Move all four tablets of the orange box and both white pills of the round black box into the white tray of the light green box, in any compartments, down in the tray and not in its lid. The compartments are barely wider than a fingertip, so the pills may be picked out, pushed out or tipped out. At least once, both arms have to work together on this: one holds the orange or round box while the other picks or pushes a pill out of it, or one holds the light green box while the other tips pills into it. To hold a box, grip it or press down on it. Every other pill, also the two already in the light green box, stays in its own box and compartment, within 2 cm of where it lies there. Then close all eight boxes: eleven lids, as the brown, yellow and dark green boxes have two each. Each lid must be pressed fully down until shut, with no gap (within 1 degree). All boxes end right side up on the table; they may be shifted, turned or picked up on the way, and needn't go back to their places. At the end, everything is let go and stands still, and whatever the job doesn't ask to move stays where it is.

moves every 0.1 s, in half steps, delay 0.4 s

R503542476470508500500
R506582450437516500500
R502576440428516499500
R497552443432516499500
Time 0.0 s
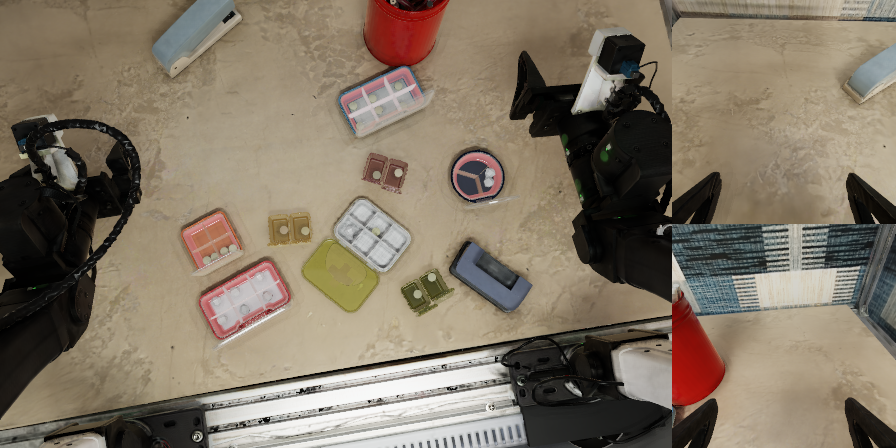C582 R568663326489526596599506510093 L416678300488555583599499516093

R493540443434512499500
R490540436432510499500
R485538427427508501500
R480532423423508502500
R477524416419508504500
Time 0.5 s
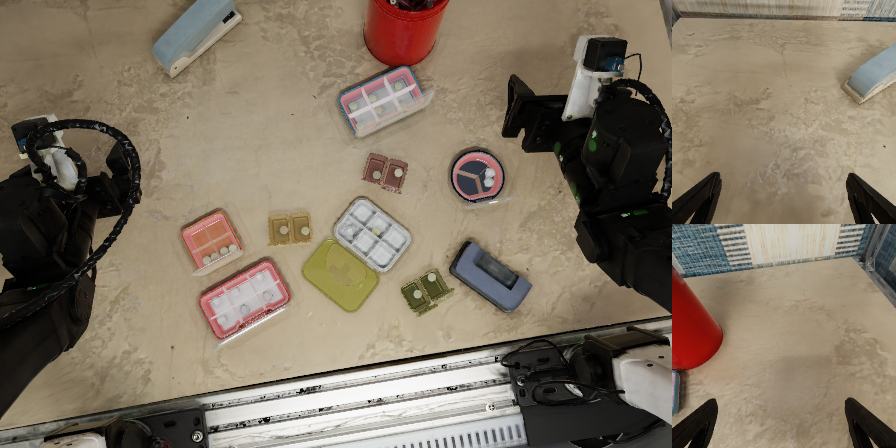C582 R566670319492552585600508505093 L416678300488555583599499516093

R473524410413508503500
R474530402405508502500
R475532396399510499500
R477524394395512499500
R475514394395512499500
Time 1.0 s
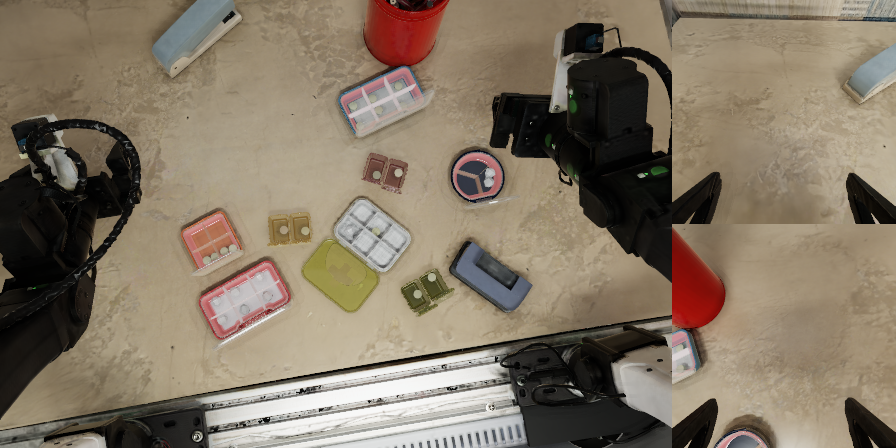C582 R561671312492580560599510499093 L416678300488555583599499516093

R473508400396512497500
R470504403398510497500
R476512432418504495500
R485518460439502492500
R496508467459500493500
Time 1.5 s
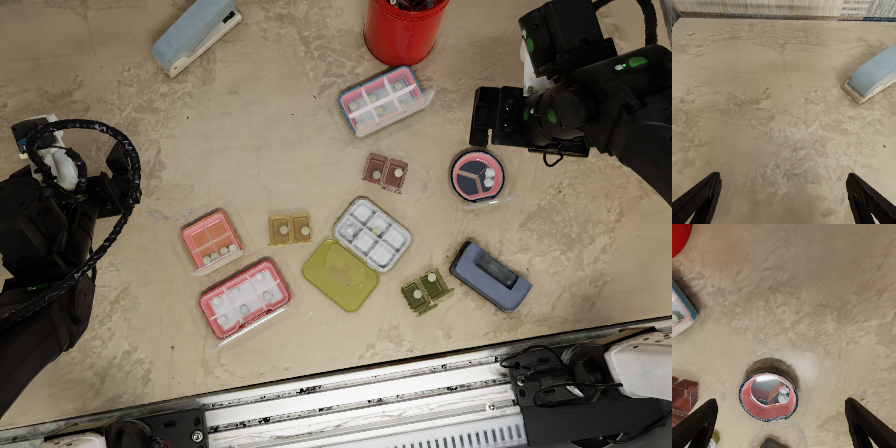C582 R554674303493599511599508490093 L416678300488555583599499516093

R500498470472500494500
R505490464480500495500
R504488468484500496500
R504490472486500496500
R503490474486500498500
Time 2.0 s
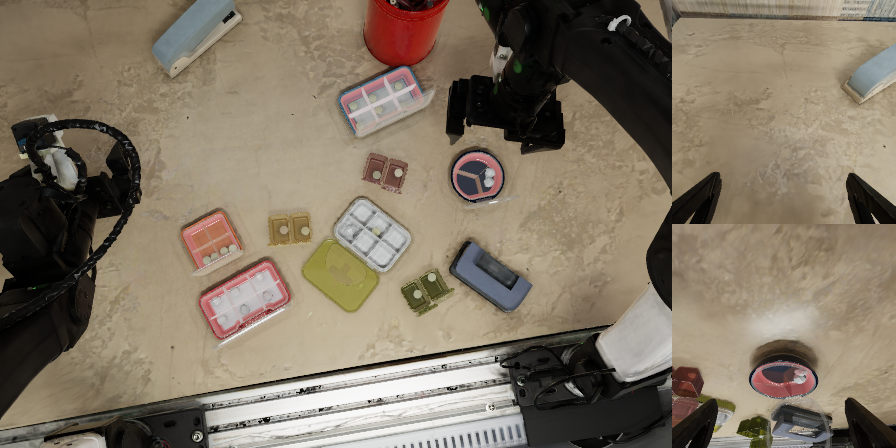C582 R549679300494597476599502486093 L416678300488555583599499516093

R503492476488500498500
R502494482490500499500
R502498488494500497500
R501500494
hold
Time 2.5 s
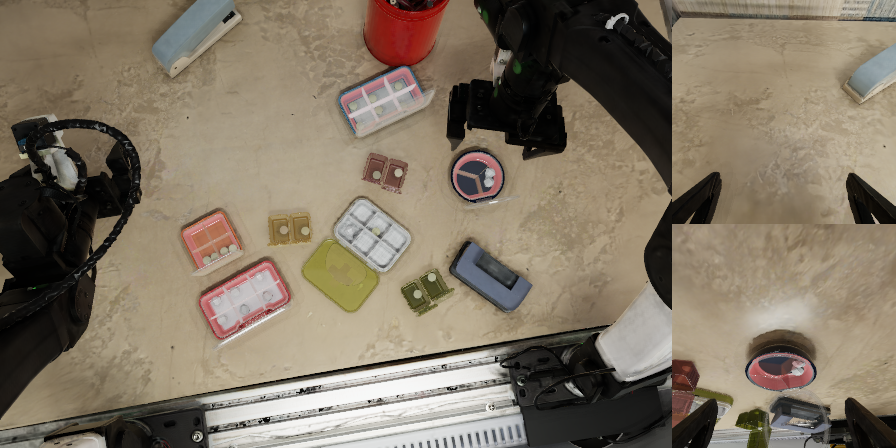C582 R549678298495596472599501486093 L416678300488555583599499516093

hold
hold
hold
R491522509506502503500
R478544517513504506500
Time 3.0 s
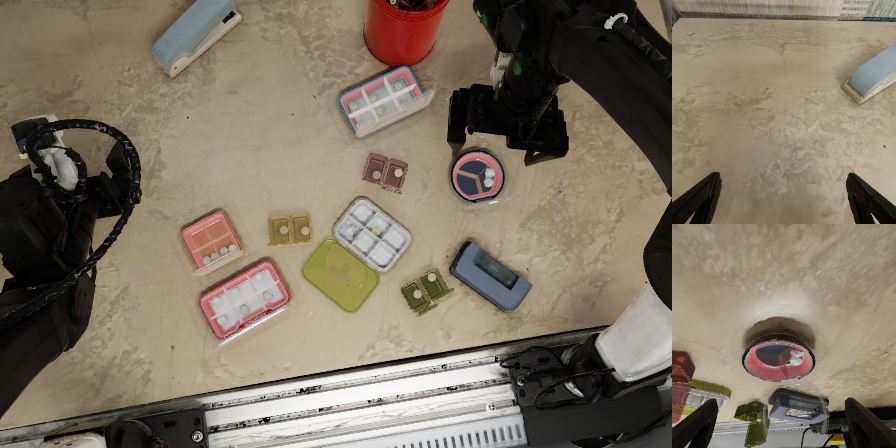C582 R549677296496595469599500487093 L416678300488555583599499516093

R476560511513502506500
R480566501509502505500
R494560485500500500500
R508554471494500497500
R507538475
R504522486
R498510500502500502475
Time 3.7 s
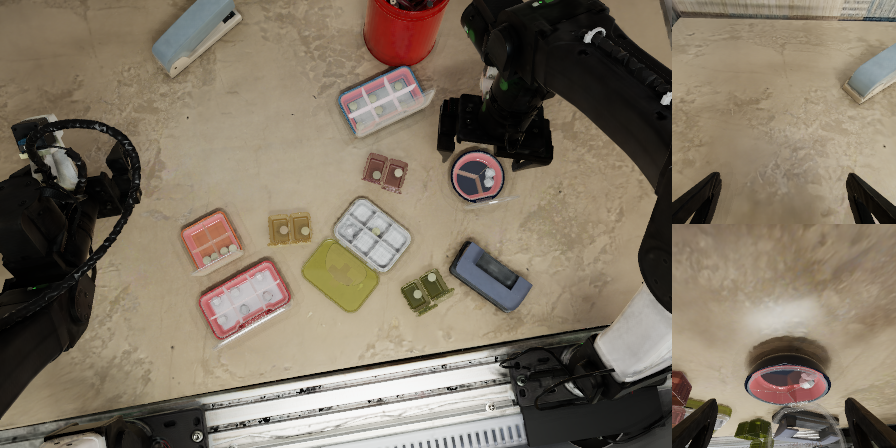C582 R547685295495596471599501486093 L416678300488555583599499516093

R498508502502500502475
R500508500502500502486
R500508500502500500494
R500506500502500500494
R500506500502500500494
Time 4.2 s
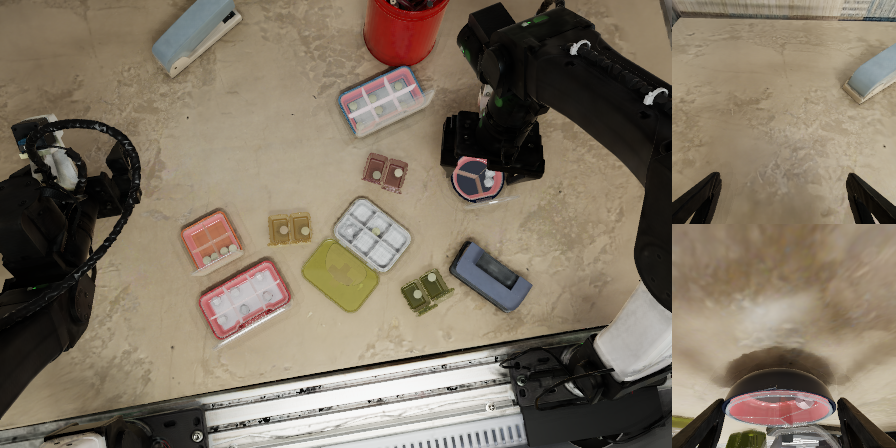C582 R548690292496595468599499486078 L416678300488555583599499516093

R515492494498484498504
R530478488495468493500
R537478495495448495500
R542478503495434495500
R538482519498428498500
R537490527500426498500
R535494529502426498500
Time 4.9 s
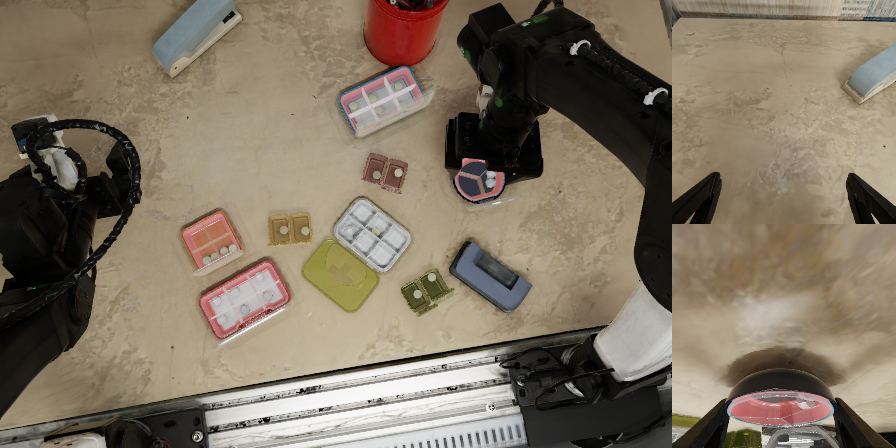C582 R549689291498594467600499492075 L416678300488555583599499516093

R534494531502428498500
R526496536506434499500
R519500543510442501500
R511506524504466501500
R508510503496486499500
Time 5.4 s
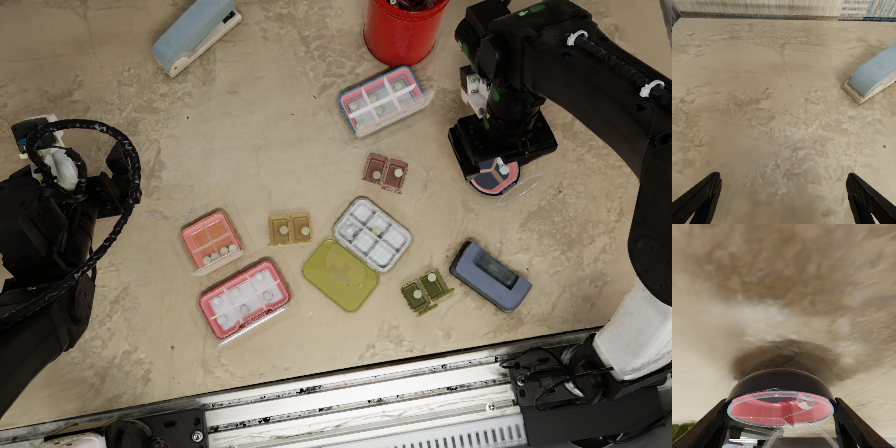C582 R554689295511595470594500535075 L416678300488555583599499516093

R506506497494496499500
R506506497
R506506497496498498516
R506506497496498498516
R506506497496498498511
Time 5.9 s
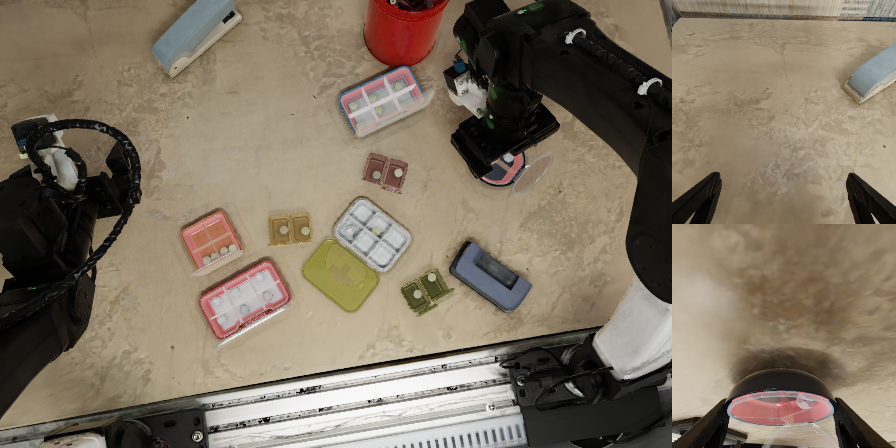C582 R555689298515596475585500552075 L416678300488555583599499516093

R506500499
R504498499
R504498499
R504476488492498497500
R505456478487498494500
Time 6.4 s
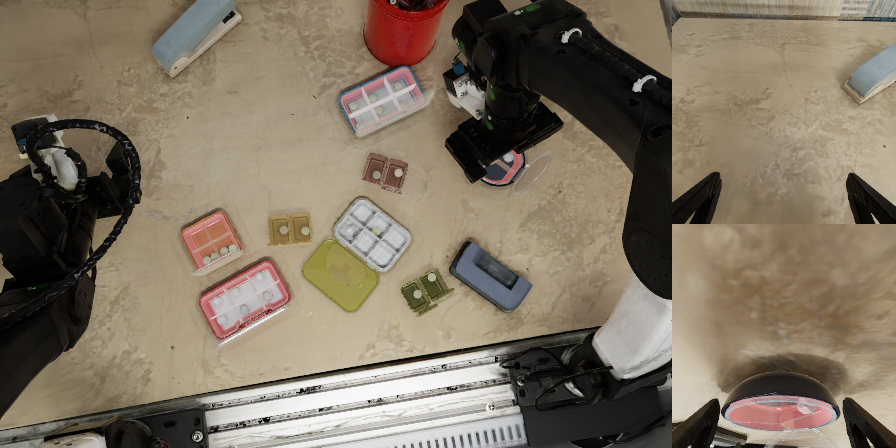C582 R556691297516595473585501552090 L416678300488555583599499516093

R498448500494500497500
R491448525504500501500
R491462523506500501500
R496476512
R502488498
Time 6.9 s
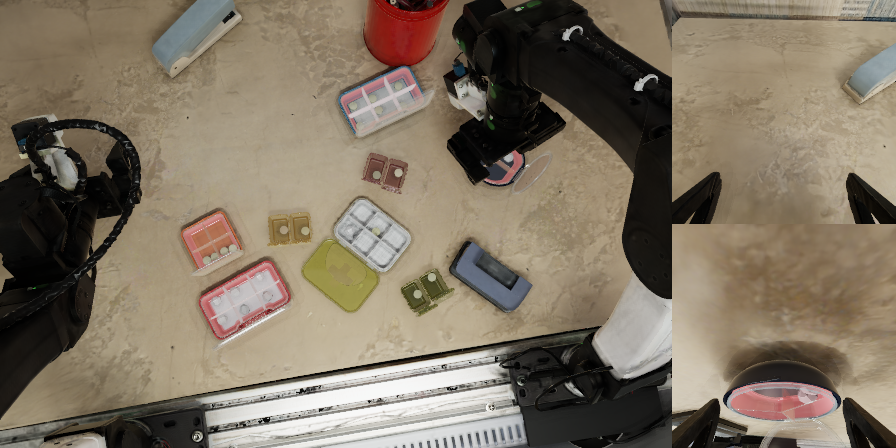C582 R556688296517594471585501553090 L416678300488555583599499516093

R502492496
R502492498
R502492500
R500492500
R500494502
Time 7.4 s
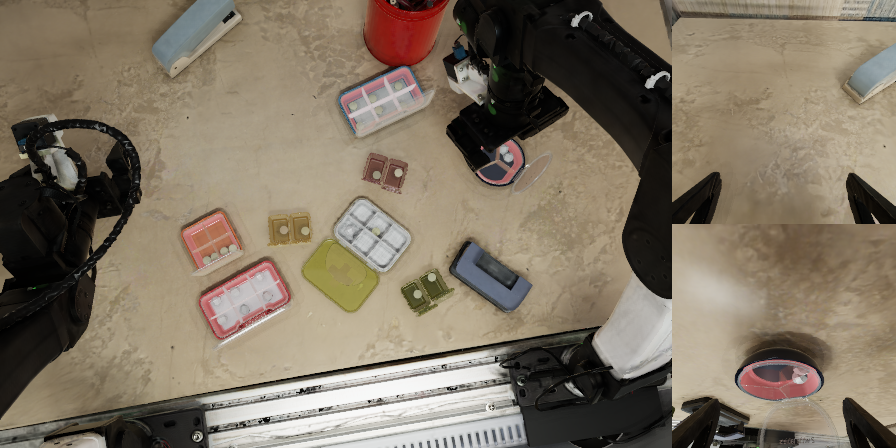C582 R555683300516595473585501553090 L416678300488555583599499516093

R500496502
hold
hold
hold
R484470516514492518500 L544528469476510483460
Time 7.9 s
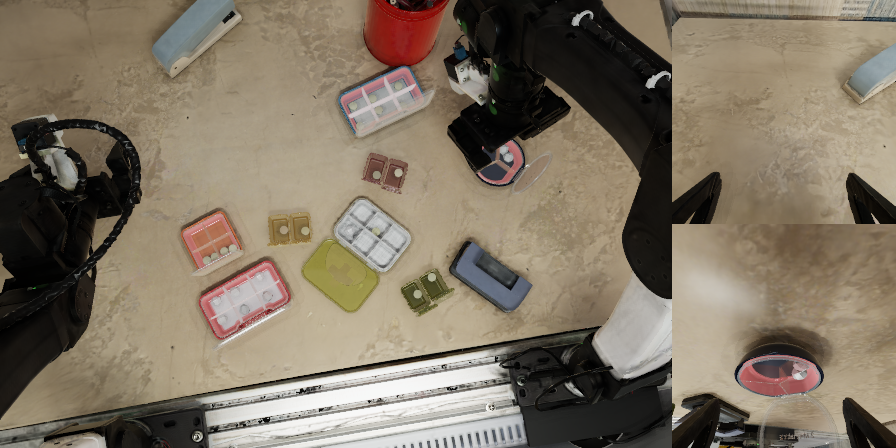C582 R555683299516595472585501553090 L416678300488555583599499516093

R470442530524484535500 L591554439450520467460
R471412537551476555500 L631542426439530458460
R475392537574472570500 L652514429439538454460
R496408514583468575500 L658490434441540454460
R505436505585466576500 L658484434439542454475
R505462495583460575500 L656484430437544456493
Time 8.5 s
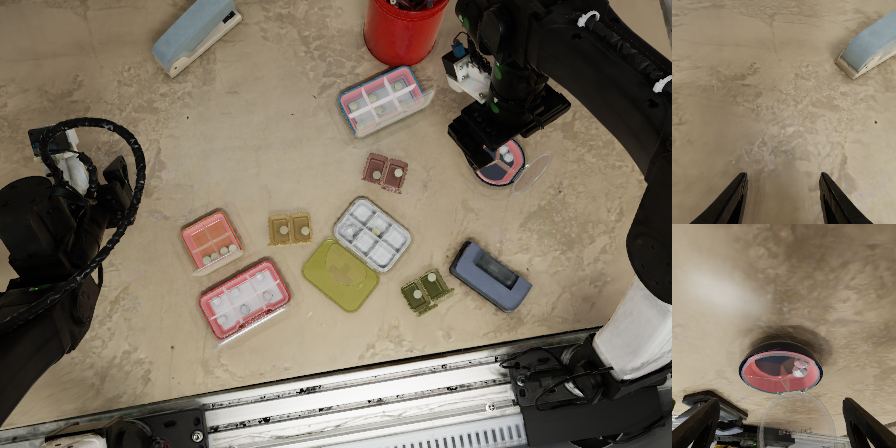C582 R554680300512597477582503557090 L422684295496566575599494511049

R503468492585456576500 L655486427435544455500
R503458494593454573500 L653492425433546457500
R505446495602454570500 L653490423431548457500
R514458502605460562500 L653484427433548457500
R523472507604466554500 L650478431435548455500
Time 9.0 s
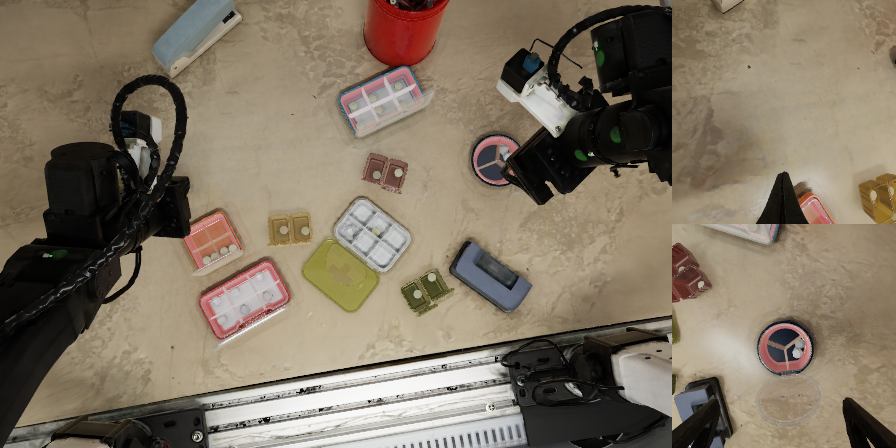C582 R560667294472594518572508569090 L452680288532582548595470488000

R513526496567480545500 L648478434439544458500
R498568484532490536500 L645476436441542460500
R487550488517492524500 L622486459455534470500
R490514501519494512500 L599494485470526480500
R498478518528496506500 L555494493481514488500
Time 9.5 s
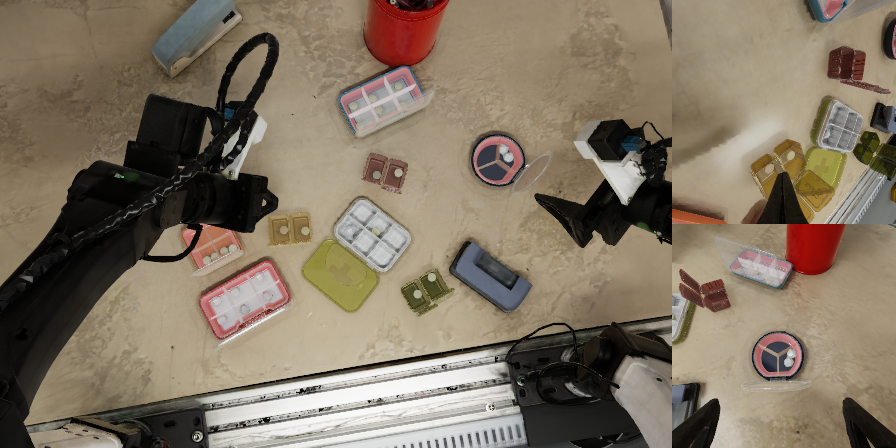C582 R570670289438559552565500576090 L485679280561579498576440476000

R498474516526496503500 L525492491487506490500
R497478510520496505500 L508488485491504493500
R495482507517496506500 L506490485491504495500
R496486503513496506500 L504490486493502495500
R496492501508498503500 L506490487493502495500
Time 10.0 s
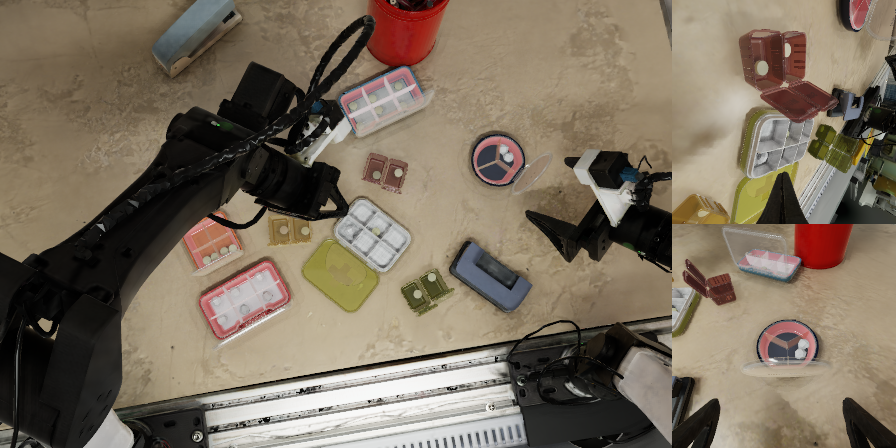C582 R568679286432553551563506578090 L502679279567570478566429475000

R498496500 L505492491495502495500
L503494492
L502496496
hold
hold
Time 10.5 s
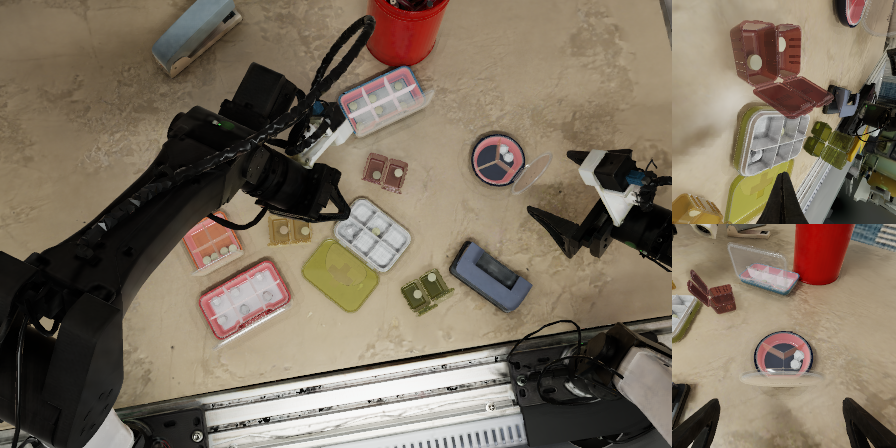C582 R568677287431548554561501579090 L503678277568569475565427477000

hold
hold
hold
R504510529505506495500 L507516509504494499500
R509518558511514489500 L514532518508490497500
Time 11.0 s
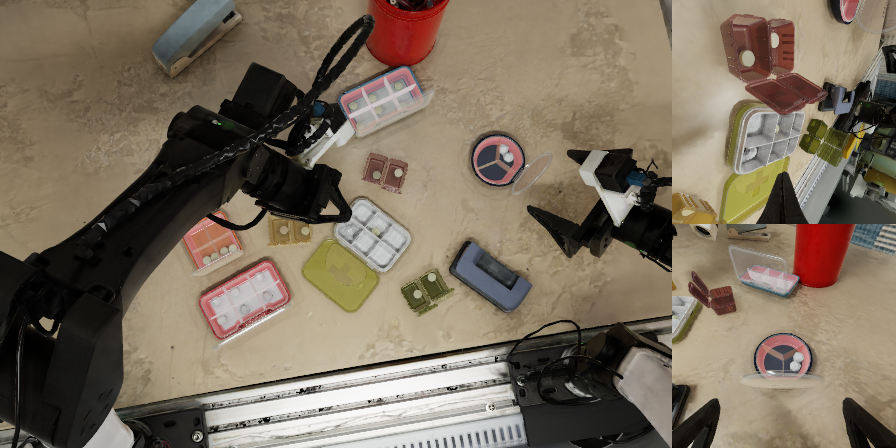C582 R568676288430547554561500579090 L503678277569567474563426477000

R511518556511514491500 L512534516506490497500
R501522557511514493500 L503542504502492500500
R491520557513512494500 L496548498502494500500
R475534549506508497500 L493548491
R478536546504510497500 L493542491
R488524543506510497500 L496530498
R491516539507510495500 L494526497498498504500
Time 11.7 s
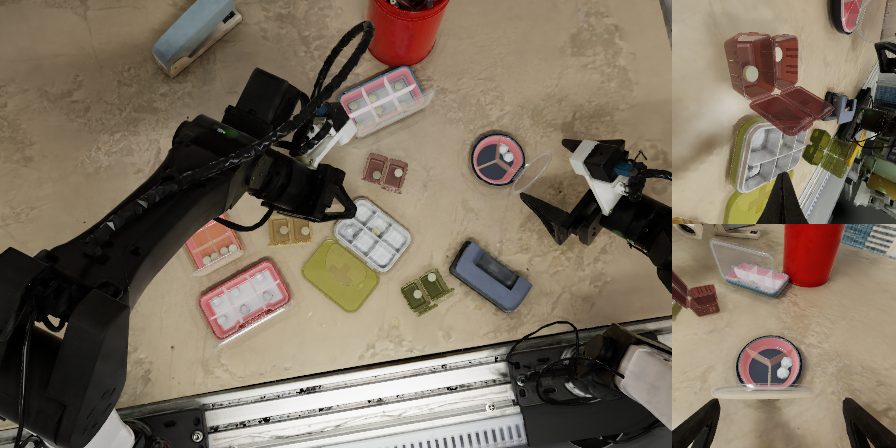C582 R566680293433546558564497577090 L505681278571567478562425476000

R491510535505510495500 L491530493495498505500
R490514527501508496500 L487532488493498507500
R497512522501508496500 L489526491495498507500
R498510516501506496500 L487524488495498507500
R496506512501502496500 L488526486493498507500
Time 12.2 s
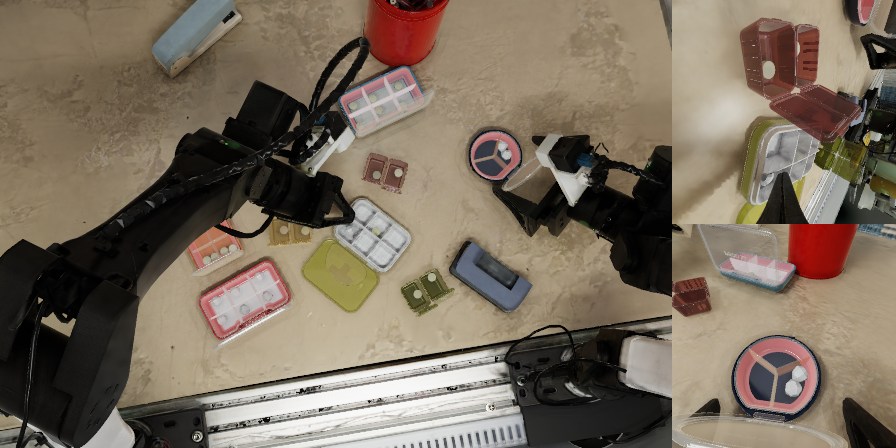C582 R560688296432547556563499577090 L504685277572566478562425476000

R491508509499500496500 L486528482493498507500
R489510507498498498500 L484530480491498509500
R489512505496498498500 L483534478489498509500
R493510507 L483534478489498511500
R496504512 L483534478491498511500
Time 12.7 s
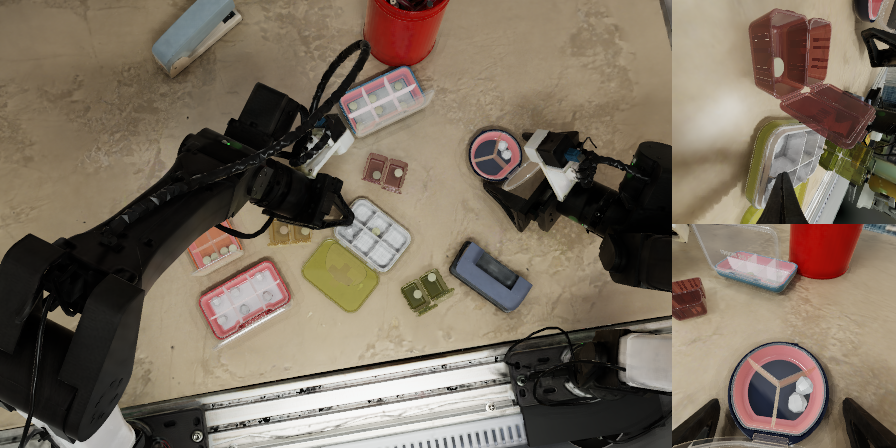C582 R557689297432548556563500578090 L504687277571567478563425477000

R500504514 L482534480491498511500
R502504514501502496478 L482534480491498511500
R504504515501502496478 L482534480491498511500
R504504515502502496487 L482534480491498511500
R504502515 L482532482493498511500
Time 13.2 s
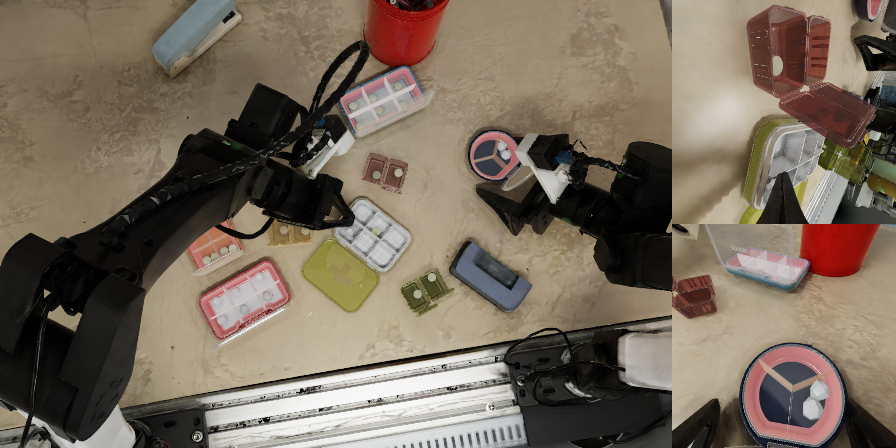C582 R555690296430549552561502579090 L504687276572566477562425478000

R504502513 L482530486493498511500
R503502510 L482530486492498513500
R503502506501502496507 L481530488494498513500
R503502504 L481532488494498513500
L483528490494498513500
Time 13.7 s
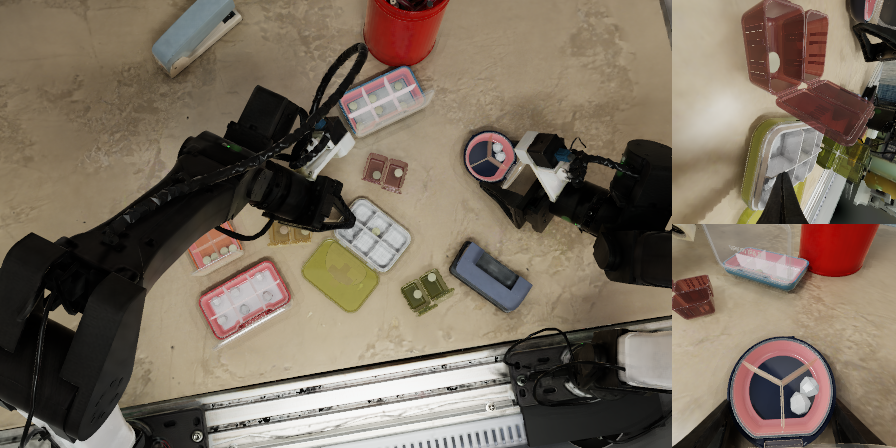C582 R555691297430549552561502579071 L504687276573564476561423478000

L490514497499498508500
L490514497499498508500
L490514497499498508500
L490514499499498508500
L490514499499498508500
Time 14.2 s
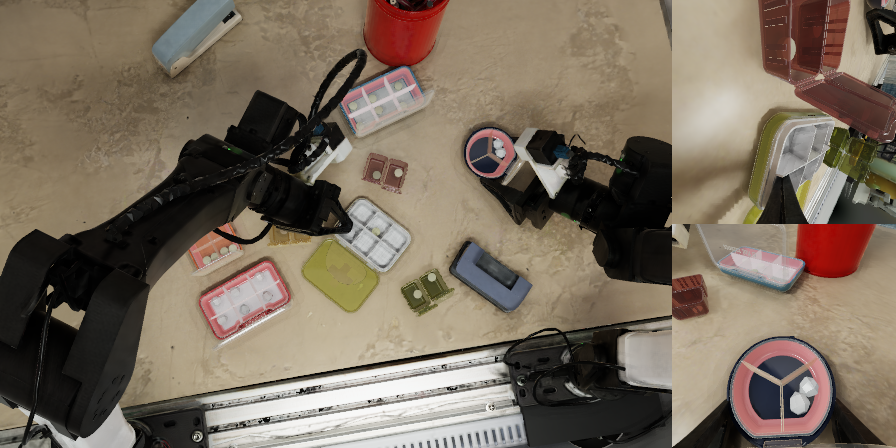C582 R555691298431549553561500579071 L503689274572565475562424480000

R500502498500500500516 L490514497499498508500
R500502498500500500516 L490514499499498510500
R498498498500500502510 L490514499499498510500
R498498498 L490514499499498508500
R498498498 L490514499499498508500
R498498498 L490514499499498510500
R485488506505494507500 L490514499499498510500
R472478515509490511500 L490514499499498508500
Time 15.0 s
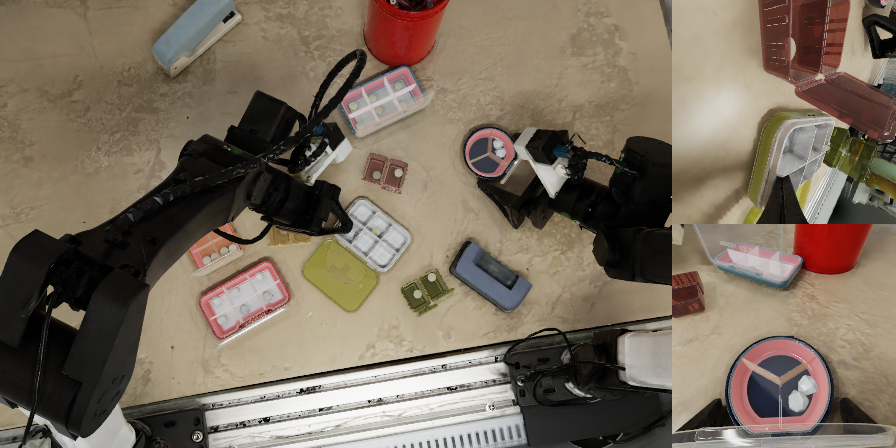C582 R556691298432550554562500578086 L503689274572565475562424480000

R471482518507488509500 L490514499499498508500
R473488521505490507500 L490514499499498508500
R484492518503492504500 L490514499499498508500
R487496508501494504500 L490514497499498510500
R491494505501496504500 L490514499499498510500
R492494503503496504491 L490514499499498508500
R492494503503496504491 L490514499499498508500
R492494503501496504494 L490514499499498510500
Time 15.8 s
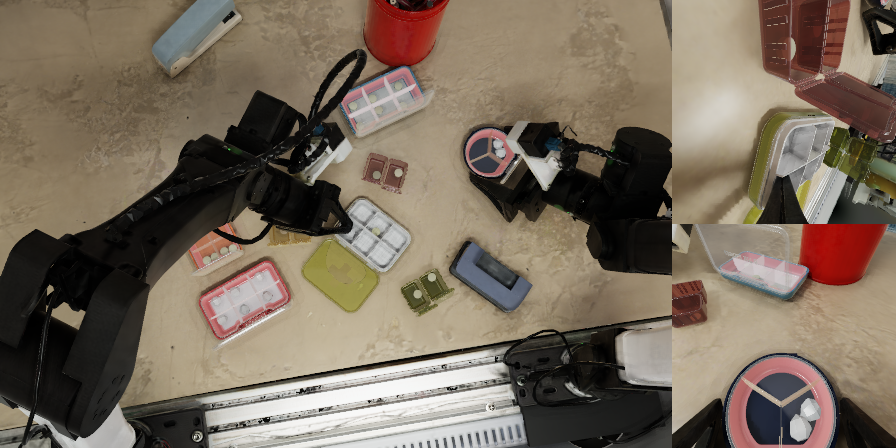C582 R553691300429548552559500581086 L503689274572565475562424480000

R494492503 L490514497499498510500
R496492503 L490514499499498508500
R498494502 L490514499499498508500
R498496500502500502491 L490514497499498510500
R500498500500500500491 L490514499499498510500
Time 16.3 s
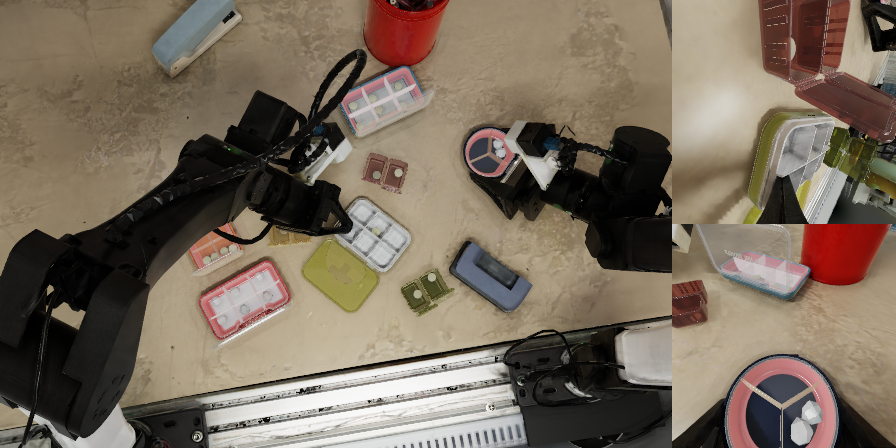C582 R552691301429548551558500581077 L503689274572565475562424480000

R500498500500500500493 L490514499499498510500
R500500500500500500493 L490514499499498508500
R500500500500500500493 L490514499499498508500
L490514499499498508500
L490514499499498510500
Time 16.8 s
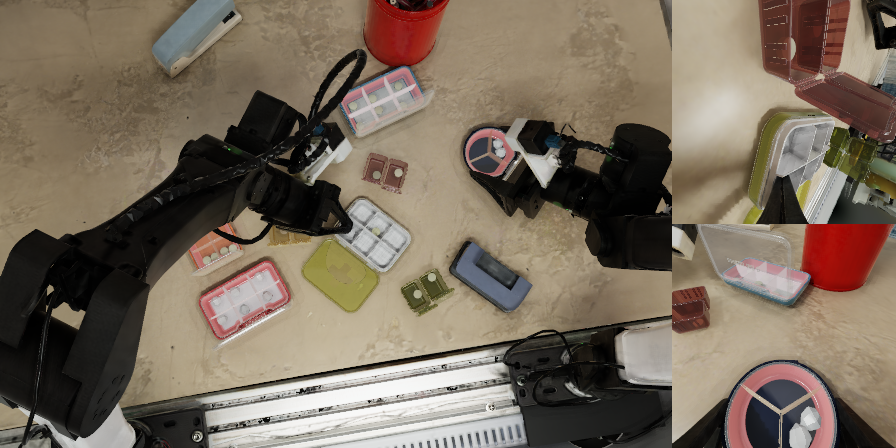C582 R552690301427547551558501582075 L503689274572565475562424480000

L490514497499498508500
L490514497499498510500
L490514499499498508500
L490514499499498508500
L490514499499498510500
L490514497499498510500
R501496480488498496490 L490514499499498508500
R499490462476496495490 L490514499499498508500
R503468462479494487504 L490514499499498510500
R506452471484492480500 L490514499499498510500
R511442479492490471500 L490514499499498508500
R515442480495490461500 L490514499499498508500
R498456466501482446490 L490514499499498510500
R482470451507476432504 L490514499499498510500
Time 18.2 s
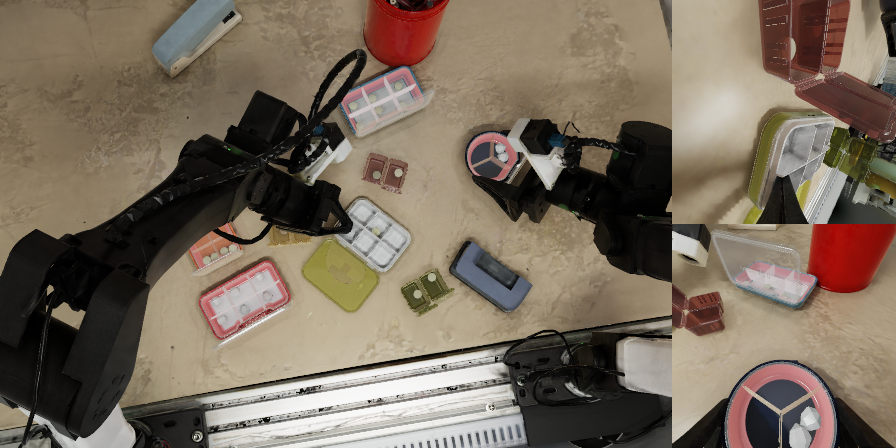C582 R551685298427550547556503583074 L503689274572565475562424480000

R466494437512470425500 L490514499499498508500
R464508435514470421500 L490514499499498508500
R468514439514474421490 L490514499499498510500
R470510448516478423490 L490514499499498510500
R473500456522480426504 L490514499499498508500
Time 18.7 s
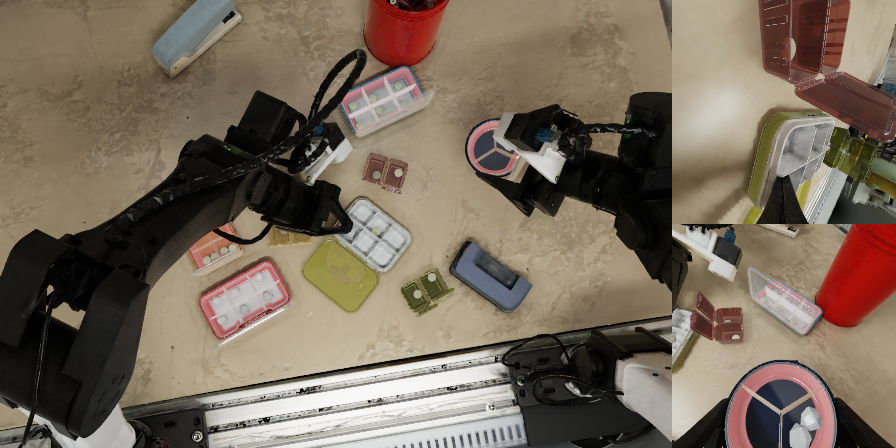C582 R545668294436564541539481590075 L503689274572565475562424480000

R473496460523482428500 L490514499499498508500
R461492461530472427500 L490514499499498508500
R451492461534462428500 L490514499499498510500
R455510476528466443500 L490514499499498510500
R463528489520474458500 L490514499499498508500
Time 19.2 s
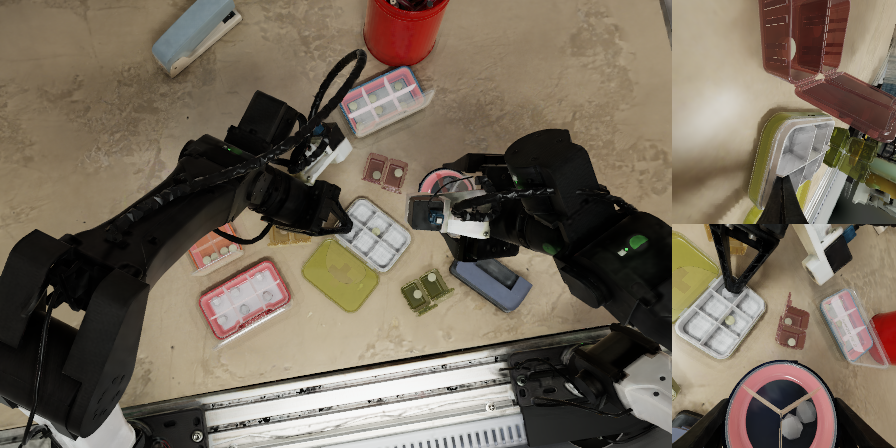C582 R531669280453582533503464593074 L503689274572565475562424480000

R493526507514488472490 L490514499499498508500
R506512515512496483490 L490514499499498510500
R506492519513500492504 L490514497499498510500
R506488517513500496500 L490514499499498508500
R504488517511500495500 L490514499499498508500
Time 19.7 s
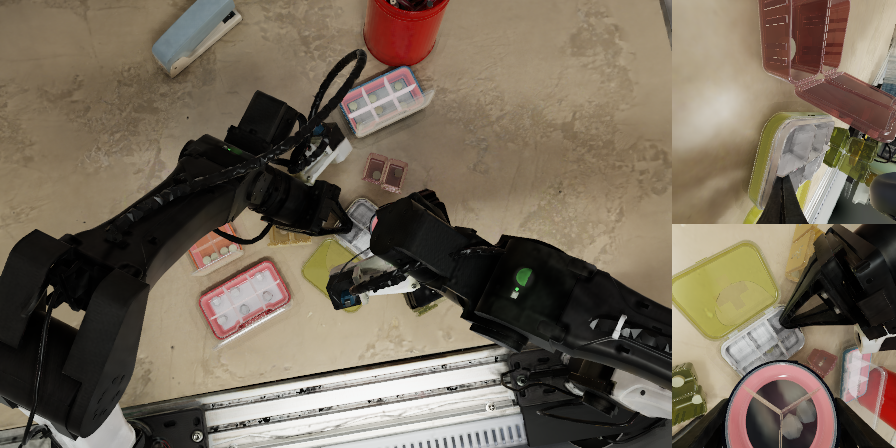C582 R517673269474591531465461585075 L503689274572565475562424480000

R504488515511500495490 L490514497499498510500
R502488512508500497490 L490514499499498510500
R503492508506500499504 L490514499499498508500
R503498504 L490514499499498508500
L490514499499498510500
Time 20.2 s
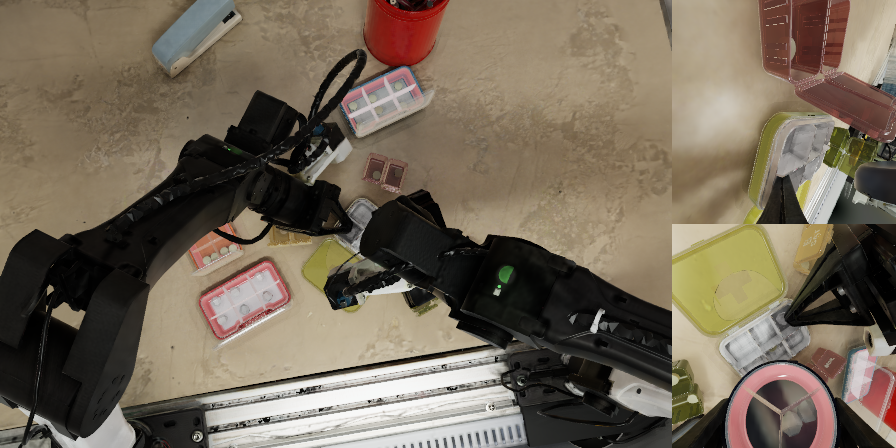C582 R517673270475591533463459584074 L503689274572565475562424480000

L490514499499498510500
R502500498500500500490 L490514499499498508500
L490514499499498508500
R519504511514508482504 L490514499499498510500
R534508520529514463500 L490514499499498510500
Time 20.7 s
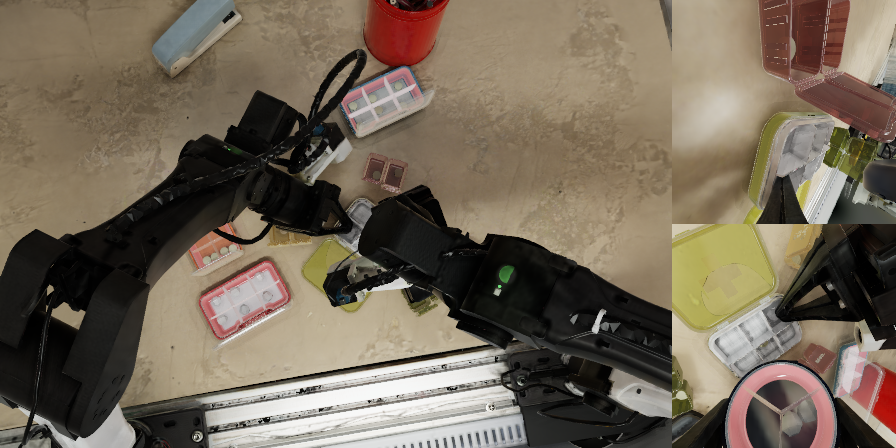C582 R517672272476590537463457582075 L503689274572565475562424480000

R532510520536514454500 L490514499499498508500
R528512520536512452490 L490514499499498508500
R522508517536510456490 L490514499499498508500
R516502514536508458504 L490514499499498510500
R513502512533506464500 L490514499499498508500
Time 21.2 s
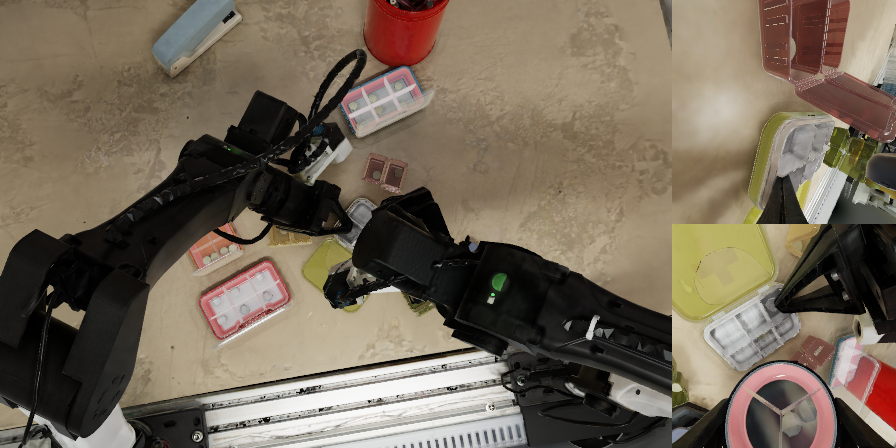C582 R519672272484589544459454579075 L503689274572565475562424480000

R511502509528504467500 L490514499499498508500
R515502508524504473490 L490514499499498510500
R515502508521504475490 L490514499499498510500
R513502508519504476504 L490514499499498510500
R513502508519504476500 L490514499499498508500
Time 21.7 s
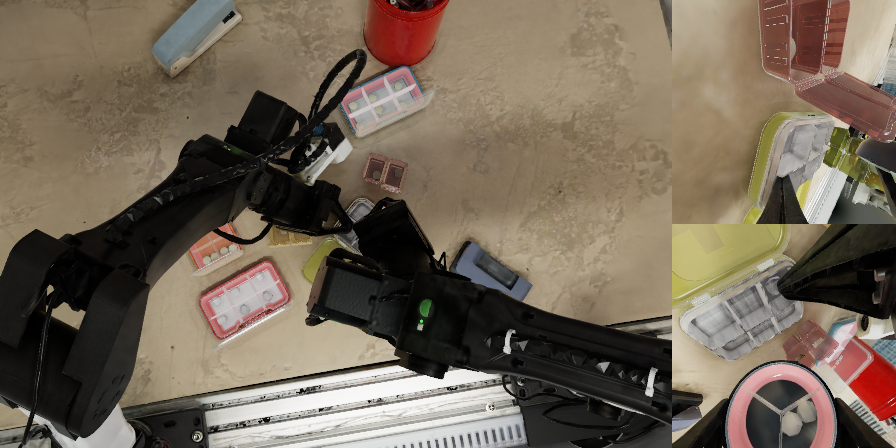C582 R518673273506579562447450569075 L503689274572565475562424480000

R513500506519504476500 L490514499499498508500
R515498506519504476490 L490514499499498510500
R516496504519504476490 L490514499499498510500
R515496506519504474504 L490514499499498508500
R515496506519502474500 L490514499499498508500
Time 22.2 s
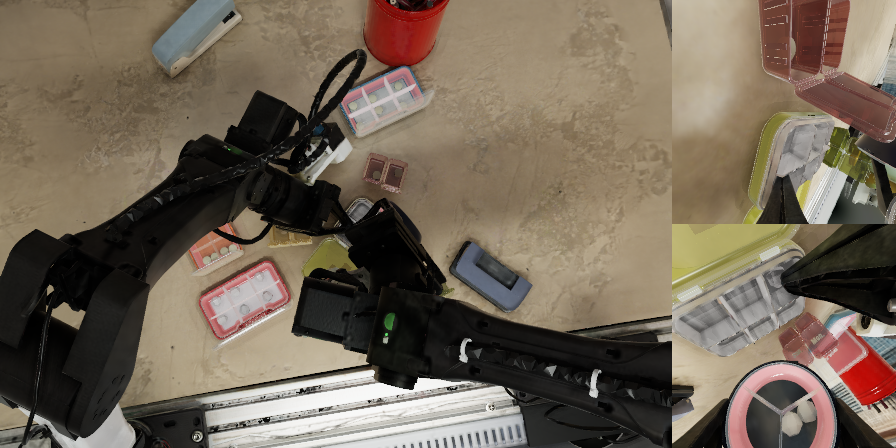C582 R518674274513572568442450564075 L503689274572565475562424480000

R515496506520502472500 L490514499499498510500
R518492504520502472490 L490514497499498508500
R518490504520502472504 L490514499499498508500
R520486505520500470500 L490514499499498510500
R520482505520500470500 L490514499499498510500
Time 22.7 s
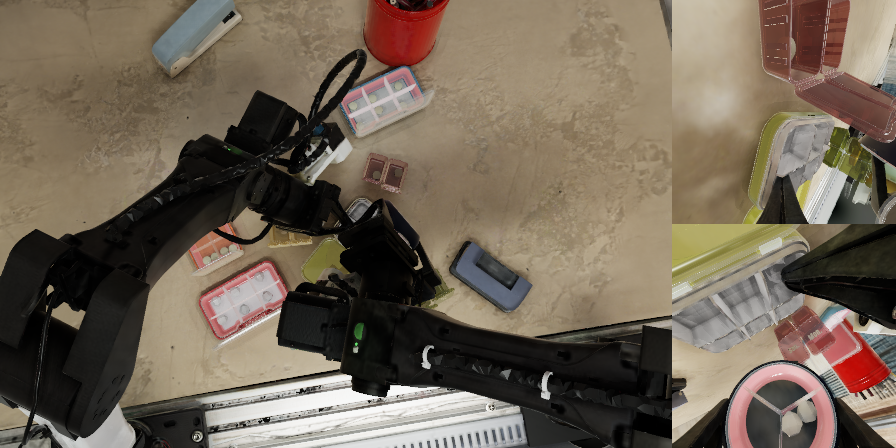C582 R518673274521563575437450559075 L503689274572565475562424480000

R512490504516500474490 L490514499499498510500
R504500501509500477490 L490514499499498508500
R506502501507500481504 L490514499499498508500
R510502501504500482500 L490514499499498508500
R516500502504498482500 L490514499499498510500
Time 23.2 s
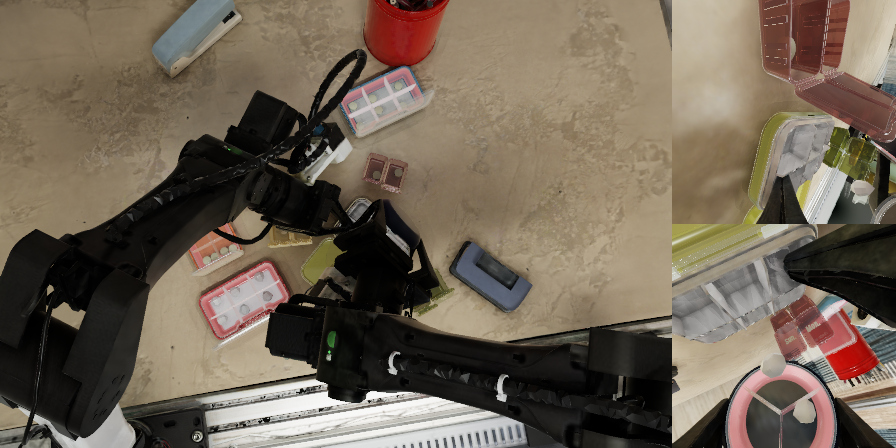C582 R518672274526555579433452556075 L503689274572565475562424480000

R516500502504498484500 L490514499499498510500
R514500502506498485500 L490514499499498508500
R514500502506498485500 L490514499499498508500
R514502502504500486500 L490514499499498510500
R510502501503500490490 L490514499499498510500
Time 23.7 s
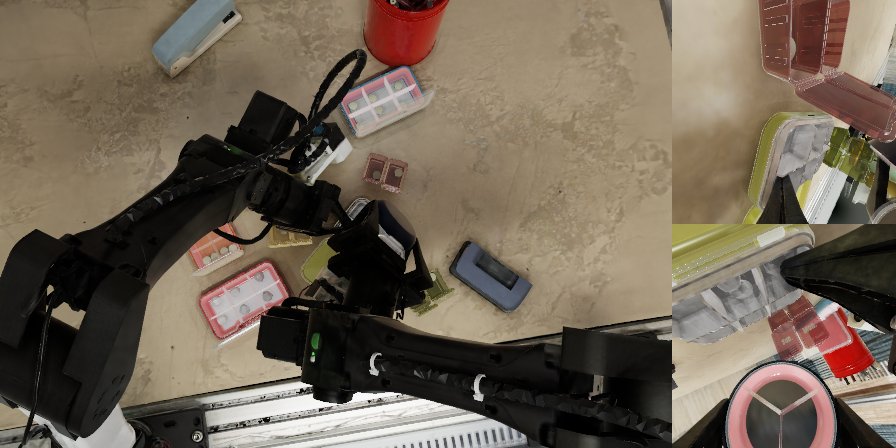C582 R517672274528553580431453555075 L503689274572565475562424480000

R506498501 L490514499499498508500
R502498500500500498504 L490514499499498508500
L490514499499498508500
L490514499499498510500
L490514499499498510500
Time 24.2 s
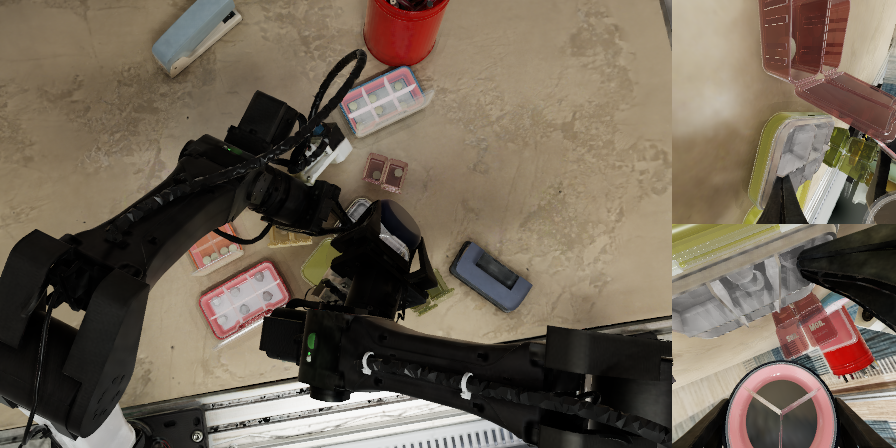C582 R518672274531550581428456554074 L503689274572565475562424480000

R498502500500500502490 L490514499499498510500
R479516491475496523490 L489500493495498509500
R458532482448492546504 L488486484491498511500
R458520480433492568500 L484472486493502509500
R458498480429492584500 L483460490499504506500
R463480487436498589490 L463450505498496514500
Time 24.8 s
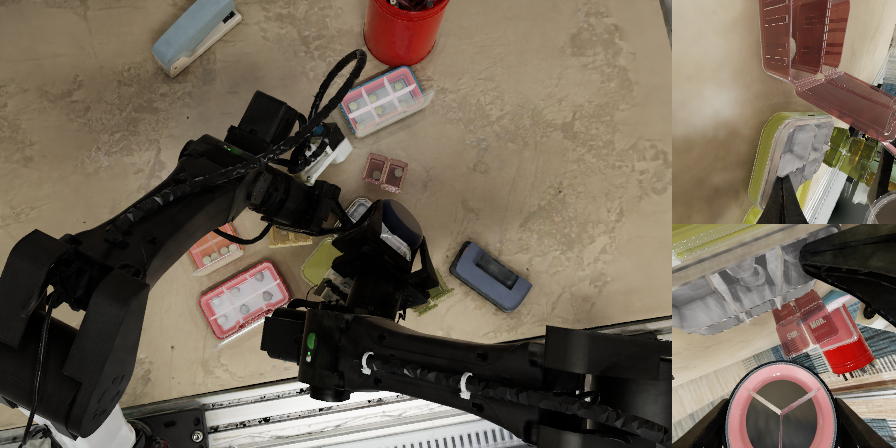C582 R518672274531550581428457554074 L503689274572565475562424480000

R463472487444502590490 L445442523497486522500
R463466493455504585504 L419440530497470538540
R464456497463502582500 L399442533500458548540
R487458521470504589500 L380454523500448564540
R511460542474508595490 L364480509494440576540
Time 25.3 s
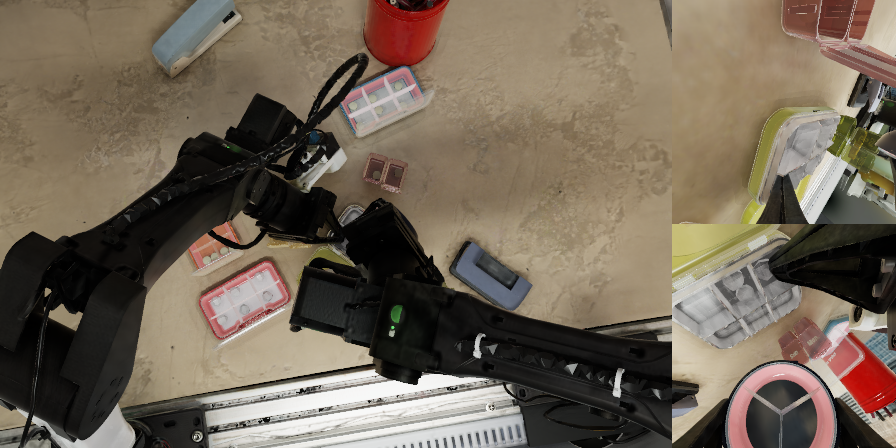C582 R517671273506580560447452570074 L500689271566569470568428486000

R530464552475514598490 L368484495490436577540
R523458555479516600504 L370478491490436575522
R511452552483514603500 L375472496495436572506
R511448554485514603500 L379468498497438570500
R517438559491512602490 L410468509502450551500
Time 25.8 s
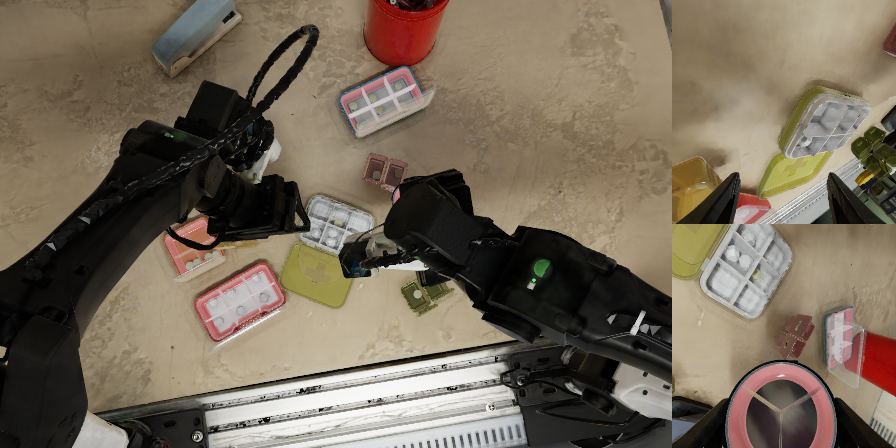C582 R525667279476587544483452586074 L480685273545587479589456509073

R520428567499512603504 L441470519508464531500
R533438575505514600500 L471468524512478514500
R544454582510516594500 L489466525514486504500
R530494564514510576490 L499466524512490500500
R512516546521506559490 L503466523512492498500
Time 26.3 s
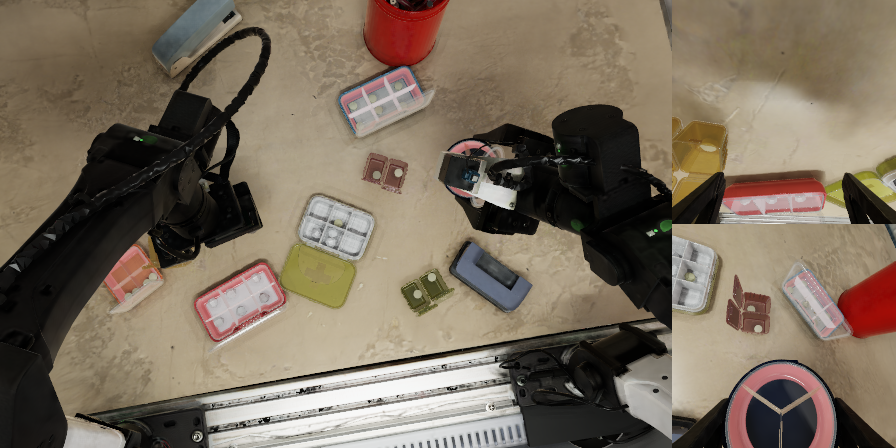C582 R541666291448574542530469590074 L459686270510597480592499540087

R491532523523498543504 L503466523513492496500
R489536519524498531500 L505466525513494496500
R492530517528496520500 L505468523513494496500
R492524515529492510500 L506474519511496495500
R489510509523490507490 L503486508506498497500
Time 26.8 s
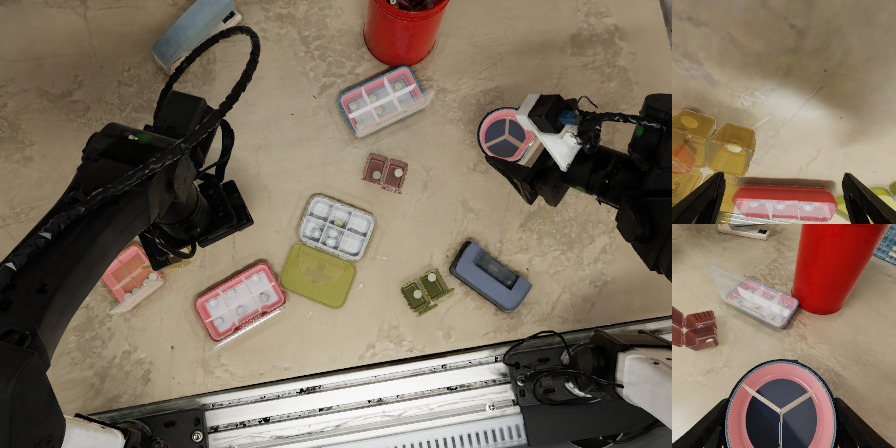C582 R553676302433554550558497581074 L456686270505598480589505545087

R490506501515490508490
R493504493509494505504
R494502487505494505500
R496502485503496504500
R498502486501496504490
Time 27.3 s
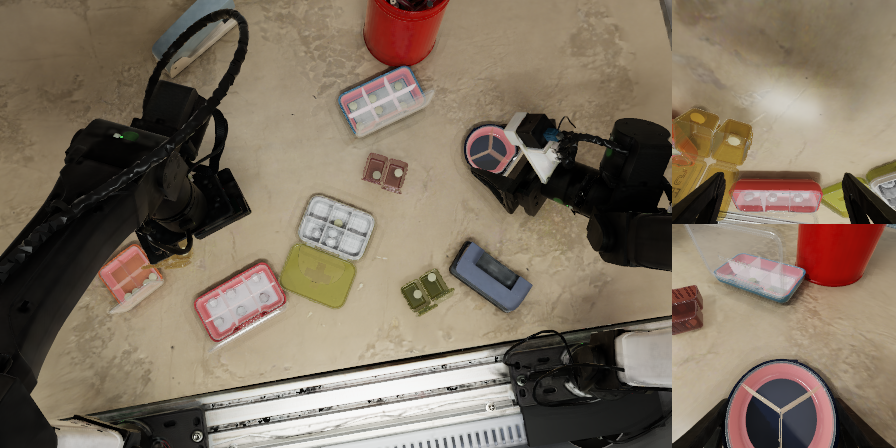C582 R552690302430550551559502581074 L456681273507599486588501547087

R496502485
R498502486502496502504
R498502486
R498502486
R497502490
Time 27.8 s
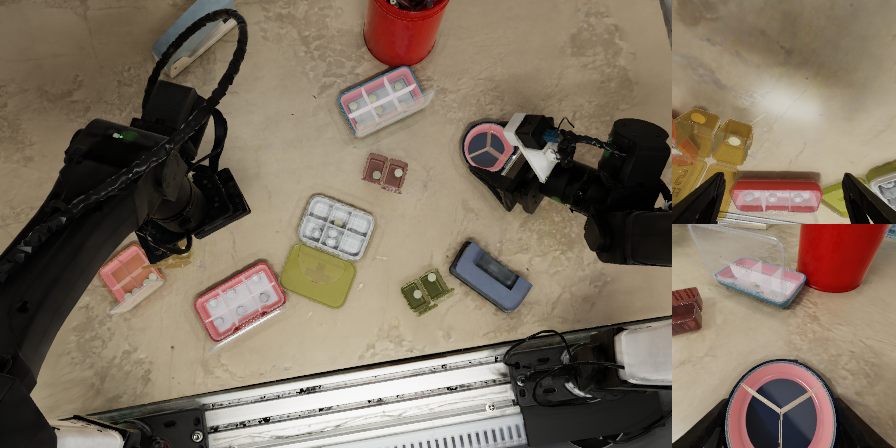C582 R552690303428547551558500581074 L456681273507599486588501548087

R497502494498498502490
R497502494498498502504
R499502496
R499502496
R498502498498500500490
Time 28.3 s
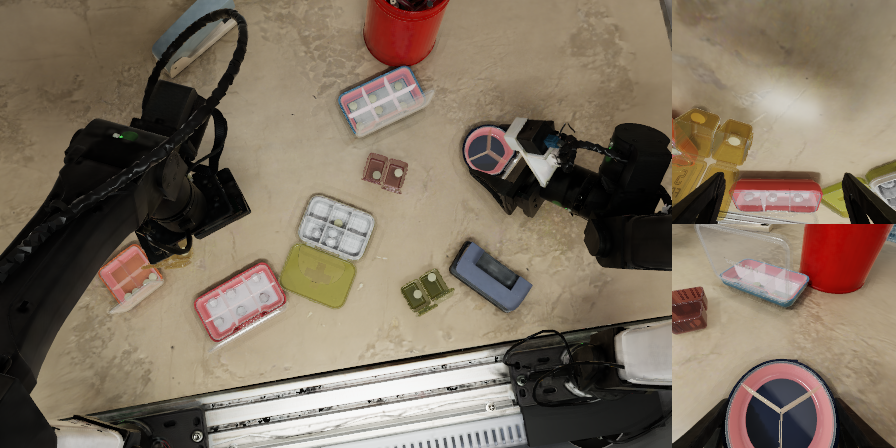C582 R552690302428546552558499582075 L456681273507599486588501548087

hold
R500500500498500500504
R500500500498500500517 L484478502492508499500
R500500500500500500516 L465454504486514498500
R499496504502500500511 L427464505487508492493
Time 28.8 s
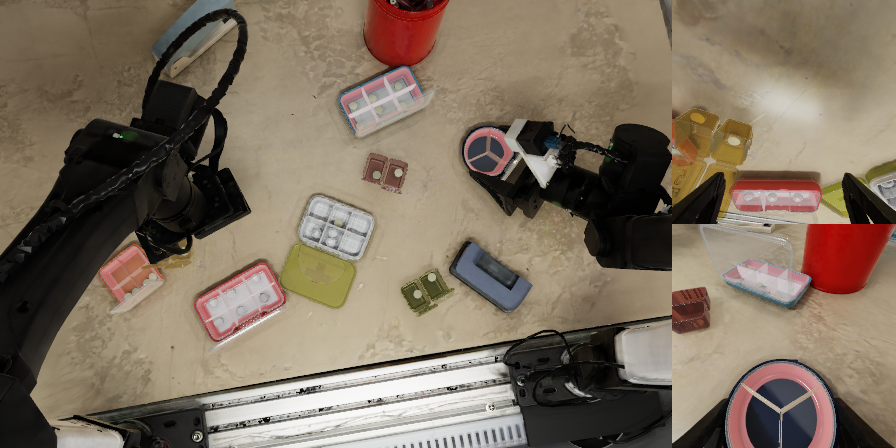C582 R551690301427546551557500582074 L456681273507599486588500548087

R503494510 L398488497489500489493
R511488475496494501500 L374520457483492488495
R520482438487486504500 L370530433479488487500
R532460427489486507500 L393524424481484489500
R534444428493488509500 L412512432487480494500
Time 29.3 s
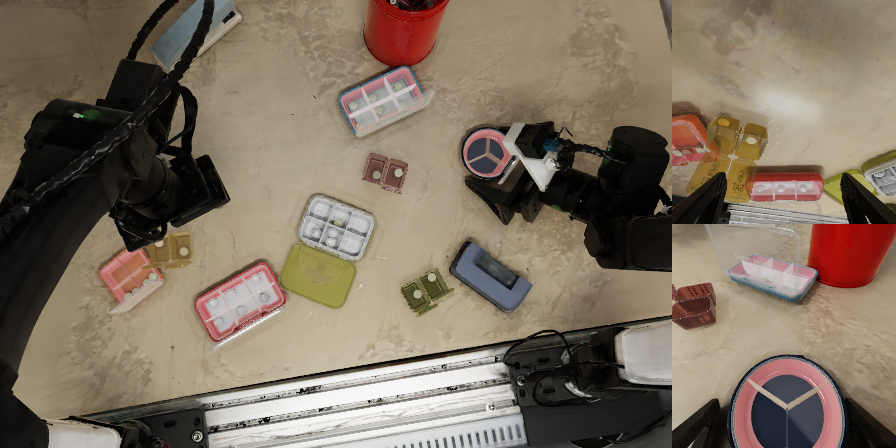C582 R551691300426547549556502583089 L449677276510599486588498548083

R530434441501488510500 L455500456492490497500
R528428455507490511500 L485494478
R534422488513496506500 L501492490
R537420511520502499500 L503492492
R524436517518500498500 L503492492
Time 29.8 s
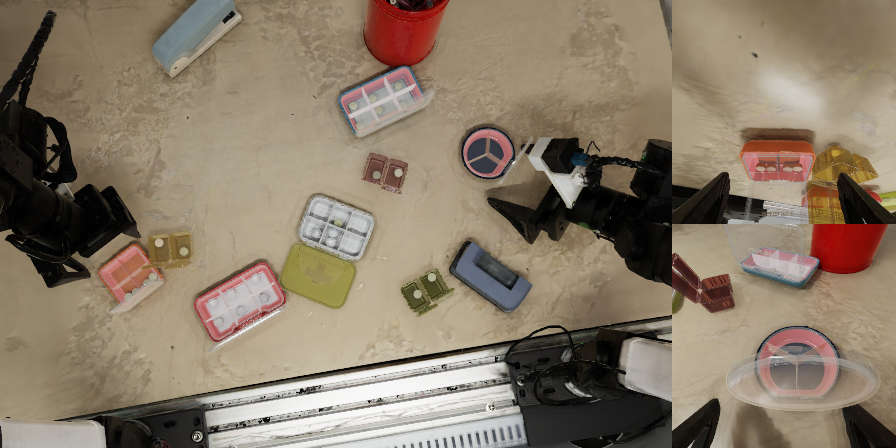C582 R559686290427550546556508582090 L422683264519595476577500564080

R508454513516496500500 L503492492
R499470508512494504500 L503492492
R499474508512496504500 L503494492
R500472512514496502500 L502496496
R500470514516496502500
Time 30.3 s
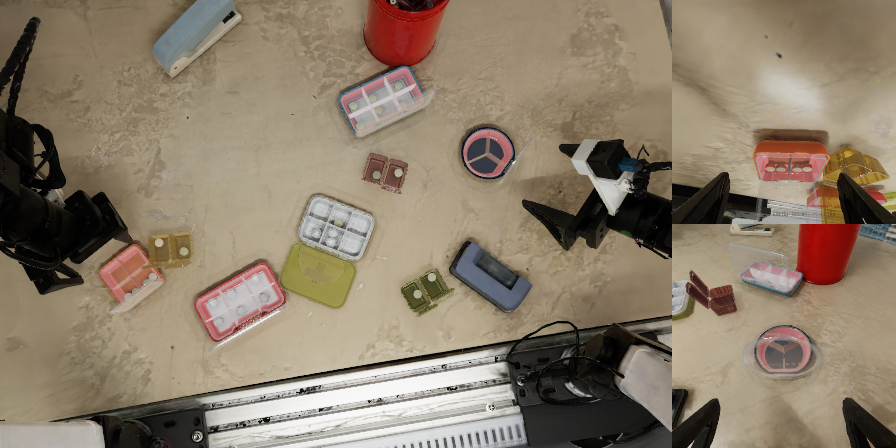C582 R566677290429550550559504581090 L422683264519595476577500563080

R502472516516496502500
R500478512512498502500
R501486508508500501500
R499494504
hold
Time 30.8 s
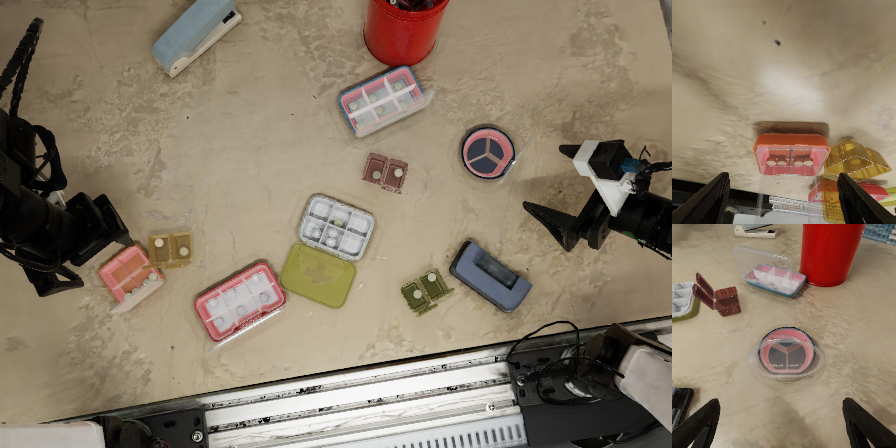C582 R566676289428549549557503582090 L423682263519595475578500562080

hold
R500504498
R500504498
R499504496
R499504496
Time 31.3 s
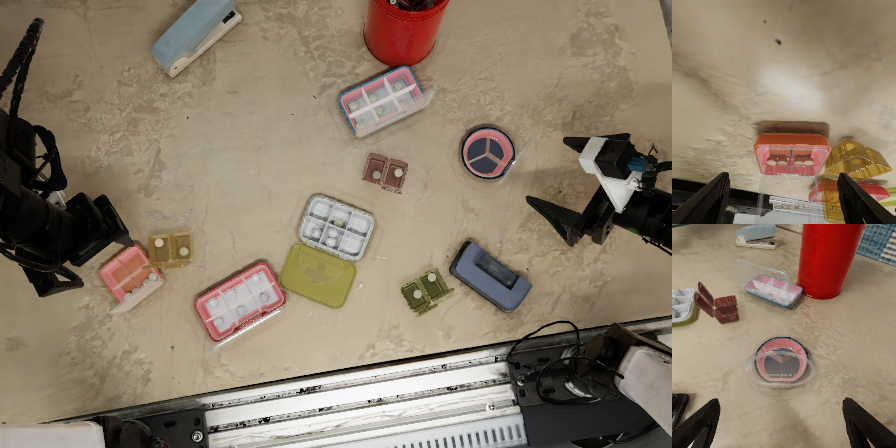C582 R566673291427546551557499582090 L423682262519595475578500562080

R499504496
R499504496
R498504498
R500504498
hold
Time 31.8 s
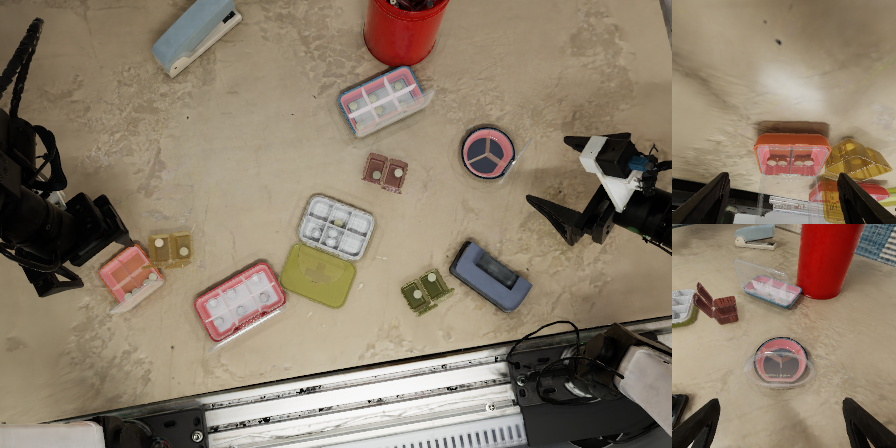C582 R566673291427546551557500582090 L423682262519595475578500562080

hold
L502516514506498501500
L505526525512498502500
L507532527512498502500
L508538515508498501500
L508540503
L504536497
L504532488496496499500
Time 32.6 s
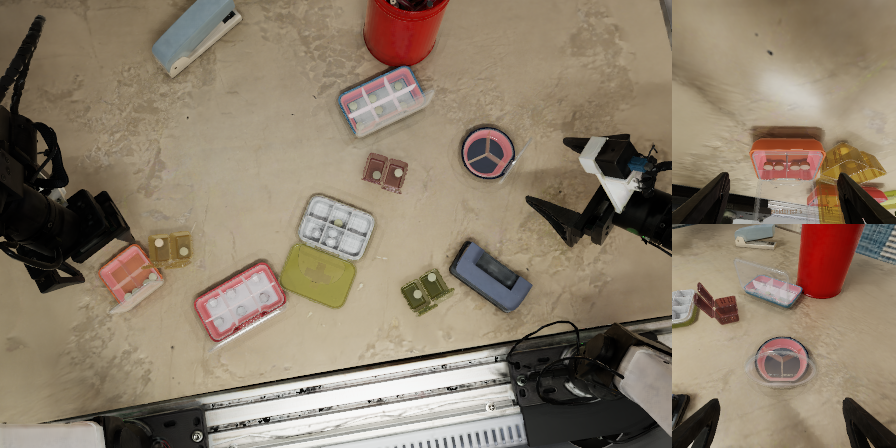C582 R566673291427546551557501582090 L423683265518596478579499562080

L504528484494496499500
L505526478490496497500
L505524476488498496500
L505524476488498496500
L505524474488498496500
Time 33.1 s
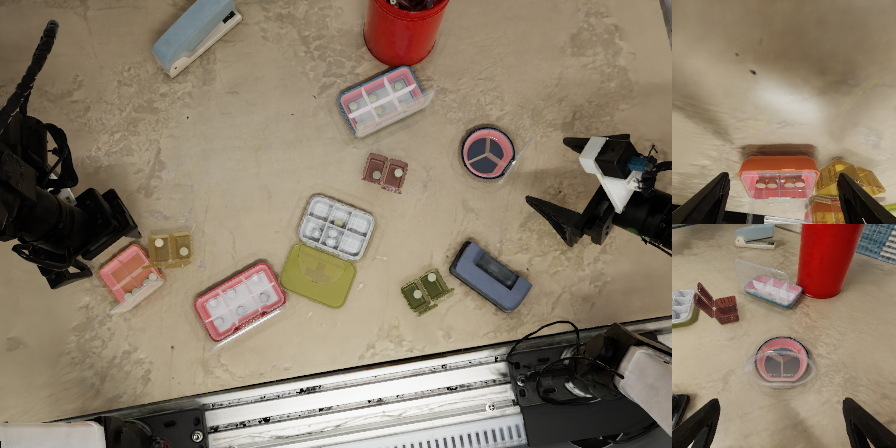C582 R566673291427546551557501582090 L424686266517597481579498561080

L505520476490498497500
L504518482492498499500
L504516484494498499500
L504516486494498499500
L504514486494498497500
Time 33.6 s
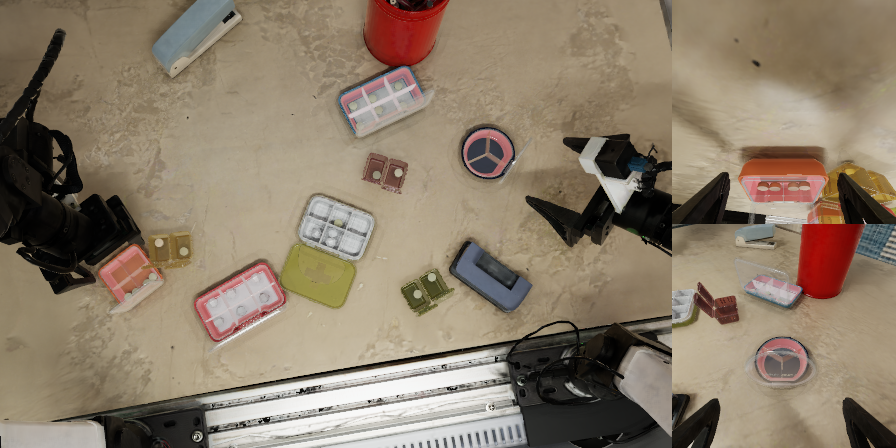C582 R566673291427546551557500582090 L424688264518596478579499561080

L504514488494498497500
L503512490
L501510494
L500504498
hold
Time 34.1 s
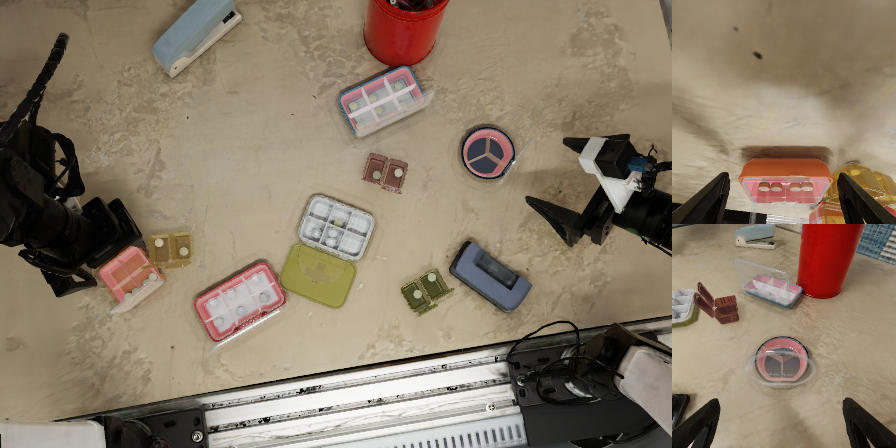C582 R566674291427546551557500582090 L424689262518596477579500561080

hold
hold
L500500500500498500491
L500500500500498500491
L502500500500500500495
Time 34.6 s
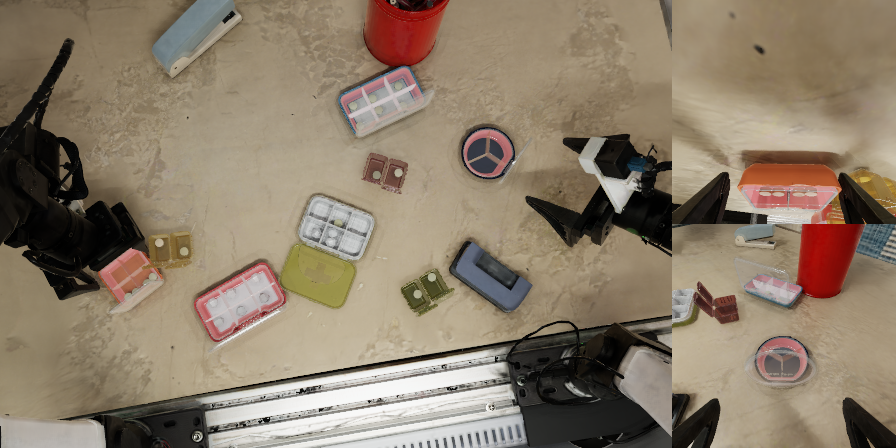C582 R566674291427546551557500582090 L425690262518595475579501561080

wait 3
L500500500500500500490
L500500500500500500490
L500500500500500500494
L500500500500500500494
L500500500500500500495
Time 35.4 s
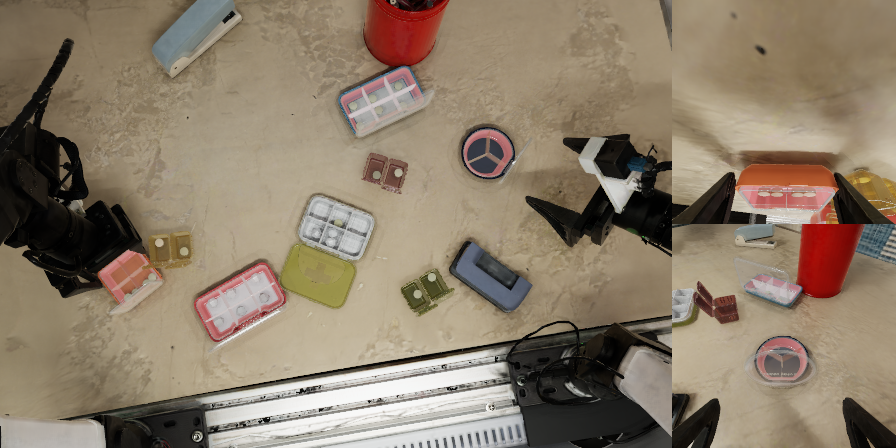C582 R566674291427546551557500582090 L425690262519595475579501562070

L483490488494514501505
L467482474488528500500
L463476493488548500500
L461470519490562501500
L466474548496570499500
L469480554496574498500
L471486551494572497500
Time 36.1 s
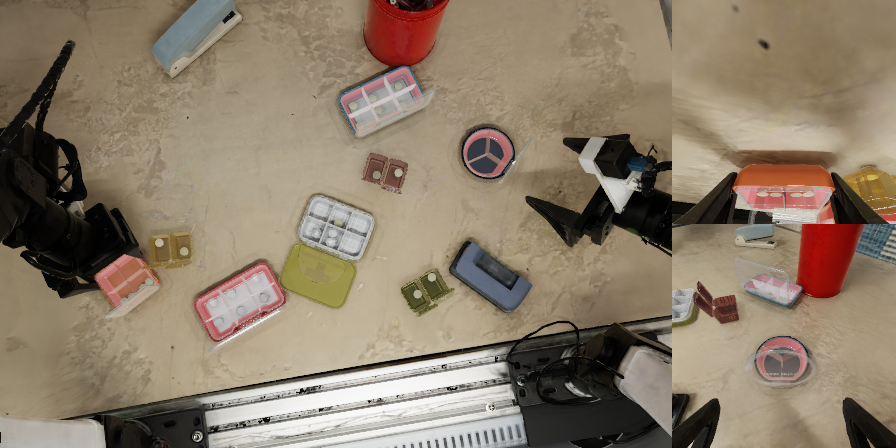C582 R566674291427546551557500582090 L423690260518594472582502557067

L471488549492570499500
L468494560500564500500
L466500574508556501500
L477508550506534499500
L493514523500514498500
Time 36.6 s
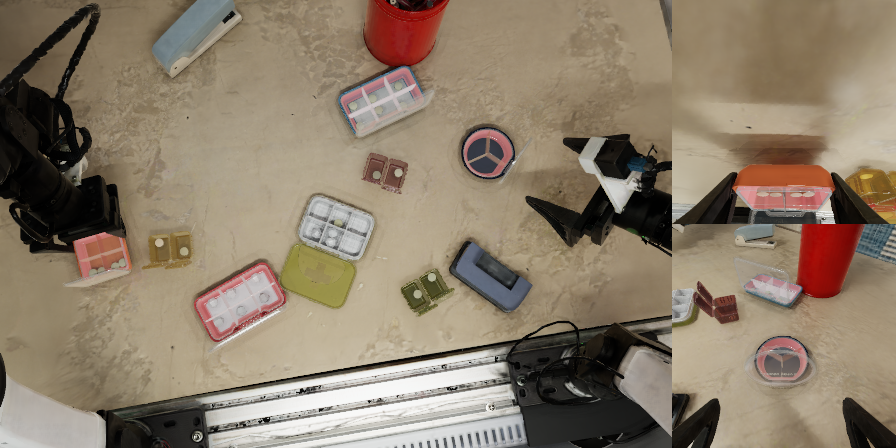C582 R566674291427546551557500582090 L417688271507594468597501524067

L499510504
L499504504
L497500506500504500521
L497500506500504500521
L497500506500504500514
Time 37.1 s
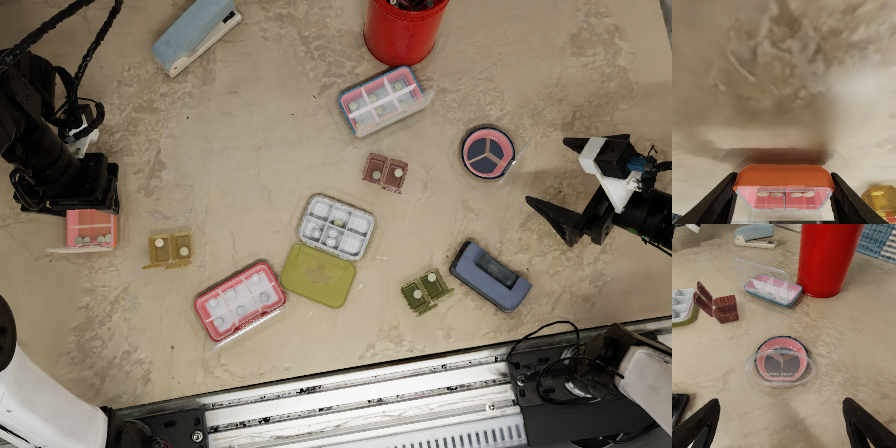C582 R566674291427546551557500582090 L414690280501595469600500502067

L497498506
L497496506
L497496506
L503476494494502499500
L507456481486500498500
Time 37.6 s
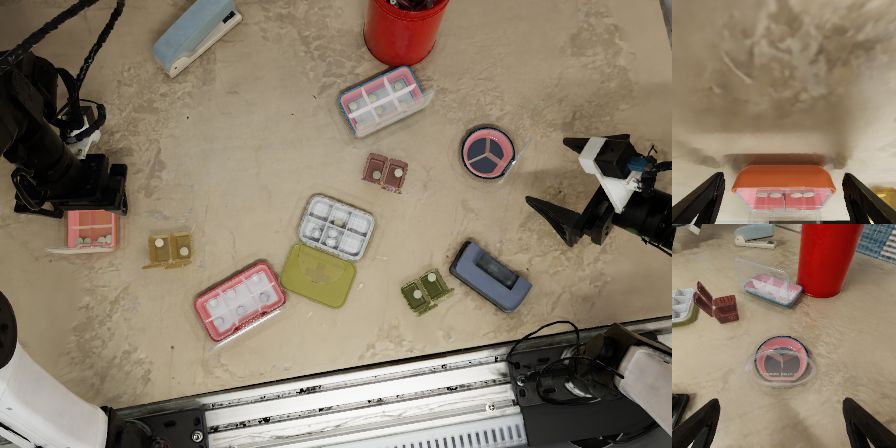C582 R566674291427546551557500582090 L414690280501595468600500502088

L504450499492500499500
L500454518502500500500
L500470516
L501486504
L505496493
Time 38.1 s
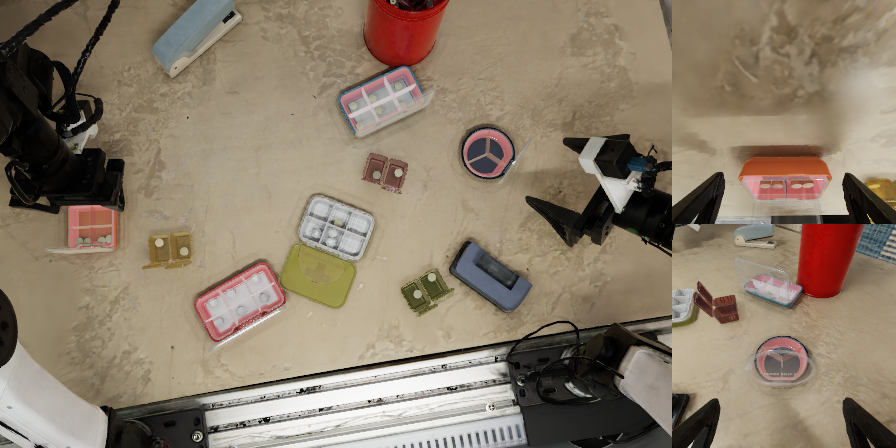C582 R566674291427546551557500582090 L413687282501595468600499501088

L505498491
L505498493
L503498494
L503498494
L502500496
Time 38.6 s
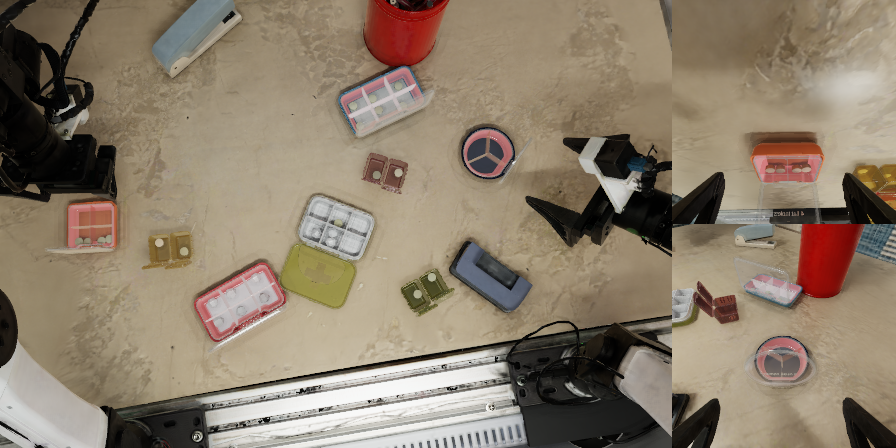C582 R566674291427546551557500582090 L413682285500595470600500501088

hold
hold
hold
hold
L501478506521500495500
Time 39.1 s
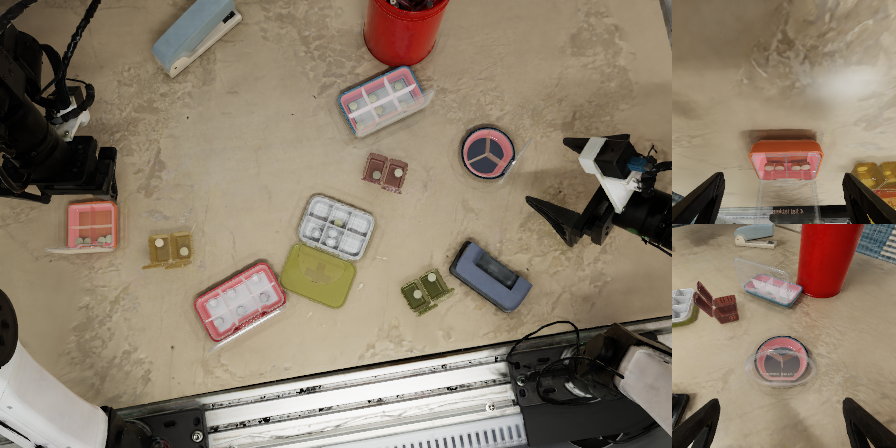C582 R566674291427546551557500582090 L413682284501595469600500501088

L504456515540502487500
L499418508566500486500
L488382513588496489500
L485396494598496494500
L488426482597496498500
L497462479589502501500
L497470492584504505500
L496480503587506513500
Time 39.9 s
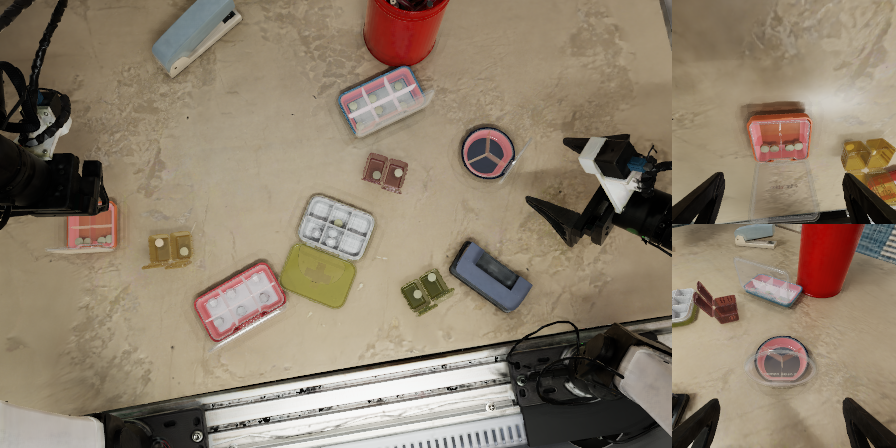C582 R566674291427546551557500582090 L414672279506600493600494502088

L494490501590506518500
L497526479572500517500
L496550465555494515500
L493528489537496511500
L490498515529500510500
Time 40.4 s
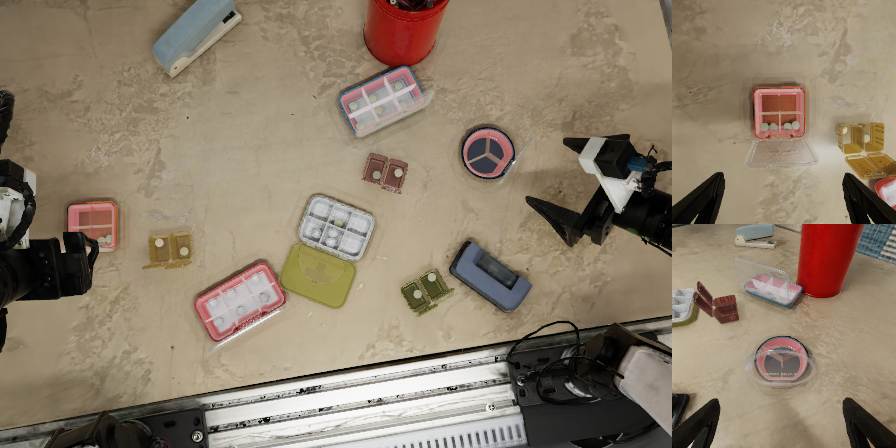C582 R566674291427546551557500582090 L415669265505593537600494503088

L485468540527502510500
L485468538523502509500
L488472533521502507500
L488474531519502507500
L490478527517502506500
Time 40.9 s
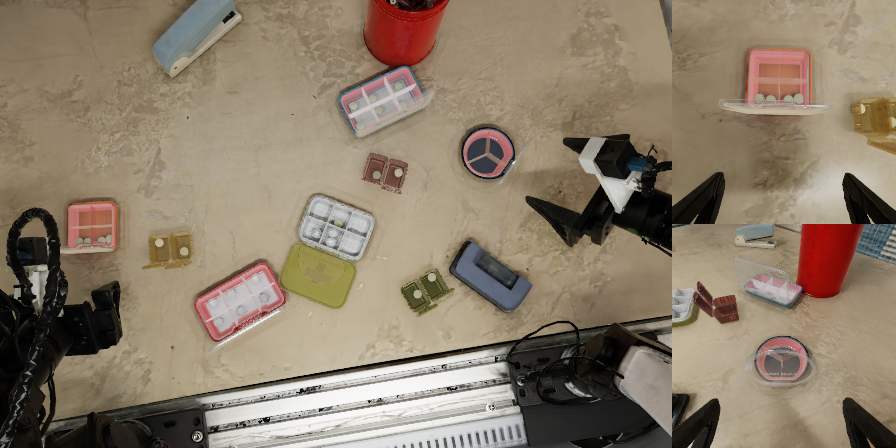C582 R566674291427546551557500582090 L416680254499585553600497506088

L491484519512502504500
L494490511508502503500
L497496506
hold
hold
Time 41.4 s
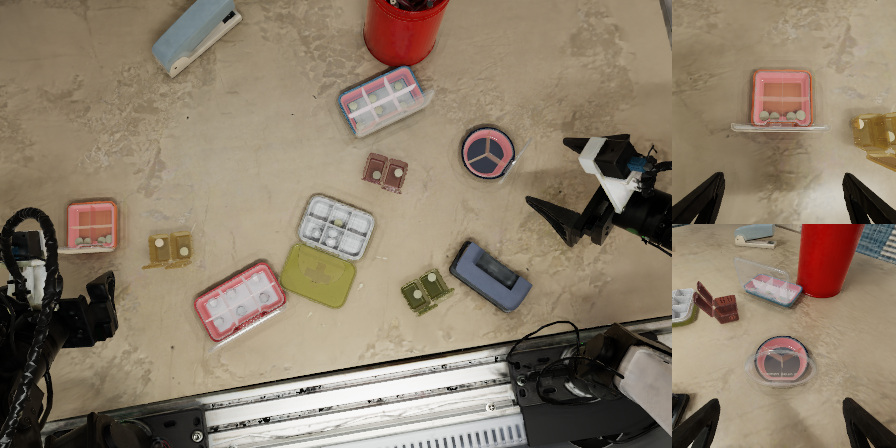C582 R566674291427546551557500582090 L415677258498581559600499505088

hold
L501502496
L501502496
L501502496
L501502496
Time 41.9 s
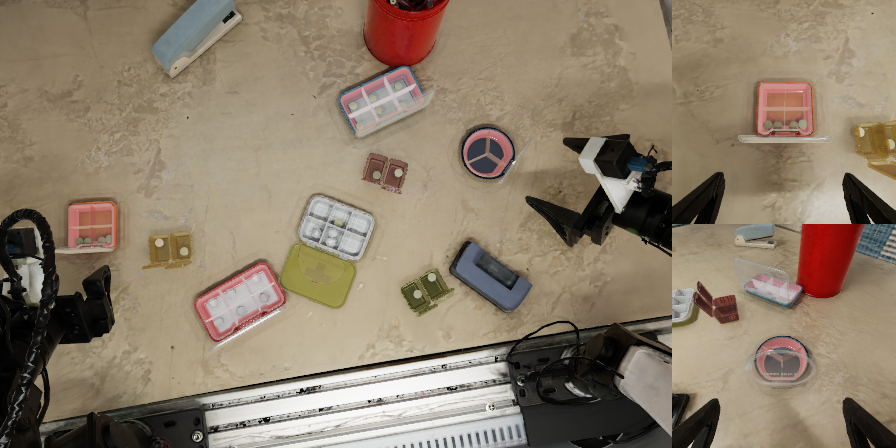C582 R566674291427546551557500582090 L415676259497579561600500504088

L501502496
L502502496
L502502496
L502502498
L502504498
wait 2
L494494528512496502500
L487488557524492503500
L483482570530492504500
L484482577540494505500
L488482577548498504500
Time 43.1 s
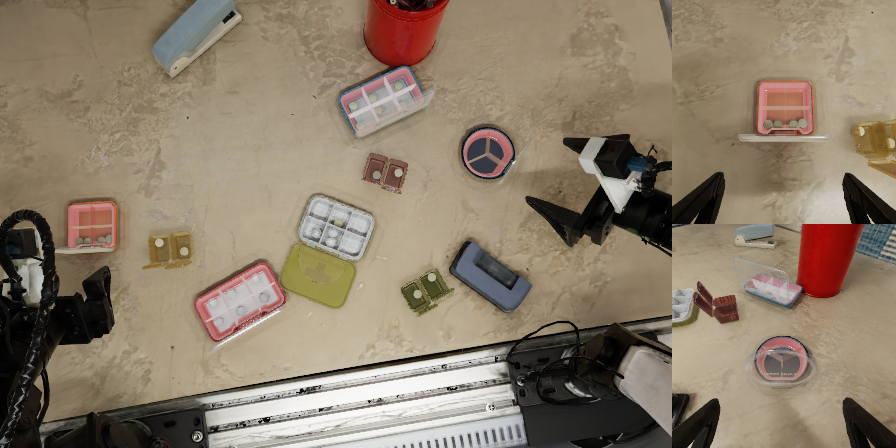C582 R566674291427546551557500582090 L415676259497579561600500504088

L490496565547500508500
L487502557543500510500
L484506546535498511500
L485502540529496510500
L485486538527496510500
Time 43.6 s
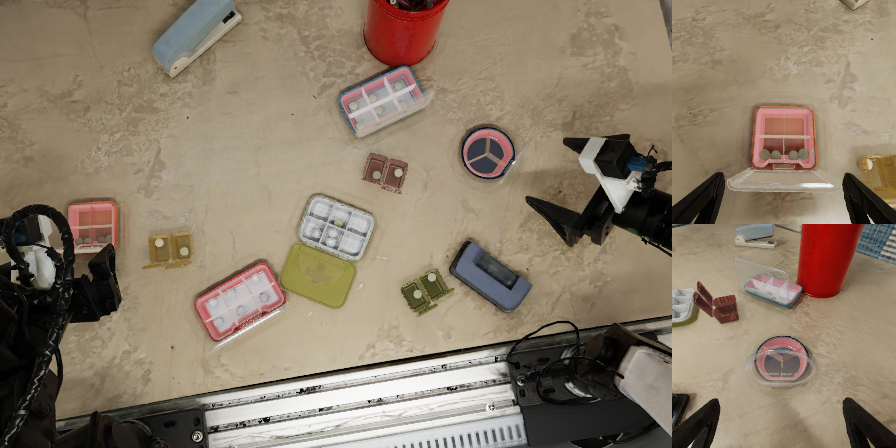C582 R566674291427546551557500582090 L415680267497571571600499506088

L488484531519498509500
L489486525513498508500
L492496515505498505500
L495504509
L495506507500498502500
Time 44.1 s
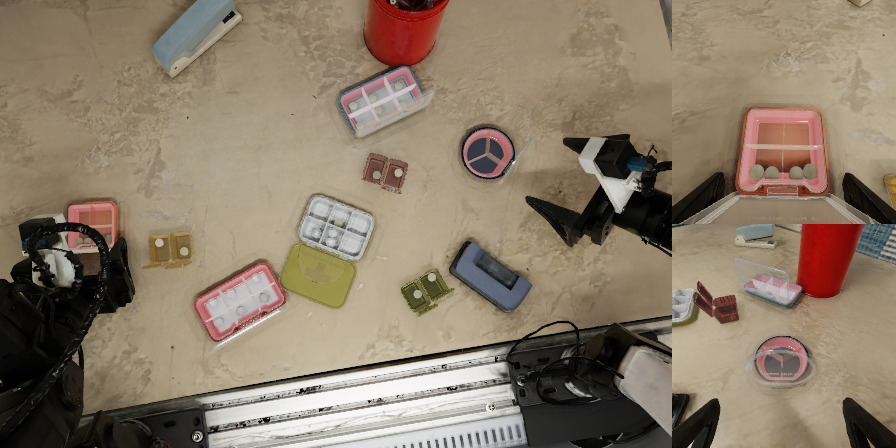C582 R566674291427546551557500582090 L414688270496564577600499506088

L497506506
L497506506500498502500
L495504507500500502500
L495500507
L495500505
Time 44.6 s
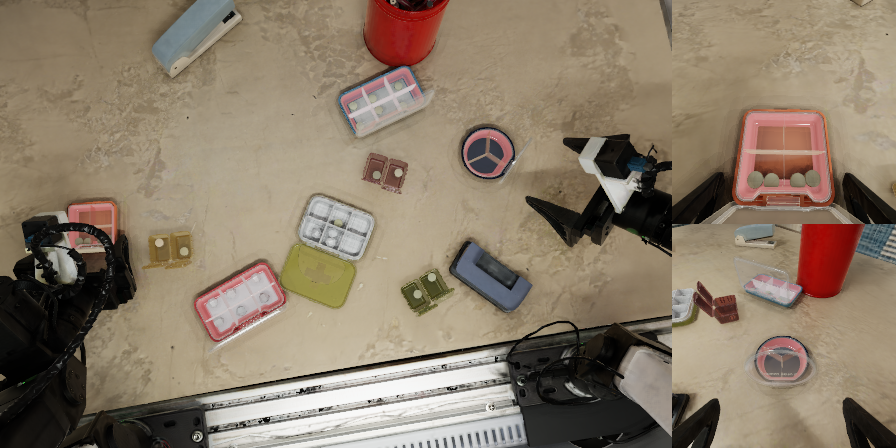C582 R566674291427546551557500582090 L414690271496565576600499505088

L498500504500498502474
L496500503500498502474
L496502503500498502485
L496500503500498502495
L496500503500498502495
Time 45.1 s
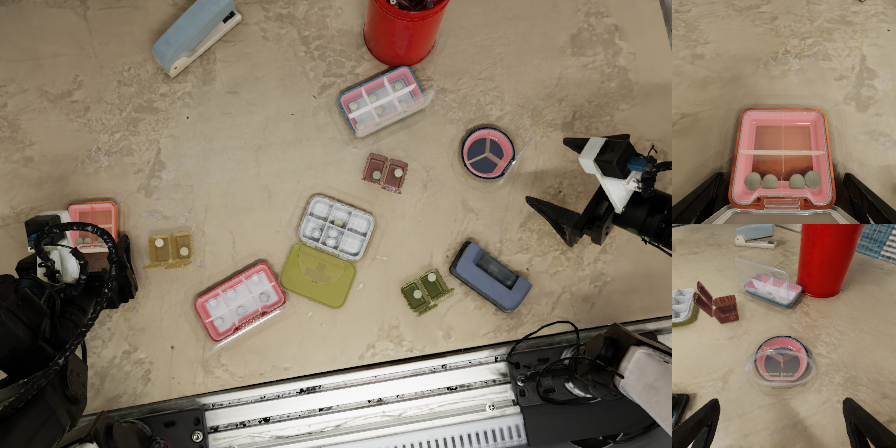C582 R566674291427546551557500582090 L415691271497565576600499505082

L496500501498498500495
L498500502500498500505
hold
hold
hold
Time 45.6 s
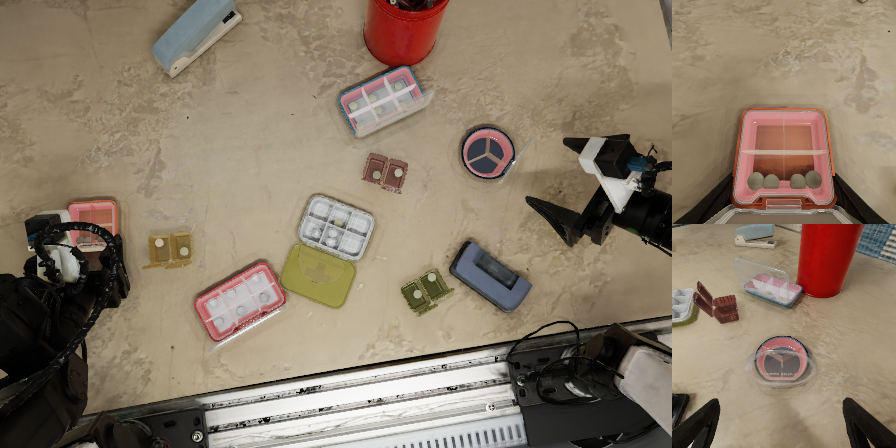C582 R566674291427546551557500582090 L414691271496565576600500505067

L510502473483496492500
L519504448466494483500
L513478445462486481500
L504456452464478481500
L504426468470468482500
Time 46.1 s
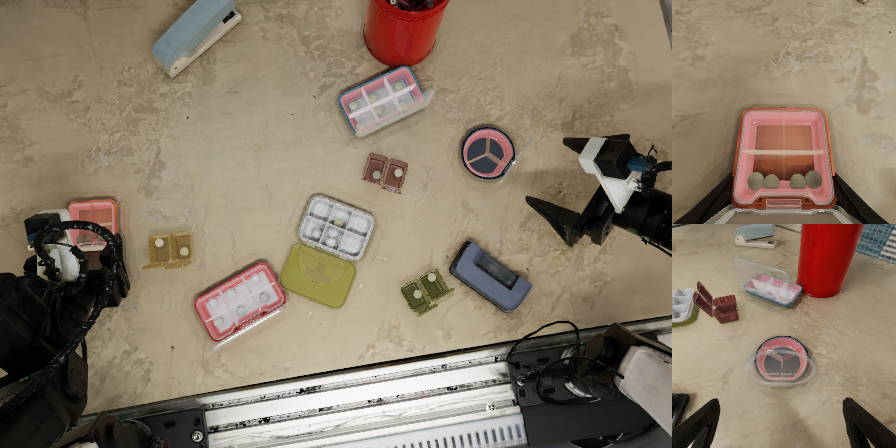C582 R566674291427546551557500582090 L414691271496565576600499506067

L507406479472462482500
L538426487476460481500
L562452488479458479500
L593488482477460477500
L599496481475458477500
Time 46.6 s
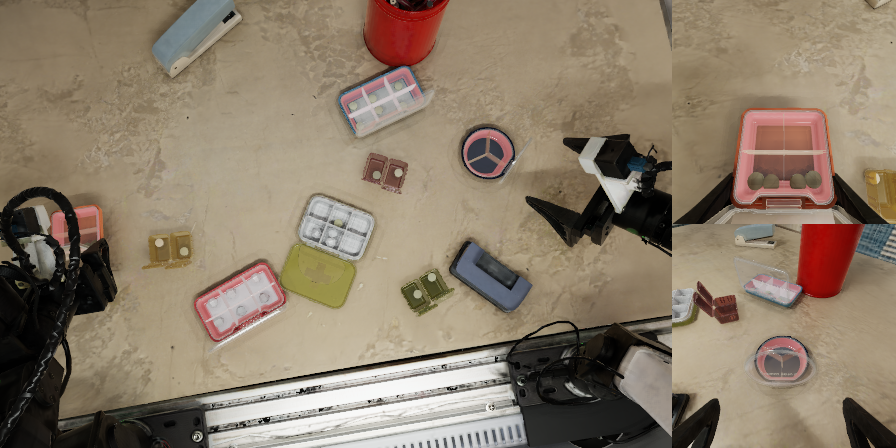C582 R566674291427546551557500582090 L414679268493575566598495517067

L602494489477458477500
L605488496479456475500
L618490493474458470500
L631492489468462464500
L631492485466462465500
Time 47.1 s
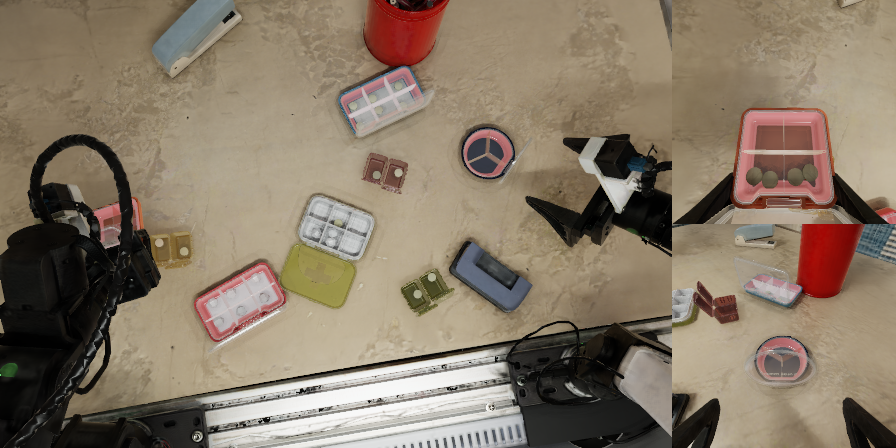C582 R566674291427546551557500582090 L434671268495585552595487529067

L632494481466464465500
L630494481464464469500
L628494480463464471500
L625492482463464473500
L626492480463466475500
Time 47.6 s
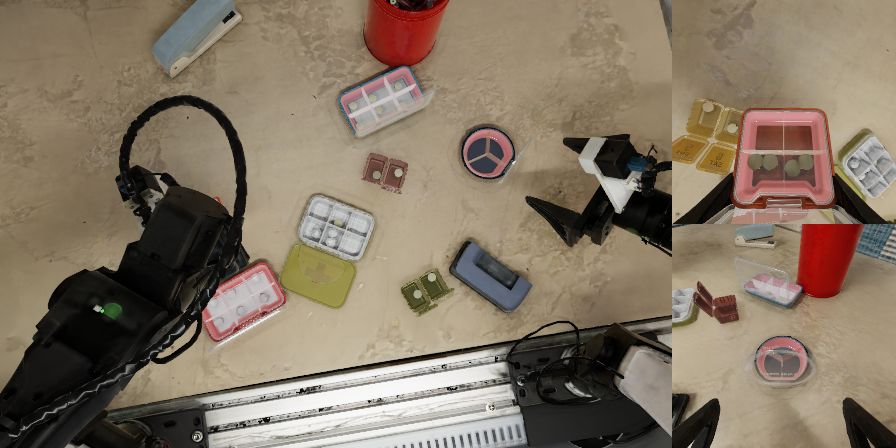C582 R566674291427546551557500582090 L462670268503594535587480546067

L625492482461468473500
L627492486461468473500
L593494500467474474500
L561494512475478477500
L525494507482486484500
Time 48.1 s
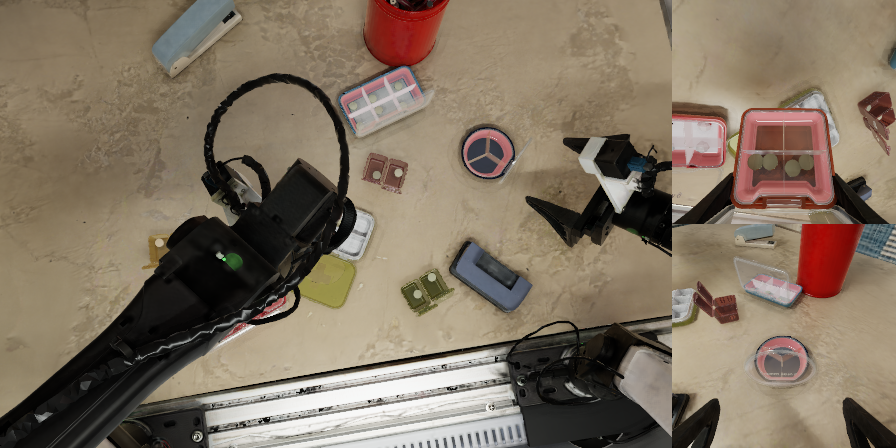C582 R566674291427546551557500582090 L489669268515597518574477563067

L510492503489490491500
L502492498493494495500
L502494496495496495500
L500494498495498495500
L500494498
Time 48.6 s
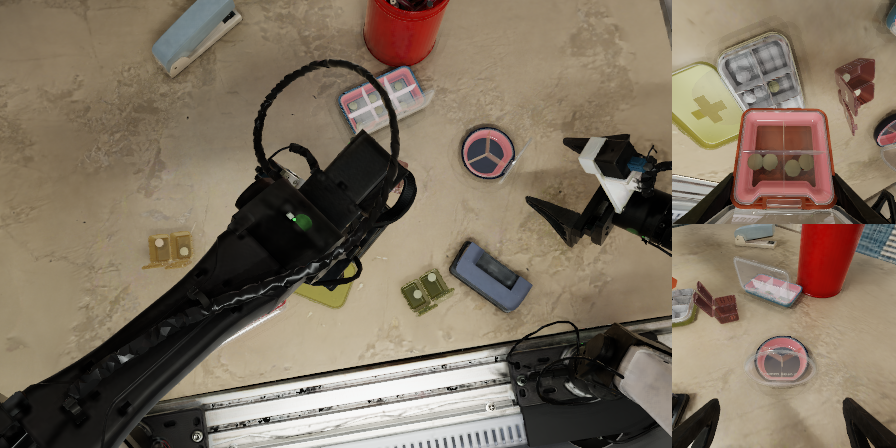C582 R566674291427546551557500582090 L505669270526596507563478575067

L500494498
L498496498
hold
hold
hold
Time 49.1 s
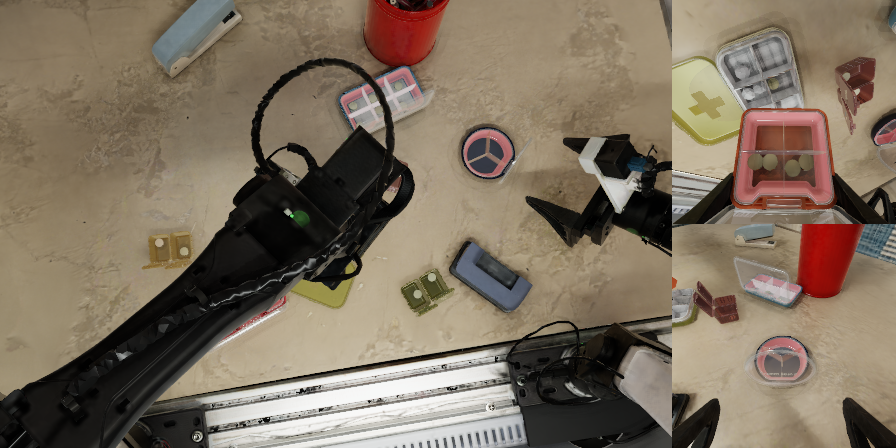C582 R566674291427546551557500582090 L505669270527596506561478576067

hold
hold
hold
L517494506493508477500
L535488511486516452500
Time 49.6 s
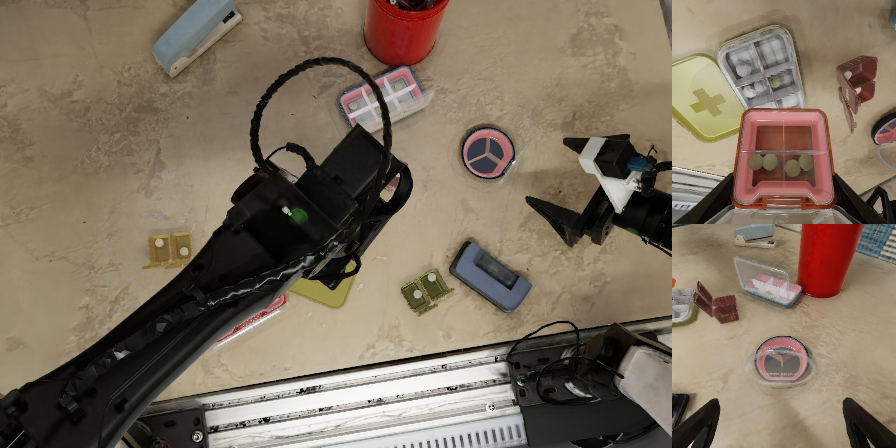C582 R566674291427546551557500582090 L505669269528596505561479577067

L531488512481514441500
L524494505479514441500
L515498494479512447500
L513496494480512449500
L509498493482510455500
L507502495483508461500
L507506491484506468500
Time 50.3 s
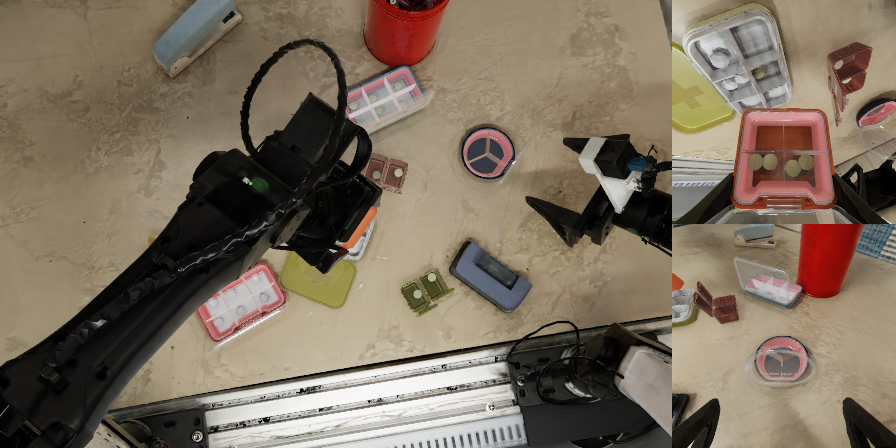C582 R566674291427546551557500582090 L506668272550587494555474579067

L506510487483506474500
L506510487485506476500
L506508489485508476500
L504508488487508474500
L504508488487506474500
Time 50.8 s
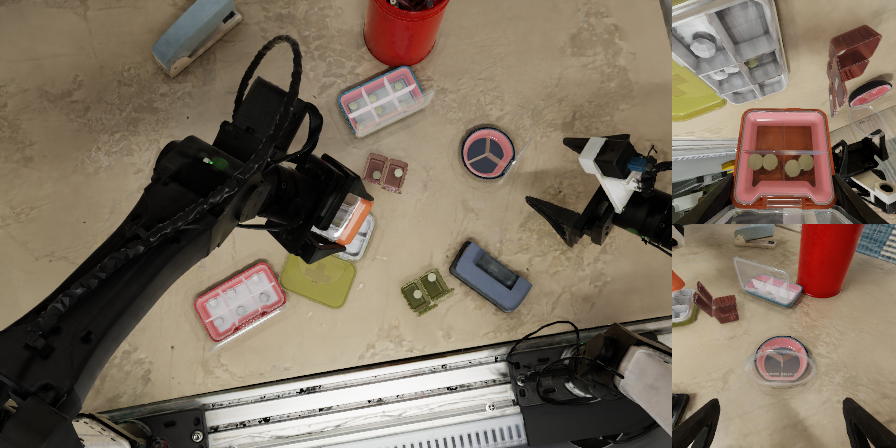C582 R566674291427546551557500582090 L505667273567573486549471583067

L504506486487506474500
L504504488487506474500
L504504488487506474500
L504504488487506474500
L502504486485506474500
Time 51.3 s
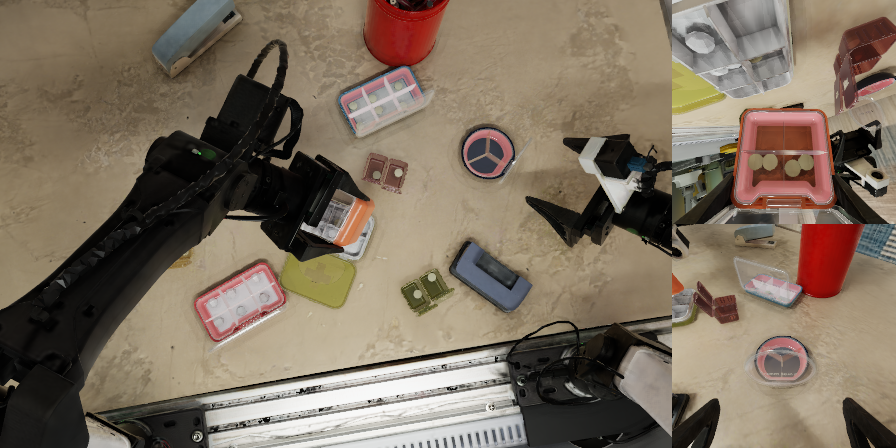C582 R566674291427546551557500582090 L504668273575563480545473585067

L502502486485506474500
L502500486485506474500
L500500486483506474500
L500508486484504480500
L498516488484502486500
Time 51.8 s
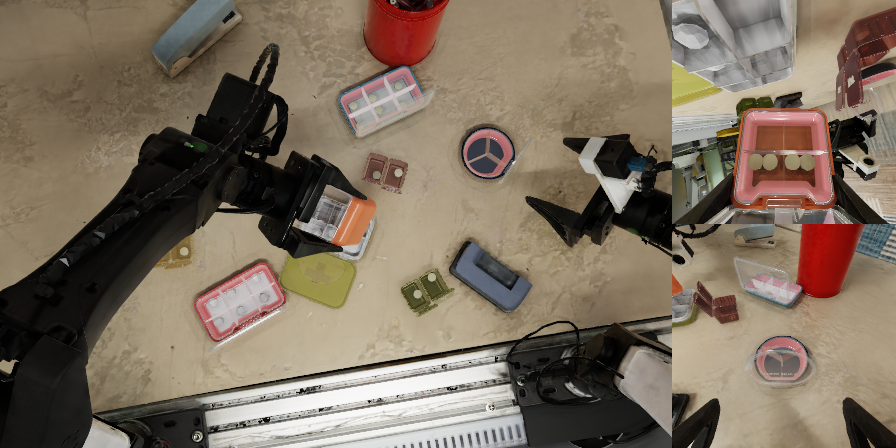C582 R566674291427546551557500582090 L504668274582551475542474587067

L500512488487502490500
L502508486491502491500
L502506486493502493500
L502504486495502493500
L502504486493502493500
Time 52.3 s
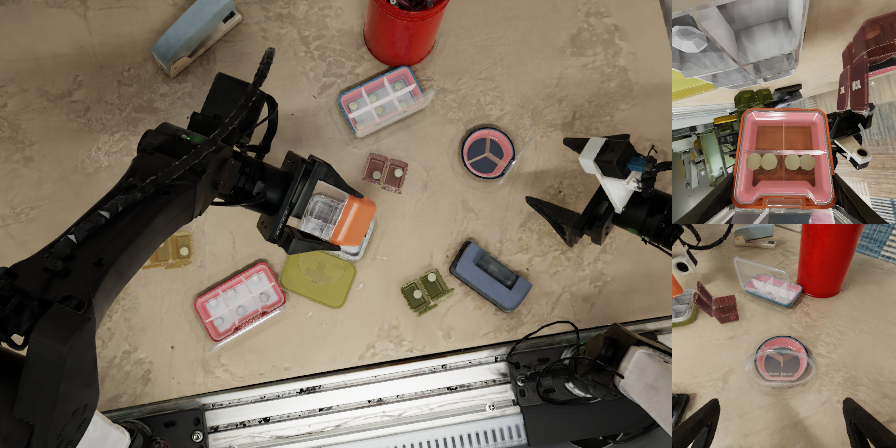C582 R566674291427546551557500582090 L503669274586544473540476588067

L502504486495502493500
L502504488495502493500
L503502494
hold
hold
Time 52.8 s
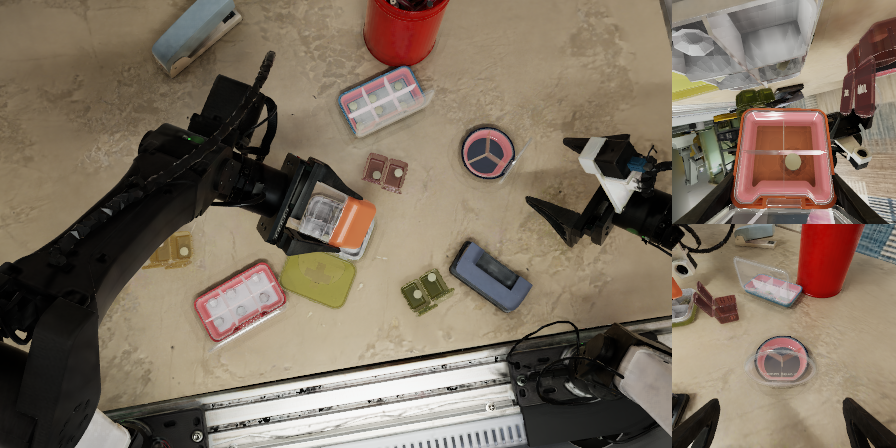C582 R566674291427546551557500582090 L503669273586541471540478589067

hold
hold
hold
L486520496507496539500
L473538490512492576500
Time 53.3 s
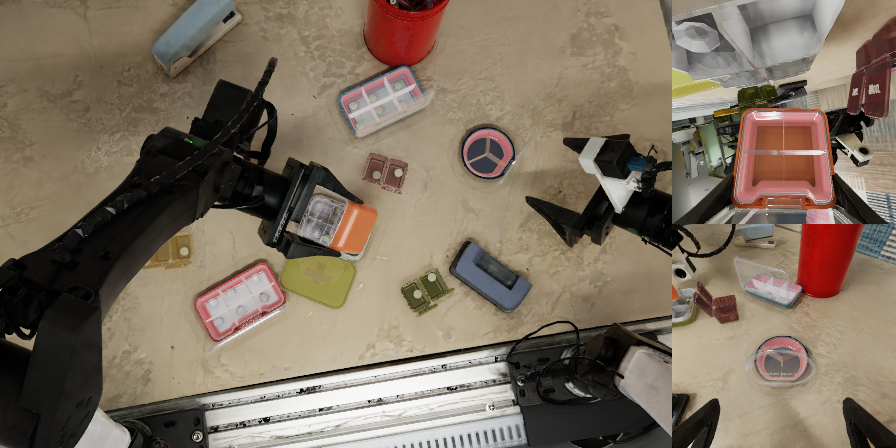C582 R566674291427546551557500582090 L503669272587539470540478589067

L471524494532494597500
L472492498549498601500
L470474512565510591500
L465468522572520580500
L444472557576524564500
L429474584582528555500
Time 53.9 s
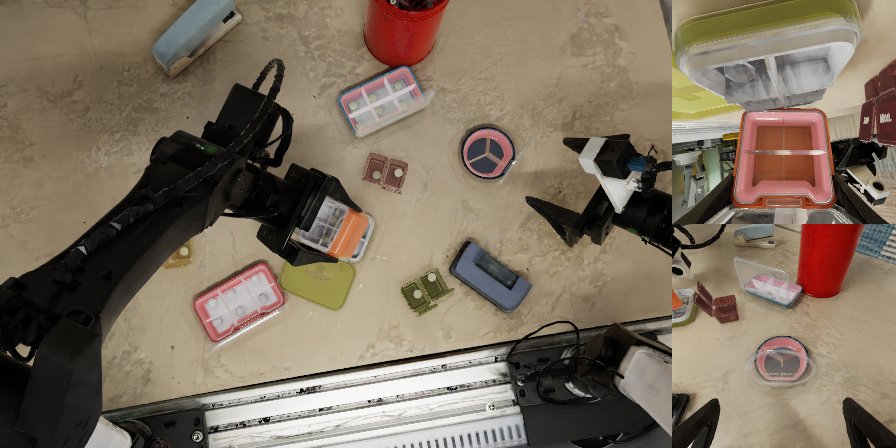C582 R566674291427546551557500582090 L503674270573563473546483587067

L414468604588532552500
L406458617596536555500
L406446617600540555500
L406442615601540558500
L407446611601538560500
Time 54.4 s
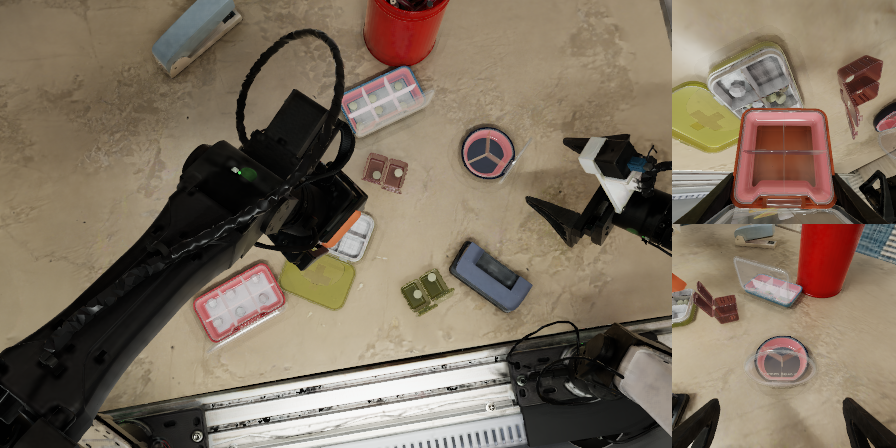C582 R566674291427546551557500582090 L499671274540592496568474569067

L411446613603536560500
L413458610602532556500
L415464608600528551500
L425476597593522546500
L436478592588518540500
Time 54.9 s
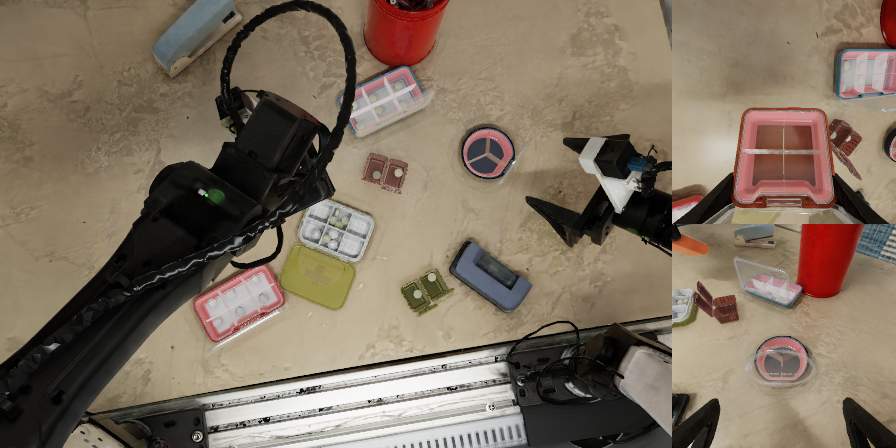C582 R566674291427546551557500582090 L485669288517592534590471532067

L449484580577516530500
L455494571565512525500
L471512555547504514500
L483526538531498506500
L489518525520494503500
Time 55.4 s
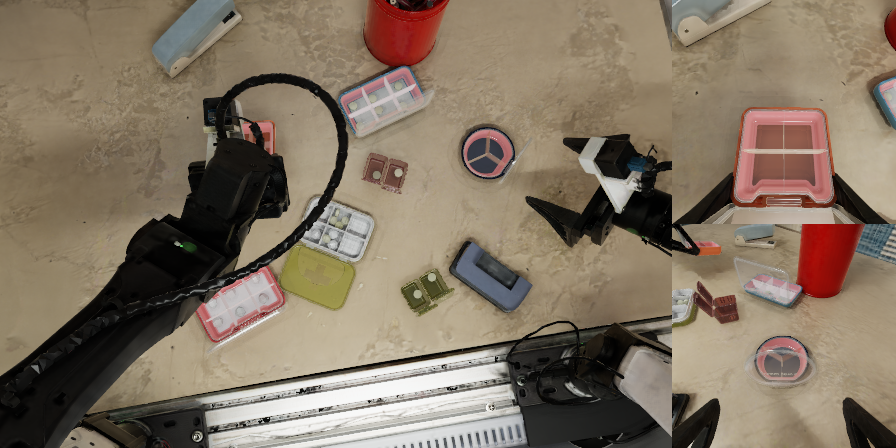C582 R566674291427546551557500582090 L469680297505574567600493500067

L488512515514490502500
L487500510510490503500
L485498506508490503500
L483498504505490505500
L483498504503490504500
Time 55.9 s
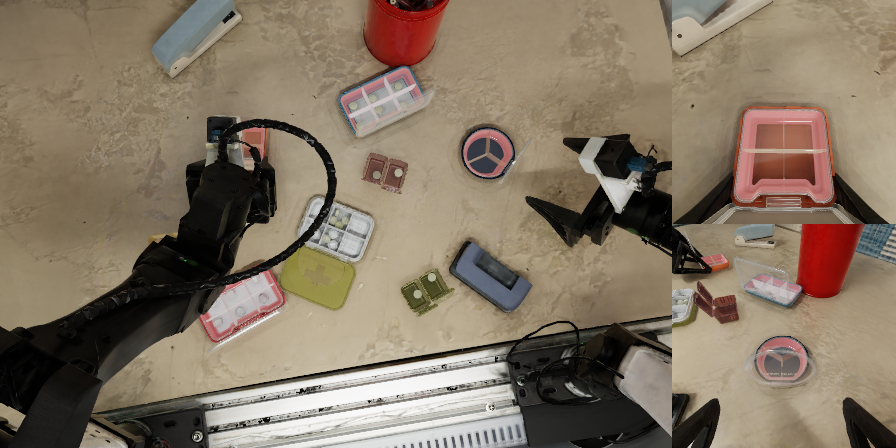C582 R566674291427546551557500582090 L465691300505567574600499494067

L483498504503490504500
L481498504503490504500
L483498504503492504500
L488498502504492502500
L492498501
L494498501
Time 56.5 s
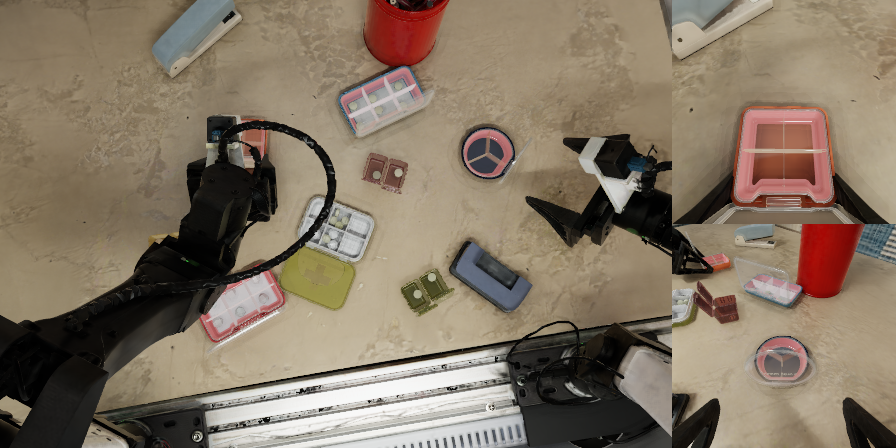C582 R566674291427546551557500582090 L465691300505566575600499495067

L496498501
hold
hold
hold
hold
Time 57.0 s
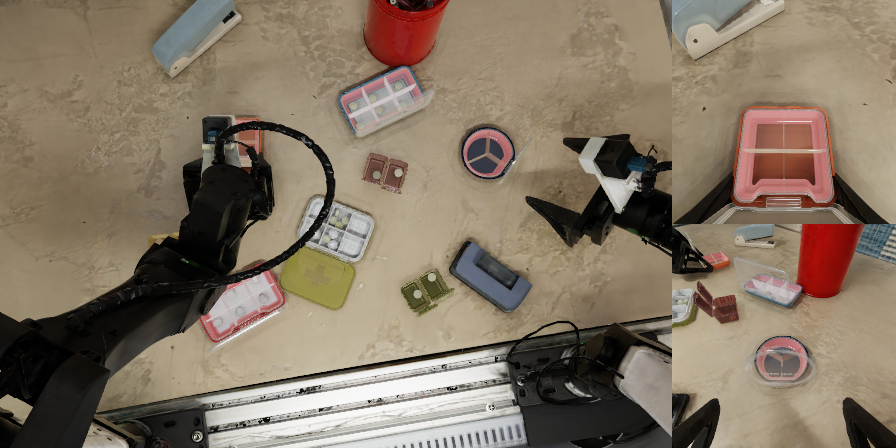C582 R566674291427546551557500582090 L464691301501565576600501499067

L502500500500502500521
L502500500500502500521
L502498502500502500514
L504498502
L504498502
L504498502
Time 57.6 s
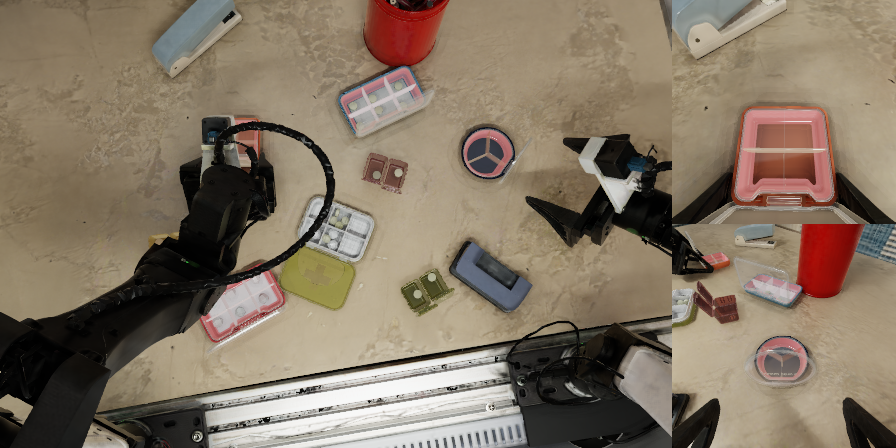C582 R566674291427546551557500582090 L463691300500565576600501499080

L504498502
L504498502
L491492473494496503500
L479486443487490506500
L476466424487490508500
L478446421491490507500
L489440428492496503500
L493450427488500500500
L489460430476502501460
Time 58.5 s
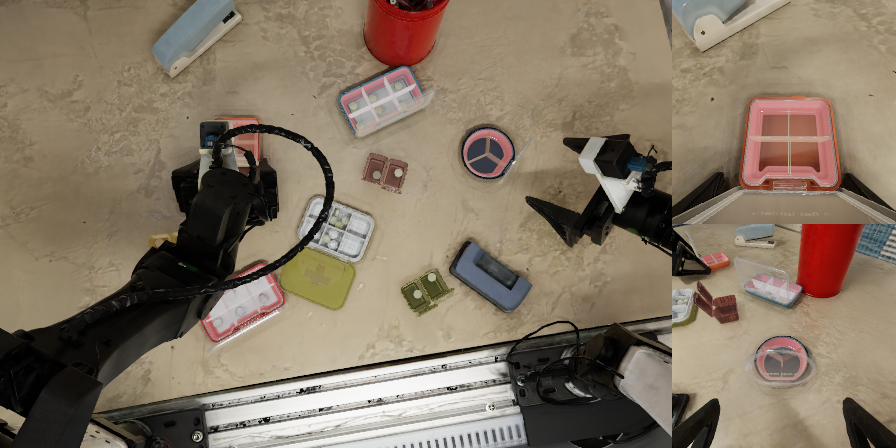C582 R566674291427546551557500582090 L462690297499568574600503500087

L486466434468502500460
L491458446454502500460
L499442458448502497477
L501450464434502497486
L496470455419502502500
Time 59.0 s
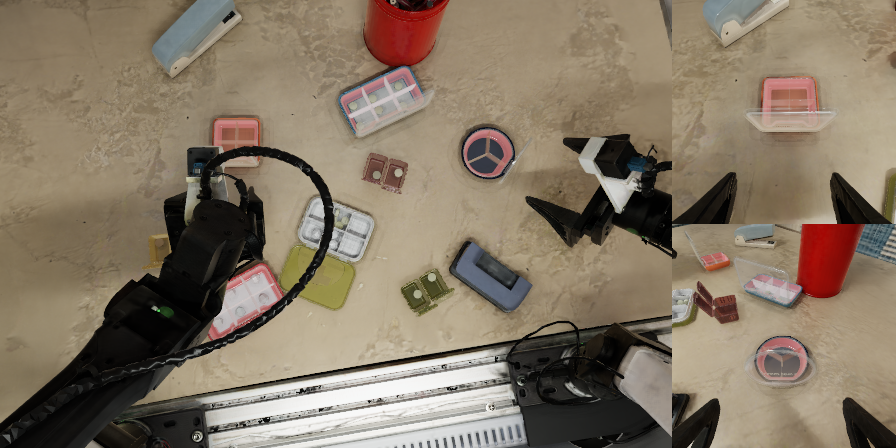C582 R566674291427546551557500582090 L462679284499572570600503498059

L493494449404504506500
L492500440398506507500
L495490449403504504500
L499480460407502500500
L500504488429498501500
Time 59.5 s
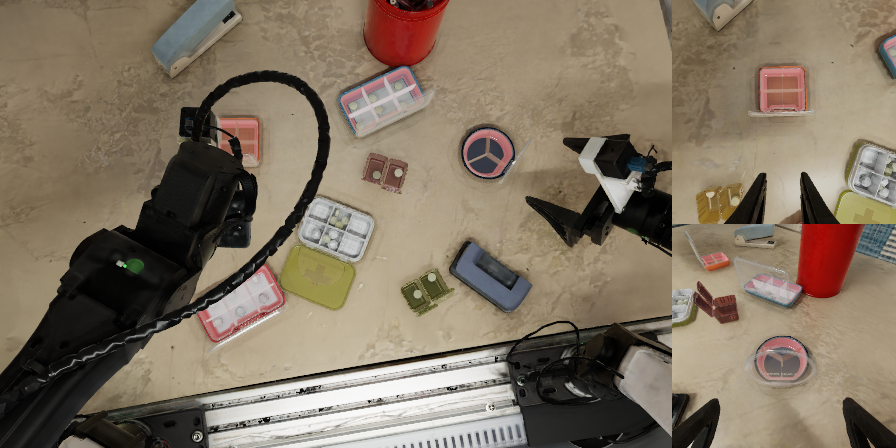C582 R566674291427546551557500582090 L463667284502590544600500496026

L499530510447494505500
L495528495463496505500
L494512483477498505500
L495490475488498502500
L497480479492498501500
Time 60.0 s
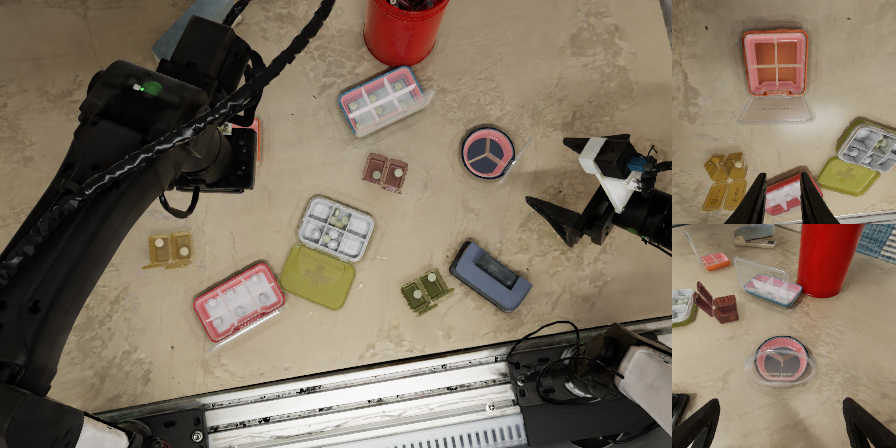C582 R566674291427546551557500582090 L465669289501600496600499497026

L496480483
L498482486
L497484490
L499488492
L499490496
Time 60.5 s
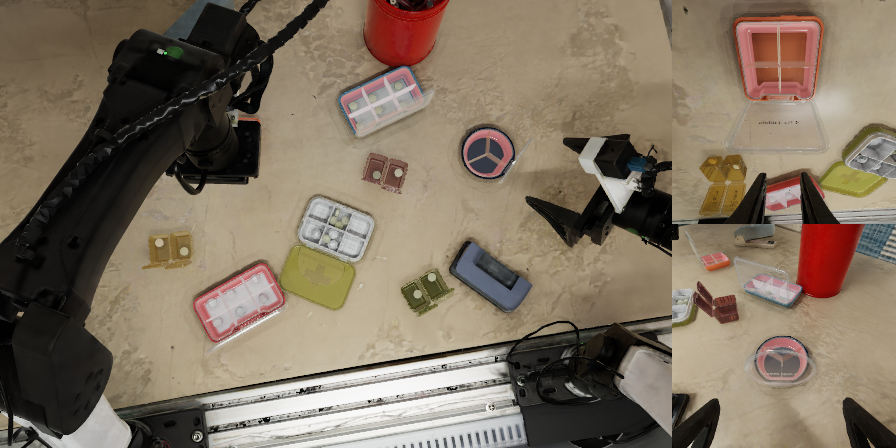C582 R566674291427546551557500582090 L465673289499599487600501498026

L500494500
L500494502
L502494502
L500496502
L500496502
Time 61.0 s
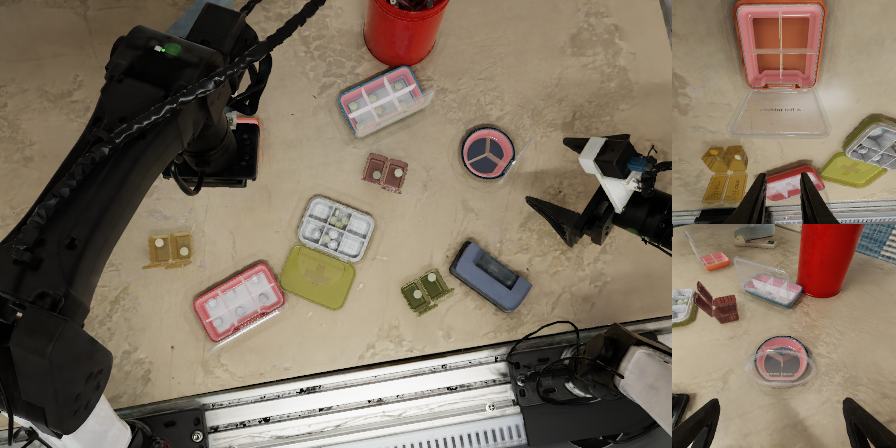C582 R566674291427546551557500582090 L464671287499599484600501498026

L500496502
hold
hold
hold
hold
L494518513
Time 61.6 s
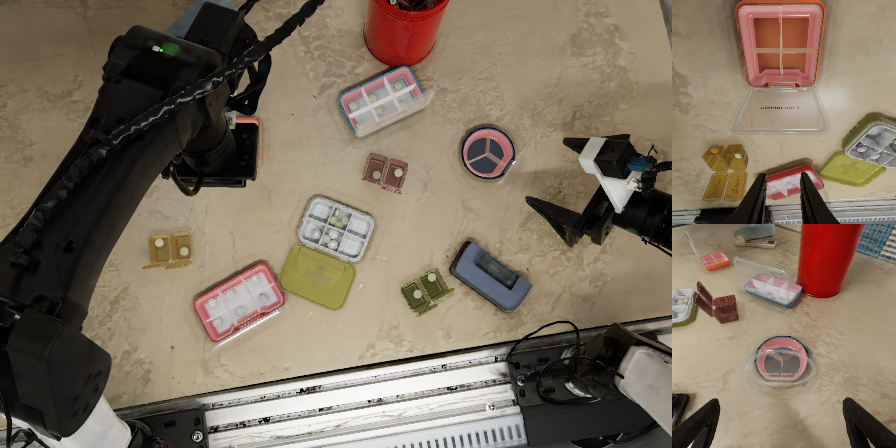C582 R566674291427546551557500582090 L464670287499599485600501498026

L487532524
L484532530496500501500
L486530530489502505500
L493530535487504504500
L496532534487506504500
L497538538490506503500
L498542544494504501500
L502554551498504502500
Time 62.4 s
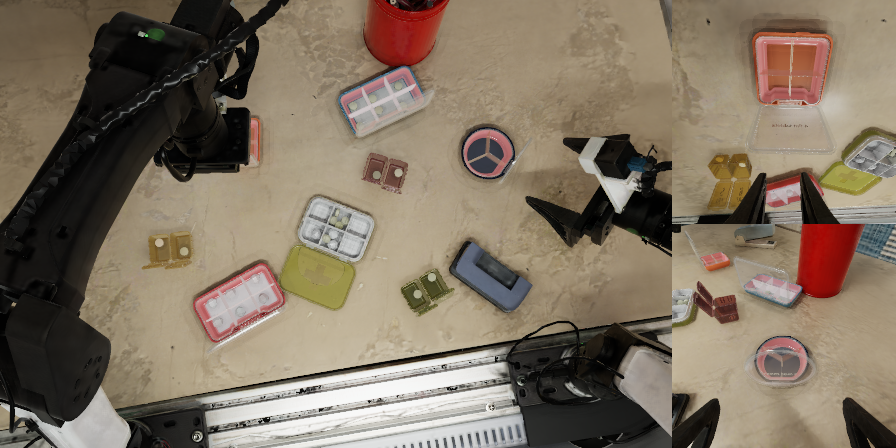C582 R566674291427546551557500582090 L462671293500599487600500501026

L503560551500504500500
L504568547502504500500
L504574545
L504578533
L503578523496504503500
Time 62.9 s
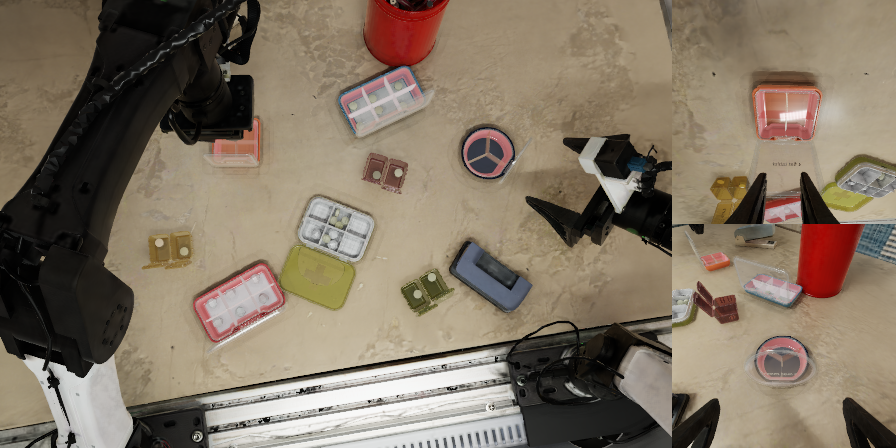C582 R566674291427546551557500582090 L463673303501599489600499502026

L501564510494506503500
L498558498489506505500
L497554492489504505500
L496552487487504504500
L494554483485504504500
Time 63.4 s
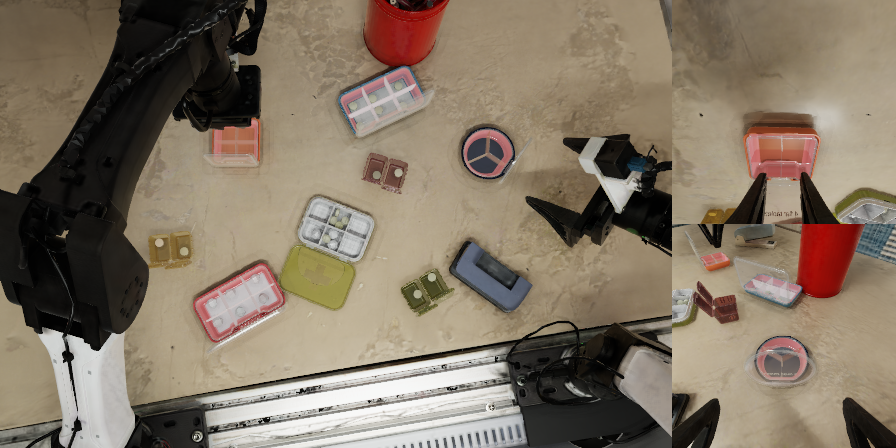C582 R566674291427546551557500582090 L464682309501600491600499502026

L493558479483504506500
L491560475483504506500
L491560473481504508500
L491558473481504506500
L493550479485504506500
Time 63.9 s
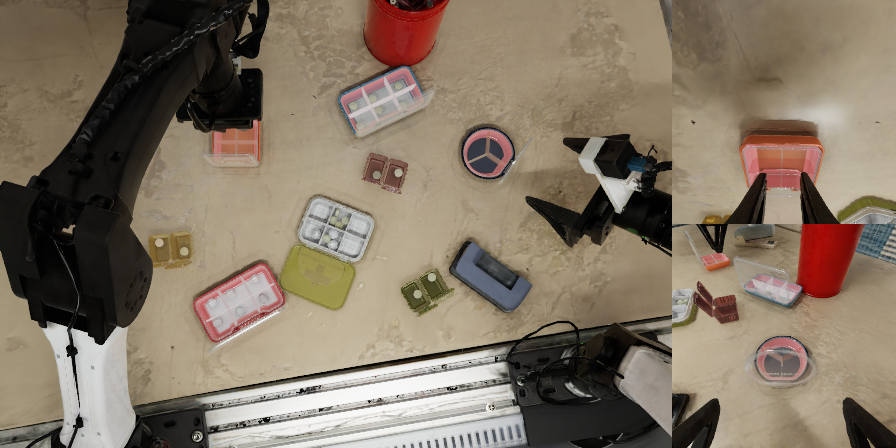C582 R566674291427546551557500582090 L464684309501599489600499502026

L495546479485504504500
L494542481487504504500
L494542481487504504500
L492542481487504504500
L492542481487504504500
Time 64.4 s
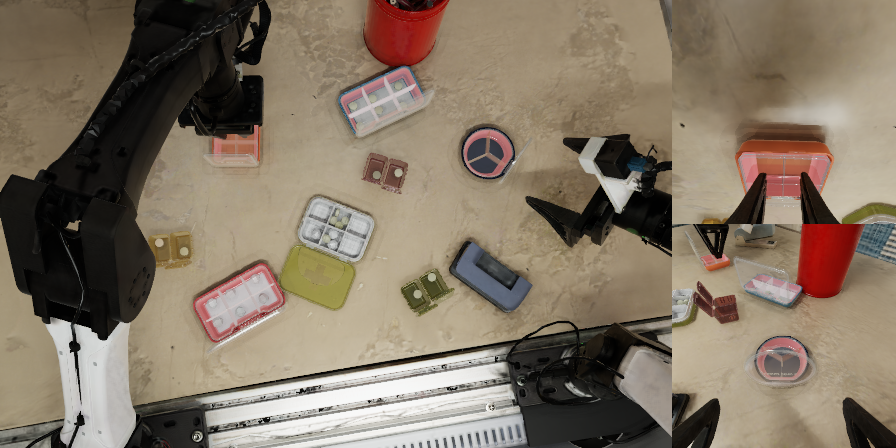C582 R566674291427546551557500582090 L463687307500599486600500502026

L494538483487504504500
L497526490492504503500
L499510496
L499510496
L499510496
L497490494494500501500
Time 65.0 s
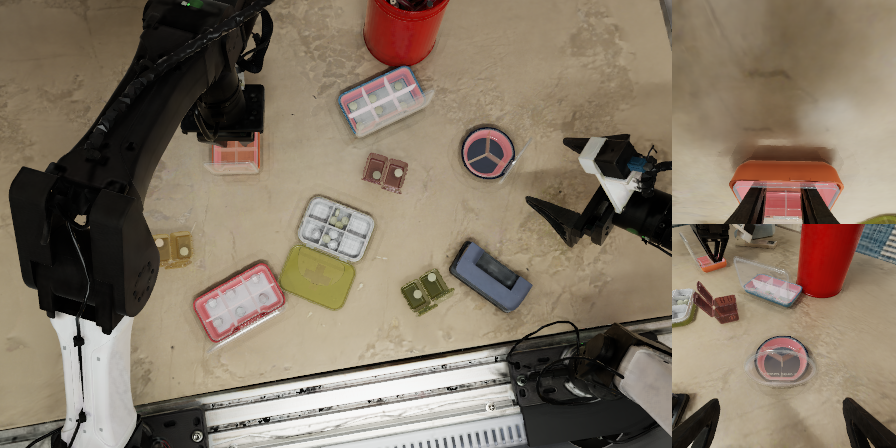C582 R566674291427546551557500582090 L463691306499598481600501501026

L495470489492500503500
L498450488494498503500
L502432488498496502500
L506406489508494499500
L509380489517492496500
L510374469523492495500
L513380445523492493500
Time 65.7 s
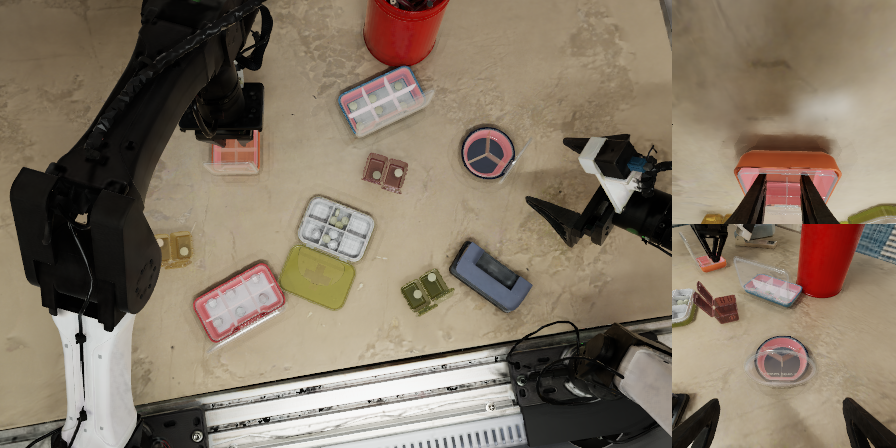C582 R566674291427546551557500582090 L463688305498598478600502500026

L513412443517494494500
L515450447515496496500
L514480455513498496500
L511490449508498497500
L513482463513498496500
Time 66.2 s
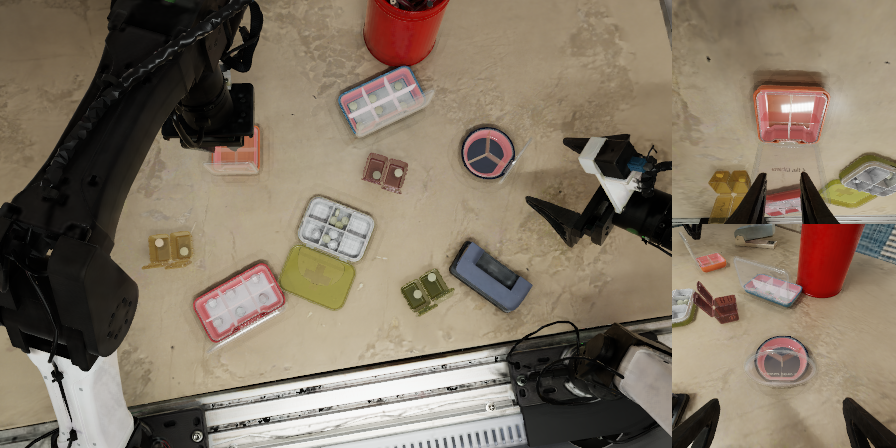C582 R566674291427546551557500582090 L463672296499599484600501503026

L514482486515498494500
L510490497513498494500
L508496503511498495500
L508498501508498497500
L506496501508498497500
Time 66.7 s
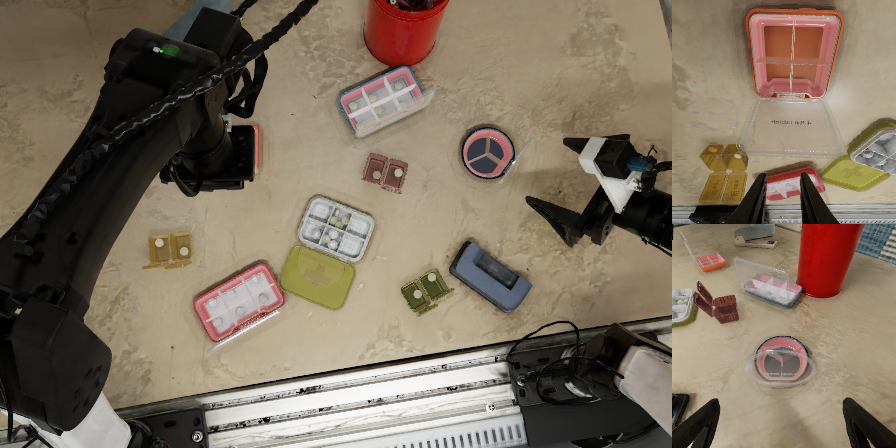C582 R566674291427546551557500582090 L463673286498598482600502503026

L506494503508498497500
L506494501508500497500
L506492503508500497500
L508488503508500497500
L507482507508500497500
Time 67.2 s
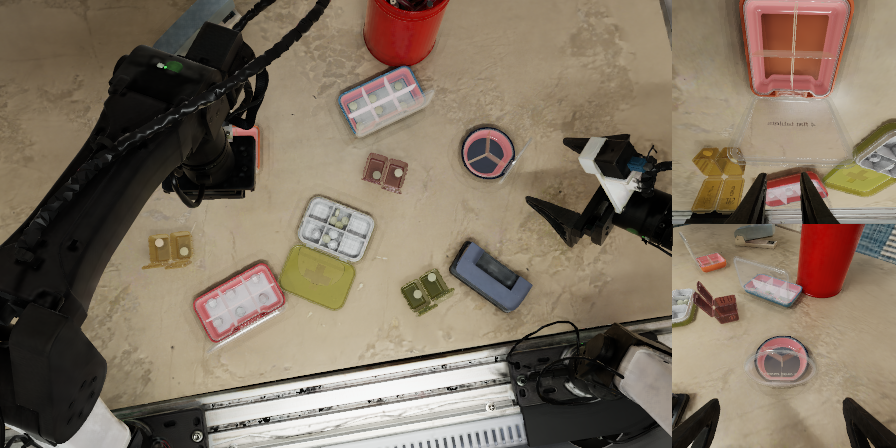C582 R566674291427546551557500582090 L463676284498598483600502503026

L507480507508500497500
L507480505508500497500
L507480505508500497500
L507480505508500497500
L507480505508498497500
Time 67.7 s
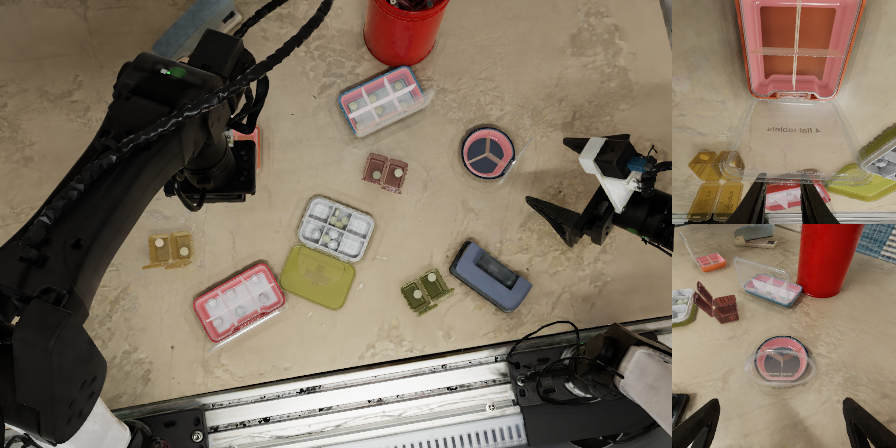C582 R566674291427546551557500582090 L462678283498598482600502502026

L505482505506498497500
L502490502
hold
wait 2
L497502508496502501500
L492502517492506501500
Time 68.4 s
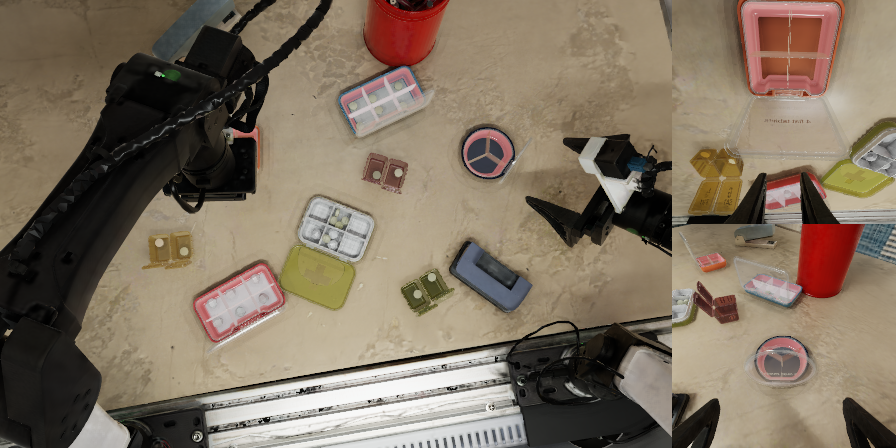C582 R566674291427546551557500582090 L463675284499599486600501503026

L492502531492506501500
L493508537492508503500
L491518537490506503500
L491520535489504505500
L493522541492504503500
L492526547496502501500
L494536550498502502500
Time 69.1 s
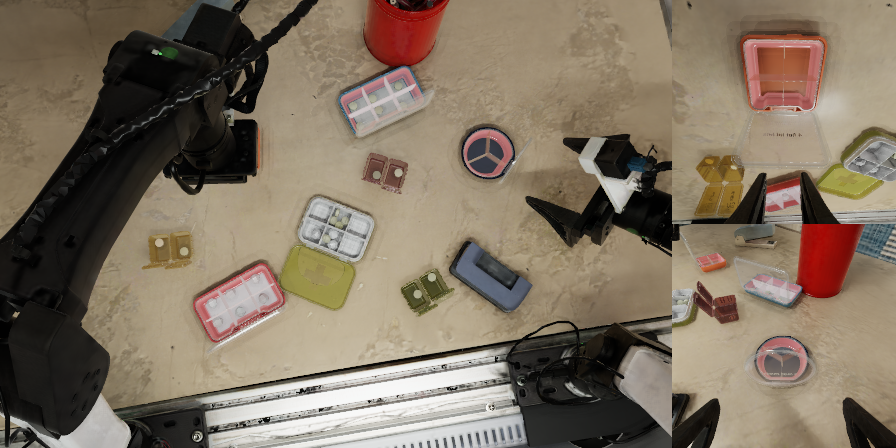C582 R566674291427546551557500582090 L464673290500599487600500502026

L493544552500502500500
L496552546
L498558544500504500500
L498562534
L497564526498504502500
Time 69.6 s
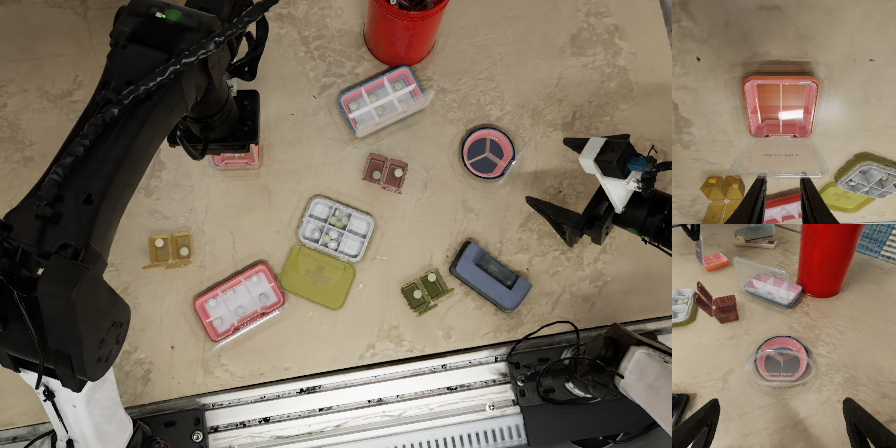C582 R566674291427546551557500582090 L464676299501599488600499502026

L496550518
L493548505494502503500
L490546497491502505500
L489550493489502505500
L487554490487502506500
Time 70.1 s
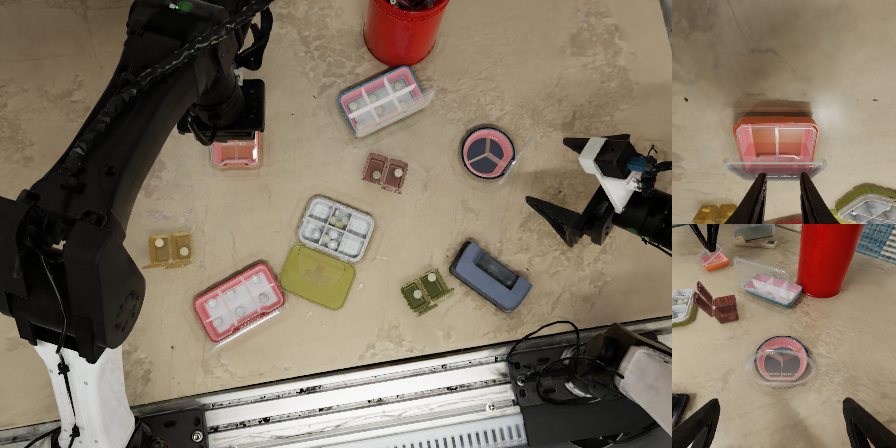C582 R566674291427546551557500582090 L465683305501599489600499502026

L488558486485502506500
L486560482483502506500
L486558480483502506500
L486550482485502506500
L488546482485502506500
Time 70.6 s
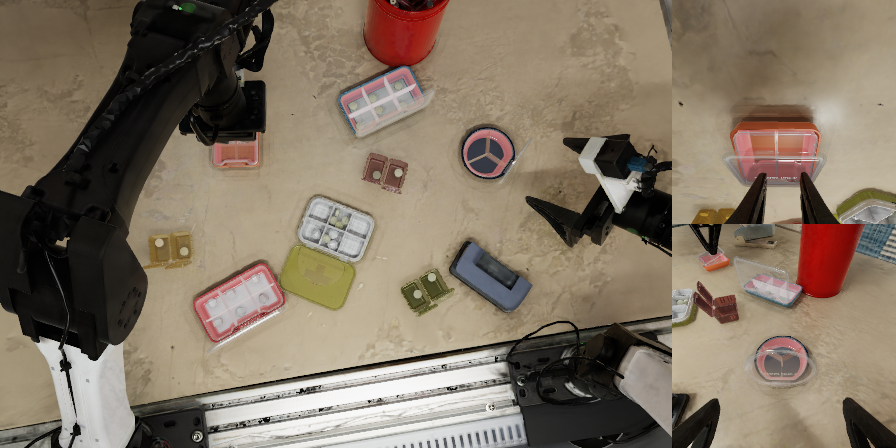C582 R566674291427546551557500582090 L465684305501599488600499502026

L488546482485502506500
L488546484485502504500
L488546482485502504500
L488546482485504504500
L488546484485502506500
L488546484485502506500
L488544484485502504500
L488544482485502504500
L488544482485502504500
L487516478485502504500
L485488474485502504500
L481456473487500504500
L481426475490500503500
L477410473504498497500
L473406460517498492500
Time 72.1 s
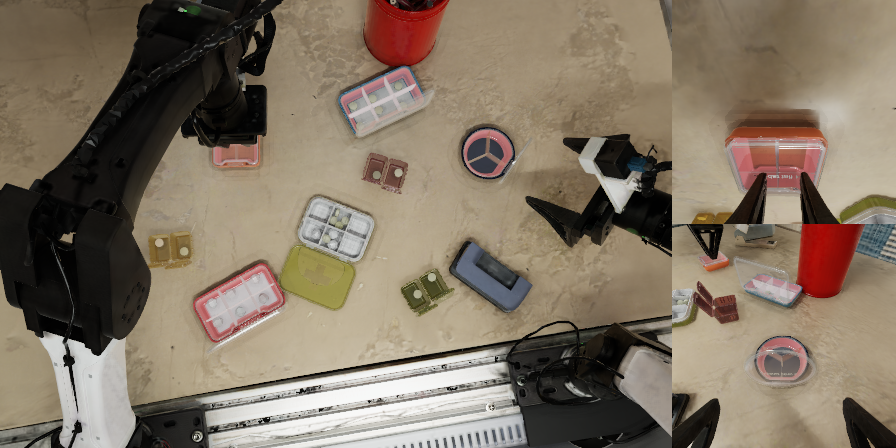C582 R566674291427546551557500582090 L465686304500599486600500502026

L459418414513498492500
L455434395511498493500
L450462385507500495500
L449482380502500496500
L449498380
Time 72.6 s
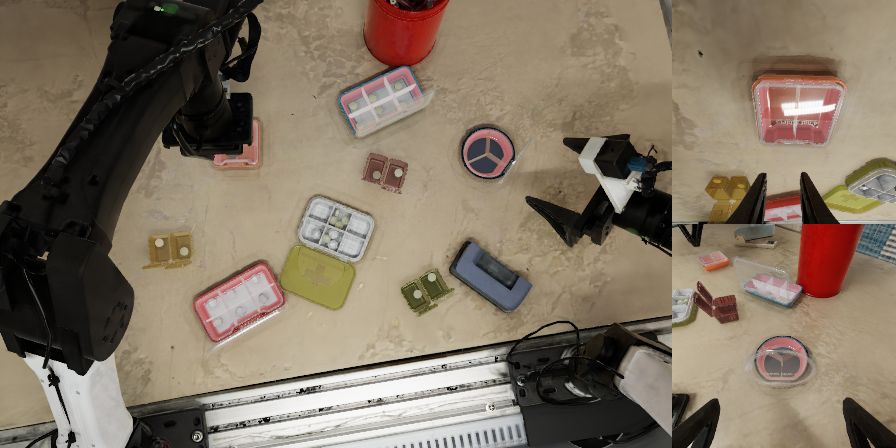C582 R566674291427546551557500582090 L460677295500598482600501504026

L449504382504500497500
L456512389500498498500
L463518396494496499500
L479514441
L491506477
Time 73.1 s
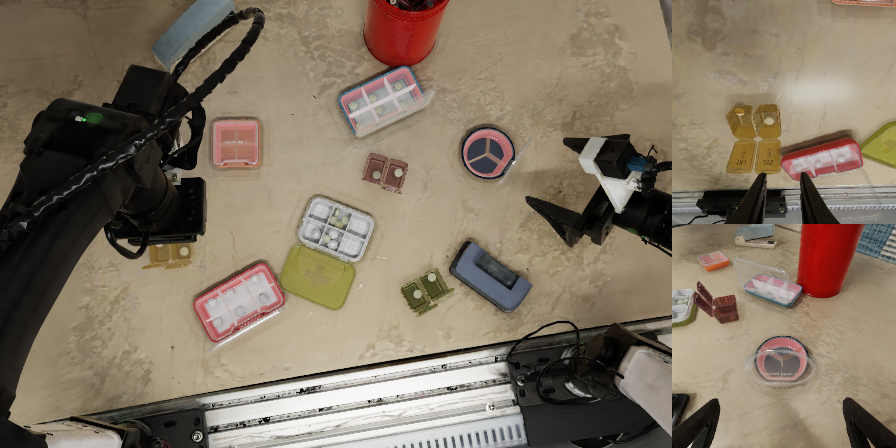C582 R566674291427546551557500582090 L449671267501598480600500506026

L499496504
L501496506
L501496504
L501494504
L500496502
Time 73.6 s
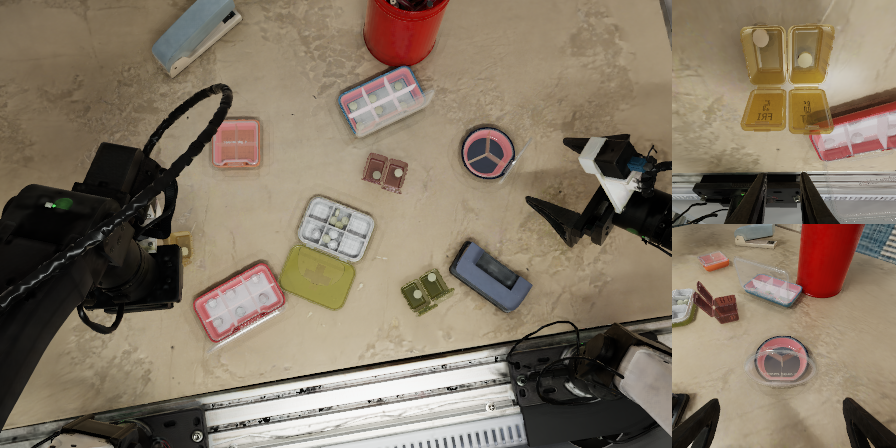C582 R566674291427546551557500582090 L443674251501597476600501509026

L500496502
hold
hold
hold
hold
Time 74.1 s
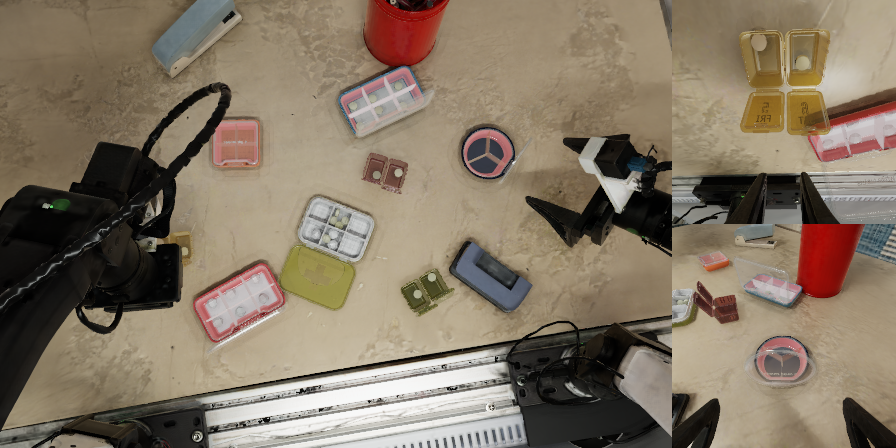C582 R566674291427546551557500582090 L443674251502597478600500508026

L502516516504494501500
L504536531506488499500
L502536529502490500500
L498532518496494501500
L494524511492496503500
L494514515494498503500
L495512524
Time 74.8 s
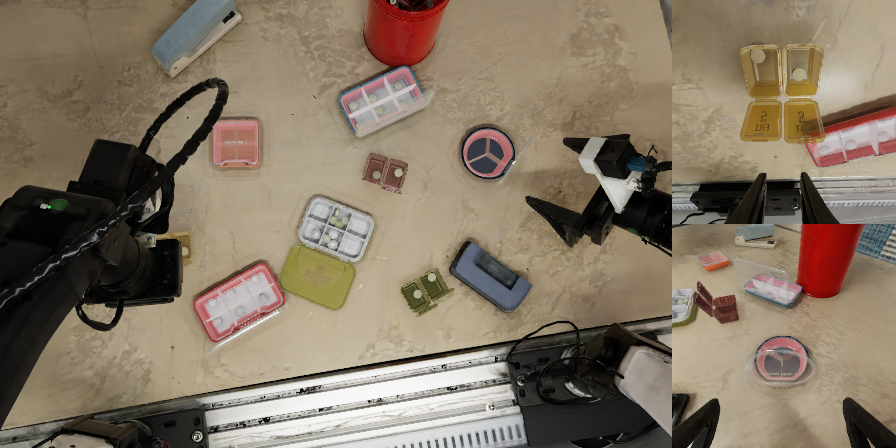C582 R566674291427546551557500582090 L444675254503598481600499509026

L496508532
L495512538500500502500
L494516544
L491522551503500504500
L491526557507500507500
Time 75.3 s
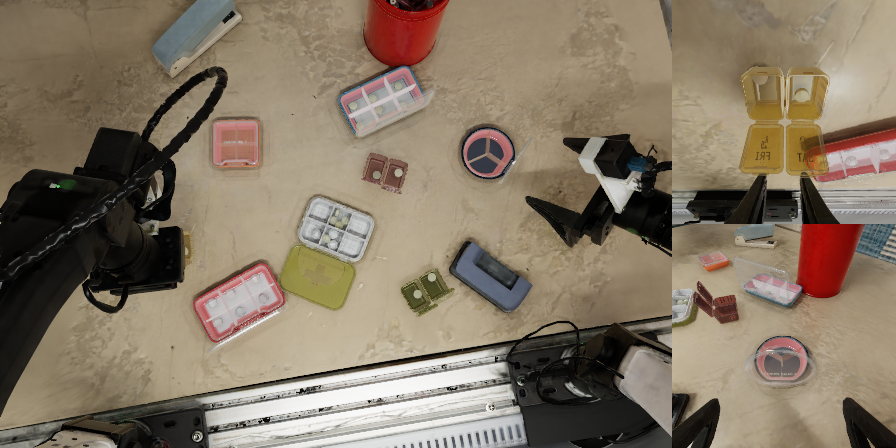C582 R566674291427546551557500582090 L443678257503598479599500512026

L491510557527498510500
L490492559543498512500
L493486539547498508500
L495484522544500506500
L498494512528500504500
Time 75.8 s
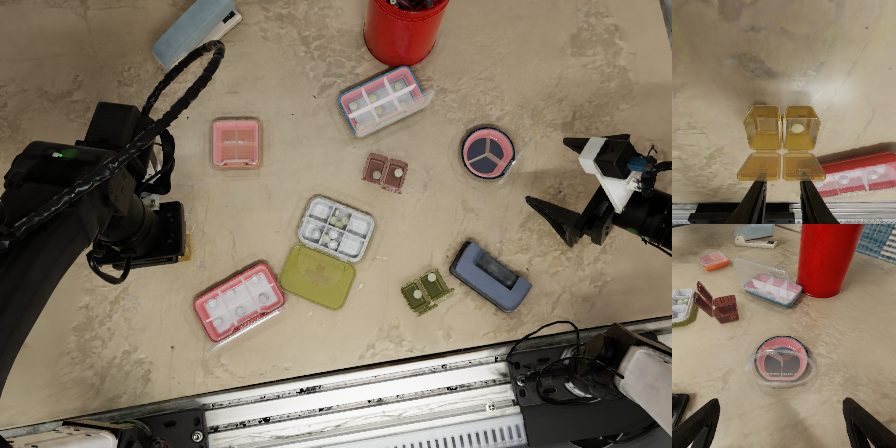C582 R566674291427546551557500582090 L443680265503598481599499512026

L498504512516500504500
L498508512507498505500
L499510508503498504500
L499508504
L500508502
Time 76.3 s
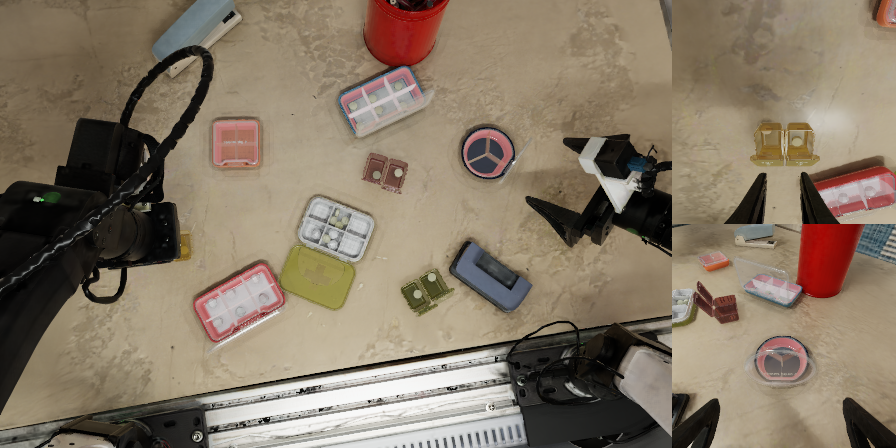C582 R566674291427546551557500582090 L442677269501600503599498512026

L498508500
L498508500
L498504500
hold
hold
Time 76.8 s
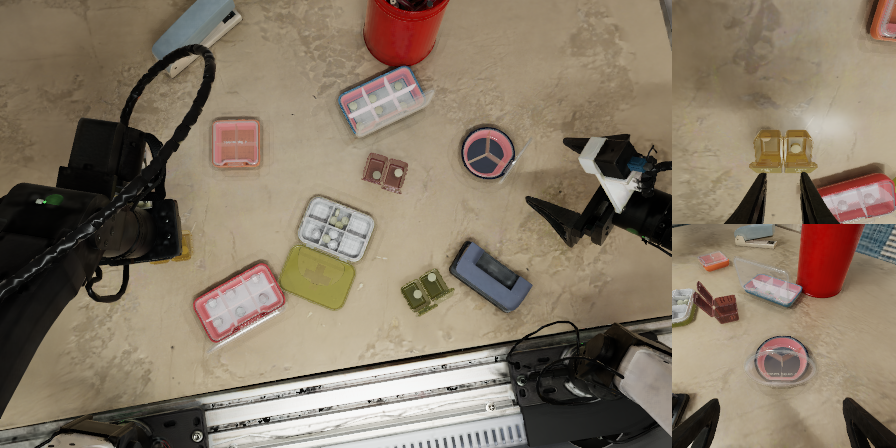C582 R566674291427546551557500582090 L442678270500600506599499512026

hold
hold
hold
hold
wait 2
L502500496
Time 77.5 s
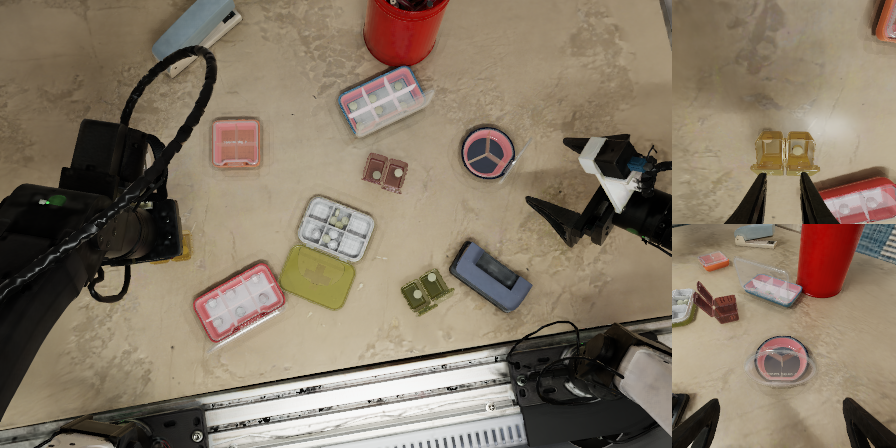C582 R566674291427546551557500582090 L441678270499600506599500513026

L503500494500498500500
L503500494
L501500496
L502508502504498501500
L501518508506498499500
L501526510506500499500
L500528512
L501532510
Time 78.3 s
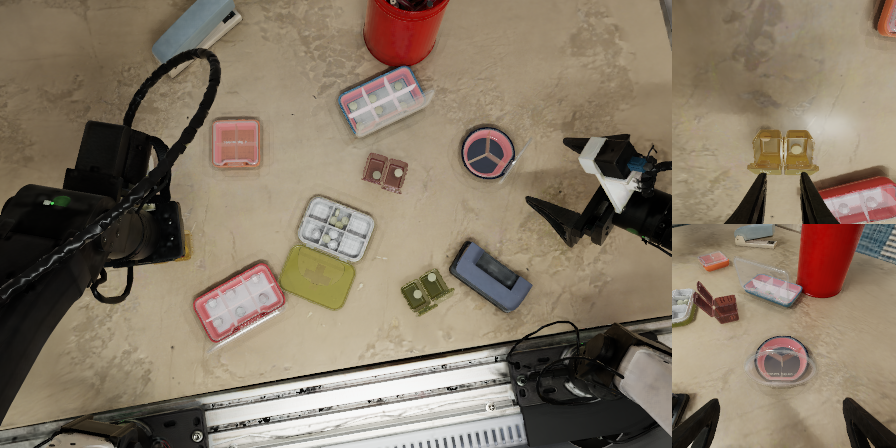C582 R566674291427546551557500582090 L442679270499600505599500513026

L499532506502500500500
L499526504
L498518500500500500500
L499512496500500500500
L497514492498500502500
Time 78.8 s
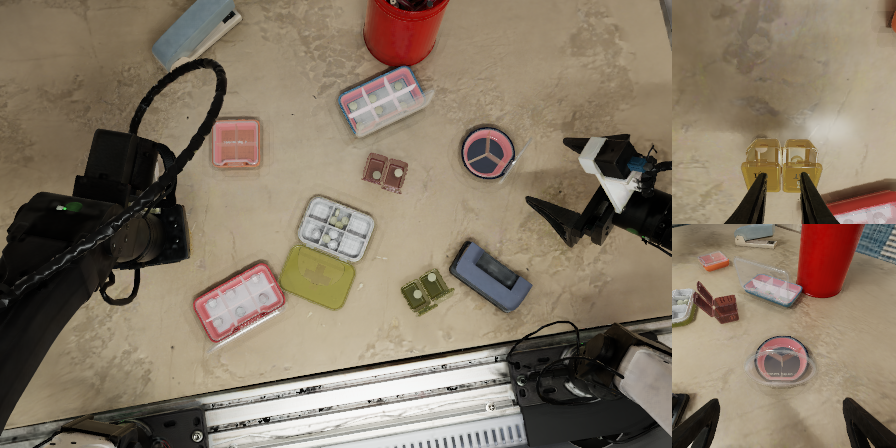C582 R566674291427546551557500582090 L442684270499600507599500513026

L496518487494500501500
L494520481494500501500
L495522479492500501500
L495522479492500501500
L495522479492500501500
L495522479492500501500
L495522479492500501500
L495522479492500501500
L495522479492500501500
L495522479492500501500
L495522479492500501500
L495522479492500501500
L495522479492500501500
L492500471486498502500
L491478461481496504500
L491444459481490506500
L491410461483482506500
L505380476499472506500
L517368476509464507500
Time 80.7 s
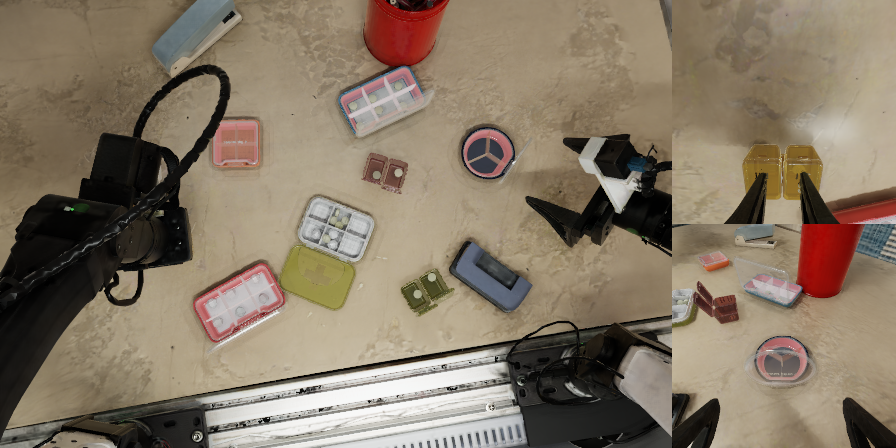C582 R566674291427546551557500582090 L442686269499600505599500513026

L536404452509462505500
L545446431505462505500
L546478425501462504500
L544492423499464504500
L542494427501464504500
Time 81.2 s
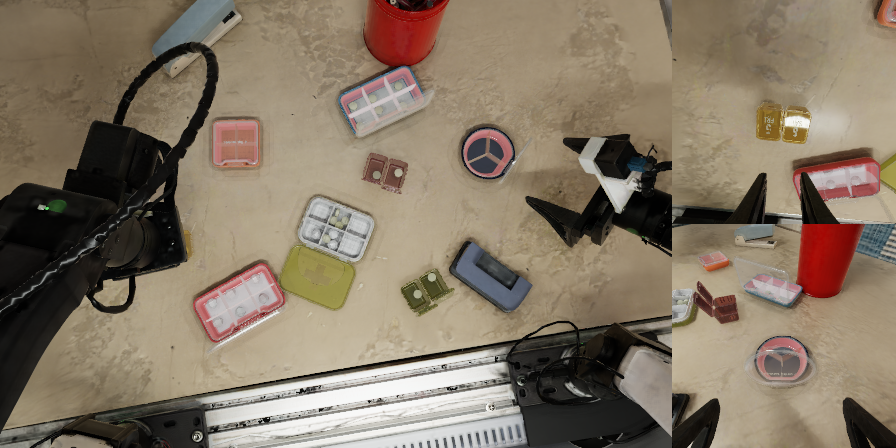C582 R566674291427546551557500582090 L445670265496600503597503524026

L544492427504464502500
L527490449504470502500
L533490460506472497500
L543492463509472493500
L562492460511474489500
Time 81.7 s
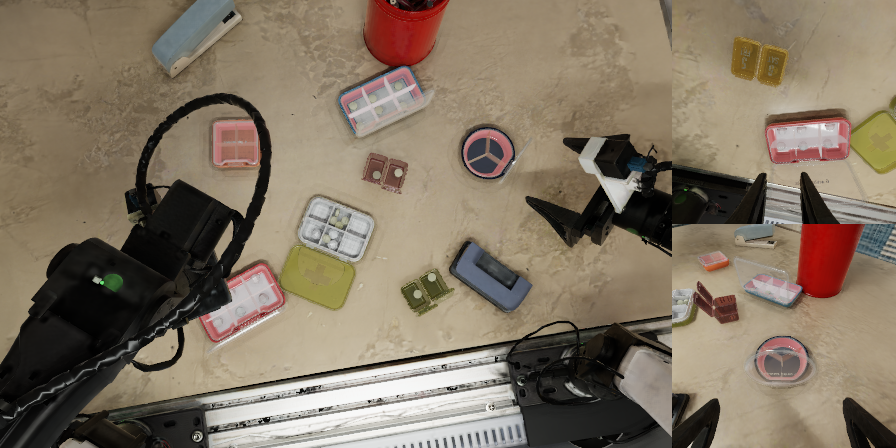C582 R566674291427546551557500582090 L459666250495600504592504539026

L552492470511478489500
L550500470509480489500
L551508468505482491500
L551512462505488491500
L547514468503488492500
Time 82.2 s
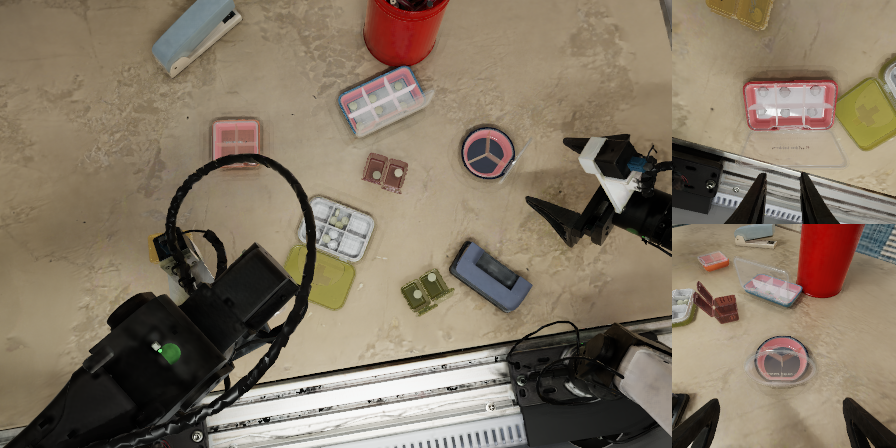C582 R566674291427546551557500582090 L469666242497600506589500546026

L528510484503488494500
L505516493500492500500
L490522497498496504500
L483526494497500508500
L485522494497502506500
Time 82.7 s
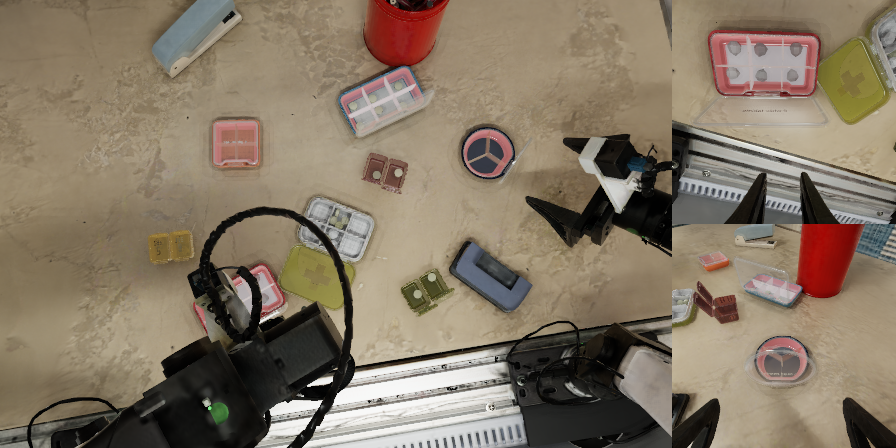C582 R566674291427546551557500582090 L479668235502600509586494550026

L486518496497502506500
L488514496
L488514496498504504500
L486516496497504506500
L488514496497504506500
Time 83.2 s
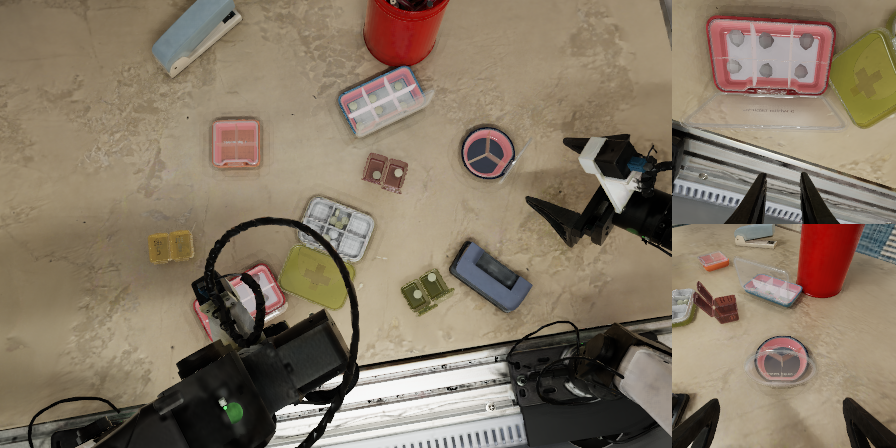C582 R566674291427546551557500582090 L478672233499600507586497552026

L490508499498504504500
L492504501
L494500501
L494500499
L494500499
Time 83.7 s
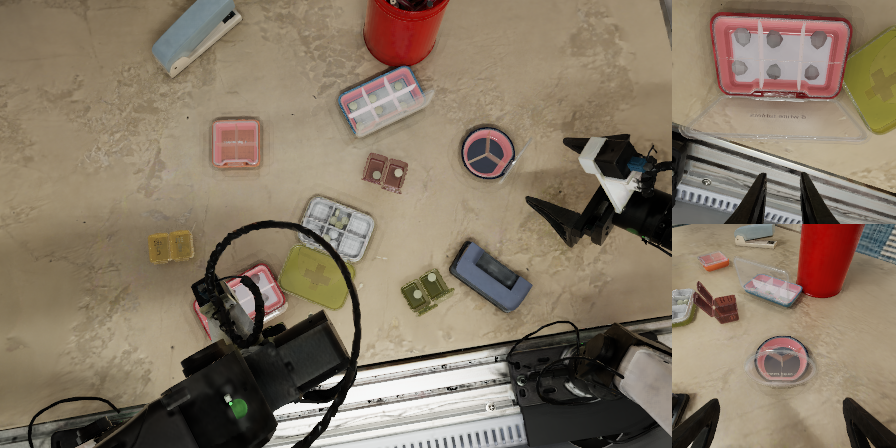C582 R566674291427546551557500582090 L477675233497600506586499551026

L494500499
L494500499
L494500499
L496500499
hold
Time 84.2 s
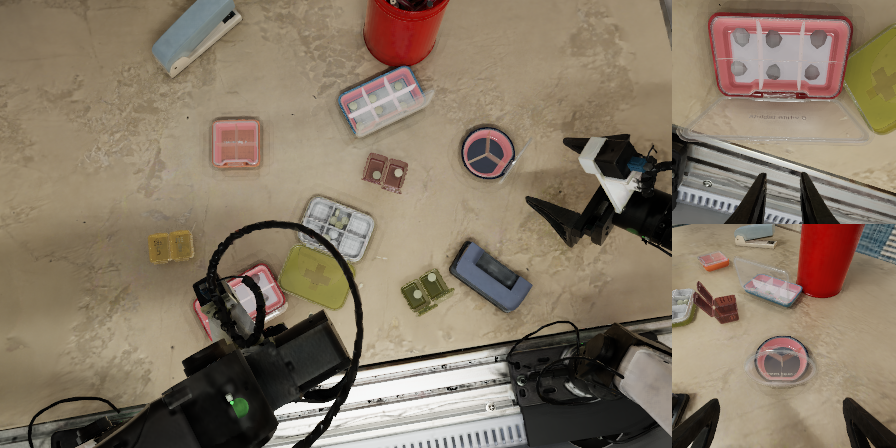C582 R566674291427546551557500582090 L477675232497600506587500550026

hold
hold
hold
hold
hold
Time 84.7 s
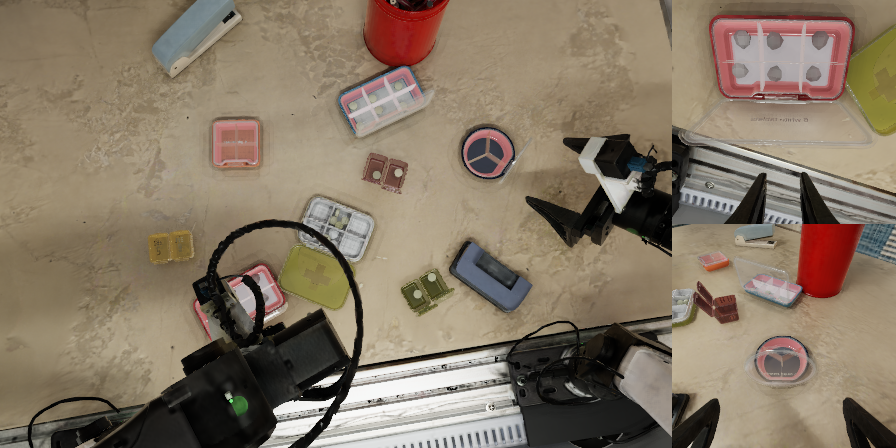C582 R566674291427546551557500582090 L476675233496600506587500549026

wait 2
L490496515500506500500
L482496530500510500500
L478496544502510498500
L482496546502512496500
L486500549505510495500
L491504553507510493500
L495512556507508493500
L495520554507508493500
L496534548507506495500
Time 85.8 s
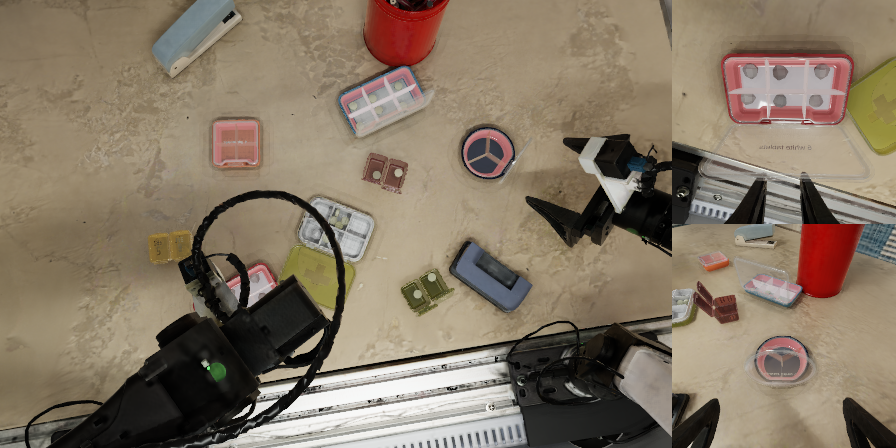C582 R566674291427546551557500582090 L471675239496600505587501549026

L496546544504506497500
L498552534502504498500
L500550528502500498500
L505538521
L503528510502500500500
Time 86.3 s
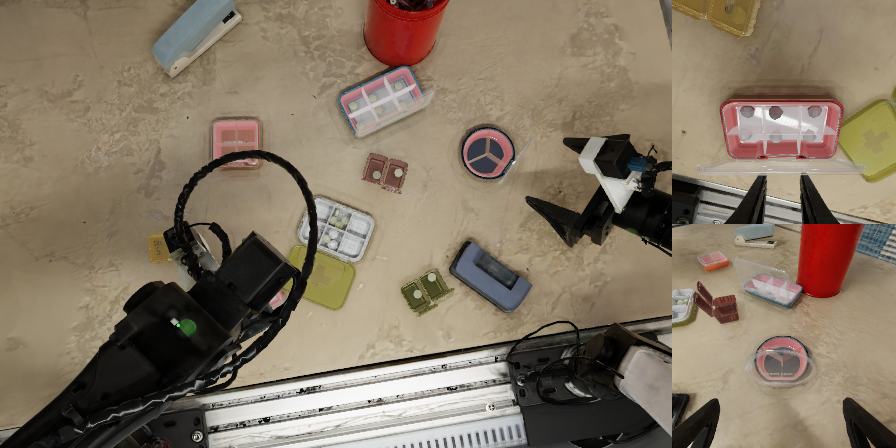C582 R566674291427546551557500582090 L466679248498600507588498548026

L498524500498502502500
L495524493496502503500
L493520491495500505500
L495518493
L495518491495500505500
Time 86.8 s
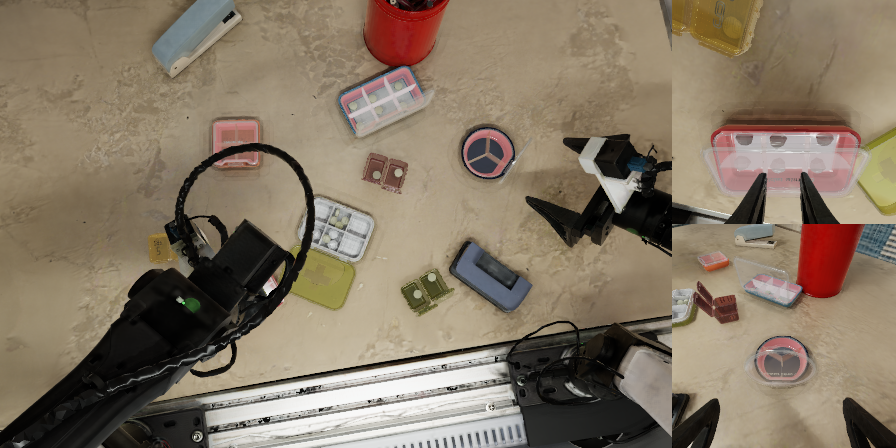C582 R566674291427546551557500582090 L465684250497600506587499549026

L492520487493500505500
L490520487493500507500
L490520487493500507500
L492520487493500507500
L492520487493500507500
L490520487493500507500
L490520487493500507500
L490520487493500507500
L490520487493500507500
L490520487493500507500
L490520487493500507500
L490520487493500507500
L486524482491500507500
L485528478491500509500
L481530475489500511500
L481532473489500511500
L481530475489500511500
L481530475489500511500
L481530475489500511500
L481530475489500511500
L481530473489500511500
L481530475489500511500
L481530475489500511500
L479530475489500511500
L481530475489500511500
L481530475489500511500
R507488495475516493460 L483510478489500511500
R514474488449530487460 L484488482491500511500
R497452520461542477460 L496458498498500504500
R476444547478544471474 L512428516504500497500
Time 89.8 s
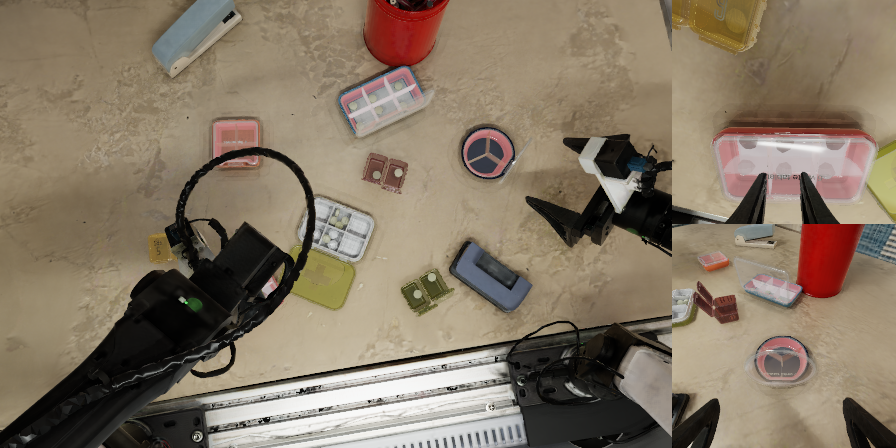C582 R566674291427546551557500582090 L464686249496600505587501548026

R448476540476542471483 L521434527511500493500
R447498535469546472495 L518456520509500493500
R446510529464550467500 L504486502
R444514525464550463500 L500496500
R428510527463550459500 L504496502
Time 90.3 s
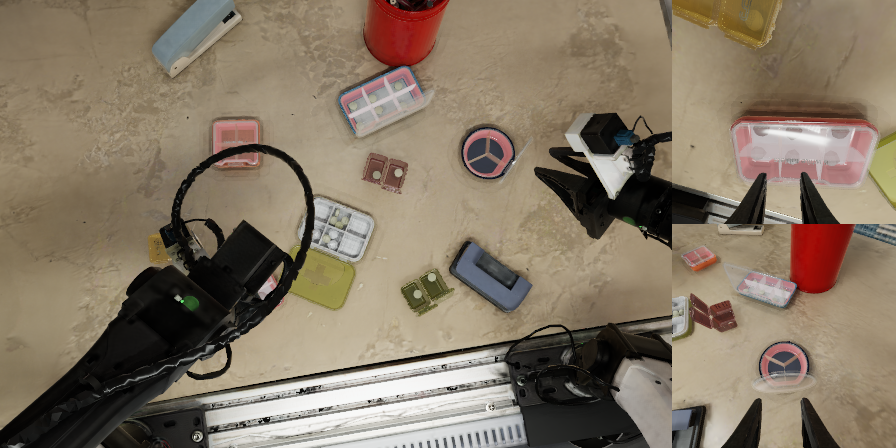C582 R559666292440563549566504575026 L465679249496600505587501548026

R416506529464548453500 L505496505
R391500544471544456500 L507496507
R378498555479538459500 L505496507
R411528547485526472500 L505496507
R449554534490514483500 L503498504
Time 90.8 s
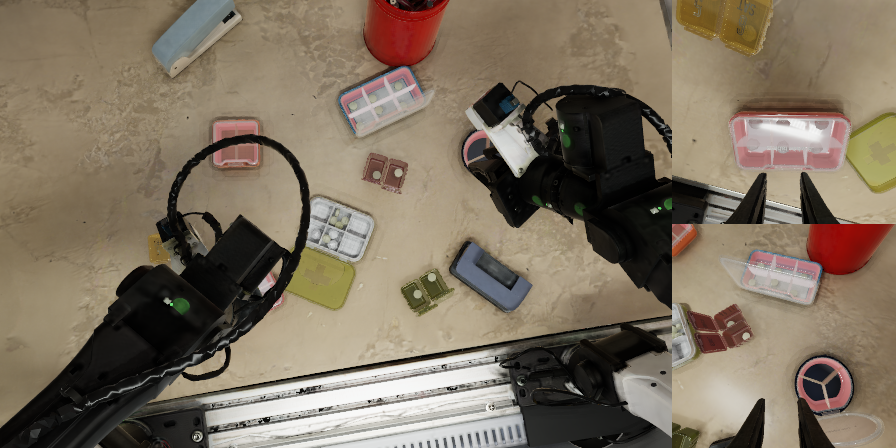C582 R540668293459584537575507566025 L464677249496600505587501548026

R494548515495510489500 L502500502
R504524513501508492500
R502504516506506497500
R502498516506506497500
R502500516506504497500
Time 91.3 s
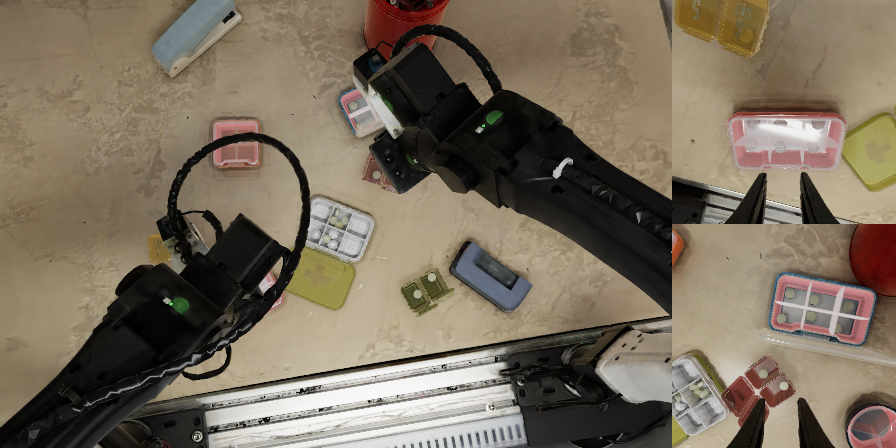C582 R517673299479595525581503559025 L465677250497600505587500548026

R502498516506504497500
R500498514506504499500
R498498512506504501500
R497496510
R497498506
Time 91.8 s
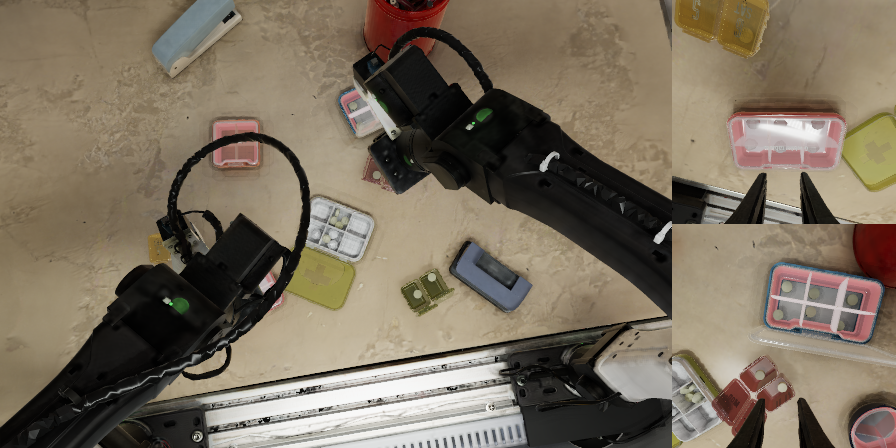C582 R518675299481595524582501558025 L465677250497600505587500548026

hold
hold
hold
hold
hold
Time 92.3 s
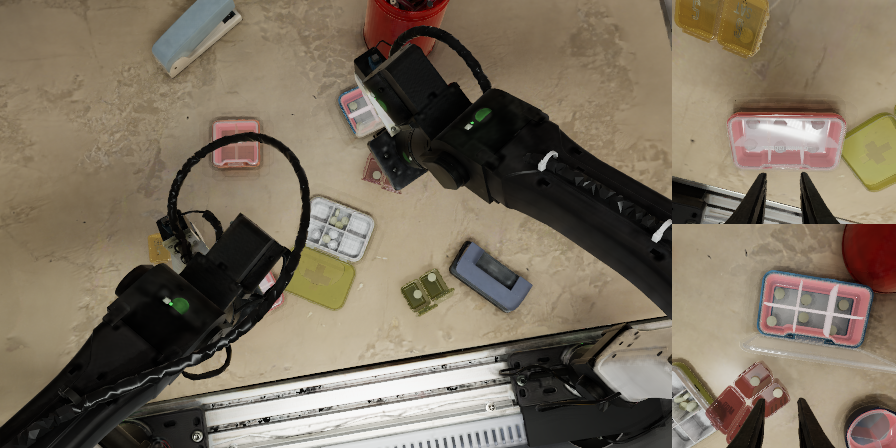C582 R518675301482594527583500556025 L465677250497600505587500549026

R498502512496500498500
R495504524
R487504537
R487502541
R480502544498498500500
R478502548500496500500
R476508547502496502500
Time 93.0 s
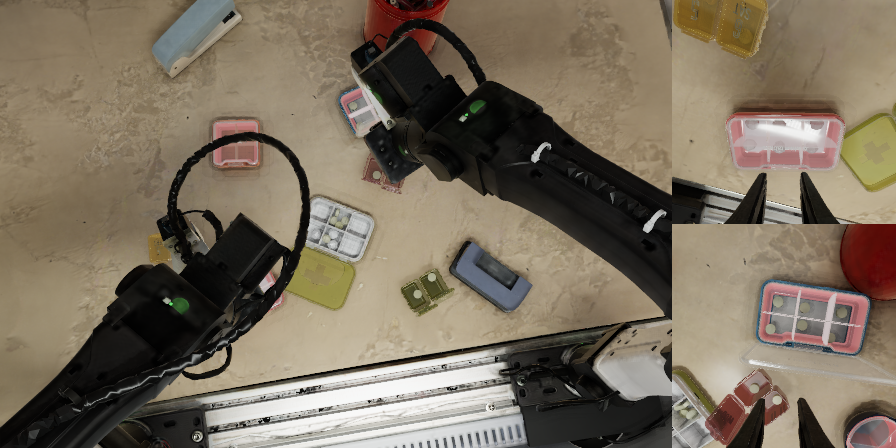C582 R517675303482594527583500555025 L465677250497600506587500549026

R474514547503496504500
R476526541
R477536539
R484544528500496502500
R488548517498496500500
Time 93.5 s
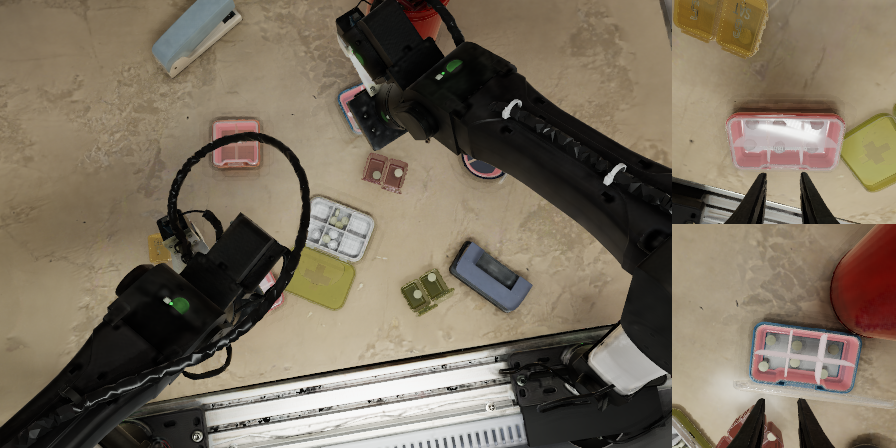C582 R512676314482594529584500554025 L465677250497600505587500549026

R500544500492496497500
R508540487491496495500
R513544479487496492500
R517542474485496490500
R518542472485496490500
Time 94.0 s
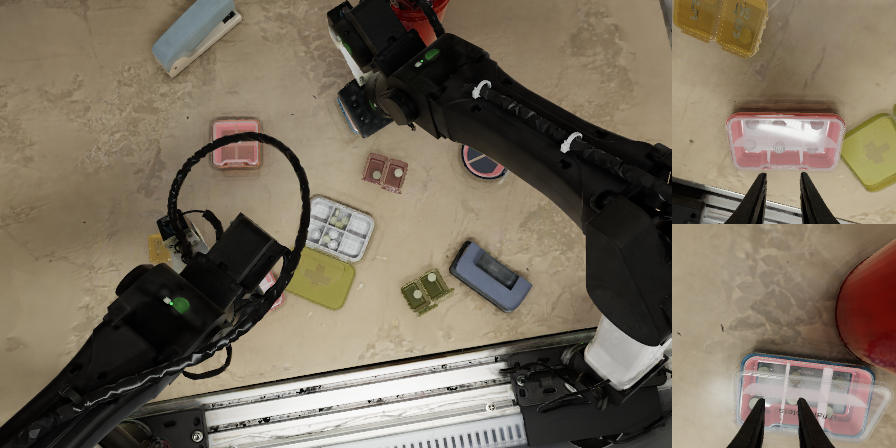C582 R510684319482594529585499553025 L465677250497600505587500549026

R520546470485496490500
R522552467483496490500
R523556465481496488500
R525562461479496487500
R527564459479496487500
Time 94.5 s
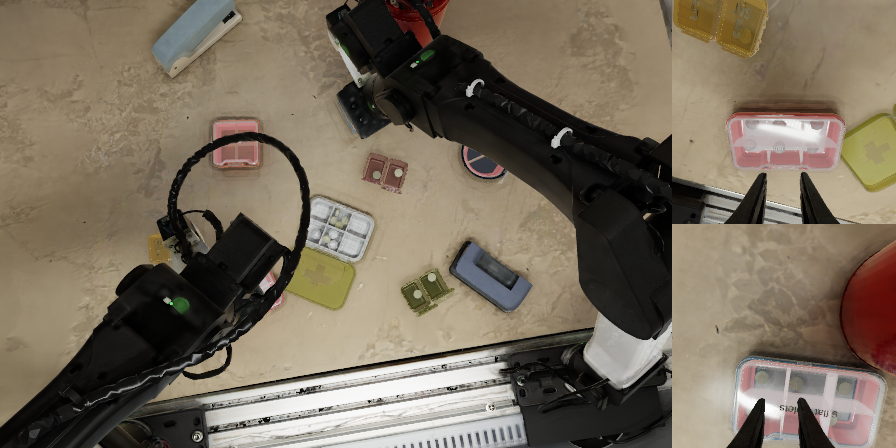C582 R510686319483594529585499553025 L465677250497600505587500549026

R527564459479496487500
R527564459479496487500
R527564459479496487500
R527564459480496485500
R527564461480496485500
R527564461479496487500
R527564459479496487500
R527564459479496487500
R527564459479496487500
R527564459480496485500
R525542463481496488500
R522520469483496490500
R523488463479502489500
R525456461477508491500
R520428458473522492500
R507408461472534498500
R504420420462556499500
R506444376448574497500
R508472332436582494500
R508476313433588491500
R503470325440586496500
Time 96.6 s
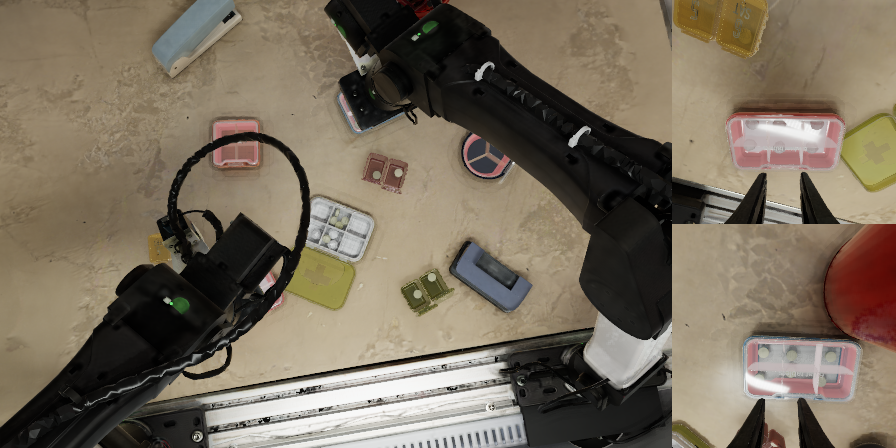C582 R511676317488597521590501543025 L465677250497600505587500549026

R499466335446584499500
R512494377456566494500
R520520420467548492500
R522522456477530491500
R517510474485516494500
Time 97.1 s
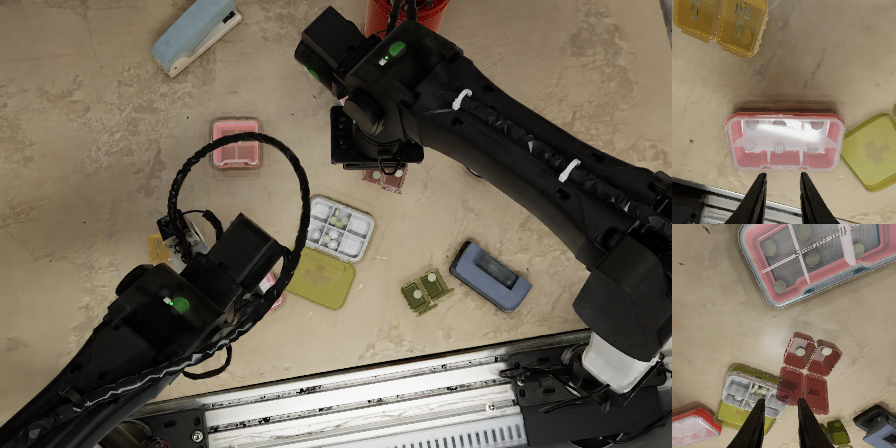C582 R509673292494600493600506497025 L465677250497600505587500549026

R510498485490508499500
R510498487492504499500
R510498485492502497500
R510498485492502497500
R512498485494502497500
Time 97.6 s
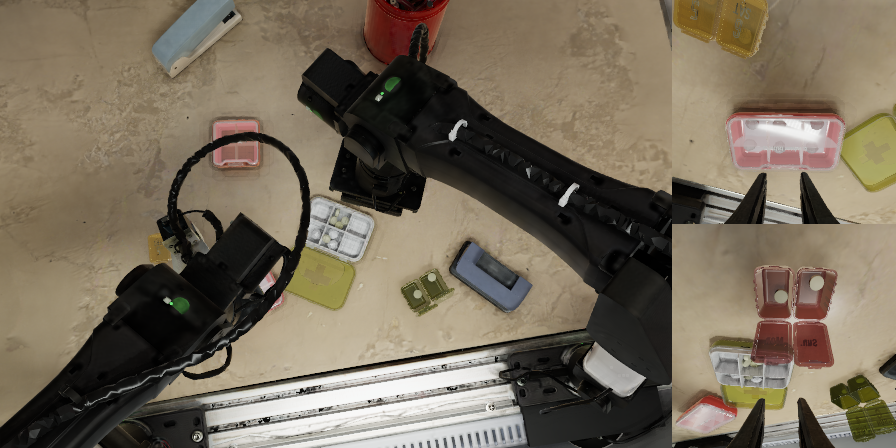C582 R510675280494598481596501473025 L465677250497600505587500549026

R512500487494500497500
R511498489
R507496495
R502496498
R500496498
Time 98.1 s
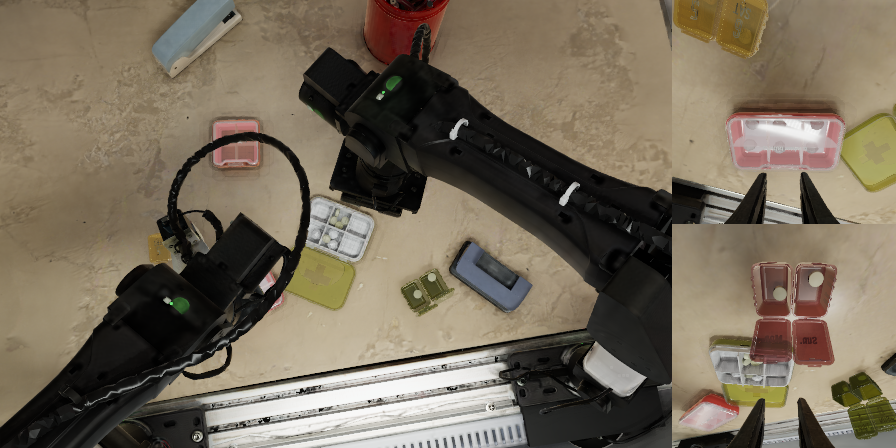C582 R510675280493598479596501471025 L465677250497600505587500549026

R500496500
R500496500
R500496500
R500496500
R500496502
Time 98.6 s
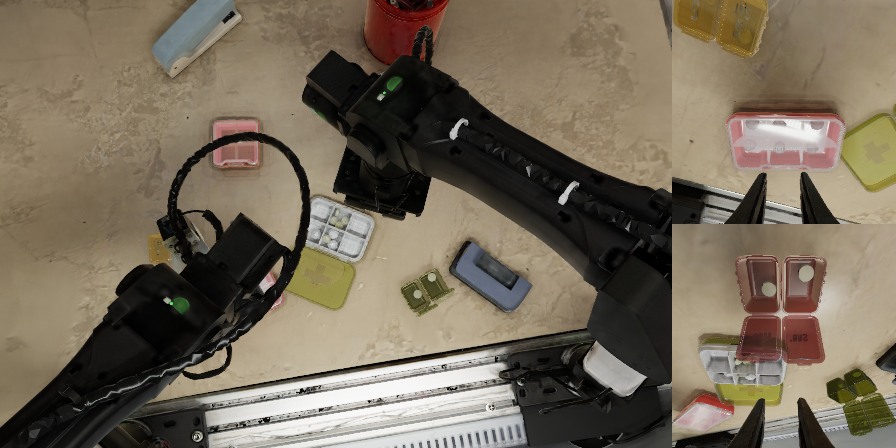C582 R511675279495597477596499471025 L465677250497600505587500549026

R498496502
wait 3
R498516514502500502500
R497532526505500505500
R503532527502498502500
R509530523498498498500
R509524521
R507524523
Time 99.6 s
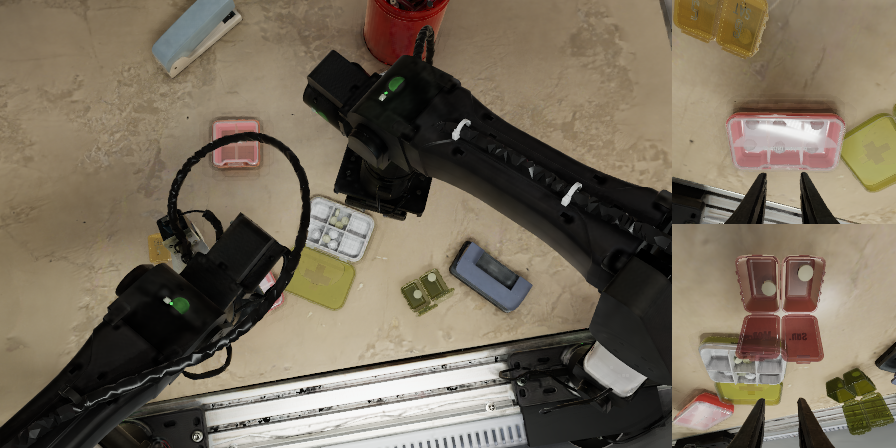C582 R511675279494597478596500471025 L465677250497600505587500549026

R507524527
R504524529
R506524535498496498500
R505528539
R504534549505502495500
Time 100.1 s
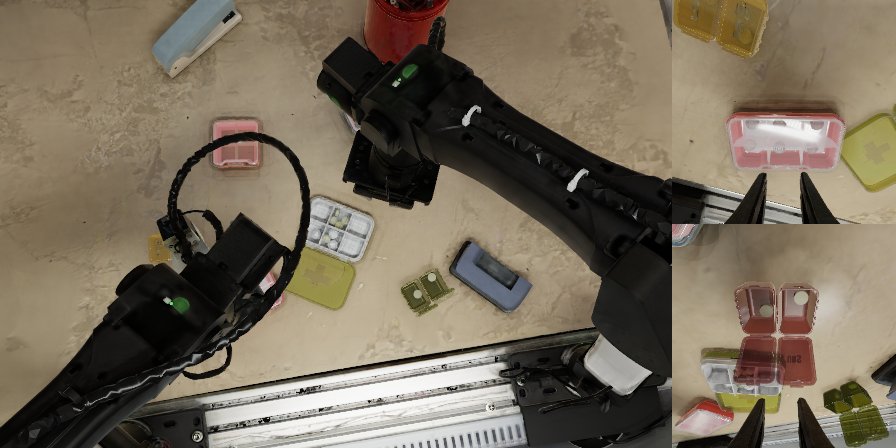C582 R513677283493597479596501471025 L465677250497600505587500549026

R502542559509508491500
R504526559528508485500
R504506565544508484500
R506500549547504482500
R510494530542500483500
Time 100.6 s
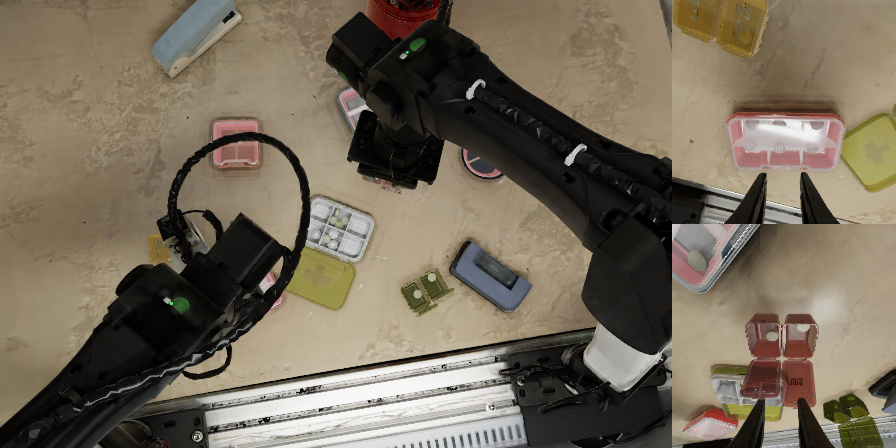C582 R514678289492598479596502471025 L465677250497600505587500549026

R506494517532498490500
R502496518521500495500
R499500520515504496500
R498504518510504497500
R496504516510504497500
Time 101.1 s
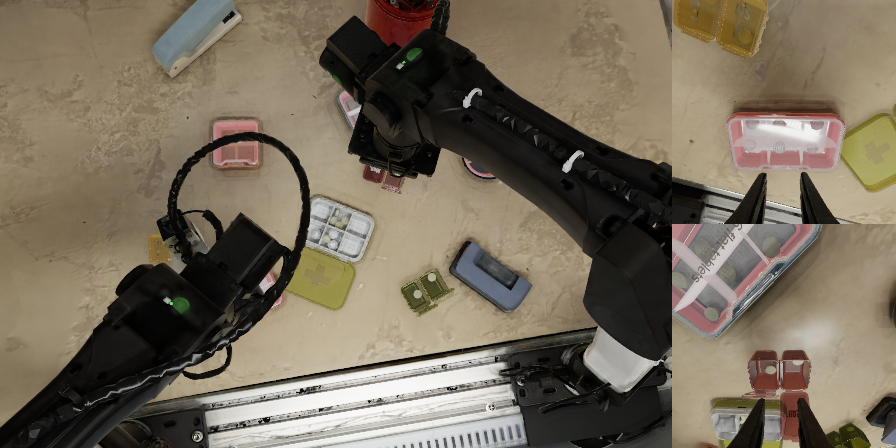C582 R517679295500600497596499471025 L465677250497600505587500549026

R496504514508504499500
R497504510506502499500
R498504504
R498504500
R498504498
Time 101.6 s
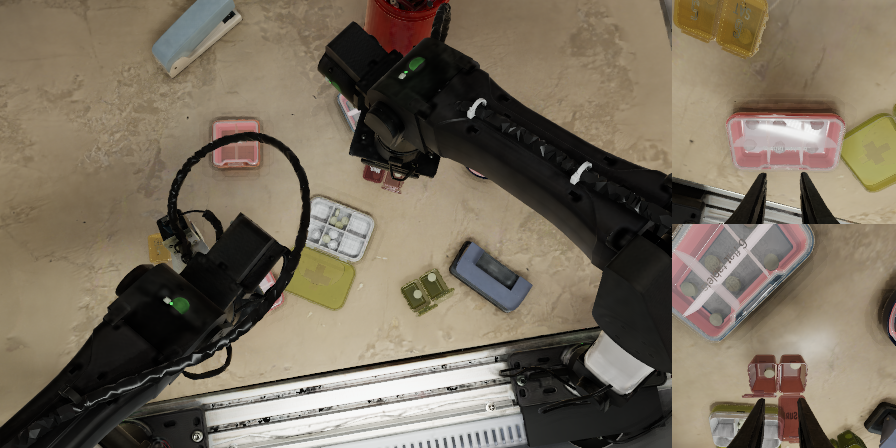C582 R517678297502600503596499471025 L465677250497600505587500549026

R500504498
R502504498
R502504498
R502504498
R502504498
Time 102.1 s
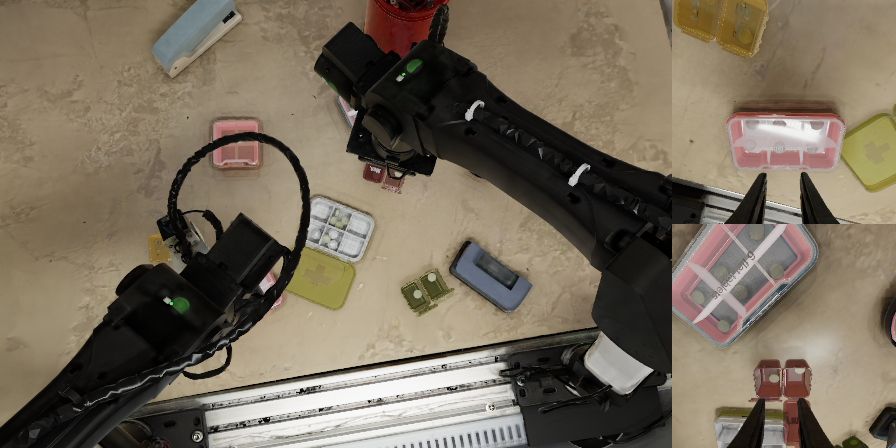C582 R517678298502600506595500470025 L465677250497600505587500549026

R500504498
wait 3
R497482477492502501500
R494460453484502502500
R480456421469502508500
R463452400456500516500
R456472408456500525500
R452490421460500527500
R472518448471500518500
R494542467481502506500
R500536482490502503500
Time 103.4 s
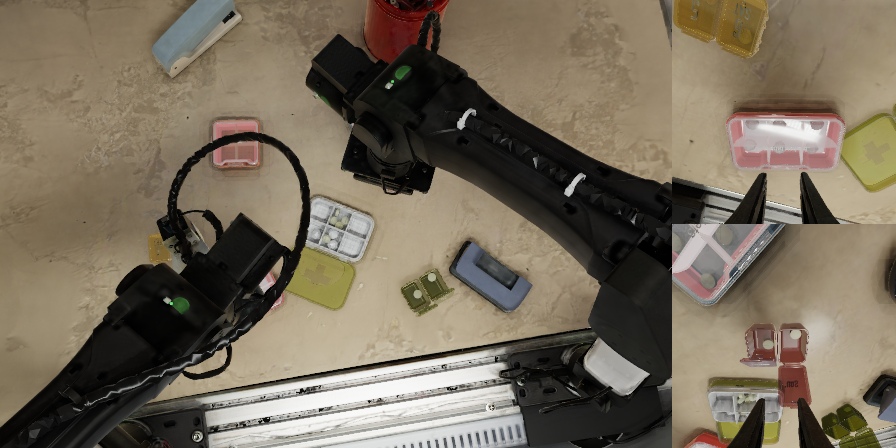C582 R514676288501600492596497471025 L465677250497600505587500549026

R497522492494500503500
R492510499
R492504499
R494504497
R495504495
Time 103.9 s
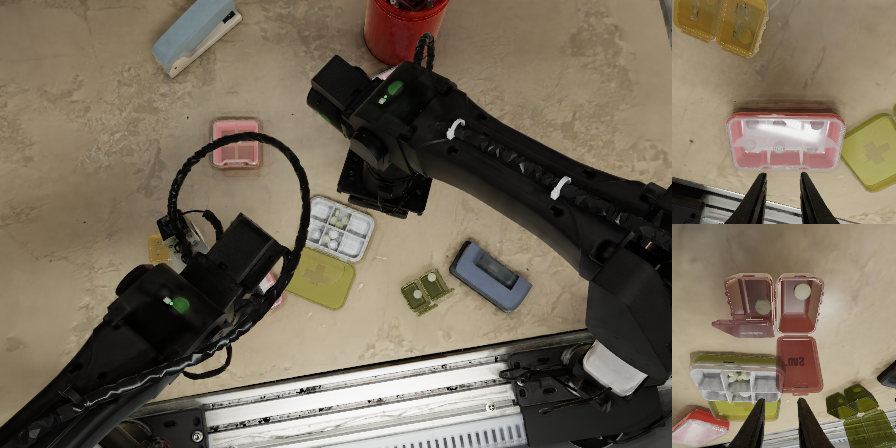C582 R512680280496598480596498471025 L465677250497600505587500549026

R497504496
R498502498
hold
hold
hold
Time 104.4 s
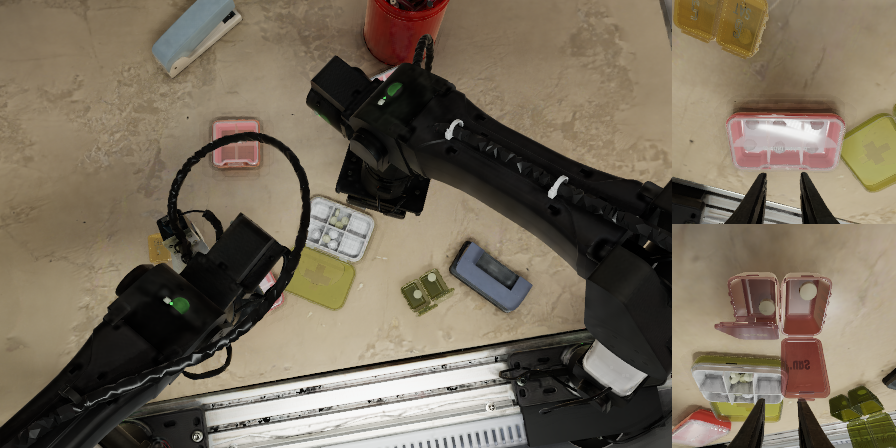C582 R511680280494598479596499471025 L465677250497600505587500549026

hold
R507500507
R512500516498498498500
R515500522
R515498526
R513494526
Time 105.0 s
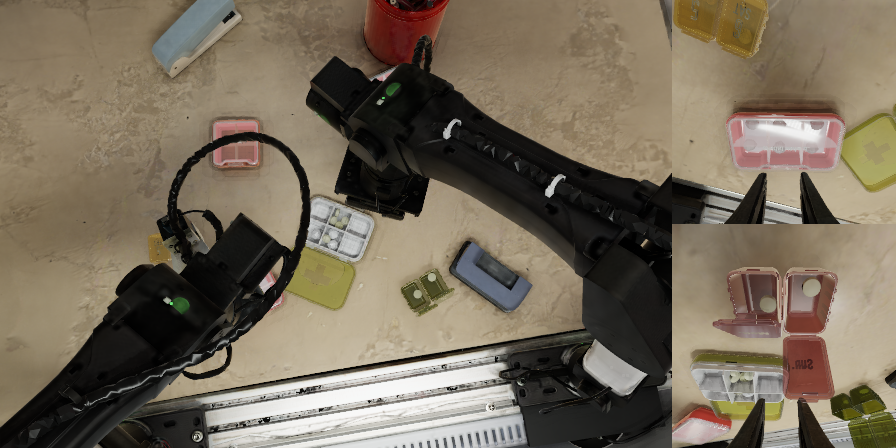C582 R511680279494597478596500471025 L465677250497600505587500549026

R511490526
R512494532
R513496538502498500500
R512504550508502497500
R508510560515508494500
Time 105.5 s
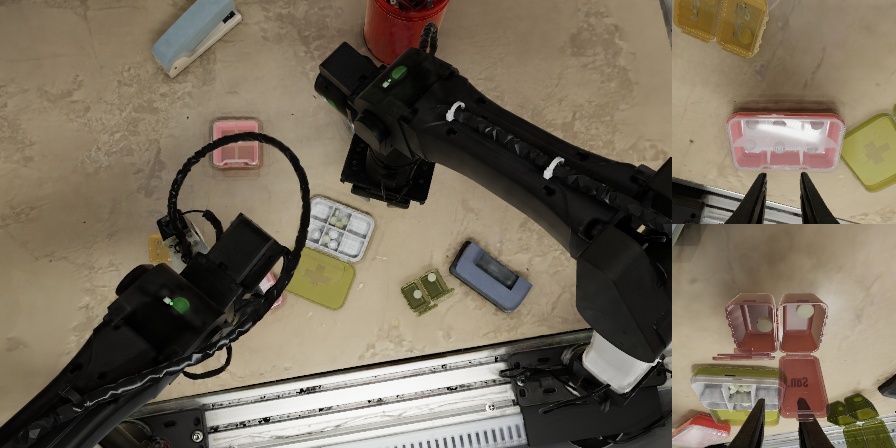C582 R513681284494597477596499472025 L465677250497600505587500549026

R508494562534508490500
R508478564550508486500
R512470546550504484500
R516464528548500486500
R512464520535500492500
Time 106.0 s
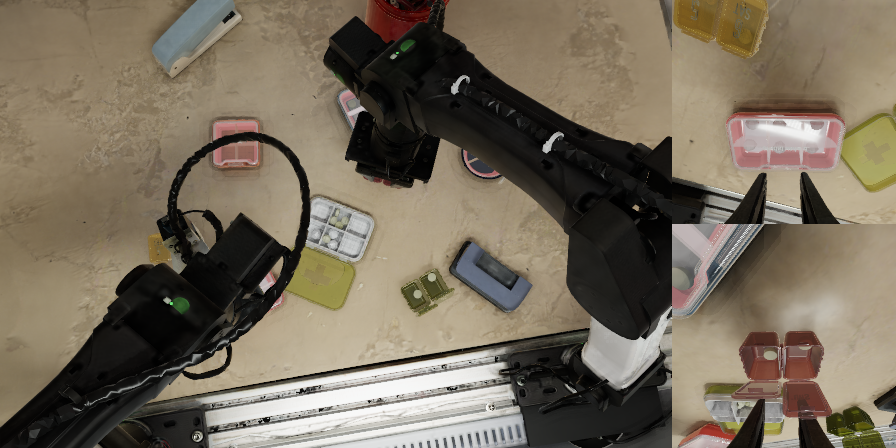C582 R514683291494598479596500471025 L465677250497600505587500549026

R508466519527502497500
R503472523518504498500
R504476517514504500500
R502476512514504500500
R502476512512504502500
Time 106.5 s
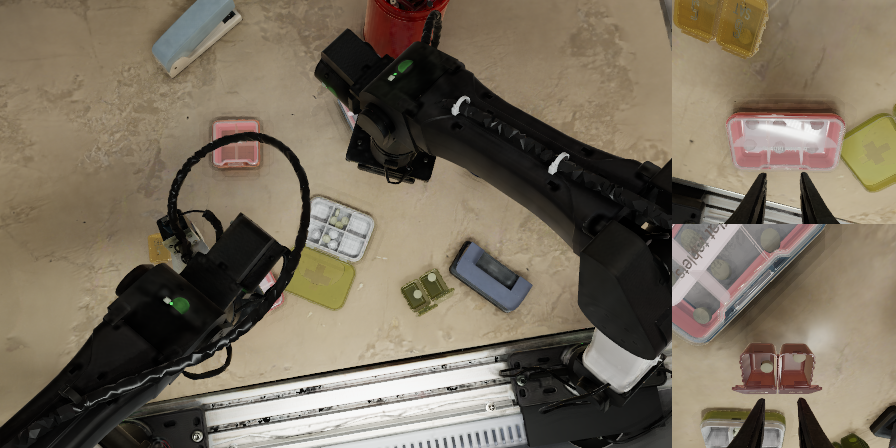C582 R516682295502600498596497472025 L465677250497600505587500549026

R501476510510504501500
R499482506508502501500
R500492502
hold
hold
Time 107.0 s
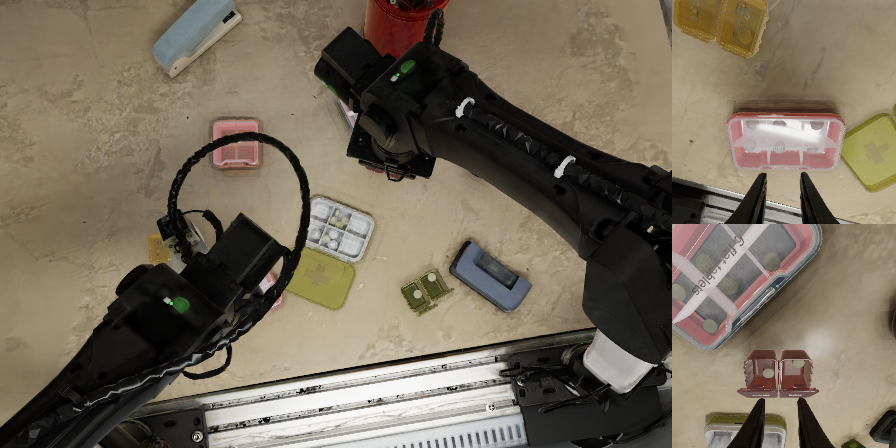C582 R517681297503600503596498471025 L465677250497600505587500549026

hold
hold
R501502508
R502500516498502500500
R502500516
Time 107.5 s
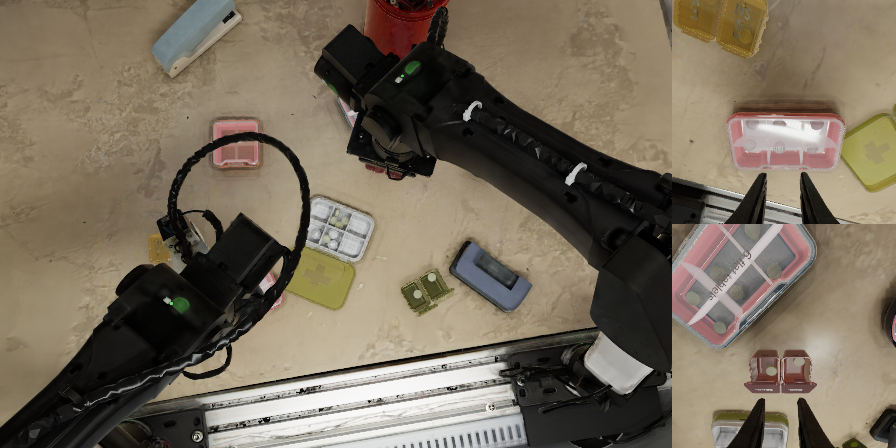C582 R517679298503600506595499470025 L465677250497600505587500549026

R500500514
R498514514500502502500
R498526514
R498536514
R501546510
R505554505
R508558501494500497500
R508552501495500495500
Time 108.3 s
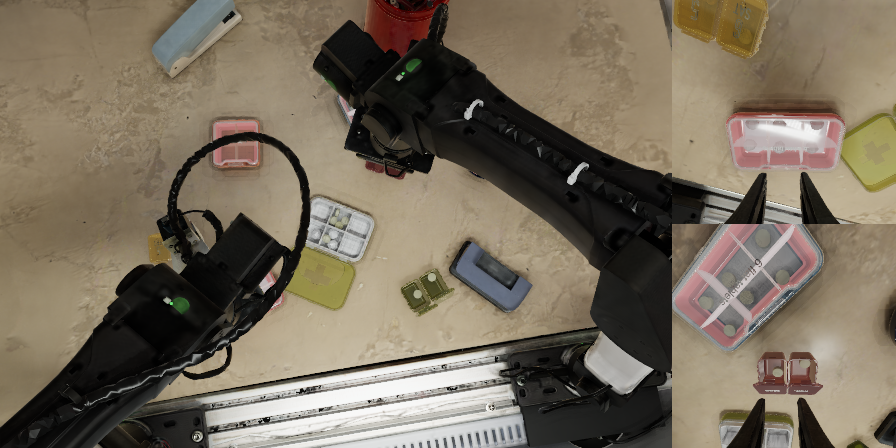C582 R516678299501600508595502469025 L465677250497600505587500549026

R510546499493500495500
R510542497491500493500
R515546494489500493500
R517548490487500490500
R520552486485500488500
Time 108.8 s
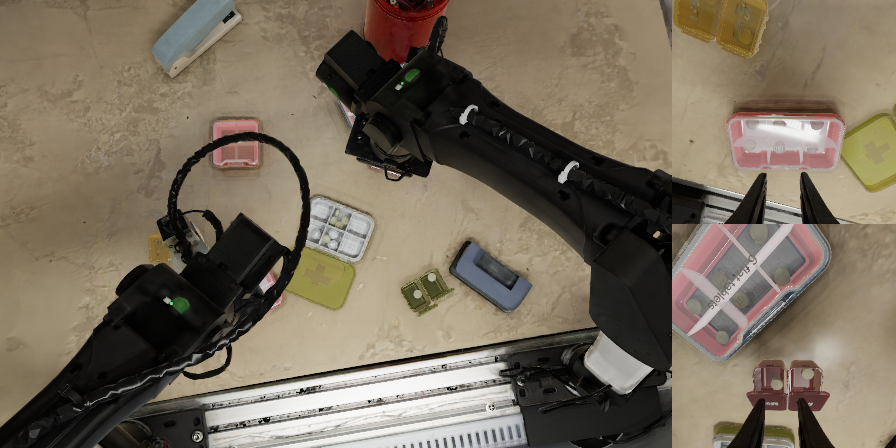C582 R516683299500600509595503469025 L465677250497600505587500549026

R522552485485500488500
R522548487485500488500
R520540488487500490500
R513532494491500493500
R513528496491500495500
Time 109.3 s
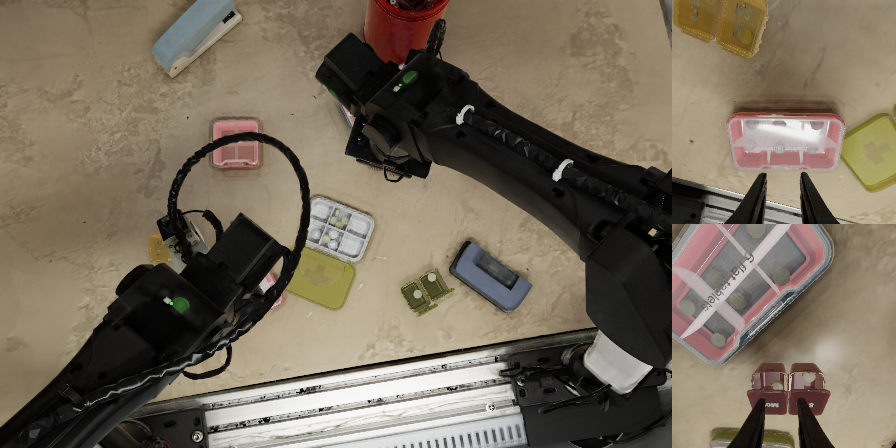C582 R516684299501600508595501469025 L465677250497600505587500549026

R513528496491500495500
R513528496491500495500
R513528496491500495500
R511526495493500493500
R511526495493500493500
R513526496493500493500
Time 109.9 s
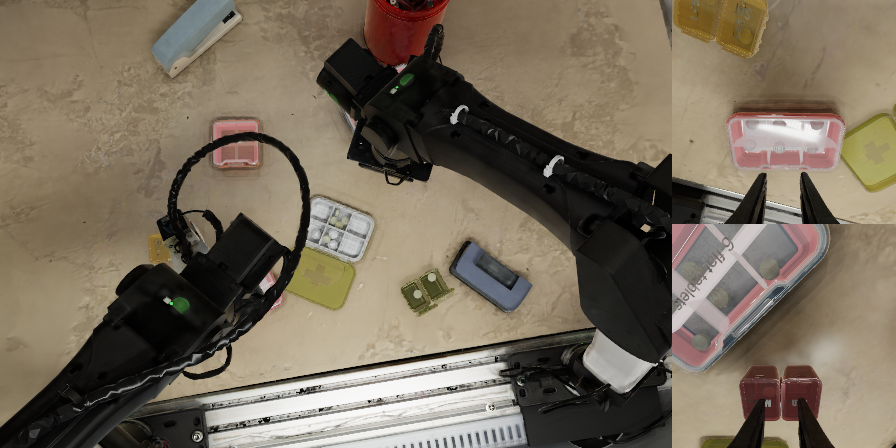C582 R517687298503600506595499469025 L465677250497600505587500549026

R514502488491502491500
R517478478491506489500
R524446459487498490500
R526416443489492493500
R514392441490482501500
R500376441493472511500
R499396431488458515500
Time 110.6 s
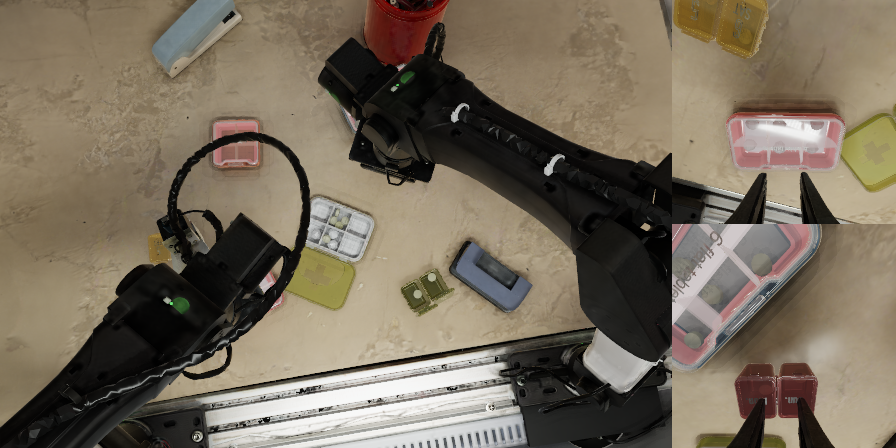C582 R519686295506600501595495469025 L465677250497600505587500549026

R509424416484450512500
R527454383477442507500
R541474356473438503500
R549480341471438502500
R549480341473438505500
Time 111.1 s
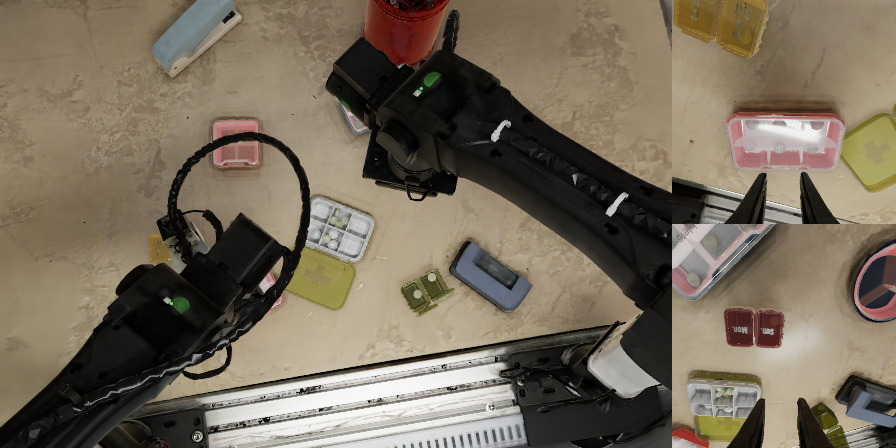C582 R521671287505600499598495481025 L465677250497600505587500549026

R527484356480438514500
R507488370485438522500
R500518389487440523500
R501546401489442519500
R518566436489462505500
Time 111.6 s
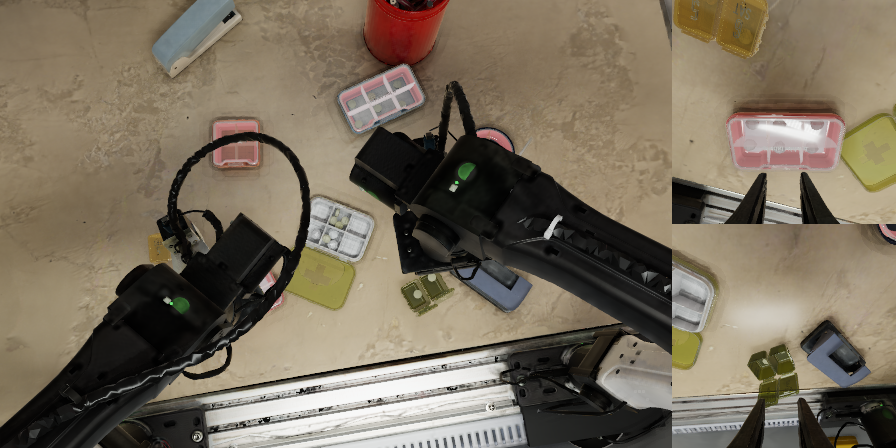C582 R530668261508599487598495518025 L465677250497600505587500549026

R526572467491480493500
R511544491494494497500
R498522500
R490504503
R492498501
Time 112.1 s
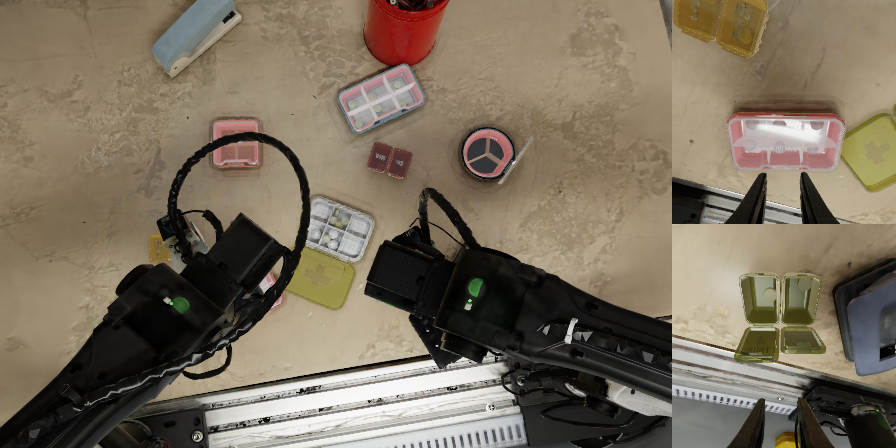C582 R536676240511598482586499551025 L465677250497600505587500549026

R494498499
R496498498
R496498498
R498498498
hold
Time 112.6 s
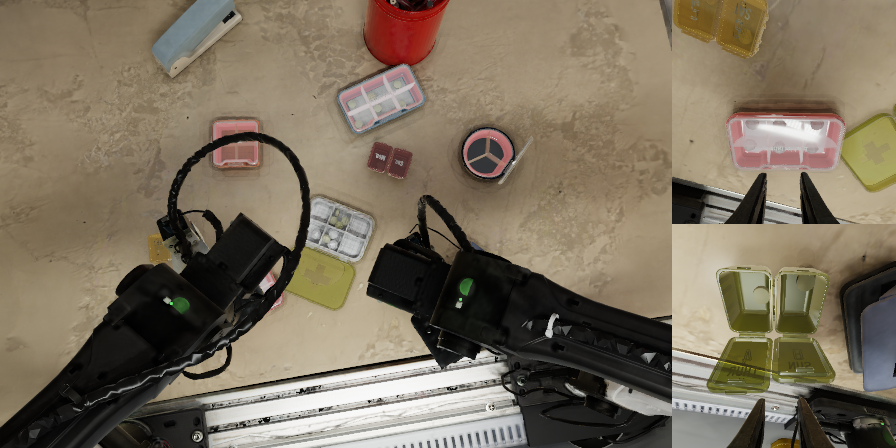C582 R537680240513597481585499552025 L465677250497600505587500549026

hold
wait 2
R491496511500502500500
R483496522500506500500
R474496533
R471498537
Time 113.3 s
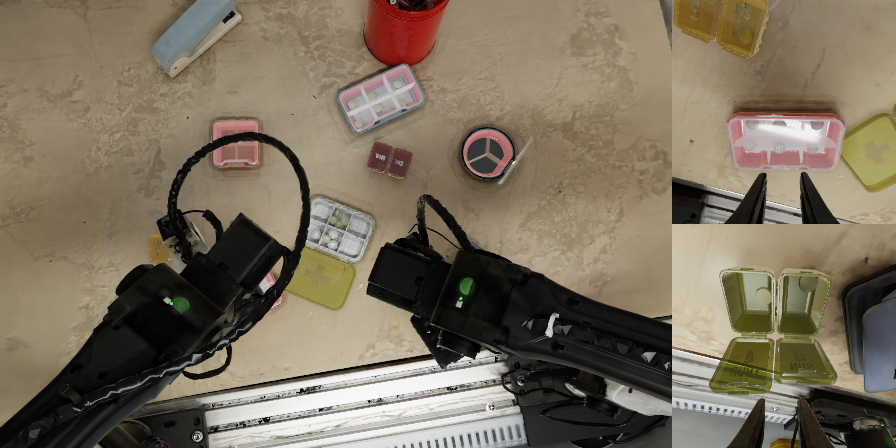C582 R537680240512597481585500553025 L465677250497600505587500549026

R471502537500500500500
R473504537502498502500
R475510541508502501500
R472514547514506500500
R470500548529506510500
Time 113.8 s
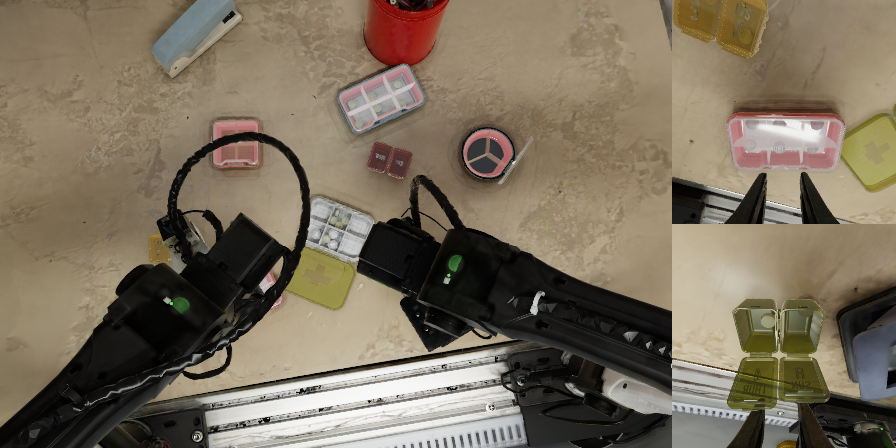C582 R533680245511597480587500550025 L465677250497600505587500549026

R467484552544506518500
R479476538546502522500
R493478521542498522500
R501490510528500514500
R498498512517502506500
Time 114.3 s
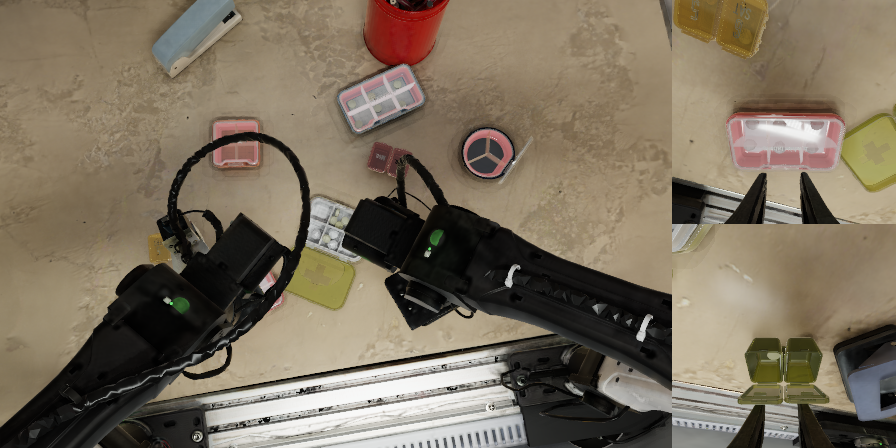C582 R529681251508599485588500548025 L465677250497600505587500549026

R494500513512504502500
R494500511510502501500
R497500510508502501500
R497500508508502501500
R499502506506502501500
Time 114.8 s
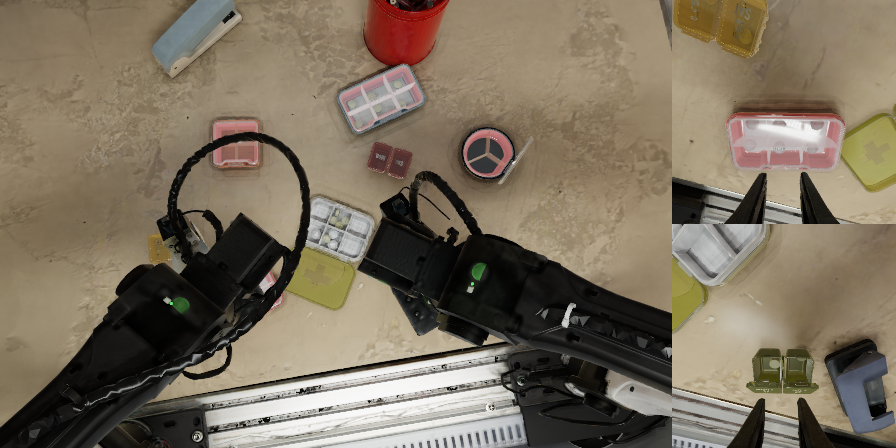C582 R528678254498600501587501549025 L465677250497600505587500549026

R500502502
hold
hold
hold
hold
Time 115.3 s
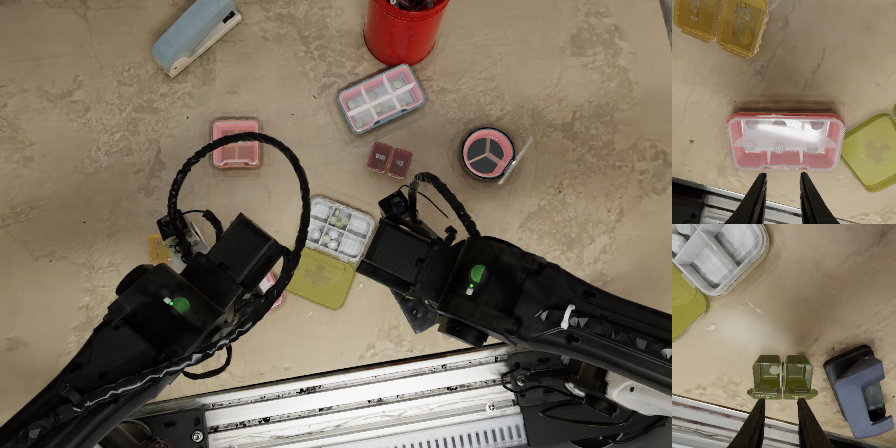C582 R527678255497600505587500549025 L465677250497600505587500549026

R502498496
R503498494
R503498494
R502500496
R498510500500500500500
R494520503502500502500
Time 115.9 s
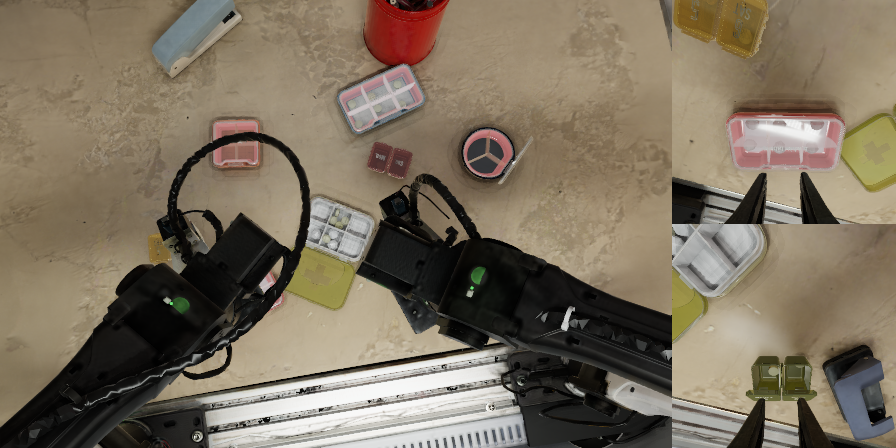C582 R527678255497600506588500548025 L465677250497600505587500549026

R492528503
R492534503
R494538501
R498540500
R501536496
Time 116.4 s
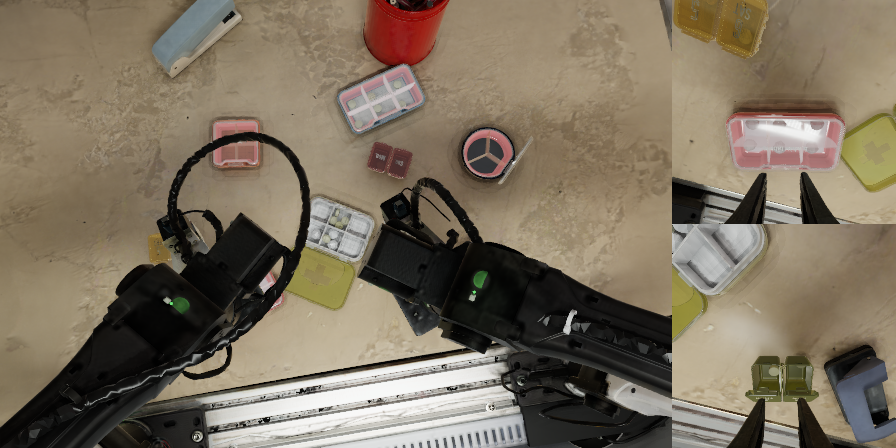C582 R527679254496600506588500548025 L465677250497600505587500549026

R507530493493500493500
R511524491493500491500
R511520491493500491500
R515520490493500491500
R517520490493500491500
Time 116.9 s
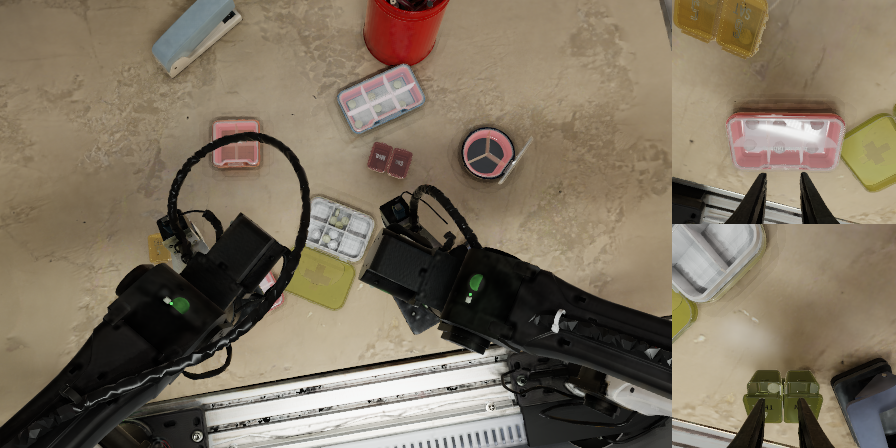C582 R527684255495600508588501548025 L465677250497600505587500549026

R515520490493500491500
R513518490493500491500
R513516492493500491500
R513518492493500491500
R513518492493500491500
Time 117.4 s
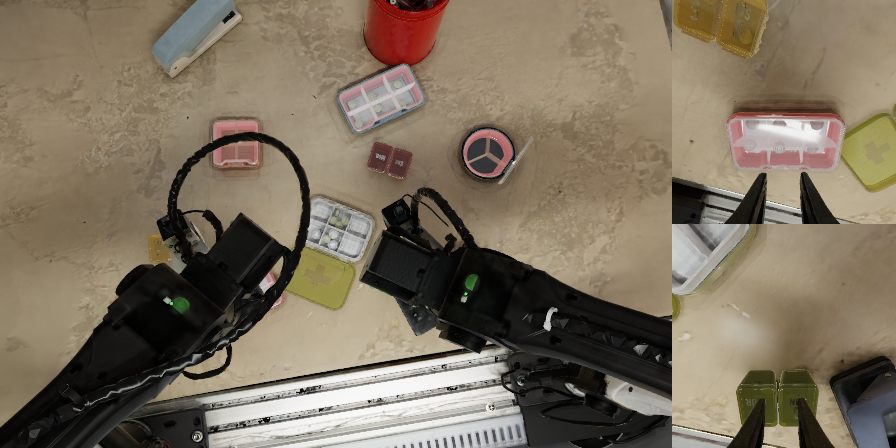C582 R528686254497600507588499548025 L465677250497600505587500549026

R513518490493500491500
R513516492493500491500
R513516492493500491500
R513516492493500491500
R513516492493500491500
R513516492493500491500
R524494487490496487500
R535472482488492482500
R537442481482482482500
R530414484481472488500
R540402519480462495500
R562406548480454495500
R595436575481450488500
R610458583482442482500
R614476585480440481500
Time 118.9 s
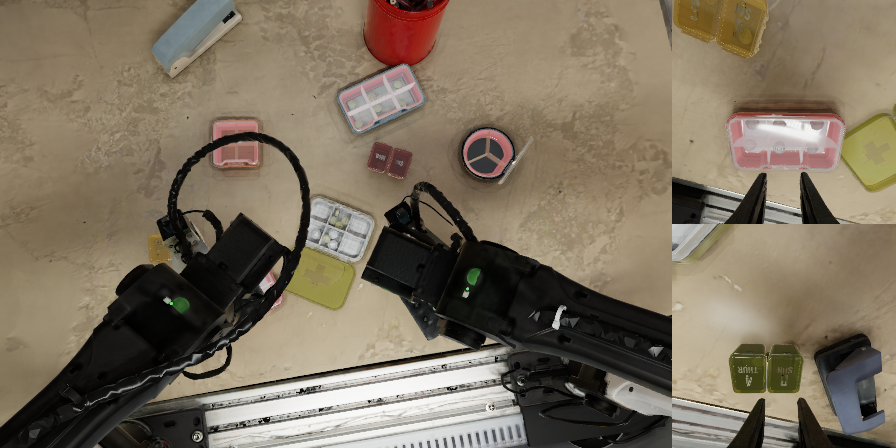C582 R532677254503600501583497556025 L465677250497600505587500549026

R611484591479440479500
R599500606482444484500
R590510617490448487500
R569520588487466494500
R549526559484480498500
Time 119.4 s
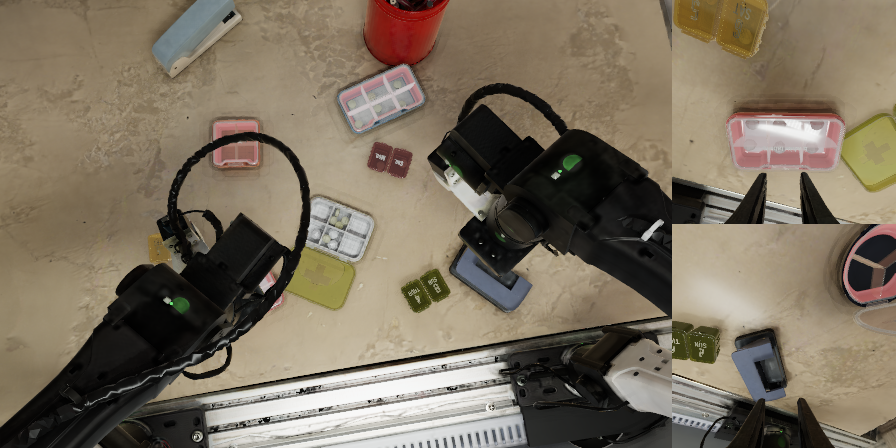C582 R550669271511599495572496569025 L465677250497600505587500549026

R524518529488488500500
R508506515494490503500
R499496510498492504500
R499494508498494504500
R499494508
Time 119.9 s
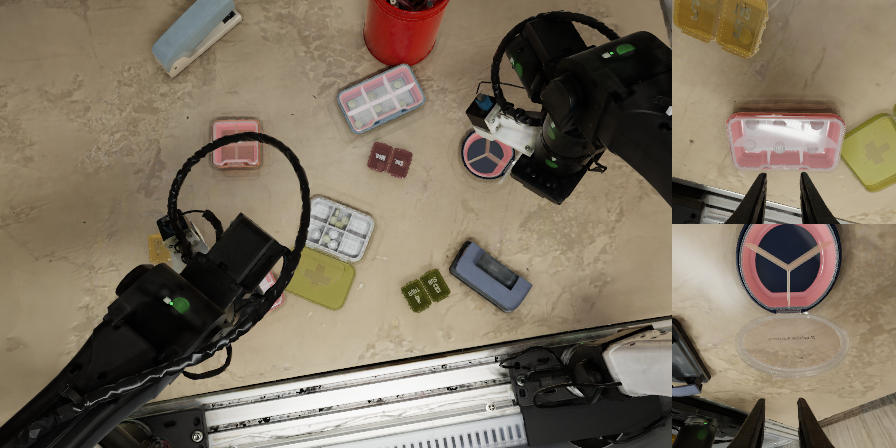C582 R567674288520597487560499580025 L465677250497600505587500549026

R499494508
R499496504
hold
R499502494
R499500494
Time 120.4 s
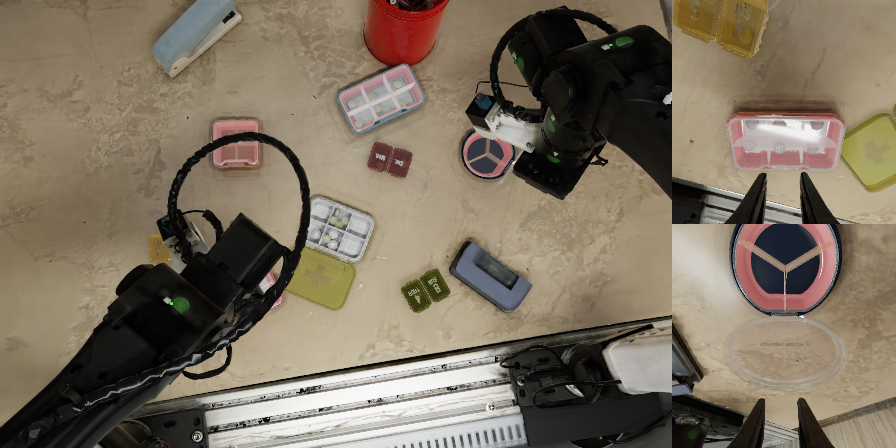C582 R567674289519597488557499582025 L465677250497600505587500549026

R499500496
hold
hold
hold
hold
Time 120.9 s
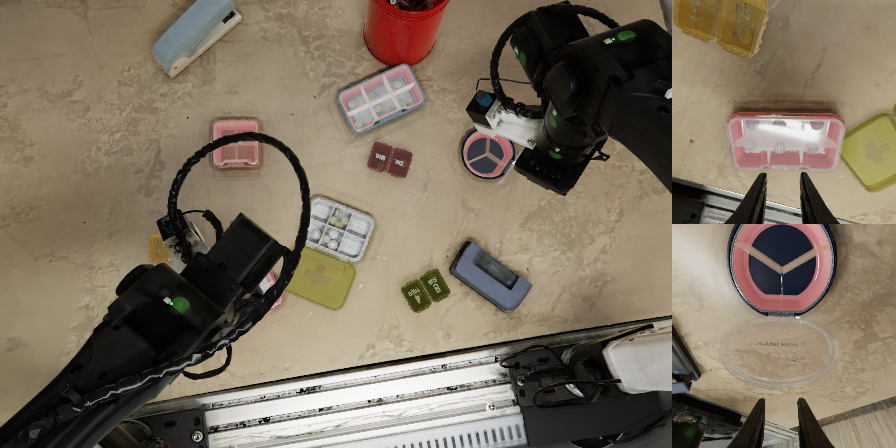C582 R567674290519597487556500583025 L465677250497600505587500549026

R485502506500506500500
R470504510500512500500
R461506519500514500500
R459506519500512498500
R459504523500508498500
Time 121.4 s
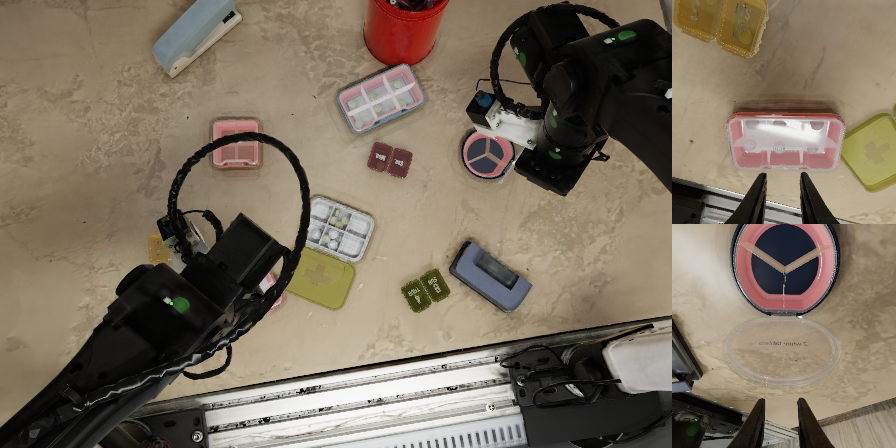C582 R567674289519597486556501583025 L465677250497600505587500549026

R460504527502506498500
R458510531504504501500
R457516535506504503500
R457526535506502503500
R455532537508502503500
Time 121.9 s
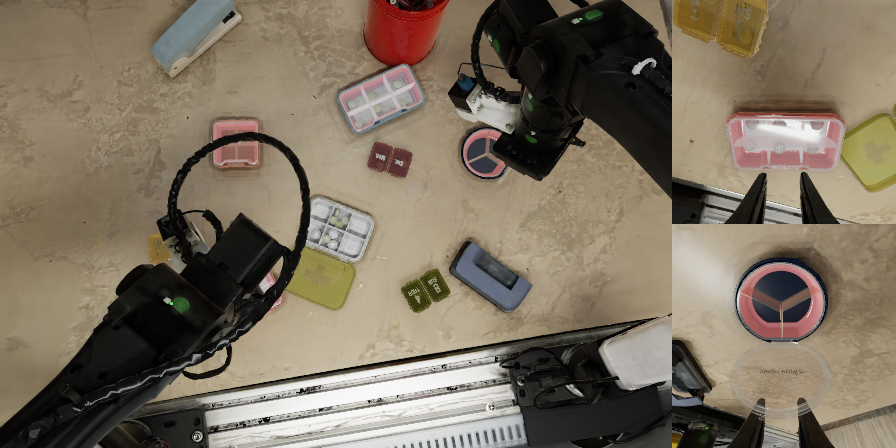C582 R560675294519597485560501580025 L465677250497600505587500549026

R459542535508500503500
R462546531508500503500
R473534525508502503500
R479534520508502503500
R484532516508502503500
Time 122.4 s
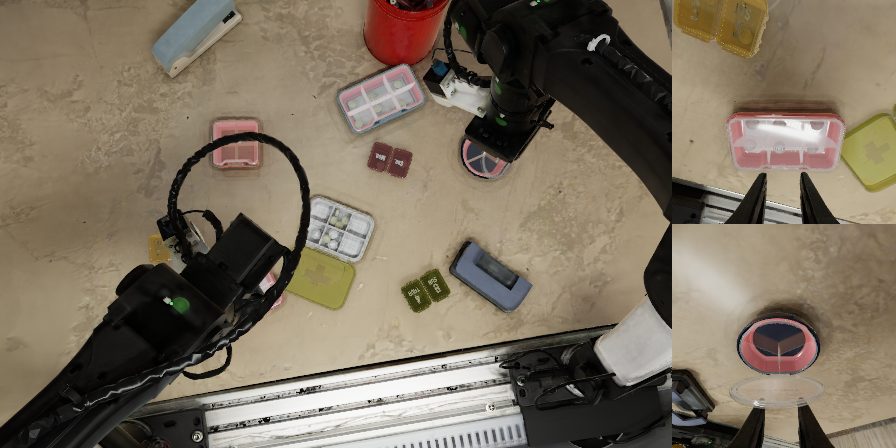C582 R553678300518597486560501580025 L465677250497600505587500549026

R484534514506500503500
R489536505502500500500
R495534495498500498500
R498530488496500498500
R500524482494500497500
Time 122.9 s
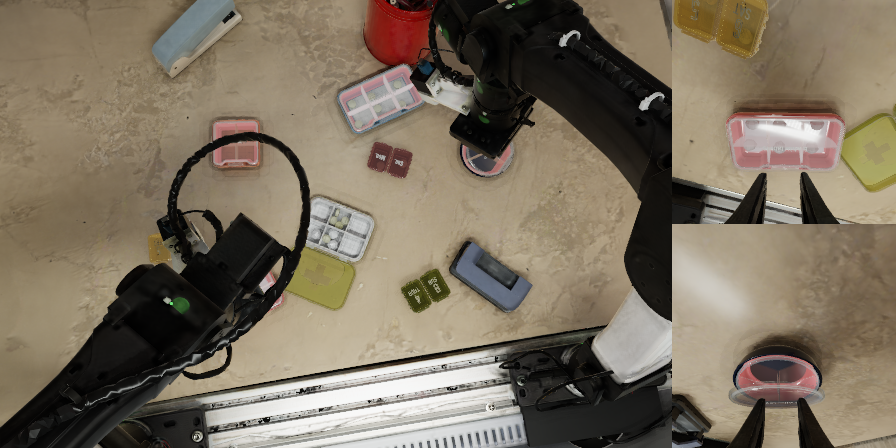C582 R551684303518597486560500580025 L465677250497600505587500549026

R503524480493500495500
R505528476491500495500
R505528474491500495500
R505528474491500495500
R505528474491500495500
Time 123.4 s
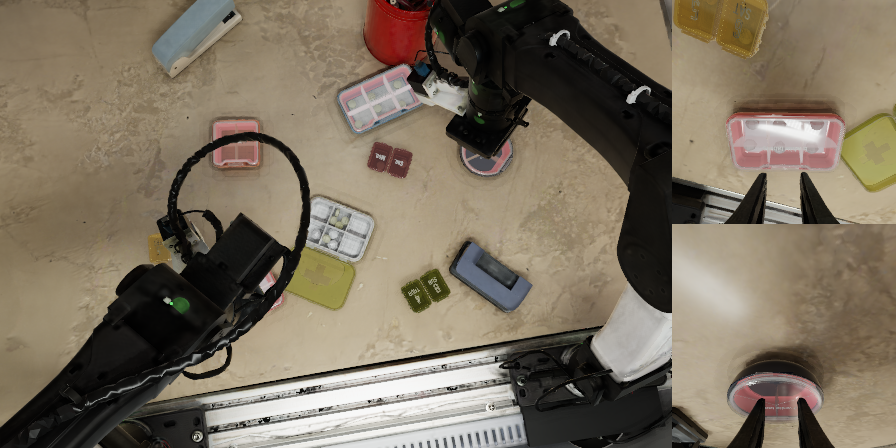C582 R550687303518597486560500580025 L465677250497600505587500549026

R505528474491500495500
R505528474491500495500
R505528474491500495500
R505528474491500495500
R505528474491500495500
R505528474491500495500
R505528474491500495500
R505528474491500495500
R512498469487500492500 L519494525526518503504
R519468464485498490500 L536488549550538504505
R529438459485494492540 L554484551566554505500
R535412464491492495540 L560476548572560503500
R552400460498490498540 L571470542574560502500
R569396450504492501529 L580468539575560500500
R568410454510500501520 L604466538573558495500
R560432457512506502506 L626460537573556493500
R536464472508504499500 L641472532568552491500
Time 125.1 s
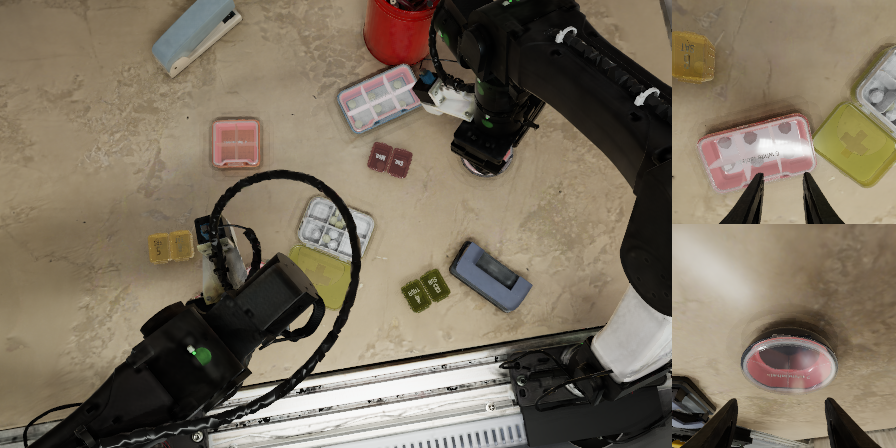C582 R554679298521596479558505582072 L473677252500594535598494517030

R520484484 L644494525561548494500
R511496489 L605530512538536499500
R509498491 L572548501522526503500
R509498491 L544526506512514498500
R509498493 L529504508509506493500
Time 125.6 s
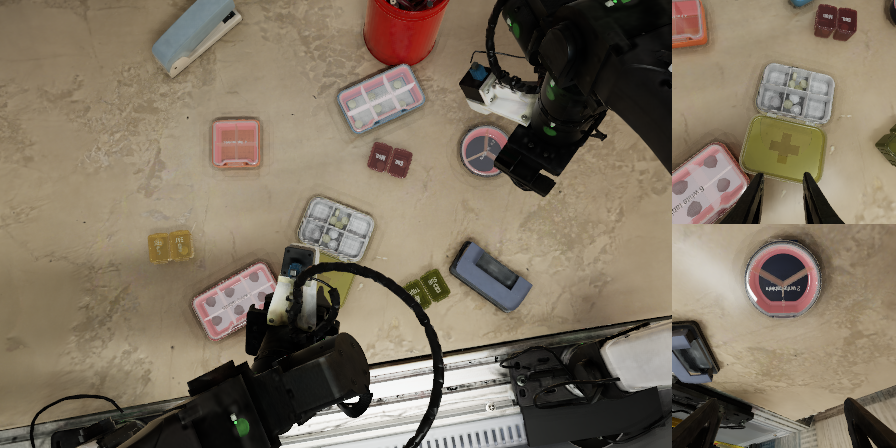C582 R562666293517597485560502580092 L492676253517577561597495478030

R509496495 L521486509509502491500
R506494499 L517486508507502491500
R504494501 L513488508507502493500
L511490506507500495500
L507492505505500495500
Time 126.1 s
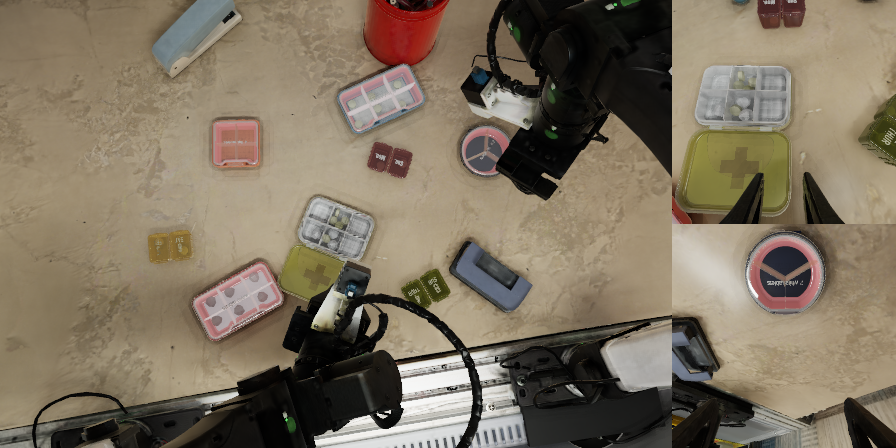C582 R563666292518597484560502580092 L502685253523573564593503464030

L504496502
hold
hold
hold
hold
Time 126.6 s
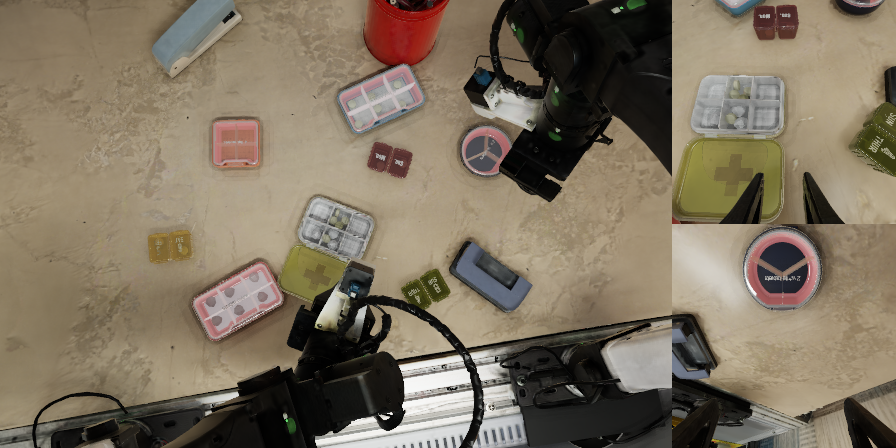C582 R564665292519597486560500580092 L504683254526571566593500464030

L512506504502504496500
L523514507506510489500
L508538503502508496500
L488558496497504506500
L491542495495502505500
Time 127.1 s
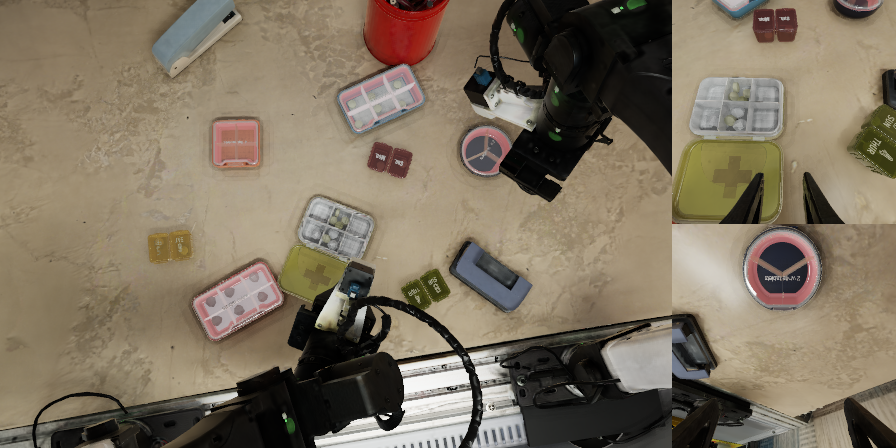C582 R564665292519597486560500580092 L504683254526570567593500463030

L498520498
L506504501497500496476
L506502501497500496476
L504504499496500498488
L502504498
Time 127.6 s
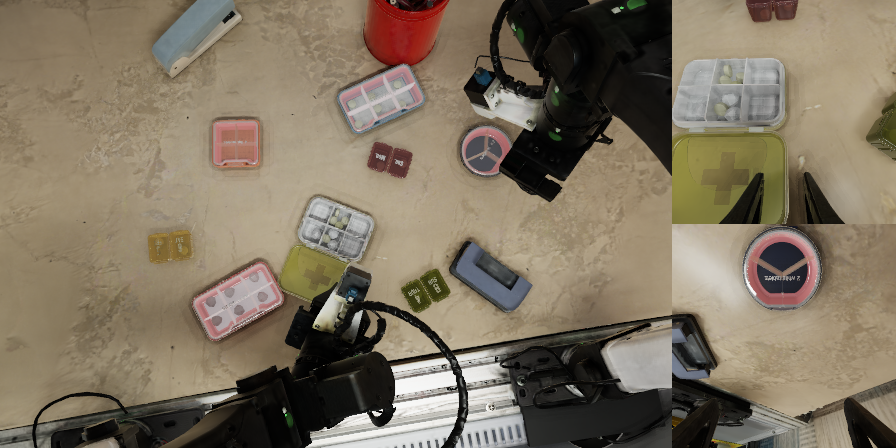C582 R564665292519597486560500580092 L502690253526570567592503461030

L502504498
L502504498
L502504498
L502504498498500500496
hold
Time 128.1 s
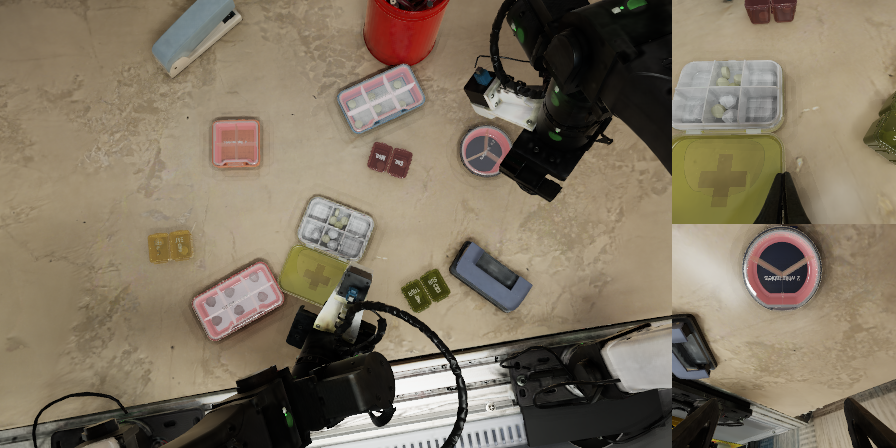C582 R564665292519597486560500580092 L503690253527569567592502461002

hold
hold
hold
L484514484482502512500
L468526468465504522500
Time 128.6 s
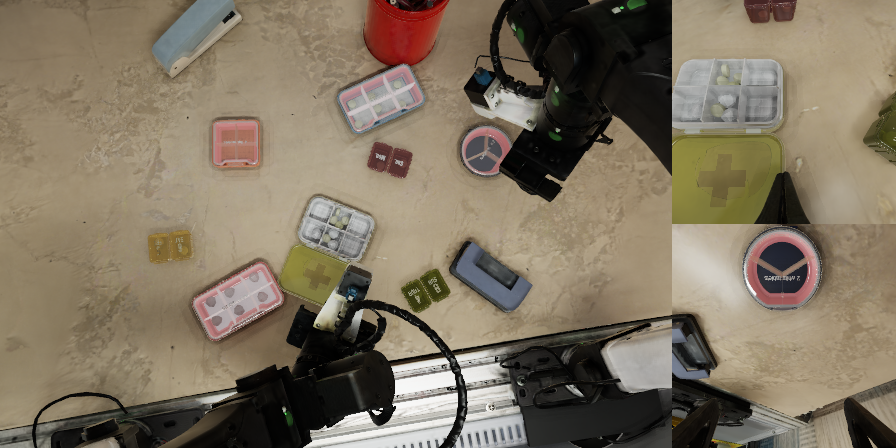C582 R564665292519597486560500580092 L503690253527570566592501461001

L462518463454504528500
L457514456448506532500
L457506456443508533500
L458502454443510535500
L460496454443510535500
L461494457443510533500
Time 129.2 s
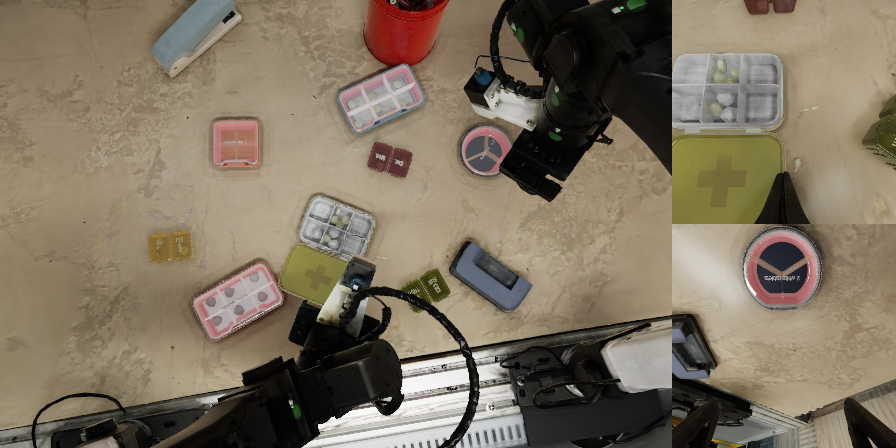C582 R564665292519597486560500580092 L503689253524577560592501461001

L464492465445510533500
L467490472448510532500
L469488474448508532500
L471484474448508530500
L473482476448506528500
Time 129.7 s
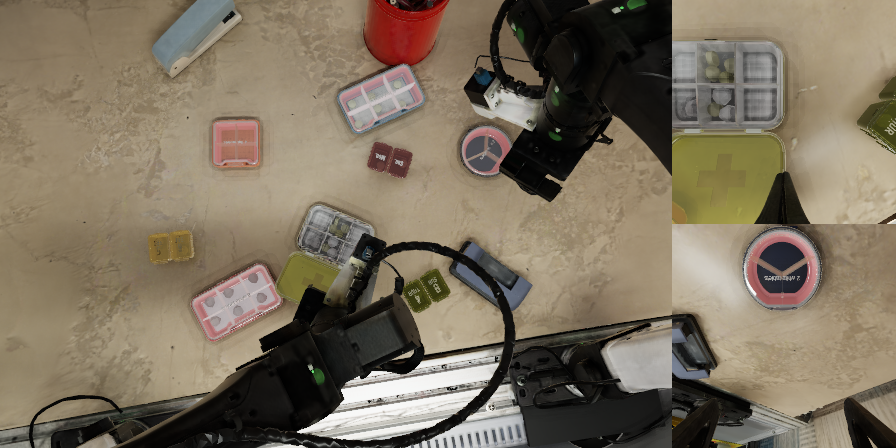C582 R564665292519597486560500580092 L503686251515593533592499460001

L473480476450506528500
L474478481450506526500
L476478483450508526500
L478476485448508526500
L477476487448506526500
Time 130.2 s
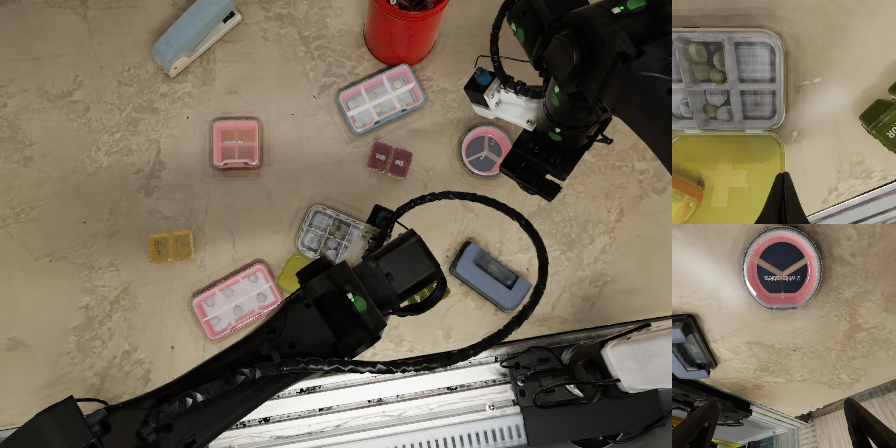C582 R564665292519597486560500580092 L503684252503600504592499460001

L493488507461504521500
L508500529474500517500
L503500521484502512500
L495500507491504509500
L485502494495506507500
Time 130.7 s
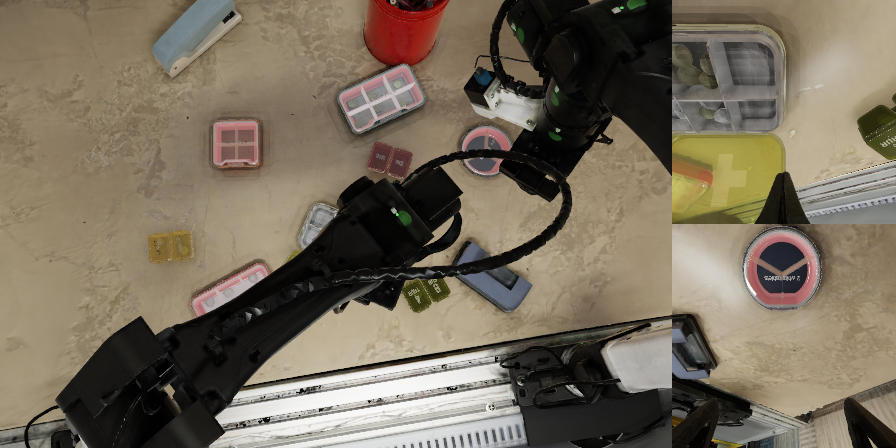C582 R564665292519597486560500580092 L505682255492597477592498461001

L485502494497506508500
L485502494497506508500
L485502494497506508500
L485502494497506508500
L487502494497504506500
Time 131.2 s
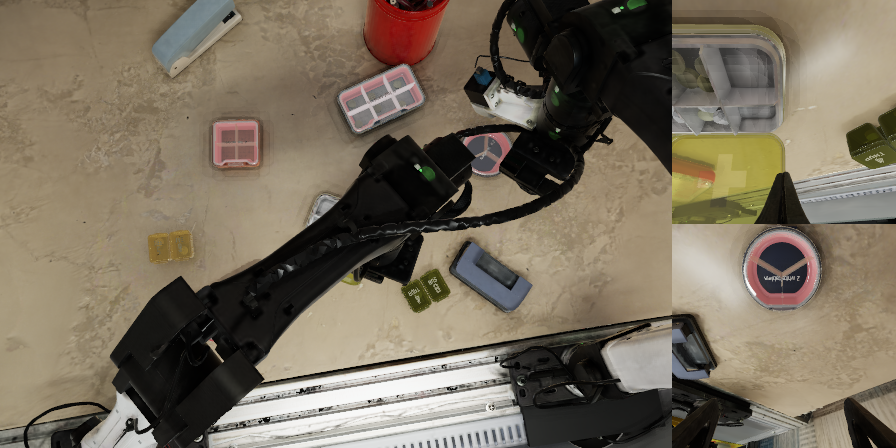C582 R564665292518597486560500580092 L507682259490595470593498463001

L488502496497502506500
L490502497
L492502497
L494500497
hold
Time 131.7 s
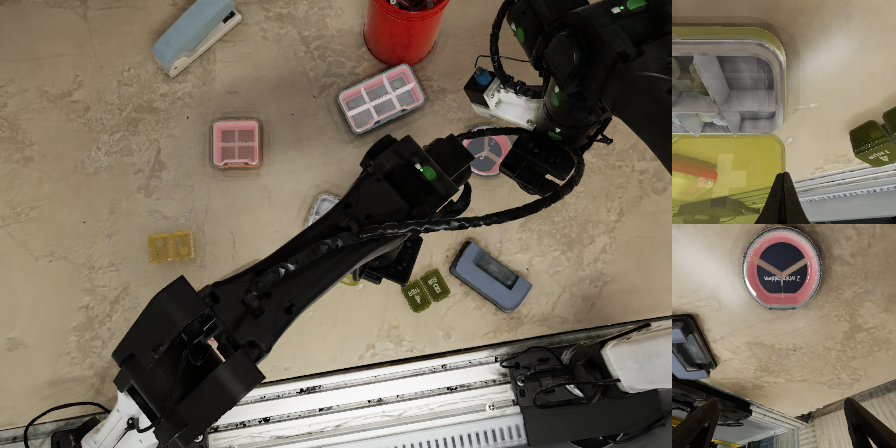C582 R564665292519597486560500580092 L507682258488594469592499461001

hold
hold
hold
L496494498
L493490495498500502500
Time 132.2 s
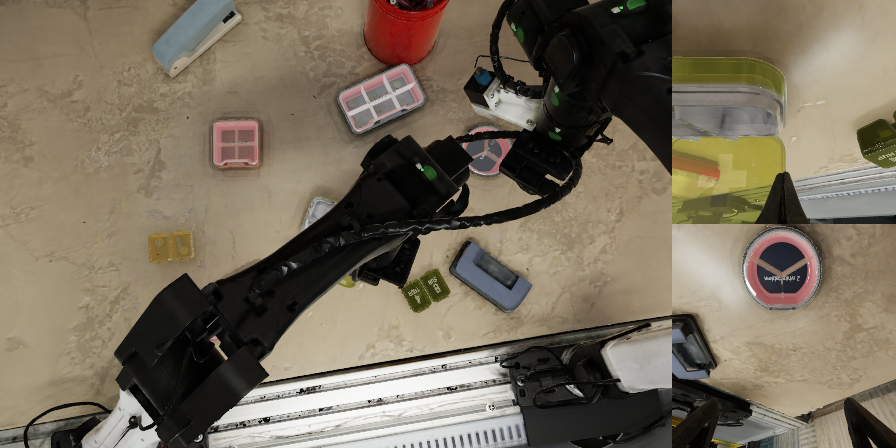C582 R564665292519597486560500580092 L506682258486594468592500461001

L496488498
L502488500500500498500
L506488503
L508490503
L508490503502500496524
L508490503502500496524
L508490503502500496516
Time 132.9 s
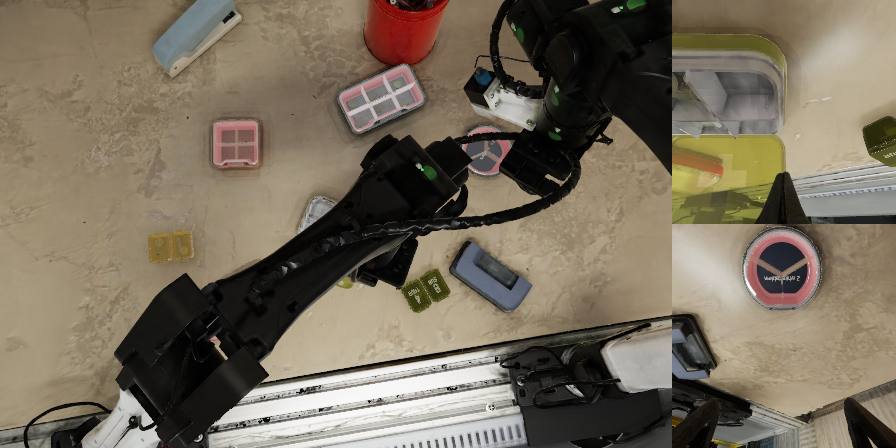C582 R564665292519597486560500580092 L505682257484593468592501460001

L508490503
L508490503
L508490503
L510472517515498494500
L512452532529498492500
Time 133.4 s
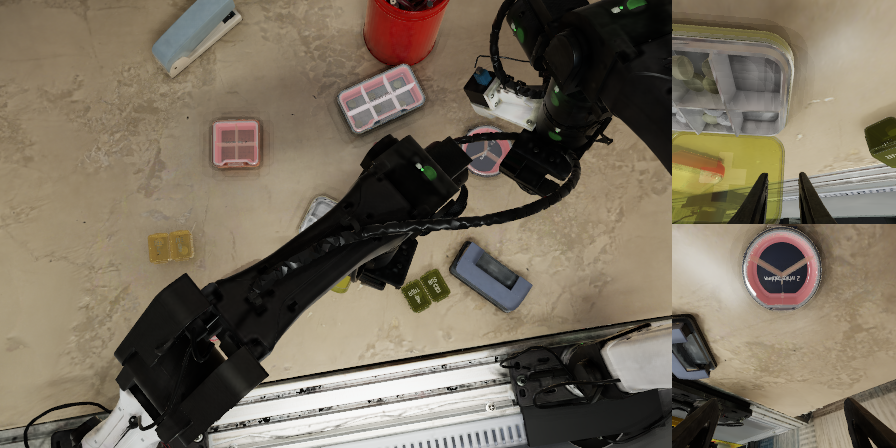C582 R564665292519597486560500580092 L504682258484593468592502460024

L515432538540494485500
L521414541550492474500
L508428515554492469500
L490456487554492471500
L474480464556492473500
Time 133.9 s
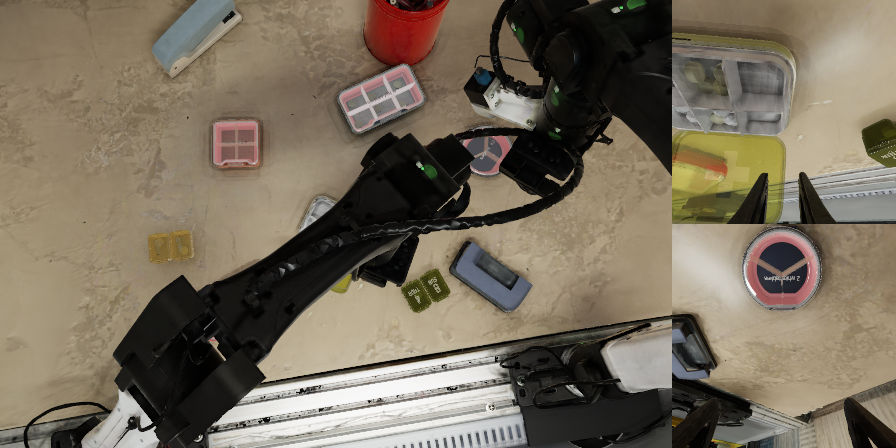C582 R564665292519597486560500580092 L505680259484595472592504461024

L476486465561492468500
L484490480570492461500
L495492495577492453500
L504508519579496452500
L514520534579498454500
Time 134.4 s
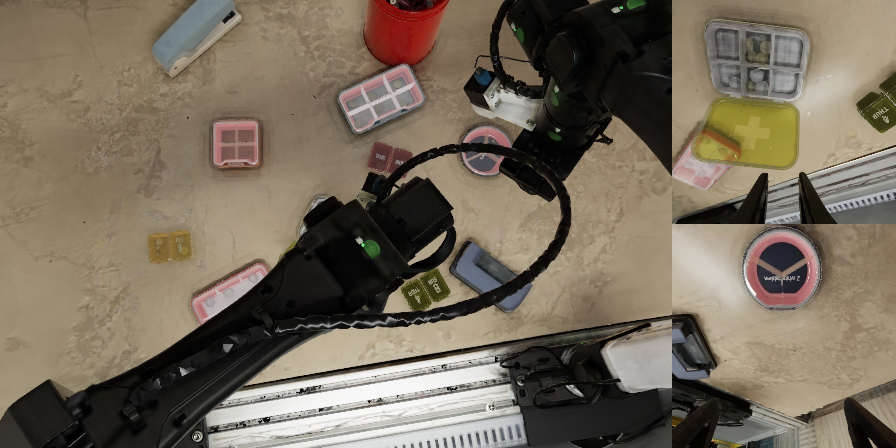C582 R564665292519597486560500580092 L499671254496600499593503464024

L497546522561500468500
L480560501543504479500
L494534503528502484500
L512502514522500483500
L533478524519498478500
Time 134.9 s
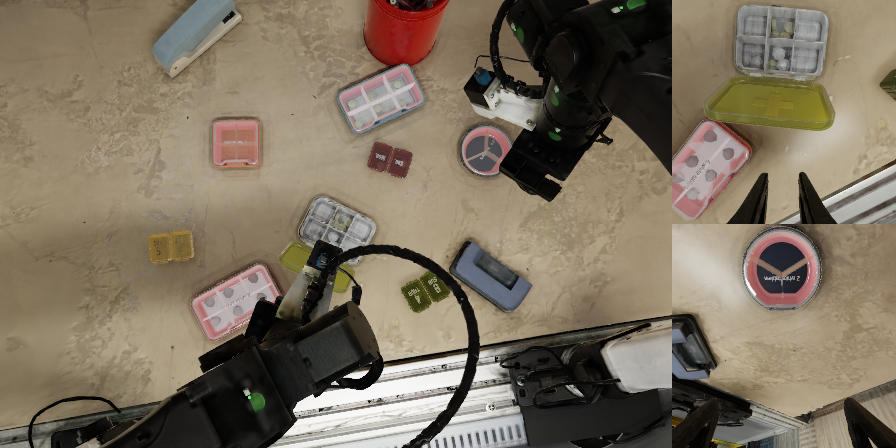C582 R564665292519597486560500580092 L489677246512593534592502462024

L529478522516498482500
L522482515512500485500
L519486512512500487500
L515488510509500489500
L509494507505500493500
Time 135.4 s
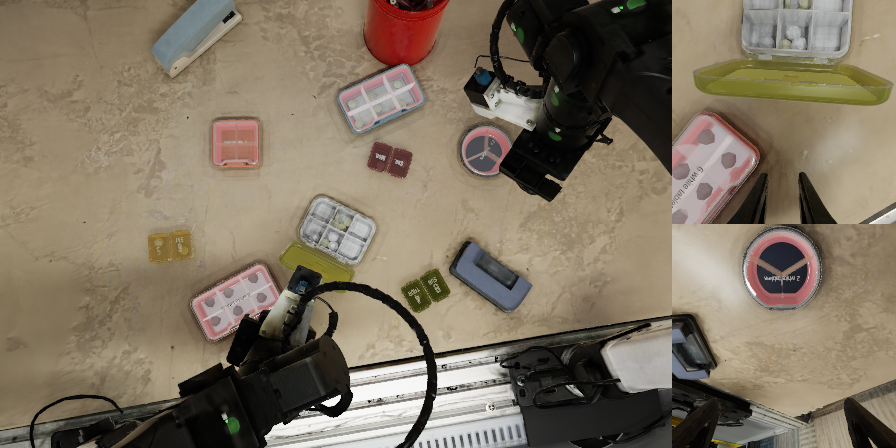C582 R564665292519597486560500580092 L484685245515589544592504460024

L503498504
hold
hold
hold
hold
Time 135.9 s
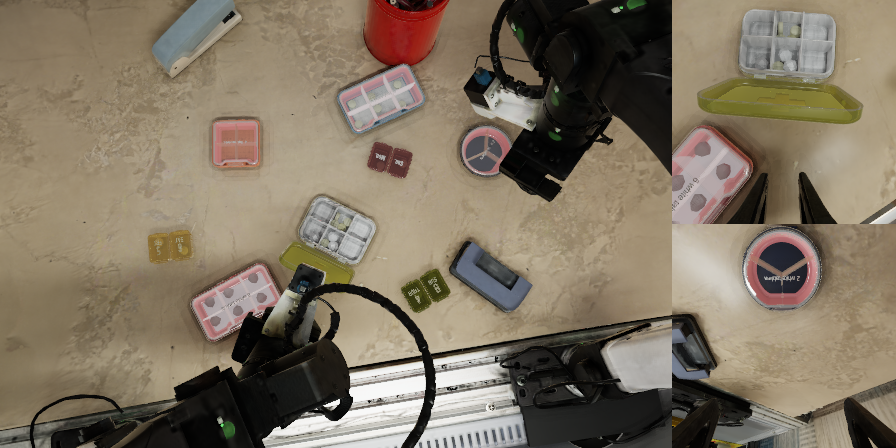C582 R564665292519597486560500580092 L487683246520585548592500461024

L508512513500514500500
L517522526500530498500
L510516532496526503500
L506508529491518511500
L519486527489514509500
L530468532489510505500
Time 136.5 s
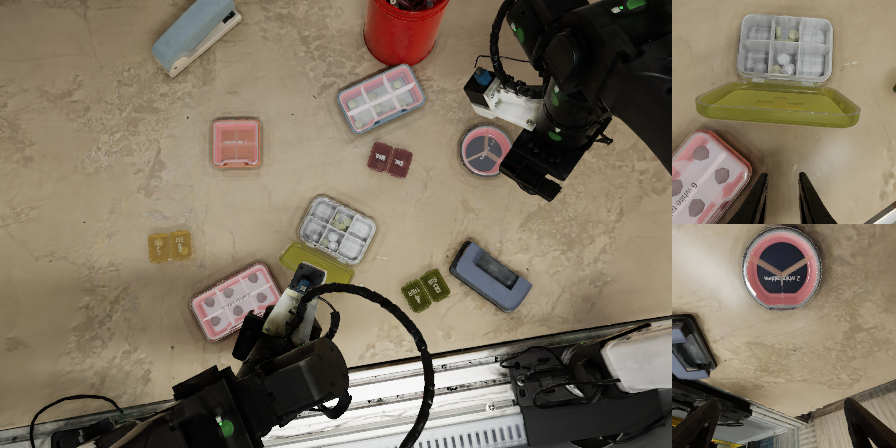C582 R564665292519597486560500580092 L487683248521585548591500459024

L532466534487508504500
L526478532483508506500
L522492529476506511500
L520500529472506513500
L524506531470506514500
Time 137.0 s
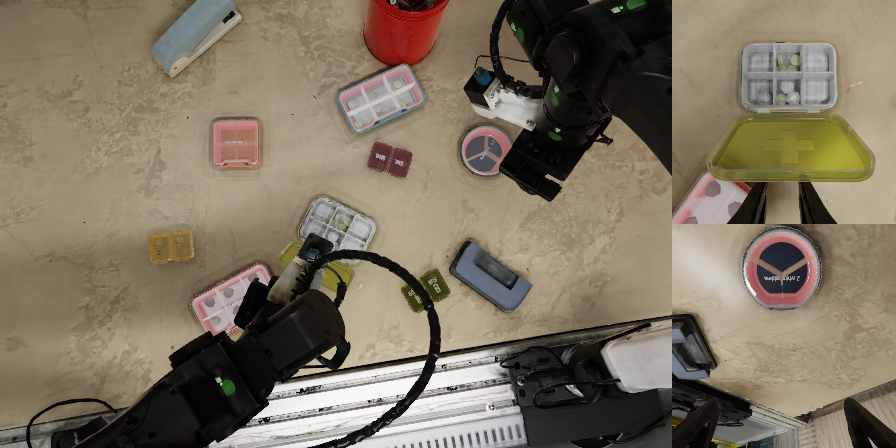C582 R564665292519597486560500580092 L490680257523586545588501453024

L524512531470504514500
L522522529468504514500
L521528525468502512500
L520534529470502510500
L522538533475500509500
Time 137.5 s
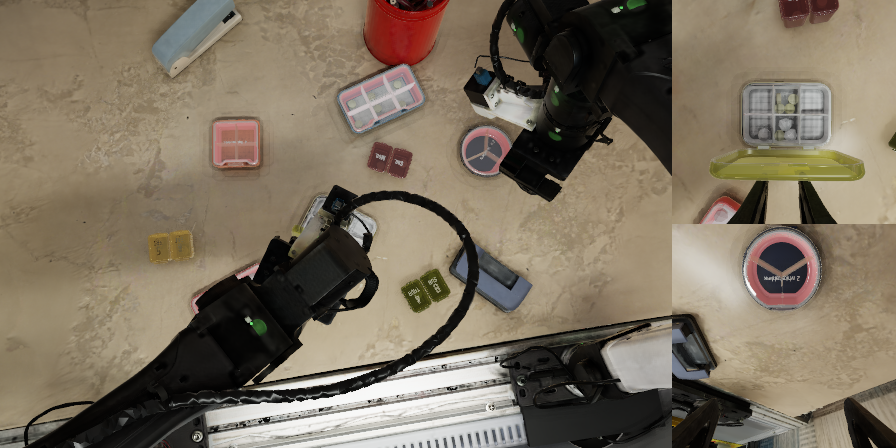C582 R564665292519597486560500580092 L494678265518591537588501453024

L520542531481500506500
L519544525487498504500
L504542501487500506500
L495542489487500508500
L488540480487500510500
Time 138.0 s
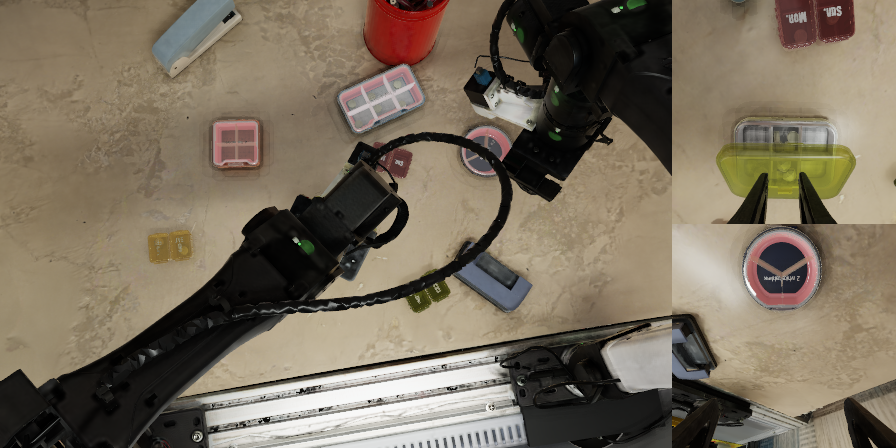C582 R564665292519597486560500580092 L499682275512596525589500454024

L488534480487500508500
L485536478487500510500
L481540477485500510500
L479546475484500512500
L478550471482500514500
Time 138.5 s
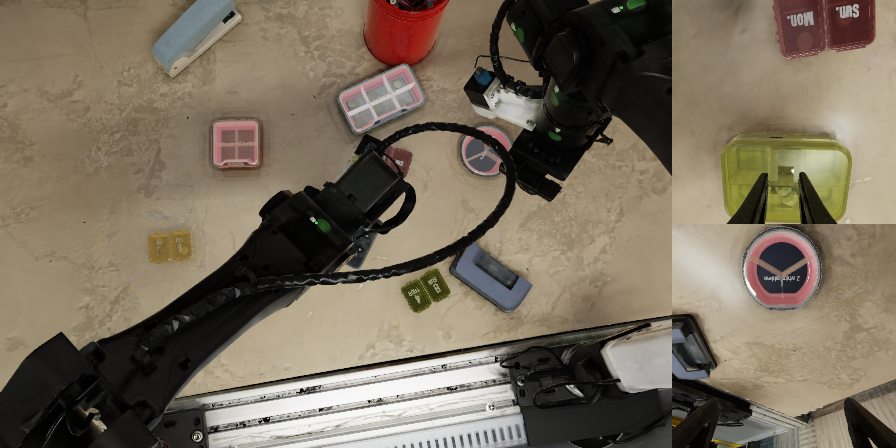C582 R564665292519597486560500580092 L500686277510597522589501455024

L476554469482500514500
L474554468482500514500
L474554468482500514500
L474554468482500514500
L474554468482500514500
L474554468482500514500
L476554469482500514500
L474554468482500514500
L474554468482500514500
L474554468482500514500
L476554469482500514500
L476554469482500514500
L477534473482500514500
L479512475484500512500
L479478473484500512540
L482444471487500510540
L458422448489500507540
L437408425494498501530
L410406400496498501521
L398420384494498503506
L417440407496500501500
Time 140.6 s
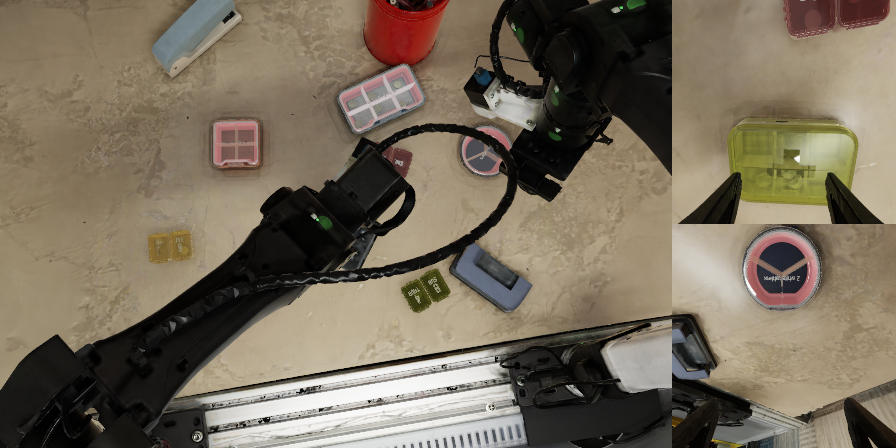C582 R564665292519597486560500580092 L498684274506598518589503455067

L440454432498500498500
L467476461
L483494476
L490506483493500505500
L492510485493500505500
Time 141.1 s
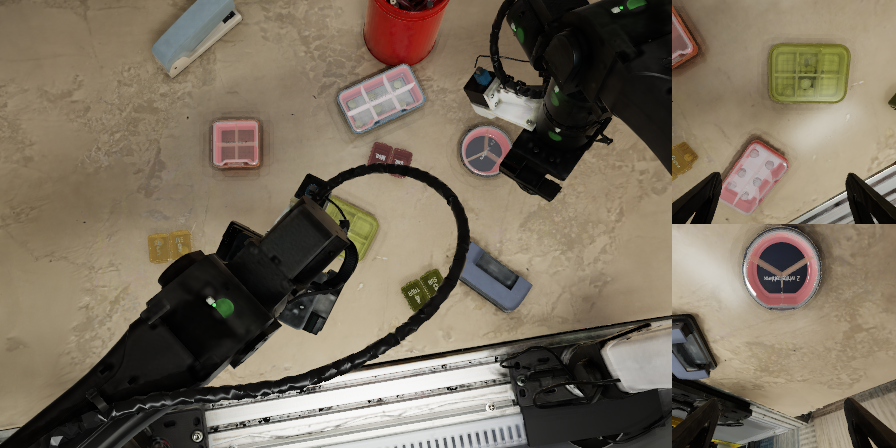C582 R564665292519597486560500580092 L483665259510597522589501454092

L494510485494500503500
L496508487494500503500
L497504490494498503500
L499502492
L501502496
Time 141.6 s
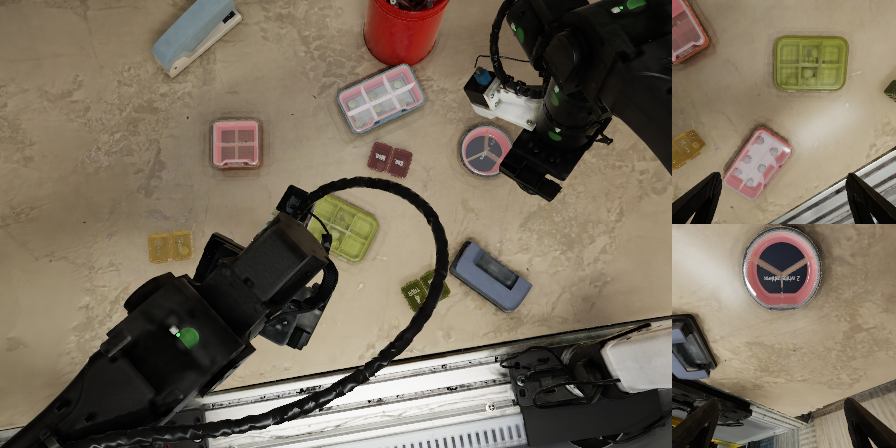C582 R564665292519597486560500580092 L481662257511597523589500454092

hold
L504500501
L504500502
L504498502
L504496502
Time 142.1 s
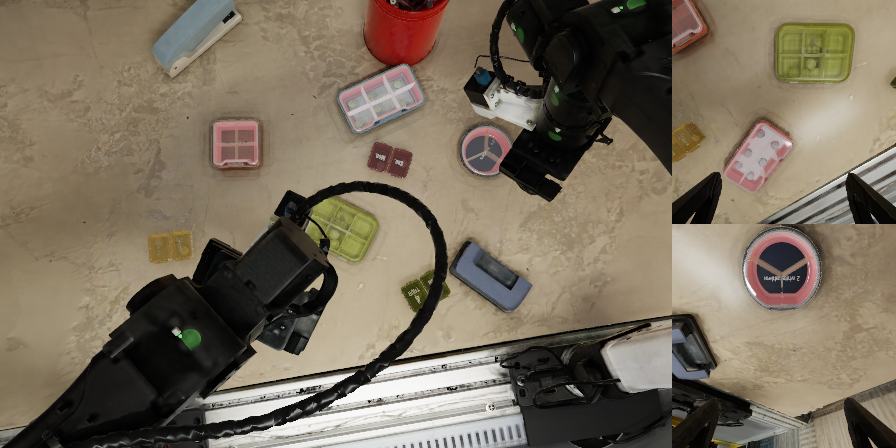C582 R564665292519597486560500580092 L480663255509597521589501455092

L504496502
L504496502
L502496502
hold
hold
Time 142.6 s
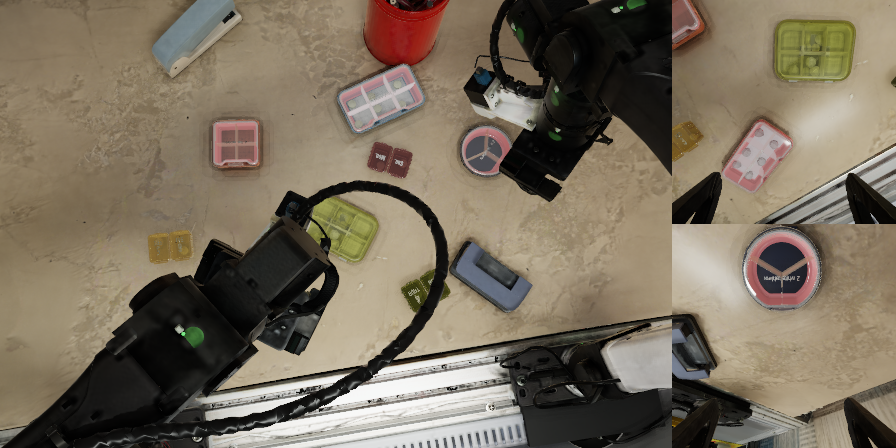C582 R564665292519597486560500580092 L480663255509597520589501455092

hold
hold
hold
hold
hold
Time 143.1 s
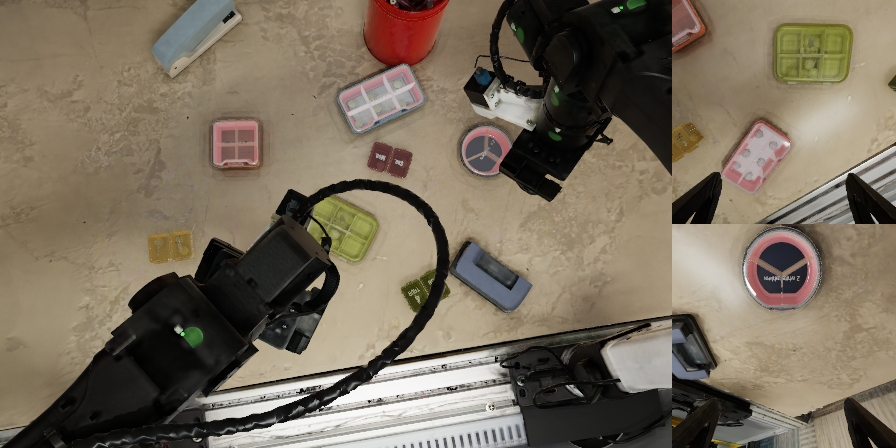C582 R564665292519597486560500580092 L480663255510597521589501455092

hold
hold
hold
hold
hold
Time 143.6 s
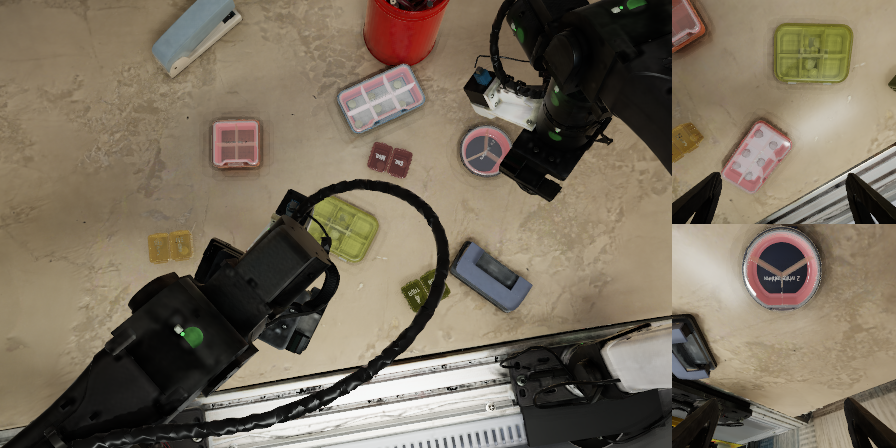C582 R564665292519597486560500580092 L480663255510597521589501455092

hold
hold
hold
hold
hold
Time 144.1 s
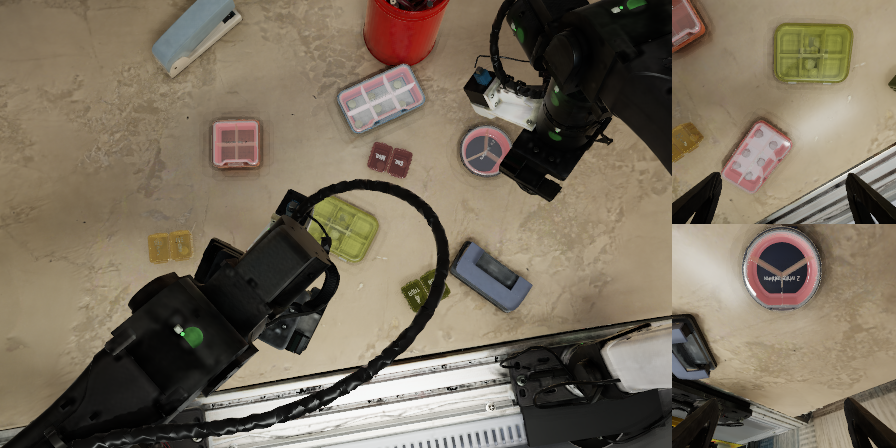C582 R564665292519597486560500580092 L480663255510597521589501455092

done
